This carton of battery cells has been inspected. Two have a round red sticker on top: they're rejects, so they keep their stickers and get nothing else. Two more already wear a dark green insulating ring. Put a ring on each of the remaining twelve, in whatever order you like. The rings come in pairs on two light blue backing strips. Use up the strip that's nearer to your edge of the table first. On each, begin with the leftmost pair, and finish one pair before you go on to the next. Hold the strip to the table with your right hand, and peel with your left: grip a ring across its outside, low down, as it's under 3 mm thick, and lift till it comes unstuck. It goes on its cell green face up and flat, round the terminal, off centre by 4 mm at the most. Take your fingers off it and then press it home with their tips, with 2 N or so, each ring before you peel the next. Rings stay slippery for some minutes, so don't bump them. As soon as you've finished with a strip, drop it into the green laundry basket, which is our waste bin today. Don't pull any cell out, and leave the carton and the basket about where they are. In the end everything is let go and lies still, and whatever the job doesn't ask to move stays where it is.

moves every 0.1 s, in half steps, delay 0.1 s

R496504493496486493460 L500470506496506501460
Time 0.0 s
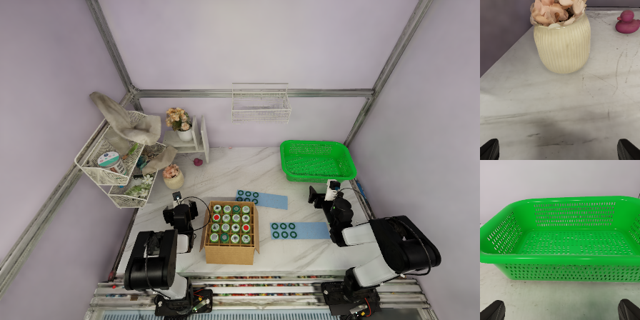C548 R594690379500518598600503499091 L430702365460541582592513538091

R494506484494472487460 L499442511492510499460
R494506484492474488467 L502438514494510500469
R487504482494470487488 L510430518491514502489
R479508481493466485494 L521448509480518501494
R483516477490464485500 L526442506474522501500
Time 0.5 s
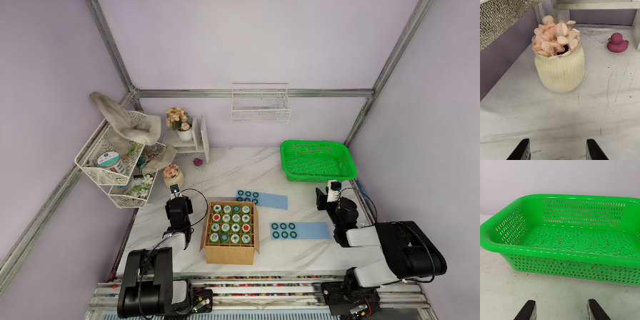C548 R595690377490521597599498510041 L430691367464541584593513534042

R486512480491472489500 L521450506480518501500
R482512479492470488500 L534454503480520501500
R480514477491468487500 L546466498474522501500
R484516475490466485500 L558450500474524501500
R485512479491472489500 L547448502483520502500
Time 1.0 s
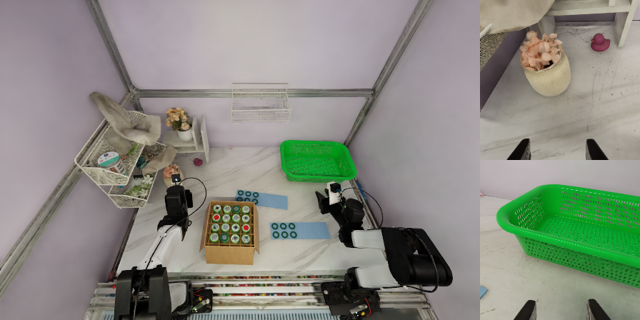C548 R594691374477526594596492526041 L435681369472550582596516523042

R482512476491470489500 L554452498484518503500
R482512476492468488500 L560466490481518503500
R484510475493466485500 L576458493479522503500
R484506482495470488500 L554460496486516502500
R482502482494470490500 L553466494486512502500
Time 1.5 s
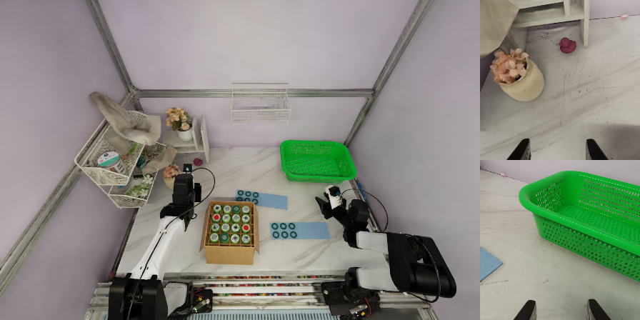C548 R593695370465533588590487541041 L449670371484556581598517507042

R483502480495468488500 L562484489481512503500
R485502476494464487500 L577482489479516503500
R486500480497470490500 L556482492486510502500
R485502479494470490500 L552484490487506500500
R482504473494468490500 L558490487486506502500
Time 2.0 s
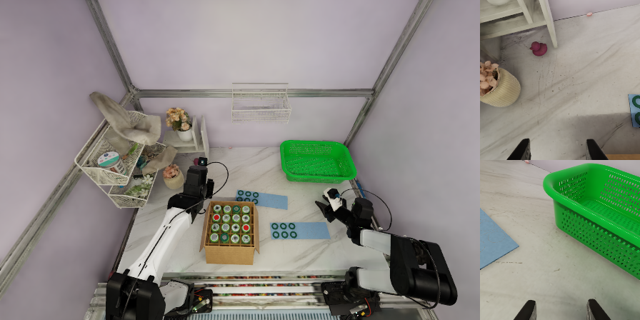C548 R591696367454539580581482555041 L463665370494563578598518493042

R484504472492464488500 L575488489484510503500
R488500476495470491500 L559486492489506502500
R485504473493470492500 L553492489489504502500
R483508467492468491500 L556496486489504502500
R483508465491464489500 L572498486486508502500
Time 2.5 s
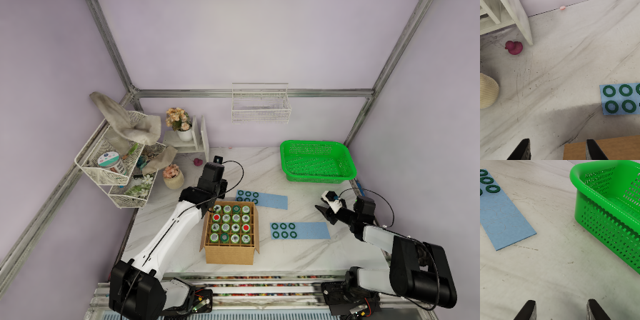C548 R590698363445545570570479568041 L477664368500569573597518483042

R487502472493470492500 L557496490490506501500
R485506468492470494500 L553500489490506501500
R484512463489468493500 L556504486489506502500
R482514460486466493500 L572504486489508502500
R484510466489472496500 L561502488491506502500
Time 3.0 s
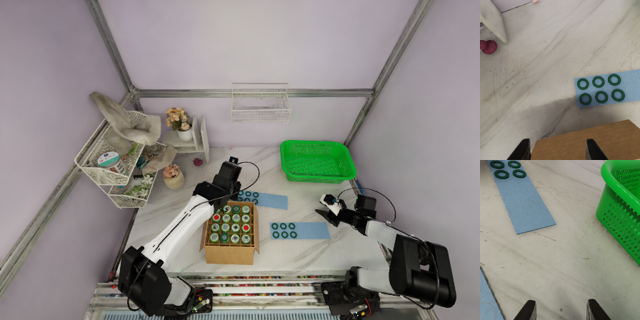C548 R589700359439552560556475579041 L491665366506574567595516473042

R484510463489472496500 L556508486491506502500
R483510459488470495500 L557512483491506502500
R485510458486466493500 L569514483489508502500
R486504465489472496500 L556510486491506502500
R485508461487472498500 L555516484491506502500
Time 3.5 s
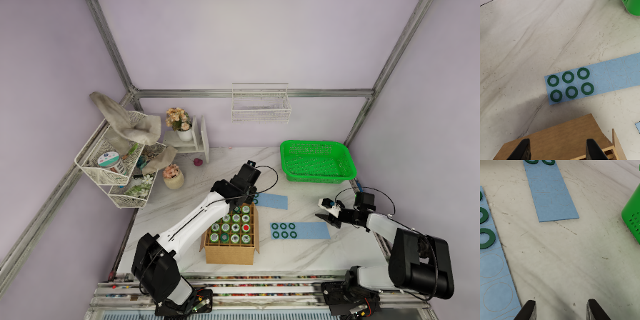C548 R588702356435559547540474588041 L506668362512578561592515463042

R485510455486472496500 L557520480490506501500
R485510455485468495500 L570526477487510500500
R489506462486474496500 L557520480490508501500
R489508459485474495500 L554526480489508499500
R488512455484472493500 L556532476489510499500
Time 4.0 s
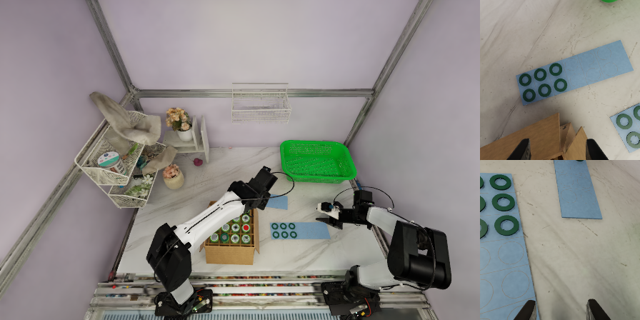C548 R587704352432564535525474593041 L518673358515582555589514456042

R488512452482470489500 L567538471486512499500
R488508458484476493500 L557532475489510499500
R488508455482474492500 L554534474490510498500
R488510452482472492500 L552538471489512496500
R487510451480468488500 L562546468489514496500
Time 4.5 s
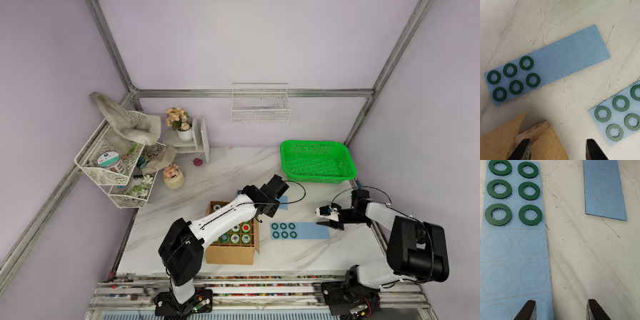C548 R587706348433570524509476597041 L528681352518586548585511448042

R488506455481474493500 L550542473490512498500
R490512458477484498500 L545552469489512499500
R492518460474492504500 L539560466487512498500
R490526461468494506500 L541574459486514499500
R491518465473496505500 L533566464487512500500
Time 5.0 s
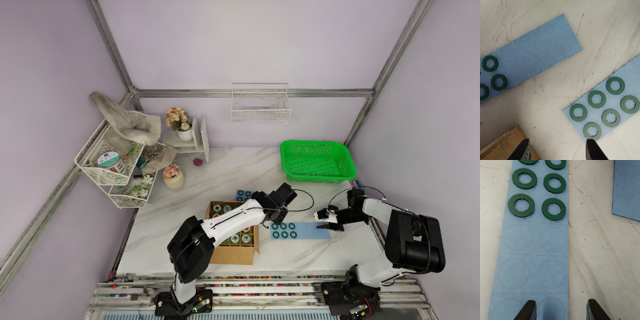C548 R586710345434574512497481598041 L537689346523588541580507440042

R491506471478498505500 L527570464487512500500
R492494475485498505500 L520564465489512499500
R490490477485498505500 L518568463489512499500
R490492477485498505500 L516554470490510501500
R490492477485498505500 L512548474492510499500
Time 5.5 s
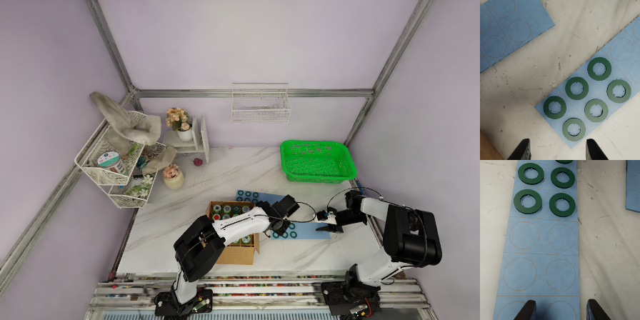C548 R586712343434574508497486599041 L541701339525591532575502434042

R492492478487498503500 L509540479493508498500
R492494481488498505500 L505542478493510501500
R494496484491500502500 L505538478494510502500
R497498490494500502500 L506528482496508501500
R498498494 L502528487495506504500
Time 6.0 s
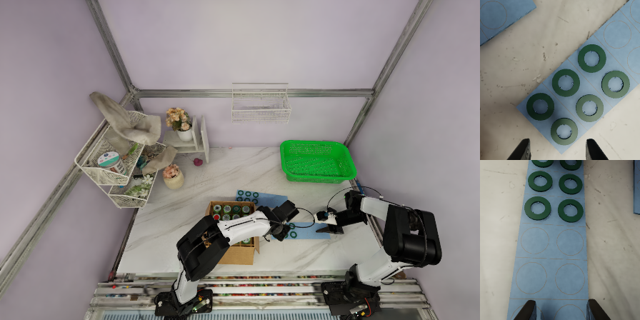C548 R585711341433574504496491599041 L542706336527592528573500431042

L499530490495504504500
L498534491495504507500
L495536491494504508500
L494536490495504510500
L495530491495504507500
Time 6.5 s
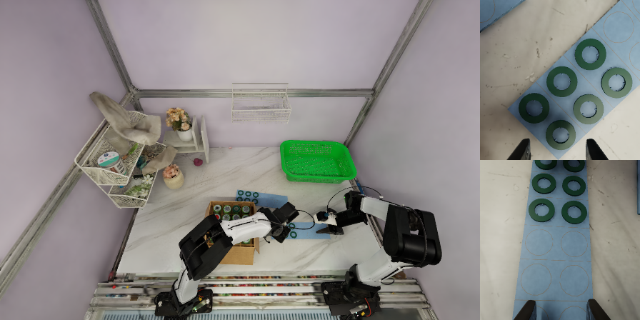C548 R585711340432574503496492600041 L542709335526593527572499431042

L496522493497504505500
L496518493497504505500
L496518493497504505500
L495518491497504505500
L495516491497504505500
L495514494
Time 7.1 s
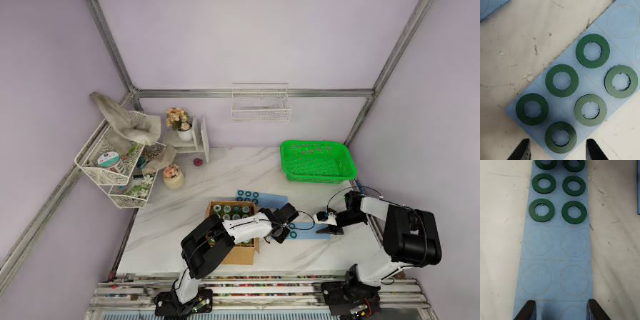C548 R585711340432574503496492600041 L542711335525593526572500431042

L495510494
L496506495
L496504495
L497502497
L497502497
L496502498
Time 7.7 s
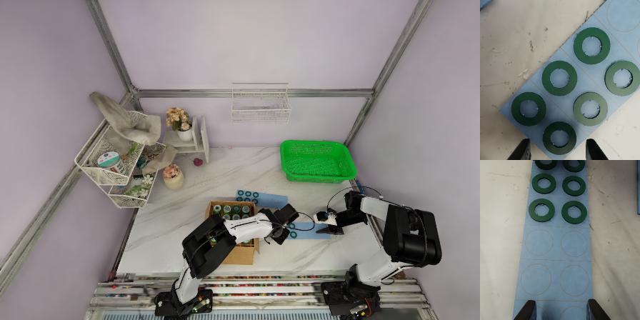C548 R585711340432574503496492600041 L542712335525594525571500429042

hold
hold
hold
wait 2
R503506500498504501500 L503504500
R506510500496510501500 L507510499498498501500
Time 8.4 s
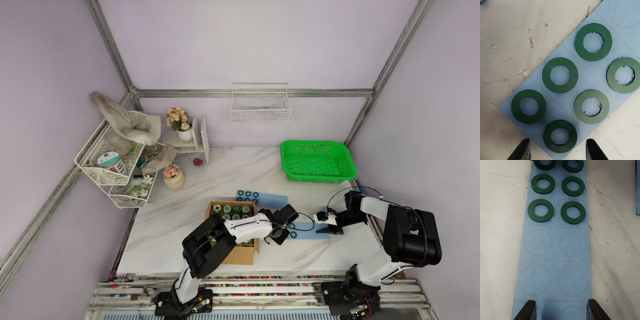C548 R585711341432573503496492600041 L541713334524594524571500429042

R506516498494510502500 L507510499
R505520493490512503500 L507506502
R502526487483510504500 L507494505
R500530484481508506500 L508488506
R498526483483506504500 L508488506
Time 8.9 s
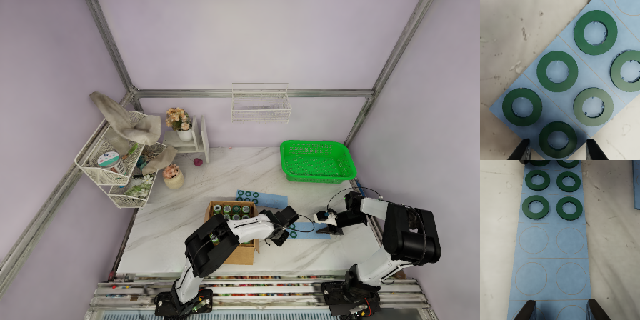C548 R585713341431573504499494600041 L541716333522595523570501429042

R498522483484504503500 L508488506
R498520483486504502500 L508488506
R500518484487504503500 L508488506
R504518486490502498500 L508488506
R508518485492502494500 L507490505
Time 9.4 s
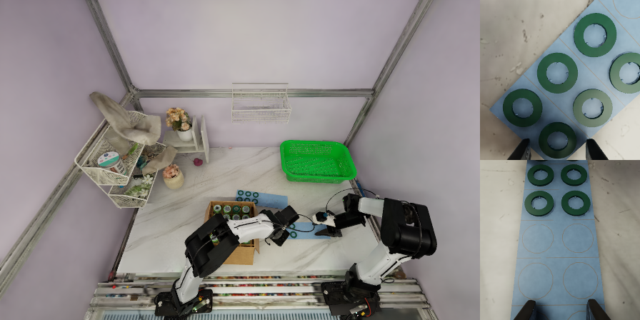C548 R585716340430572501500499600041 L542715334522595523571501429042

R513524484494500490500 L504494502
R513524484494500490500
R513524484494500490500
R513524484494500490500
R513524484494500490500
R513524484494500490500
R513524484494500490500
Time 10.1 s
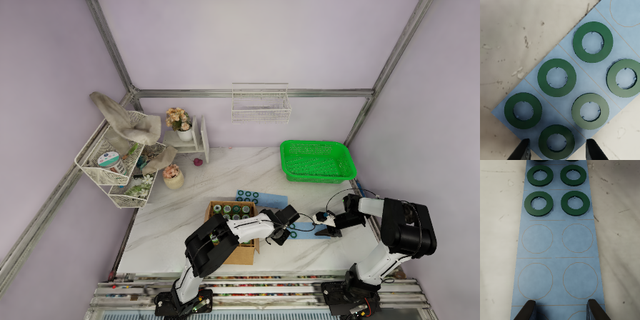C548 R585716340430571501501499600041 L542714334523594524571500430042

R511522485494500490500
R510522484494498490500
R510522484494498490500
R510522484492498488500
R510522484492498488500
R511522485494498490500
R511522485494498490500
R511522485494498490500
R510522484494498490500
R510522484494498490500
R510522484494498490500 L498500501
R510522484494498490500
R510522484492498488500 L498506501500500503500
R510522484492498488500 L497512500
R511522485494498490500 L497514500498500504500
R511522485494498490500 L496520498
R511522485494498490500 L496526498495500507500
R510522484494498490500 L496526498495500507500
R510522484494498490500 L496526498497500505500
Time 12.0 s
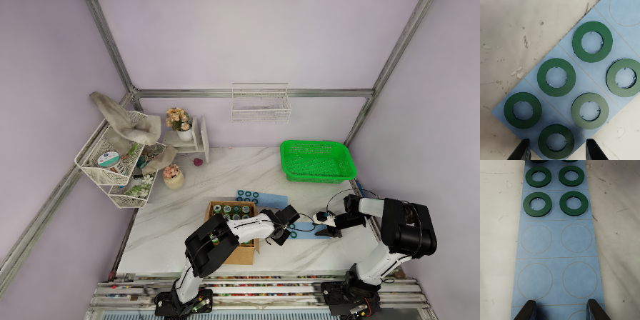C548 R585716340429571502502499600041 L542714334523594524571500430042

R510522484495496488500 L493524498497500505500
R510522484494496490500 L493522498497500505500
R511522485494498490500 L493522498497500505500
R511522485494498490500 L493522498497500505500
R511522485494498490500 L493520498
R510522484494498490500 L496516498
R510522484494498490500 L497508500
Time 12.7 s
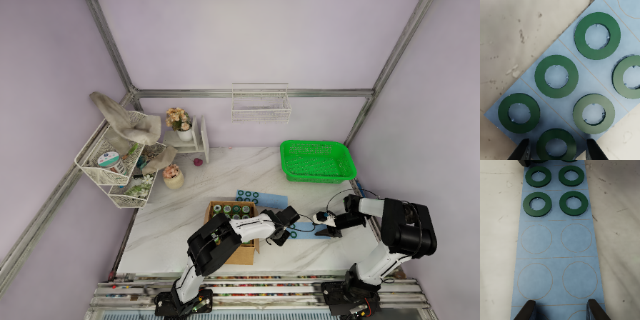C548 R585716340429571502502499600041 L542717334521595522571501430042

R510522484494496490500 L497506500
R510522484494496490500 L497506500
R510522484494496490500 L499506498
R511522485494498490500 L499506498
R510522484494498490500 L499506498
R510522484494498490500 L497506500
R510522484494496490500 L497504500
R510522484494496490500 L499504498
R511522485495496488500 L499504498
R510522484492498488500 L499504498
R511522485492498488500 L499504498498500501475
R511522485494498490500 L499504498498500501475
R511522485495498488500 L497504497498500501486
R511522485495498488500 L497504497498500501489
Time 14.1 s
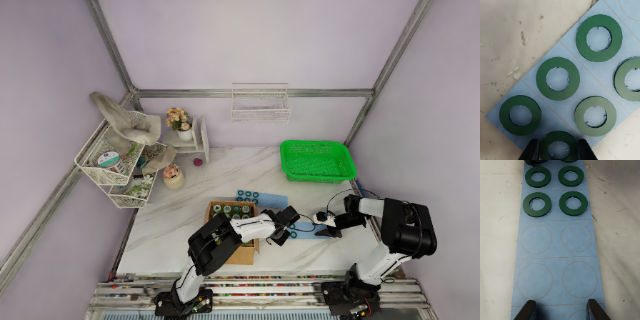C548 R585716340429570502502499600041 L542717334521595523571501430029

R511522485495496488500 L497504497498500501489
R511522485494498487500 L496504498498500501489
R511522485492498488500 L499496498499500498490
R511522485494498487500 L500486500500500494490
R511522485495498488500 L503470500501500489490
R512522487495498488500 L506454500500500484490
R511522485494496487500 L507436499504502480490
R511522485494496487500 L510418499507502478490
R512522487495496488500 L513390494512502480490
R512522487495496488500 L516368489513502481490
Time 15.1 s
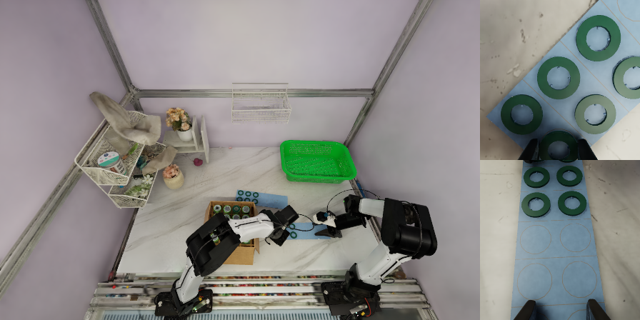C548 R585716340429570502503500600041 L542715334523595522571499430029

R512522487494498487500 L514342483514502485490
R512522487494498487500 L512326477515500487490
R512522487494496487500 L506356482514498488490
R512522487495496488500 L480356480515496490490
R512522487495496488500 L459358477513496494490
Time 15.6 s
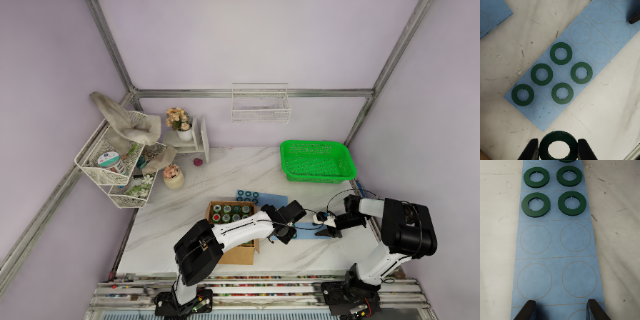C548 R585716340429570502503500600041 L545696329529593524569497428029

R512522487494496487500 L440344473516496494490
R512522487494496487500 L455364481515498490490
R512522487494498487500 L441364480515498490490
R512522487494498487500 L421378478515498493490
R512522487494496487500 L398376474516498494490
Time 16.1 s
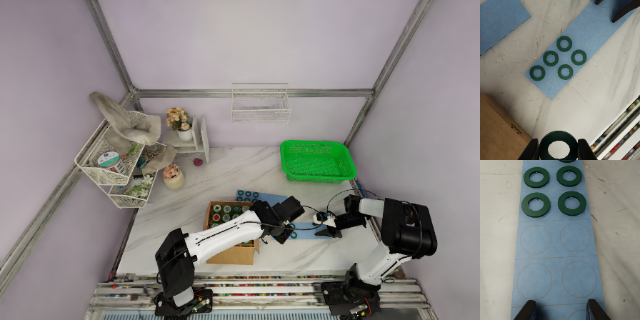C548 R585716340429570502503500600041 L537678325529592527569500428029

R512522487495496488500 L391382477519498492490
R512522487495496488500 L390402479519500494490
R512522487494496487500 L393430483516500497490
R512520487494496487500 L392456485513500502490
R512520487494498487500 L393464483514502501490
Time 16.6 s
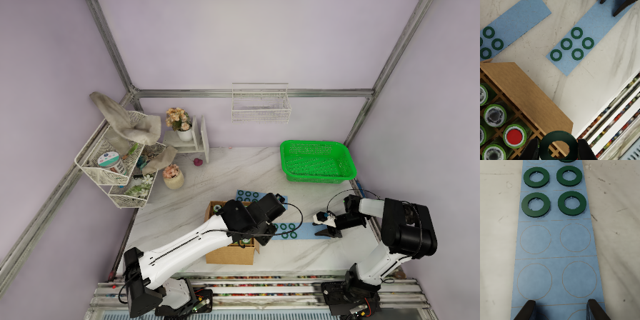C548 R585716340429570502503500600041 L520663320531589533569502428029

R512520487495498488500 L393464483514502498490
R512522487495496488500 L393468483516504497490
R512522487495496488500 L396474483515504495490
R512520487495496488500 L399484481515506495490
R512522487492498488500 L404492480513506497490
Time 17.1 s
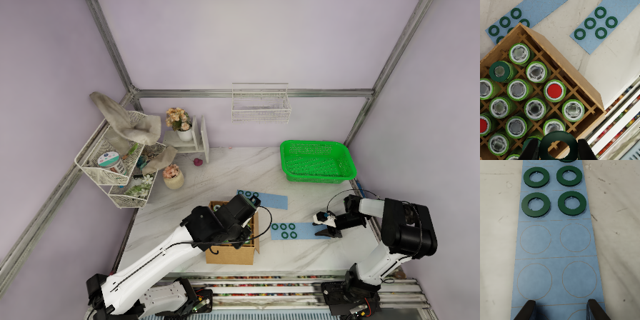C548 R585716340429570502503499600041 L500660318529588537570507429029

R512522487492498488500 L408500479515508495490
R512522487494496487500 L412504478513510494490
R512520487495496488500 L421510478513512494490
R512520487495496488500 L435510479513512494490
R512520487495496488500 L453510479512516495490
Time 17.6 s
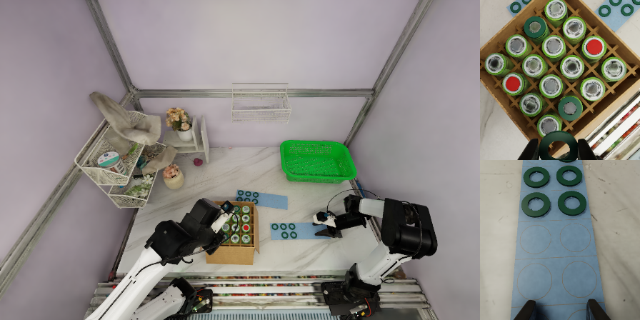C548 R585716340429570502503499600041 L481664316528587541572509431029

R512522487492496488500 L473504484512516495490
R512522487494496487500 L492504491506514498490
R512520487495496488500 L506508498500514500490
R512520487495496488500 L510510502497510500490
R512522487494496487500 L507510505497506500490
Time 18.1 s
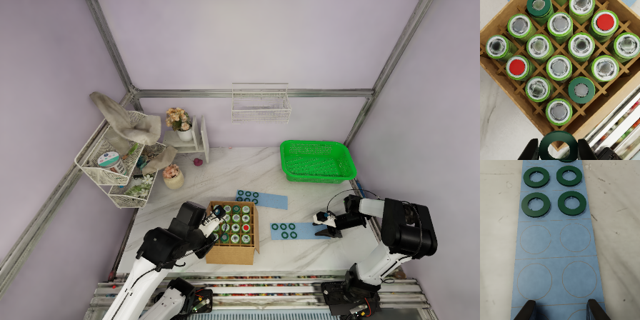C548 R585716340429570502503500600041 L476668315529588538569509428029

R512522487494496487500 L505506503499504498490
R512522487494496487500 L505502503500502497490
R512522487495496488500 L504500505500502497490
R512522487494496487500 L504500505500502497490
R512522487494496487500 L503494503505502496490
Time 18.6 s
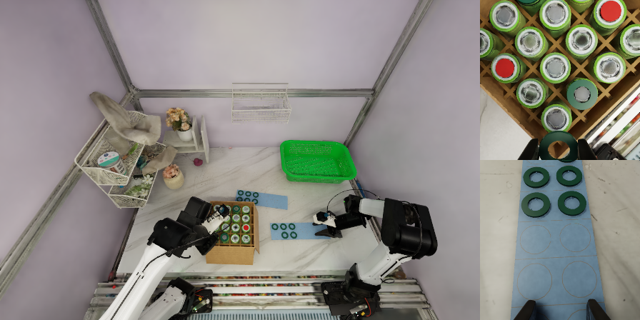C548 R585716340429570502503500600041 L477672316526592530568505427029

R512522487494496487500 L503488500509502495490
R512522487495496488500 L502484499510502494490
R512522487495496488500 L502482499512502492490
R511520488495496488500 L502482499512502492490
R512522487494496487500 L502482499512502492490
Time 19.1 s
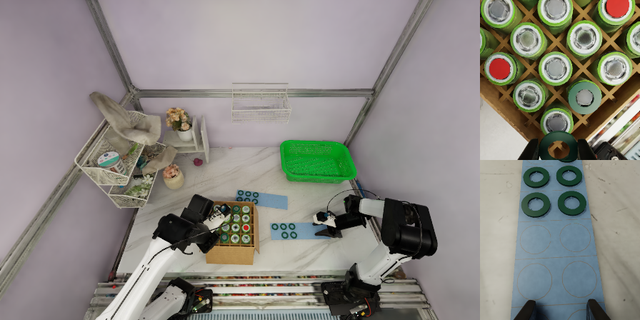C548 R585716340429570502503500600041 L477674317524593527568504426029

R512520487495496488500 L502484499510502494490
R512520487495496488500 L503490500507502496490
R511522488495496488500 L503498503
R511522488495496488500
R512522487492496488500
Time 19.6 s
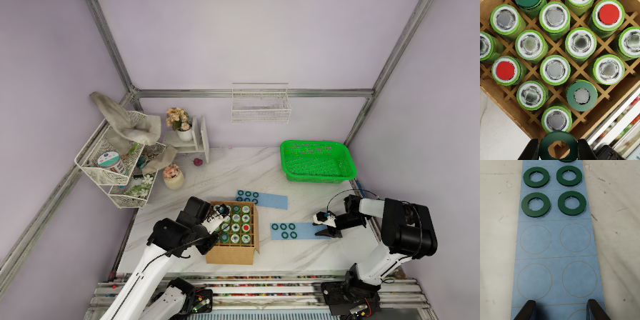C548 R585716340429570502503500600041 L477672317527591531567505426029

R511520488495496488500
R511522488495496488500
R511522488495496488500
R511520488495496488500
R511520488495496488500 L501512504493500504507
R512522487495496488500 L502524509487500506500
R511520488495496488500 L502522506487500506500
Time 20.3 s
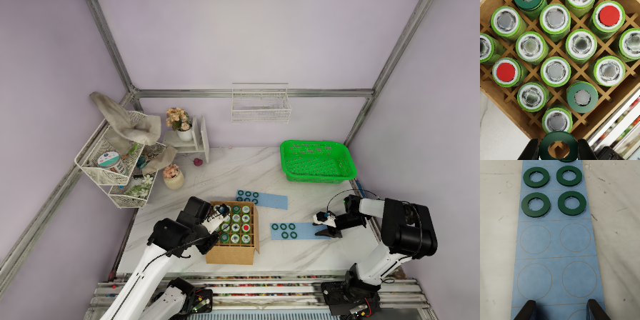C548 R585716340429570502503500600041 L477672317527591531567505426030

R511522488495496488500 L501524507487500506500
R511522488494496490500 L501518504488498505500
R511520488494496490500 L501516504491498505500
R511520488495496488500 L501518504490498503500
R511522488495496488500 L500512503493498504500
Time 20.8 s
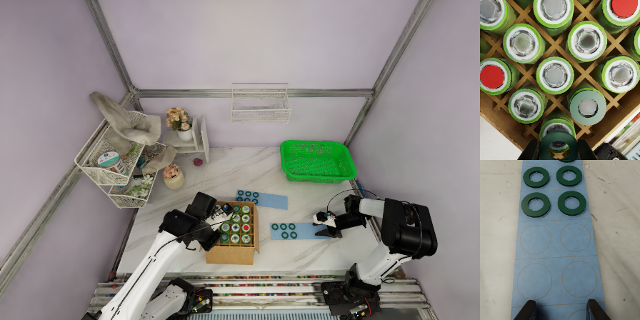C548 R585716340429570502503500600041 L478677318523595522567501425030

R511522488495496488500 L500512503493498504500
R511520488495496488500 L498514501491498505500
R511520488494496490500 L498516501490498503500
R511522488494496490500 L498510501493498504500
R511522488495496488500 L497504500
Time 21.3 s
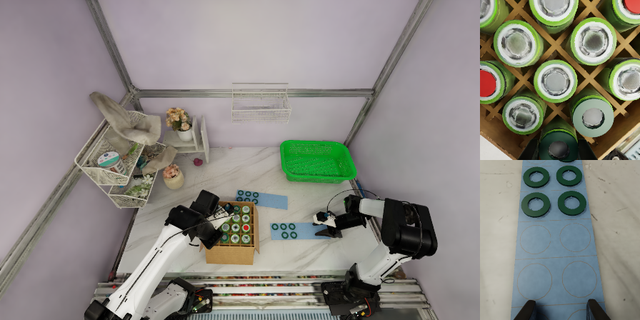C548 R585716340429570502503500600041 L479680319521596518567499425030

R511522488495496488500
R511520488495496488500
R511522488495496488500
R511522488495496488500
R511522488495496488500
R511522488495496488500
R511520488495496488500
R511522488495496488500
R511522488495496488500
R511522488495496488500
R511520488495496488500
R511522488495496488500 L497492497502500499514
R511522488495496488500 L498486494506500498509
R511520488494496490500 L495462488521500490500
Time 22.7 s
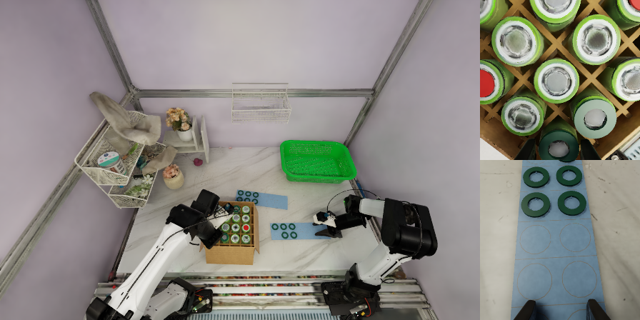C548 R585716340429570502503500600041 L478680319520597516567498426037

R511522488495496488500 L495438485535500486500
R511522488495496488500 L495436485537500484500
R511520488495496488500 L495448485531500487500
R511522488495496488500 L499478498515500495500
R511520488495496488500 L502494506504500499500
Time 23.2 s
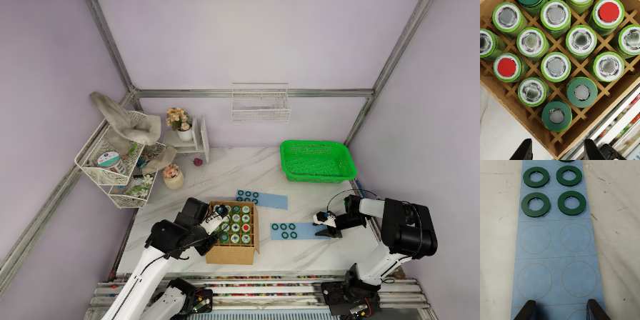C548 R585716340429571502503500600041 L476671316528590533567506426039

R511520488495496488500 L505518512491500505478
R511522488494496490500 L506530516484500509478
R511522488494496490500 L506522513487500506488
R511522488495496488500 L506520513488502505500
R511522488495496488500 L508516512491502505500
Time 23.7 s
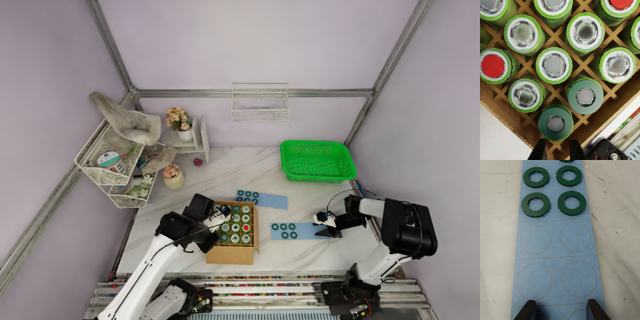C548 R585716339429571502503500600041 L477676317523595522567501426018

R511522488495496488500 L508514512493502504500
R511520488495496488500 L506508510
R511520488495496488500 L506504510498502501500
R511522488494496490500 L507504508500502500500
R511522488495496488500 L506510510496502501500
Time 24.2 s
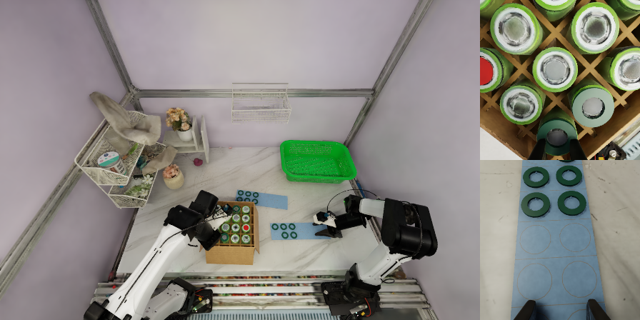C548 R585716339429571502503500600041 L477680318520597515568498426018

R511520488495496488500 L507510508
R511520488495496488500 L503512500
R511522488494496490500 L496512493
R511522488494496490500 L498512491
R511522488495496488500 L498512491
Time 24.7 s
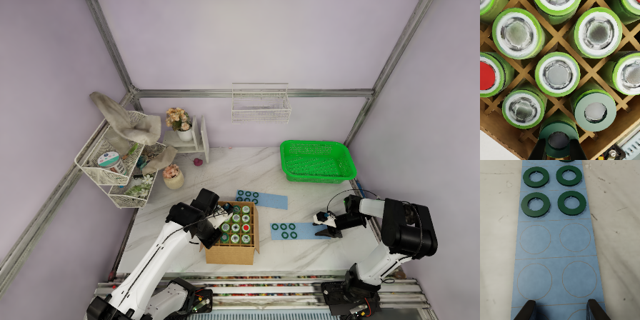C548 R585716339429571502503500600041 L477680318519597514568497426018

R511522488495496488500 L499512493
R511522488495496488500 L500512494
R511522488494496490500 L500512494
R511522488494496490500 L500512494
R511520488495496488500 L499512496
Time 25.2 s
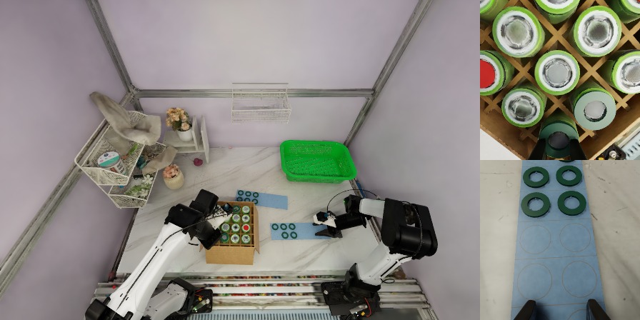C548 R585716339429571502503500600041 L477680318520597515568498426018

R511520488495496488500 L499512496495502504500
R511522488494496490500 L499512496495502504500
R511520488494496490500 L498512494495502504500
R511520488495496488500 L498512494495500504500
R511520488495496488500 L498512494495500504500
R511522488495496488500 L498512494495500504500
R511522488494496490500 L496512495495500504500
R511522488495496488500 L499494498504500499500
R511520488495496488500 L501478504513500494500
R511522488495496488500 L499456496525500489500
R511520488495496488500 L498434491537500484500
R511522488495496488500 L495420485543500482500
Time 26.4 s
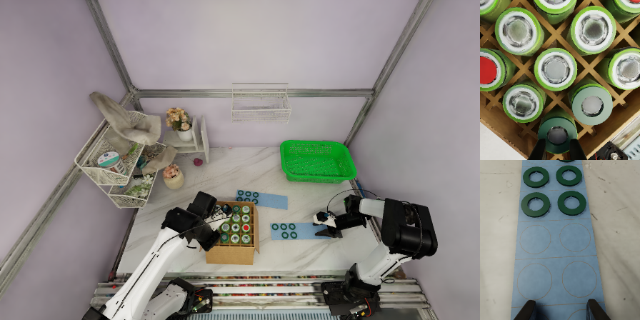C548 R585716339429571502503500600041 L477678317522595521567500426018

R511520488494496490500 L493420482544500481500
R511520488495496488500 L519430497529498488500
R511522488495496488500 L547436512515498493500
R511522488495496488500 L572442528505496496500
R511522488495496488500 L580444542505486496500
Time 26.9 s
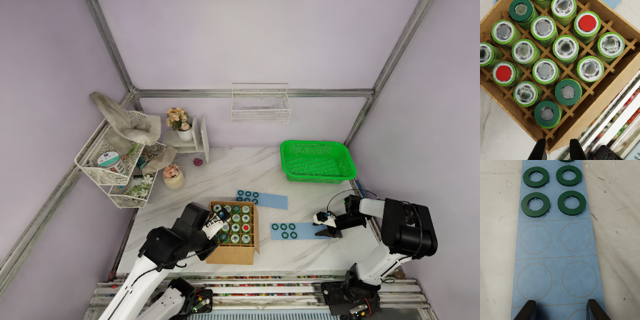C548 R585716339429571502503500600041 L480667313531588535564508423018

R511520488495496488500 L578446541508482493500
R511522488495496488500 L582450543509482489524
R511522488494496490500 L584452546512480487524
R511522488494496490500 L590456547511482485514
R511520488495496488500 L593468547511484485500
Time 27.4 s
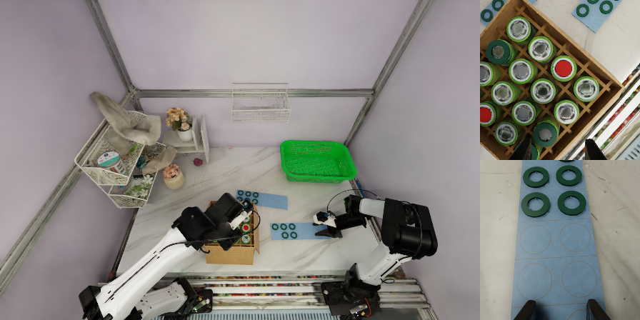C548 R585716339429571502503500600041 L496665318527591530564507423041

R511522488495496488500 L594474548511484485500
R511522488495496488500 L596480547511486485500
R511522488495496488500 L597486546510486484500
R511522488495496488500 L596492547510488484500
R511520488495496488500 L596496547511488482500
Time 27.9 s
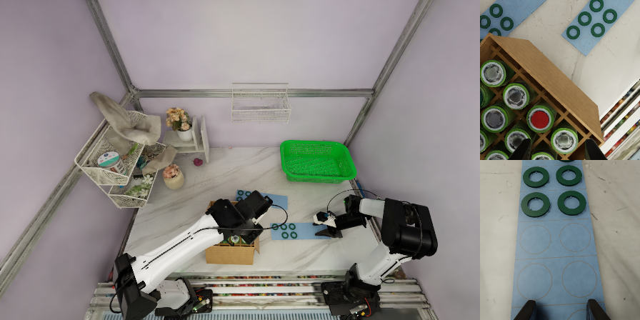C548 R585716339429571502503500600041 L512670322525592529566506425041

R511522488495496488500 L594504548511488482500
R511522488494496490500 L594508548511490482500
R511520488494496490500 L593512550511490482500
R511520488495496488500 L590516552511490482500
R511520488495496488500 L587520552510490481500
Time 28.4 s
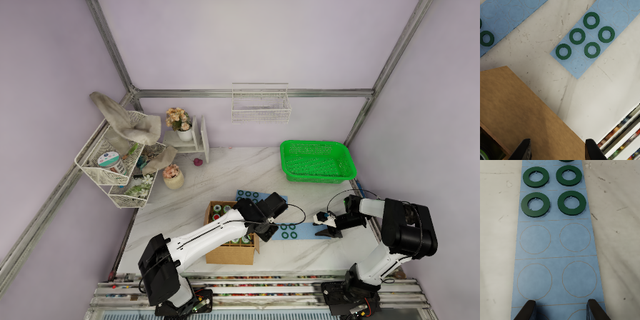C548 R585716339429571502503500600041 L525680327524593528568505427041

R511522488495496488500 L584522552510490481500
R511522488494496490500 L578528551508492482500
R511520488495496488500 L574534553508492482500
R510520487494496490500 L571538552508494482500
R510522487494496490500 L563544552508494482500
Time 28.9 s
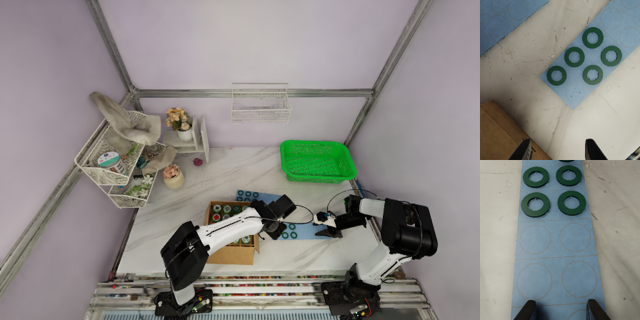C548 R585716339429571502503500600041 L535693333523593528570504429041

R511522488494496490500 L554544548507494484500
R511522488495496488500 L543542544505494485500
R511520488495496488500 L534522537504494486500
R511522488494496490500 L530516532505496488500
R511522488495496488500 L528512529505496488500
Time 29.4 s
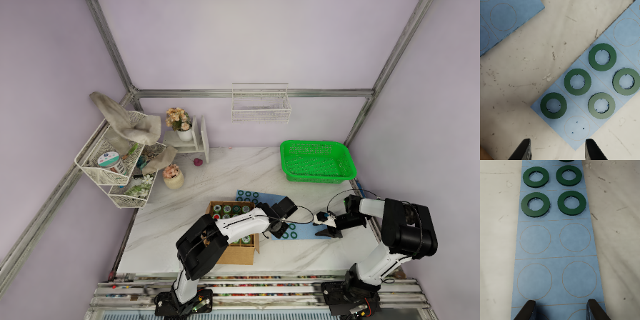C548 R585716339429571502503500600041 L540705339525593528571502430041

R511522488495496488500 L523516527505496488500
R511520488495496488500 L519518526503496492500
R511520488495496488500 L520508523503498492500
R511522488494496490500 L520502520503498492500
R511522488494496490500 L520500517505498493500
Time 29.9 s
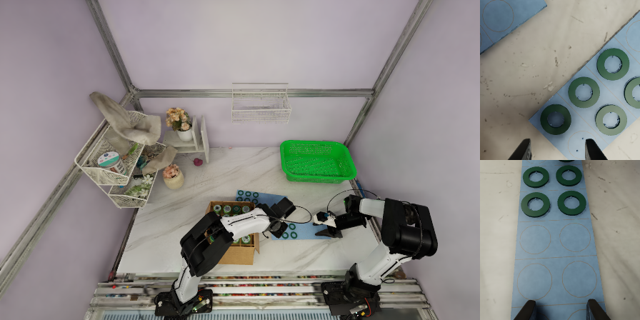C548 R585716339429571502503500600041 L541710341526593528572501431041

R511522488495496488500 L517504514503498495500
R511520488495496488500 L516510513
R511520488494496490500 L513512512502498499500
R509520489494496490500 L513506512
R511522488494496490500 L516500513
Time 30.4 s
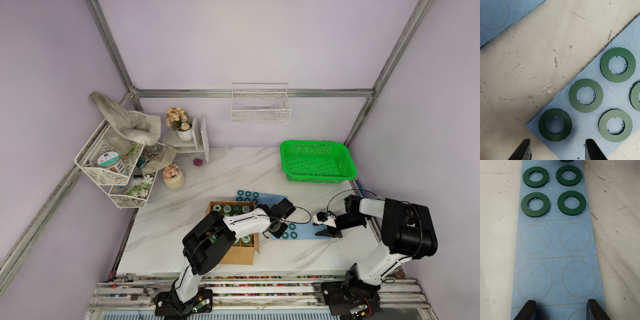C548 R585716339429571502503500600041 L541712341525593527572501431041

R511520488495496488500 L516492513503498495500
R510522487494496490500 L517488514505498493500
R510522487494496490500 L517488514505498493500
R509520489494496490500 L517488514505498493500
R511522488494496490500 L516490513505498493500
R511522488494496490500 L516490513503498495500
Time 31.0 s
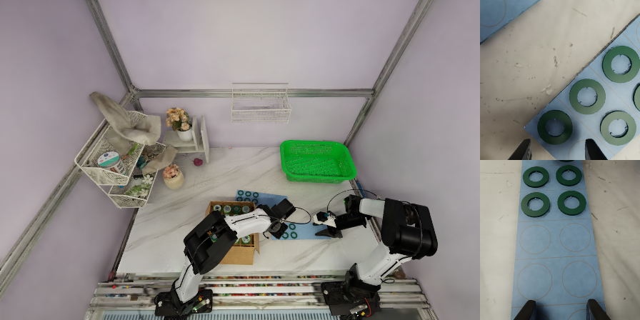C548 R585716339429571502503500600041 L541713341525593527572501431041

R509520489495496488500 L512488511503498495500
R511520488495496488500 L509490508
R511522488494496490500 L504494505
R510522487494496490500 L501496502
R509520489494496490500
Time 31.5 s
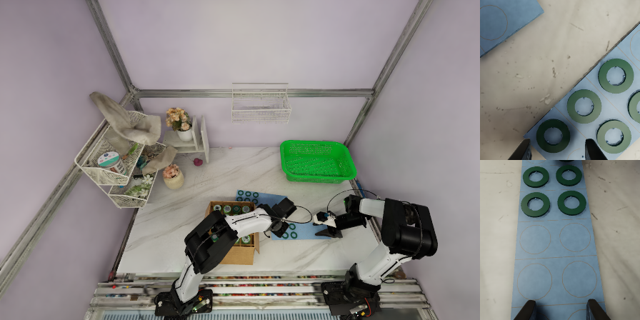C548 R585716339429571502503500600041 L543712342527592528572500431041

R509520489495496488500
R511522488494496490500
R511522488494496490500
R509520489495496488500 L498506504
R508520488494496490500 L495512507498500501500
R509520489495496488500 L495514507
R511522488495496488500 L495522504498500504500
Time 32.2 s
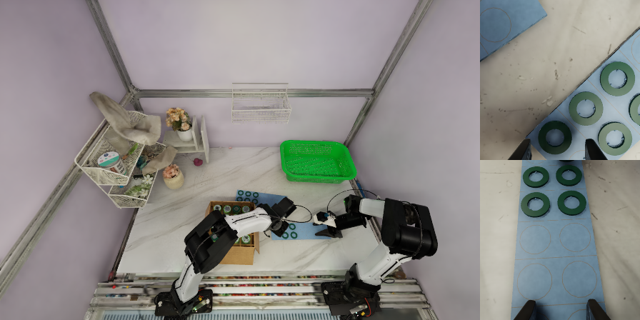C548 R585716339429571502503500600041 L543712343527592529573500432041

R509522489494496490500 L499524498
R508520488494496490500 L499522496497502505500
R509520489495496488500 L499522496497502505500
R509520489495496488500 L498522494497502505500
R509522489495496488500 L495520494497502505500
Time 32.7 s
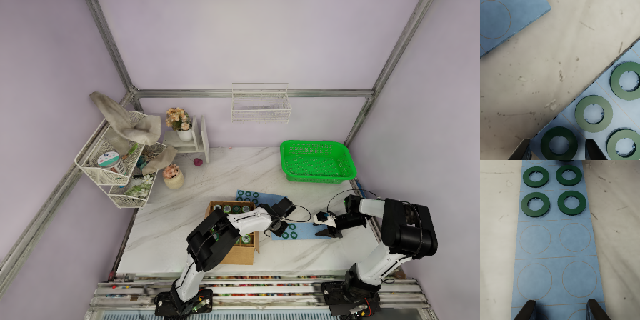C548 R585716339429571502503500600041 L542715344525593528574500432041

R509520489495496488500 L495518494
R511520488495496488500 L495514494
R508522488495496488500 L496512495
R508522488495496488500 L496512495
R509520489495496488500 L496512495
R511522488495496488500 L496510495
R509522489495496488500 L496506495
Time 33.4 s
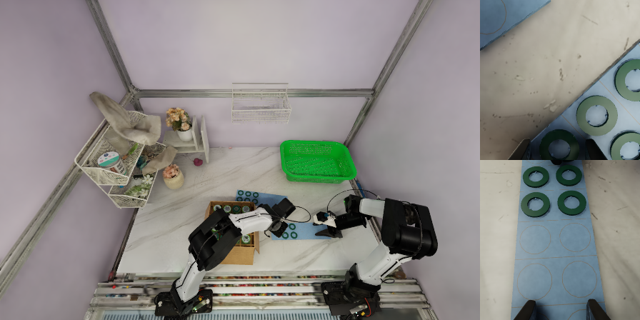C548 R585716339429571502503500600041 L542717343524593527574501432041

R509522489495496488500 L497506497
R508520488495496488500 L499504496
R509520489494496490500 L497504497
R509522489495496488500 L497504497
R509522489495496488500 L497504497
R509522489495496488500 L497504497
R509520489495496488500 L497504497
R508522488495496488500 L497504497
R508522488494496490500 L497504497
R509520489495496488500 L497504497498500501476
R509522489495496488500 L496504498498500501476
R509522489495496488500 L497504497498500501486
R509522489495496488500 L496506495498500501489
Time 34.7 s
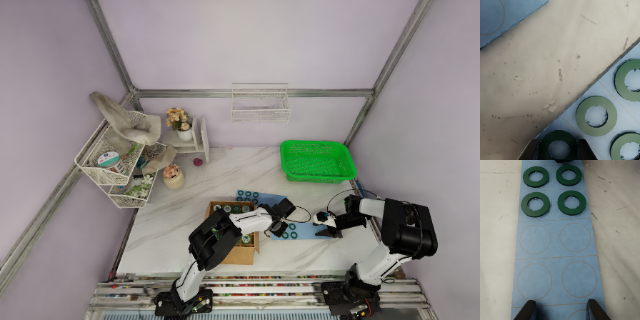C548 R585716339429571502503500600041 L542717343524593527573501432029

R509522489495496488500 L496504495498500501489
R508522488495496488500 L496504498498500501489
R508522488495496488500 L497494500499500498490
R509522489495496488500 L499486498500500494490
R509522489495496488500 L502470499501500489490
R509522489495496488500 L503454500501500486490
R508522488495496488500 L504434502506500482490
R509522489495496488500 L507416502509500479490
R509522489495496488500 L510390497511500482490
R511522491495496488500 L517366496514498483490
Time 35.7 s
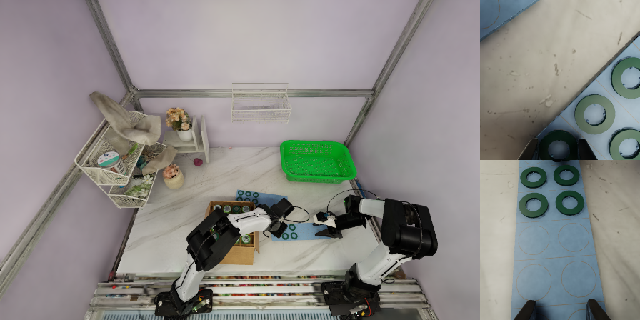C548 R585716339429571502503500600041 L542715342527593525573497431029

R511520491495496488500 L518340490515498484490
R511520491495496488500 L517326486515498487490
R511520491495496488500 L499320477515498490490
R511520491495496488500 L491360484513496491490
R511520491495496488500 L472366479512494492490
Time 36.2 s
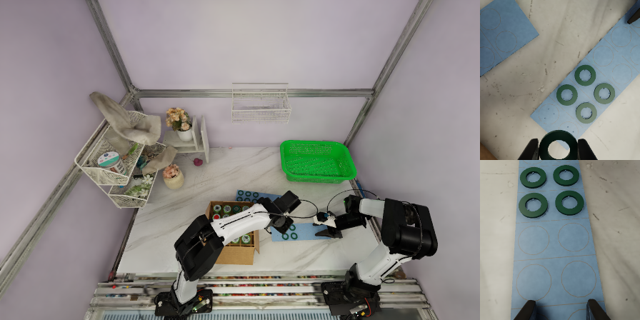C548 R585716339429571502503500600041 L544693339531591528571498429029

R511520491495496488500 L451372476512494495490
R511520491495496488500 L437356472513494494490
R511520491495496488500 L417348474518496490490
R511520491495496488500 L400352475521496490490
R511520491495496488500 L395384479518498493490
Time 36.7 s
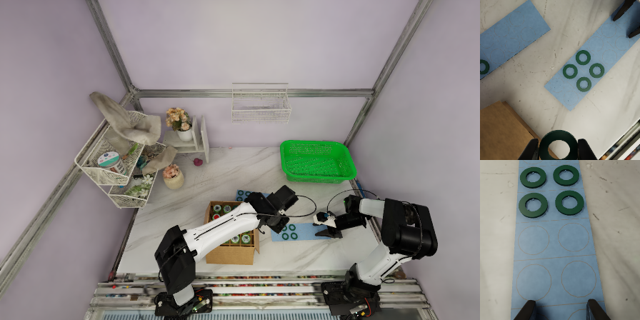C548 R585716339429571502503500600041 L534674333531590531571500430029

R511520491495496488500 L395418485516498497490
R511520491495496488500 L399448487513500500490
R511520491495496488500 L402464487511500501490
R511520491495496488500 L405464487511502498490
R511520491495496488500 L407462487515502495490
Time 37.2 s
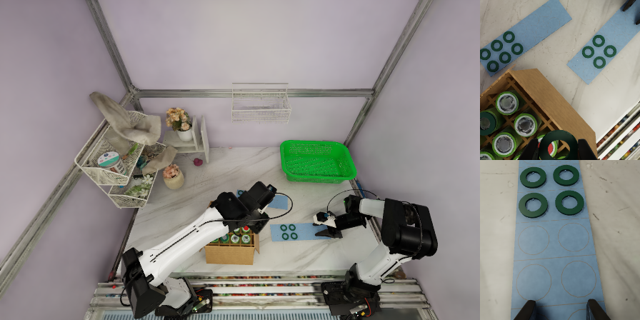C548 R585716339429571502503500600041 L515663330530588536572504430029

R511520491495496488500 L409468486513504494490
R511520491495496488500 L410476485513506494490
R511520491495496488500 L413482485513506494490
R511520491495496488500 L416492482513508494490
R511520491495496488500 L421496481513508494490
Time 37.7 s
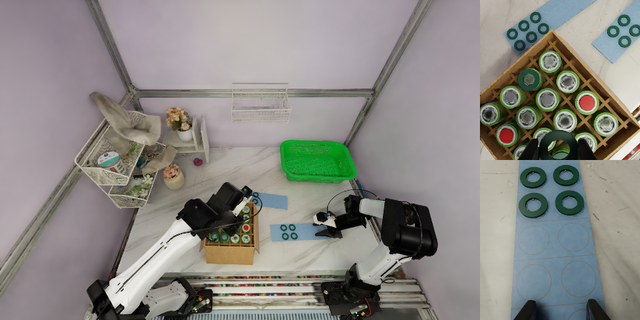C548 R585716339429571502503500600041 L495662328528587540573508432029

R511520491495496488500 L423502481515510493490
R511520491495496488500 L433506483515510493490
R511520491495496488500 L444510484516512494490
R511520491495496488500 L460508487516514494490
R511520491495496488500 L481498493515514493490
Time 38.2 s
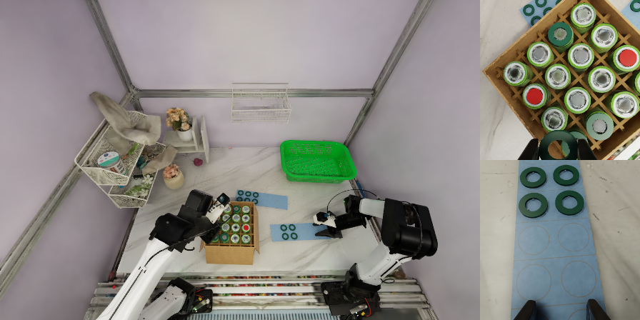C548 R585716339429571502503500600041 L478667325527587542573510433029

R511520491495496488500 L500498503509512495490
R511520491495496488500 L512500511502510496490
R511520491495496488500 L513508512497506497490
R511520491495496488500 L512508514499504496490
R511520491495496488500 L509502513502502496490
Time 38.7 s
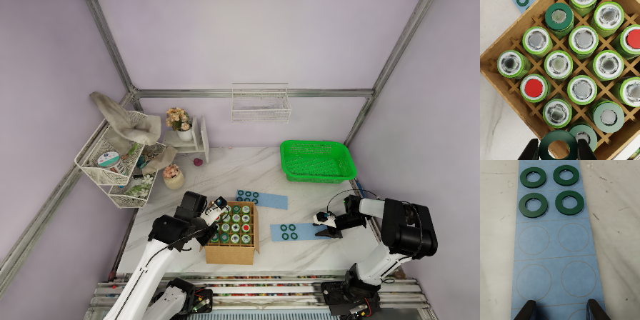C548 R585716339429571502503500600041 L476672325528589537570508429029

R511520491495496488500 L508498512503500495490
R511520491495496488500 L509494513506500495490
R511520491495496488500 L509496513503500495490
R511520491495496488500 L509494513505500493490
R511520491495496488500 L508490512508500493490
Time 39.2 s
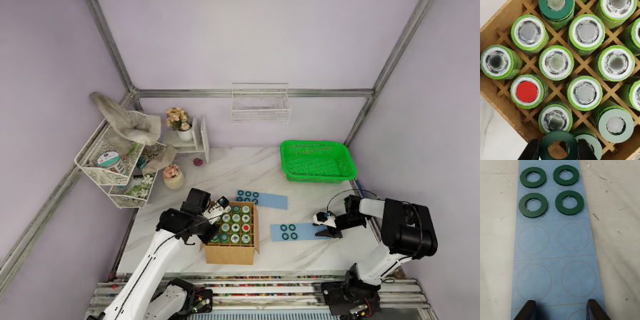C548 R585716339429571502503500600041 L477676325526592530569504428029

R511520491495496488500 L508484512510500494490
R511520491495496488500 L506480510512500492490
R511520491495496488500 L506480510512500492490
R511520491495496488500 L506480510512500492490
R511520491495496488500 L506480510512500492490
R511520491495496488500 L506482510512500492490
R511520491495496488500 L505484506509500495490
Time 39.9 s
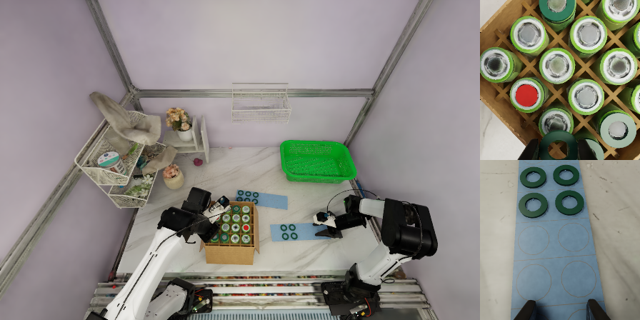C548 R585716339429571502503500600041 L477676326527591531570504428029

R511520491495496488500 L504490505506500498490
R511520491495496488500 L501496502
R511520491495496488500
R511520491495496488500
R511520491495496488500
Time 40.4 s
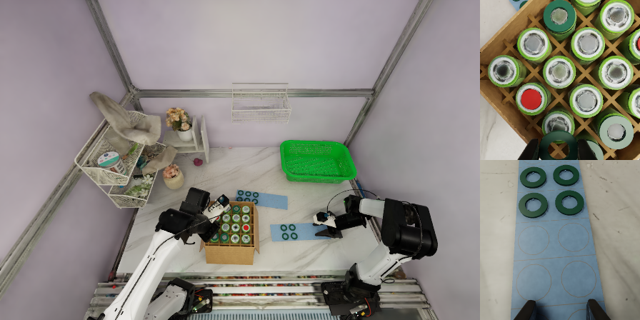C548 R585716339429571502503500600041 L477674327528590534570505428029

R511520491495496488500 L503508503496500501507
R511520491495496488500 L502514506493500501500
R511520491495496488500 L504520507491500502500
R511520491495496488500 L505522509490500501500
R511520491495496488500 L504516505493500501500
R511520491497496490500 L503518503491500502500
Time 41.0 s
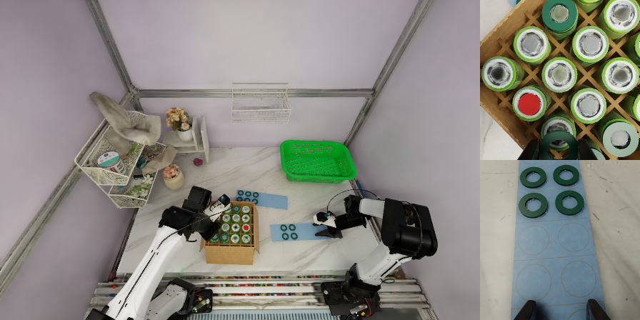C548 R585716339429571502503500600041 L478677328528591531569503428030

R511520491495496488500 L500520503491500502500
R511520491495496488500 L500522503490500503500
R511520491495496488500 L501516502491500502500
R511520491495496488500 L500512500493500501500
R511520491495496488500 L499508498
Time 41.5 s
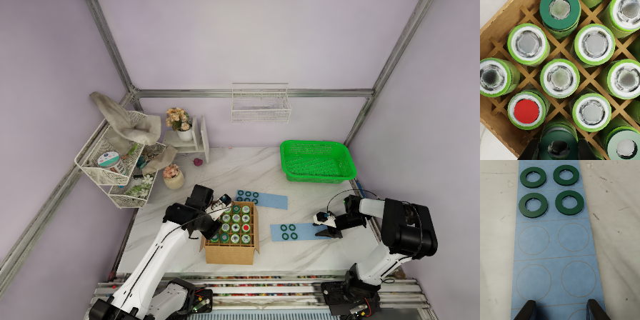C548 R585716339429571502503500600041 L478679329527592527569501428030

R511520491495496488500 L499506498
R511520491495496488500 L499506498
R511520491497496490500 L499506498
R511520491497496490500 L499506498
R511520491495496488500
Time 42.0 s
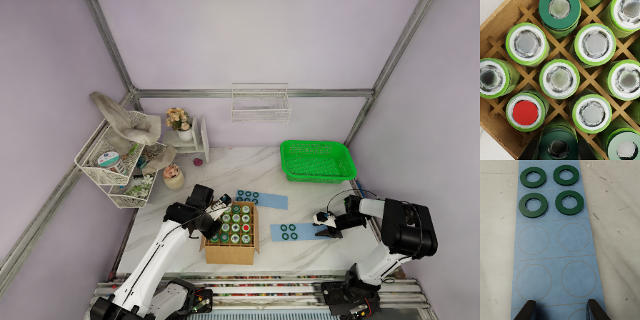C548 R585716339429571502503500600041 L478679329527593527569500428030

R511520491495496488500
R511520491495496488500
R511520491497496490500
R511520491497496490500
R511520491495496488500
R511520491495496488500 L499494496503500500514
R511520491497496490500 L499486496507500499509
R511520491497496490500 L497462490517500496500
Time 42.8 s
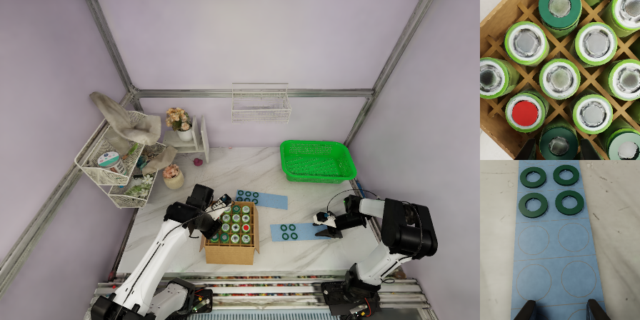C548 R585716339429571502503500600041 L478680329527593526569500428037

R511520491495496488500 L494440484529500491500
R511520491495496488500 L494438481529500491500
R511520491495496488500 L494448484526500493500
R511520491497496490500 L498478491511500498500
R511520491497496490500 L500496500503500500500
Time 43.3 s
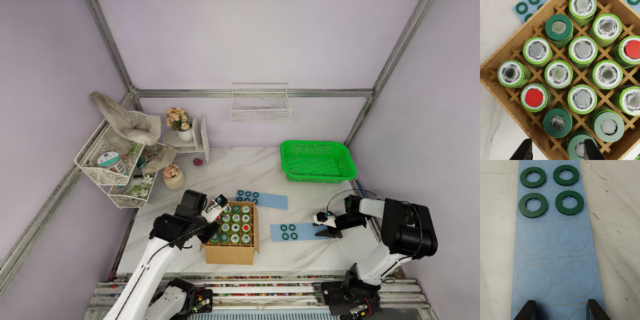C548 R585716339429571502503500600041 L477670326532586540570507429039

R511520491495496488500 L501518507491500505478
R511520491495496488500 L503534513481500508478
R511520491495496488500 L503528510484500506488
R511520491497496490500 L503526510487500506500
R511520491497496490500 L503516510491500505500
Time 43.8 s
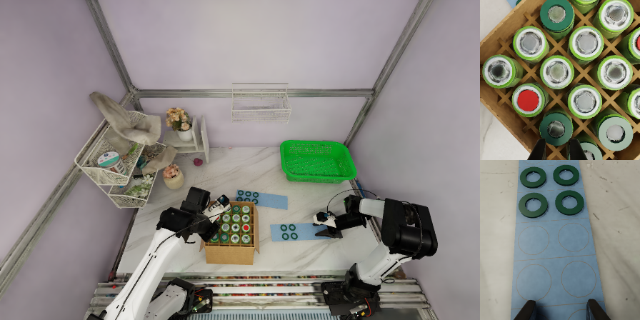C548 R585716339429571502503500600041 L478676327529591531569503428018

R511520491497496490500 L502512509493500504500
R511520491495496488500 L502514509493500504500
R511520491495496488500 L502510509494500502500
R511520491495496488500 L502508509496500501500
R511520491497496490500 L500506503497500503500
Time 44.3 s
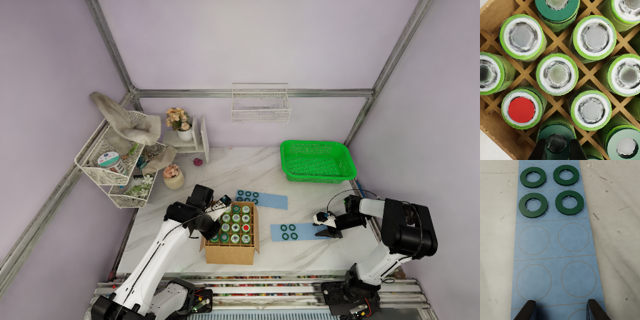C548 R585716339429571502503500600041 L478680328526593524569499428018

R511520491497496490500 L496506495495500504500
R511520491495496488500 L495508491
R511520491495496488500 L495508491
R511520491495496488500 L495508491
R511520491497496490500 L495508491
R511520491497496490500 L495508491
R511520491495496488500 L495508491
R511520491495496488500 L493508492
R511520491497496490500 L493506492
R511520491497496490500 L495506494
R511520491495496488500 L495506494
R511520491495496488500 L496506495
R511520491497496490500 L496506495
R511520491497496490500 L496506495
R511520491495496488500 L496506495
R511520491495496488500 L497504497
R511520491497496490500 L499506496
R511520491497496490500 L497504497
R511520491497496490500 L497504497
R511520491495496488500 L497504497
R511520491495496488500 L499504496
R511520491495496488500 L499504496
R511520491497496490500 L499510498494500502500
R511520491497496490500 L499516498493498504500
R511520491495496488500 L499516498493498504500
R511520491495496488500 L499514498494498502500
R511520491497496490500 L496512498494498502500
R511520491497496490500 L496512498494498502500
R511520491495496488500 L497512497494498502500
R511520491495496488500 L497510497494500502500
R511520491497496490500 L499510498494500502500
R511520491497496490500 L497512497494498502500
R511520491495496488500 L499510496
R511520491495496488500 L497510497
R511520491497496490500 L497512497494498502500
R511520491497496490500 L497512497494498502500
R511520491497496490500 L499512498494500502500
R511520491495496488500 L501486502506500498500
R511520491495496488500 L504462507520500493500
R511520491495496488500 L503442500529500491500
R511520491497496490500 L500422497538500486500
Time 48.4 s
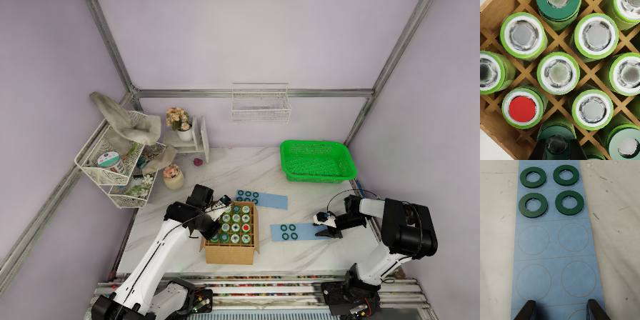C548 R585716339429571502503500600041 L477680327525594524569500428018

R511520491497496490500 L503406497545500482500
R511520491497496490500 L507402499548500480500
R511520491495496488500 L508424506537500484500
R511520491495496488500 L512446514526500488500
R511520491497496490500 L513460521518500490500
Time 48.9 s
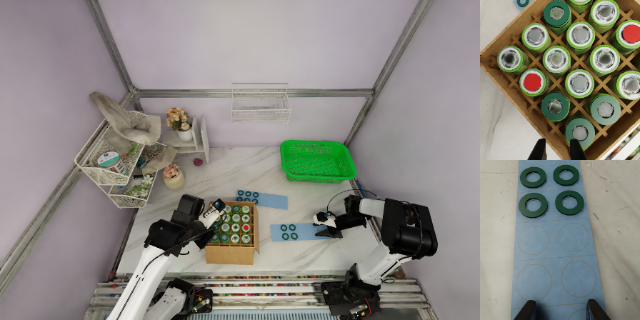C548 R585716339429571502503500600041 L475670322529586541570510429018

R511520491495496488500 L515464524515500490500
R511520491495496488500 L515464524515500490500
R511520491495496488500 L515462524516500489500
R511520491497496490500 L514460522518500490500
R511520491497496490500 L513464521515500490500
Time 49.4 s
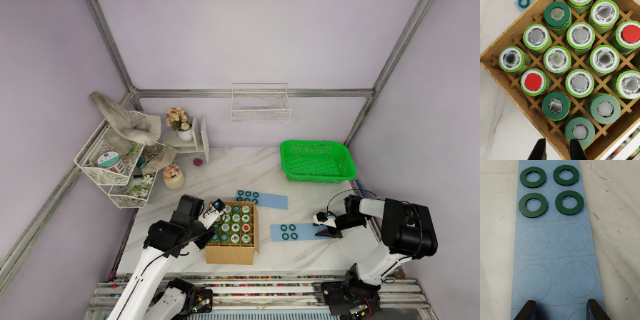C548 R585716339429571502503500600041 L475670323529586542570510429018

R511520491495496488500 L511470516512500492500
R511520491495496488500 L511482509508502493500
R511520491495496488500 L505494503
R511520491495496488500
R511520491497496490500
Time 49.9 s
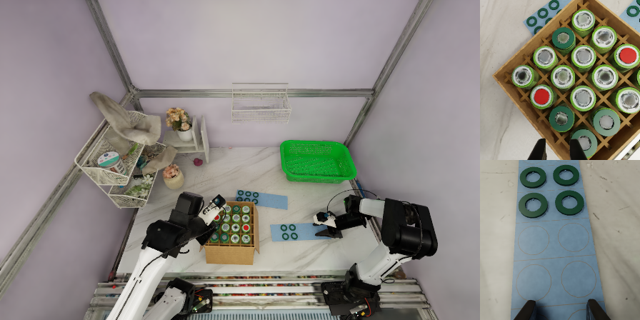C548 R585716339429571502503500600041 L477665326533582547570512430018

R511520491497496490500
R511520491497496490500
R511520491495496488500 L497502497
R511520491495496488500 L497502497
R511520491495496488500 L499502498
R511520491497496490500 L500504497
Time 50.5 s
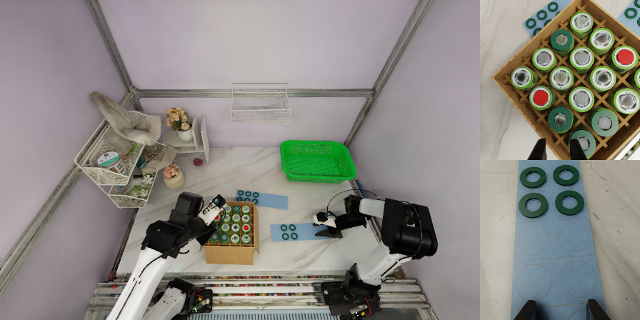C548 R585716339429571502503500600041 L477665325533582547570512429018

R509520489497496490500 L499504498
R511520491497496490500 L499504498
R511520491495496488500 L524490500496498501524
R511520491495496488500 L551478501496500501524
R511520491497496490500 L573468506494496500513
R511520491497496490500 L574470516493488501500
R511520491497496490500 L565478518494482502500
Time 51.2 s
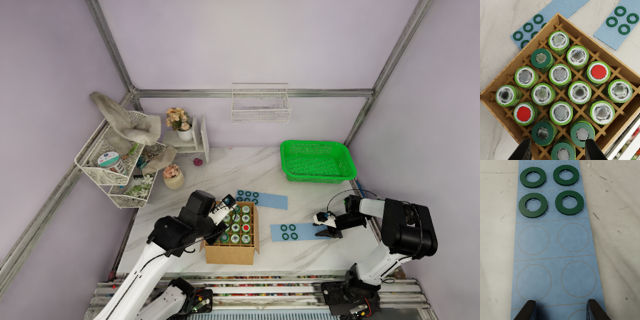C548 R585716339429571502503500600041 L487661324537582543565510425041

R509520489495496488500 L567486519496480501500
R511520491495496488500 L568492518497480500500
R511520491497496490500 L574492521499480498500
R511520491497496490500 L579502525499480498500
R511520491495496488500 L580510526500482497500
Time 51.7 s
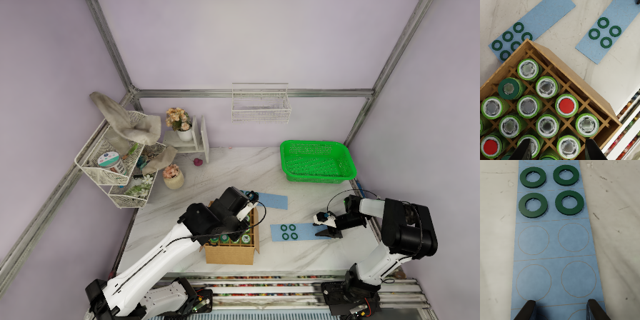C548 R585716339429571502503500600041 L504662325535586538566506425041

R509520489495496488500 L579516525500482497500
R509520489495496488500 L577522526502484496500
R511520491497496490500 L579526527503484495500
R511520491497496490500 L579530527503486495500
R509520489495496488500 L577536526503486495500
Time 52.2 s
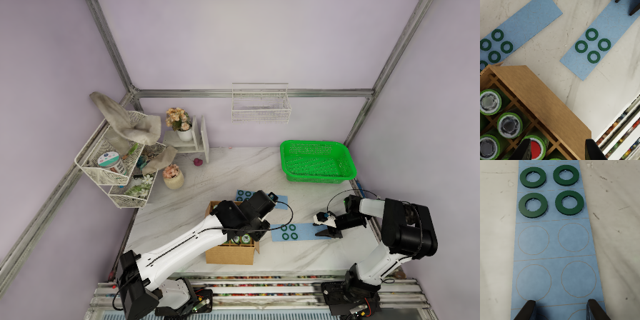C548 R585716339429571502503500600041 L519669326532588535568504427041

R509520492495496488500 L577540526503488495500
R511520491497496490500 L576544527503488495500
R511520491497496490500 L572548528503488495500
R509520489497496490500 L572552528503488495500
R509520492497496490500 L570554527503490495500
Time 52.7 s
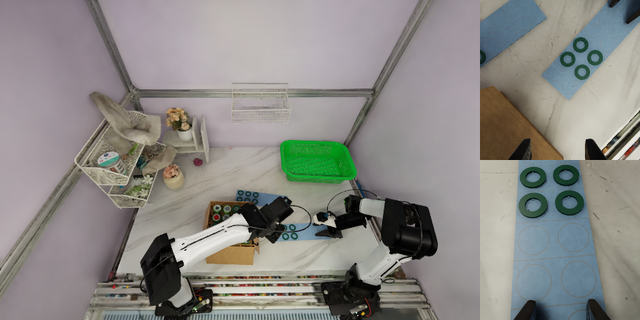C548 R585716339429571502503500600041 L533681327531589533570502429041

R509520489495496488500 L567558526503490495500
R511520491497496490500 L565560526503490495500
R511520491497496490500 L563560528505490493500
R509520492495496488500 L562564526505492493500
R509520489495496488500 L556562526503492495500
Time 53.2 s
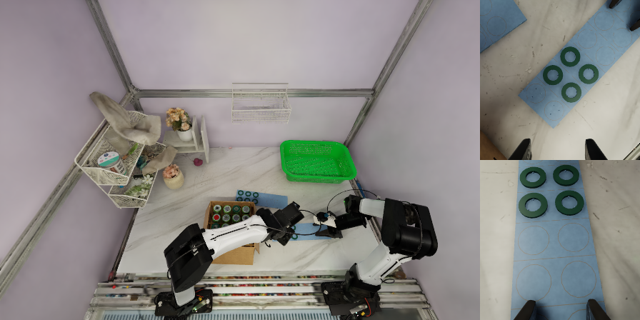C548 R585716339429571502503500600041 L544695330531590531571500430041

R511520491497496490500 L549556524503492495500
R511520491497496490500 L535534520505492496500
R511520491497496490500 L531524518503494495500
R508520491495496488500 L529520515503494495500
R509520489495496488500 L529526515505494496500
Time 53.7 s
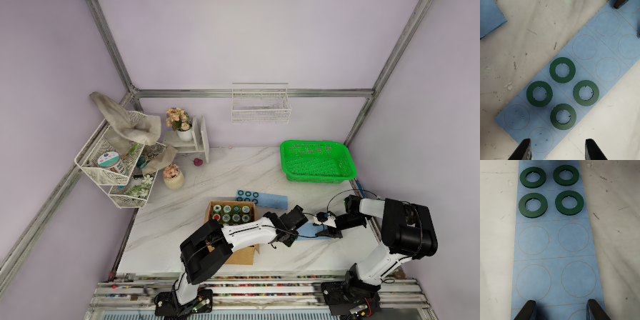C548 R585716339429571502503500600041 L550704332532589531572499431041

R511520491497496490500 L523532512
R509520492497496490500 L515530508501496502500
R508520491497496490500 L509524508
R511520491495496488500 L507522508500494503500
R509520489495496488500 L504524507501494504500
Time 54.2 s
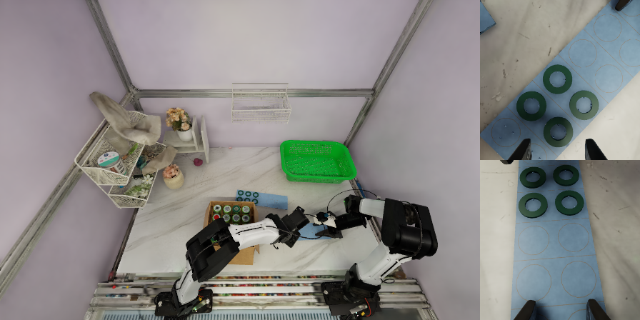C548 R585716339429571502503500600041 L552708332532589532572498431041

R511520491497496490500 L502528506500496506500
R508520491497496490500 L501524504500496506500
R508520491495496488500 L502516506
R511520491495496488500 L502512506
R511520491497496490500 L504510507
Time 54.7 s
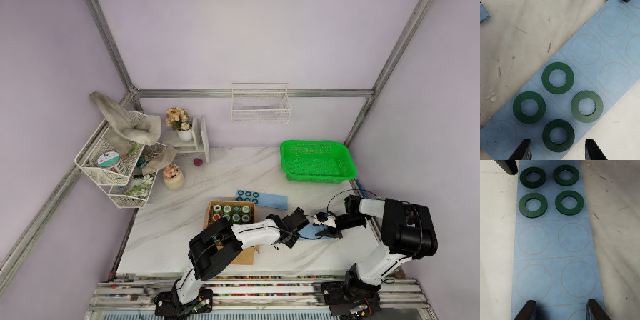C548 R585716339429571502503500600041 L552711332531590531573499431041

R509520492497496490500 L504510507
R508520491497496490500 L502508506
R508520491497496490500 L498506504
R509520492495496488500
R511520491495496488500
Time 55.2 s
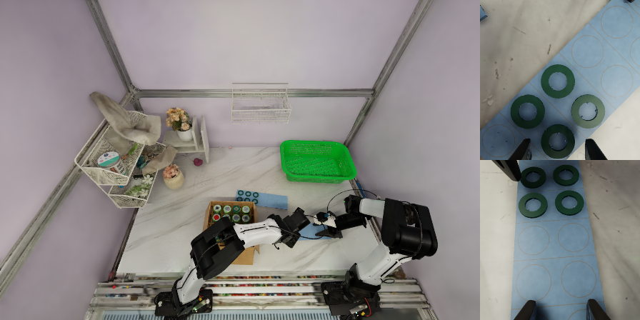C548 R585716339429571502503500600041 L553712333530590531573499432041

R509520492497496490500
R509520492497496490500
R509520492497496490500
R509520489495496488500
R509520489497496490500
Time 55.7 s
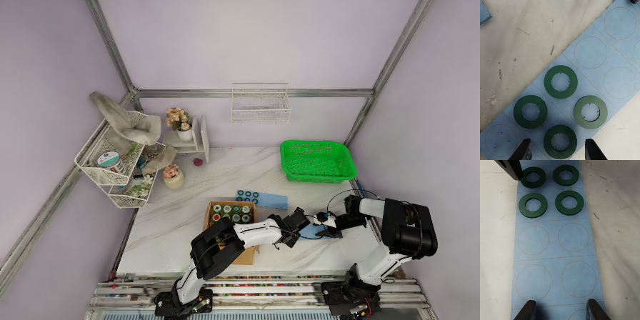C548 R585716339429571502503500600041 L553712333529590532574500433041

R508520491497496490500 L500508494498500501500
R508520491497496490500 L501516492498502504500
R509520492497496490500 L499518490
R508520491497496490500 L498520494498502504500
R508520491497496490500 L497516497498500504500
R508520491497496490500 L494516500
R508520491497496490500 L494518500497500505500
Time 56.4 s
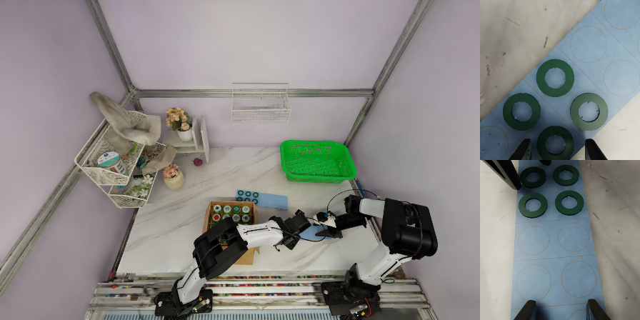C548 R585716339429571502503500600041 L553715332527591531573501432041

R509520492497496490500 L496516498
R508520491497496490500 L496512498
R508520491497496490500 L493510498
R509520492497496490500 L493510498
R508520491495496488500 L495510497
R508520491497496490500 L493510498
R509520492497496490500 L493510498
R509520492497496490500 L493510498
R508520491497496490500 L493510498
R508520491497496490500 L495510497
R508520491497496490500 L495510497
R508520491497496490500 L495508497
R509520489495496488500 L495508497
R509520489495496488500 L495508497
R509520492497496490500 L495508497
R508520491497496490500 L495508497497500503476
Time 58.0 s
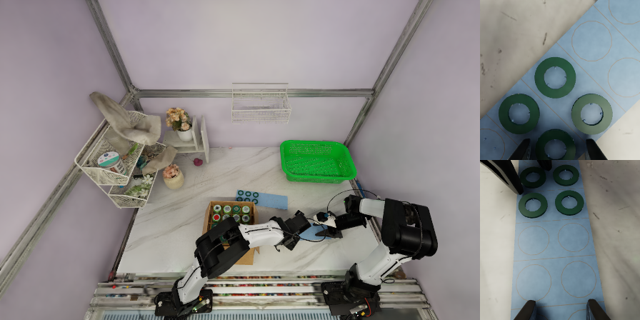C548 R585716339430571502503500600041 L553717332527592530573501432041

R508520491497496490500 L495508497497500503476
R508520491497496490500 L495508494497500503486
R508520491497496490500 L495508494497502503489
R508520491497498490500 L495508494497502503489
R508520491497496490500 L495508494497500503489
R509520492497496490500 L498498494497502500490
R509520492497496490500 L499488496496502495490
R508520491497496490500 L500472497498500491490
R508520491497496490500 L503456495498502486490
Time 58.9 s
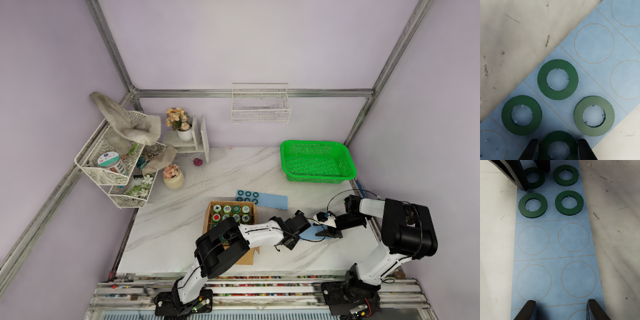C548 R585716339430571502503500600041 L553717332527591531574502432029

R508520491495496488500 L506438495501502483490
R509520492497496490500 L507418496503502482490
R508520491497496490500 L499394498505502485490
R509520492497496490500 L489370502505502488490
R509522492495496488500 L475342508508502488490
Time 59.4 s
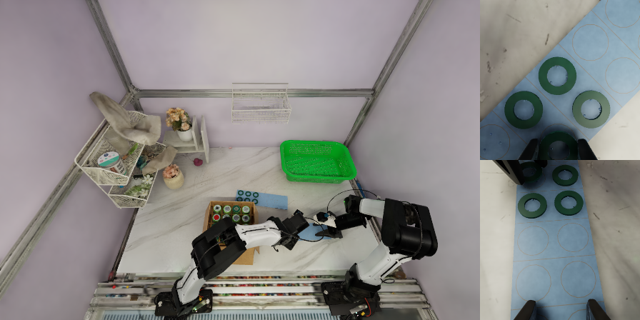C548 R585716339429571502503500600041 L552713331530591530573499432029

R509520492495496488500 L465330511509502489490
R509520492497496490500 L476356515509504489490
R509520492497496490500 L469354513511504491490
R509520492497496490500 L455352509510506494490
R509520492497496490500 L437342509510506494490
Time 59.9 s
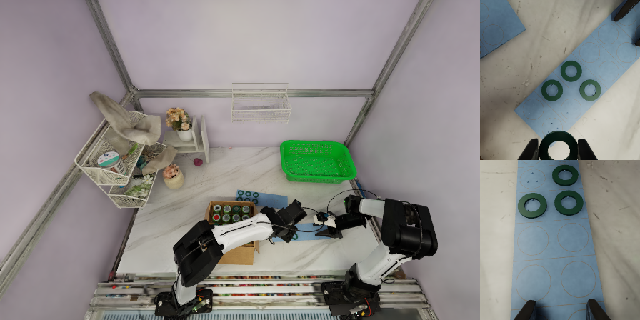C548 R585716339429571502503500600041 L546695333531590532574499432029

R509520492497498490500 L450360509511506491490
R509520492497496490500 L446356507511506491490
R509520492497496490500 L430366505510508494490
R509520492497496490500 L410362506512508495490
R509520492497498490500 L399368508513508494490
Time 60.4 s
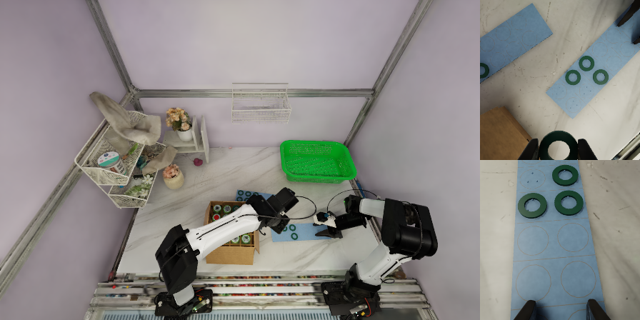C548 R585716339429571502503500600041 L535678335530589534573501432029

R509520492497496490500 L405380505515508493490
R509520492497496490500 L413400500513510494490
R509520492497496490500 L415422499512510495490
R509520492497496490500 L411436500512512495490
R509520492497496490500 L409444499512510495490
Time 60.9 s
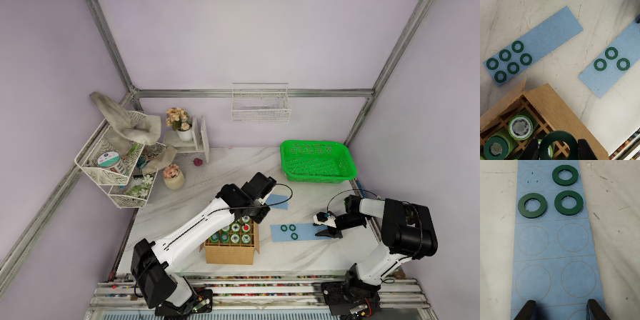C548 R585716339429571502503500600041 L517665339529588538573505432029

R509520492497496490500 L408458497513512497490
R509520492497498490500 L412466496513512497490
R509520492497496490500 L415472499513514494490
R509520492497496490500 L419478501513514494490
R509520492497496490500 L423480503516514494490
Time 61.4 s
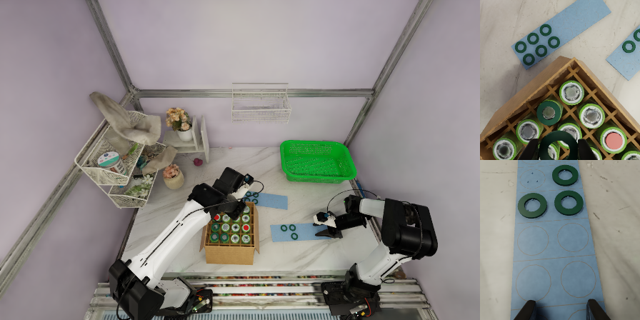C548 R585716339429571502503500600041 L497665342528588539573507432029

R509520492497496490500 L429482503516516494490
R509520492497496490500 L437482506518516493490
R509520492497496490500 L445480510519516492490
R509520492497496490500 L460478508522516492490
R509520492497496490500 L481470506522516492490
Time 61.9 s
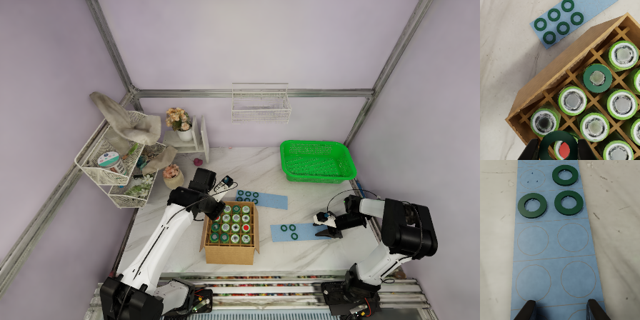C548 R585716339429571502503500600041 L480671344527589538573507432029

R509520492497496490500 L501474507515514493490
R509520492497498490500 L512478508510512494490
R509520492497496490500 L511484509506510495490
R509520492497496490500 L509488511506508495490
R509520492497496490500 L509486511506506495490
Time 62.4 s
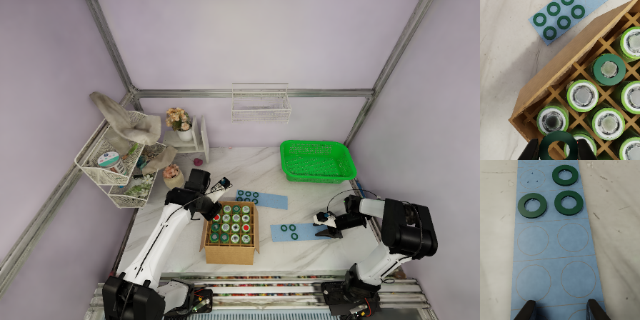C548 R585716339429571502503500600041 L478674345529589535570506429029

R509520492497496490500 L508484509506504495490
R509520492497496490500 L508484509506504495490
R509520492497496490500 L508486509506504495490
R509520492497496490500 L509482508506504495490
R509520492497496490500 L508476506508504493490
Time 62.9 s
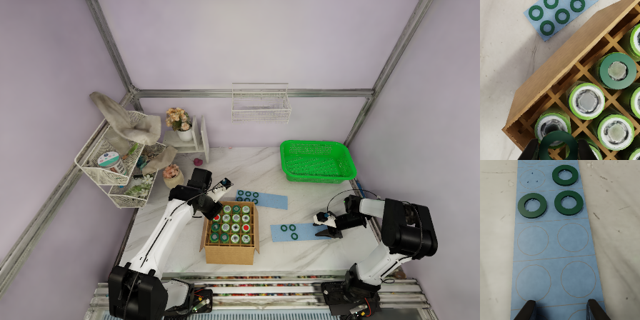C548 R585716339429571502503500600041 L478677346528591531569503428029

R509520492497496490500 L507472505510504494490
R509520492497496490500 L507468505512504492490
R509520492497496490500 L505468503512504492490
R509520492497496490500 L507468502512504492490
R509520492497496490500 L505468503512504495490
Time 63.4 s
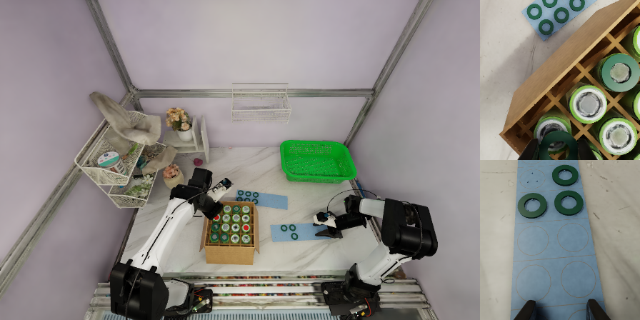C548 R585716339429571502503500600041 L479678346529591531569502428029

R509520492497496490500 L504472502510502497490
R509520492497496490500 L503478503507502496490
R509520492497496490500 L502484506
R509520492497496490500 L502490506
R509520492497496490500 L501492504
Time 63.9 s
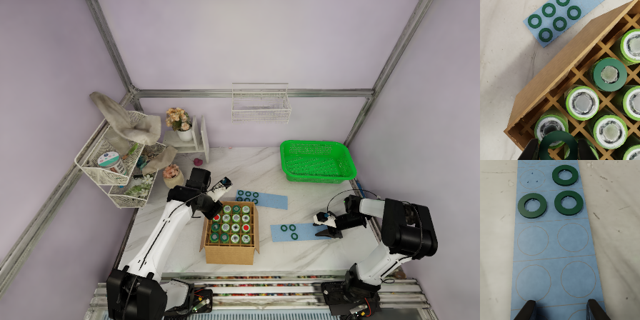C548 R585716339429571502503500600041 L479675346531589534568504427029

R509520492497496490500
R509520492497496490500
R509520492497496490500
R509520492497496490500
R509520492497496490500
R509520492497496490500 L498508504497498503507
R509520492497496490500 L498516507
R509520492497496490500 L498520510494498505500
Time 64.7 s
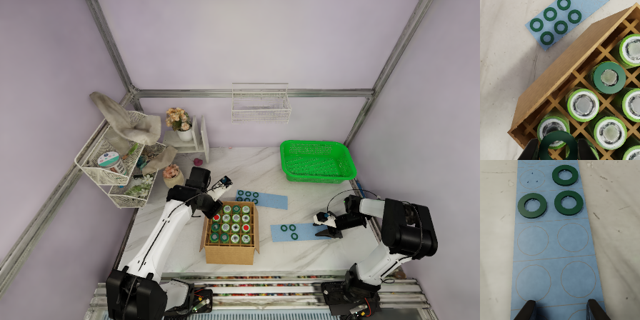C548 R585716339429571502503500600041 L479674347532588534568504427030

R509520492497496490500 L498526510492498507500
R509520492497496490500 L498530510491498505500
R509520492497496490500 L497530508491498505500
R509520492497496490500 L495528507491498505500
R509520492497496490500 L497522505494498505500
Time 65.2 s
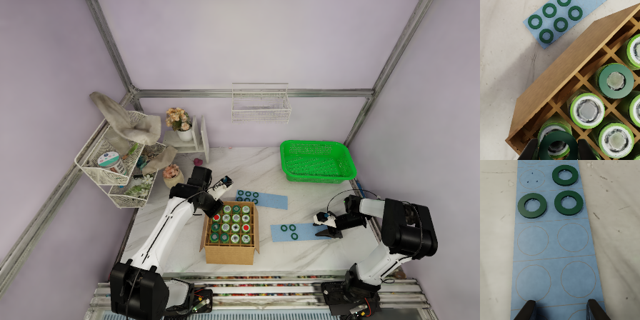C548 R585716339429571502503500600041 L480677348531590532568502427030

R509520492497496490500 L495518504495498504500
R509520492497496490500 L495512504
R509520492497496490500 L496512501
R509520492497496490500 L496512501
R509520492497496490500 L496512501
R509520492497496490500 L496512501
R509520492497496490500 L496510501
R509520492497496490500 L497508500
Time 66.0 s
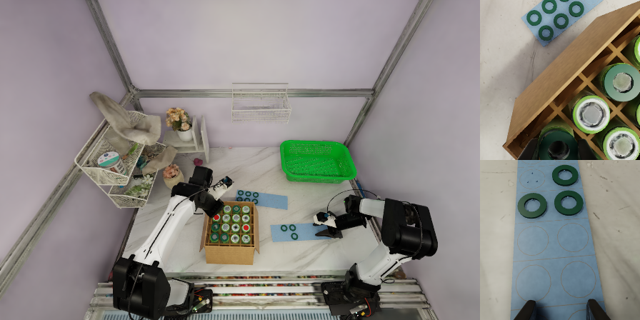C548 R585716339429571502503500600041 L480678348530591530568502427030

R509520492497496490500 L497504500
R508520491497496490500 L499504498
R509520492497496490500 L499504498
R509520492497496490500 L500504497
R509520492497496490500 L500504497
R509520492497496490500 L500504497
R509520492497496490500 L500504497
R509520492497496490500 L500504497
R509520492497496490500 L500504497
R509520492497496490500 L500504497
R508520491497496490500
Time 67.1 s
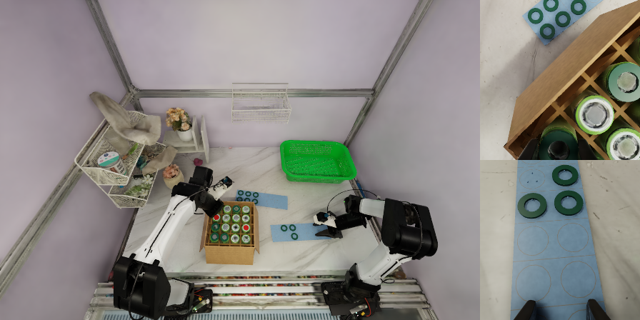C548 R585716339430571502503500600041 L479679348529591530568502427030

R509520492497496490500
R508520491497496490500 L500492500503500500514
R509520492497496490500 L500484497504500499509
R509520492497496490500 L499462493513500497500
R509520492497496490500 L497438487523500496500
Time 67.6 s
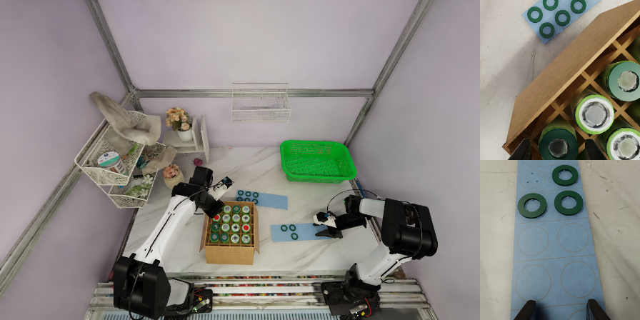C548 R585716339430571502503500600041 L479679348529591530568502427040

R509520492497496490500 L497430484526500493500
R508520491497496490500 L497434484525500495500
R509520492497496490500 L498466491511500498500
R509520492497496490500 L500492497
R508520491497496490500 L500518503491500502478
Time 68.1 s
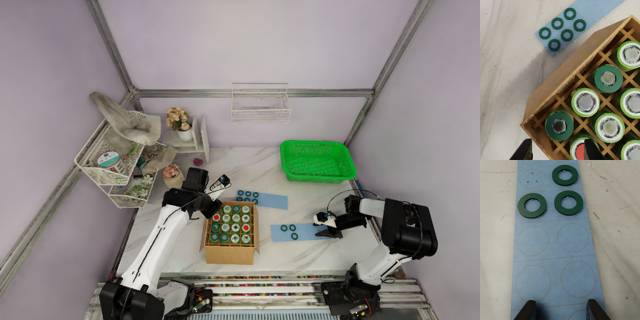C548 R585716339430571502503500600041 L478670347531586541569509428039

R509520492497496490500 L500536506484500503478
R509520492497496490500 L501534504484500503488
R509520492497496490500 L503532503487500503500
R509520492497496490500 L501524502490500501500
R509520492497496490500 L501522502490500501500
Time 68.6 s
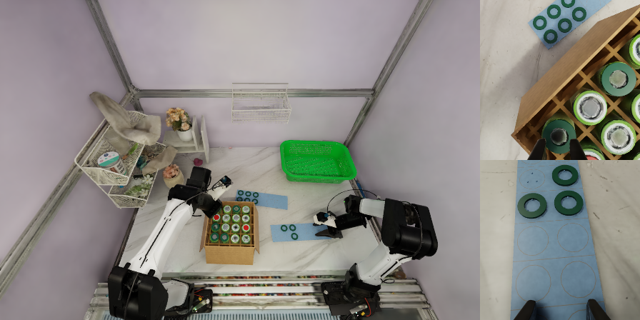C548 R585716339430571502503500600041 L479676348530589534569505427018

R508520491497496490500 L501524502489500502500
R508520491497496490500 L502520499491500502500
R509520492497496490500 L502516499493500501500
R508520491497496490500 L498512494493500501500
R509520492497496490500 L495514488491500502500
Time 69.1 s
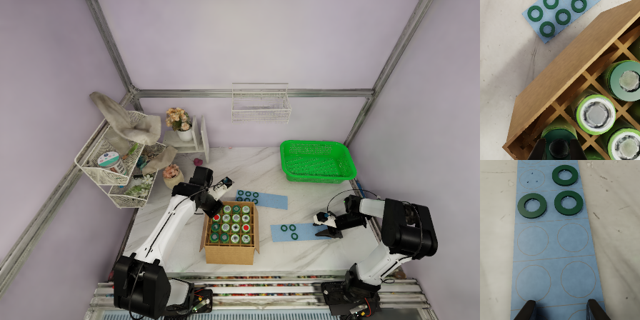C548 R585716339430571502503500600041 L479680348528591530569502427018

R508520491497496490500 L494516484490500503500
R508520491497496490500 L494516484490500503500
R509520492497496490500 L494516484490500503500
R509520492497496490500 L494516484491500502500
R508520491497496490500 L494516484491500502500
R508520491497496490500 L495516485491500502500
R509520492497496490500 L495516485491500502500
R508520491497496490500 L495516485491500502500
R508520491497496490500 L495514488493500504500
R508520491497496490500 L495514488493500504500
R508520491497496490500 L495514488493500504500
R509520492497496490500 L495514488493500504500
R509520492497496490500 L495514488493500504500
R508520491497496490500 L495514488493500504500
R508520491497496490500 L495514488493500504500
R509520492497496490500 L495514488493500504500
R508520491497496490500 L495514488493500504500
R508520491497496490500 L495514488493500504500
R509520492497496490500 L495518488490500503500
R508520491497496490500 L495524488490500503500
R508520491497496490500 L495524488490500503500
R509520492497496490500 L495524488490500503500
R508520491497496490500 L495524488488500505500
R508520491497496490500 L495524488488500505500
R508520491497496490500 L495522488488500505500
R509520492497496490500 L495522488488500505500
R508520491497496490500 L495524488488500505500
R508520491497496490500 L495524488488500505500
R508520491497496490500 L495524488488500505500
R508520491497496490500 L495522488488500505500
R508520491497496490500 L495522488488500505500
R508520491497496490500 L495522488488500505500
R508520491497496490500 L495522488488500505500
R508520491497496490500 L498496494501500502500
R508520491497496490500 L500470500511500498500
R508520491497496490500 L499448496520500496500
R508520491497496490500 L498428489527500495500
R508520491497496490500 L498410489535500491500
R508520491497496490500 L501400492539500490500
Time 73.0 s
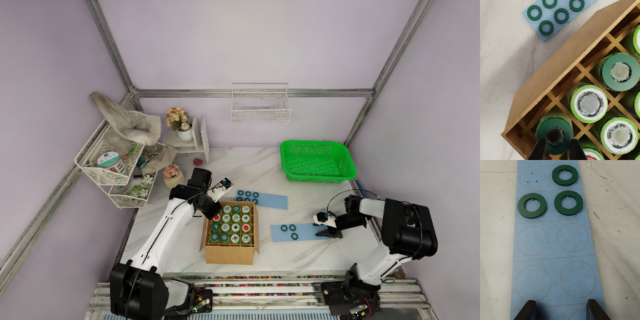C548 R585716339430571502503500600041 L478677346529590532569504427018

R509520492497496490500 L527410498530500492500
R508520491497496490500 L554422504519500494500
R508520491497496490500 L580432510510498494500
R508520491497496490500 L590430515510494494500
R509520492497496490500 L582436516509490492500
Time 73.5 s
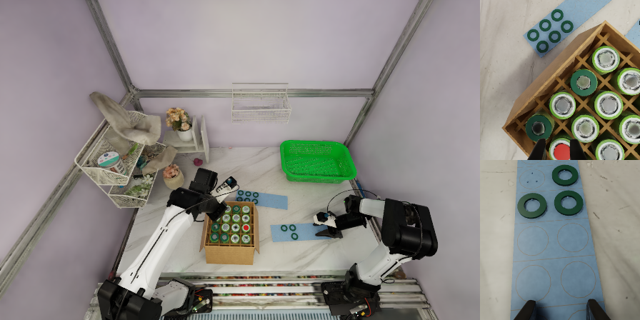C548 R585716339430571502503500600041 L486667343531587538567509426018

R508520491497496490500 L581448515509488492524
R508520491497496490500 L584456515508486491524
R508520491497496490500 L588462514509488489513
R508520491497496490500 L591470514509488489500
R508520491497496490500 L591476517510488487500
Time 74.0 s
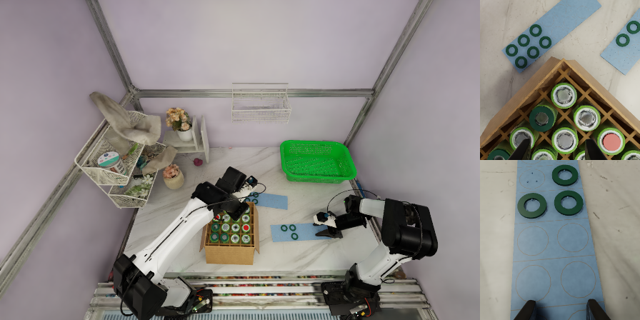C548 R585716339430571502503500600041 L503667341529589534567507426041

R508520491497496490500 L592480521511488485500
R508520491497496490500 L593486523513488484500
R508520491495496491500 L595490524514488483500
R508520491497496490500 L595492524516488481500
R508520491497496490500 L596498526514490480500
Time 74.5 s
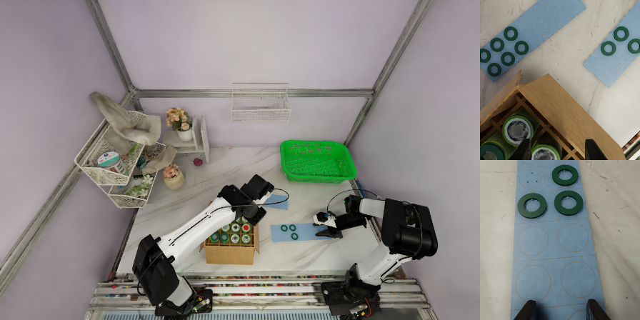C548 R585716339430571502503500600041 L517675339526592531569505428041

R508520491497496490500 L594502527514490480500
R508520491495496491500 L593508526513492481500
R508520491497496490500 L592514524513492481500
R508520491495496491500 L590520523512492480500
R508520491497496490500 L589522524512492480500
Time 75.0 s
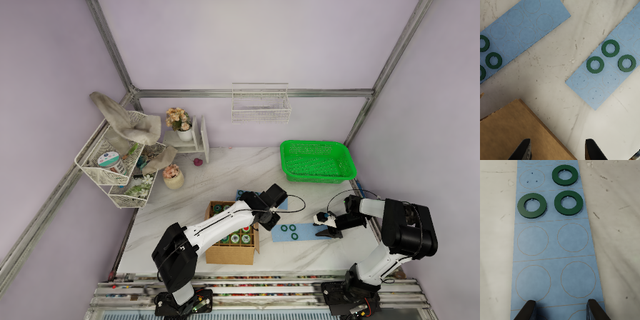C548 R585716339430571502503500600041 L530686339525592531571504430041

R508520491497496490500 L586528524510492481500
R508520491495496491500 L583536523508494482500
R508520491497496490500 L582536522510494484500
R508520491497496490500 L579536522510494484500
R508520491495496491500 L576532521511496482500
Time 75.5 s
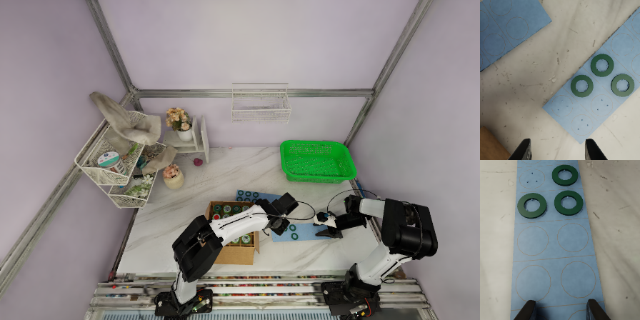C548 R585716339430571502503500600041 L540699339525592530573502431041

R508520491495496491500 L572522523510496481500
R508520491497496490500 L559500523510496481500
R508520491497496490500 L554494523511496482500
R508520491495496491500 L554490520511496482500
R508520491495496491500 L554494520510498484500
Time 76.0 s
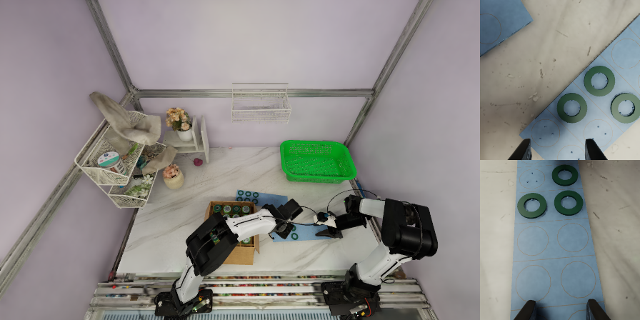C548 R585716339430571502503500600041 L546709340525592529574501433041

R508520491497496490500 L551494517510498484500
R508520491497496490500 L545488519510498487500
R508520491495496491500 L543482519510498487500
R508520491495496491500 L538482517508500488500
R508520491497496490500 L537482518508500488500
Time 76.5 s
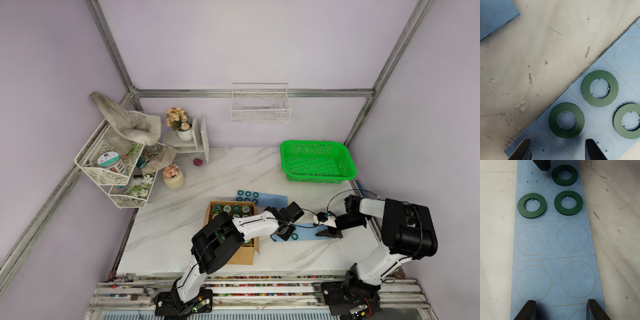C548 R585716339430571502503500600041 L548714339524593529574501433041

R508520491497496490500 L537482518508500488500
R508520491495496491500 L538476520510500487500
R508520491495496491500 L540472519510500487500
R508520491495496491500 L540468519511500485500
R508520491497496490500 L541468520511500485500
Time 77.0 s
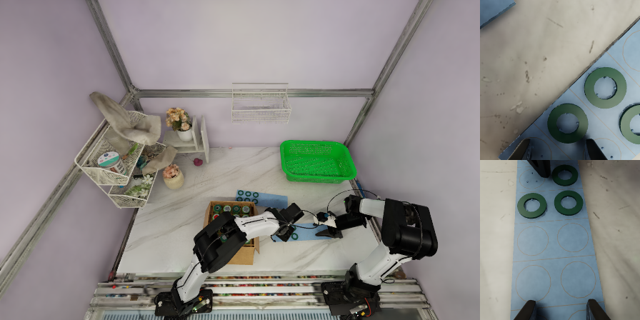C548 R585716339430571502503500600041 L547716339523593528574501433041

R508520491495496491500 L540468519511500485500
R508520491495496491500 L538468520511500485500
R508520491497496490500 L534470518510500487500
R508520491497496490500 L525478513508500491500
R508520491495496491500 L512488508503498495500
R508520491495496491500 L504496502
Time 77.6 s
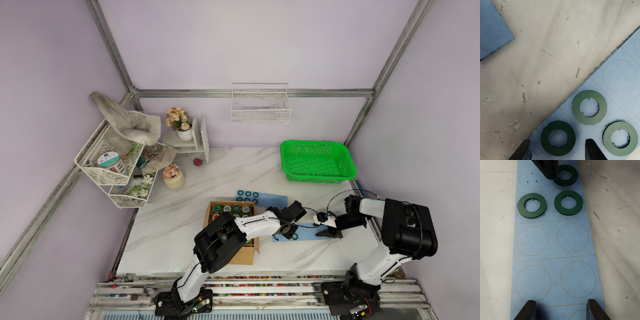C548 R585716339430571502503500600041 L552713341529590532574500433041

R508520491495496491500
R508520491495496491500
R508520491495496491500
R508520491497496490500
R508520491497496490500
R508520491495496491500
R508520491495496491500
R508520491497496490500
R508520491497496490500
R508520491495496491500
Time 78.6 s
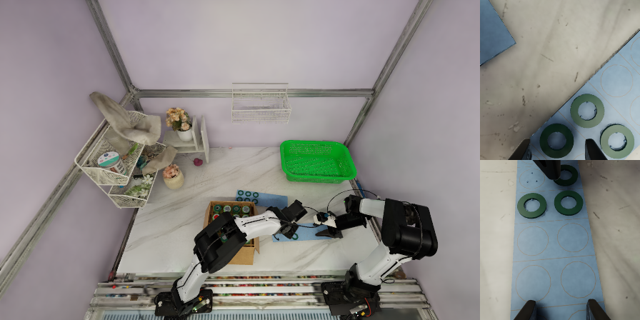C548 R585716339430571502503500600041 L553712342529590532575499434041

R508520491495496491500
R508520491495496491500
R508520491497496490500
R508520491497496490500 L500508500
R508520491495496491500 L499516498500502503500
R508520491495496491500 L499516498
R508520491495496491500 L499518498498502504500
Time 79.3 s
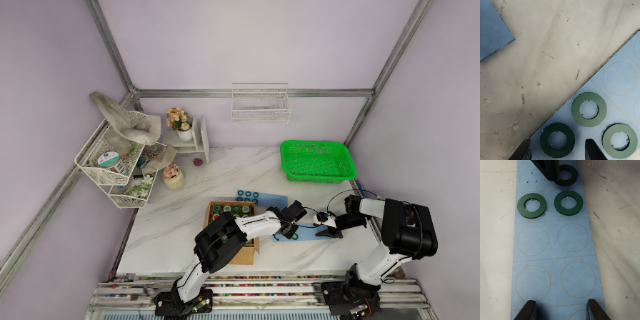C548 R585716339430571502503500600041 L552714341528591531575500434041

R508520491497496490500 L499516498
R508520491495496491500 L500512500
R508520491495496491500 L499514498500500503500
R508520491497496490500 L499516498
R508520491495496491500 L499512498
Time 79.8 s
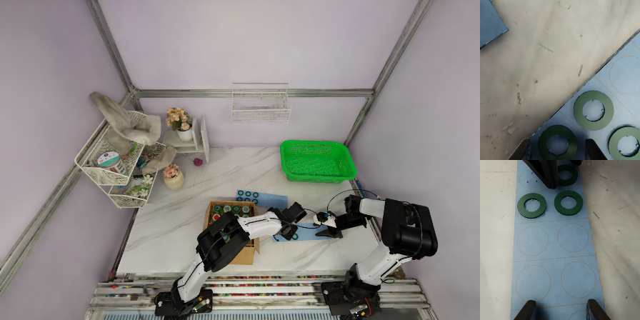C548 R585716339430571502503500600041 L552716341526592530575501433041

R508520491495496491500 L500510500
R508520491495496491500 L500510500
R508520491497496490500 L500510500
R508520491495496491500 L500510500
R508520491495496491500 L500510500
R508520491495496491500 L500510500
R508520491497496490500 L497510500
R508520491495496491500 L496510498
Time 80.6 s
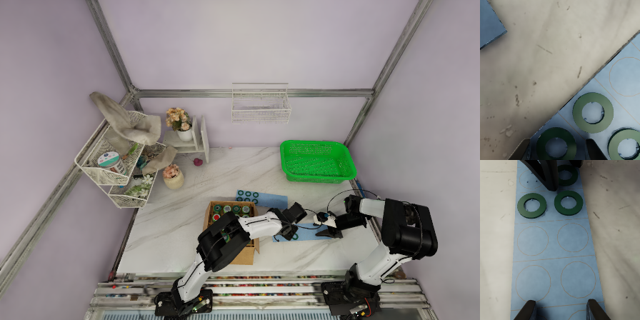C548 R585716339430571502503500600041 L552717341527591531575501433041

R508520491495496491500 L495510497
R508520491495496491500 L495510497
R508520491495496491500 L493508498
R508520491497496490500 L492508497
R508520491497496490500 L493508495
R508520491495496491500 L493508495497502503476
R508520491495496491500 L495508497497502503476
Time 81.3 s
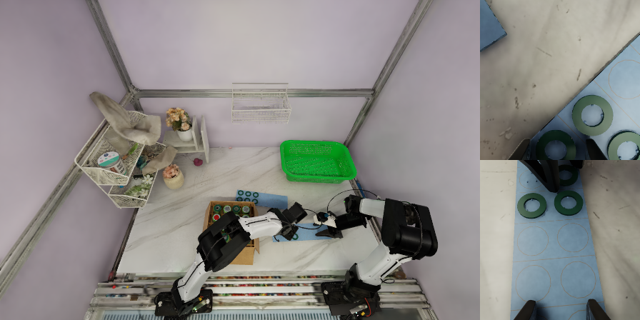C548 R585716339430571502503500600041 L553717342527591532575501434036

R508520491497496490500 L492508494495502504487
R508520491497496490500 L492508494495502504489
R508520491495496491500 L493508492495502504489
R508520491495496491500 L493508492495502504489
R508520491495496491500 L495498494496502501490
R508520491497496490500 L495488497495502497490
R508520491497496490500 L497472497496502493490
R508520491495496491500 L500456494497502487490
R508520491495496491500 L503438495500502484490
R508520491497496490500 L506420495504502483490
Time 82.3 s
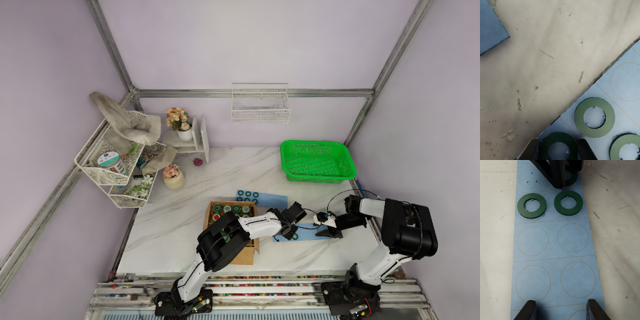C548 R585716339430571502503500600041 L553717342528590532575500434029

R508520491497496490500 L496394493504504486490
R508522491497498490500 L486368493507504486490
R509520492497498490500 L473334497510502487490
R509520492497498490500 L481358503511502488490
R509520492497498490500 L471356503511504491490
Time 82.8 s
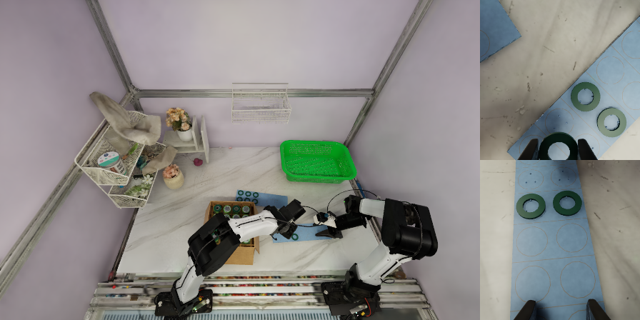C548 R585716339430571502503500600041 L550706339531590531574498433029

R509520492497498490500 L461350507510504494490
R509520492497496490500 L447328506512504492490
R509520492497498490500 L461344507514504488490
R509520492497498490500 L451342505515504487490
R509520492497498490500 L438350501513506491490
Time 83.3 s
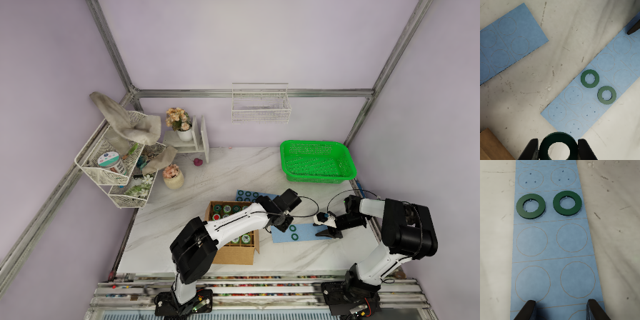C548 R585716339430571502503500600041 L542688340531589533574499433029

R509520492497498490500 L413350500513506494490
R509520492497498490500 L434368503513506491490
R509520492497498490500 L426368500515508490490
R509520492497498490500 L425390498513508491490
R509520492497498490500 L414400498512508492490
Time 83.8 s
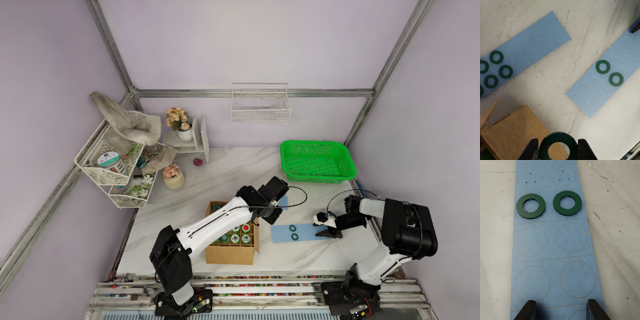C548 R585716339430571502503500600041 L529673341530589535573502432029

R509520492497498490500 L411402500516508491490
R509520492497498490500 L410420496515510493490
R509520492497498490500 L407442493513512494490
R509520492497498490500 L405456494512512495490
R509520492497498490500 L410466496513512494490
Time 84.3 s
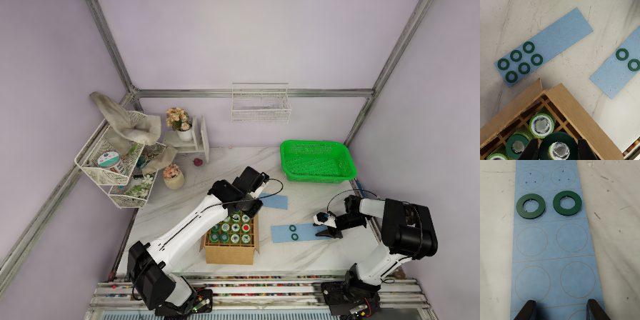C548 R585716339430571502503500600041 L511665343530588538573504432029

R509520492497498490500 L416472498515512493490
R509520492497498490500 L421476500515514493490
R509520492497498490500 L430478505518514493490
R509520492497498490500 L443478507521514490490
R509520492497498490500 L457478505521514490490
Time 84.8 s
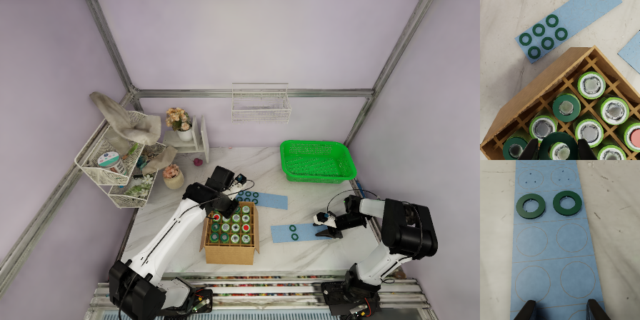C548 R585716339430571502503500600041 L492669344528589536573505432029

R509520492497496490500 L477466504521514490490
R509520492497498490500 L499468508518512490490
R509520492497498490500 L511474509513510491490
R509520492497498490500 L511482509509508492490
R509520492497498490500 L509484511506506495490
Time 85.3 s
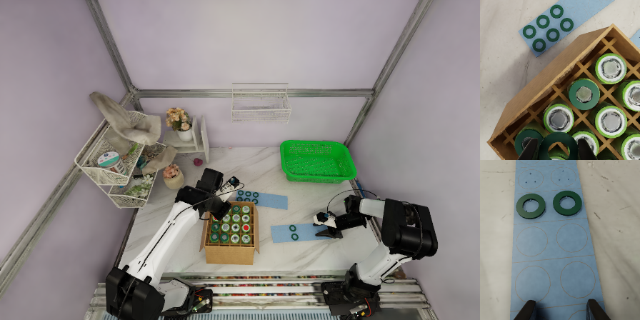C548 R585716339430571502503500600041 L487673345530589535570505429029

R509520492497498490500 L508486512506504495490
R509520492497498490500 L508484512506504495490
R509520492497498490500 L508480512508504493490
R509520492497498490500 L508480512508504493490
R509520492497498490500 L506476510510502494490
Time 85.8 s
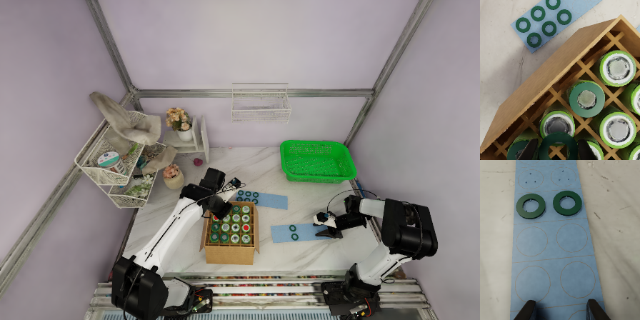C548 R585716339430571502503500600041 L487677346528591530570502428029

R509520492497498490500 L506470510510502494490
R509520492497498490500 L505466509512502492490
R509520492497498490500 L505466509512502492490
R509520492497498490500 L505464509512502492490
R509520492497498490500 L505464509512502492490
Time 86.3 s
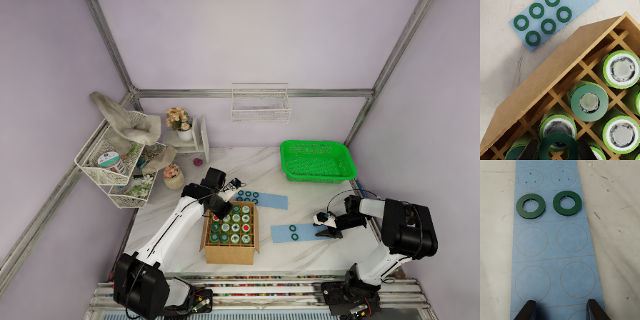C548 R585716339430571502503500600041 L487678346528591529570502428029

R509520492497498490500 L507464508512502492490
R509520492495498491500 L505466506513502494490
R509520492497498490500 L505468506512502495490
R509520492497498490500 L502478506507502496490
R509520492497498490500 L501490504
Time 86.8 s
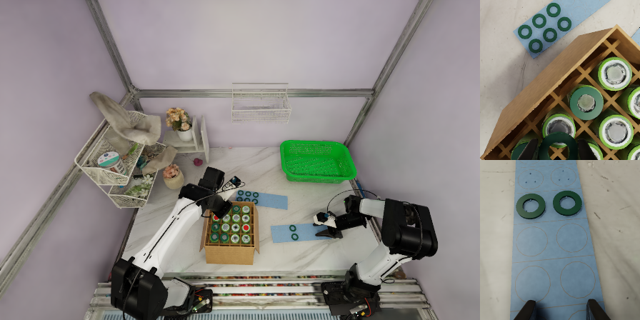C548 R585716339430571502503500600041 L488674347531589533569503428029

R509520492497498490500
R509520492495498491500 L499506498
R509520492497498490500 L499506498
R509520492497496490500 L499506498
R509520492497498490500 L499506498
R509520492497498490500 L499506498
R509520492497498490500 L499506498
R509520492497498490500 L500506497
R509520492497498490500 L500506497
R509520492495498491500 L499506498
R509520492495498491500 L503514500496500501507
R508520493497498490500 L504522502493500501500
R509520492497496490500 L505526503491500502500
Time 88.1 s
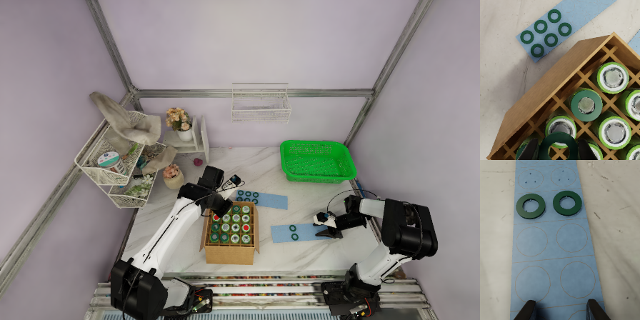C548 R585716339430571502503500600041 L488674347532589534569503427030

R509520492497496490500 L505524503493500501500
R509520492495498491500 L504518502
R509520492495498491500 L504516502494500500500
R509520492495498491500 L504518502494500500500
R509520492497496490500 L504522502493500501500
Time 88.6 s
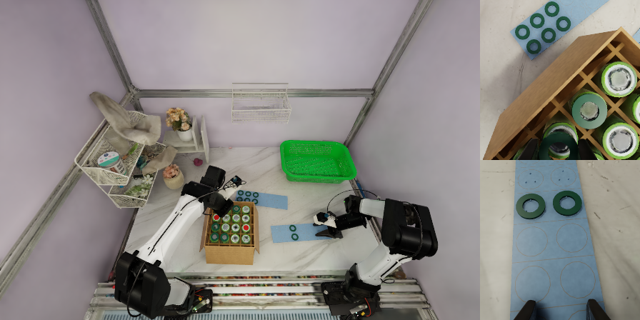C548 R585716339430571502503500600041 L489677348531590530568501427030

R509520492497496490500 L503514500
R509520492497498490500 L502508499
R509520492495498491500 L502504499
R509520492495498491500 L502504499
R509520492497496490500
R509520492497496490500 L502504499
R509520492497498490500 L500504500
R509520492495498491500 L500504500
R509520492495498491500
R509520492497496490500 L499504498
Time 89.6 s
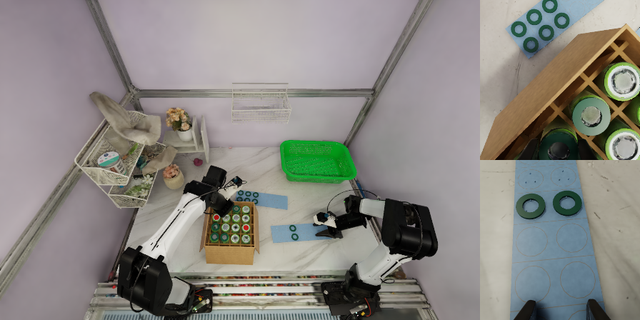C548 R585716339430571502503500600041 L489679348531591528568500427030

R508520493497496490500 L499504498
R509520492497496490500
R509520492495498491500
R508520493497496490500
R508520493497496490500
R509520492497496490500 L500494500503500500514
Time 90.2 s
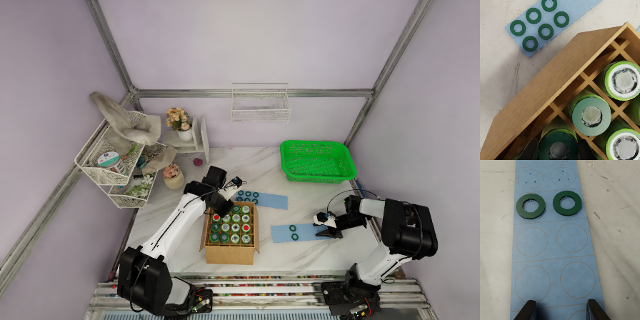C548 R585716339430571502503500600041 L489679348530591528568499427030

R509520492497496490500 L500486497504500499509
R509520492497496490500 L499462493513500497505
R509520492495498491500 L495438488520500493500
R509520492495498491500 L495430485525500492500
R509520492495498491500 L495434485522500492500
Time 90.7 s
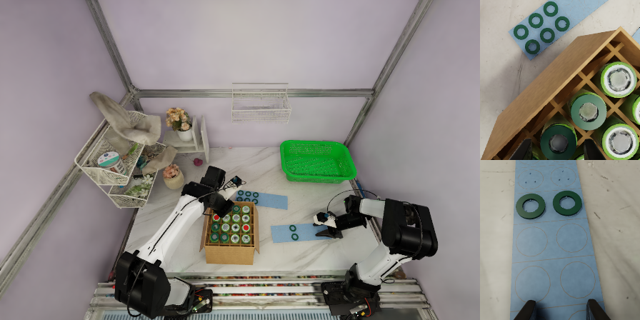C548 R585716339430571502503500600041 L489676347532589532568502427039

R508520493497496490500 L498466491512500495500
R508520493497496490500 L500490497503500500500
R509520492497496490500 L500518500493500504478
R509520492497496490500 L500536503487500506478
R508520493497498490500 L500534503488500505488
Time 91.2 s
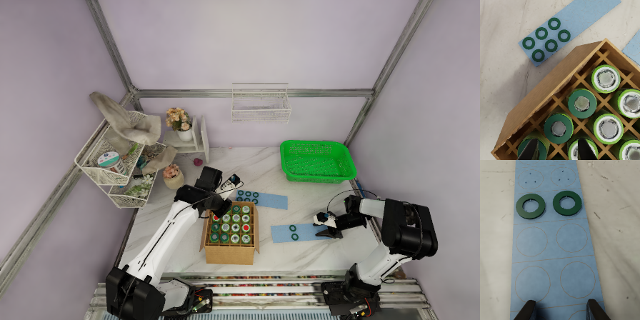C548 R585716339430571502503500600041 L488671347534587536568504427024

R508520493495498491500 L500536503487500506500
R509520492497496490500 L500530503490500503500
R508520493497496490500 L500524503491500505500
R508520493497496490500 L500522503493500504500
R509520492497498490500 L500518503493500504500
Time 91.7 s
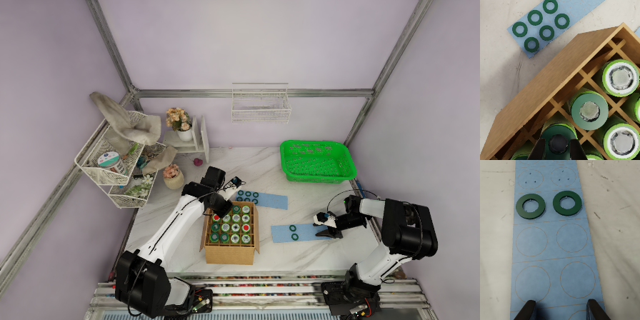C548 R585716339430571502503500600041 L489679347531591529569500427018

R509520492497496490500 L501516502494500502500
R508520493497496490500 L497516497493500504500
R508520493497496490500 L494522490490500506500
R509520492497498490500 L491526487488500508500
R509520492497498490500 L489530484487500509500
R508520493497496490500 L489530484487500509500
R508520493497496490500 L489530484487500509500
R508520493497496490500 L489530484487500509500
R508520493497498490500 L489530484487500509500
R509520492497498490500 L489528484487500509500
R508520493495496491500 L489528484487500509500
R508520493497496490500 L489528484487500509500
R508520493497496490500 L489528484487500509500
R508520493495498491500 L489528484487500509500
R509520492495498491500 L489528484487500509500
R508520493497496490500 L489528484487500509500
R508520493497496490500 L489528484487500509500
R509520492495496491500 L489528484487500509500
R508520493497496490500 L494504490497500503500
R508520493497498490500 L497478497507500499500
R508520493495498491500 L495456491516500497500
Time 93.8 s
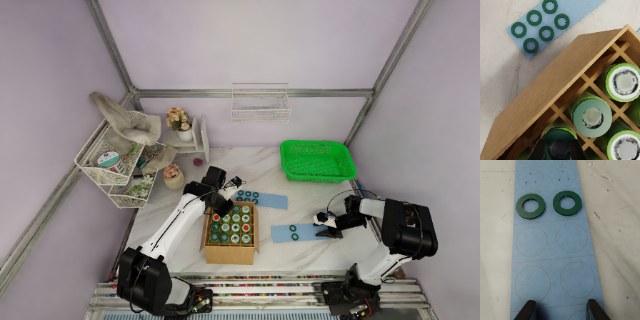C548 R585716339430571502503500600041 L489679348531591528568499427018

R508520493497496490500 L494434487522500495500
R508520493497496490500 L492416481528500492500
R508520493495496491500 L492408481532500491500
R509520492495498491500 L520416480522496495500
R508520493497498490500 L550424481513490497500
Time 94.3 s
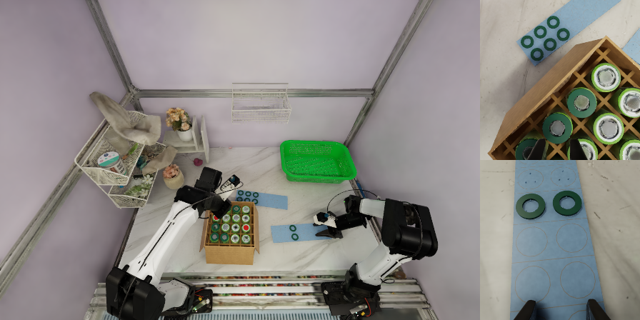C548 R585716339430571502503500600041 L488670346535586538569504427018

R508520493497496490500 L575440483504484499500
R508520493495496491500 L580450489503478497500
R508520493497496490500 L576464493500472497500
R508520493497496490500 L547470499500472497500
R508520493497498490500 L548478504502472496523
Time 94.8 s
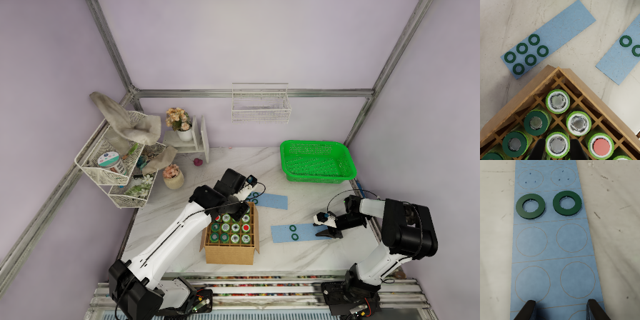C548 R585716339430571502503500600041 L505665340534586538570503429018

R508520493495498491500 L554486504505472496523
R508520493497496490500 L571494503505472496514
R508520493497496490500 L561488503506478495500
R508520493497496490500 L560490512509476492500
R508520493497496490500 L561492513509476489500
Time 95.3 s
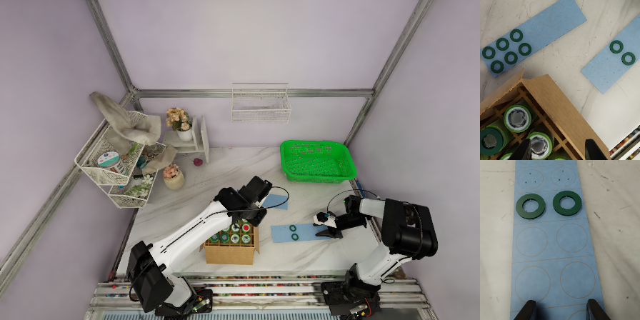C548 R585716339430571502503500600041 L516670337528589536576502435041

R508520493497498490500 L574502513509474489500
R508520493497498490500 L566498512509480489500
R508520493497496490500 L564502513509480489500
R508520493495496491500 L566502515511478488500
R508520493495498491500 L575510514511478488500
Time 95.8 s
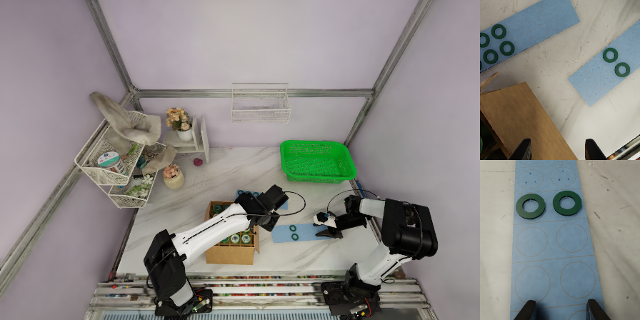C548 R585716339430571502503500600041 L527678336523590536582502443041

R508520493497498490500 L566504512511482488500
R508520493497496490500 L564506513511482488500
R508520493495498491500 L566506515511480488500
R508520493495498491500 L577516513511480488500
R508520493497496490500 L566512509509484489500
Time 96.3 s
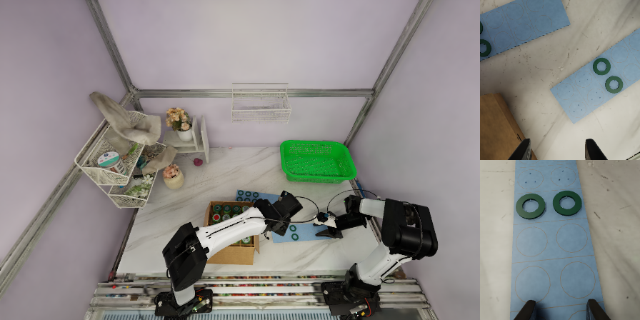C548 R585716339430571502503500600041 L538687335521591536586501449041

R508520493497496490500 L563514509509482489500
R508520493497498490500 L564512511511482488500
R508520493497498490500 L576520512511480488500
R508520493495496491500 L563514509509484489500
R508520493495496491500 L562518508508482491500
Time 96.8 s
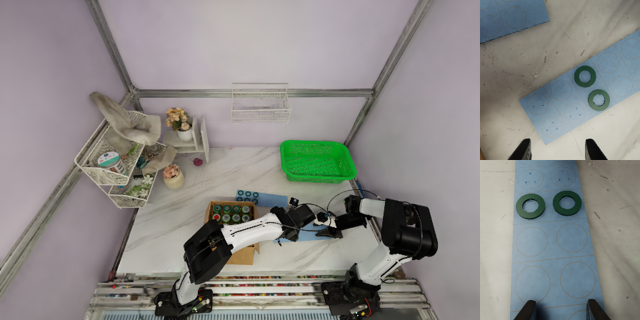C548 R585716339430571502503500600041 L548698333519591536589500455041

R508520493497498490500 L562516508509482489500
R508520493495498491500 L567516508509482489500
R508520493495496491500 L555510506509486492500
R508520493497496490500 L546504508509486492500
R508520493497496490500 L540496510509486492500
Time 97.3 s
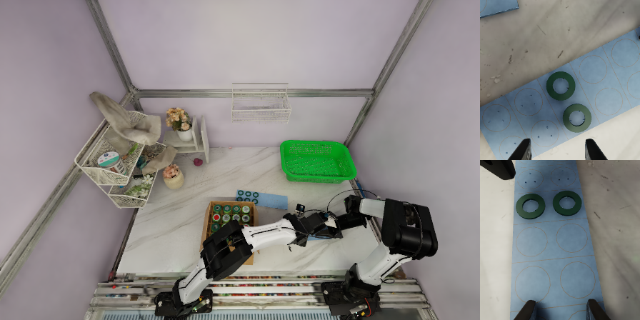C548 R585716339430571502503500600041 L557708331516592536592499461041

R508520493495498491500 L542494509511488491500
R508520493495498491500 L538496507509490492500
R508520493495496491500 L529492507509492495500
R508520493497496490500 L521490509509494495500
R508520493497498490500 L516488510510494497500
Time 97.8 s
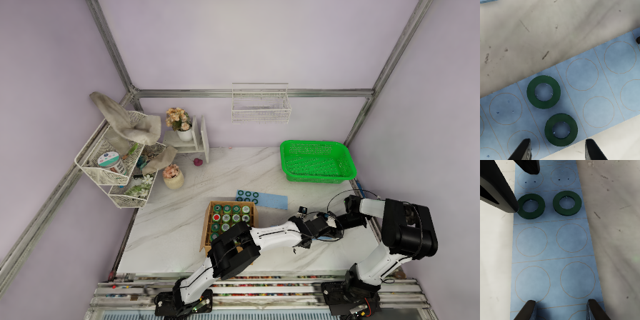C548 R585716339430571502503500600041 L561712331516592536594497465041

R508520493495498491500 L513492510509496498500
R508520493497498490500 L512498508508496501500
R508520493495496491500 L509502508507496502500
R508520493495496491500 L512496508508496501500
R508520493495496491500 L513486510509496498500
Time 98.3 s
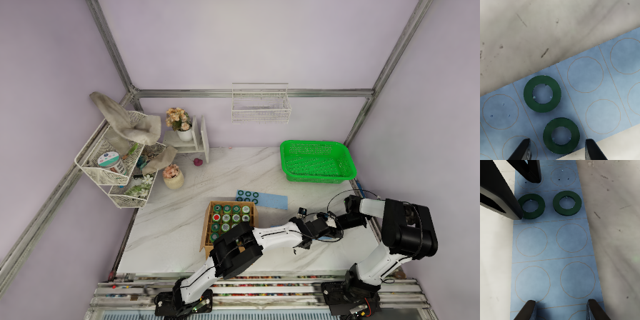C548 R585716339430571502503500600041 L561715331514592536594499466041

R508520493495498491500 L513478510510496497500
R508520493495498491500 L513476510510498497500
R508520493497496490500 L513476510510498497500
R508520493497498490500 L513476510510498497500
R508520493497498490500 L512478508510498497500
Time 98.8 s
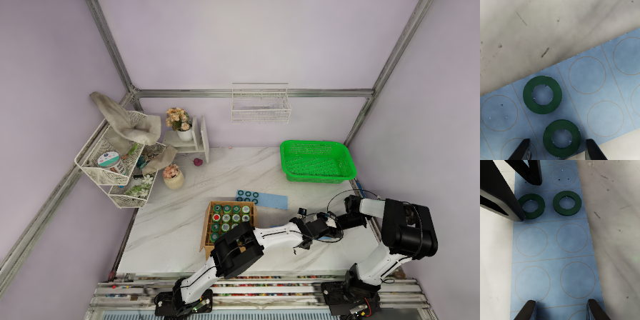C548 R585716339430571502503500600041 L561715331514592537594499466041

R508520493495498491500 L508484506506498498500
R508520493495496491500 L504492505
R508520493497496490500 L501494504
R508520493497498490500
R508520493497498490500
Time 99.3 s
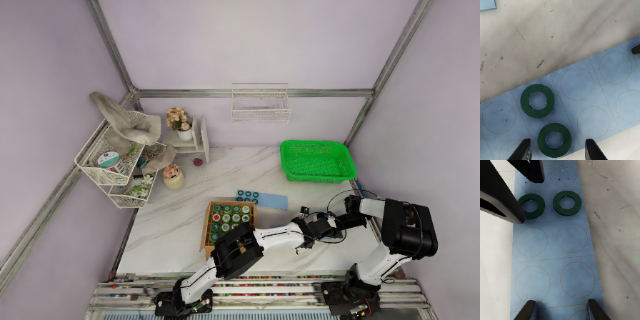C548 R585716339430571502503500600041 L563712332515590540594499467041

R508520493495496491500 L496502498
R508520493495496491500
R508520493497498490500
R508520493495498491500
R508520493497496490500
R508520493497496490500
R508520493497498490500 L497502497
R508520493495498491500
R508520493497498490500 L497510497
R508520493497496490500 L496518495498500504500
R508520493495496491500 L496520495
R508520493495498491500 L497524497
R508520493497498490500 L495530497497500505500
R508520493497496490500 L495532497498500507500
R508520493495498491500 L493536495497500508500
R508520493495498491500 L493536495497500508500
R508520493497498490500 L495528497497500505500
R506520492495496491500 L497522497
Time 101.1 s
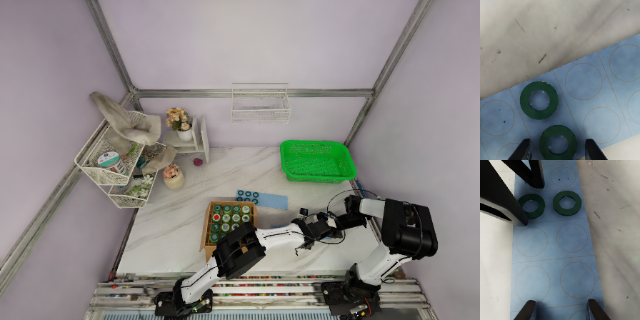C548 R585716339430571502503500600041 L562716332512591539594501467041

R508520493495496491500 L497516497
R508520493495498491500 L497516497
R508520493497498490500 L499516498
R508520493497496490500 L499516498
R508520493497498490500 L499516498
R508520493495498491500 L499512498
R508520493495496491500 L499510498
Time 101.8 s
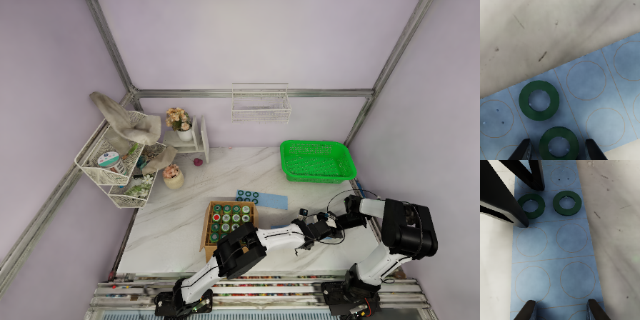C548 R585716339430571502503500600041 L562717332512591539594502467041

R508520493495496491500 L499510498
R508520493495498491500 L500510497
R506520492495498491500 L500510497
R508520493497496490500 L499510498
R508520493497498490500 L499510498
R508520493495498491500 L499510498
R506520492495498491500 L499510498
R508520493495496491500 L499510498
R508520493495498491500 L500508497
R508520493497498490500 L500510497500502503476
R508520493497498490500 L499508498498502501476
R506520492495496491500 L495510497498500504486
R508520493495498491500 L497510497497502503489
R508520493495498491500 L498510494497502503489
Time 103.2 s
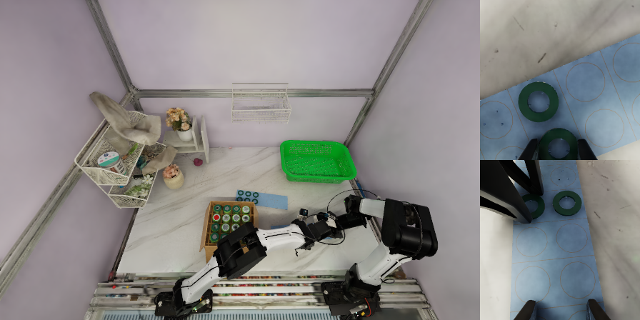C548 R585716339430571502503500600041 L562717332512591540594502467029

R508520493497498490500 L497510497497502503489
R506520492497496490500 L499500496499502498490
R506520492495496491500 L502490496499502496490
R508520493495498491500 L505474496499502493490
R508520493495498491500 L506458498501502489490
R508520493497498490500 L506440498504502486490
R508520493497496490500 L509420498504502483490
R506520492495498491500 L491396502505506485490
R508520493495498491500 L472372508507508486490
R508520493497498490500 L448336510510514487490
R510522494497498490500 L457342511511512488490
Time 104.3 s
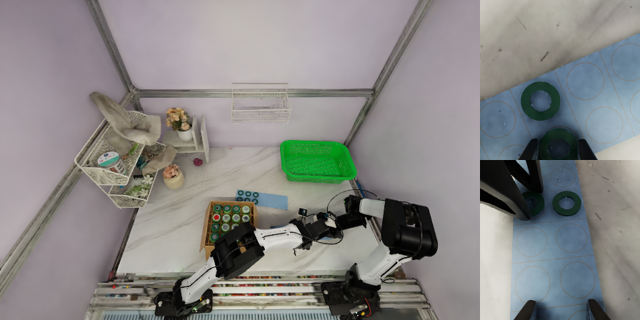C548 R585716339430571501502500600041 L560714331514591539594500466029

R510520494497498490500 L450334519512516487490
R510520494497498490500 L436346515512518492490
R510520494497498490500 L413346509511522498490
R510520494497498490500 L432368503510518497490
R510520494497498490500 L428362499513520494490
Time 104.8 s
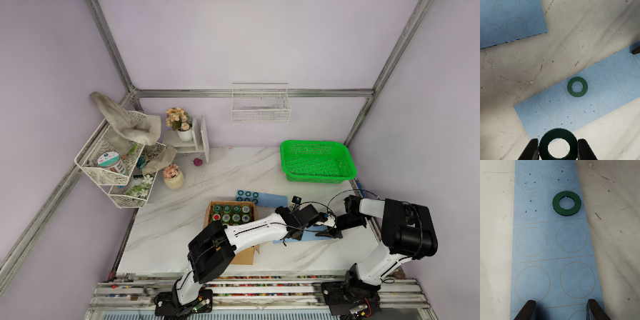C548 R585716339430571501502500600041 L549692335519589541591499459029

R510520494497498490500 L420366495513522497490
R510520494497498490500 L394362490513526500490
R510520494497498490500 L417380495512520495490
R510520494497498490500 L410382490513522494490
R510520494497498490500 L412406486511524498490
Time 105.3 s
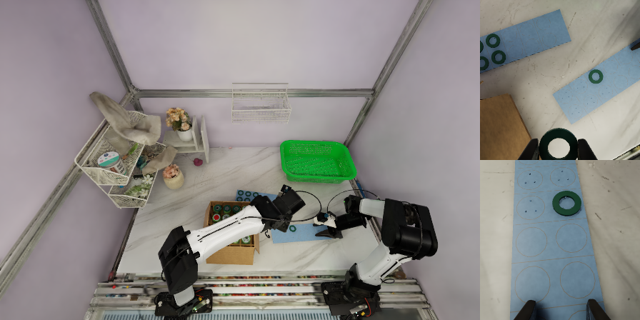C548 R585716339430571501502500600041 L535674336523587542587500451029

R510520494497498490500 L402418484511524498490
R510520494497498490500 L399414487513522497490
R510520494497498490500 L427426486513520494490
R510520494497498490500 L429438485513520494490
R510520494497498490500 L422452485512522495490
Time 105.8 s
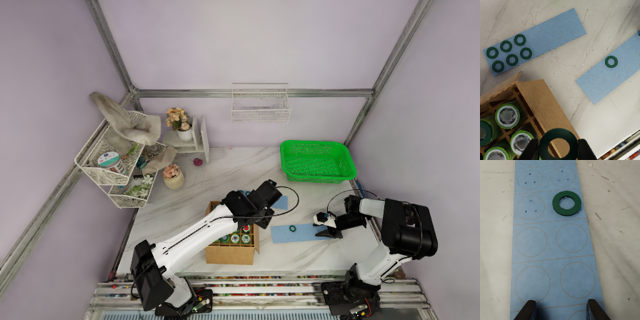C548 R585716339430571501502500600041 L520665335526587542582503443029

R510520494497498490500 L405458487513522497490
R510520494497498490500 L427450489515518493490
R510520494497498490500 L433458486516520491490
R510520494497498490500 L431472488515522493490
R510520494497498490500 L417484489515524493490
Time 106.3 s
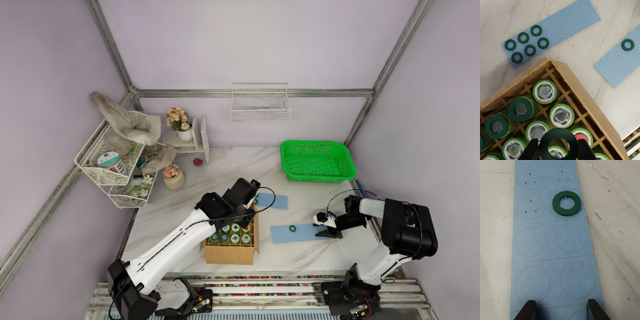C548 R585716339430571501502500600041 L504665335527587541578505438029

R510520494497498490500 L438472495516520491490
R510520494497498490500 L451472495521522490490
R510520494497498490500 L459478495521522490490
R510520494497498490500 L456486495519522492490
R510520494497498490500 L467476499521518490490
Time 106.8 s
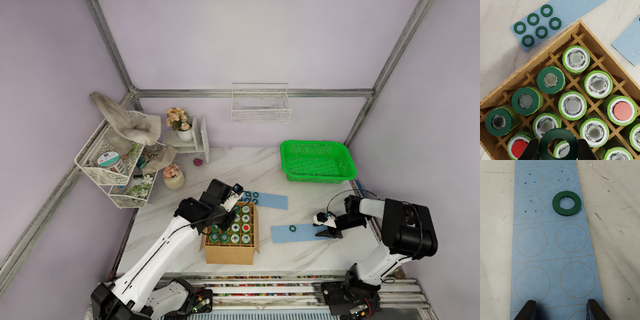C548 R585716339430571501502500600041 L489670335529588539575505434029

R510520494497498490500 L494474502516516491490
R510520494497498490500 L510480502512514492490
R510520494497498490500 L512484505509512495490
R510520494497498490500 L511490507507508496490
R510520494497498490500 L508488506507506496490
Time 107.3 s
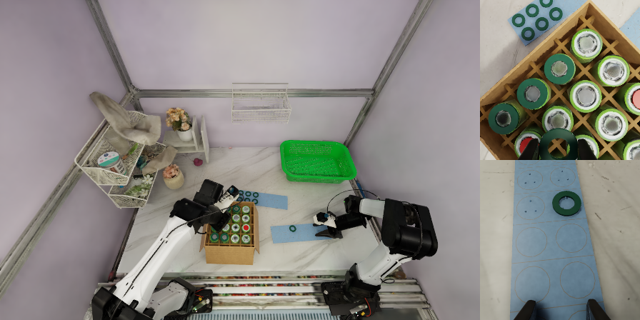C548 R585716339430571501502500600041 L487674335530588536571504430029

R510520494497498490500 L508484506509506495490
R510520494497498490500 L508482506509506495490
R510520494497498490500 L508484506508506493490
R510520494497498490500 L505480506509504495490
R510520494497498490500 L504474505510504494490
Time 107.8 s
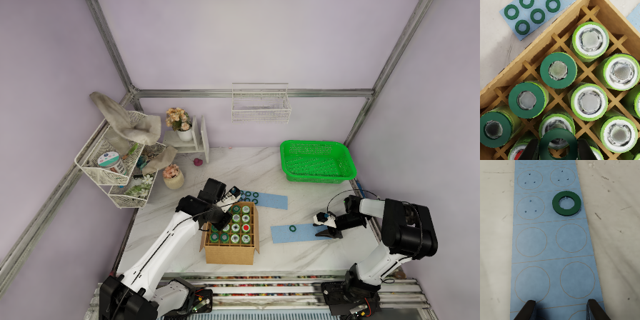C548 R585716339430571501503500600041 L487678336528591531571502429029

R510520494497498490500 L503470503512504492490
R510520494497498490500 L504466502515504493490
R509520495497498490500 L504466502515504493490
R510520494497498490500 L504466502515504493490
R510520494497498490500 L504466502515504493490
R510520494497498490500 L504468502512504492490
R510520494497498490500 L503474500510502494490
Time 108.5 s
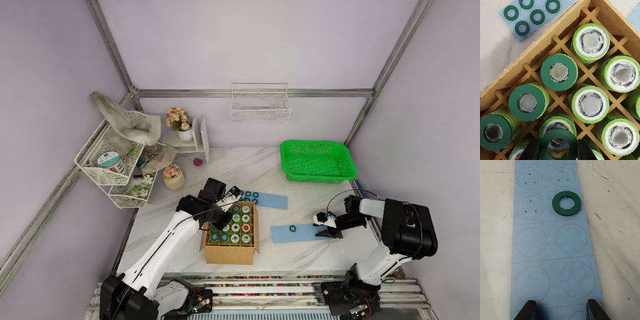C548 R585716339430571502503500600041 L488677337529590532570502429029

R510520494497498490500 L501484502506502498490
R510520494497498490500 L503492503
R510520494497498490500 L500496503
R510520494497496490500 L500496503
R510520494497498490500 L500496503
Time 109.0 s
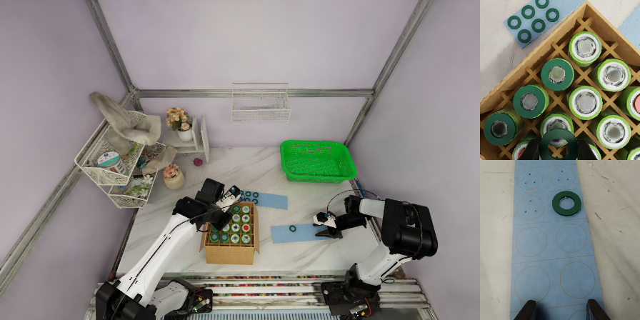C548 R585716339430571502503500600041 L488675336531588535569503428029

R510520494497498490500 L500496503
R509520495497498490500 L501496502
R510520494497498490500 L500496503
R510520494497498490500
R510520494497498490500
R510520494497498490500
R510520494497498490500 L500504500
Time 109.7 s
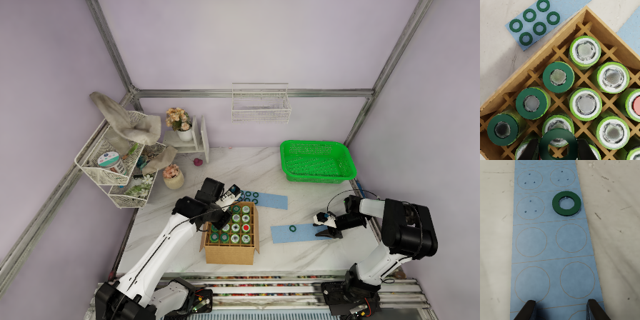C548 R585716339430571502503500600041 L488674337532588536569504428029

R510520494497498490500 L499504498
R509520495497496490500
R509520495497496490500
R509520495497498490500 L500510500496500501507
R510520494497498490500 L500518503494500502500
R510520494497498490500 L500522503493500504500
R509520495497496490500 L500522503493500504500
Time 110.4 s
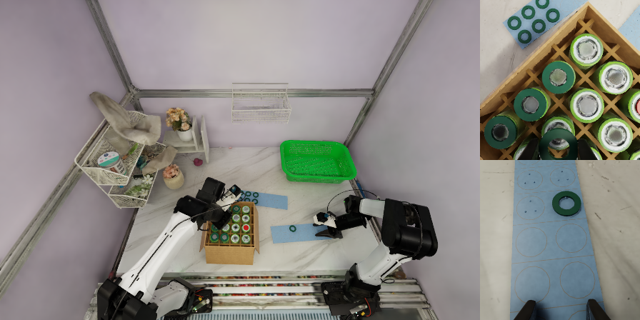C548 R585716339430571502503500600041 L488675337531589534569503428029

R510520494497496490500 L501514502
R510520494497498490500 L501514502494500502500
R510520494497498490500 L501516502494500502500
R509520495497498490500 L500516503494500502500
R510520494497496490500 L500512500
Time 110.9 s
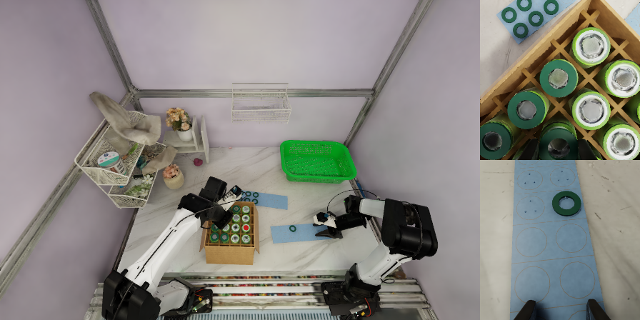C548 R585716339430571502503500600041 L488678338529591530569501428029

R510520494497496490500 L500506500
R509520495497498490500
R510520494497498490500
R509520495497498490500
R509520495497496490500
R510520494497496490500
R510520494497498490500
R510520494497498490500
R509520495497498490500
R509520495497496490500
R509520495497496490500
R510520494497498490500
R510520494497498490500 L499496498502500499514
R510520494497496490500 L500490497503500497509
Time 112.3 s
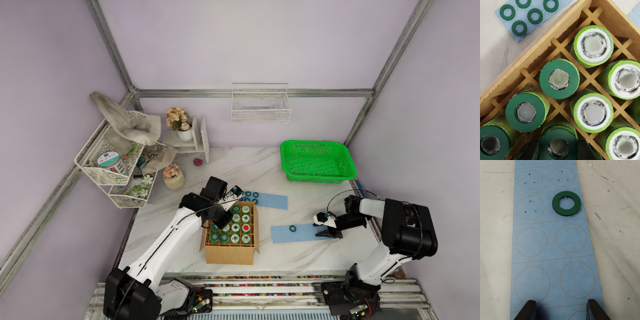C548 R585716339430571502503500600041 L488679338529591529570501428032

R509520495497496490500 L498466491513500494505
R509520495497498490500 L495442485521500490500
R509520495497498490500 L494434484525500489500
R510520494497498490500 L494444484521500490500
R509520495497498490500 L497474490510500497500
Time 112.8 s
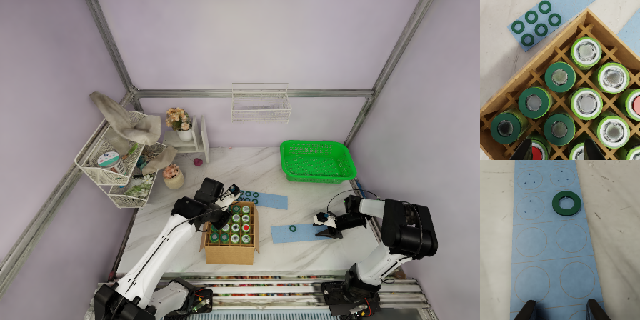C548 R585716339430571502503500600041 L488672337533587538570505429039

R509520495497496490500 L499496496
R509520495497496490500 L503522503491500505478
R509520495497496490500 L505540506485500507478
R509520495497498490500 L504540505485500507488
R510520494497498490500 L503536503487500506500
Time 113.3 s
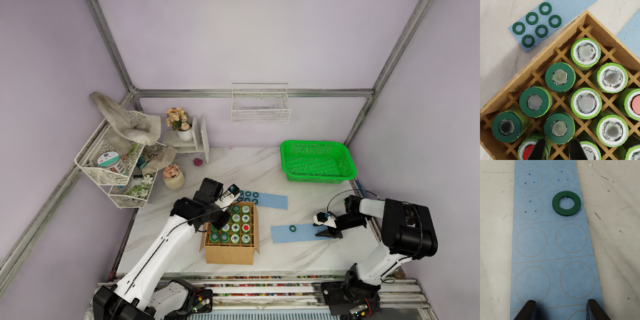C548 R585716339430571502503500600041 L488673337532588536570504428018

R509520495497496490500 L501528502488500505500
R509520495497498490500 L501528502488500505500
R509520495497498490500 L503528500490500503500
R510520494497498490500 L503522500493500504500
R509520495497496490500 L502518499494500502500
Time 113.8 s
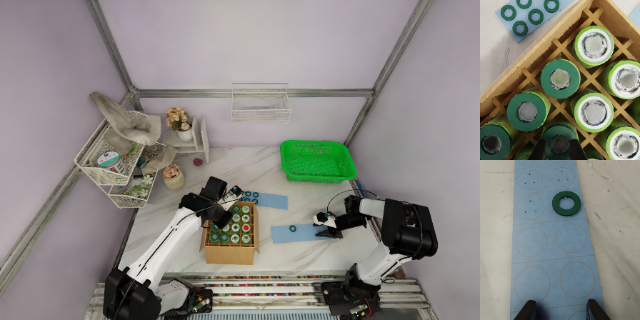C548 R585716339430571502503500600041 L488679338529591529570501428018

R509520495497496490500 L499518496493500504500
R509520495497498490500 L495520488491500505500
R509520495497498490500 L491524484488500505500
R509520495497496490500 L490526482487500506500
R509520495497496490500 L490526482487500506500
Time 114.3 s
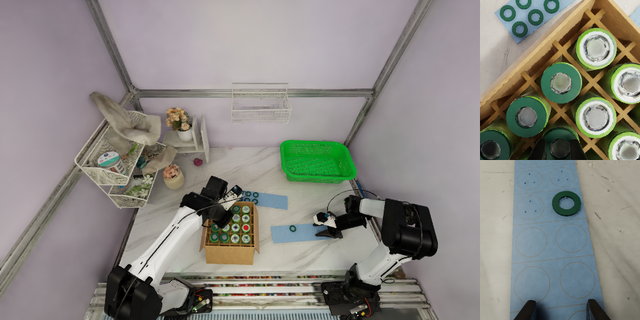C548 R585716339430571502503500600041 L489680339529591529570501428018

R508520493497498490500 L492526481488500508500
R509520495497498490500 L490526482488500508500
R509520495497498490500 L490524482488500508500
R509520495497496490500 L490526482488500508500
R508520493497496490500 L490526482488500508500
R508520493497498490500 L490524482488500508500
R510520494497498490500 L490524482488500508500
R510520494497498490500 L490524482488500508500
R508520493497496490500 L490524482488500508500
R508520493497496490500 L490524482488500508500
R509520495497498490500 L490524482488500508500
R508520493497498490500 L490524482488500508500
R509520495497498490500 L495500488498500501500
R508520493497498490500 L498476494509500498500
R509520495497496490500 L497454490518500493500
R508520493497498490500 L494432484525500489500
R508520493497498490500 L493416482532500488500
R508520493497498490500 L493412482534500487500
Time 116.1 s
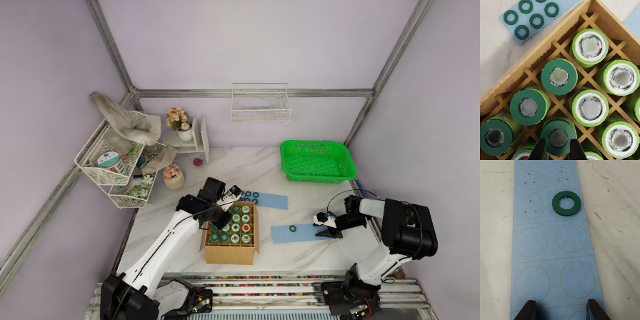C548 R585716339430571502503500600041 L488676337531589534570502428018

R508520493497498490500 L521420490523498490500
R508520493497496490500 L550426497512496495500
R509520495497498490500 L576438506505494496500
R509520495497498490500 L582446516503488495500
R508520493497498490500 L580458516503484495500
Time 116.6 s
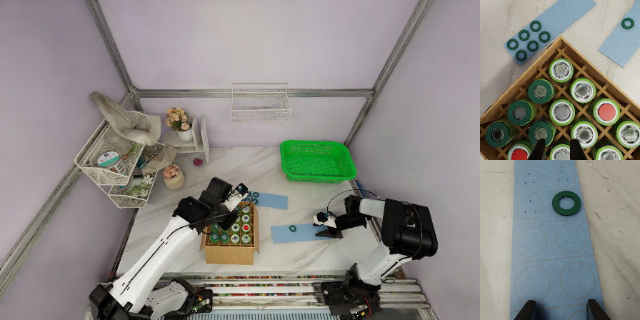C548 R585716339430571502503500600041 L496665335535585539567506426018

R508520493497498490500 L554464514503482495500
R508520493497496490500 L554474517505482493523
R508520493497498490500 L560482517505482493523
R508520493497498490500 L576492521505484493513
R508520493497498490500 L568486521508488491500
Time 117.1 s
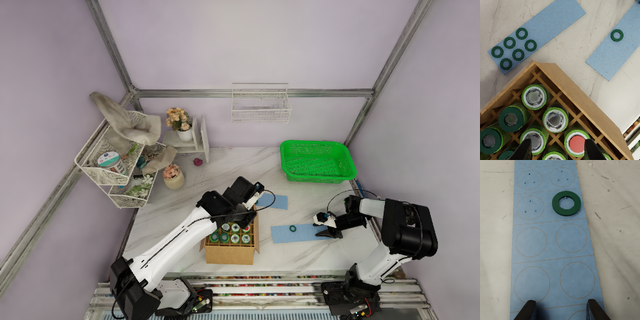C548 R585716339430571502503500600041 L509667335531588536569504428040

R508520493497498490500 L567488526511486488500
R508520493497496490500 L569490528512486487500
R508520493497498490500 L584498531510486487500
R509520495497498490500 L572494528510488487500
R508520493497498490500 L570498530511488485500
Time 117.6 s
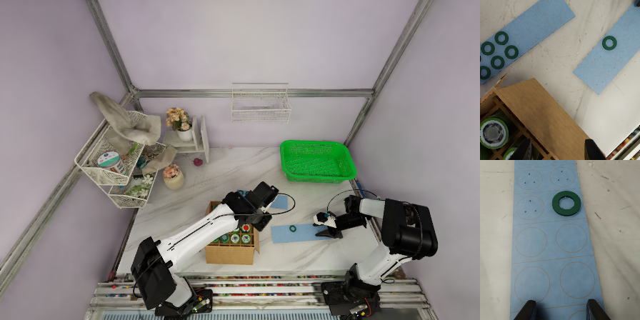C548 R585716339430571502503500600041 L522675335528590533571504430040

R508520493497498490500 L570498530511488485500
R508520493497498490500 L582508528511488485500
R508520493497498490500 L570502527510490487500
R508520493497498490500 L570504527510490487500
R508520493497498490500 L573504530510490484500
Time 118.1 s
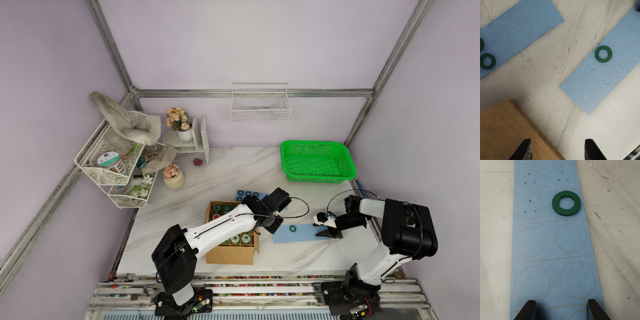C548 R585716339430571502503500600041 L532685336526591532573503431040

R508520493497498490500 L583512529510490484500
R508520493497498490500 L570506524511490485500
R508520493497498490500 L570510524510490487500
R509520495497498490500 L575508526510490484500
R508520493497498490500 L586518529508490485500
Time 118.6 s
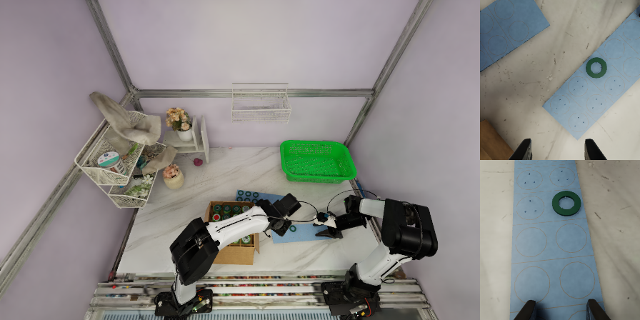C548 R585716339430571502503500600041 L542695338526591532574502433040

R509520495497498490500 L572510525510490487500
R508520493497498490500 L572512523508490488500
R508520493497498490500 L571510521508490485500
R508520493497498490500 L576510524508490485500
R508520493497498490500 L562504520508492488500
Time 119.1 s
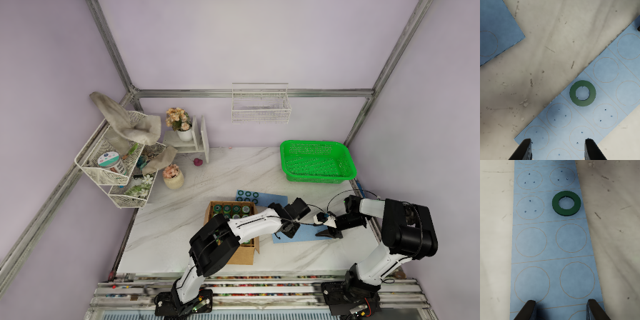C548 R585716339430571502503500600041 L552705339526591531576501435040

R508520493497498490500 L555500518508492488500
R508520493497498490500 L552492518508492488500
R508520493497498490500 L552490518510492487500
R508520493497498490500 L548492517508492488500
R508520493497498490500 L539488514509494489500
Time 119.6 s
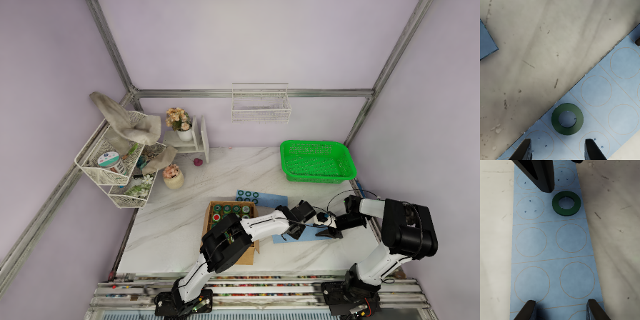C548 R585716339430571502503500600041 L558711340526592531577499436040

R508520493497498490500 L531486515508494491500
R508520493497498490500 L527484516509494492500
R508520493497498490500 L524486516508494493500
R508520493497498490500 L523490515508494493500
R508520493497498490500 L522492513506496495500
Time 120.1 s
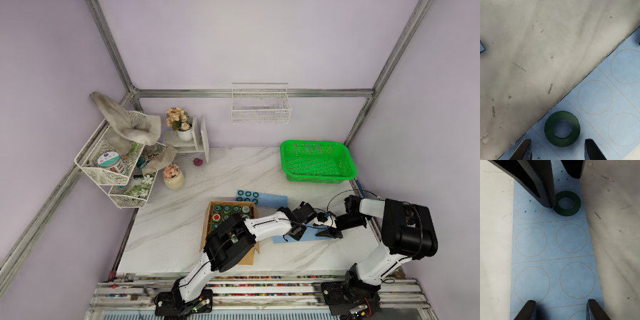C548 R585716339430571502503500600041 L559714340525592530577500436040

R508520493497498490500 L522488513508496493500
R508520493497498490500 L522482513508496493500
R508520493497498490500 L522478513509496492500
R508520493497496490500 L522476513509496492500
R508520493497498490500 L523476515509496492500
R508520493497498490500 L522476513509496492500
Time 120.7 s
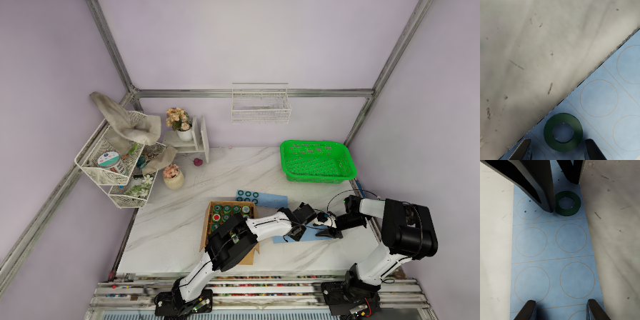C548 R585716339430571502503500600041 L559716340524592530577500437040

R508520493497498490500 L520478512506496492500
R508520493497498490500 L515486508505496493500
R508520493497498490500 L507492505
R508520493497498490500
R508520493497498490500
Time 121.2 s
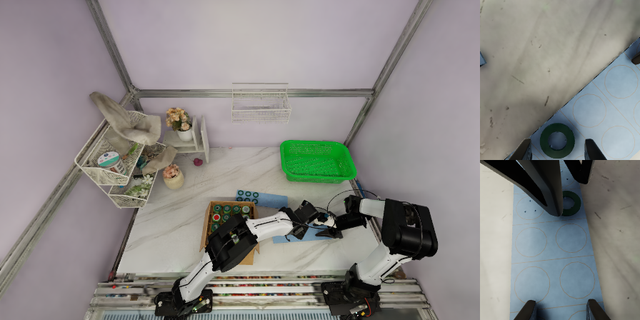C548 R585716339430571502503500600041 L562713341527590534579500438040

R508520493497496490500
R508520493497498490500
R508520493497498490500
R508520493497498490500 L499508498498502501500
R508520493497498490500 L499514496498502504500
R508520493497498490500 L499514496
R508520493497498490500 L497520497
R508520493497498490500 L496520495497502505500
R508520493497498490500 L496518498
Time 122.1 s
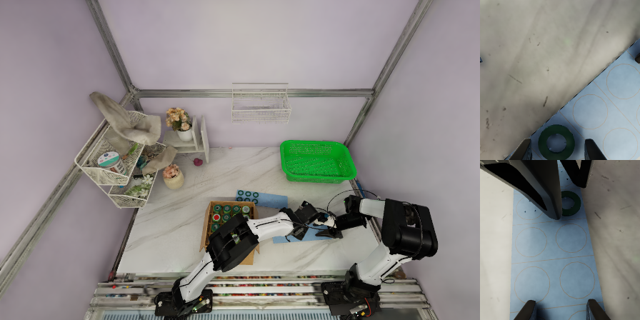C548 R585716339430571502503500600041 L562714341526591533579500438040

R508520493497498490500 L495520497497502505500
R508520493495498491500 L495522497497502505500
R508520493497498490500 L495516497
R508520493497496490500 L496512498
R508520493495498491500 L496510498
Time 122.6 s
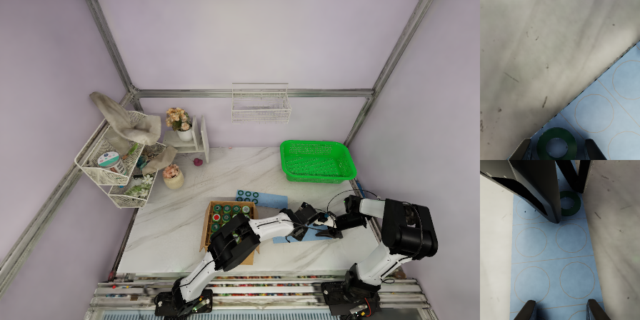C548 R585716339430571502503500600041 L562717341525591533579501438040

R508520493497498490500 L496510498
R508520493497498490500 L496510498
R508520493497498490500 L496510498
R508520493497498490500 L496510498
R508520493495498491500 L496510498
R508520493495498491500 L495510497
R508520493497496490500 L495510497
R508520493495496491500 L495510497
R508520493495498491500 L495510497
R508520493497498490500 L496510495
R508520493497498490500 L495510494497500503477
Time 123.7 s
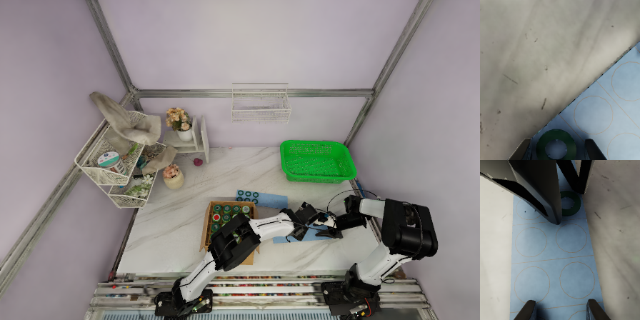C548 R585716339430571502503500600041 L562717341525591533578501438040

R508520493495498491500 L495508494497500503477
R508520493495498491500 L495508494497500503487
R508520493497498490500 L493510495497500503489
R508520493497496490500 L495508494497500503489
R508520493495498491500 L495508494497500503489
R508520493497498490500 L496498495497500500490
R508520493497498490500 L497488497499500496490
R508520493497498490500 L499472498498500491490
R508520493497498490500 L503456497500500487490
R508520493495498491500 L505438496503500485490
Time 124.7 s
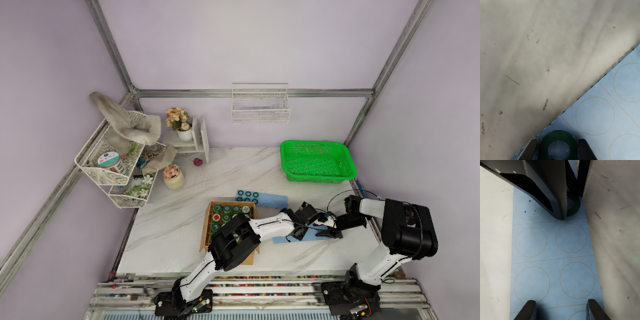C548 R585716339430571502503500600041 L562717341525591533578501438029

R508520493497498490500 L507418496506500482490
R508520493497496490500 L489394499507500484490
R508520493497498490500 L471370503508502485490
R509522495497498490500 L473370505508500485490
R509520495497498490500 L472362508513502484490
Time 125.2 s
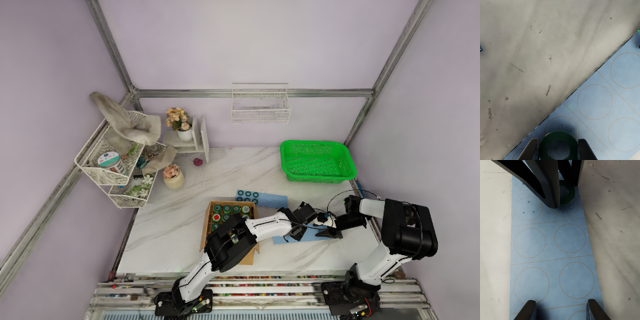C548 R585716339430571501502500600041 L560712339526591531578499437029

R509520495497498490500 L464370510514502485490
R509520495497498490500 L451374508512502490490
R509520495497498490500 L461388507511502488490
R509520495497498490500 L461384507512502487490
R509520495497498490500 L456386501511502488490
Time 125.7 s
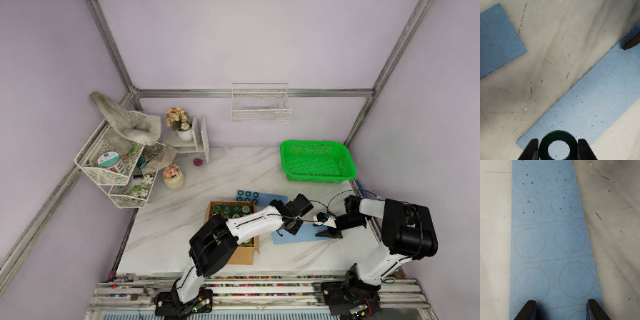C548 R585716339430571501502500600041 L553697340529590533577499436029

R509520495497498490500 L445380497512502490490
R509520495497498490500 L455388499514502488490
R505496506505498493500 L438376492515502487490
R503470516515500495500 L420366487515504490490
R504460520522500495500 L411370482515504490490
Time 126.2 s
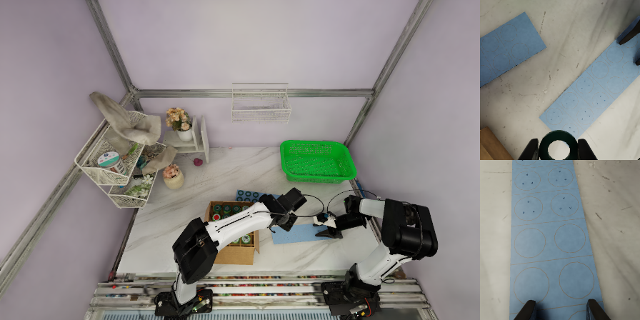C548 R585716339430571502502500600041 L544685339530589534576499435029

R505450525528500492500 L412374480516504489490
R501444523527500495500 L417392477515506490490
R497454515520500499500 L438422480512504492490
R496458511517500501500 L435432479512504492490
R495458510517500501500 L428436477512504492490
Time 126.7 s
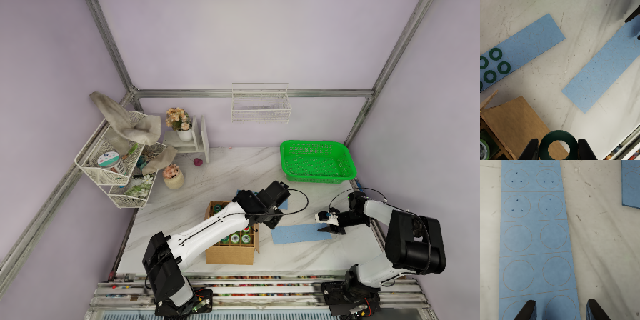C548 R587710342435575512501486599041 L529669336532587537574502433029

R496452511518500500500 L416430472515504493490
R495456510517500501500 L432428479515504490490
R481454503510500499500 L431438478516504489490
R466452497506498498500 L425456477515504490490
R454446492505498496500 L410466472515504493490
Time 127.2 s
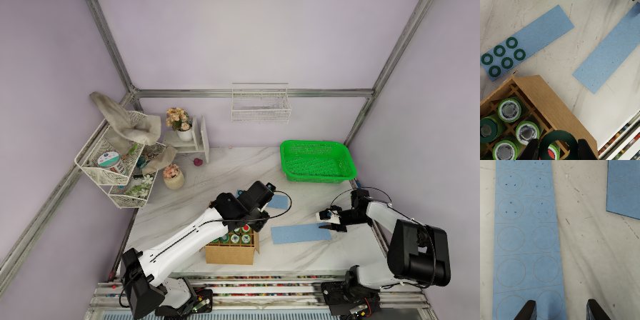C548 R587705344438576518500477597041 L516664331532587538573503432029

R462452493 L431460478515506490490
R458464491499502496540 L433466481516506489490
R448474492496502493540 L430480483516506489490
R433476489499500490532 L418492481518506490490
R451476498502502493511 L440482485516508489490
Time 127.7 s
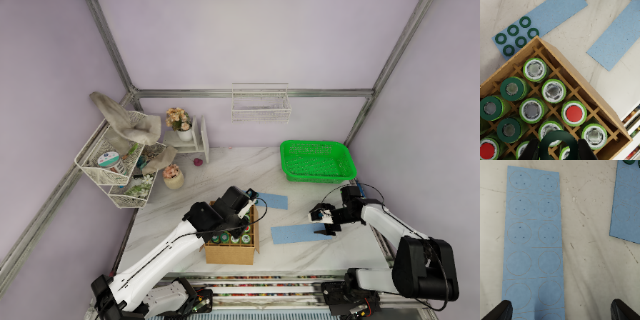C548 R577701341442580515493477597082 L500666327532586539572505431029

R461492504503506495506 L448482489519510489490
R470506508503508495500 L454490492518510490490
R470512508503506495500 L449498493518508490490
R474506509 L468486496519508489490
R485502513501504502500 L491486502513508491490
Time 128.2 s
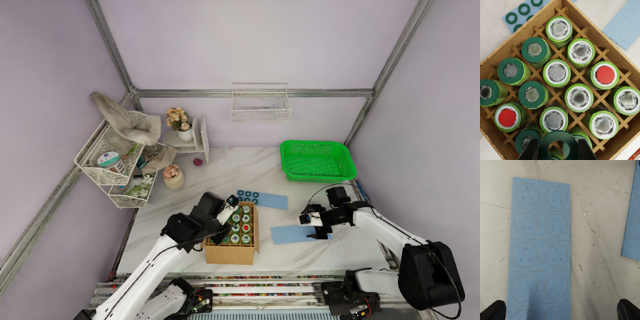C548 R570703339448584514490478597090 L486670325532586540572505431029

R491502511 L508492509508508493490
R491502505497502505500 L512498514505506496490
R490500503 L509498513505504496490
R490498503497502505500 L508492512508502493490
R490496503 L508490512508500493490
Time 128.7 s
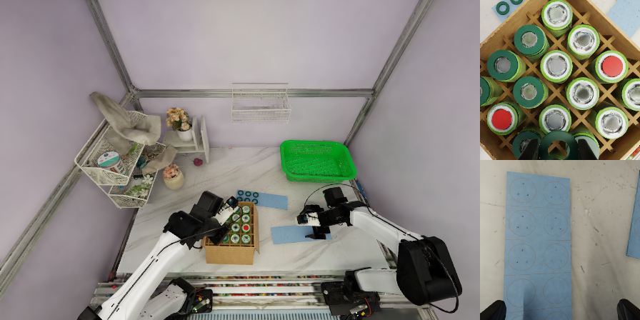C548 R570706340449585513492480598090 L486674325531589534569503428029

R490496503497500505500 L507490515508500493490
R490496503 L507490515509500495490
R491496502 L507486515510500494490
R490490503 L506480513513500491490
R490488503 L506476513513500491490
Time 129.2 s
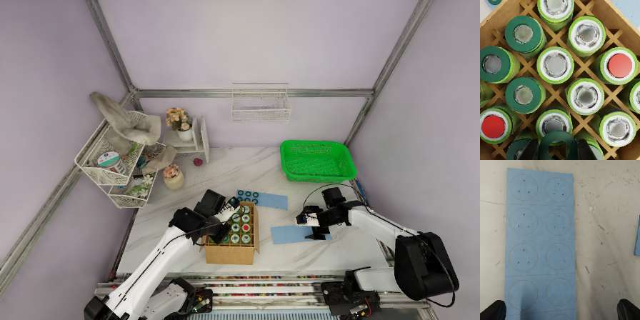C548 R570707340450586511492482598090 L487677326529591530569501428029

R490488503 L505474512515500490490
R490488503 L506474510515500490490
R490488503 L506472510516500491490
R490488503 L506472510516500491490
R490488503 L505474509515500493490
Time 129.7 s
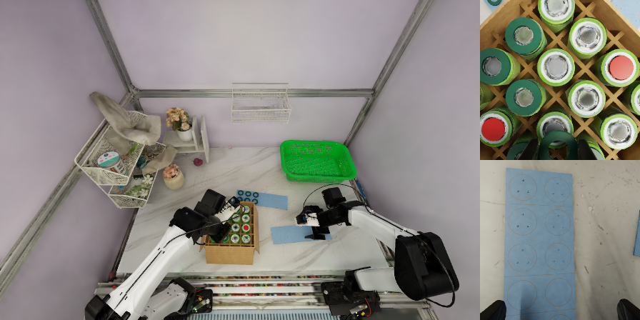C548 R570707340450586512492482598090 L487677326530590531569502428029

R491488502 L502480506510500494490
R491488502 L503490503506500498490
R493490504
R495492504
R498492504
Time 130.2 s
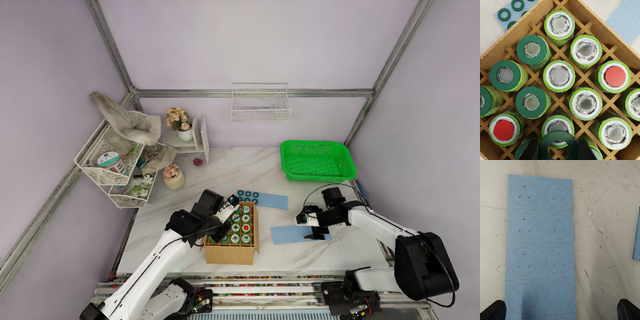C548 R569707340448585511492482598090 L487674327533587536569503428029

R500492506
R500494506
R501496504
hold
hold
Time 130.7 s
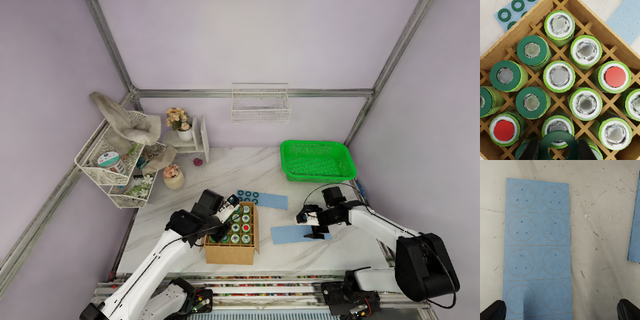C548 R568706340447584512492481598090 L487674327533587536569503428029

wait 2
R499512496493502498500 L500514503494500502507
R499522493489502496500 L504526505488500505500
R499522493489502496500 L504526505488500505500
R499530490486500496500 L505524503490500503500
R499530490487500498500 L504516502493500501500
R499532490486500496500 L504514502493500501500
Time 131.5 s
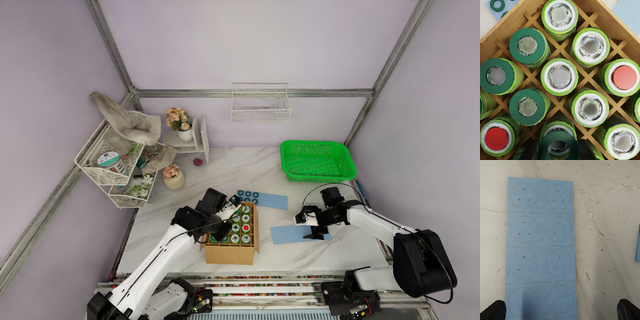C548 R568708339448585509493485599090 L488678328530590531569502428029

R499524493490500498500 L504510502
R498522491490500498500 L503506500
R499522493490500498500
R499528490487500498500
R499528490487500498500
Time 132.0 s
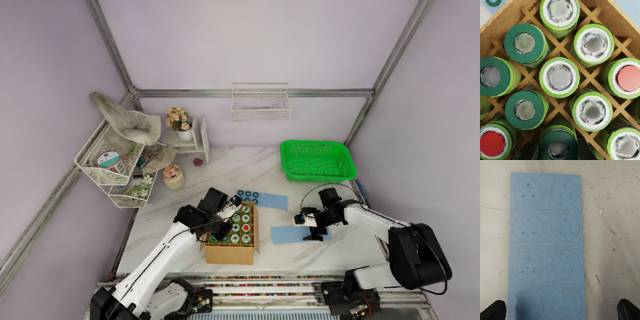C548 R568711338449586505493490599090 L488679328529591529569501428029

R498520491490500498500
R498514494
R499510496
R499510496
R499510496
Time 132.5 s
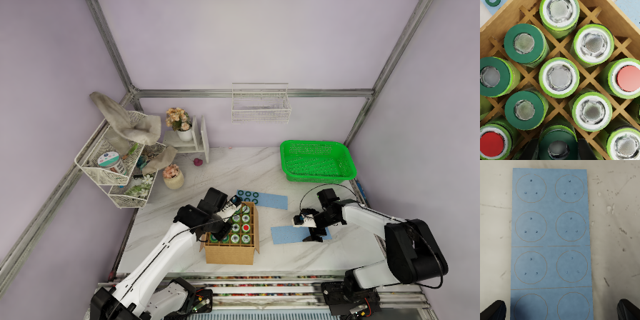C548 R568713338449586502493493600090 L488679328530591529569501428029

R499510496
R500510497
R500506497
hold
hold
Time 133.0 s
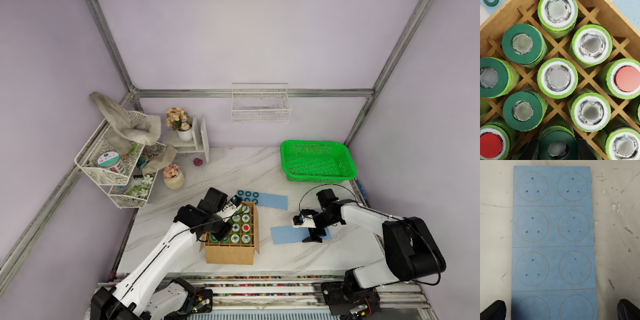C548 R568714337449586500493495600090 L488679328530591529569500428029

hold
L500500503
L500500506503500500500
L501500504
L500498503
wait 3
R500504497 L499492498503500500514
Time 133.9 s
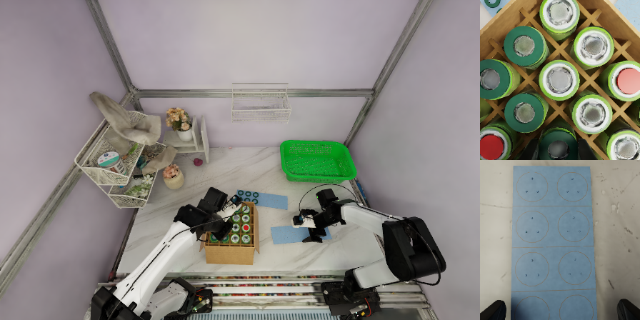C548 R568714337449586500493495600090 L488679329530591529569500428029

R500508497 L497486497507500499509
R502518493493500498500 L495462491516500494505
R504526486487500498500 L491440487525500489500
R504530483485500497500 L490440485526500488500
R504526483487500498500 L490450488522500492500
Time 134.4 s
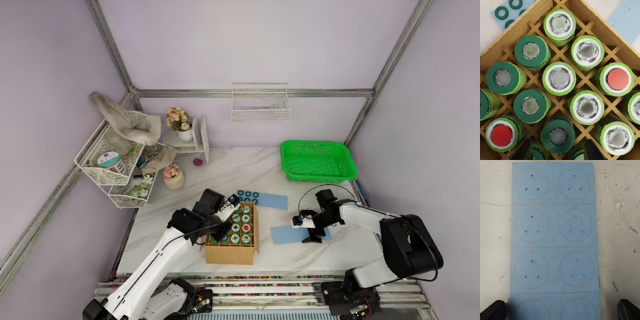C548 R568716337450586498492498600090 L488674328534587536569503428039

R502518487490500498500 L495480494509500498500
R502514490493500498500 L497502500
R504514489493500498500 L500526506491498508478
R505514488492500497500 L502544509482500513478
R505514488492500497479 L503556510478500514488
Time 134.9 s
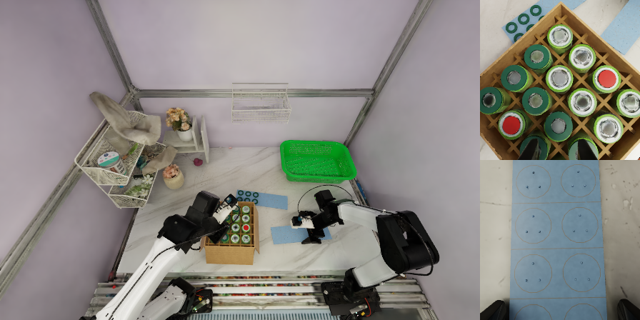C548 R567717337449586496492500600090 L487670327536584540569504428024

R507514486493500495479 L502554509478500514500
R506504492499500496488 L501542504484500511500
R507492496505500496494 L500532503488500508500
R507480502510500497494 L496524495491500508500
R505470506514500498494 L492522491491500508500
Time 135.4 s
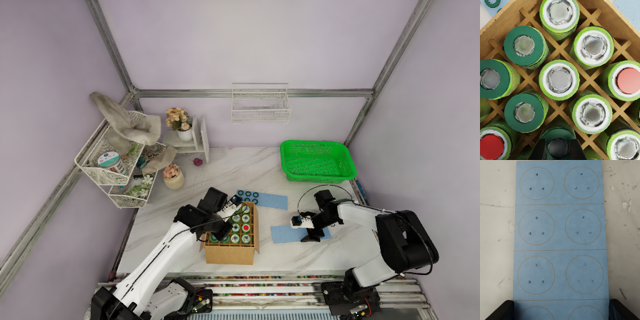C548 R567717337449586496492500600075 L488679329530591529569500428018

R504464507518500500504 L490524485489500509500
R502470506514500501500 L489524484489500509500
R503476503511500501500 L489524484489500509500
R501478502508500501500 L490524485489500509500
R501476502511500501500 L490524485489500509500
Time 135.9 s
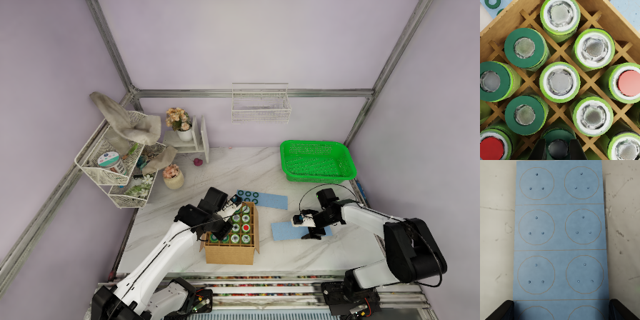C548 R567713339449586503492492599075 L488680329530591529569500428018

R503472503511500501500 L489524484489500509500
R501472504513500502500 L488522486489500509500
R503476503511500501500 L488522486491500508500
R501482502508500501500 L490520485490500506500
R501486502507500499500 L490520485491500505500
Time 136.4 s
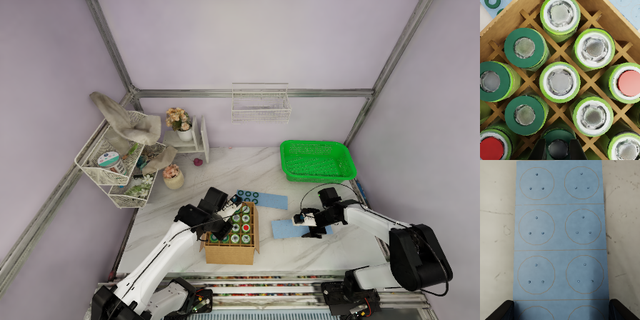C548 R567710339448585507493487599075 L488680329530591529569500428018

R502490499 L491520487490500506500
R502490499 L491520487491500508500
R502490499 L491520487491500508500
R503490500 L491520487492500507500
R502492499 L491520487492500507500
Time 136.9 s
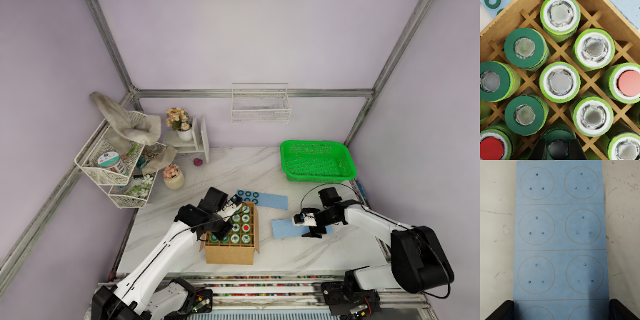C548 R567709340448585508492486599075 L488680329530591529569500428018

L491520487490500506500
L488522486490500506500
L488522486490500506500
L490520485491500508500
L491520487491500508500
L491520487491500508500
R509482526504502502500 L493496492501500502500
R519464550507504502500 L499474498512500495500
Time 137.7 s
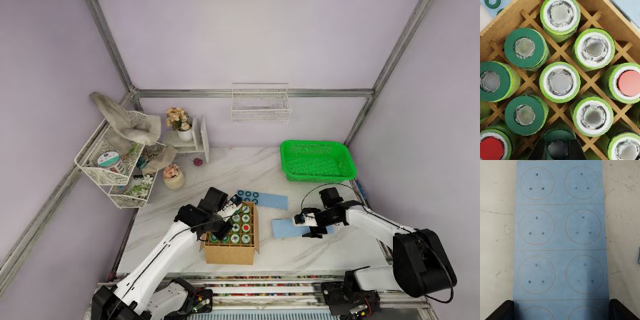C548 R567708339448585509492485599075 L488680329530591529569500428018

R524446571511504501500 L496462495516500491500
R528436584514504501500 L493448492522500489500
R527440577513500502500 L496436493525500486500
R520460551507498502500 L500442497524500488500
R520462548506498500500 L499444498522500489500
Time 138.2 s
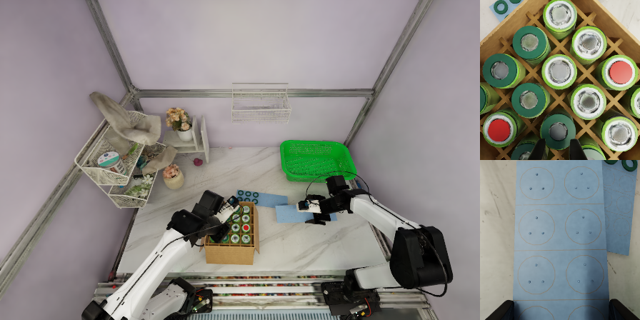C548 R572698352449584518497477597075 L487676327532588535570503428018

R519456553507498502500 L499444498524500488500
R523444567510500502500 L499438496525500486500
R520454557510500502500 L500442497524500488500
R518454555508500503500 L503456500518500490500
R521456556508500503500 L505468506512500492500
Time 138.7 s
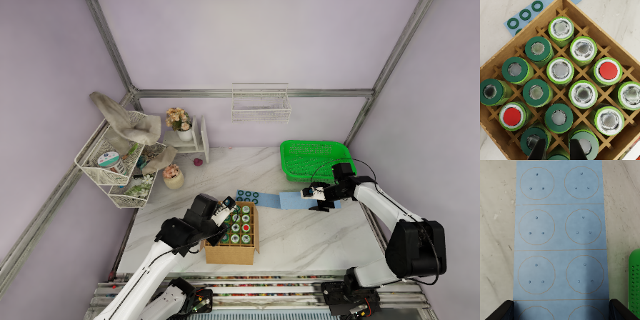C548 R576689362450583524499472596075 L485670325536583542570506429018

R524446569508500503500 L507470508512500492500
R521454558510500505500 L507472508512500492500
R518456558510498505500 L507472508512500492500
R520458557510498505500 L507472508510500494500
R524450571510500505500 L507474508510500494500
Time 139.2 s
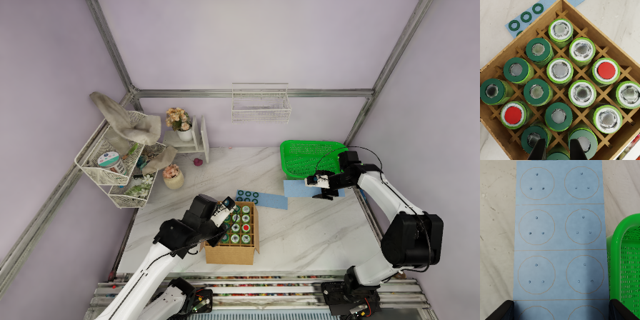C548 R581681373451582530501467594075 L485669324536582543570507429018

R518458561510500505500 L505478509509500495500
R519460562511498507500 L505482509507500496500
R521466564510498505500 L504486507
R528460579512500505500 L501492504
R522468566512500505500
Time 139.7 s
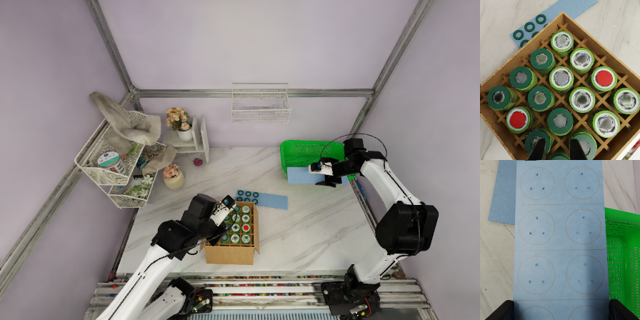C548 R585672385452580536503461592075 L486666326538580547570508429018

R522474566512500505500
R524478571511500507500
R531476589515500505500
R527482574512500505500
R527494572512500505500
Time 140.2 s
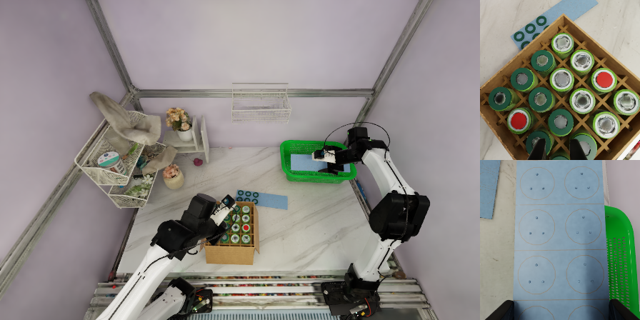C548 R591667399453577542506455589075 L486666326538579547570508429018

R527500577514500504500
R531504592517500504500
R528506579514500504500
R528512579517500504500
R528518582520500504500
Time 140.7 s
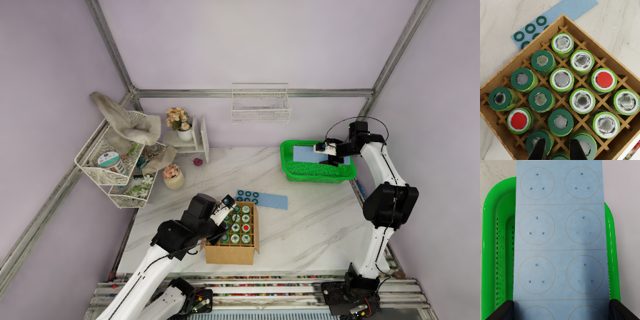C548 R595669411454575547509451587075 L486666326538579547570508429018

R533522593522500505500
R531520582520500504500
R531528582518500503500
R529532580518500503500
R525528579520500504500
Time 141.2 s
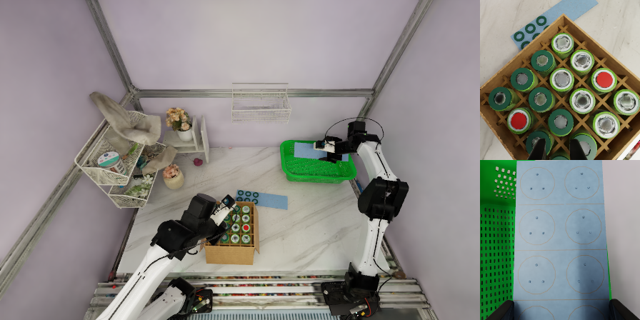C548 R600675423455573552510447584075 L486666326538579547570508429018

R521552561510498505500
R515568542500498506500
R510556531500498506500
R508560522498498507500
R508558519498498507500
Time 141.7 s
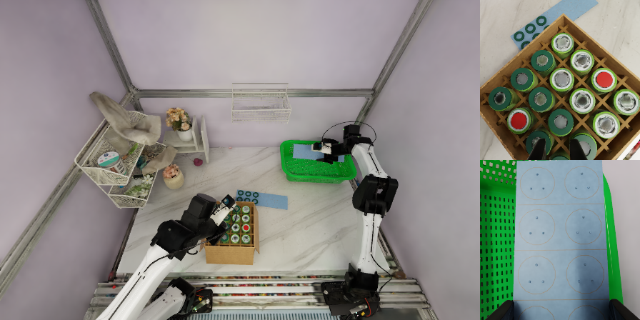C548 R602686429454573551511448585075 L486666326538579547570508429018

R507564518495498507500
R507560515495498507500
R509558513495500507500
R508542512
R508536512500500506500
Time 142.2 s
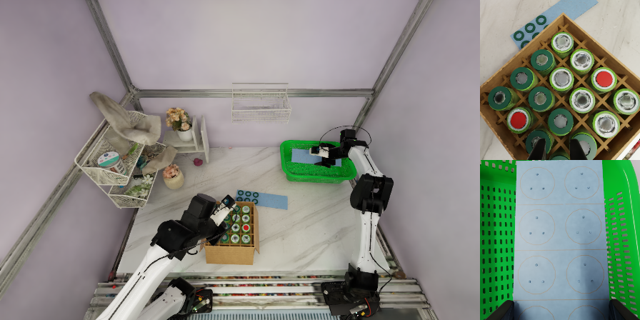C548 R602694430453575547511452587075 L486666326538580547570508429018

R508540512
R508536512500500506500
R508538512500500506500
R506540510497500505500
R506542510497500505500
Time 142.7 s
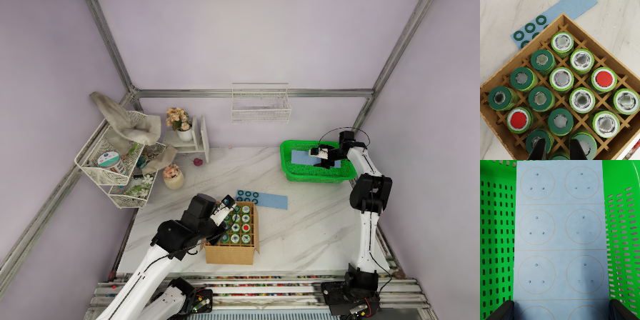C548 R602698430453575546512453588075 L486666326538580547570508429018

R506540510497500505500
R506528510
R506516510
R508510512
R508510512
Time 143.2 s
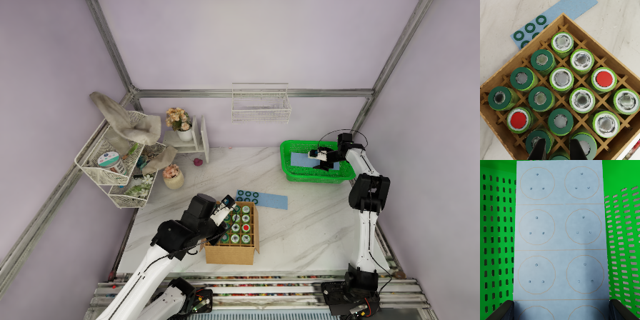C548 R602702430453576544512456589075 L486666326538580547570508429018

R508510512
R506510510
R505506506
R502500506
R500494506
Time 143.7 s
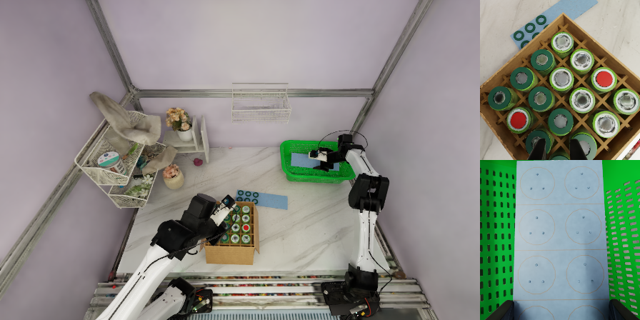C548 R603704430452576544513456589075 L486666326538580547570508429018

R498494504
R497498503
hold
hold
hold
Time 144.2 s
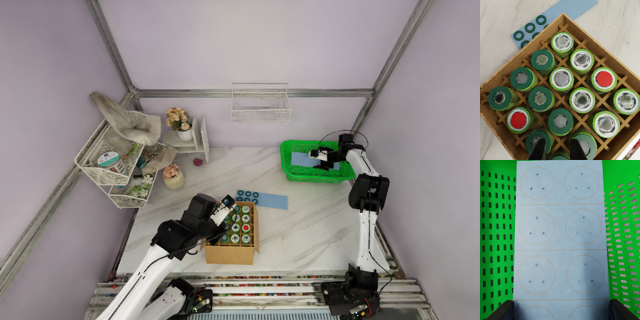C548 R603703431451575545513455588075 L486666326538580547570508429018

hold
R499502498500498500514 L508484525498504501524
R499502498500500500514 L513468549497508503524
R499502498500500500510 L513466546498508501513
R499490498 L517482554497512503500
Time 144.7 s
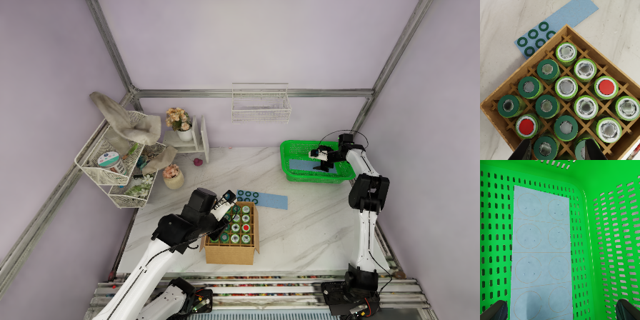C548 R603703432451574546513454588088 L487662330538580547569509428041

R500478497503500500500 L519492553493516504500
R500466497504500499500 L520480570497518503500
R500464497 L519484553497514500500
R500446497509500498500 L519502550496516501500
R500428497513500497500 L520510551494516502500
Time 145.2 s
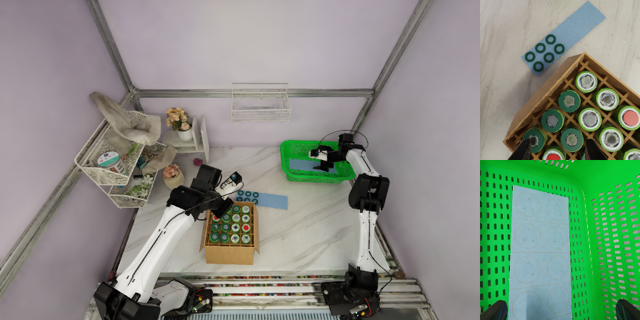C548 R603702432451574546513454588088 L490660343538583541564509424041

R499410498516500497500 L523514573494518502500
R499410498516500497500 L518516555496514501500
R500402500517500496500 L517524551496514501500
R500402497517500496500 L520528554497516500500
R500398497520500496500 L524534571498516501500
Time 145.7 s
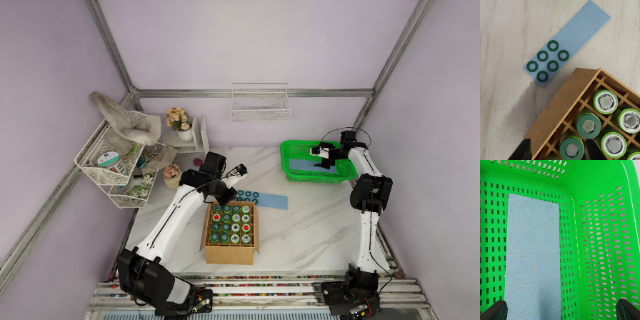C548 R603696432452573549512450586088 L494663355539585535557508418041

R502406496517500496500 L518532558497512500500
R500402494517500496500 L517538554497512500500
R499404493517500496500 L517538554499512498500
R498402491517500496500 L520546567502514499500
R499408490517500496500 L519542553499512498500
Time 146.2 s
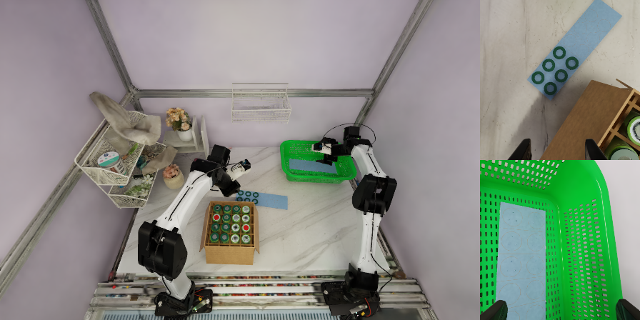C548 R603687432452570553512445583088 L497671367539587530551507414041

R490408479511500498500 L516548549499510498500
R483412467506500500500 L517550551499510498500
R474418457500500503500 L521558561500512497500
R479432460 L516550549499510498500
R464436446495498504500 L515556545499510498500
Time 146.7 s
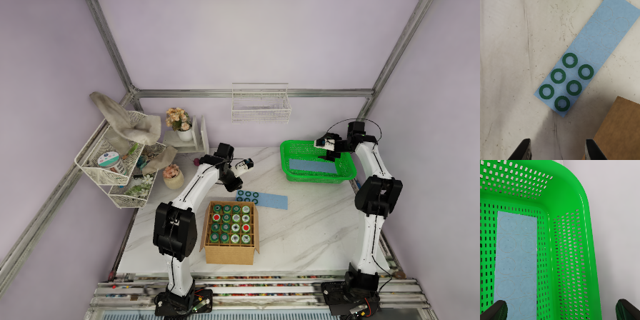C548 R602677430453568556512442581088 L500682377539588526546506411041

R453438435491498505500 L515556545499510498500
R442434423490498506500 L517564554499510498500
R451436437494498505500 L512558542499508498500
R453442433494498505500 L510560536496508498500
R453454427491500505500 L510556533497508497500
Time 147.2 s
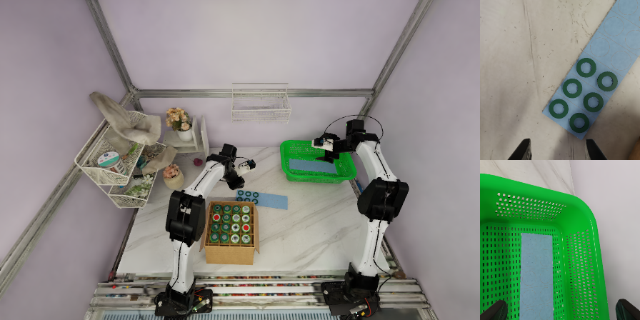C548 R594670420450570551513447584088 L502693386538590523541506409041

R446466415487500506500 L514560544497508497500
R454464431491500505500 L510554531497506497500
R451466434494500505500 L510550523496506498500
R453474433494500505500 L507544518496506498500
R446486422491500505500 L508542522497506497500
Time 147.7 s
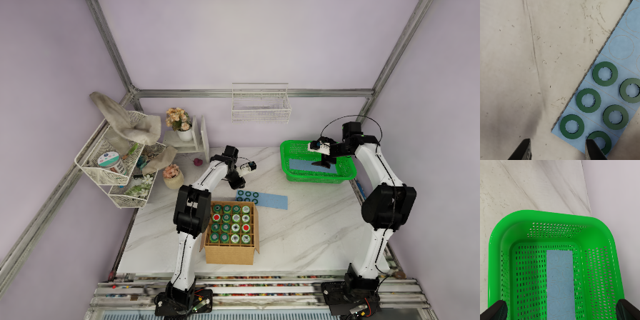C548 R585668408446572545514455588088 L503702392538590521538506408041

R455478441 L506538516497504497500
R456480446498500504500 L502540506493502498500
R457488444498502504500 L502538499492502497500
R451502434495502507500 L500540497490502498500
R457496447 L500536494490500498500
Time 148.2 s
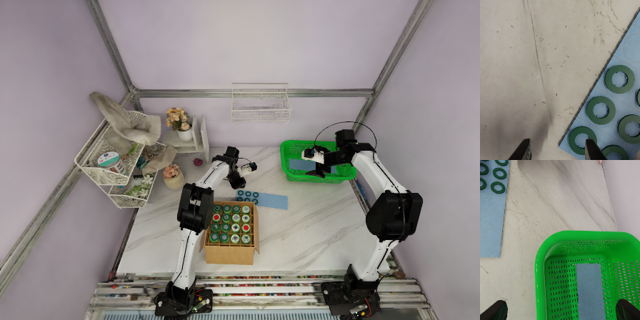C548 R576671395443573537514464592088 L504707395538590520536506407041

R458496454500502506500 L499530496493500498500
R456502458500502506500 L500522494493500498500
R450514448497502505500 L500518497495500497500
R459506459 L500518494495500497500
R462510464500502506500 L500518494495500497500
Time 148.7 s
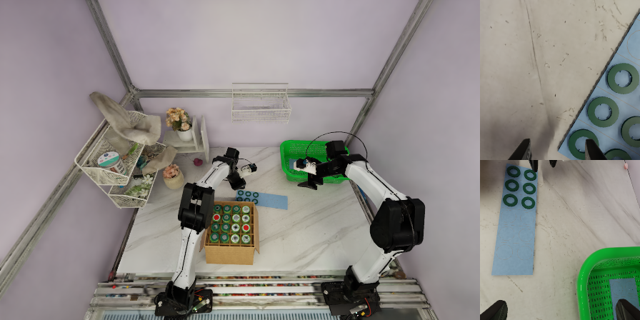C548 R566677384440574530514472595088 L504709395538591519536505407041

R461516470500504506500 L500518494495500497500
R455530462495502507500 L500516494
R460520469 L500512494
R462520480500502506500 L500508494
R461526488499502508500 L499502496
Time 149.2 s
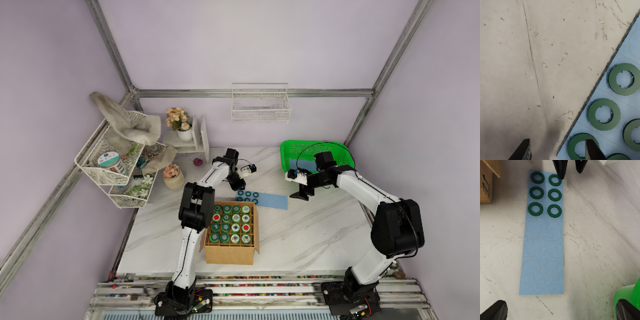C548 R557687376438574524514481597088 L504711395539590517536503407041

R454540484498502510500 L499502496
R461532488498500510500 L497502497
R463542500495500510500
R464550513492500509500
R464560513489500509500
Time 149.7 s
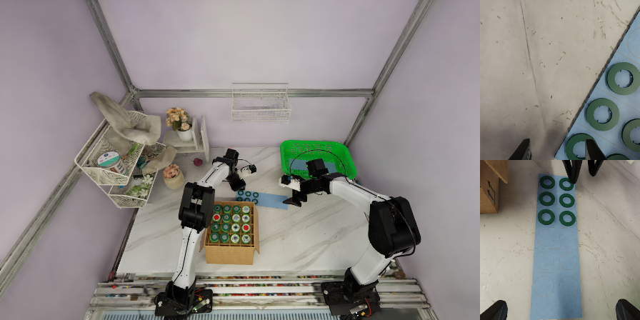C548 R551695374434572521515485598088 L504711394539590517535502407041

R470546505492500507500
R477532510495498507500
R480522514498498507500
R482522518498498507500
R483518520498498507500
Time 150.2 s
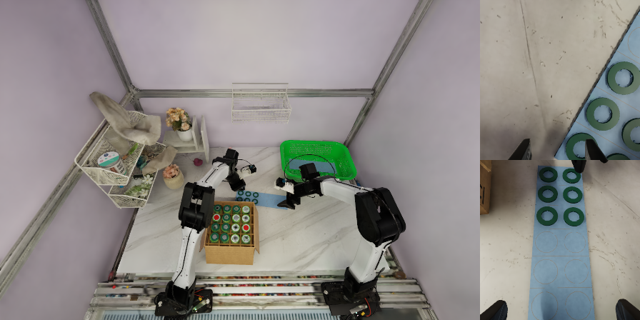C548 R547706375432572516516494599088 L504711394539590517536502407041

R484500521502498506500
R487494516504498505500
R491496511503500503500
R492504507500500503500
R493510504498500501500
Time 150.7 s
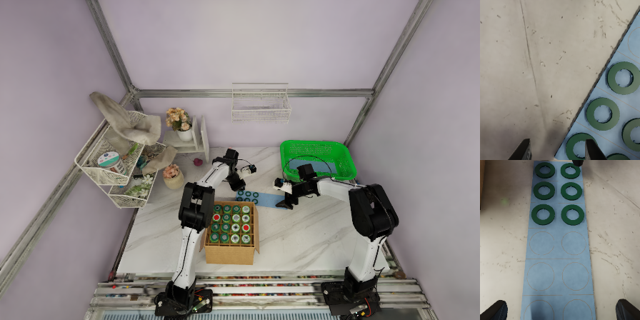C548 R546709377431571514516496599088 L504711394539590517536502407041

R494512502497498500500
R494506502
R494500502
R495494504
R494490505
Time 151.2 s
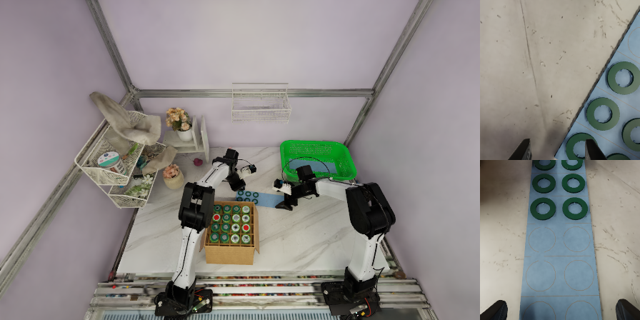C548 R546712376431572512516498599088 L504711394539590517536502407041

R494490505
R494490505
R496494501
R496498498
R497500497
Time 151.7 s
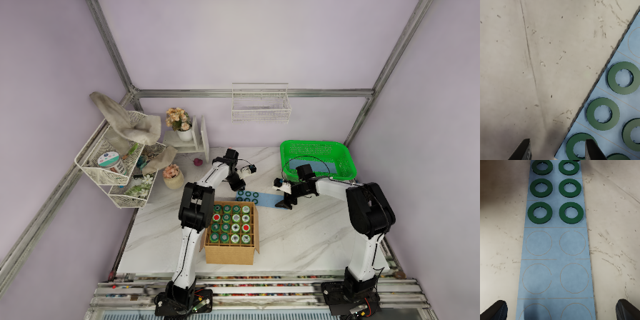C548 R545711377431571513516497599088 L504711394539590517536502407041

hold
hold
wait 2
R500508500
R497516500499502498500
R499524498
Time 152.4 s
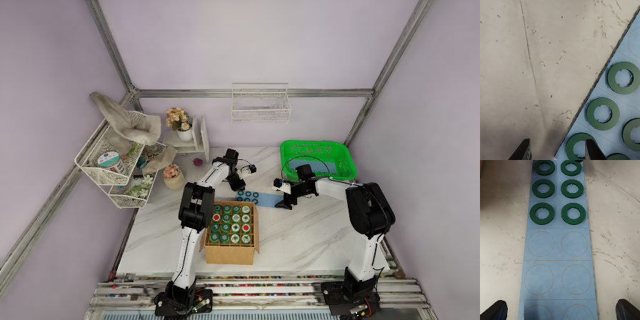C548 R545711377431571512515498599088 L504711394539591517536502407041

R499528498497502500500
R500522500
R502516499
R502518496496504498500
R505526493493504498500
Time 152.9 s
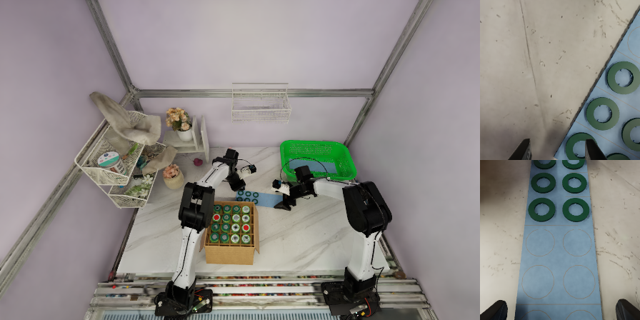C548 R544714377431571512515498599088 L504711394539591516536502407041

R503532492492504497500
R505534490490504498500
R505524493493504498500
R503516495
R503514495
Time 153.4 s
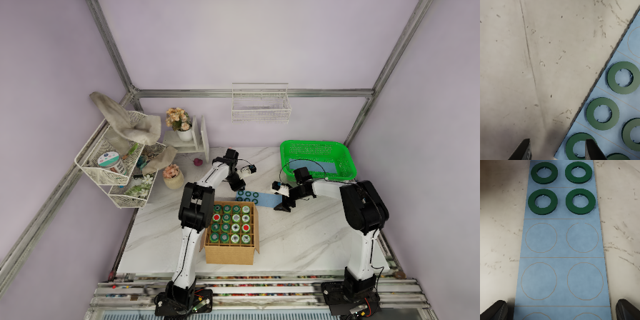C548 R544717376431572509515501599088 L504711394539591516536502407041

R503514495
R505514496496504498481
R505514493496504498481
R505514493496504498489
R506514492496502498495
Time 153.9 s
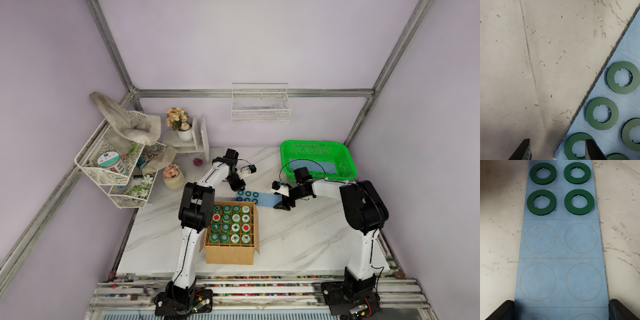C548 R544717377431572510515501599075 L504711394539591516536502407041

R506514492495502497495
R506514492495502497495
R506510495495508497505
R507506499496514495500
R505506506496522495500
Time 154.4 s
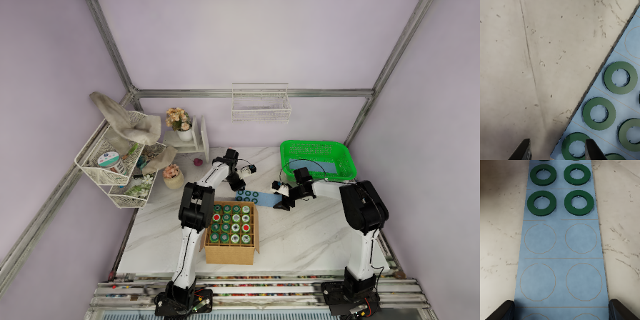C548 R544717377430571511517501599075 L504711394539591516536502407041

R508506512496530495500
R507506518496536493500
R508506519495542491500
R511506519493538492500
R513506518493536492500
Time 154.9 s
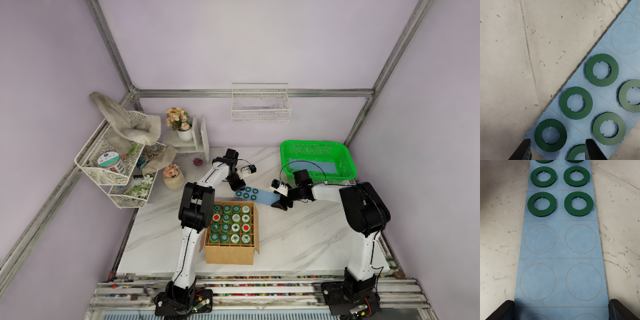C548 R542717379431569521530501595075 L504711394539591516536502407041

R515506514495526491500
R518506508495520491500
R518500506498512491514
R520494502501506492513
R518470506506506492509
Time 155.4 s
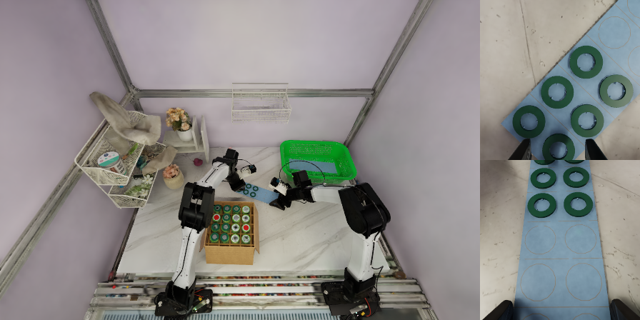C548 R542717381433569526539502592082 L504711394539591516536502407041

R516444510512506495500
R515432514516506497500
R508422519518504500500
R504428523520502502460
R504440523517502501460
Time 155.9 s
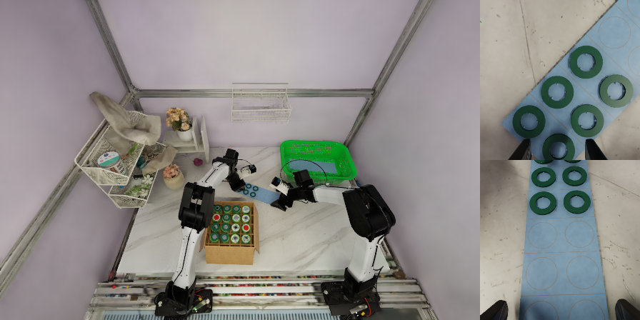C548 R543714380435571528540501591078 L504711394539591516536502407041

R504450523516502500471
R504454523516502500492
R504452523517502501500
R502452524517502501500
R500454521515500503500
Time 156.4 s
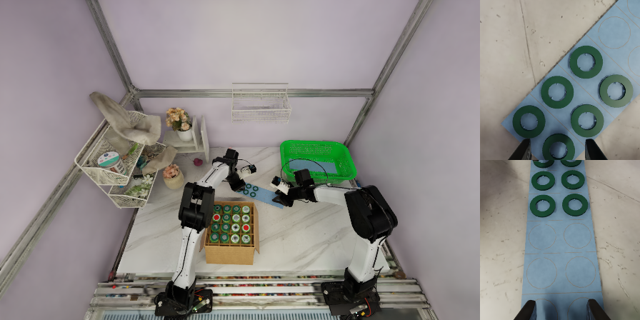C548 R544712380436571529541500591041 L504711394539591516536502407041

R499466517513500502500
R499496511504500499500
R500520506499500498500
R501536502493500498500
R502548499489500496500
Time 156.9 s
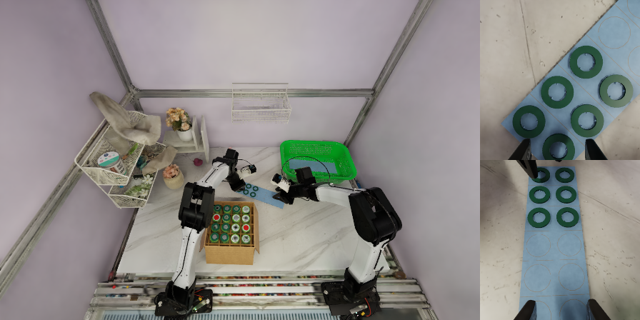C548 R543708381436569532541496591041 L504711394539591516536502407041

R502548499489500496500
R502550496489500496500
R502548496489500496500
R502542496490500498500
R502544496490500498500
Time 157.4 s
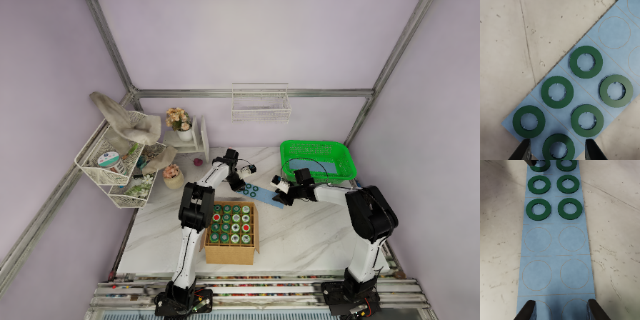C548 R544712381436571530541499591041 L504711394539591516536502407041

R502542496490498498500
R502538496493500498500
R503540495492500497500
R505538490492500497500
R508542488490500495500
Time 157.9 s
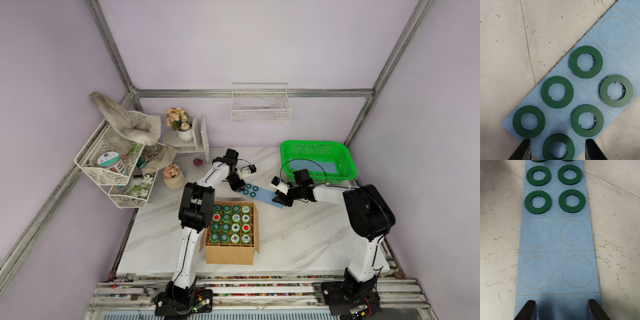C548 R544714381437572529541500591041 L504711394539591516536502407041

R507542486489500496500
R507542486489500496500
R507542486489500496500
R505540488489500496500
R505540488489500496500
R505534488492500497500
R505526490493500498500
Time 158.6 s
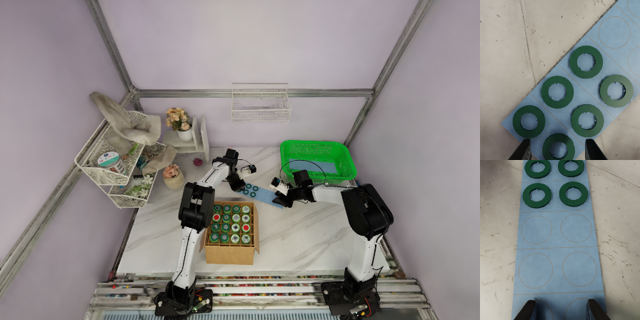C548 R544716380438573528541501591041 L504711394539591517536502407041

R505526490493500498500
R507524489492500497500
R505524488493502495500
R507524486492502494500
R507524486492502494500
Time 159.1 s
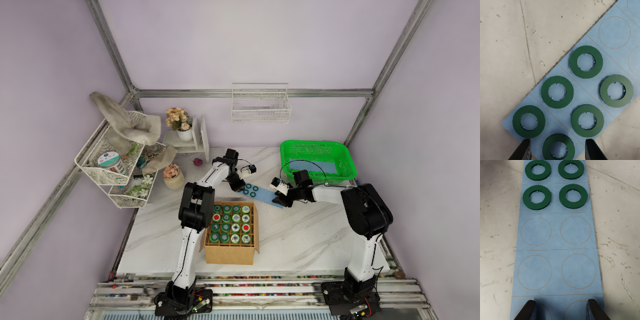C548 R544716381436572528541501591040 L504711394539591516536502407041

R508524488492502494500
R508524488492502494500
R508524488492502494500
R508524488492502494500
R508524488492502494500 L496504498498498501500
R507524486492502494500 L490506498
R507524486492502494500 L486510496498496501500
R507524486492502494500 L486508496
R508524488492502494500 L487508500
R508524488492502494500 L490506506502496499500
R508524488492502494500 L492504507
R508524488492502494500 L494502505
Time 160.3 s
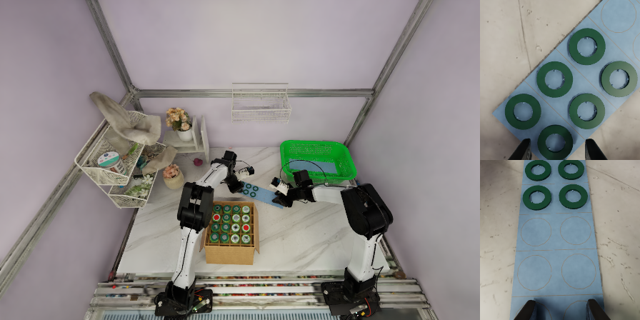C548 R544716381436572528541501591040 L501714393538591515537500407041

R508524488492502494500 L498500504
R507524486492502494500 L501498504
R507524486492502494500 L502496506
R507524486492502494500 L502496506
R508524488492502494500 L501496504
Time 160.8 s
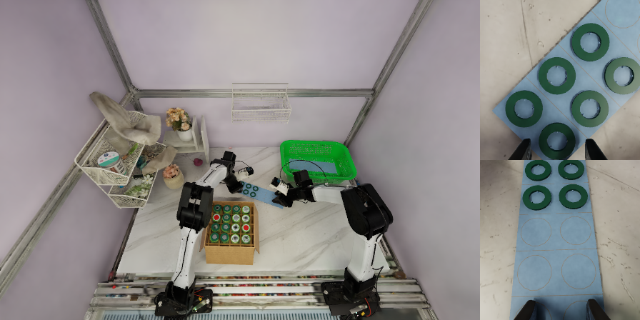C548 R544716381436572528541501591040 L501714393538591515538500407041

R508524488492502494500
R508524488492502494500
R508524488492502494500
R507524486492502494500
R507524486492502494500
R507524486492502494500
R508524488492502494500
R508524488492502494500 L500504500
R508524488492502494500 L502506499
R507524486492502494500 L502510499498498501500
R507524486492502494500 L500516497
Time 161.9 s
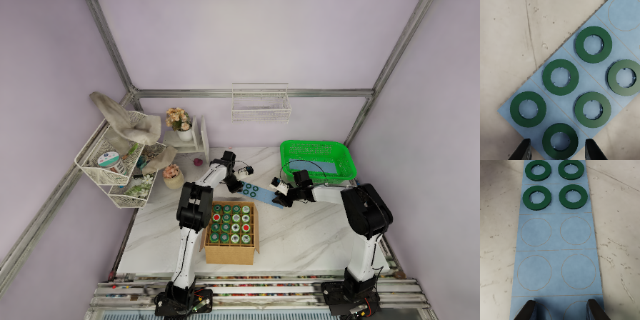C548 R544716381436572528541501591040 L501714393538591516538501408041

R507524486492502494500 L500516497497500500500
R508524488492502494500 L500520497496500501500
R508524488492502494500 L500522497
R508524488492502494500 L502520499
R508524488492502494500 L502520499
R508524488492502494500 L500520497
R507524486492502494500 L500520497
R507524486492502494500 L500520497
R507524486492502494500 L500520497
R510524487492502494500 L500520497
R510524487492502494500 L500520497
R508524488492502494500 L500520497
R507524486492502494500 L500518497
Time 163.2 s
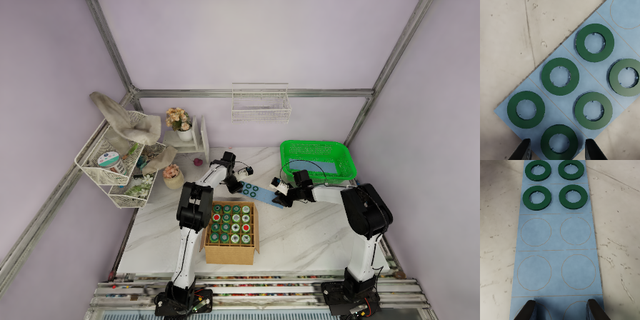C548 R544716381436572528540501591040 L501715393538591516539500408041

R507524486492502494500 L500514497
R507524486492502494500 L502506499
R510524487492502494500 L502504499
R510524487492502494500 L502504499
R510524487490502495500 L502504499
R507524486492502494500 L502504499
R507524486492502494500 L502504499
R507524486492502494500 L502504499
R508522488490502495500 L502504499
R508522488490502495500 L500504500
R507522489493502495500 L499504498
R505522488493502495500
R505522488493502495500
R507522486490502495500
R507522486490502495500 L500504500498500501476
R507522486490502495500 L500504500498500501476
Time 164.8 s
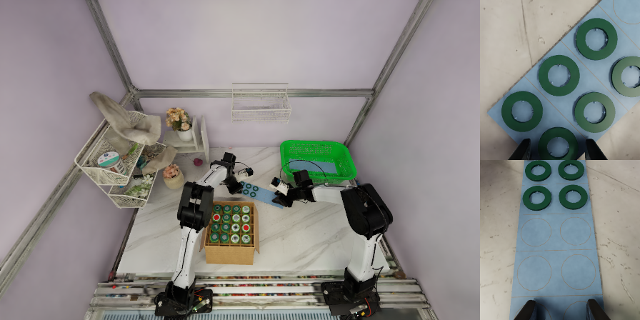C548 R544716381436572528540501591040 L501717393538591515539499408036

R507522489493502495500 L499504496497500503486
R508522488493502495500 L495504497498500501489
R508522488492502494500 L496504498498500501489
R507522486490502495500 L496504498498500501489
R507522486490502495500 L499496498
R507522486492502497500 L499486498496500498490
R505522488493502495500 L498470501493500495490
R505522488492502494500 L500456503493500492490
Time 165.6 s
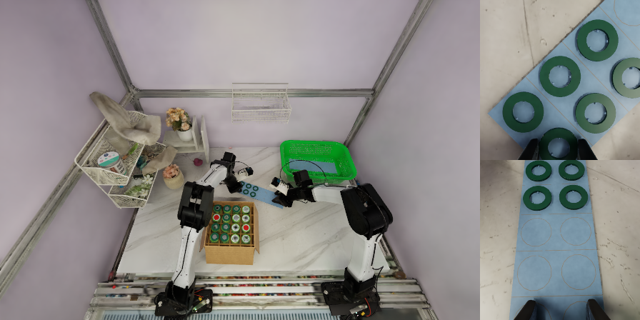C548 R544716381436572528540501591040 L501717393538591514539498408029

R507522486492502494500 L503436503497500487490
R507522486490502495500 L502418506501500486490
R508522488492502497500 L502392496505498485490
R508522488492502494500 L504372489508496485490
R508522488492502494500 L504348468511494485490
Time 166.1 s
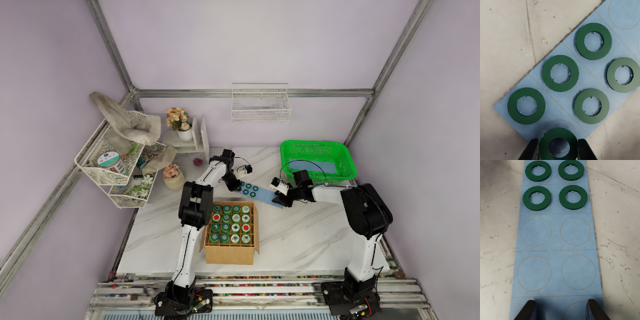C548 R544716381436572528540501591040 L500714393539592509540492409029

R507522486492502494500 L506352474515496487490
R508522488492502494500 L505332466518494487490
R508522488492502494500 L505330454517492486490
R508522488492502494500 L502366456511494488490
R508522488492502494500 L503358445511492488490
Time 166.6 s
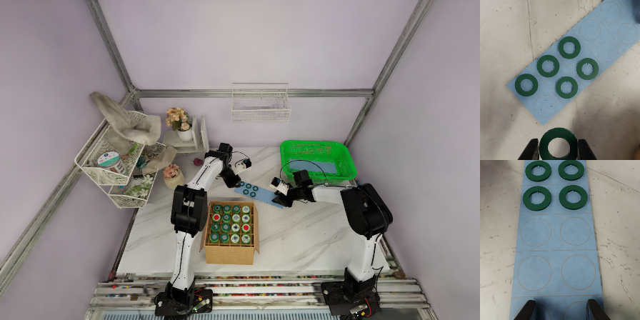C548 R544716381436572528540501591040 L499696387540591513544493410029

R508522488492502494500 L504354434514490488490
R508522488492502494500 L501344412514488488490
R508522488492502494500 L503364429515492490490
R508522488492502494500 L499366425518490490490
R508522488492502494500 L495380415515486490490
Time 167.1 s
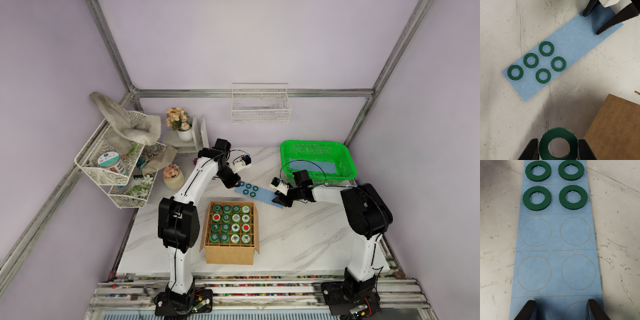C548 R544716381436572528540501591040 L499677376543589518548494413029

R508522488492502494500 L491398397512484492490
R508522488492502494500 L492396399516484491490
R508522488492502494500 L492404404519486492490
R508522488492502494500 L490424408518484490490
R508522488492502494500 L490440408516484491490
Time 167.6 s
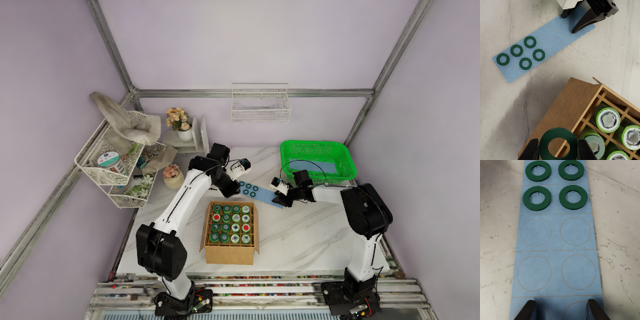C548 R544716381436572528540501591040 L498665358543587523555495416029

R508522488492502494500 L490448408518484490490
R508522488492502494500 L492452414521484490490
R508522488492502494500 L492460417522484489490
R508520488492502494500 L494466419524482488490
R508522488492502494500 L492476420522482486490
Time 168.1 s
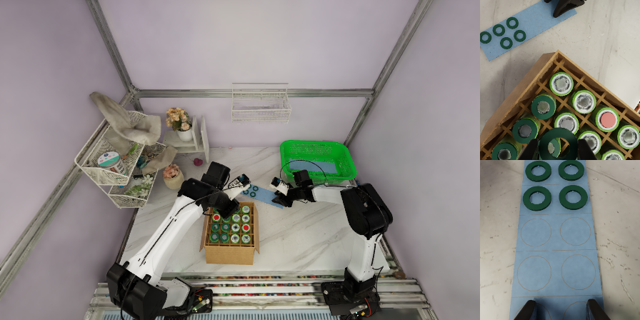C548 R544716381436572528540501592040 L496664338541587527560496420029

R508522488492502494500 L493480424522482486490
R508522488492502494500 L491484428522480486490
R508522488492502494500 L492490436521480487490
R508522488492502494500 L493492446520480486490
R508522488492502494500 L492490460520480486490
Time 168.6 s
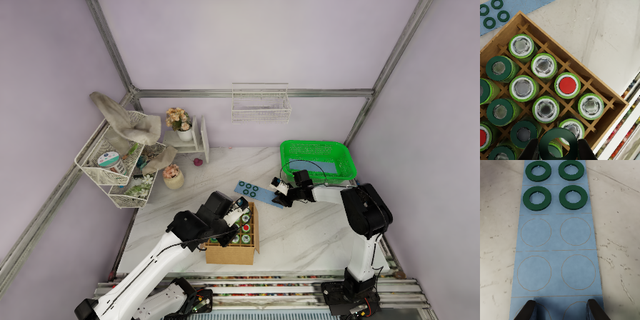C548 R544716381436572528540501592040 L496668320540585533564499423029

R508522488492502494500 L494482481518484484490
R508522488492502494500 L497486503512486490490
R508522488492502494500 L503490516508488493490
R508522488492502494500 L506496519505492496490
R508522488492502494500 L507494518506494495490
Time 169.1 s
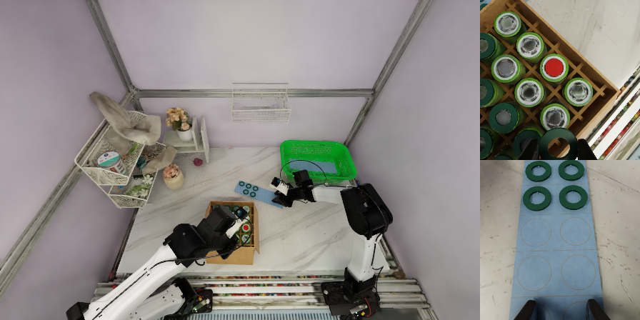C548 R544716381436572528540501592040 L495672315538586535568500426029

R508522488492502494500 L507492515508496493490
R508522488492502494500 L506486513509496492490
R508522488492502494500 L506488513508496493490
R508522488492502494500 L506490513506498495490
R508522488492502494500 L506486513508498493490
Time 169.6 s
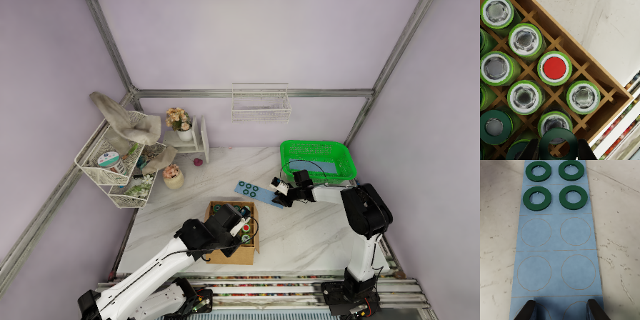C548 R544716381436572528540501592040 L496676316532590530568500427029

R508522488492502494500 L505478512511498491490
R508522488492502494500 L503472510514498488490
R508522488492502494500 L503470510515498487490
R508522488492502494500 L503470510515498487490
R508522488492502494500 L503470510514498488490
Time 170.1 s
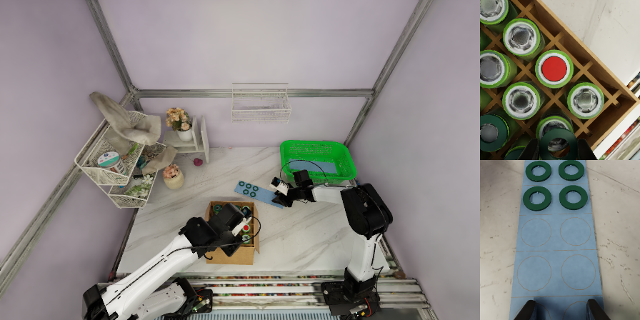C548 R544716381436572528540501592040 L497678316531591529568500427029

R508522488492502494500 L501474507512498490490
R508522488492502494500 L500482506508498493490
R508522488492502494500 L501490504
R508522488492502494500
R508522488492502494500
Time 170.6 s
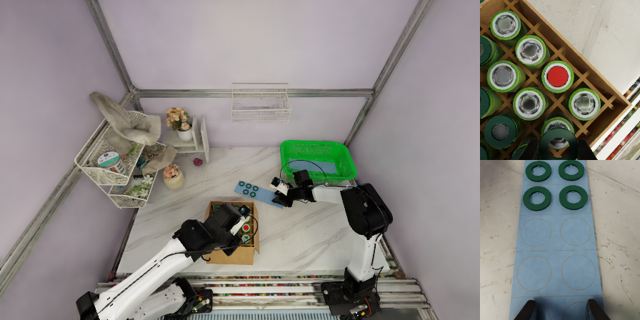C548 R544716381436571528540501592040 L497674317535587534569501427029

R508522488492502494500
R508522488492502494500
R508522488492502494500
R508522488492504494500 L500510500497500503507
R508522488492504494500 L501516502494500505500
R508522488492504494500 L501520502492500507500
R509522489492502494500 L501520502492500507500
R509522489492504494500 L501518502492500507500
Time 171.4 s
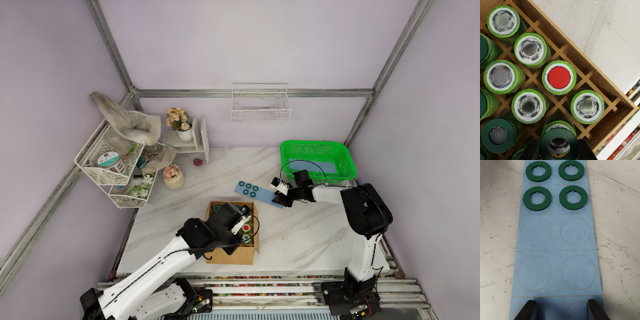C548 R544716381436571528540501592040 L497676318533589533569501428029

R509522489492504494500 L503520500492502507500
R508522488492502494500 L503518500494502505500
R509522489492502494500 L502512499
R508522488492502494500 L500506497
R508522488492504494500 L500504497
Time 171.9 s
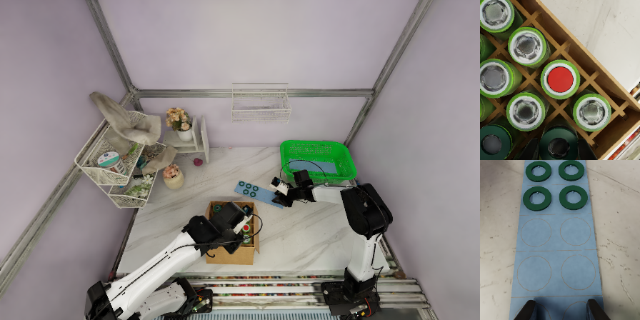C548 R544716381436571528540501592040 L498679318530591530570501428029

R508522488492502494500 L499504496
R508522488492504494500 L499504496
R508522488492504494500 L499504496
R508522488492504494500 L499504496
R511522488492504494500 L499504496
R511522488492504494500 L499504496
R509522489492504494500 L497504497
R508522488492502494500 L499504498
R508522488492502494500
R509522489492504494500
R508522488492504494500
R508522488492504494500 L499496498500500500514
R509522489492502494500 L497490497503500497509
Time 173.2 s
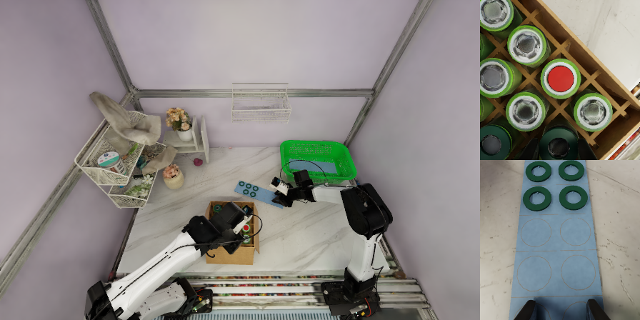C548 R544716381436571528540501592040 L497679318530591530569501428031

R511522488492504494500 L493466492511500488505
R511522488492504494500 L490442488518500482500
R508522488492502494500 L488436486521500479500
R508522488492502494500 L490446488517500483500
R508522488492502494500 L495474494508500493500
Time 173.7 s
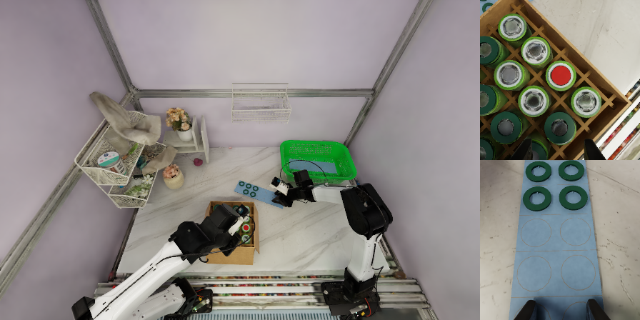C548 R544716381436571528540501592040 L496672317538585537569501428039

R508522488492504494500 L500494500
R508522488492504494500 L507518505494500508478
R508522488492504494500 L509534508488500513478
R509522489492504494500 L508530506489500512488
R511522488492504494500 L508530506489500512500
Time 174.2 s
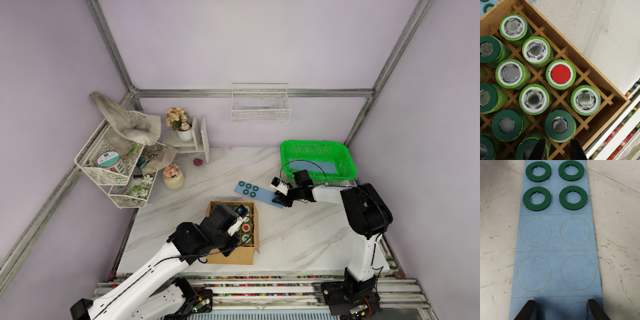C548 R544716381436571528540501592040 L496674317535587535569501428018

R511522488492504494500 L507524505489500509500
R508522488492502494500 L505518503492500507500
R508522488492502494500 L505518503492500507500
R508522488492502494500 L507514502494500505500
R508522488492504494500 L504512502495500504500
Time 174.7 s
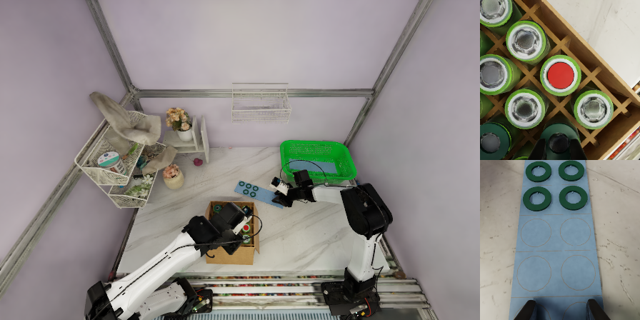C548 R544716381436571528540501592040 L497680318529591529569501428018

R508522488492504494500 L499516496492500507500
R509522489492504494500 L495520491491500508500
R511522488492504494500 L492522488489500509500
R511522488492504494500 L491522487491500508500
R508522488492504494500 L491522487491500508500
R508522488492502494500 L492522488491500508500
R508522488492504494500 L492524488489500509500
R511522488492504494500 L492524488489500509500
R511522488492504494500 L492524488489500509500
R511522488492504494500 L491522487491500508500
R508522488492502494500 L491522487491500508500
R508522488492502494500 L491522487491500508500
R508522488492502494500 L492524488489500509500
R508522488492504494500 L492524488489500509500
R508522488492504494500 L492524488489500509500
R510522487492504494500 L491522487491500508500
R511522488492504494500 L491522487491500508500
R510524487492504494500 L496500493500500500500
R510528487489502493500 L502478499508500493500
R510528487491502492500 L498456494514500485500
R510528487491504492500 L492434491521500479500
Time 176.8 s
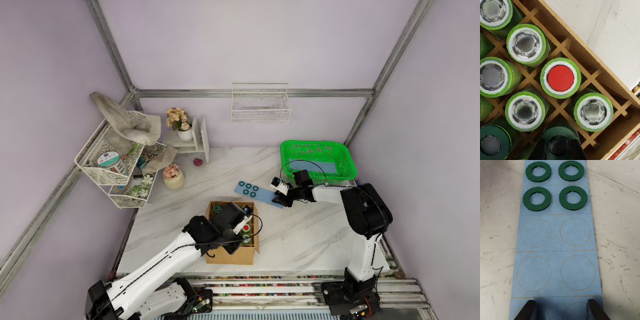C548 R544716381436571528540501592040 L497679318530591530569501428018

R508528485489504493500 L488424486526500475500
R510528487489504493500 L486424483526500475500
R512528487491504492500 L492436515515502484500
R510528487491504492500 L502446546506504495500
R510526487491504492500 L508458549503506500500
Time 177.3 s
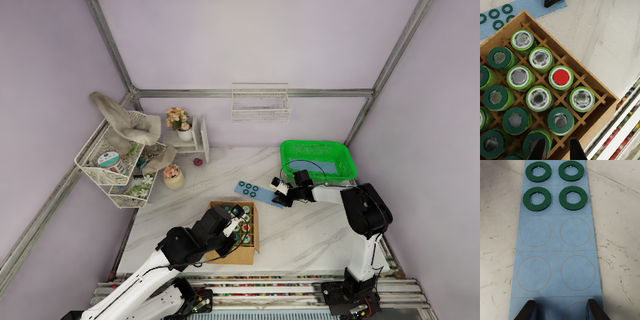C548 R544716381436571528540501592040 L494666317542580542570501428018

R511528485489504493500 L517464559501512502500
R511528485491504492500 L518468561502516499500
R510526487491504492500 L518454577505516496500
R510528487491504492500 L518458558506516495500
R511528485491504492500 L523472557506518498523
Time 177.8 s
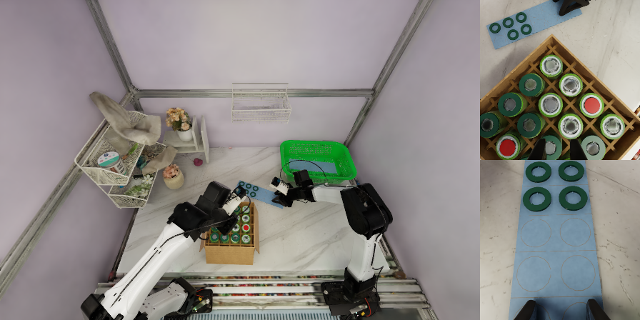C548 R544716381436571528540501592040 L495663332539584539569502427018

R511528485491504492500 L521480561504518499523
R511528485491504492500 L521482582504516499514
R511528485491504492500 L519484565503514497500
R511528485491504492500 L521490564505516496500
R512528487491504492500 L522494568507516496500
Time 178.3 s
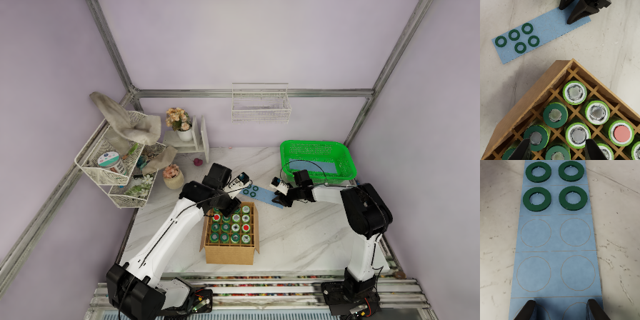C548 R544716381435571528540501592040 L497665344539586534564502423041

R511528485491504492500 L523500585506516498500
R511528485491504492500 L521498571507512496500
R511528485491504492500 L523502570507514496500
R512528487491504492500 L523506570507514496500
R511528485491504492500 L525512584507514496500
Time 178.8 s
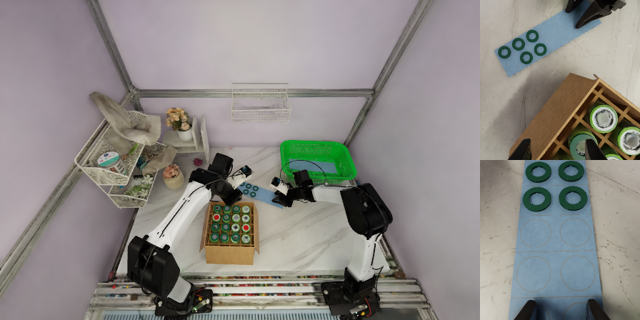C548 R544716381435571528540501592040 L498669357539587530559502419041

R511528485491504492500 L520510570507512496500
R511528485491504492500 L519516565507512496500
R511528485489504493500 L520516567507512496500
R511528485489504493500 L522522581507512496500
R511528485491504492500 L520518567506510495500
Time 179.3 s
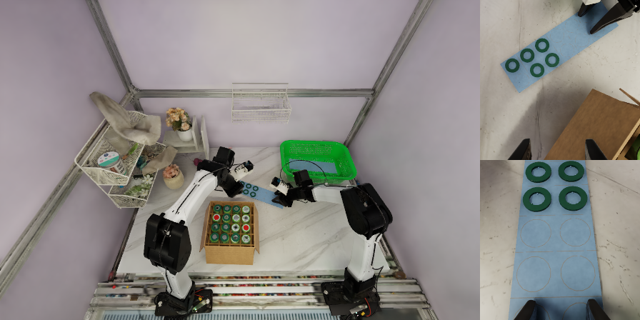C548 R544716381435571528540501592040 L500677369539588527554503416041

R511528485491504492500 L518526564505510496500
R511528485491504492500 L521528564506512498500
R511528485491504492500 L521534577506512498500
R511528485491504492500 L518528561505510496500
R511528485491504492500 L515534558503510497500
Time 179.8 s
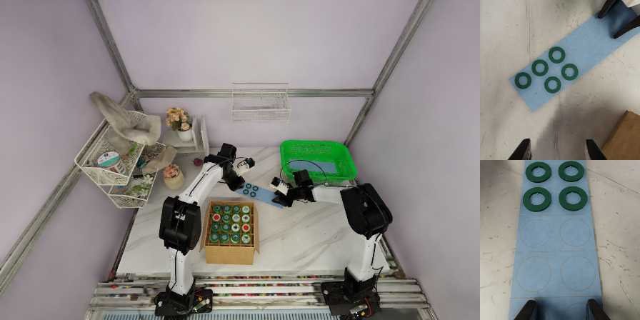C548 R544716381435571528540501592040 L502686381538589525550503413041

R511528485491504492500 L517534559505510496500
R511528485491504492500 L519542571506512498500
R511528485491504492500 L517536554503510497500
R511528485491504492500 L516542552502510499500
R511528485489504493500 L516540552502510499500
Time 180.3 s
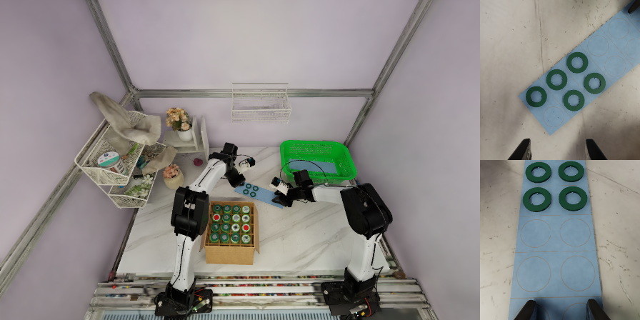C548 R544716381435571528540501592040 L503697391537590523545503411041

R511528485491504492500 L516540555503512497500
R511528485491504492500 L510536536500510497500
R511528485491504492500 L508534525496508498500
R511528485491504492500 L510526521497508497500
R511528485491504492500 L514520525499506496500
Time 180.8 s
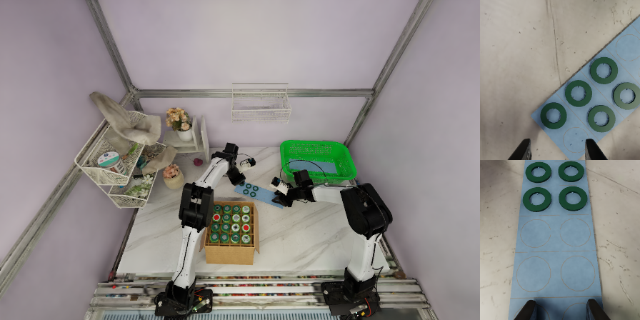C548 R544716381435571528540501592040 L503705400537590522541505409041

R511528485491504492500 L511524516497506497500
R511528485491504492500 L509518511497504497500
R511528485491504492500 L507516505495504497500
R511528485491504492500 L506516500495504497500
R511528485491504492500 L507518499495502497500
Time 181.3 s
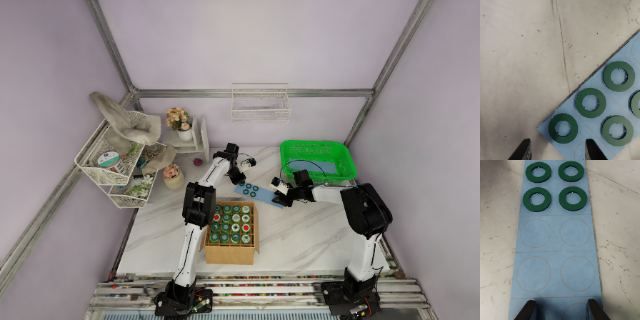C548 R544716381435571528540501592040 L504709403537590521539505408041

R511528485491504492500 L507522496493502498500
R511528485491504492500 L507524496492502497500
R511528485491504492500 L507522496493502498500
R511528485491504492500 L509516498495502497500
R511528485491504492500 L509506498
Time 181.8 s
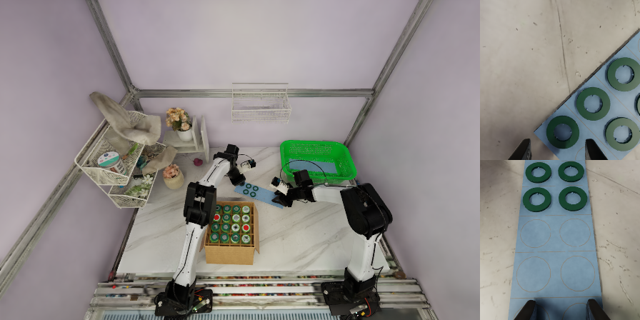C548 R544716381435571528540501592040 L504712402536591519539503408041

R511528485491504492500 L508502501
R511528485491504492500 L508502501
R511528485491504492500 L508502501
R511528485491504492500 L507502499
R511528485491504492500 L506504498
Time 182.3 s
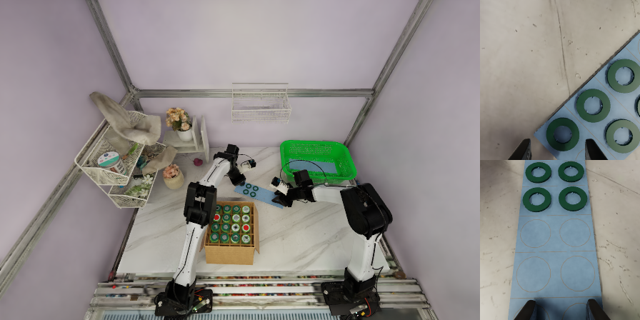C548 R544716381435571528540501592040 L504712403537591519539503408041

R511528485489504493500 L503502497
R511528485491504492500
R511528485491504492500
R511528485491504492500
R511528485491504492500
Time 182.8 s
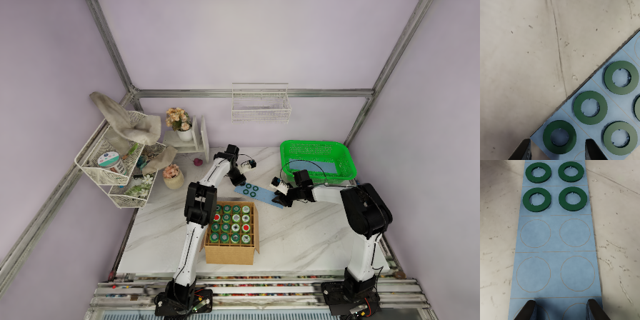C548 R544716381435571528540501592040 L505712402538591517538501408041

R511528485491504492500
R511528485489504493500 L500510500
R511528485491504492500 L500516500498500501500
R511528485491504492500 L500520500
R511528485489504493500 L502524499496500501500
R511528485489504493500 L502524499
R511528485491504492500 L500518500
R510528484491504492500 L500514500498500501500
R511528485491504492500 L502516499
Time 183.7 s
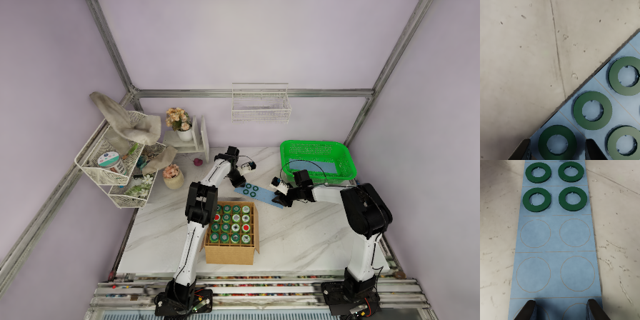C548 R544716381435571528540501592040 L505716402538591515538500408041

R511528485491504492500 L502516499
R511528485491504492500 L500512500
R511528485491504492500 L500510500
R511528485489504493500 L500510500
R511528485489504493500 L500510500
R511528485491504492500 L502510499
R510528484491504492500 L500510497
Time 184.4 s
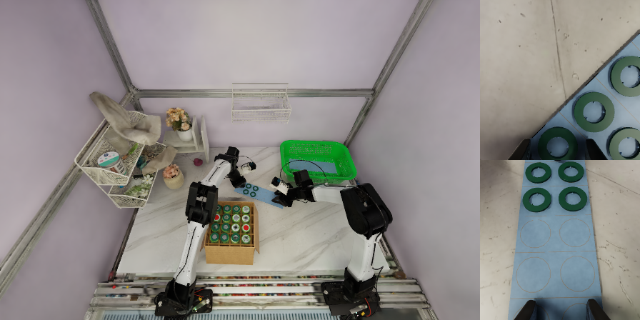C548 R544716381435571528540501592040 L505717402538591515538500408041

R511528485491504492500 L500510497
R511528485491504492500 L499510496
R511528485491504492500 L499508496
R511528485489504493500 L499508496
R511528485491504492500 L497508497
R511528485491504492500 L497508497
R511528485491504492500 L497508497496498501476
R511528485491504492500 L497508497496500501476
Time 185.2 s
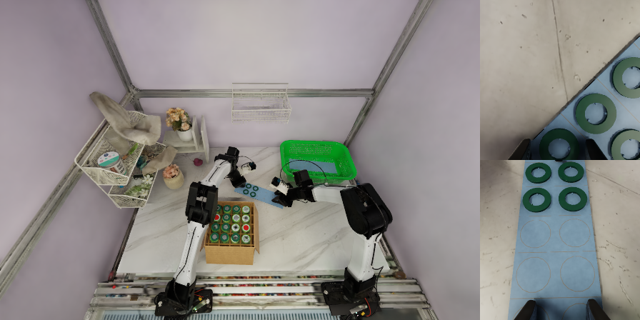C548 R544716381435571528540500592040 L505717402538591516538500408036

R513528484491504492500 L496508493496498501486
R513528484489504493500 L498508494497498503489
R513528484489504493500 L498508494497498503489
R510528484489504493500 L496508495497498503489
R510528484489502493500 L495498497496498501490
R510528484489504493500 L496488498493498498490
R510528484489504493500 L497470500493500495490
R508526482489502493500 L500454503492500491490
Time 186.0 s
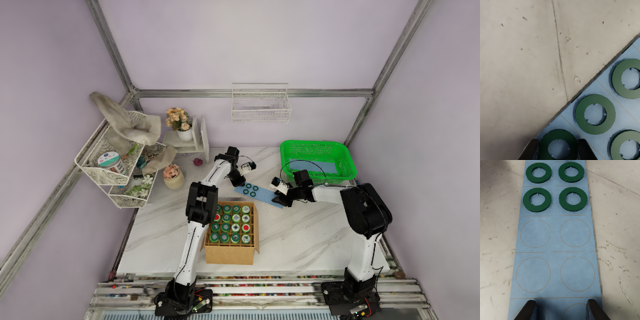C548 R544716381435571528540500592040 L505717403538591515538499408029

R510528484491504492500 L500436503494500490490
R510528484489504493500 L501418504498498486490
R510528484488504492500 L501394492502496487490
R513528484489504491500 L502380480507494486490
R513528484491504492500 L503352463511490488490
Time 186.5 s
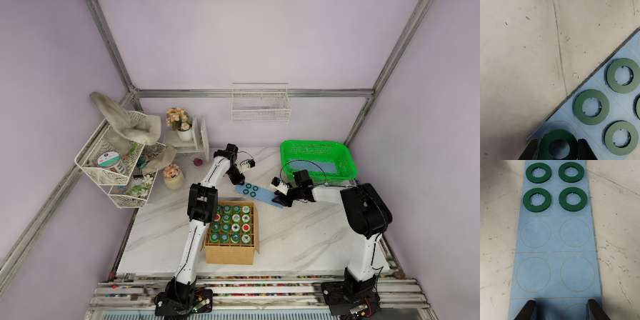C548 R544716381435571528540500592040 L504714402539592509539492408029

R513528484491504492500 L506352474515492487490
R513528484488504492500 L509326477522490486490
R511528482489504491500 L507326468525488486490
R511528482489504491500 L500330442519486489490
R513528484489504491500 L506358458519490489490
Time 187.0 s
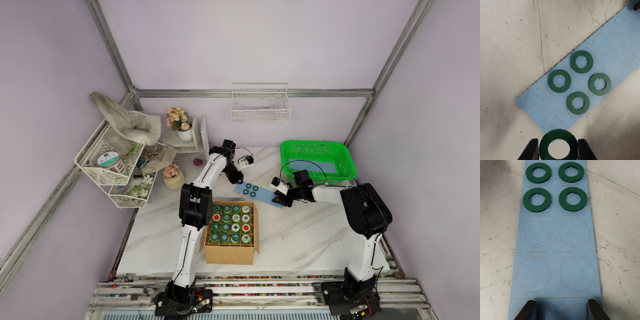C548 R544716381435571528540500592040 L502698393540591511545491411029

R513528484491504492500 L506354458523490490490
R513528484488504492500 L500362442521488490490
R513528484488504492500 L494364416519484492490
R513528484489504491500 L493352406523482490490
R510528484491504492500 L497372442526486491490
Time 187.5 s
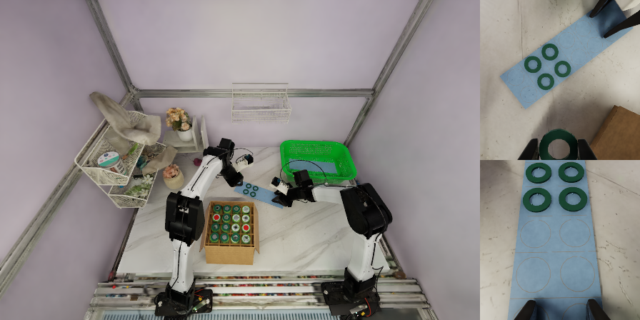C548 R544716381435571528540500592040 L501682379541590515551492414029

R511528482489504491500 L498390452525488492490
R513528484489504491500 L495414451520486493490
R513528484491504492500 L491428434516486494490
R513528484489504491500 L492418423519486492490
R513528484489504491500 L493410424525486489490
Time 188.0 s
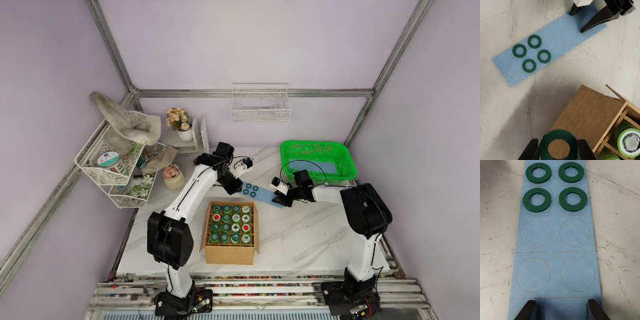C548 R544716381435571528540500592040 L499671364540589521556494417029

R513528484489504491500 L492416426525486489490
R513528484488504492500 L492432426523484490490
R513528484488504492500 L492446426523484490490
R513528484489504491500 L492454426522484492490
R510528484489504491500 L491462428523484490490
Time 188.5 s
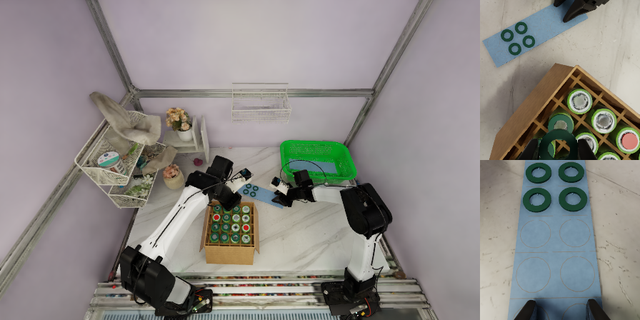C548 R544716381435571528540500592040 L498666346539588527561498421029

R511528482489504491500 L491466431524482488490
R513528484489504491500 L491476434522482489490
R513528484489504491500 L492480441522482489490
R513528484489504491500 L494482453522482486490
R513528484489504491500 L494484466521484487490
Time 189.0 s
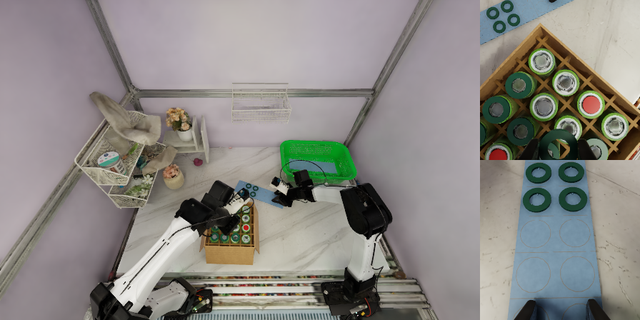C548 R544716381435571528540500592040 L496669329537587532565501424029

R513528484488504492500 L495474485520486486490
R513528484489504491500 L504476507515488490490
R513528484489504491500 L507482520510490494490
R511528482489504491500 L510490521507494496490
R513528484488504492500 L511492519507496496490
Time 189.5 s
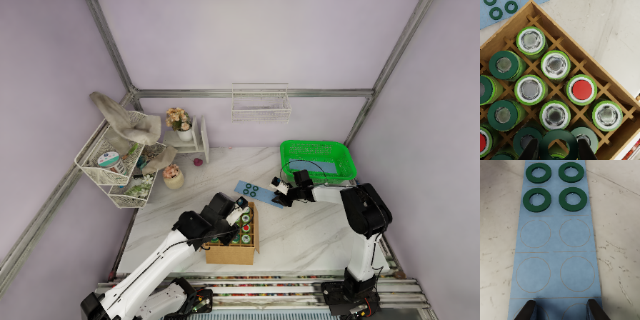C548 R544716381435571528540501592040 L495673324535587534569501427029

R513528484488504492500 L510486518509498495490
R513528484489504491500 L510482515508498493490
R511528482489504491500 L510482515508498493490
R511528482489504491500 L510482515508498493490
R513528484489504491500 L509478516510498494490
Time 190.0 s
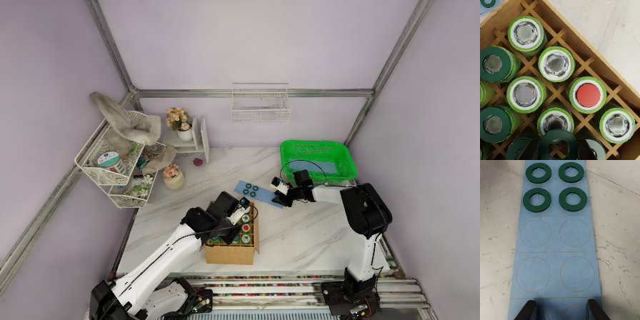C548 R544716381435571528540501592040 L496678325531590530569500427029

R513528484489504491500 L509472516512498492490
R513528484489504491500 L507468515513498491490
R513528484489504491500 L507466515515498490490
R513528484489504491500 L507464515515498490490
R513528484489504491500 L507464515515498490490
R513528484489504491500 L508464512515498490490
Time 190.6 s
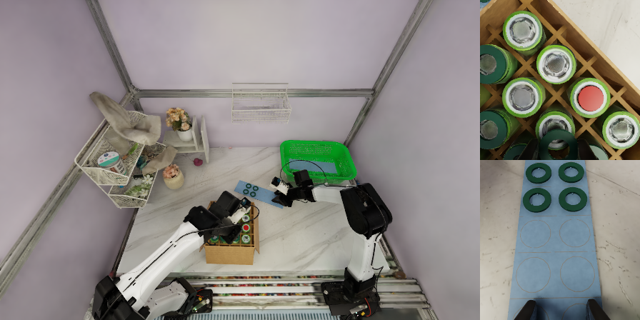C548 R544716381435571528540501592040 L496679326530591528569500427029

R513528484488504492500 L508466512514498488490
R513528484488504492500 L505470509511498491490
R513528484489504491500 L505478506508498493490
R510528484489504491500 L504488505
R511528482489504491500 L503492503
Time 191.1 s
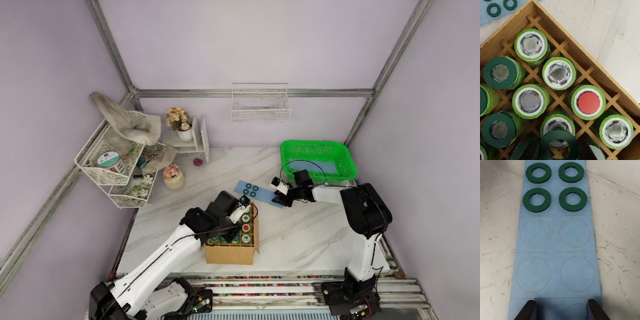C548 R544716381435571528540501592040 L497676327533588534570501428029

R513528484489504491500 L501494502
R513528484489504491500 L500496500
R513528484489504491500
R513528484489504491500
R513528484489504491500
R513528484489504491500 L501508502497502503507
R513528484488504492500 L504514502495502504500
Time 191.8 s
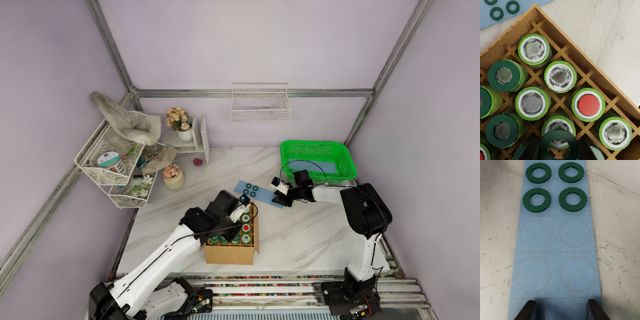C548 R544716381435571528540501592040 L497675327534588535570501428029

R513528484488504492500 L504520502494502505500
R513528484489504491500 L504524502492502507500
R511528482489504491500 L503526503491502505500
R511528482489504491500 L503526503491502505500
R513528484488504492500 L503526503492500507500
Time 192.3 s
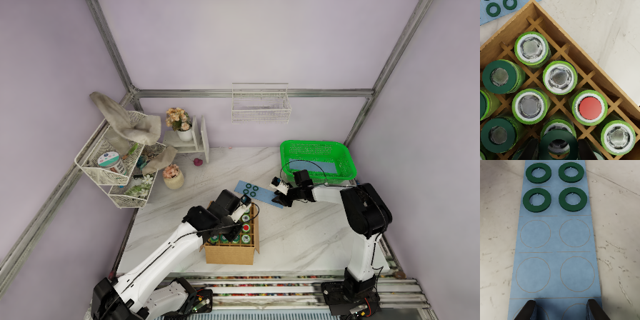C548 R544716381435571528540501592040 L497676328532589532570501428030

R513528484489504491500 L503522503494502505500
R513528484489504491500 L501516502495500504500
R511528482489504491500 L500512500
R513528484489504491500 L500512500
R513528484489504491500 L500512500
R513528484489504491500 L500512500
R513528484489504491500 L500512500
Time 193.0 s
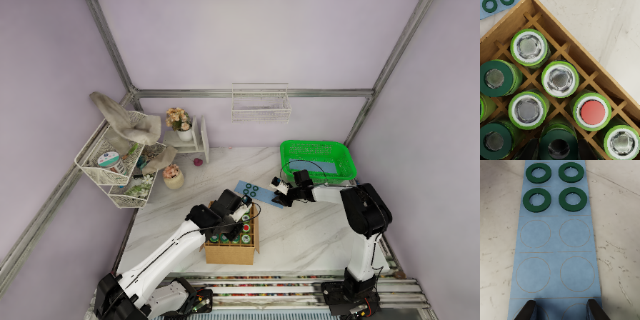C548 R544716381435571528540501592040 L498678328531590531570501428030

R513528484489504491500 L500508500
R513528484489504491500 L499506498
R513528484488504492500 L499504498
R513528484488504492500 L499504498
R513528484489504491500 L499504498
R511528482489504491500 L499504498
R511528482489504491500 L499504498
R513528484489504491500 L499504498
R513528484489504491500 L499504498
R513528484489504491500 L499504498
R513528484489504491500 L499504498
R513528484489504491500
R513528484488504492500
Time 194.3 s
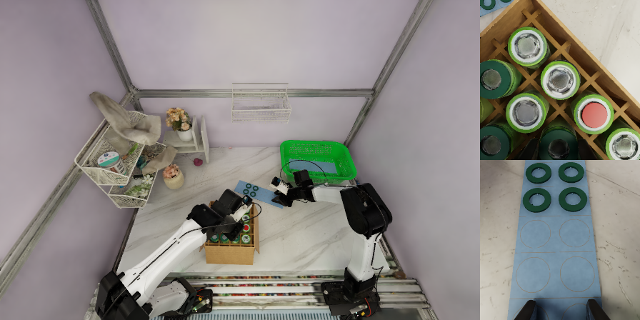C548 R544716381435571528540501592040 L498679328530591530570500428030

R513528484488504492500
R511528482488504492500
R511528482489504491500
R511528482489504491500 L499492498502500499514
R513528484489504491500 L497486497505500496509
R513528484489504491500 L495462494512500490500
R513528484489504491500 L491438489521500485500
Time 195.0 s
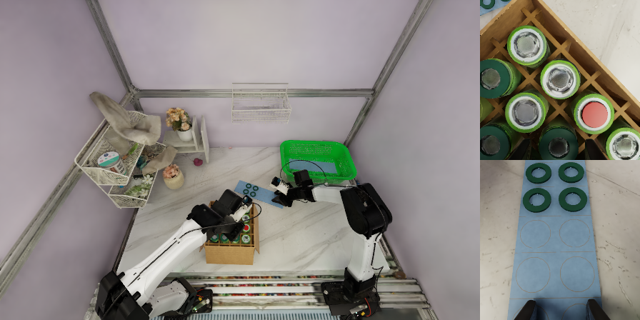C548 R544716381435571528540501592040 L498679328530590530570500428040

R513528484489504491500 L490432488523502483500
R511528482489504491500 L490440488520500486500
R513528484489504491500 L496472493508502493500
R513528484489504491500 L499492498
R511528482489504491500 L504518502492502507478
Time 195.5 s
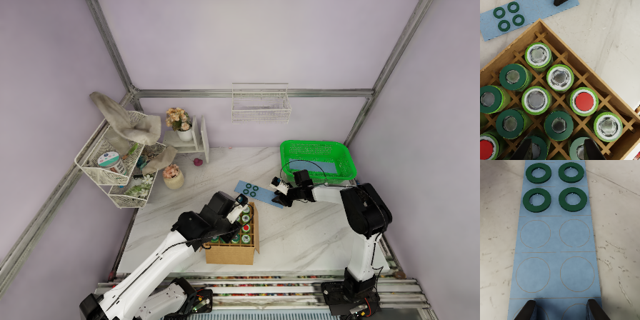C548 R544716381435571528540501592040 L496670326538584539570502429039

R513528484489504491500 L507534505488502510478
R511528482489504491500 L505532503488502510488
R513528484489504491500 L503530503489500509500
R513528484489504491500 L501524502491500508500
R513528484489504491500 L501522502491500508500
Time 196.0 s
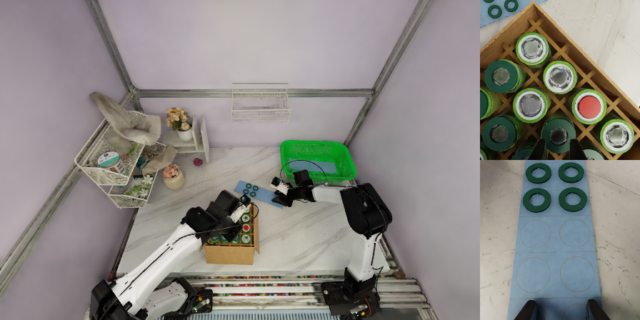C548 R544716381435571528540501592040 L497676327533588533570501428018

R511528482489504491500 L501522502491500508500
R513528484489504491500 L501518502494500505500
R513528484489504491500 L500514500495500504500
R511528482489504491500 L498516494492502507500
R513528484489504491500 L492520488491500508500
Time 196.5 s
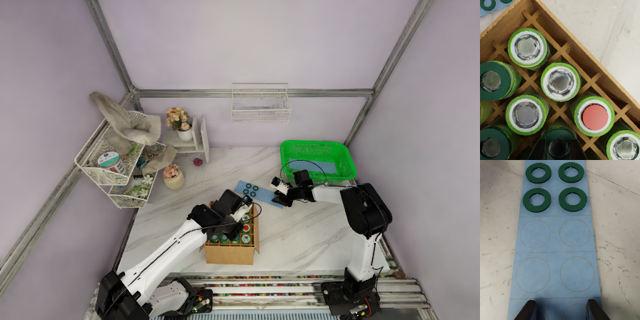C548 R544716381435571528540501592040 L498679329530590530570501428018

R513528484489504491500 L489522484489500509500
R511528482489504491500 L487524482488500510500
R511528482489504491500 L487524482489502509500
R513528484489504491500 L487524482488502508500
R513528484489504491500 L487524482489502509500
R511528482489504491500 L487524482489502509500
R513528484489504491500 L487524482489502509500
R513528484489504491500 L487524482489502509500
R511528482489504491500 L487524482489502509500
R511528482488504492500 L487524482489500509500
R511528482489504491500 L488522486489500509500
R511528482489504491500 L488522486489500509500
R513528484489504491500 L490522485489502509500
R511528482489504491500 L490520485491502508500
R511528482489504491500 L488520486491500508500
R513528484489504491500 L488522486489500509500
R511528482489504491500 L488522486489500509500
R511528482489504491500 L490522485489502509500
R511528482489504491500 L490520485491502508500
R511528482489504491500 L490520485491500508500
R513528484489504491500 L493498492498500501500
R511528482489504491500 L499474496508500493500
R511528482489504491500 L495452491515502487500
R511528482489504491500 L491432487523502483500
R511528482489504491500 L491414487529502478500
R511528482489504491500 L493402492533500474500
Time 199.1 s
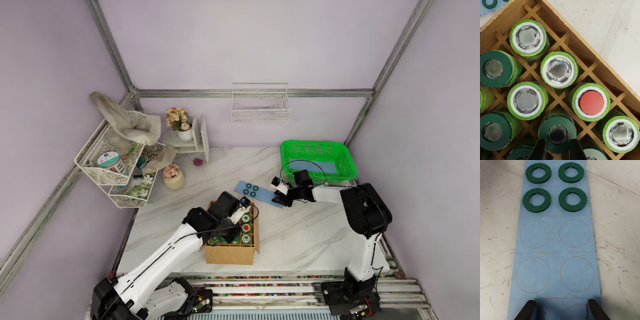C548 R544716381435571528540501592040 L496677326532589533570501429018

R511528482489504491500 L504408523524504482500
R511528482489504491500 L513414552516508489500
R511528482489504491500 L523422583512514495500
R511528482489504491500 L528428597513518494500
R513528484489504491500 L528440592510522494500
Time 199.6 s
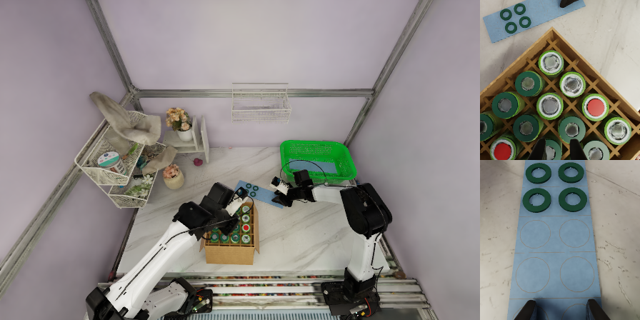C548 R544716382435571528540500592040 L496667333535586537570502428018

R511528482489504491500 L529446586513524491524
R511528482489504491500 L531454589515524493524
R511528482489504491500 L533466590513524494513
R511528482489504491500 L527464569515520493500
R511528482489504491500 L527470569516518491500
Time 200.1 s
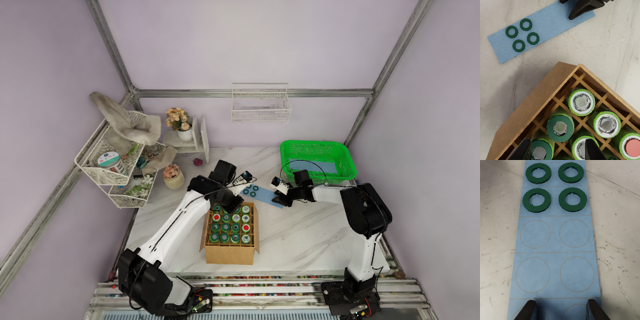C548 R544716382435571528540500592040 L498669349535588530563501422041

R511528482489504491500 L529478570516518491500
R511528482489504491500 L531486589516518491500
R511528482489504491500 L528480576518514490500
R511528482489504491500 L528484576518514490500
R511528482489504491500 L529486577519516489500
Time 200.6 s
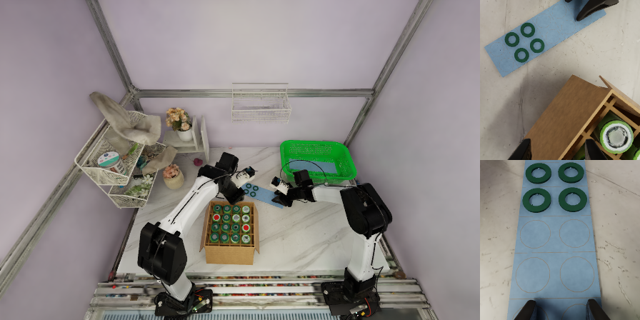C548 R544716382435571528540500592040 L500676359535590524557500418041

R511528482489504491500 L534494592519518489500
R511528482489504491500 L528490576519514489500
R511528482489504491500 L530494572519514489500
R511528482489504491500 L531496573521514490500
R511528482489504491500 L534506586521516490500
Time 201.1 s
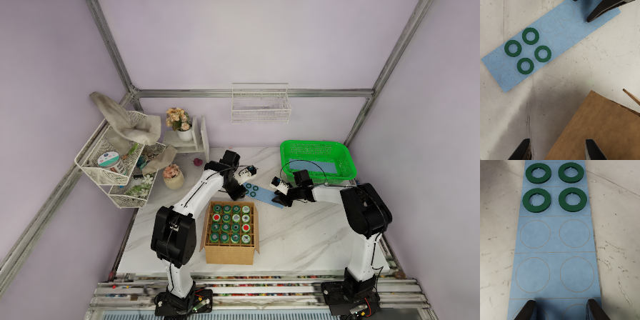C548 R544716382435571528540500592040 L502684368535591521552499415041

R511528482489504491500 L528498576518512490500
R511528482489504491500 L528502573518512490500
R511528482489504491500 L528504573519514489500
R511528482489504491500 L533514582521516490500
R511528482488504492500 L529506570518512490500
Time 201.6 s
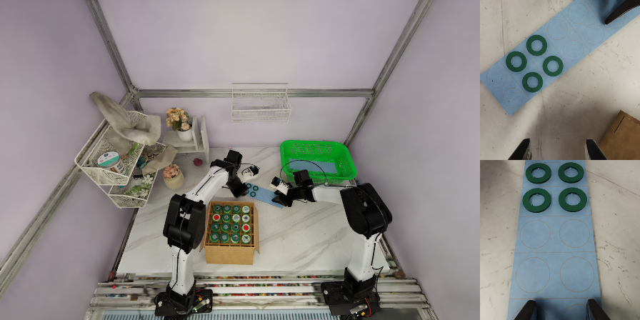C548 R544716382435571528540500592040 L505695377535592518547499412041

R511528482489504491500 L529510567518512490500
R511528482489504491500 L529506565518512490500
R511528482489504491500 L531508571519512489500
R511528482489504491500 L527498559518510490500
R511528482488504492500 L524494553518510490500
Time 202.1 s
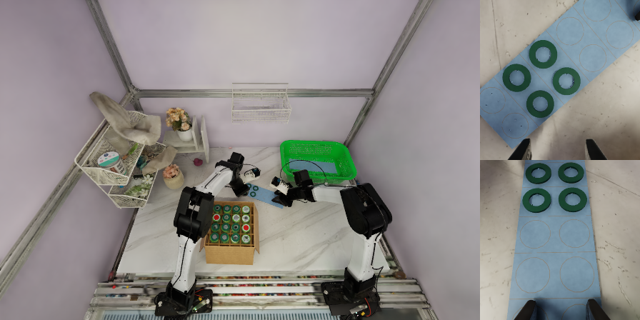C548 R544716382435571528540500592040 L507707383534593515543499410041

R511528482489504491500 L523486551518510490500
R511528482489504491500 L526484554519508489500
R511528482489504491500 L524486550516508489500
R511528482489504491500 L521480543516506489500
R511528482489504491500 L520476541514506488500
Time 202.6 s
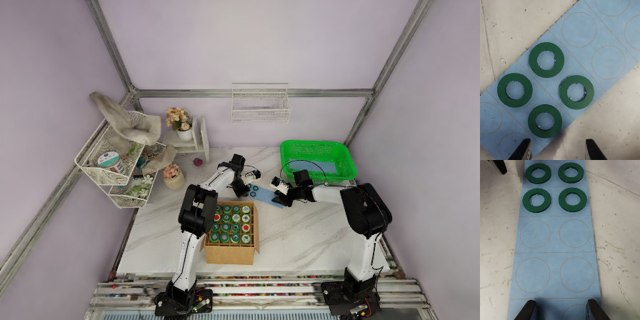C548 R544716382435571528540500592040 L508713386534593514540500408041

R511528482489504491500 L518474537514504488500
R511528482489504491500 L517480535512504490500
R511528482489504491500 L516484531511504491500
R511528482489504491500 L516486531511504491500
R511528482489504491500 L516482531511504491500
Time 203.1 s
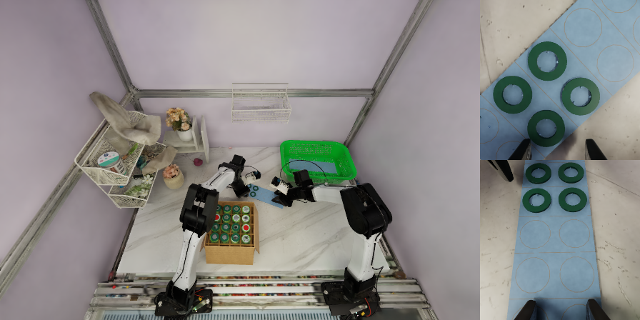C548 R544716382435571528540500592040 L508715386534593513539499408041

R511528482488504492500 L517474533512504490500
R511528482488504492500 L519468534514504488500
R511528482489504491500 L517468533514504488500
R511528482489504491500 L517468533514504488500
R511528482489504491500 L517468533514504488500
R511528482488504492500 L516472531512502490500
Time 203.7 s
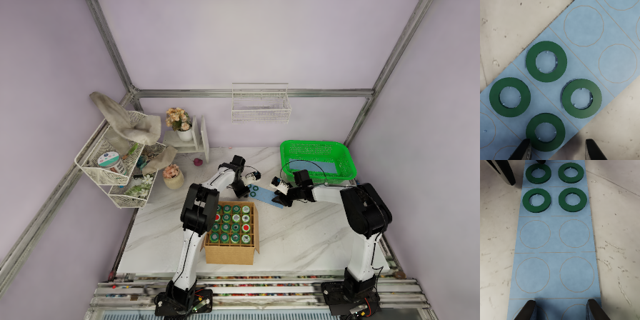C548 R544716382435571528540500592040 L509715387535593514539499408041

R511528482489504491500 L511480522509502492500
R511528482489504491500 L506492510
R511528482489504491500
R511528482489504491500
R511528482489504491500
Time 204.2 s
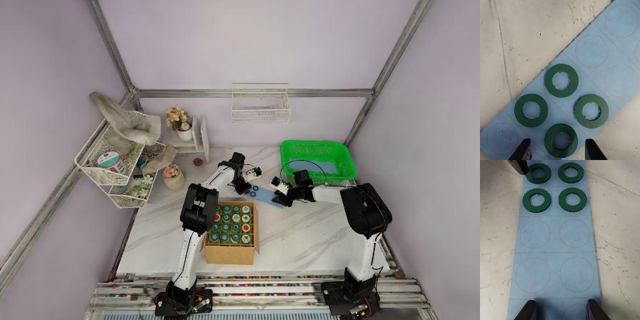C548 R544716382435571528540500592040 L511712390539590518538502407041

R511528482489504491500
R511528482489504491500
R511528482488504492500 L497510497497498503500
R511528482489504491500 L497516497
R511528482489504491500 L496518495
R511528482489504491500 L496518495495498504500
R511528482489504491500 L496520495495498504500
R511528482489504491500 L496520493494498502500
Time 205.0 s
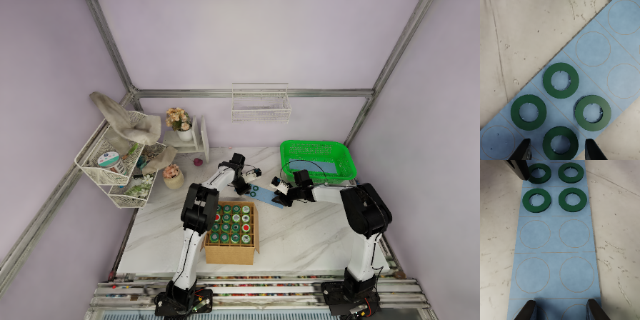C548 R544716382435571528540500592040 L510714390539591517538501407041

R511528482489504491500 L496520493494498502500
R511528482488504492500 L496516495
R511528482488504492500 L496512495
R511528482489504491500 L496510495
R511528482489504491500 L496508495
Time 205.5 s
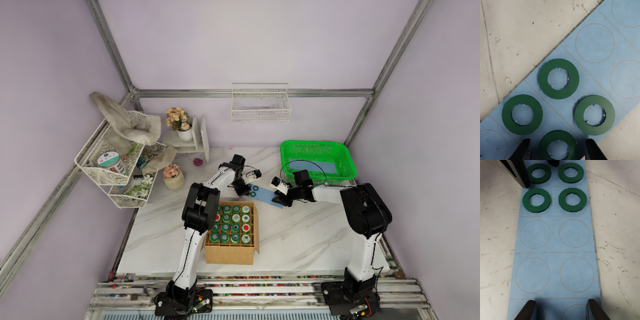C548 R544716382435571528540500592040 L510717390538591515538500407041

R511528482488504492500 L496510495
R511528482489504491500 L496510495
R511528482489504491500 L496510495
R511528482489504491500 L496510495
R511528482489504491500 L496508493
R511528482489504491500 L496508493
R511528482489504491500 L496508493
R511528482489504491500 L496508493
R511528482489504491500 L496508493
R511528482489504491500 L496508493
R511528482488504492500 L498508494
R511528482489504491500 L496508493495500504476
R511528482489504491500 L496508493495500504476
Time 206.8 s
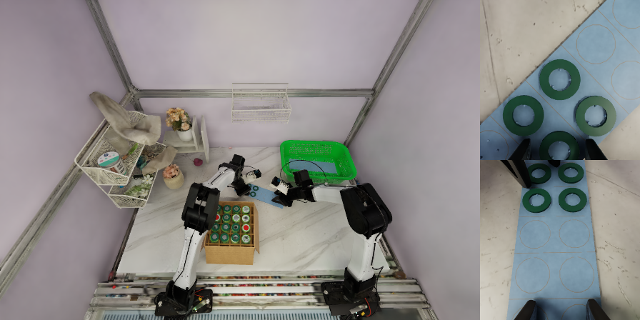C548 R544716382435571528540500592040 L510717390539591516538500407036

R511528482488504492500 L496508493495500504487
R513528481488504492500 L496508493495500504489
R513528481488504492500 L496508493495500504489
R511526482488504492500 L496508493497500505489
R511526482488504492500 L497496497496500501490
R513528481488504492500 L496486498
R511526482488504492500 L497470500493500495490
R511528482488504492500 L500456503493500492490
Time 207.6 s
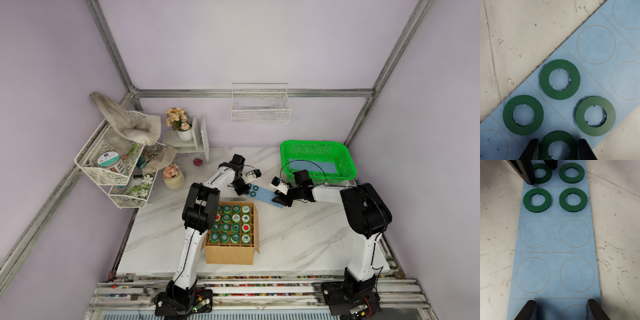C548 R544716382435571528540500592040 L510717390539591515538499407029

R513528481488504492500 L500436503495500488490
R511526482488504492500 L501418504498498486490
R513528481489504491500 L500392497504496486490
R514528483489504491500 L500372494511494485490
R514528483489504491500 L500338479517490483490
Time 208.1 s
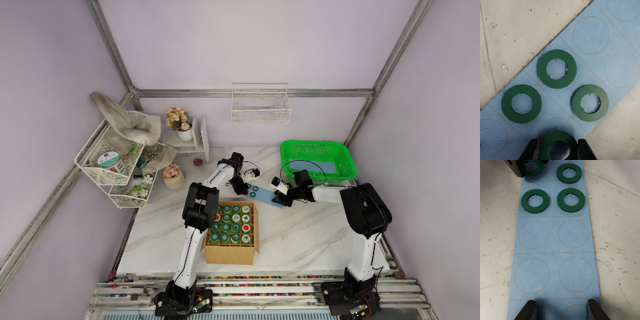C548 R543716382435570528540500592040 L508715388537592507540491409029

R514528483489504491500 L504346486520492483490
R514526483489504491500 L502332477523490483490
R514526483489504491500 L498334467521488485490
R514526483489504491500 L491332447518486487490
R514528483489504491500 L494360463519490489490
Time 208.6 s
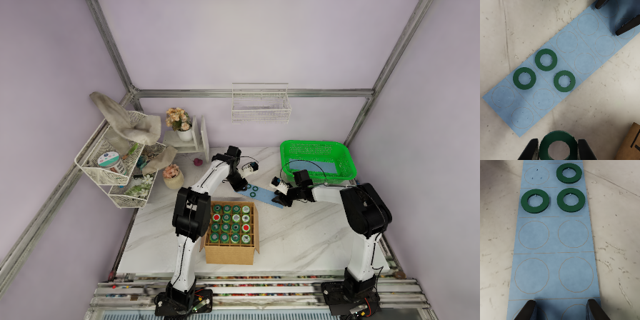C548 R543716382435570528540500592040 L506695382539591513546493411029

R514528483489504491500 L492358457522488489490
R514526483489504491500 L489362444521486490490
R514528483489504491500 L484360416519482492490
R514526483489504491500 L482348405522480489490
R514526483489504491500 L488376434522486489490
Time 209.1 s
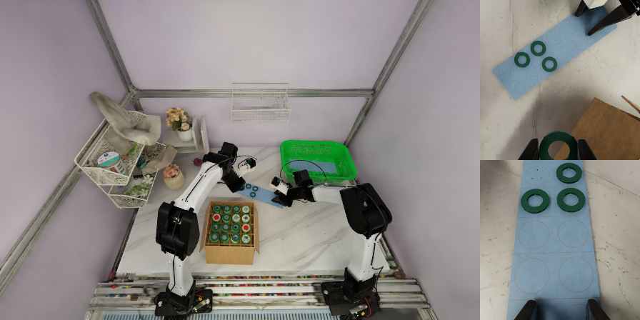C548 R543716382435570528540500592040 L502676370539590520554496416029

R514528483489504491500 L489406438521486490490
R514528483489504491500 L490436440516486491490
R514526483489504491500 L487446424515484493490
R514526483489504491500 L494436450521488490490
R514526483489504491500 L494440450525488489490
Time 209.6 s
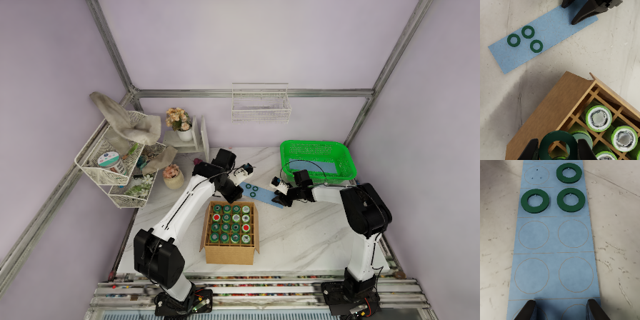C548 R543716382435570528540500592040 L499667354537590525560498420029

R514528483489504491500 L494458444524486488490
R514528483489504491500 L493478427522484489490
R514528483489504491500 L498464454524488488490
R514526483489504491500 L501464470527488485490
R514526483489504491500 L504472480528488484490
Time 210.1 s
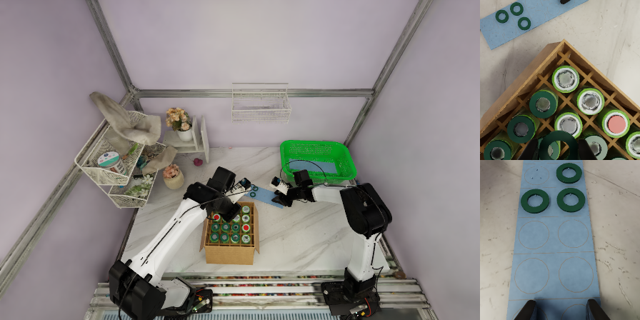C548 R543716382435570528540500592040 L496668339534589530565500424029

R514526483489504491500 L504488470525488486490
R514526483489504491500 L507476481524492485490
R514526483489504491500 L512470508521494487490
R514528483489504491500 L515474524516494489490
R514528483489504491500 L516484525512496490490
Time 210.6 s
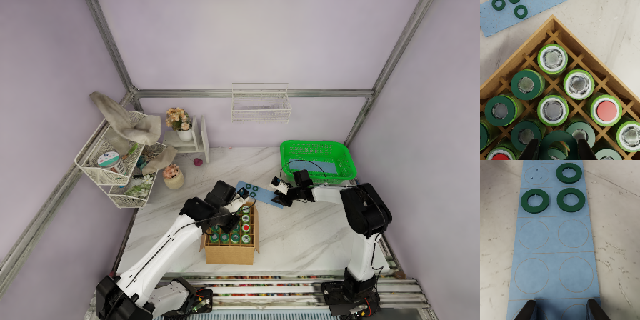C548 R543716382435570528540500592040 L495673333532589533568502427029

R514526483489504491500 L518486524511498491490
R514526483489504491500 L517486523511500491490
R514526483489504491500 L515484521511500491490
R514528483489504491500 L515482521511500491490
R514526483489504491500 L517482520511500491490
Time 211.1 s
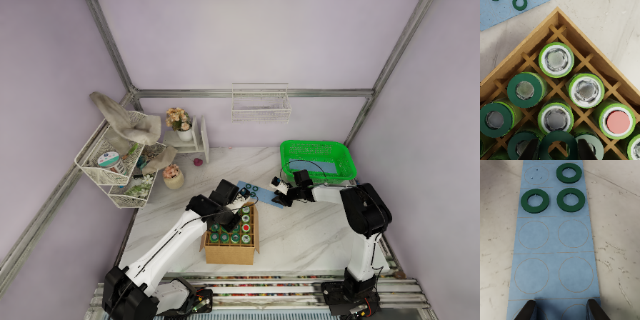C548 R543716382435570528540500592040 L496677334529591530569501428029

R514528483489504491500 L517478520512502490490
R514528483489504491500 L516472518515500490490
R514528483489504491500 L516466518516500489490
R513528481489504491500 L514464517518500487490
R514526483489504491500 L516464518518502487490
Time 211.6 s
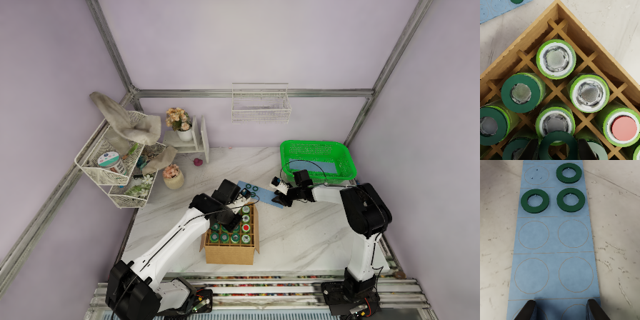C548 R543716382435570528540500592040 L496679335527592527570501428029

R514526483489504491500 L516464518518502487490
R513528481489504491500 L513466515516502489490
R514526483489504491500 L508472509513500491490
R514528483489504491500 L505480506508502493490
R513526481489504491500 L503490503
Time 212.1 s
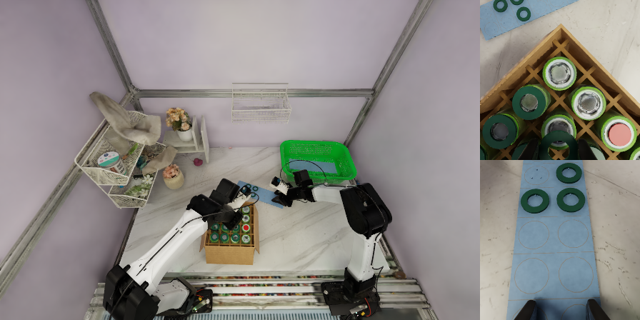C548 R543716382435570528540500592040 L497675337531589534570502428029

R514528483489504491500
R514526483489504491500
R514526483489504491500
R514526483489504491500
R514526483489504491500 L504508502497502500507
R513526481489504491500 L505514503496500501500
R514526483489504491500 L507520505494500502500
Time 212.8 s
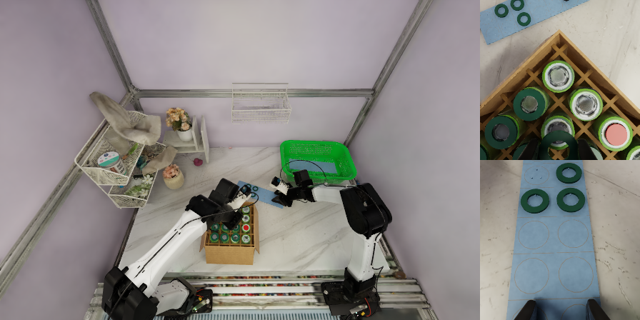C548 R543716382435570528540500592040 L498675337533588534569502428029

R514526483489504491500 L505520506495500504500
R514528483489504491500 L505520506494500505500
R514528483489504491500 L502520506494500505500
R514528483489504491500 L502518506495498504500
R513526481489504491500 L501510504
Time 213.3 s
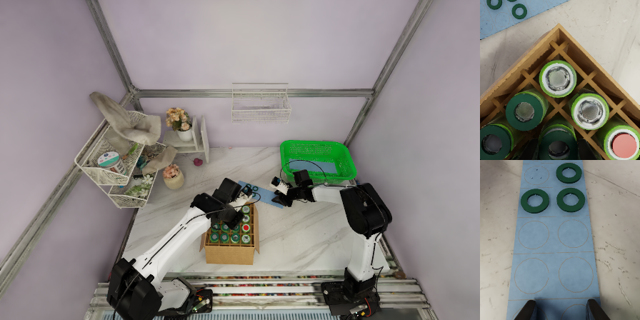C548 R543716382435570528540500592040 L498679338530590530569501428029

R514528483489504491500 L501504504
R513526481489504491500 L500504503
R514528483489504491500 L500504503
R513528481489504491500 L498504501
R513526484489504491500 L498504501
R514526483489504491500 L498504501
R513526481489504491500 L498504501
R513526481489504491500 L498504501
R514528483489504491500
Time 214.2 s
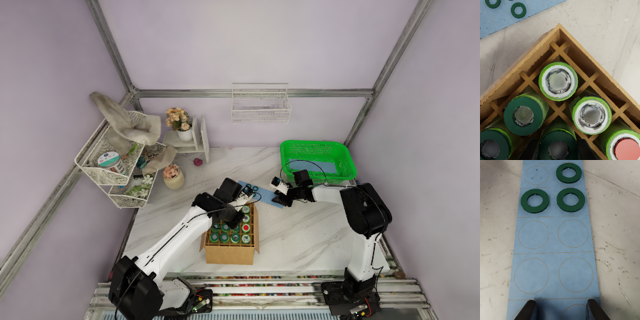C548 R543716382435571528540500592040 L499679338530591530569501428030

R513526481489504491500
R513526481489504491500
R514526483489504491500
R513528481489504491500 L499492498502500499514
R514526483489504491500 L497484497503500497509
R513526481489504491500 L496462493512500492500
R514526483489504491500 L492438488518500487500
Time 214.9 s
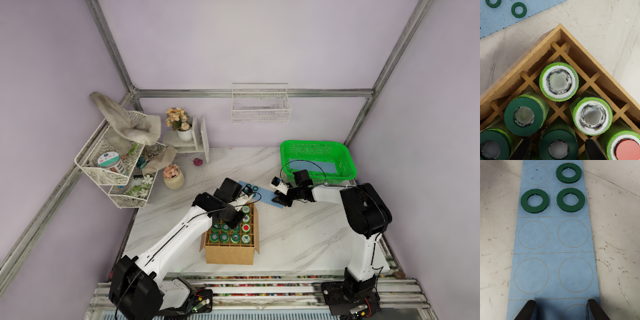C548 R543716382435571528540500592040 L499679338530591530569501428040

R514526483489504491500 L491430487521500485500
R511526482489504491500 L491436487518500487500
R511526482489504491500 L495468491510500494500
R513528481489504491500 L497490497502500499500
R514526483489504491500 L500516500493500504478
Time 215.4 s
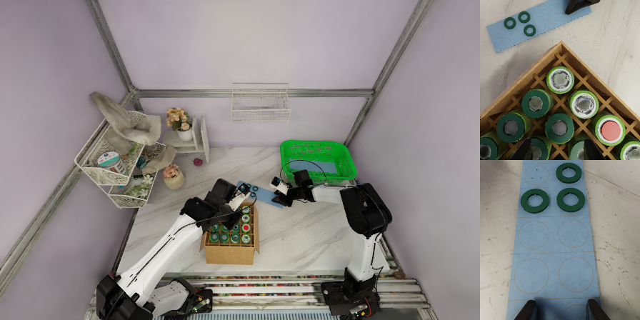C548 R543716382435571528540500592040 L497670337536585539570504428039

R513526481489504491500 L501534502488502508478
R513526481488504492500 L501534502488500508488
R511526482489504491500 L500534500488500508500
R513526481489504491500 L500530500490500506500
R513526481488504492500 L499528498490500506500
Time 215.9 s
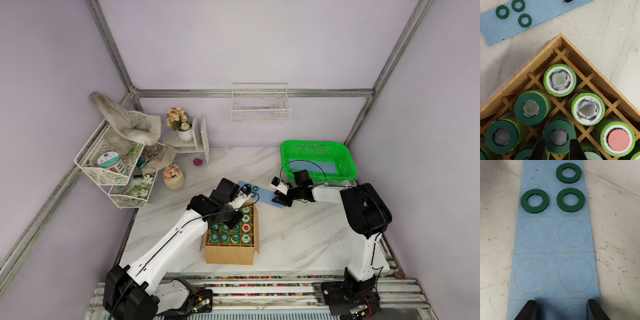C548 R543716382435571528540500592040 L498675338532588534570502428018

R514526483488504492500 L499528498490500506500
R513528481489504491500 L499522498491500505500
R513526481489504491500 L499520498493500504500
R513528481488504492500 L495518494493500504500
R514526483489504491500 L490520488491500505500
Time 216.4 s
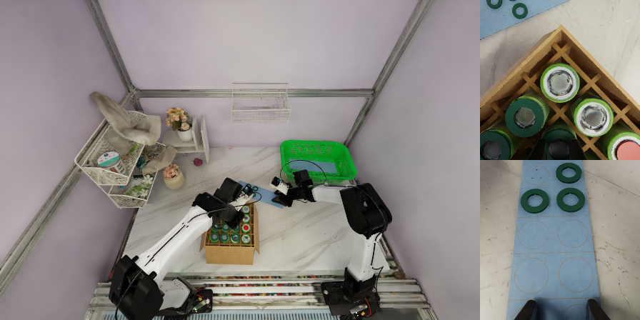C548 R543716382435571528540500592040 L499679338530590531570501428018

R513528481489504491500 L489524484490500506500
R513528481488504492500 L487526482488500508500
R511526482489504491500 L487526482488500508500
R513528481488504492500 L487526482488500508500
R513528481488504492500 L487526482488500508500
R513526481489504491500 L487526482488500508500
R513526481489504491500 L487526482488500508500
R513528481488504492500 L487526482488500508500
R513528481488504492500 L487526482488500508500
R511526482489504491500 L487524482488500508500
R513526481489504491500 L489524484490500506500
R513526481489504491500 L489522484490500506500
R513526481488504492500 L490522482490502506500
R513528481488504492500 L491522484490502506500
R513528481489504491500 L490522482490502506500
R513528481489504491500 L490522482490502506500
R513526481488504492500 L491522484490502506500
R513526481489504491500 L491522484490502506500
R513528481489504491500 L491522484490502506500
R513526481489504491500 L491522484490502506500
R513528481488504492500 L495498488500502500500
R513526481489504491500 L500474494508502493500
R513526481489504491500 L498452491515502490500
R513528481488504492500 L494430487522502486500
R513528481489504491500 L494412487528502481500
R513526481489504491500 L495398491534502479500
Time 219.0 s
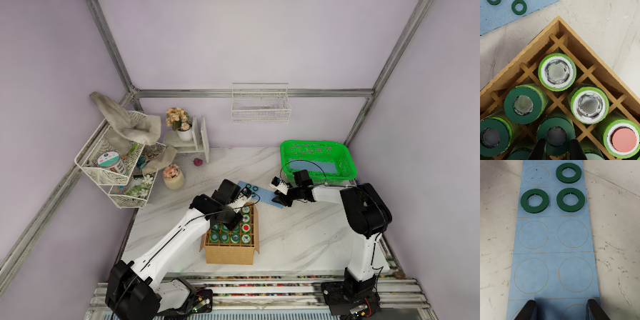C548 R543716382435571528540500592040 L497677336531590531569502428018

R511526482489504491500 L505400522527504482500
R513528481488504492500 L515408551519508489500
R513528481488504492500 L526420580515514493500
R511526482489504491500 L534430595515518493500
R511526482489504491500 L533442588513520494500
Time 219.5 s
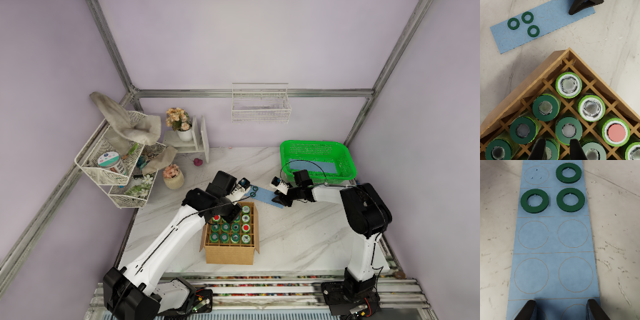C548 R543716382435571528540500592040 L497667342534587536569503428018

R513526481489504491500 L535456584512522492524
R513526481488504492500 L534468586512522492524
R513528481489504491500 L534478586513522491513
R513526481489504491500 L534488586515522493500
R513528481488504492500 L536494585516522491500
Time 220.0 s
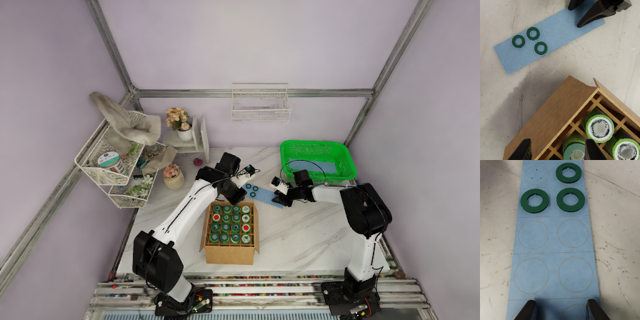C548 R543716382435571528540500592040 L501671357534590529563501422041

R513528481488504492500 L537492589518520490500
R511526482489504491500 L538496594521520490500
R511526482489504491500 L538500594522518489500
R511526482489504491500 L537502592522518489500
R513528481489504491500 L537506592521518487500
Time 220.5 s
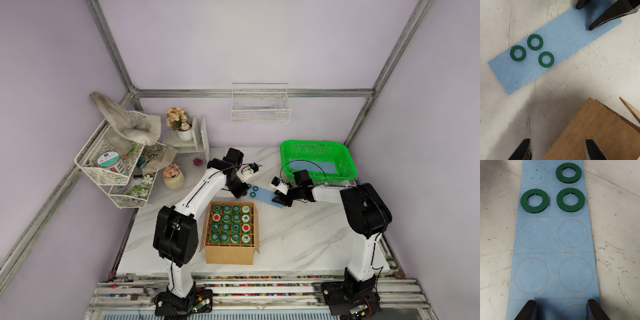C548 R543716382435571528540500592040 L505682369533592522556500417041

R513526481489504491500 L537506595521518487500
R513528481488504492500 L537508592522518489500
R511526482489504491500 L536512591521516490500
R511526482489504491500 L536514588521516490500
R513526481489504491500 L534516589519516489500
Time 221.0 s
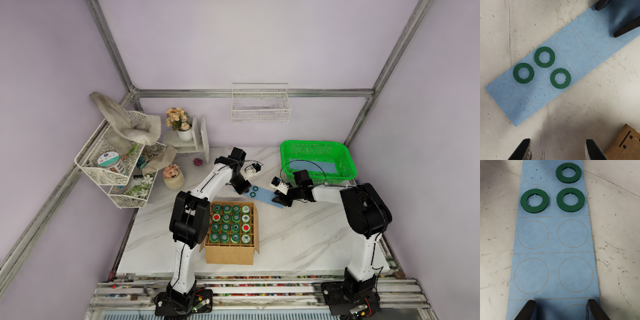C548 R543716382435571528540500592040 L508696381533592519550499414041

R513528481488504492500 L533518588519516489500
R513526481488504492500 L530514585519516489500
R511526482489504491500 L529508577518516490500
R511526482489504491500 L525486560519514489500
R511526482489504491500 L524480553518512490500
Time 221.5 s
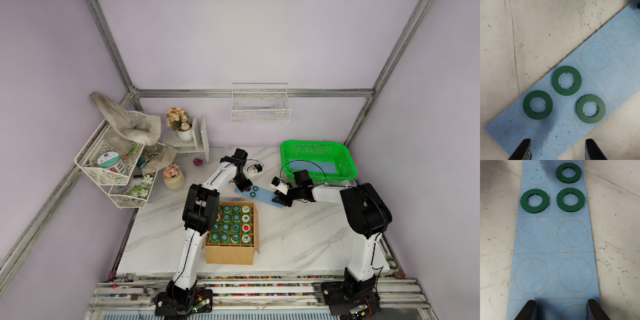C548 R543716382435571528540500592040 L511709391534593516545499411041

R513526481488504492500 L521478546516512489500
R513526481489504491500 L522482550516510489500
R511528482489504491500 L518486543512510490500
R513526481488504492500 L517480535513508491500
R511526482489504491500 L516474531512508490500
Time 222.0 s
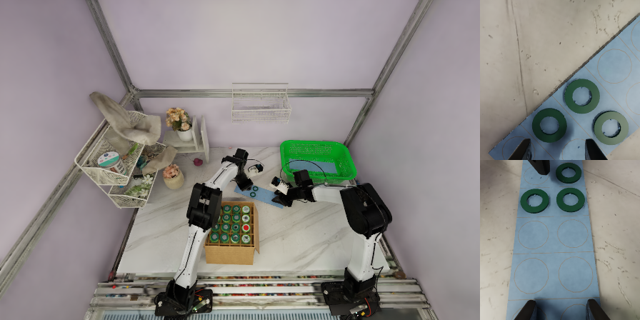C548 R543716382435571528540500592040 L512713395534593516542500409041

R511526482489504491500 L515472527512506490500
R513528481488504492500 L516476525511506491500
R513528481488504492500 L514482525511506491500
R511526482489504491500 L515484524511506491500
R511526482489504491500 L515478524511504491500
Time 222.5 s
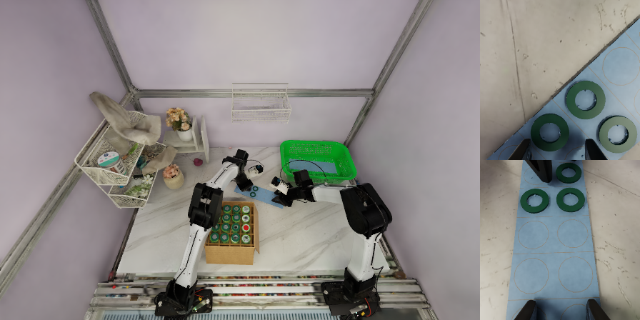C548 R543716382435571528540500592040 L512716395534593514541499409041

R513526481488504492500 L514472525512504490500
R511526482488504492500 L515470527512504490500
R511528482488504492500 L515470527512504490500
R511526482489504491500 L515470527512504490500
R511526482489504491500 L515470527512504490500
R513526481488504492500 L514472525511504491500
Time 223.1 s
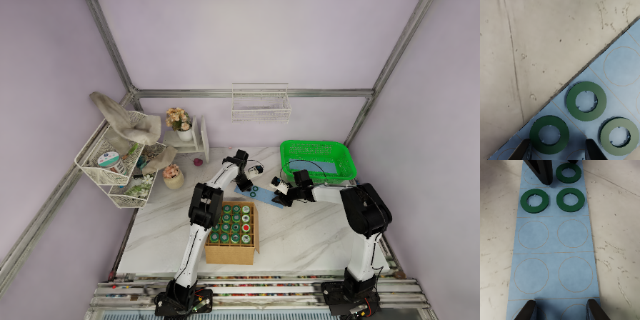C548 R543716382435571528540500592040 L512716396534593514541499409041

R513528481488504492500 L511476519510504494500
R513526481488504492500 L508486512507502496500
R511526482488504492500 L503496503
R511526482489504491500
R511528482489504491500
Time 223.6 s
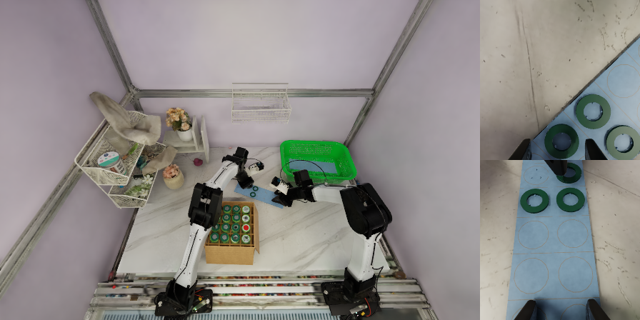C548 R543716382435571528540500592040 L514713399538591518540502408041

R513526481488504492500 L499500496
R513528481488504492500 L499500496
R511526482488504492500 L499500496
R511526482489504491500 L499500496
R511526482489504491500 L499498496
R511526482488504492500 L499496498
R511526482488504492500 L500494500
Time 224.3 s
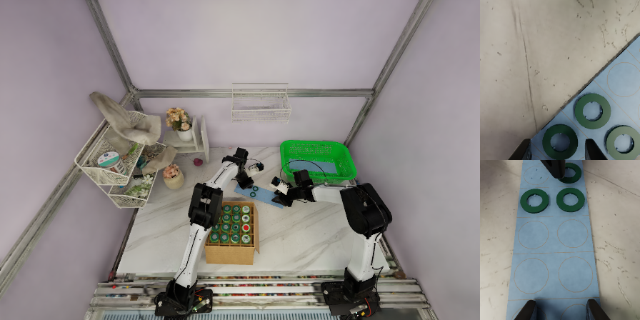C548 R543716382435571528540500592040 L514714398538591517540501408041

R511526482488504492500 L501492502
R511526482489504491500 L501492502
R511526482489504491500 L498500501500500500500
R513528481488504492500 L497506500
R511526482488504492500 L499508498497500500500
R511526482488504492500 L499514498
R511526482489504491500 L499516498496500501500
R513526481489504491500 L499518498
R511526482489504491500 L497524497
R511528482488504492500 L497528497494500502500
R511526482488504492500 L497528497494500502500
R511526482489504491500 L497528497494500502500
R513526481489504491500 L499528496494500502500
R511526482488504492500 L497528497494500502500
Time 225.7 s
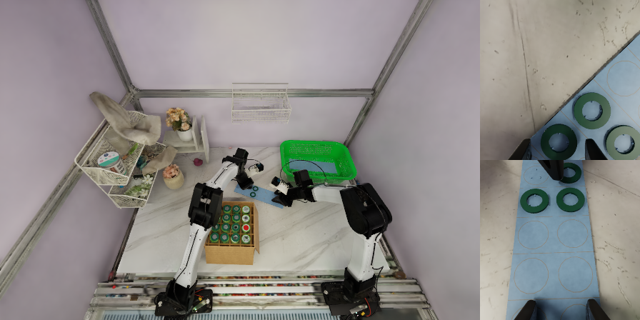C548 R544716382435571528540500592040 L514714398538591517540501408041

R513528481488504492500 L497526497494500502500
R511526482488504492500 L499516498
R513526481488504492500 L499508498
R511526482489504491500 L499508498
R511526482489504491500 L499508498
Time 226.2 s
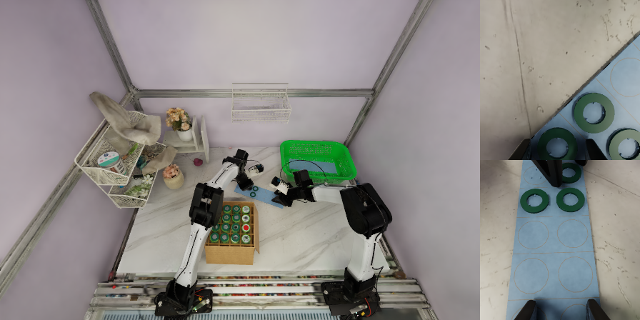C548 R544716382435571528540500592040 L513717398537592515540499408041

R511526482488504492500 L499508498
R511526482488504492500 L499508498
R511526482489504491500 L499508498
R511526482489504491500 L499508498
R513526481488504492500 L499506498
R513528481488504492500 L499506498
R511526482489504491500 L499506498
R511526482489504491500 L499506498498500501476
R513526481488504492500 L499506498498500501476
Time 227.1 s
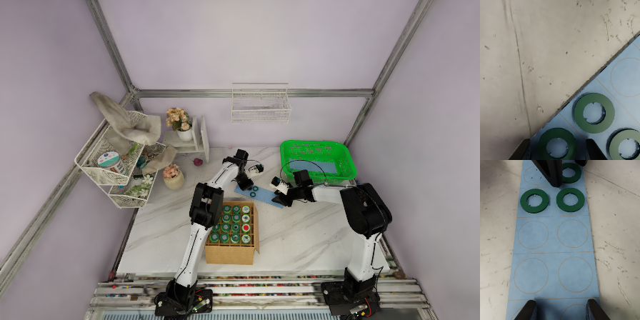C548 R544716382435571528540500592040 L513717398537592515540499408036

R511526482488504492500 L499506496498500501487
R513528481488504492500 L499508496498500501489
R513528481488504492500 L499508496498500501489
R513528481488504492500 L499506496498500501489
R513528481488504492500 L497498497497500500490
R513526481488504492500 L499488498496500498490
R513528481488504492500 L500472500495500494490
R513528481488504492500 L501456502492500491490
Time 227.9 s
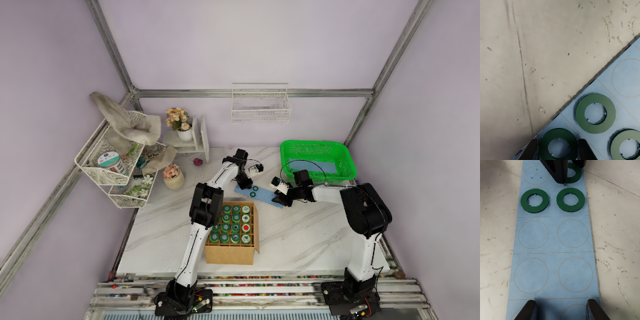C548 R544716382435571528540500592040 L513717398537592515539498408029

R513528481488504492500 L503438503495500488490
R511526482488504492500 L501420504498500486490
R513528481488504492500 L501394492504496486490
R513526481488504492500 L500370479507494486490
R513528481488504492500 L502340459510492487490
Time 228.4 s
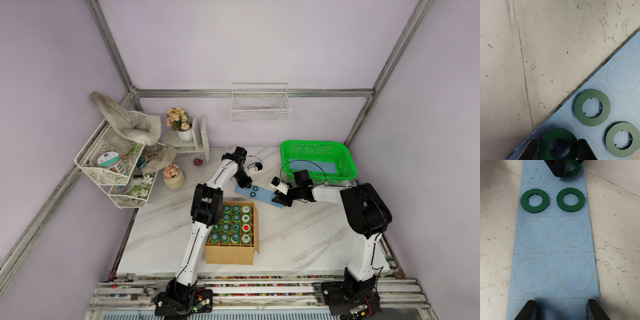C548 R544716382435571528540500592040 L513715397539592509540492409029

R513526481488504492500 L505342469514492485490
R513528481488504492500 L508356488518494484490
R513526481488504492500 L507352481518492484490
R513526481488504492500 L504350452514490485490
R513526481488504492500 L503364455512490487490
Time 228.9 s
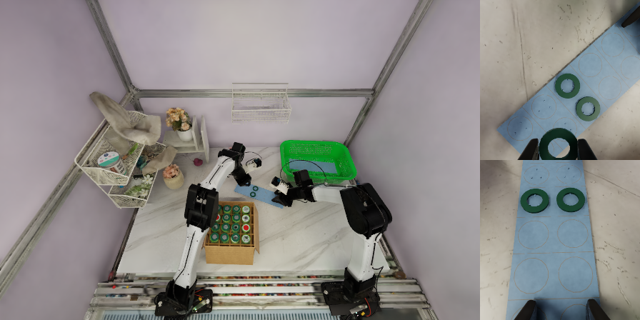C548 R544716382435571528540500592040 L511702392540591511543492410029

R513526481488504492500 L507334447518490487490
R513528481488504492500 L510360468518492487490
R513528481488504492500 L500362442515490490490
R513526481488504492500 L495358423515486490490
R513526481488504492500 L494376434513488491490
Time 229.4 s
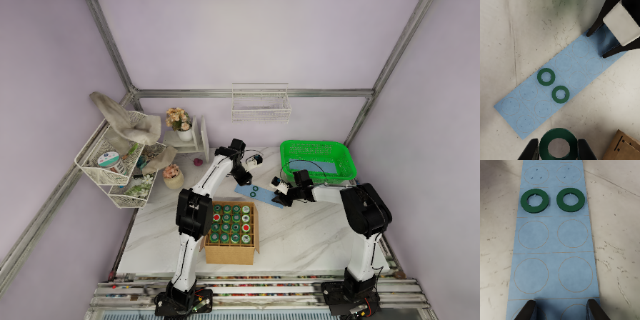C548 R544716382435571528540500592040 L511687383541590514547492412029

R513528481488504492500 L494360426519486489490
R513528481488504492500 L492362417519484489490
R513528481488504492500 L486380401515482490490
R513526481488504492500 L490382406518482487490
R513526481488504492500 L488394413518482487490
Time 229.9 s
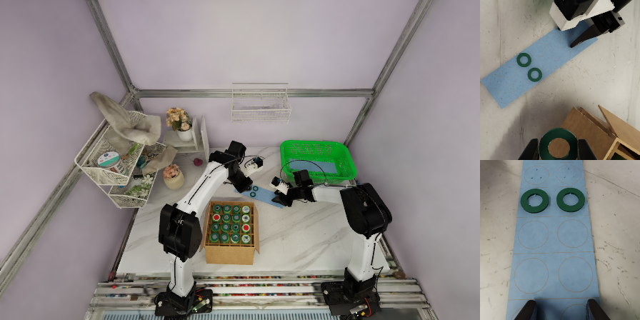C548 R544716382435571528540500592040 L510672366542589518552493415029

R511526482489504491500 L490416443516486489490
R513528481488504492500 L490428443516486489490
R513528481488504492500 L490436433515484490490
R513526481488504492500 L487436414516484489490
R513526481489504491500 L492428438519486489490
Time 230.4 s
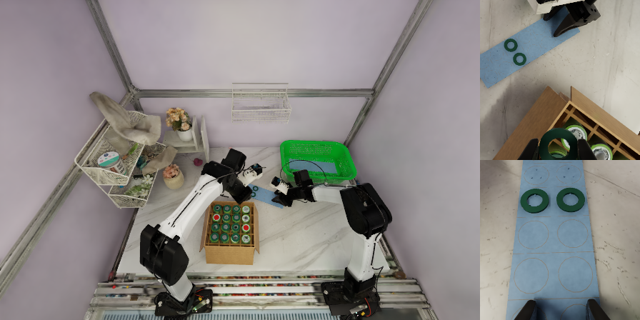C548 R544716382435571528540500592040 L508667352541589521557493418029

R513526481488504492500 L490434440522484486490
R513528481488504492500 L491448437521484487490
R513528481488504492500 L487464417516484489490
R513528481488504492500 L490454443518486487490
R513528481488504492500 L490456448520482483490
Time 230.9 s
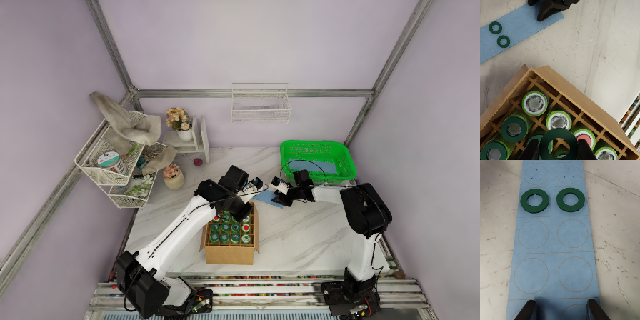C548 R544716382435571528540500592040 L507665336540588525560496420029

R513526481488504492500 L490468445520482483490
R513526481488504492500 L490482427518482484490
R513526481488504492500 L493470448518484484490
R513528481488504492500 L495470460518482482490
R513528481488504492500 L494478466518480482490
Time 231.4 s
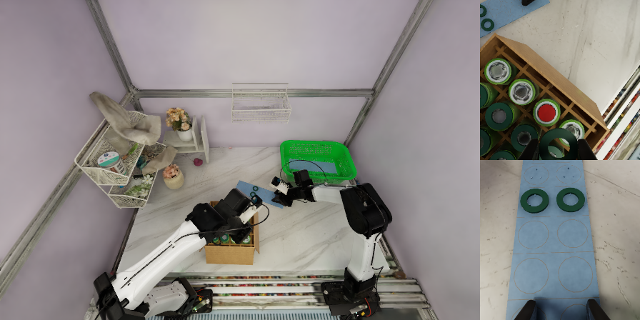C548 R544716382435571528540500592040 L506667322539587529563497422029

R511526482489504491500 L492488460517482483490
R513526481488504492500 L493476474516484481490
R513526481488504492500 L498474501513484484490
R513526481488504492500 L505480515509486489490
R513526481488504492500 L507490515506490492490
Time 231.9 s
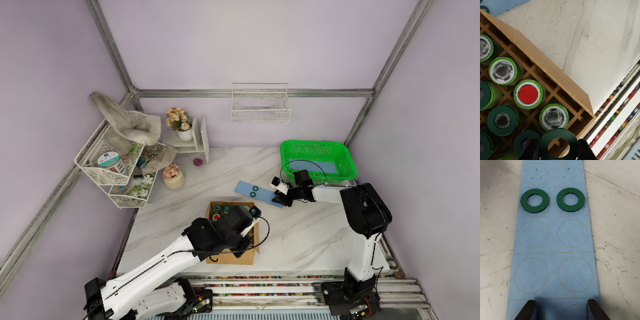C548 R544716382435571528540500592040 L505671315538587532566499425029

R511526482489504491500 L507492515506492495490
R513528481489504491500 L506488513506494492490
R513528481488504492500 L506484513506494492490
R513526481489504491500 L505482512508494491490
R511526482489504491500 L506484510506496492490
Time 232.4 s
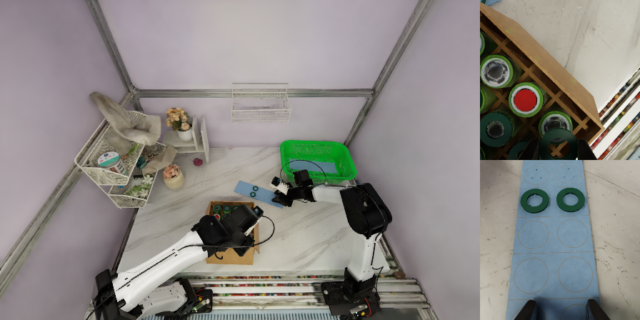C548 R544716382435571528540500592040 L506676316532590529567500426029

R513528481488504492500 L506480510508496491490
R513528481488504492500 L505476509509496489490
R513526481488504492500 L505470509510496487490
R511526482489504491500 L505466509511496485490
R511526482489504491500 L504466507511496485490
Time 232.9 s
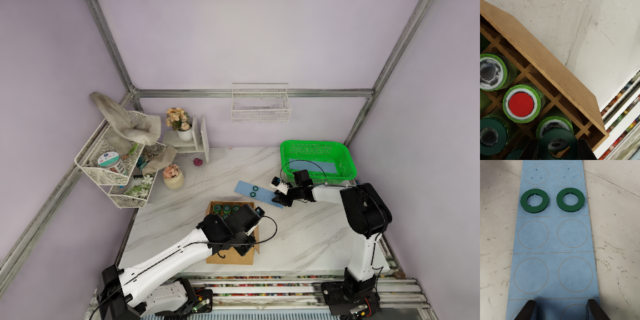C548 R544716382435571528540500592040 L507678316530591527567500426029

R513528481488504492500 L504466507511496485490
R513526481488504492500 L504466507511496485490
R513526481489504491500 L502468506510496487490
R513526481488504492500 L501474504509496489490
R513526481488504492500 L500486506506496495490
R512528480488504492500 L501496504
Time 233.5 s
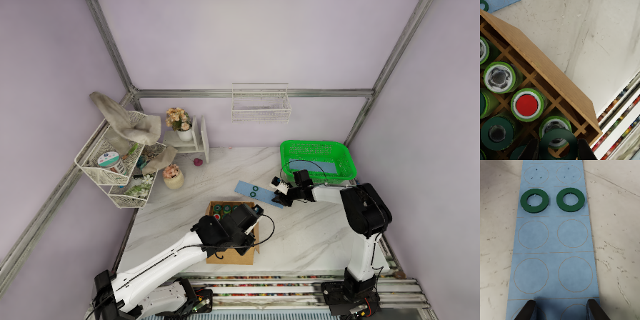C548 R544716382435571528540500592040 L507674317535588532568499427029

R511526482489504491500
R513528481489504491500
R513528481488504492500
R513528481488504492500
R512528480488504492500 L500512500495500504507
R511526482489504491500 L500520500494500508500
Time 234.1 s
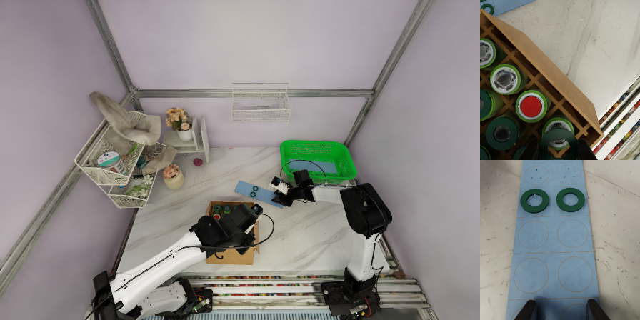C548 R544716382435571528540500592040 L507673318535587533569500428029

R511526482489504491500 L500524500492500509500
R513526481488504492500 L499524498492502509500
R512526480488504492500 L497516497495502507500
R511526482489504491500 L497516497495502507500
R511526482489504491500 L499520498494502508500
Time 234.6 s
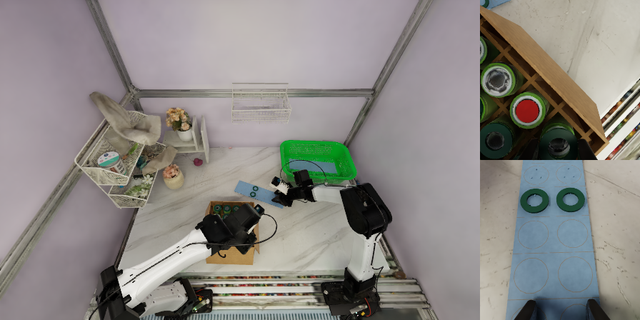C548 R544716382435571528540500592040 L508677318532590531569500428029

R511526482488504492500 L499522498494502508500
R512526480488504492500 L497518497494502508500
R513526481488504492500 L497510497497502505500
R513526481488504492500 L496506495
R511526482489504491500 L496504495
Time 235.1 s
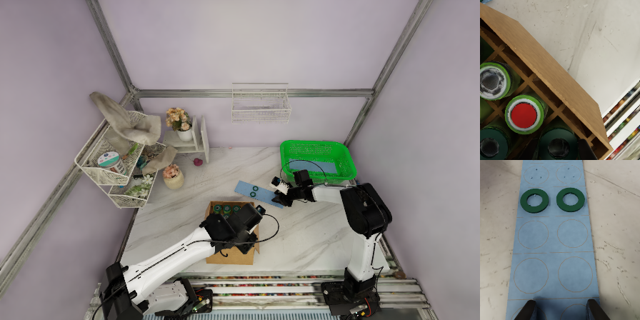C548 R544716382435571528540500592040 L508679318529591529569501428029

R511526482489504491500 L496504495
R513528481488504492500 L495504497
R513526481488504492500 L495504497
R513528481489504491500 L497504497
R513528481489504491500 L497502497
R513526481488504492500
R511526482488504492500
R512526480488504492500
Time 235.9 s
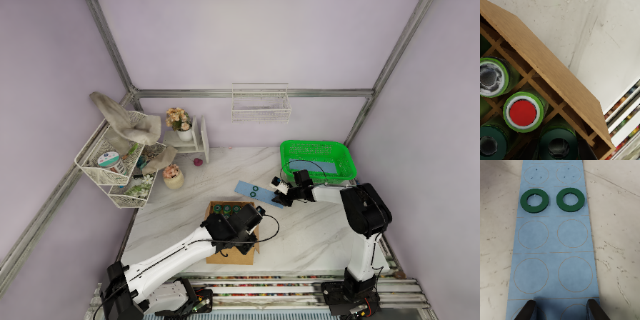C548 R544716382435571528540500592040 L507680318528592528569501428029

R513526481489504491500
R511528482489504491500
R512528480488504492500
R513526481488504492500
R513526481489504491500
R510526481489504491500
R511526482488504492500 L501490502502500496514
R513528481488504492500 L500484500505500493509
R512528480488504492500 L496460495511500485505
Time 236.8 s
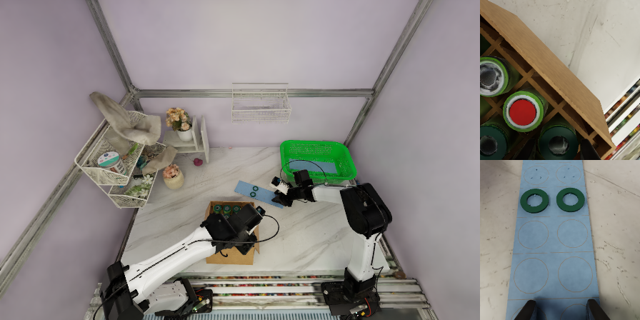C548 R544716382435571528540500592040 L507680318528592528569501427037

R510526481489504491500 L491436492516500479500
R512528480488504492500 L489434491516498476500
R513526481488504492500 L489446493513498481500
R512528480488504492500 L496476498506498492500
R510526481489504491500 L501496502
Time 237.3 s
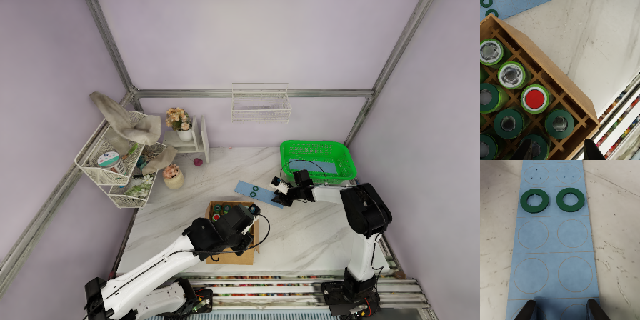C548 R544716382435571528540500592040 L505670316538585536569499428039

R510526481489504491500 L505520506495498507478
R513526481488504492500 L509538511489498512478
R513526481488504492500 L508538509489498512488
R512528480488504492500 L508534506491500511500
R510526481488504492500 L507526505492500507500
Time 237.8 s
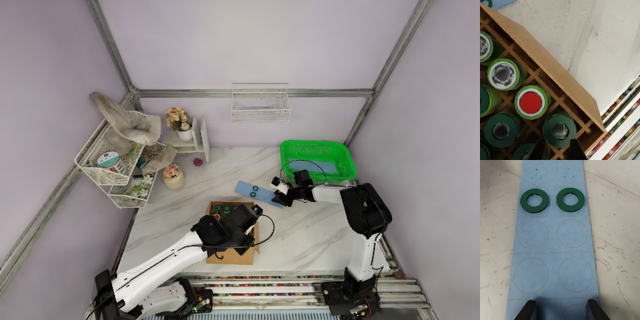C548 R544716382435571528540500592040 L506675317532589532569501428018

R510526481488504492500 L507524505492500507500
R513526481488504492500 L507526505492500507500
R513526481488504492500 L505522503494500505500
R510528481488504492500 L505518503495500504500
R512528480488504492500 L500516500495500504500
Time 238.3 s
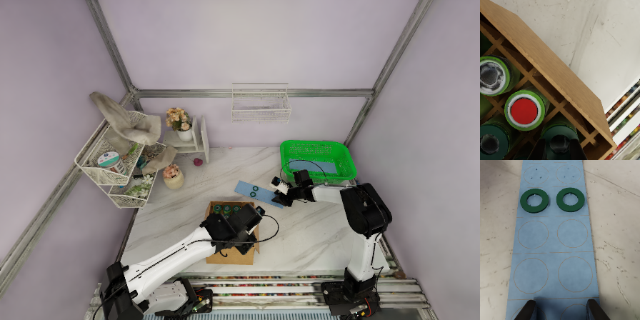C548 R544716382435571528540500592040 L507680318527592528569502427018

R513526481488504492500 L496516495494500505500
R512526480488504492500 L491520492492500507500
R510528481488504492500 L491520492492500507500
R511526482488504492500 L491520492492500507500
R513526481488504492500 L491520492492500507500
R512528480488504492500 L491520492492500507500
R512528480488504492500 L491520492492500507500
R510526481489504491500 L491520492492500507500
R510526481488504492500 L491520492494500508500
R513526481488504492500 L491520492494500508500
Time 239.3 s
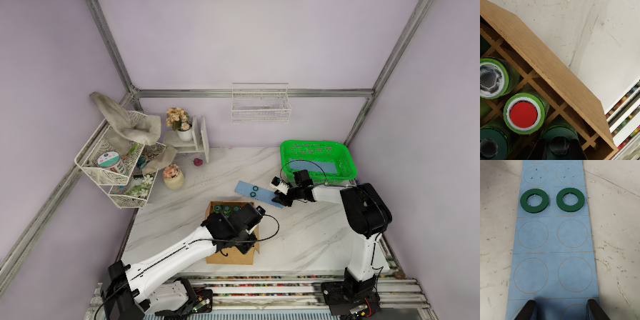C548 R544716382435571528540500592040 L507680318528592528569501427018

R513528481488504492500 L491520492494498508500
R512528480488504492500 L489520491494500508500
R510528481488504492500 L491520492494500508500
R510526481488504492500 L489520491494500508500
R511526482488504492500 L489520491494500508500
R512528480488504492500 L489520491494500508500
R512526480488504492500 L496496495502498499500
R510528481489504491500 L501474502509498489500
R512528480488504492500 L497452497513500481500
R510526481488504492500 L493430492519500473500
R510526481488504492500 L489416491522500471500
R512526480488504492500 L487418488522498471500
R510526481488504492500 L496432517516500481500
R510528481488504492500 L503440547509498489500
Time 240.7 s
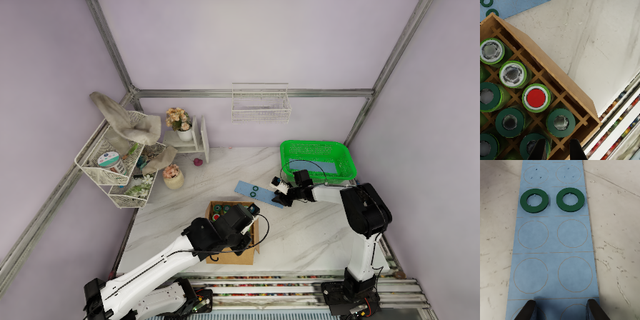C548 R544716382435571528540500592040 L505669316539585536569499428018

R510526481488504492500 L513446576505498493500
R510526481488504492500 L522446587505502493500
R512526480488504492500 L522450578505506493500
R512526480488504492500 L524458580505508493524
R510526481488504492500 L524466580506508495524
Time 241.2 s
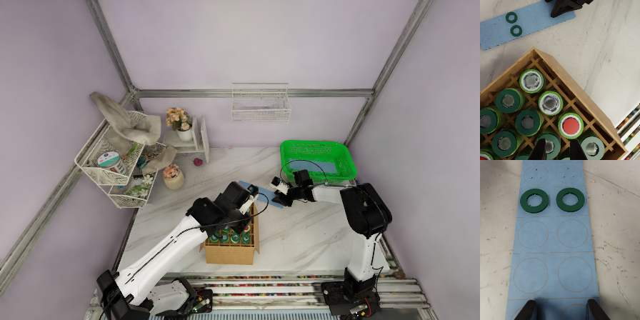C548 R544716382435571528540500592040 L505664332535586537572500431023

R510526481488504492500 L523474583506508495513
R510526481488504492500 L525484584506508495500
R510526481488504492500 L526488586508508493500
R512528480488504492500 L527490587508506493500
R512528480488504492500 L530496590509506492500
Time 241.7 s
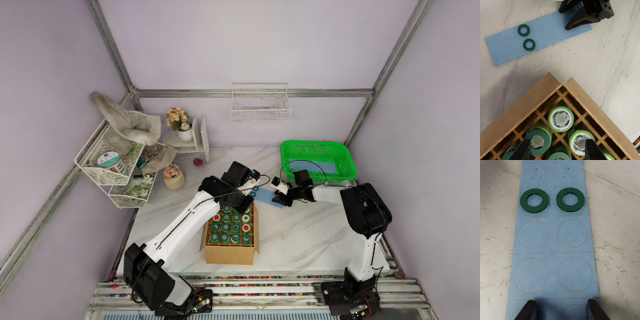C548 R544716382435571528540500592040 L506667348533589533572500430041

R510526481488504492500 L533498590511506491500
R512526480488504492500 L533504590513506491500
R512528480488504492500 L533510588513504491500
R510526481488504492500 L534514589513504491500
R510526481488504492500 L536516588513504491500
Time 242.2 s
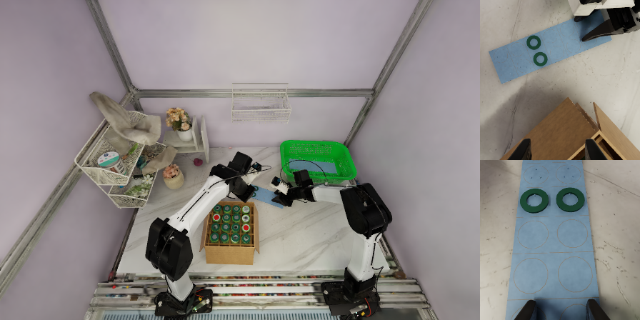C548 R544716382435571528540500592040 L509675363531590531571500430041

R510526481488504492500 L536522585513504491500
R510526481488504492500 L536528579513502491500
R512526480488504492500 L535530578512502492500
R512526480488504492500 L536536572512502492500
R510528481488504492500 L537538571513502491500
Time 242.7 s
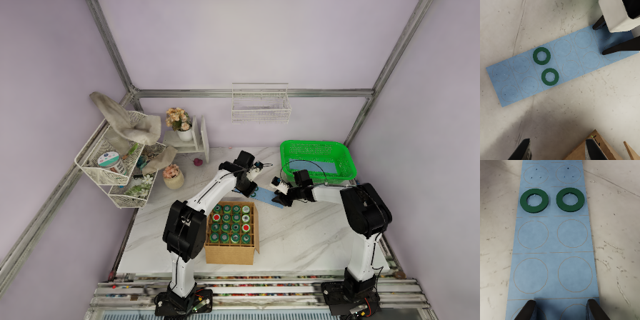C548 R544716382435571528540500592040 L512688375529591529571500430041

R510526481488504492500 L535542565513502491500
R510526481488504492500 L536544561513502491500
R510526481488504492500 L535542557513502491500
R512526480488504492500 L534534552515500493500
R510526481488504492500 L529510543515500493500
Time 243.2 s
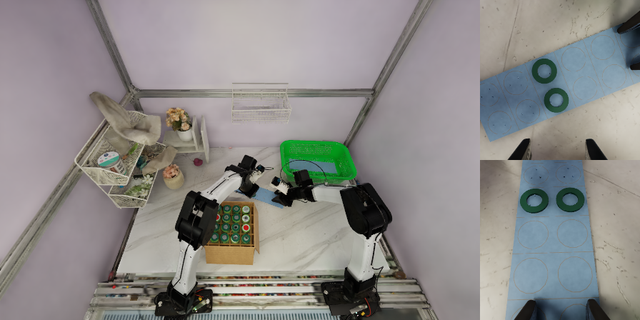C548 R544716382435571528540500592040 L515703381528592528571500429041

R510526481488504492500 L528504536515500493500
R510526481488504492500 L526502533515500493500
R510526481488504492500 L527504532513500494500
R512526480488504492500 L522510529510500494500
R512526480488504492500 L520510523509500495500
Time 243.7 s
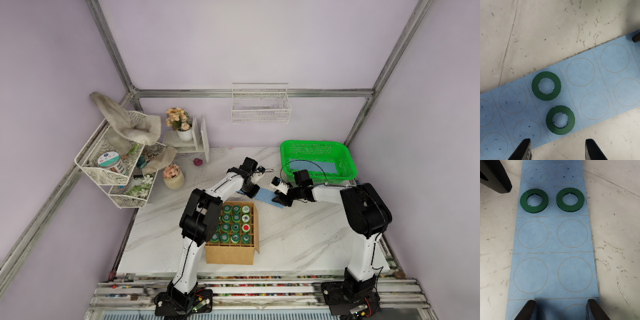C548 R544716382435571528540500592040 L517709385529591529571500429041

R510526481488504492500 L517506520509500495500
R512528480488502492500 L517504517507500496500
R510526481488504492500 L513506515506500498500
R510526481488504492500 L512512511
R510526481488504492500 L513506512
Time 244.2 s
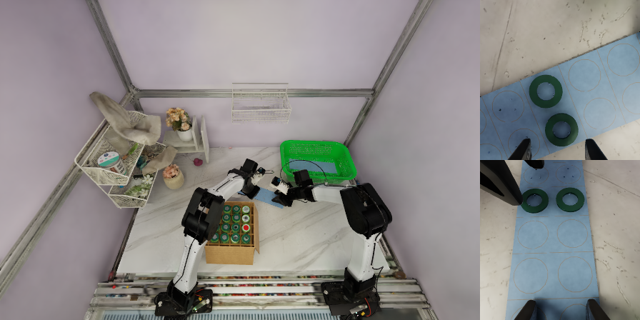C548 R544716382435571528540500592040 L517712385528591529571500429041

R510526481488504492500 L513498512506500498500
R512526480488504492500 L512496514506500498500
R510526481488502492500 L510496512506498498500
R510526481488502492500 L510494512506500498500
R512526480488504492500 L512492514507500496500
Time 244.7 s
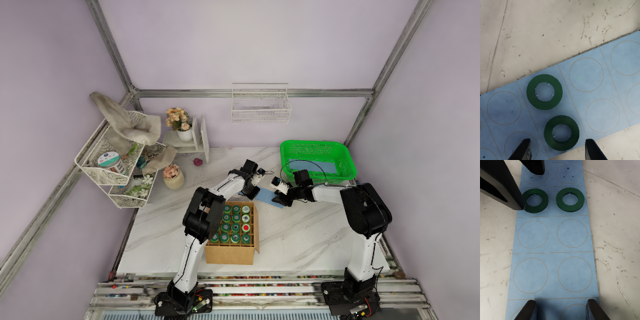C548 R544716382435571528540500592040 L517713385528592528571500429041

R510528481488504492500 L512492514507500496500
R510526481488504492500 L510492512506500498500
R512528480488504492500 L508494506
R512526480488504492500 L505496503
R510528481488502492500 L505494503
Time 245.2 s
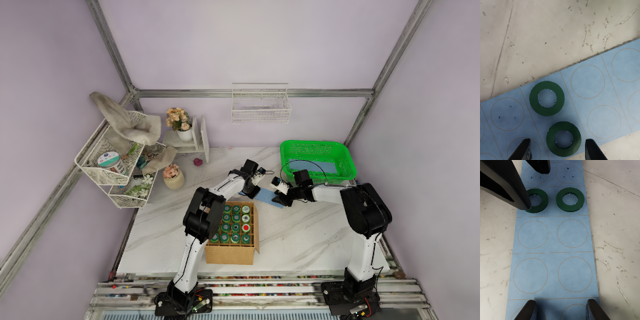C548 R544716382435571528540500592040 L518713387529591530571501429041

R510526481488502492500 L503494503
R510526481488504492500 L501496502
R510526481488504492500
R512528480488504492500
R512528480488504492500
R510526481488502492500 L502508496
R510526481488504492500 L503516492496500501500
R510526481488504492500 L503518492
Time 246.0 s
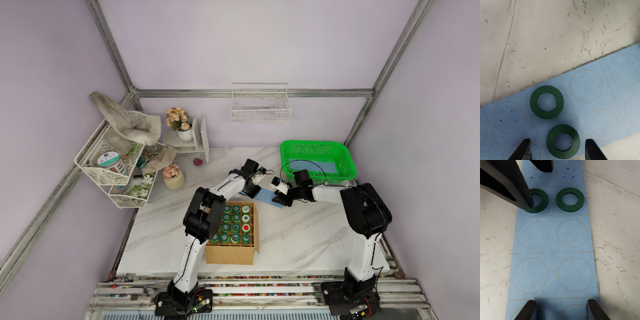C548 R544716382435571528540500592040 L519712387529590531571502429041

R510526481488502492500 L501524492494500502500
R510528481488504492500 L499524493494500502500
R510526481488502492500 L498518494
R510526481488504492500 L498518494
R510526481488504492500 L498516494496498501500
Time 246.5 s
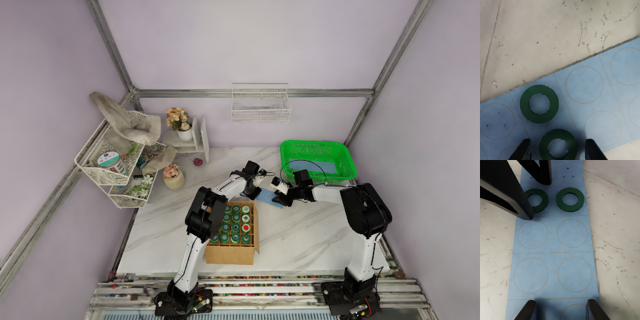C548 R544716382435571528540500592040 L519716386528591529570501429041

R510528481488502492500 L498516494
R512526480489504493500 L498516494
R510526481488502492500 L498512494
R510526481488502492500 L498508494
R510526481488504492500 L498508494
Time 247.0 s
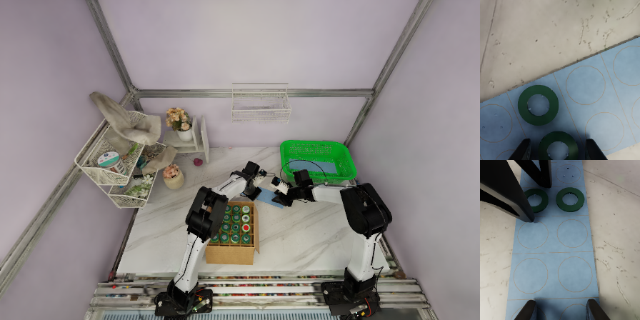C548 R544716382435571528540500592040 L519717386528592529570501429041

R510528481488504492500 L498508494
R510528481488504492500 L498508494
R510526481489502493500 L498508494
R510526481489504493500 L498508494
R510526481488502492500 L498508494
R510526481488502492500 L498508494
R510526481489502493500 L498508494
R510526481489504493500 L498508494
R510526481489504493500 L499508496498502501476
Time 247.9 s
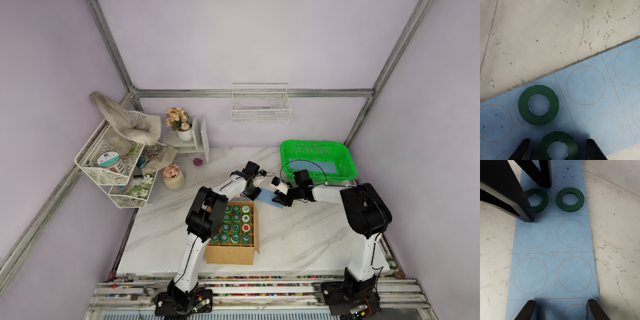C548 R544716382435571528540500592040 L519717386528592529571500429041

R510528481488502492500 L498508494498502501476
R510526481489502493500 L498508494496502501487
R510528481488504492500 L496508493496502501489
R510526481489504493500 L498508494496502501489
R510526481489502493500 L498508494496502501489
R510528481488502492500 L498498494496502498490
R510526481489504493500 L499488496496502495490
R510526481489504493500 L499472498497502490490
R510526481489502493500 L502456499497502487490
R510528481488502492500 L504438499500502484490
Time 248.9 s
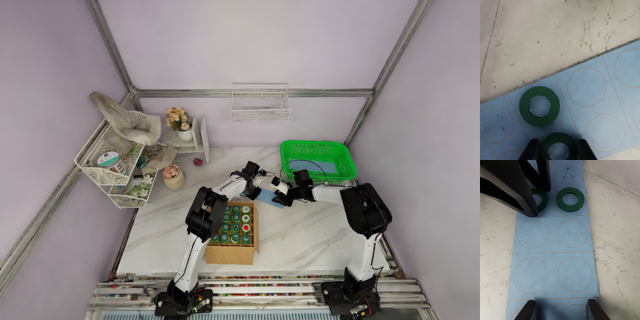C548 R544716382435571528540500592040 L519717387529591529571500429029

R510528481488504492500 L508418501503502482490
R510528481488504492500 L497392500504502483490
R510526481491504492500 L487366500507502484490
R513528481489504491500 L476326494511502485490
R513528481489504491500 L483338504515502487490
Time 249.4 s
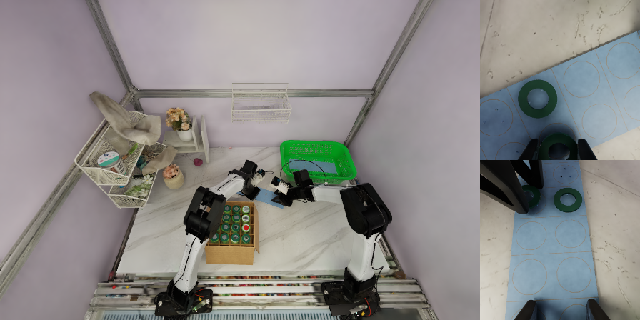C548 R543716382435571528540501592040 L518713384531592525571495430029

R511526482491504492500 L480326501519502489490
R511526482491504492500 L477330483518504490490
R511526482491504492500 L469324461515504493490
R511526482491504492500 L475348471515504493490
R513526481491504492500 L478346459516504491490
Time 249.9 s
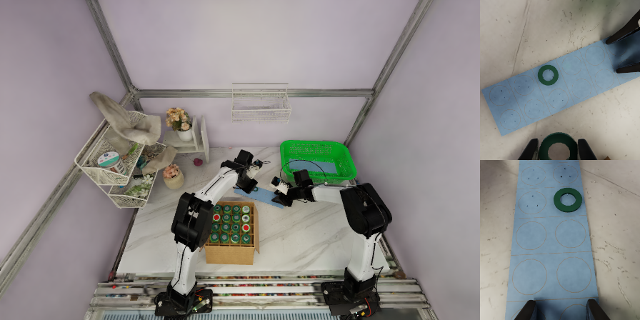C548 R543716382435571528540501592040 L513692381533590528571495430029

R513526481491504492500 L476350444516504491490
R511526482491504492500 L472352416516504494490
R511526482491504492500 L478376432516504494490
R511526482491504492500 L478388419515502495490
R511526482491504492500 L484418419510502497490
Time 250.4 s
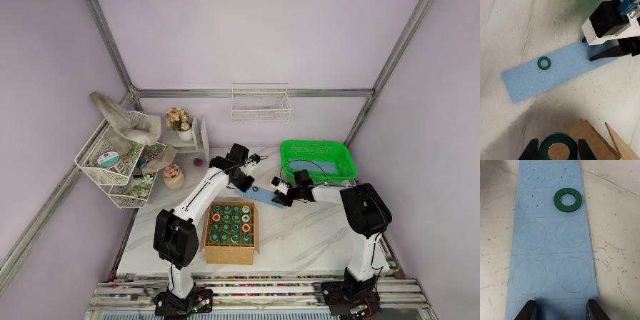C548 R543716382435571528540501592040 L509671370536587533570498429029

R511526482491504492500 L480436406509500498490
R511526482491504492500 L479434405510500497490
R511526482491504492500 L484438438512498495490
R511526482491504492500 L486452441515496495490
R511526482491504492500 L487472435515496495490
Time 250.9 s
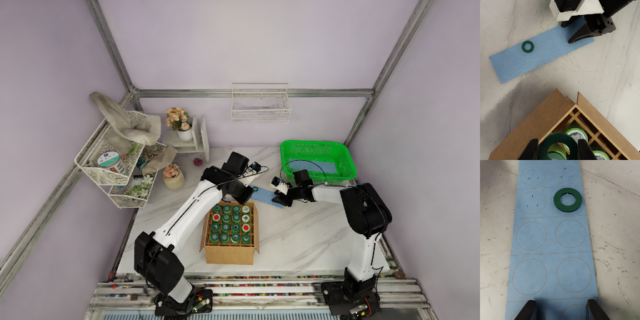C548 R543716382435571528540501592040 L508665354537587533569499427029

R511526482491504492500 L487484417515496495490
R511526482491504492500 L490466448516496491490
R511526482491504492500 L493466464519494489490
R513526481491504492500 L496478474519494489490
R513526481489504491500 L494494466516494491490
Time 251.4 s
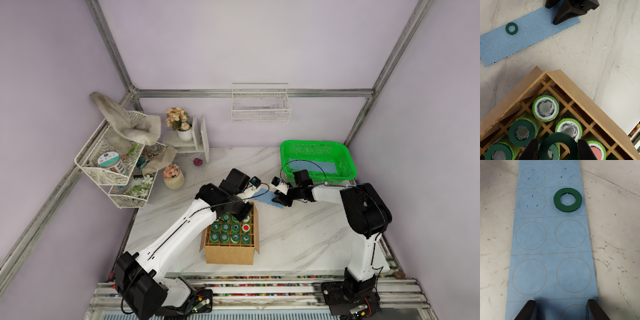C548 R544716382435571528540500592040 L506668340536588533568500427029

R511526482489504491500 L499480477516496491490
R511526482491504492500 L503474500513496491490
R511526482491504492500 L506476516512494492490
R511526482491504492500 L506486519509496495490
R511526482491504492500 L504494517506496498490
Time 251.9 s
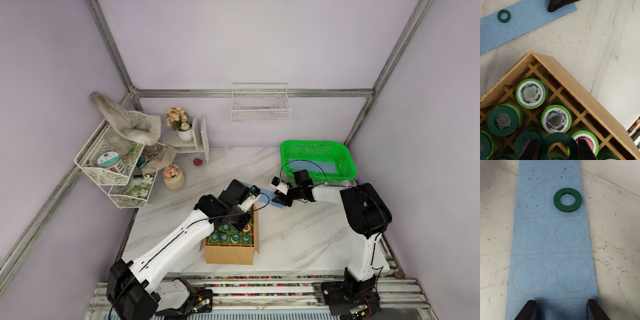C548 R544716382435571528540500592040 L506672335535588533568500427029

R511526482491504492500 L506496516504498499490
R513526481491504492500 L505492515
R511526482491504492500 L505490515506498498490
R511526482489504491500 L505488515506498498490
R513526481489504491500 L505486515506498498490
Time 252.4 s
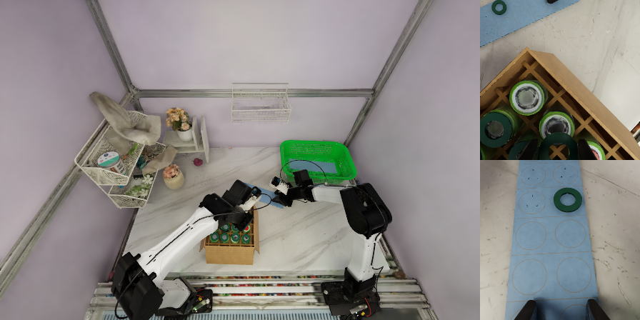C548 R544716382435571528540500592040 L506677335532590530569500427029

R511526482491504492500 L505478515507498496490
R511526482491504492500 L503472513510498494490
R511526482491504492500 L503468513510498494490
R511526482491504492500 L503466513512498492490
R513526481491504492500 L503468513510498494490
R511526482491504492500 L502468511510498494490
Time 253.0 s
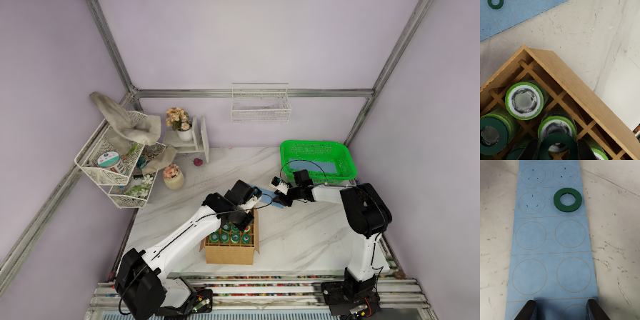C548 R544716382435571528540500592040 L506679336530591529569500427029

R511526482491504492500 L503468510509498492490
R513526481491504492500 L502470509509498492490
R511526482491504492500 L502478506506500495490
R511526482491504492500 L501490502
R511526482491504492500
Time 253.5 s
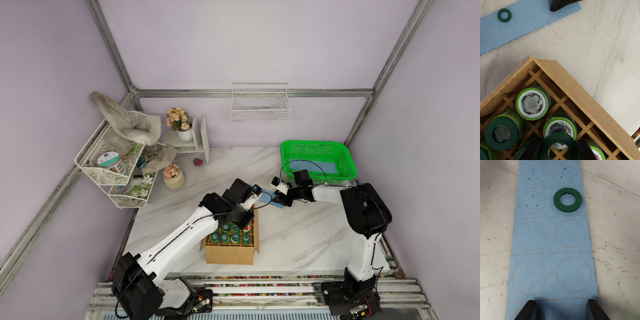C548 R544716382435571528540500592040 L507674337533588533569501428029

R511526482491504492500 L500504500
R511526482489504493500 L500506500
R511526482491504492500 L499506498
R511526482491504492500 L502506499
R513526481488504492500 L502504499
R511526482489504493500 L500504500
R511526482491504492500 L500504500
R511526482489504493500 L500504500
R511526482489504493500 L499504498
R511526482489504493500 L503512500497500503507
R511526482491504492500 L504518502494500502500
R511526482491504492500 L505522503494500502500
R511526482489504493500 L507520505494500502500
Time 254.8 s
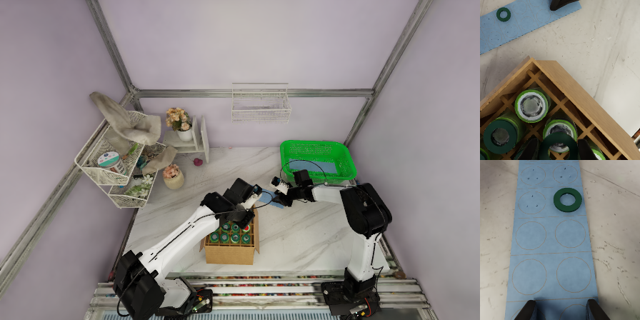C548 R544716382435571528540500592040 L507676337532589532569501428030

R511526482489504493500 L505514503
R511526482489504493500 L505512503497500500500
R511526482489504493500 L505512503497500500500
R511526482491504492500 L504514502496500501500
R511526482491504492500 L504512502
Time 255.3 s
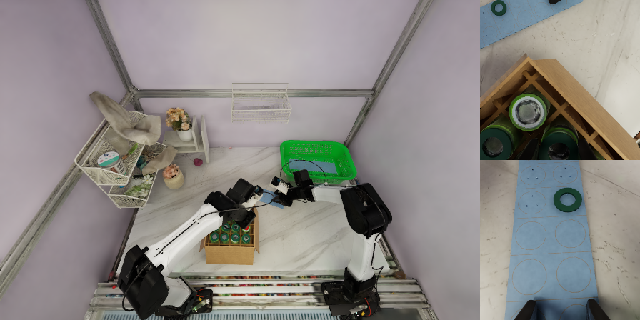C548 R544716382435571528540500592040 L508679338530591530569500428030

R511526482489504493500 L503508500
R511526482489504493500
R511526482489504493500
R511526482489504493500
R511526482489504493500
R511526482489504493500
R511526482489504493500
R511526482489504493500
R511526482489504493500
R511526482489504493500
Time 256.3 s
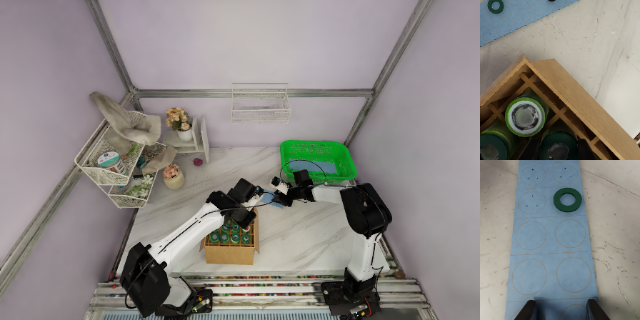C548 R544716382435571528540500592040 L508680338530591529569500428030

R511526482489504493500
R511526482489504493500
R511526482489504493500 L499494498502500499514
R511526482489504493500 L497486497503500497509
R511526482489504493500 L495464494509500492500
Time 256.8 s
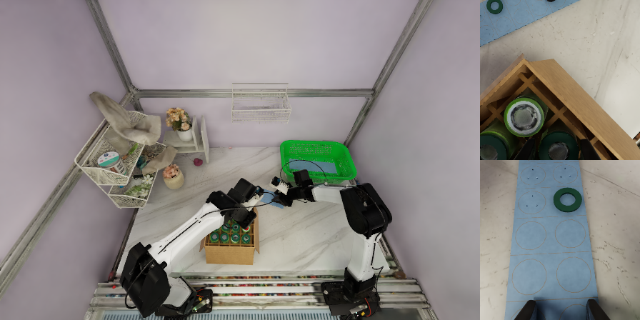C548 R544716382435571528540500592040 L509680338531591528569500427037

R511526482489504493500 L492440491518500487500
R511526482489504493500 L491432489520500486500
R511526482489504493500 L490438488518500487500
R511526482489504493500 L493470492509500495500
R511526482489504493500 L497494497
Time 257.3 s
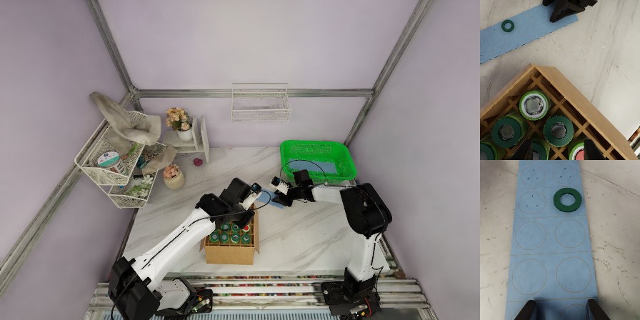C548 R544716382435571528540500592040 L507671337537586536569501428039

R511526482489504493500 L499522498494500505478
R511526482489504493500 L499542498489500509478
R511526482491504492500 L499542498489500509488
R511526482489504493500 L499546498488500510500
R511526482489504493500 L500540500489500509500
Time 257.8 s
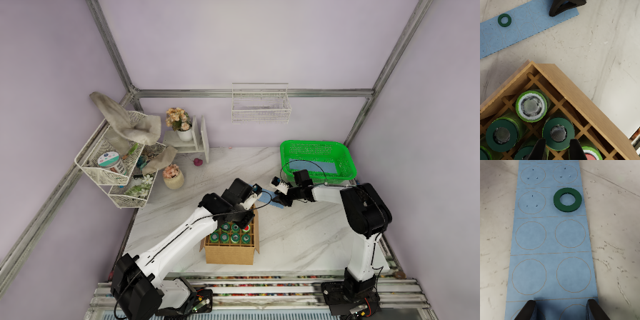C548 R544716382435571528540500592040 L508674337535588533569500428018

R511526482489504493500 L500536500491500508500
R510526481488504492500 L500534500491500508500
R511526482489504493500 L499528498492500507500
R511526482489504493500 L499526498492500507500
R511526482489504493500 L495524494492500507500
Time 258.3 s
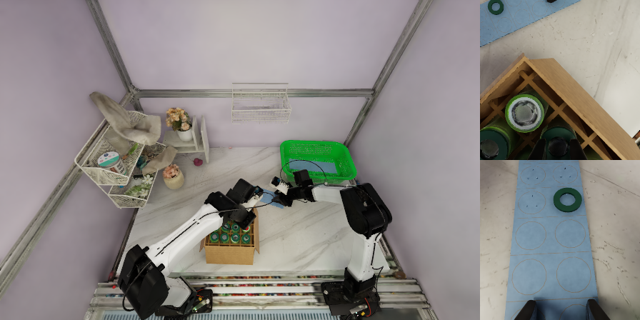C548 R544716382435571528540500592040 L508679338531590529569500427018

R511526482489504493500 L491526489491500508500
R511526482489504493500 L487530485491500511500
R510526481489504493500 L486532483489500512500
R511526482489504493500 L486532483489500512500
R511526482489504493500 L486532483488500510500
R511526482489504493500 L486532483488500510500
R511526482489504493500 L486532483489500512500
R511526482489504493500 L486532483489500512500
R511526482489504493500 L486532483488500510500
R510526481489502493500 L484532485488500510500
R511526482489504493500 L486530483491500511500
R511526482489504493500 L486530483489500509500
R510526481489502493500 L486530483489500509500
R510526481489504493500 L486530483489500509500
R511526482489504493500 L486530483488500510500
R511526482489504493500 L486530483489500509500
R511526482489504493500 L491506489498500504500
R511526482489502493500 L496482495506500498500
R510526481489502493500 L493460492512500492500
R511526482489504493500 L488438489518500487500
R510526481489504493500 L485418486524500482500
R510526481489504493500 L488406486527500479500
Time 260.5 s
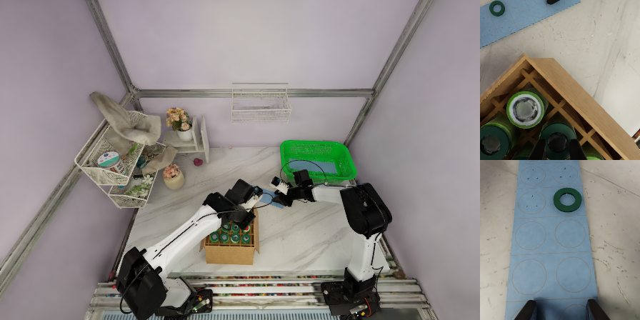C548 R544716382435571528540500592040 L508677337533589531569500427018

R511526482489502493500 L496412511520504486500
R511526482489502493500 L504422536510506494500
R510526481489504493500 L516436568507510499500
R510526481489504493500 L522448581506514500500
R511526482489504493500 L520462572506518500500
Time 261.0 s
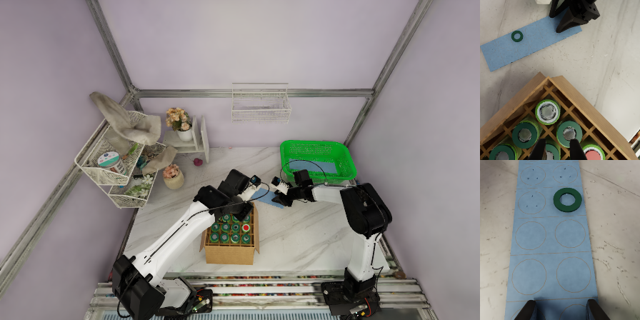C548 R544716382435571528540500592040 L508665343537585537569501427018

R511526482489504493500 L520482570506518500524
R511526482489504493500 L523492570506520500524
R510526481489502493500 L524500571506518498513
R510526481491502492500 L526510573506518498500
R511526482491504492500 L524516571509518498500
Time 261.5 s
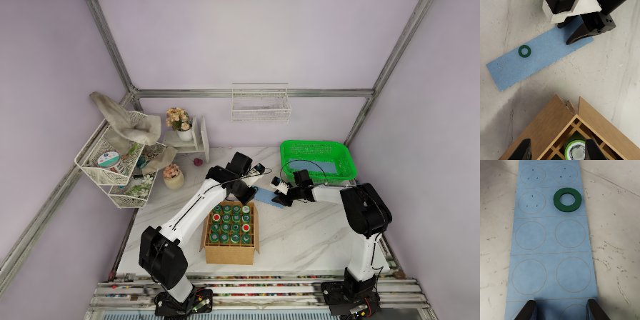C548 R544716382435571528540500592040 L510669357536588530563501422041

R511526482489504493500 L528514573510518497500
R510526481489502493500 L531516576513516494500
R510526481489502493500 L532520578513516494500
R510526481489504493500 L530522575513514494500
R511526482489504493500 L531524576513514494500
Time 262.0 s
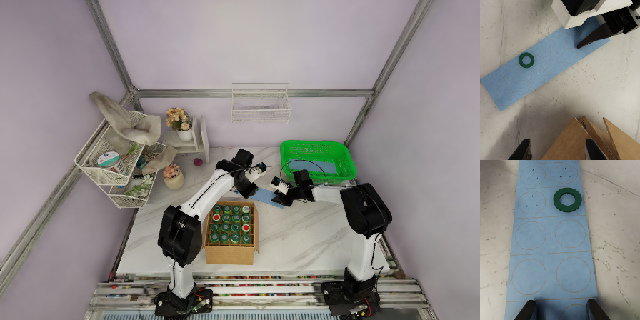C548 R544716382435571528540500592040 L513681369535590524557500418041

R510526481489502493500 L531526576515514493500
R510526481489502493500 L531526573515514493500
R511526482489504493500 L531530573513514494500
R510526481489504493500 L533530572513514494500
R511526482489504493500 L534530571513514494500
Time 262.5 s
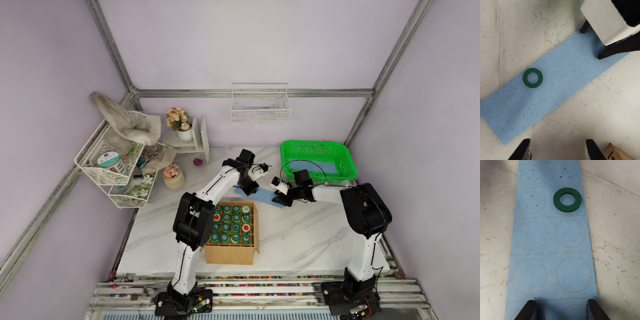C548 R544716382435571528540500592040 L517695380536591521553499415041

R511526482489502493500 L532534568512512495500
R510526481489502493500 L531530563512512495500
R510526481489504493500 L529524559512512495500
R511526482489504493500 L522504541513510494500
R510526481489502493500 L521496537512508492500
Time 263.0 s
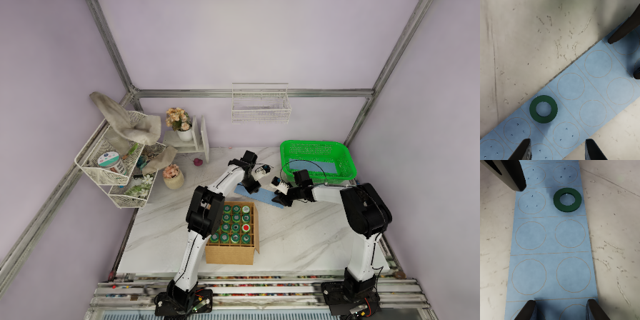C548 R544716382435571528540500592040 L520707388535592519548500412041

R510526481488502492500 L521492534510508494500
R510526481489504493500 L521498537510508494500
R510526481489504493500 L519504534509508495500
R510526481489502493500 L514502522506506495500
R510526481489502493500 L511496519506504495500
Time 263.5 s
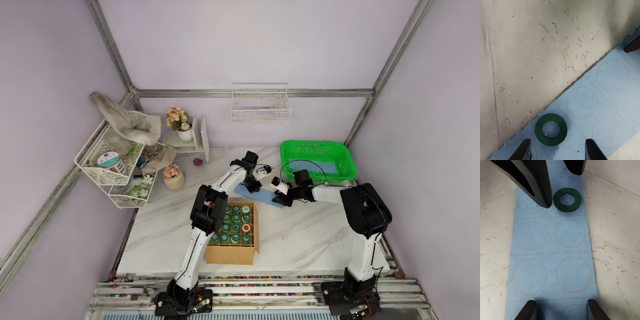C548 R544716382435571528540500592040 L522712392536591519545501411041

R510526481489502493500 L511492516506504495500
R510526481489502493500 L511492516506504495500
R510526481489502493500 L510496518505504496500
R510526481491504492500 L510494518506504495500
R510526481489502493500 L509488516506502495500
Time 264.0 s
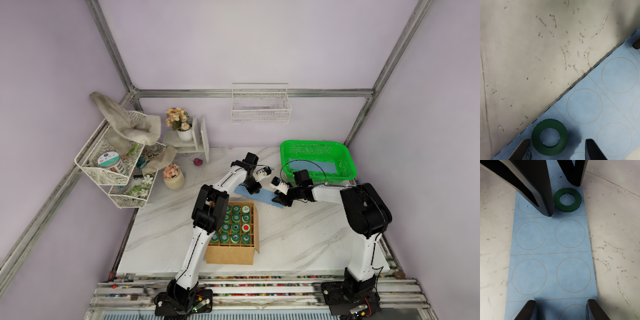C548 R544716382435571528540500592040 L522715392535592517545500411041

R510526481489504493500 L509482513506502495500
R510526481489502493500 L510480515506502495500
R510526481489504493500 L510480515506502495500
R510526481489502493500 L510480515506502495500
R511526482491502492500 L508484512506502495500
R510526481489502493500 L505490506
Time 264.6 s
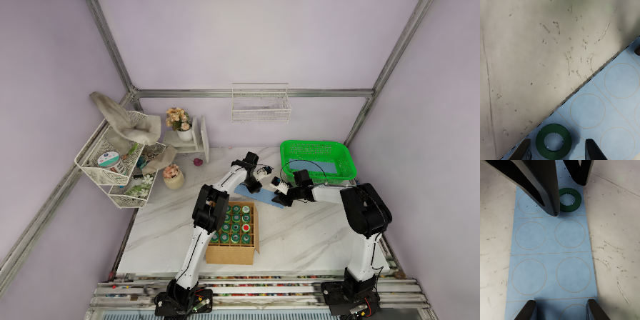C548 R544716382435571528540500592040 L523714393536591519545501411041

R510526481489502493500 L503496503
R510526481489502493500 L503496503
R510526481489502493500 L501496502
R510526481489502493500
R510526481489502493500
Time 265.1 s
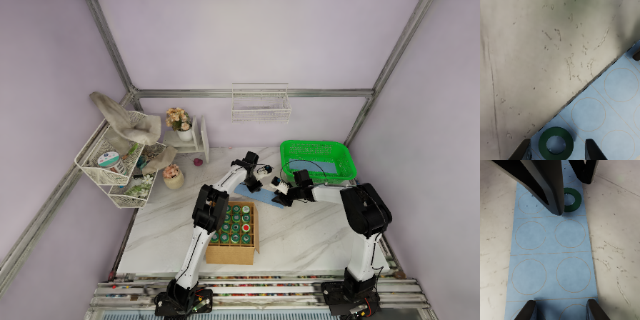C548 R544716382435571528540500592040 L524713394537591519544501410041

R510526481489502493500
R510526481489502493500
R510526481489504493500
R510526481489502493500 L494506500498500501500
R510526481489502493500 L490512498496498501500
R510526481491502492500 L490512498
R510526481489502493500 L492518497
R510526481489502493500 L495524494494500502500
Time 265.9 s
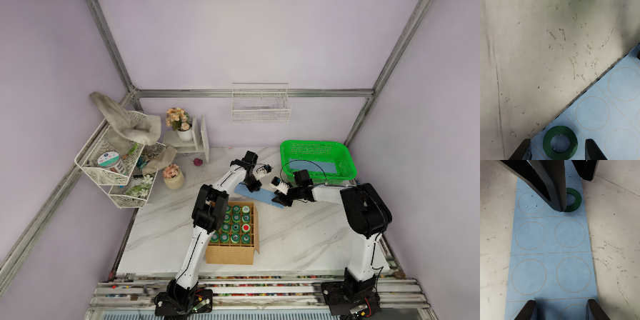C548 R544716382435571528540500592040 L523713395537591520545501410041

R510526481491502492500 L498526491493500504500
R510526481489502493500 L499528493493500504500
R510526481489504493500 L498532491493500504500
R510526481489502493500 L498530491493500504500
R510526481491502492500 L499524493494500502500
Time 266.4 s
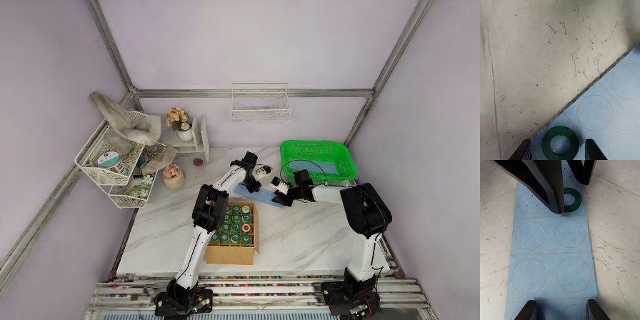C548 R544716382435571528540500592040 L522715394537591519545501411041

R510526481489502493500 L498520494494500502500
R510526481489502493500 L498520494494500502500
R510526481489502493500 L499520493494500502500
R510526481489502493500 L499520493494500502500
R510526481489502493500 L498518494
R510526481489502493500 L499510496
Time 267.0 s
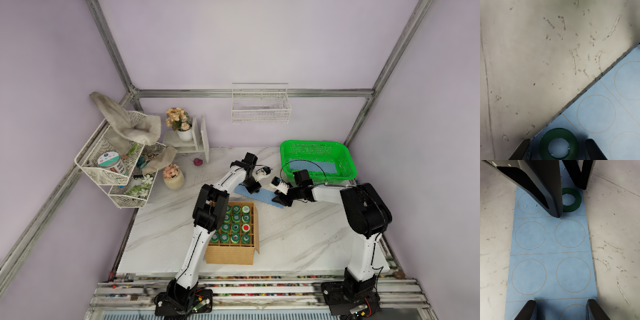C548 R544716382435571528540500592040 L522717394536591518545500410041

R510526481491502492500 L499508496
R510526481489502493500 L499508496
R510526481489502493500 L499508496
R510526481489502493500 L499508496
R510526481489502493500 L499508496
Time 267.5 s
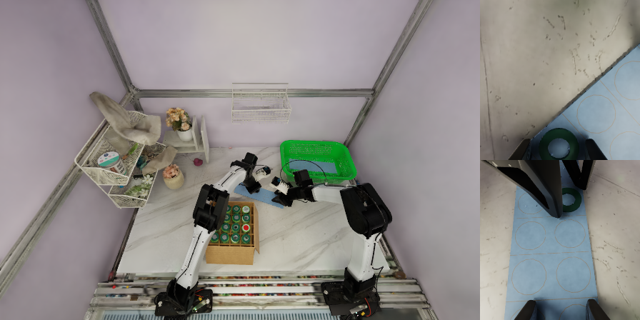C548 R544716382435571528540500592040 L522717394536591518545499410041

R510526481489502493500 L499508496
R510526481489502493500 L499508496
R510526481489502493500 L499508496
R510526481489502493500 L499508496
R510526481489502493500 L499506496
R510526481491502492500 L499506496498500501476
R510526481491502492500 L499506496498500501476
R510526481489502493500 L499508496498500501486
R510526481488504492500 L496508498498500504489
R510526481489502493500 L496508498498500504489
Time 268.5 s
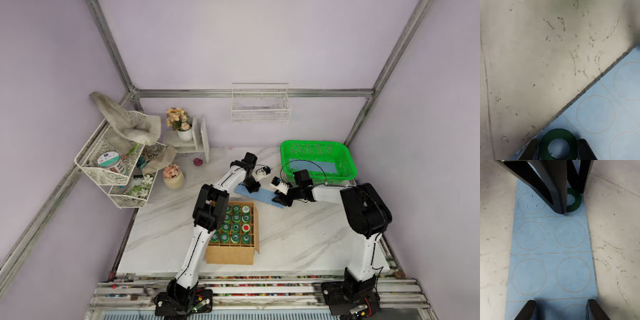C548 R544716382435571528540500592040 L522717394537591517544499410029

R510526481489502493500 L496508498498500504489
R510526481489502493500 L494498500498498501490
R510526481488502492500 L496488501499498498490
R510526481489502493500 L497472503496498495490
R510526481489502493500 L501456504495500491490
R510526481489502493500 L502438506497500487490
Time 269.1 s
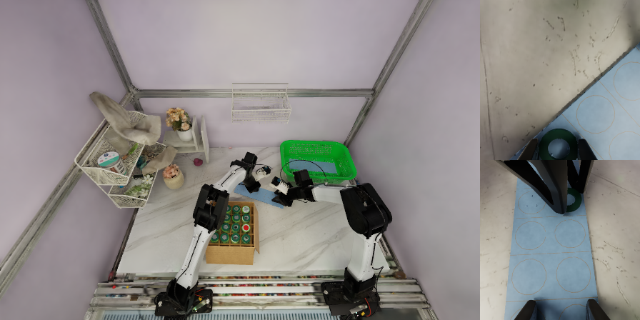C548 R544716382435571528540500592040 L522716394537591516544498410029

R510526481489502493500 L502420506501500486490
R510526481488502492500 L494396500507496486490
R513526481489504491500 L488372495510494487490
R511526482489504491500 L485350489515490487490
R511526482489504491500 L492352497518492487490
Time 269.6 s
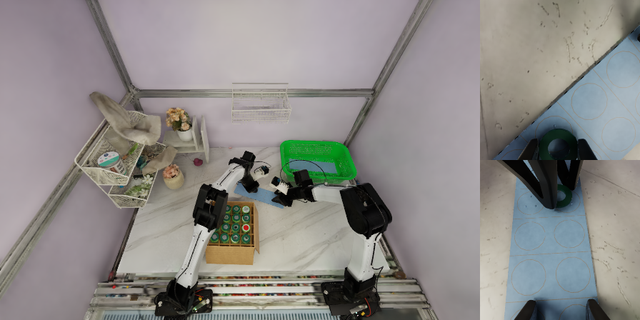C548 R544716382435571528540500592040 L520715391537592509546491411029

R513526481489504491500 L493340495522492486490
R513526481489504491500 L490348495522490486490
R511526482491504492500 L486350480519490489490
R513526481489504491500 L482344473521488490490
R511526482489504491500 L482342470522488489490
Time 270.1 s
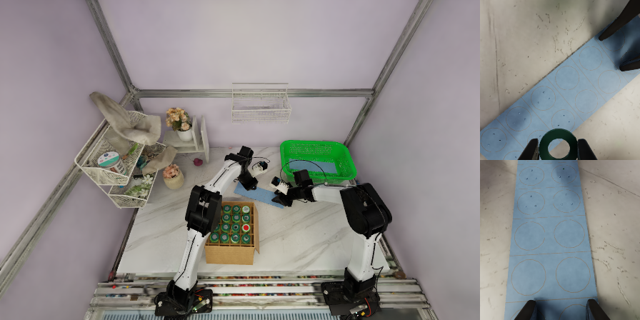C548 R544716382435571528540500592040 L517701387539591512549491413029

R508498491496502495500 L478334456523486490490
R508498491 L485362470522488492490
R502472499504502499500 L482356460523486493490
R501458502507502499500 L484366453522486492490
R501444504511502501500 L482368436520486493490
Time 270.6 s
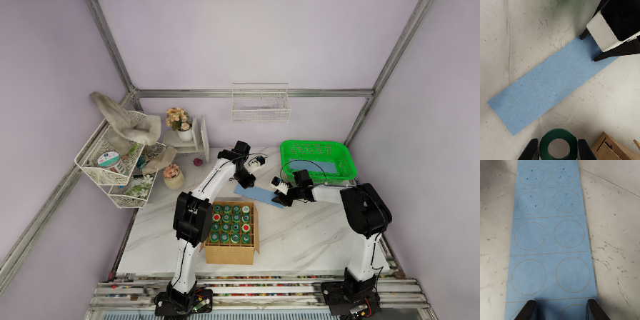C548 R544716382435571528540500592040 L513685379539590518554493416029

R500434506513502502500 L484364438522486492490
R497422508516500507500 L485370436525486492490
R493414511521498509500 L481384432525484492490
R487404516523498512500 L480398428522484492490
R472396516523496509500 L480414425522482492490
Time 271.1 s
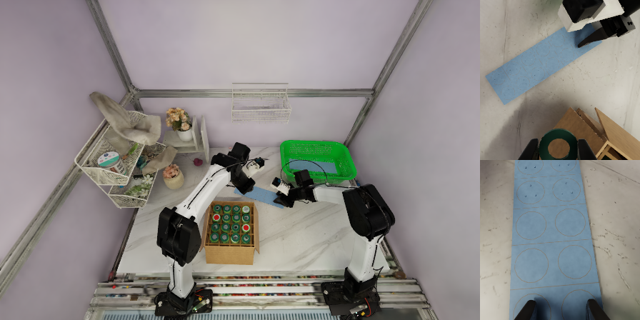C548 R546716380439574528542500591040 L511672365537590523559496420029

R456392516522496507500 L480426425525480492490
R446394514518494506500 L482438426526480491490
R425386520517494501540 L486456441529480488490
R413380524514494498540 L486472456530478485490
R421388525514496501533 L492474478530480485490
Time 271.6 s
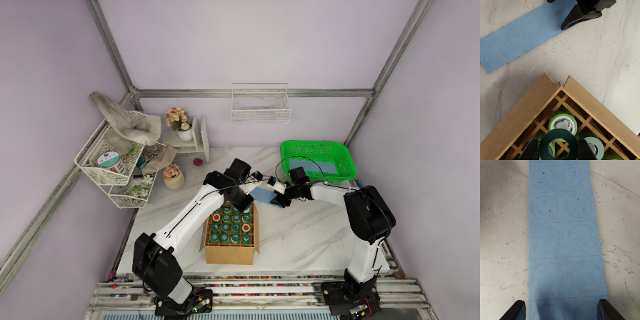C548 R540710379443578527540498592068 L507671347533591526565498424029

R428420530509496498512 L501476504524486488490
R446460533500498494506 L511472528521490490490
R453476535498498491500 L512470532518492490490
R462478533 L511470528516494491490
R468468527506498500500 L508462522518494490490
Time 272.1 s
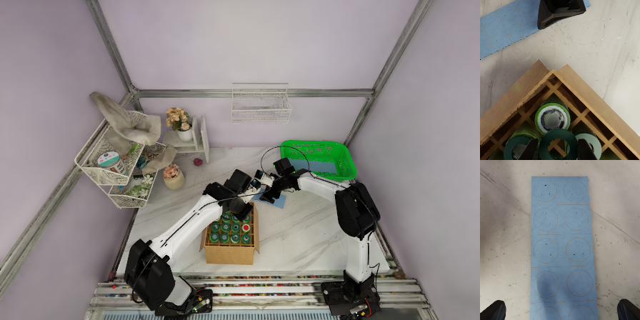C548 R529707384450583524537496593090 L506677343530591527568499427029

R471462530508498503500 L507452520519494489490
R472458532509498508500 L507450520521496487490
R471456528511496509500 L507450518521496487490
R473458521510496512500 L507450518521496487490
R474458519510496512500 L506454516519496489490
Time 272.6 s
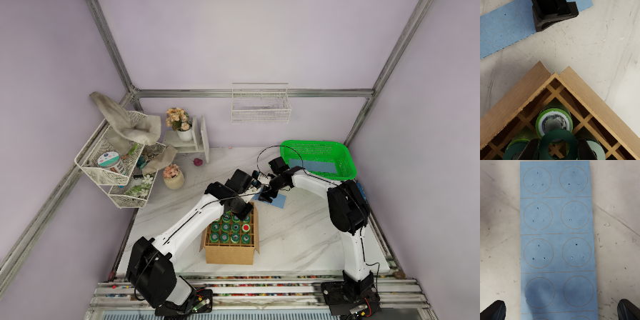C548 R529711386456587520538498593090 L506677345530591528569499428029

R472458519512496514500 L503460510516498491490
R472458519512496514500 L502474506509500495490
R471452522513496515500 L501490502
R470448523515496514500
R470444523516496515500
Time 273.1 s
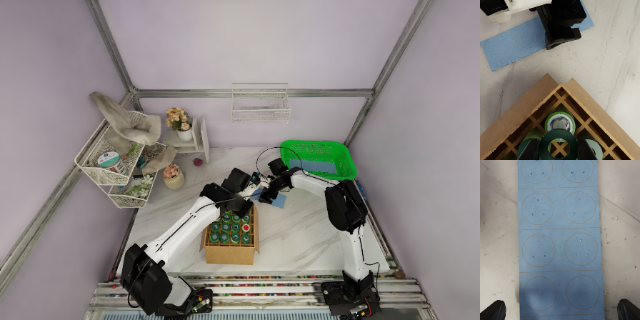C548 R529714385457588518538499593090 L507672346534587536570502429029

R470442523516496515500
R470442523516496515500
R470442523516496515500
R471444522514496517500
R473450518513496515500
R481460511509496511500
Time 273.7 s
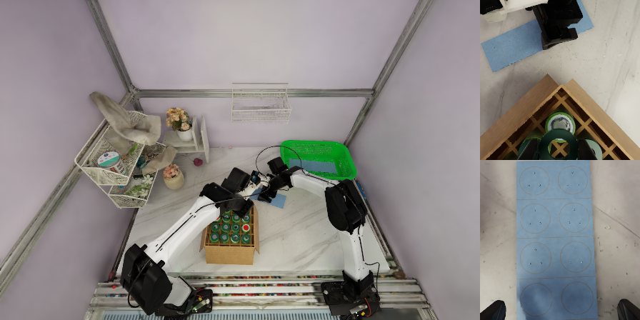C548 R527712387455587521538497593090 L507672346534587536570502429029

R488466505507496508500
R493472501505498506500 L499504498
R497480500 L500504500
R500492500
R503506497
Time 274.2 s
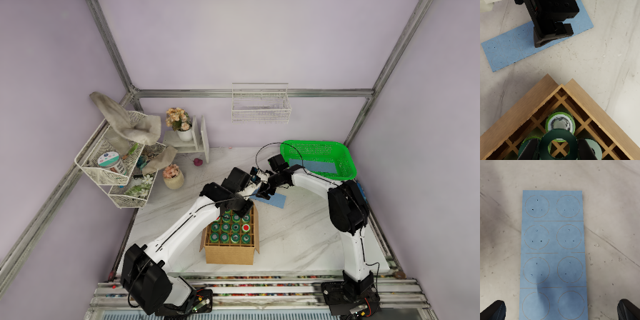C548 R525706388450583524536495593090 L507672346534587536570502429029

R505514496
R505514496
R505514496
R505514496
R505514496
R505512496
R505512496
R505512496
R503522495495500497500 L504510499497500500507
R502532493493500495500 L507520499493502501500
R502536493492500494500 L508528501491500502500
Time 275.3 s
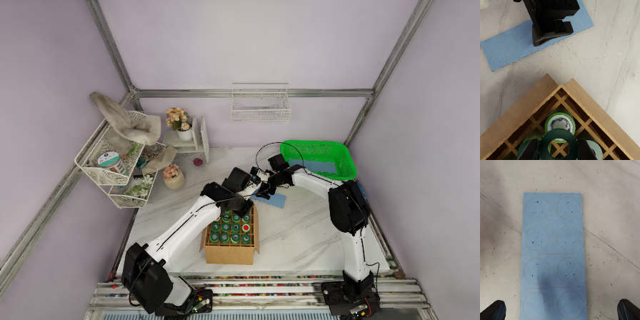C548 R525706388450583524536495593090 L507672346533588535570502429029

R501540492490502495500 L507530502491500502500
R499540493490502495500 L506526500491500502500
R498532494493500495500 L504520502493500501500
R498532494493502495500 L504516502
R499532496493502495500 L503514500494500500500
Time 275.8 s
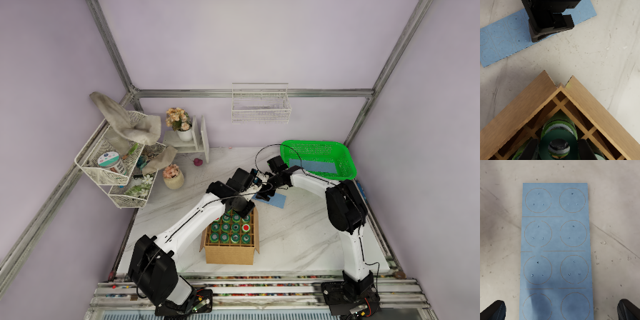C548 R525710388451584522536497593090 L508678347530590530570501428029

R499532496493502495500 L504512499
R500530497493502495500 L503512500
R500524497495502497500 L503508500
R499518498 L503506500
R500514500 L504506499
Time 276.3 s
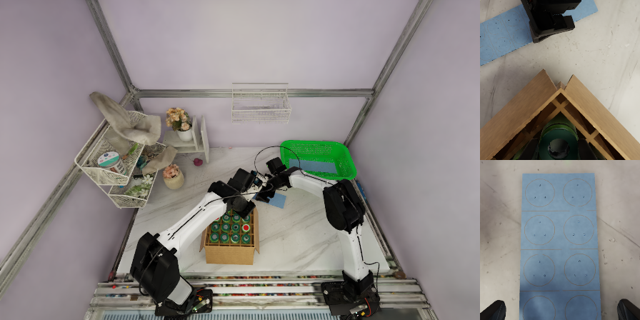C548 R525712387452585520536498593090 L508679347529591529570501428029

R500514500 L503506500
R500514500 L503506500
R500512500 L502506499
R500506500 L503506497
L500506497
R500496503 L499506496
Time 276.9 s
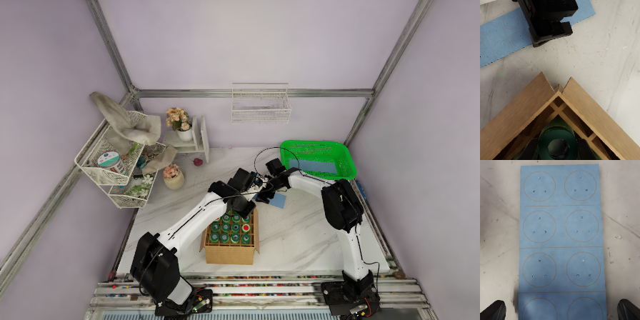C548 R525715386453586518537500593090 L509679347531591529569500428029

R500496503 L497506497
R500496503 L497504497
R498496504
R498496504
R500496503
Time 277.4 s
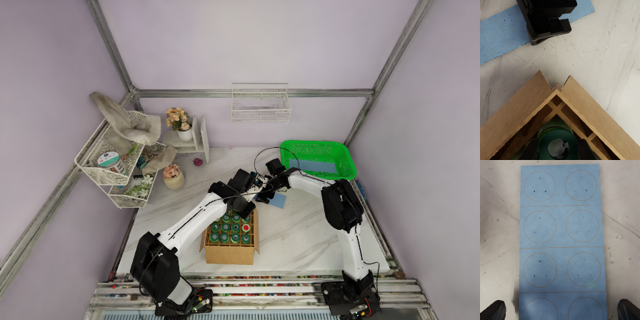C548 R525714386453586519537500593090 L508680347531591528569499428029

hold
hold
hold
R502504499 L500492500500500500514
R502508499 L499484498504500499509
R503516497497500497500 L496462495509500495505
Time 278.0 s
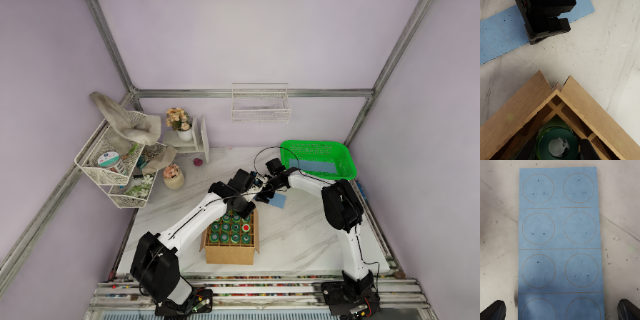C548 R525714387453586519537500593090 L508680347531591528569499428037

R505526496495500497500 L493438492515500490500
R503530495495500497500 L492428491518500487500
R503530495495500497500 L491428489519500489500
R503520497 L493456492510500494500
R503516497 L496482498
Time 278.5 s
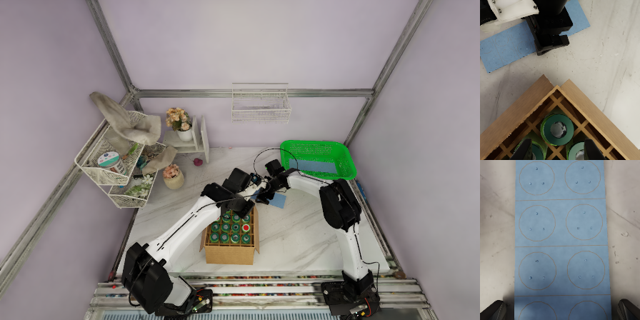C548 R525717386454587517537501593090 L508672346536587535569501428039

R503516497 L497514503495498504478
R503516497 L500534506491500508478
R503516497496500498479 L501548507486500512488
R503516497496500498479 L502554506485500513500
R502504496497500500488 L501542504488500510500
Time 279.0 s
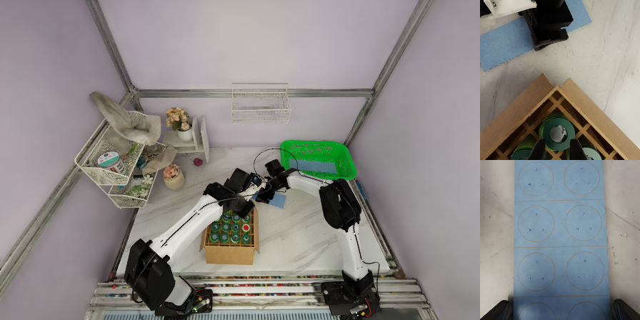C548 R525717387454587518537500593078 L508676346533589531569500428018

R502494496500500500494 L500530503491500508500
R500480500501500502494 L495522497492498507500
R500470500504500502494 L489524491491500508500
R500464503505500503505 L487528488489500509500
R498462501505500503500 L487528488489500509500
R500456503507500505500 L488528486489500509500
R498450504508500506500 L488528486489500509500
R498446504510500505500 L488528486489500509500
R497440505511500507500 L488528486489500509500
R497434505511500507500 L488528486489500509500
R497432505512500508500 L488528486489500509500
R497434505511500507500 L488528486489500509500
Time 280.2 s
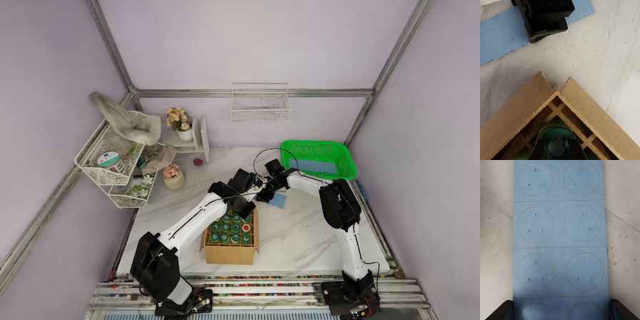C548 R525717387454587518537500593075 L509680347531591529569499428018

R497438505511500507500 L490526488489500509500
R497444505511500507500 L490526488489500509500
R497444505511500507500 L491526489491500508500
R497444505511500507500 L491526489491500508500
R497450505510500505500 L491526489491500508500
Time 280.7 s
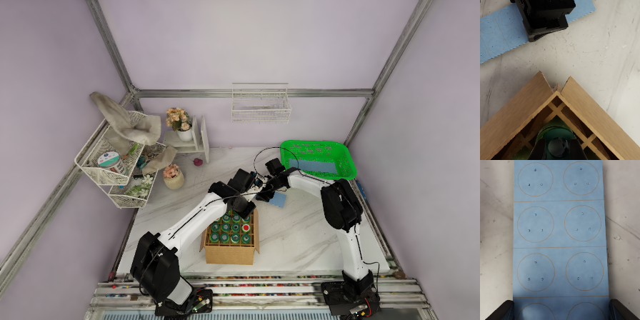C548 R525714387453586519537499593075 L509680347531591529569499428018

R500468503505500503500 L490526488491500508500
R500492500 L490526488489500509500
R502508499 L490526488489500509500
R502510499 L490526488491500508500
R502510499 L489526491491500508500
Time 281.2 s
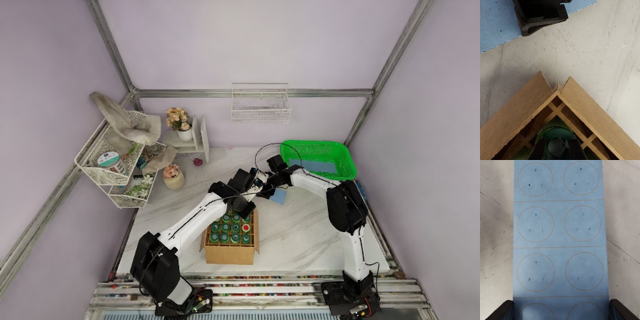C548 R524707388451584523537496593075 L509680347531591529569499428018

R502508499 L490526488491500508500
R500508500 L490526488491500508500
R500508500 L490526488489500509500
R500508500 L490526488489500509500
R500508500 L490526488491500508500
R500508500 L491526489491500508500
R502478499502498499500 L496500495498500501500
R500448497506498498500 L498476501507500496500
R507404502513496497500 L497454497512500492500
R511360509521494497500 L493434492518500487500
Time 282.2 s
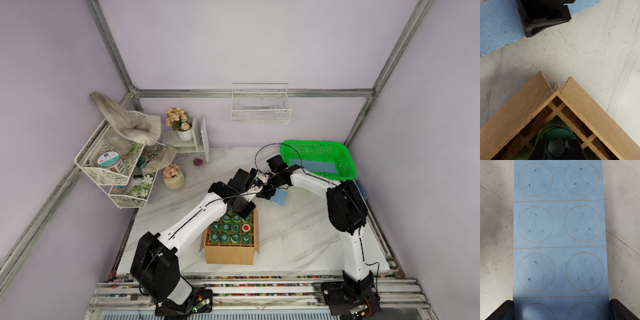C548 R525708387453586521537498593075 L509680347531591529569499428018

R519340516526490499500 L492420491522500486500
R527340519528490499500 L493410492525500484500
R537362518524490498500 L497408497527500482500
R535414510515494495500 L498426501522500486500
R550430518513494494500 L489434493515498490500
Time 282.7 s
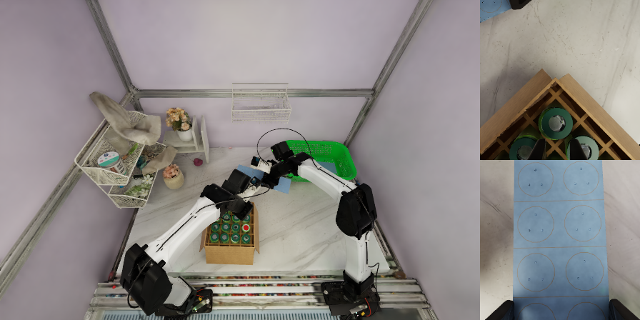C548 R527685390452583529532486594075 L507673344535588533569500428018

R559430523516494494500 L480440486510498494500
R567414532522492495500 L471436478510498494500
R552420527520494499500 L479434484512500492500
R553424528523492499500 L471430478513500494500
R559430529523490499500 L463430469510500497500
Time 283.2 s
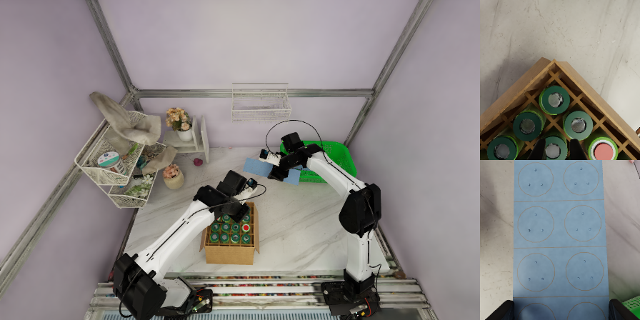C548 R537678395455583533530480593075 L503670340533589532570500428018

R570426535524488498500 L452426459509500495500
R554430530521490500500 L462428472510500494500
R556436531521490503500 L461432467510502494540
R554450530520486502500 L459438461509502495540
R564454535520486502500 L450440451507502496534
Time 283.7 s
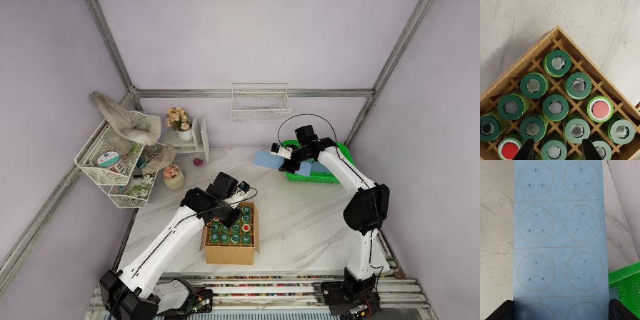C548 R550673402457582539528471592075 L495666333530591529570500429046

R546456529518488503500 L462442462509502495513
R553466534517488501500 L465450462509504495507
R553482534516486500500 L464456465507504496500
R562488542517486501500 L458456460507504496500
R544494533513488502500 L470458468509504495500
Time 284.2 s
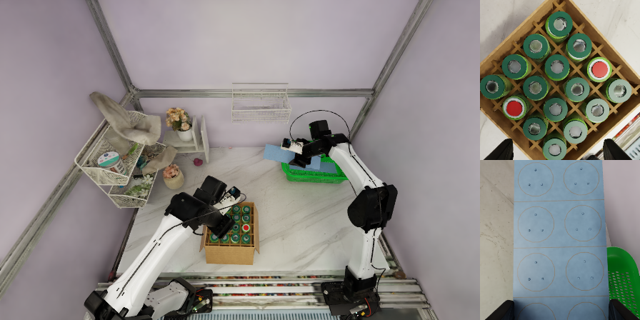C548 R562668408457578544524463590075 L486663325527593526571499429069

R551500538514488501500 L475462471509504495500
R551498544516486500500 L479466473509504495500
R561498550518486500500 L475466474509502495500
R545494540517488501500 L482466479510502494500
R552500537517488501500 L491468487510504494500
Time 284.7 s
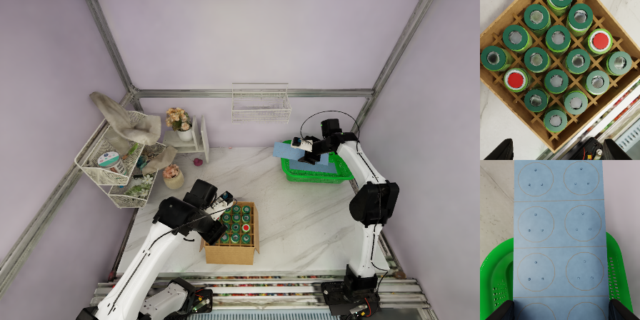C548 R574670415457577547521458588075 L480662319526594524571499430069

R552500539517488501500 L499470496512504492500
R561504550520486502500 L503470500513504494500
R546502542517488501500 L503470503515502493500
R552506539517488501500 L503470503515502493500
R554506538518488500500 L503470503515502493500
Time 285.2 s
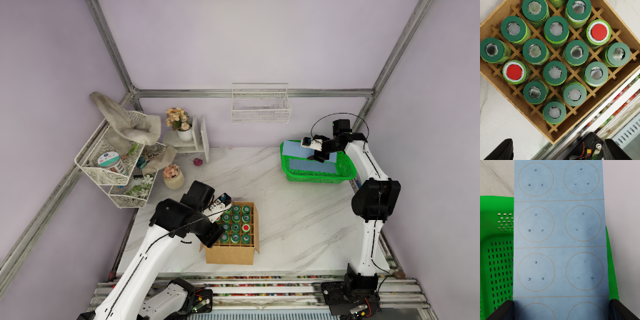C548 R587674422457575550518453586075 L479662318526594523570498429069

R563506546521486500500 L504474505510502494500
R547504536520488502500 L504484507507500496500
R552508537518488500500 L504494507
R554512535518488500500 L502502506
R547510536518488500500 L501502504
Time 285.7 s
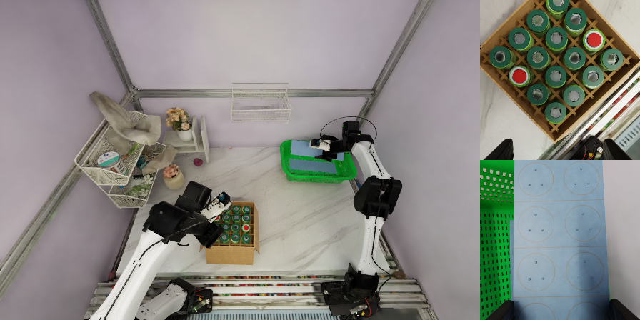C548 R598677427457572554514446583075 L479658318528592528570500428069

R531538526508490503500
R516558518500492506500
R499548514498492507500
R495554510495492507500
R494550508495494507500
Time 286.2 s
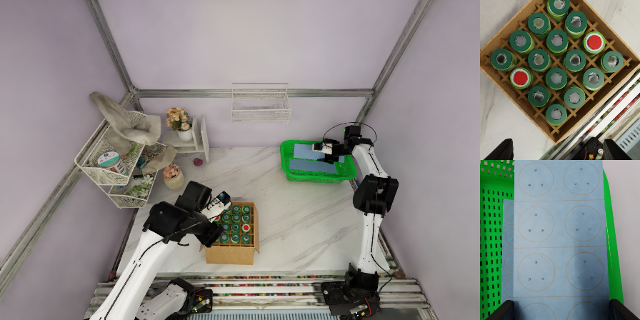C548 R604688431455573552513448584075 L479658318529591529570501428069

R494546508497494505500
R494530508500494506500
R495528507500496506500
R495526507500496506500
R494526505500496506500
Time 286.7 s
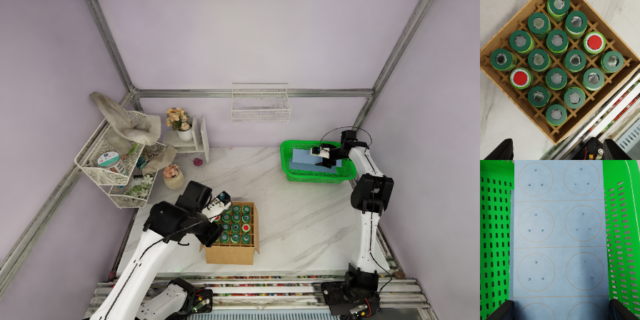C548 R604696431454575548513452587075 L479658318529592528570501428069

R495530504498496507500
R494528502498496507500
R494526502498496507500
R493524501498496507500
R494524500498496507500
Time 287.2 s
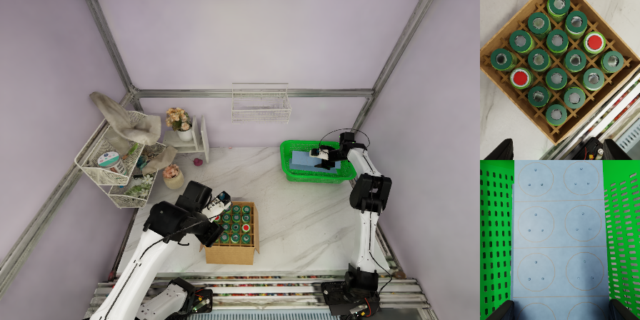C548 R604700431454576547513454588075 L479658318529592528570500428069

R494522500498496507500
R493518501498496507500
R493514501498496507500
R493510501500496506500
R494504502501496507500
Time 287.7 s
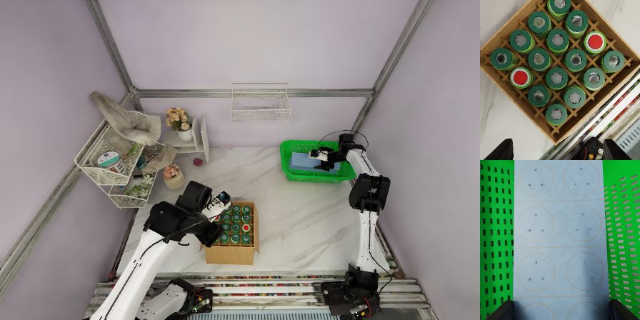C548 R604703431454576545513455589075 L479658318528592528570501428069

R494498502502496506500
R494498502501496504500
R496500501
hold
hold
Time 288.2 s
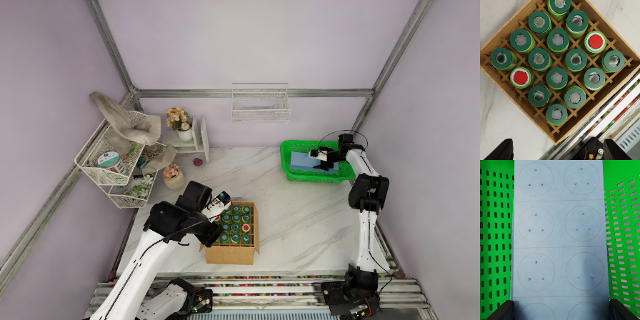C548 R603703432452575546513455588075 L479658318528592528570501428069

hold
hold
hold
hold
R502500499500500500514
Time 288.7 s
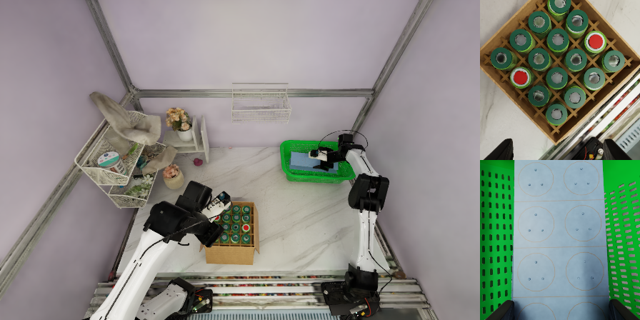C548 R603703431451575545513455588075 L479658318528592528570501428069

R500500500500500500514
R501500502500500500509
hold
hold
hold
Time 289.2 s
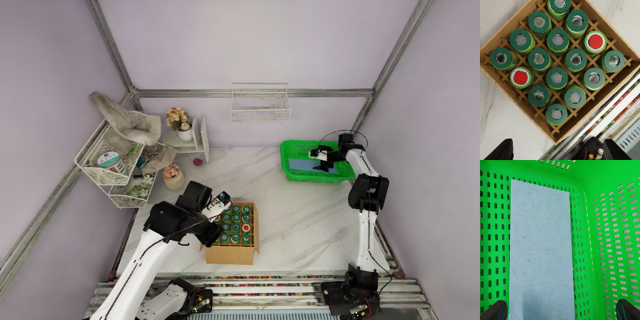C548 R603703432451574545512454588088 L479658318528592528570501428069

R502482499503500500500
R502462499507500499500
R501434502513500497500
R501406502519500497500
R502376499525500495500
R502352499529500494500
R500346494530502495500
R501352492529502494500
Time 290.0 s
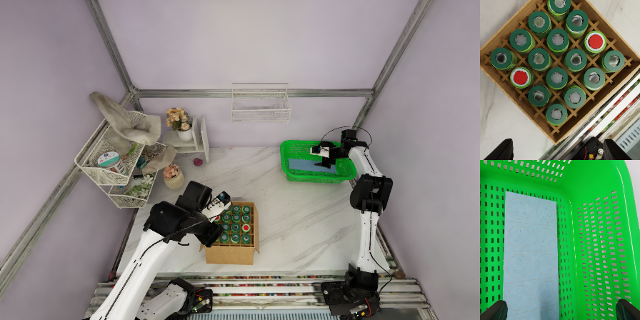C548 R603692432452572550511448585088 L479658318528592528570501428069

R496382464520502496500
R490406440513502497500
R492432438509502498500
R493428443511502498500
R494430453516502497500
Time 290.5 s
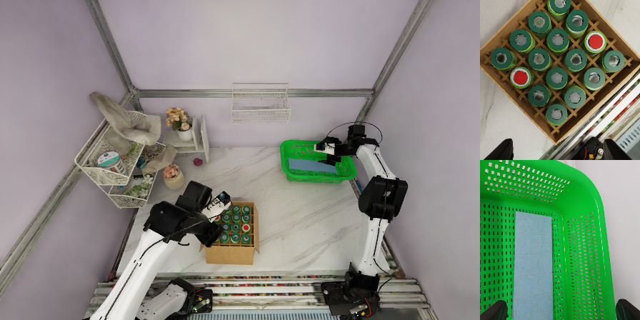C548 R601678423452570553511444582088 L479658318528592528570501428069

R494436450513502497500
R495438457513502497500
R498442473513502497500
R500450476513502497500
R500458476510502497500
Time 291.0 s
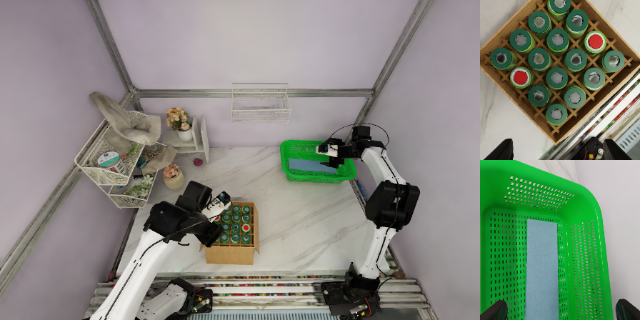C548 R600672415452569555510443581088 L479658318528592528570501428069

R499460474509502498500
R499456477510502497500
R499454477510502497500
R500458476510502497500
R500460476509502498500
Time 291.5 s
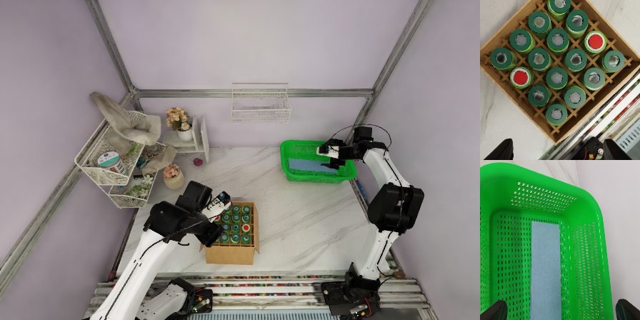C548 R599671412452569555510443581088 L479658318528592528570501428069

R502464480509502498500
R501466486509502498500
R502468487509502498500
R502468490509502498500
R502468490509502498500
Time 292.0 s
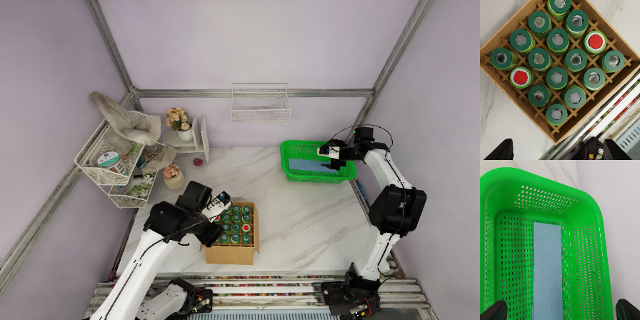C548 R599670410452569555510443581088 L479658318528592528570501428069

R503466492509502498500
R503470495509502498500
R504480499506502498500
R504496502
R504508502
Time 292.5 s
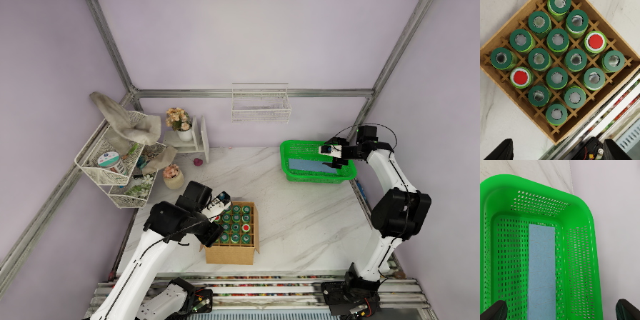C548 R598664409453566558510439578088 L479658318528592528570501428069

R504510502
R503510503
R501508502
R501506502
R501506502
R501506502
R501506502
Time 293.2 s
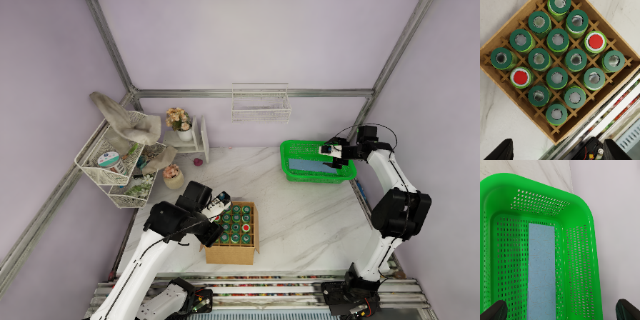C548 R599665409453567558510439578088 L479658318528592528570501428069

R501506502
R500506503
R498504501
R498504501
R498504501
R498504501
R498504501
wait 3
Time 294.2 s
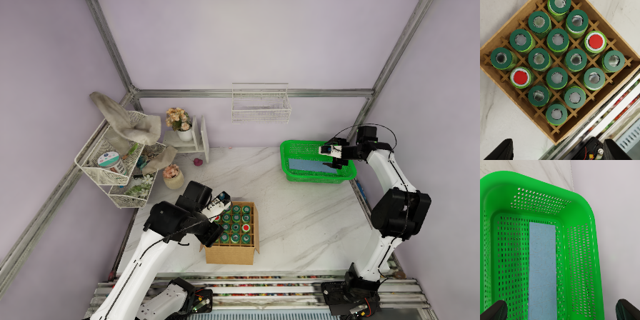C548 R599665409454567558510439579088 L479658318528592528570501428069

hold
hold
hold
hold
hold
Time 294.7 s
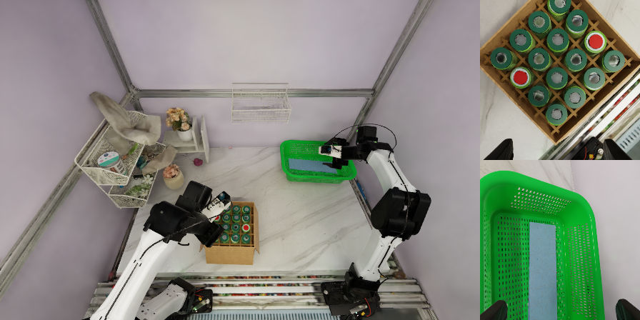C548 R599666409454567558510440579088 L479658318528592528570501428069

done
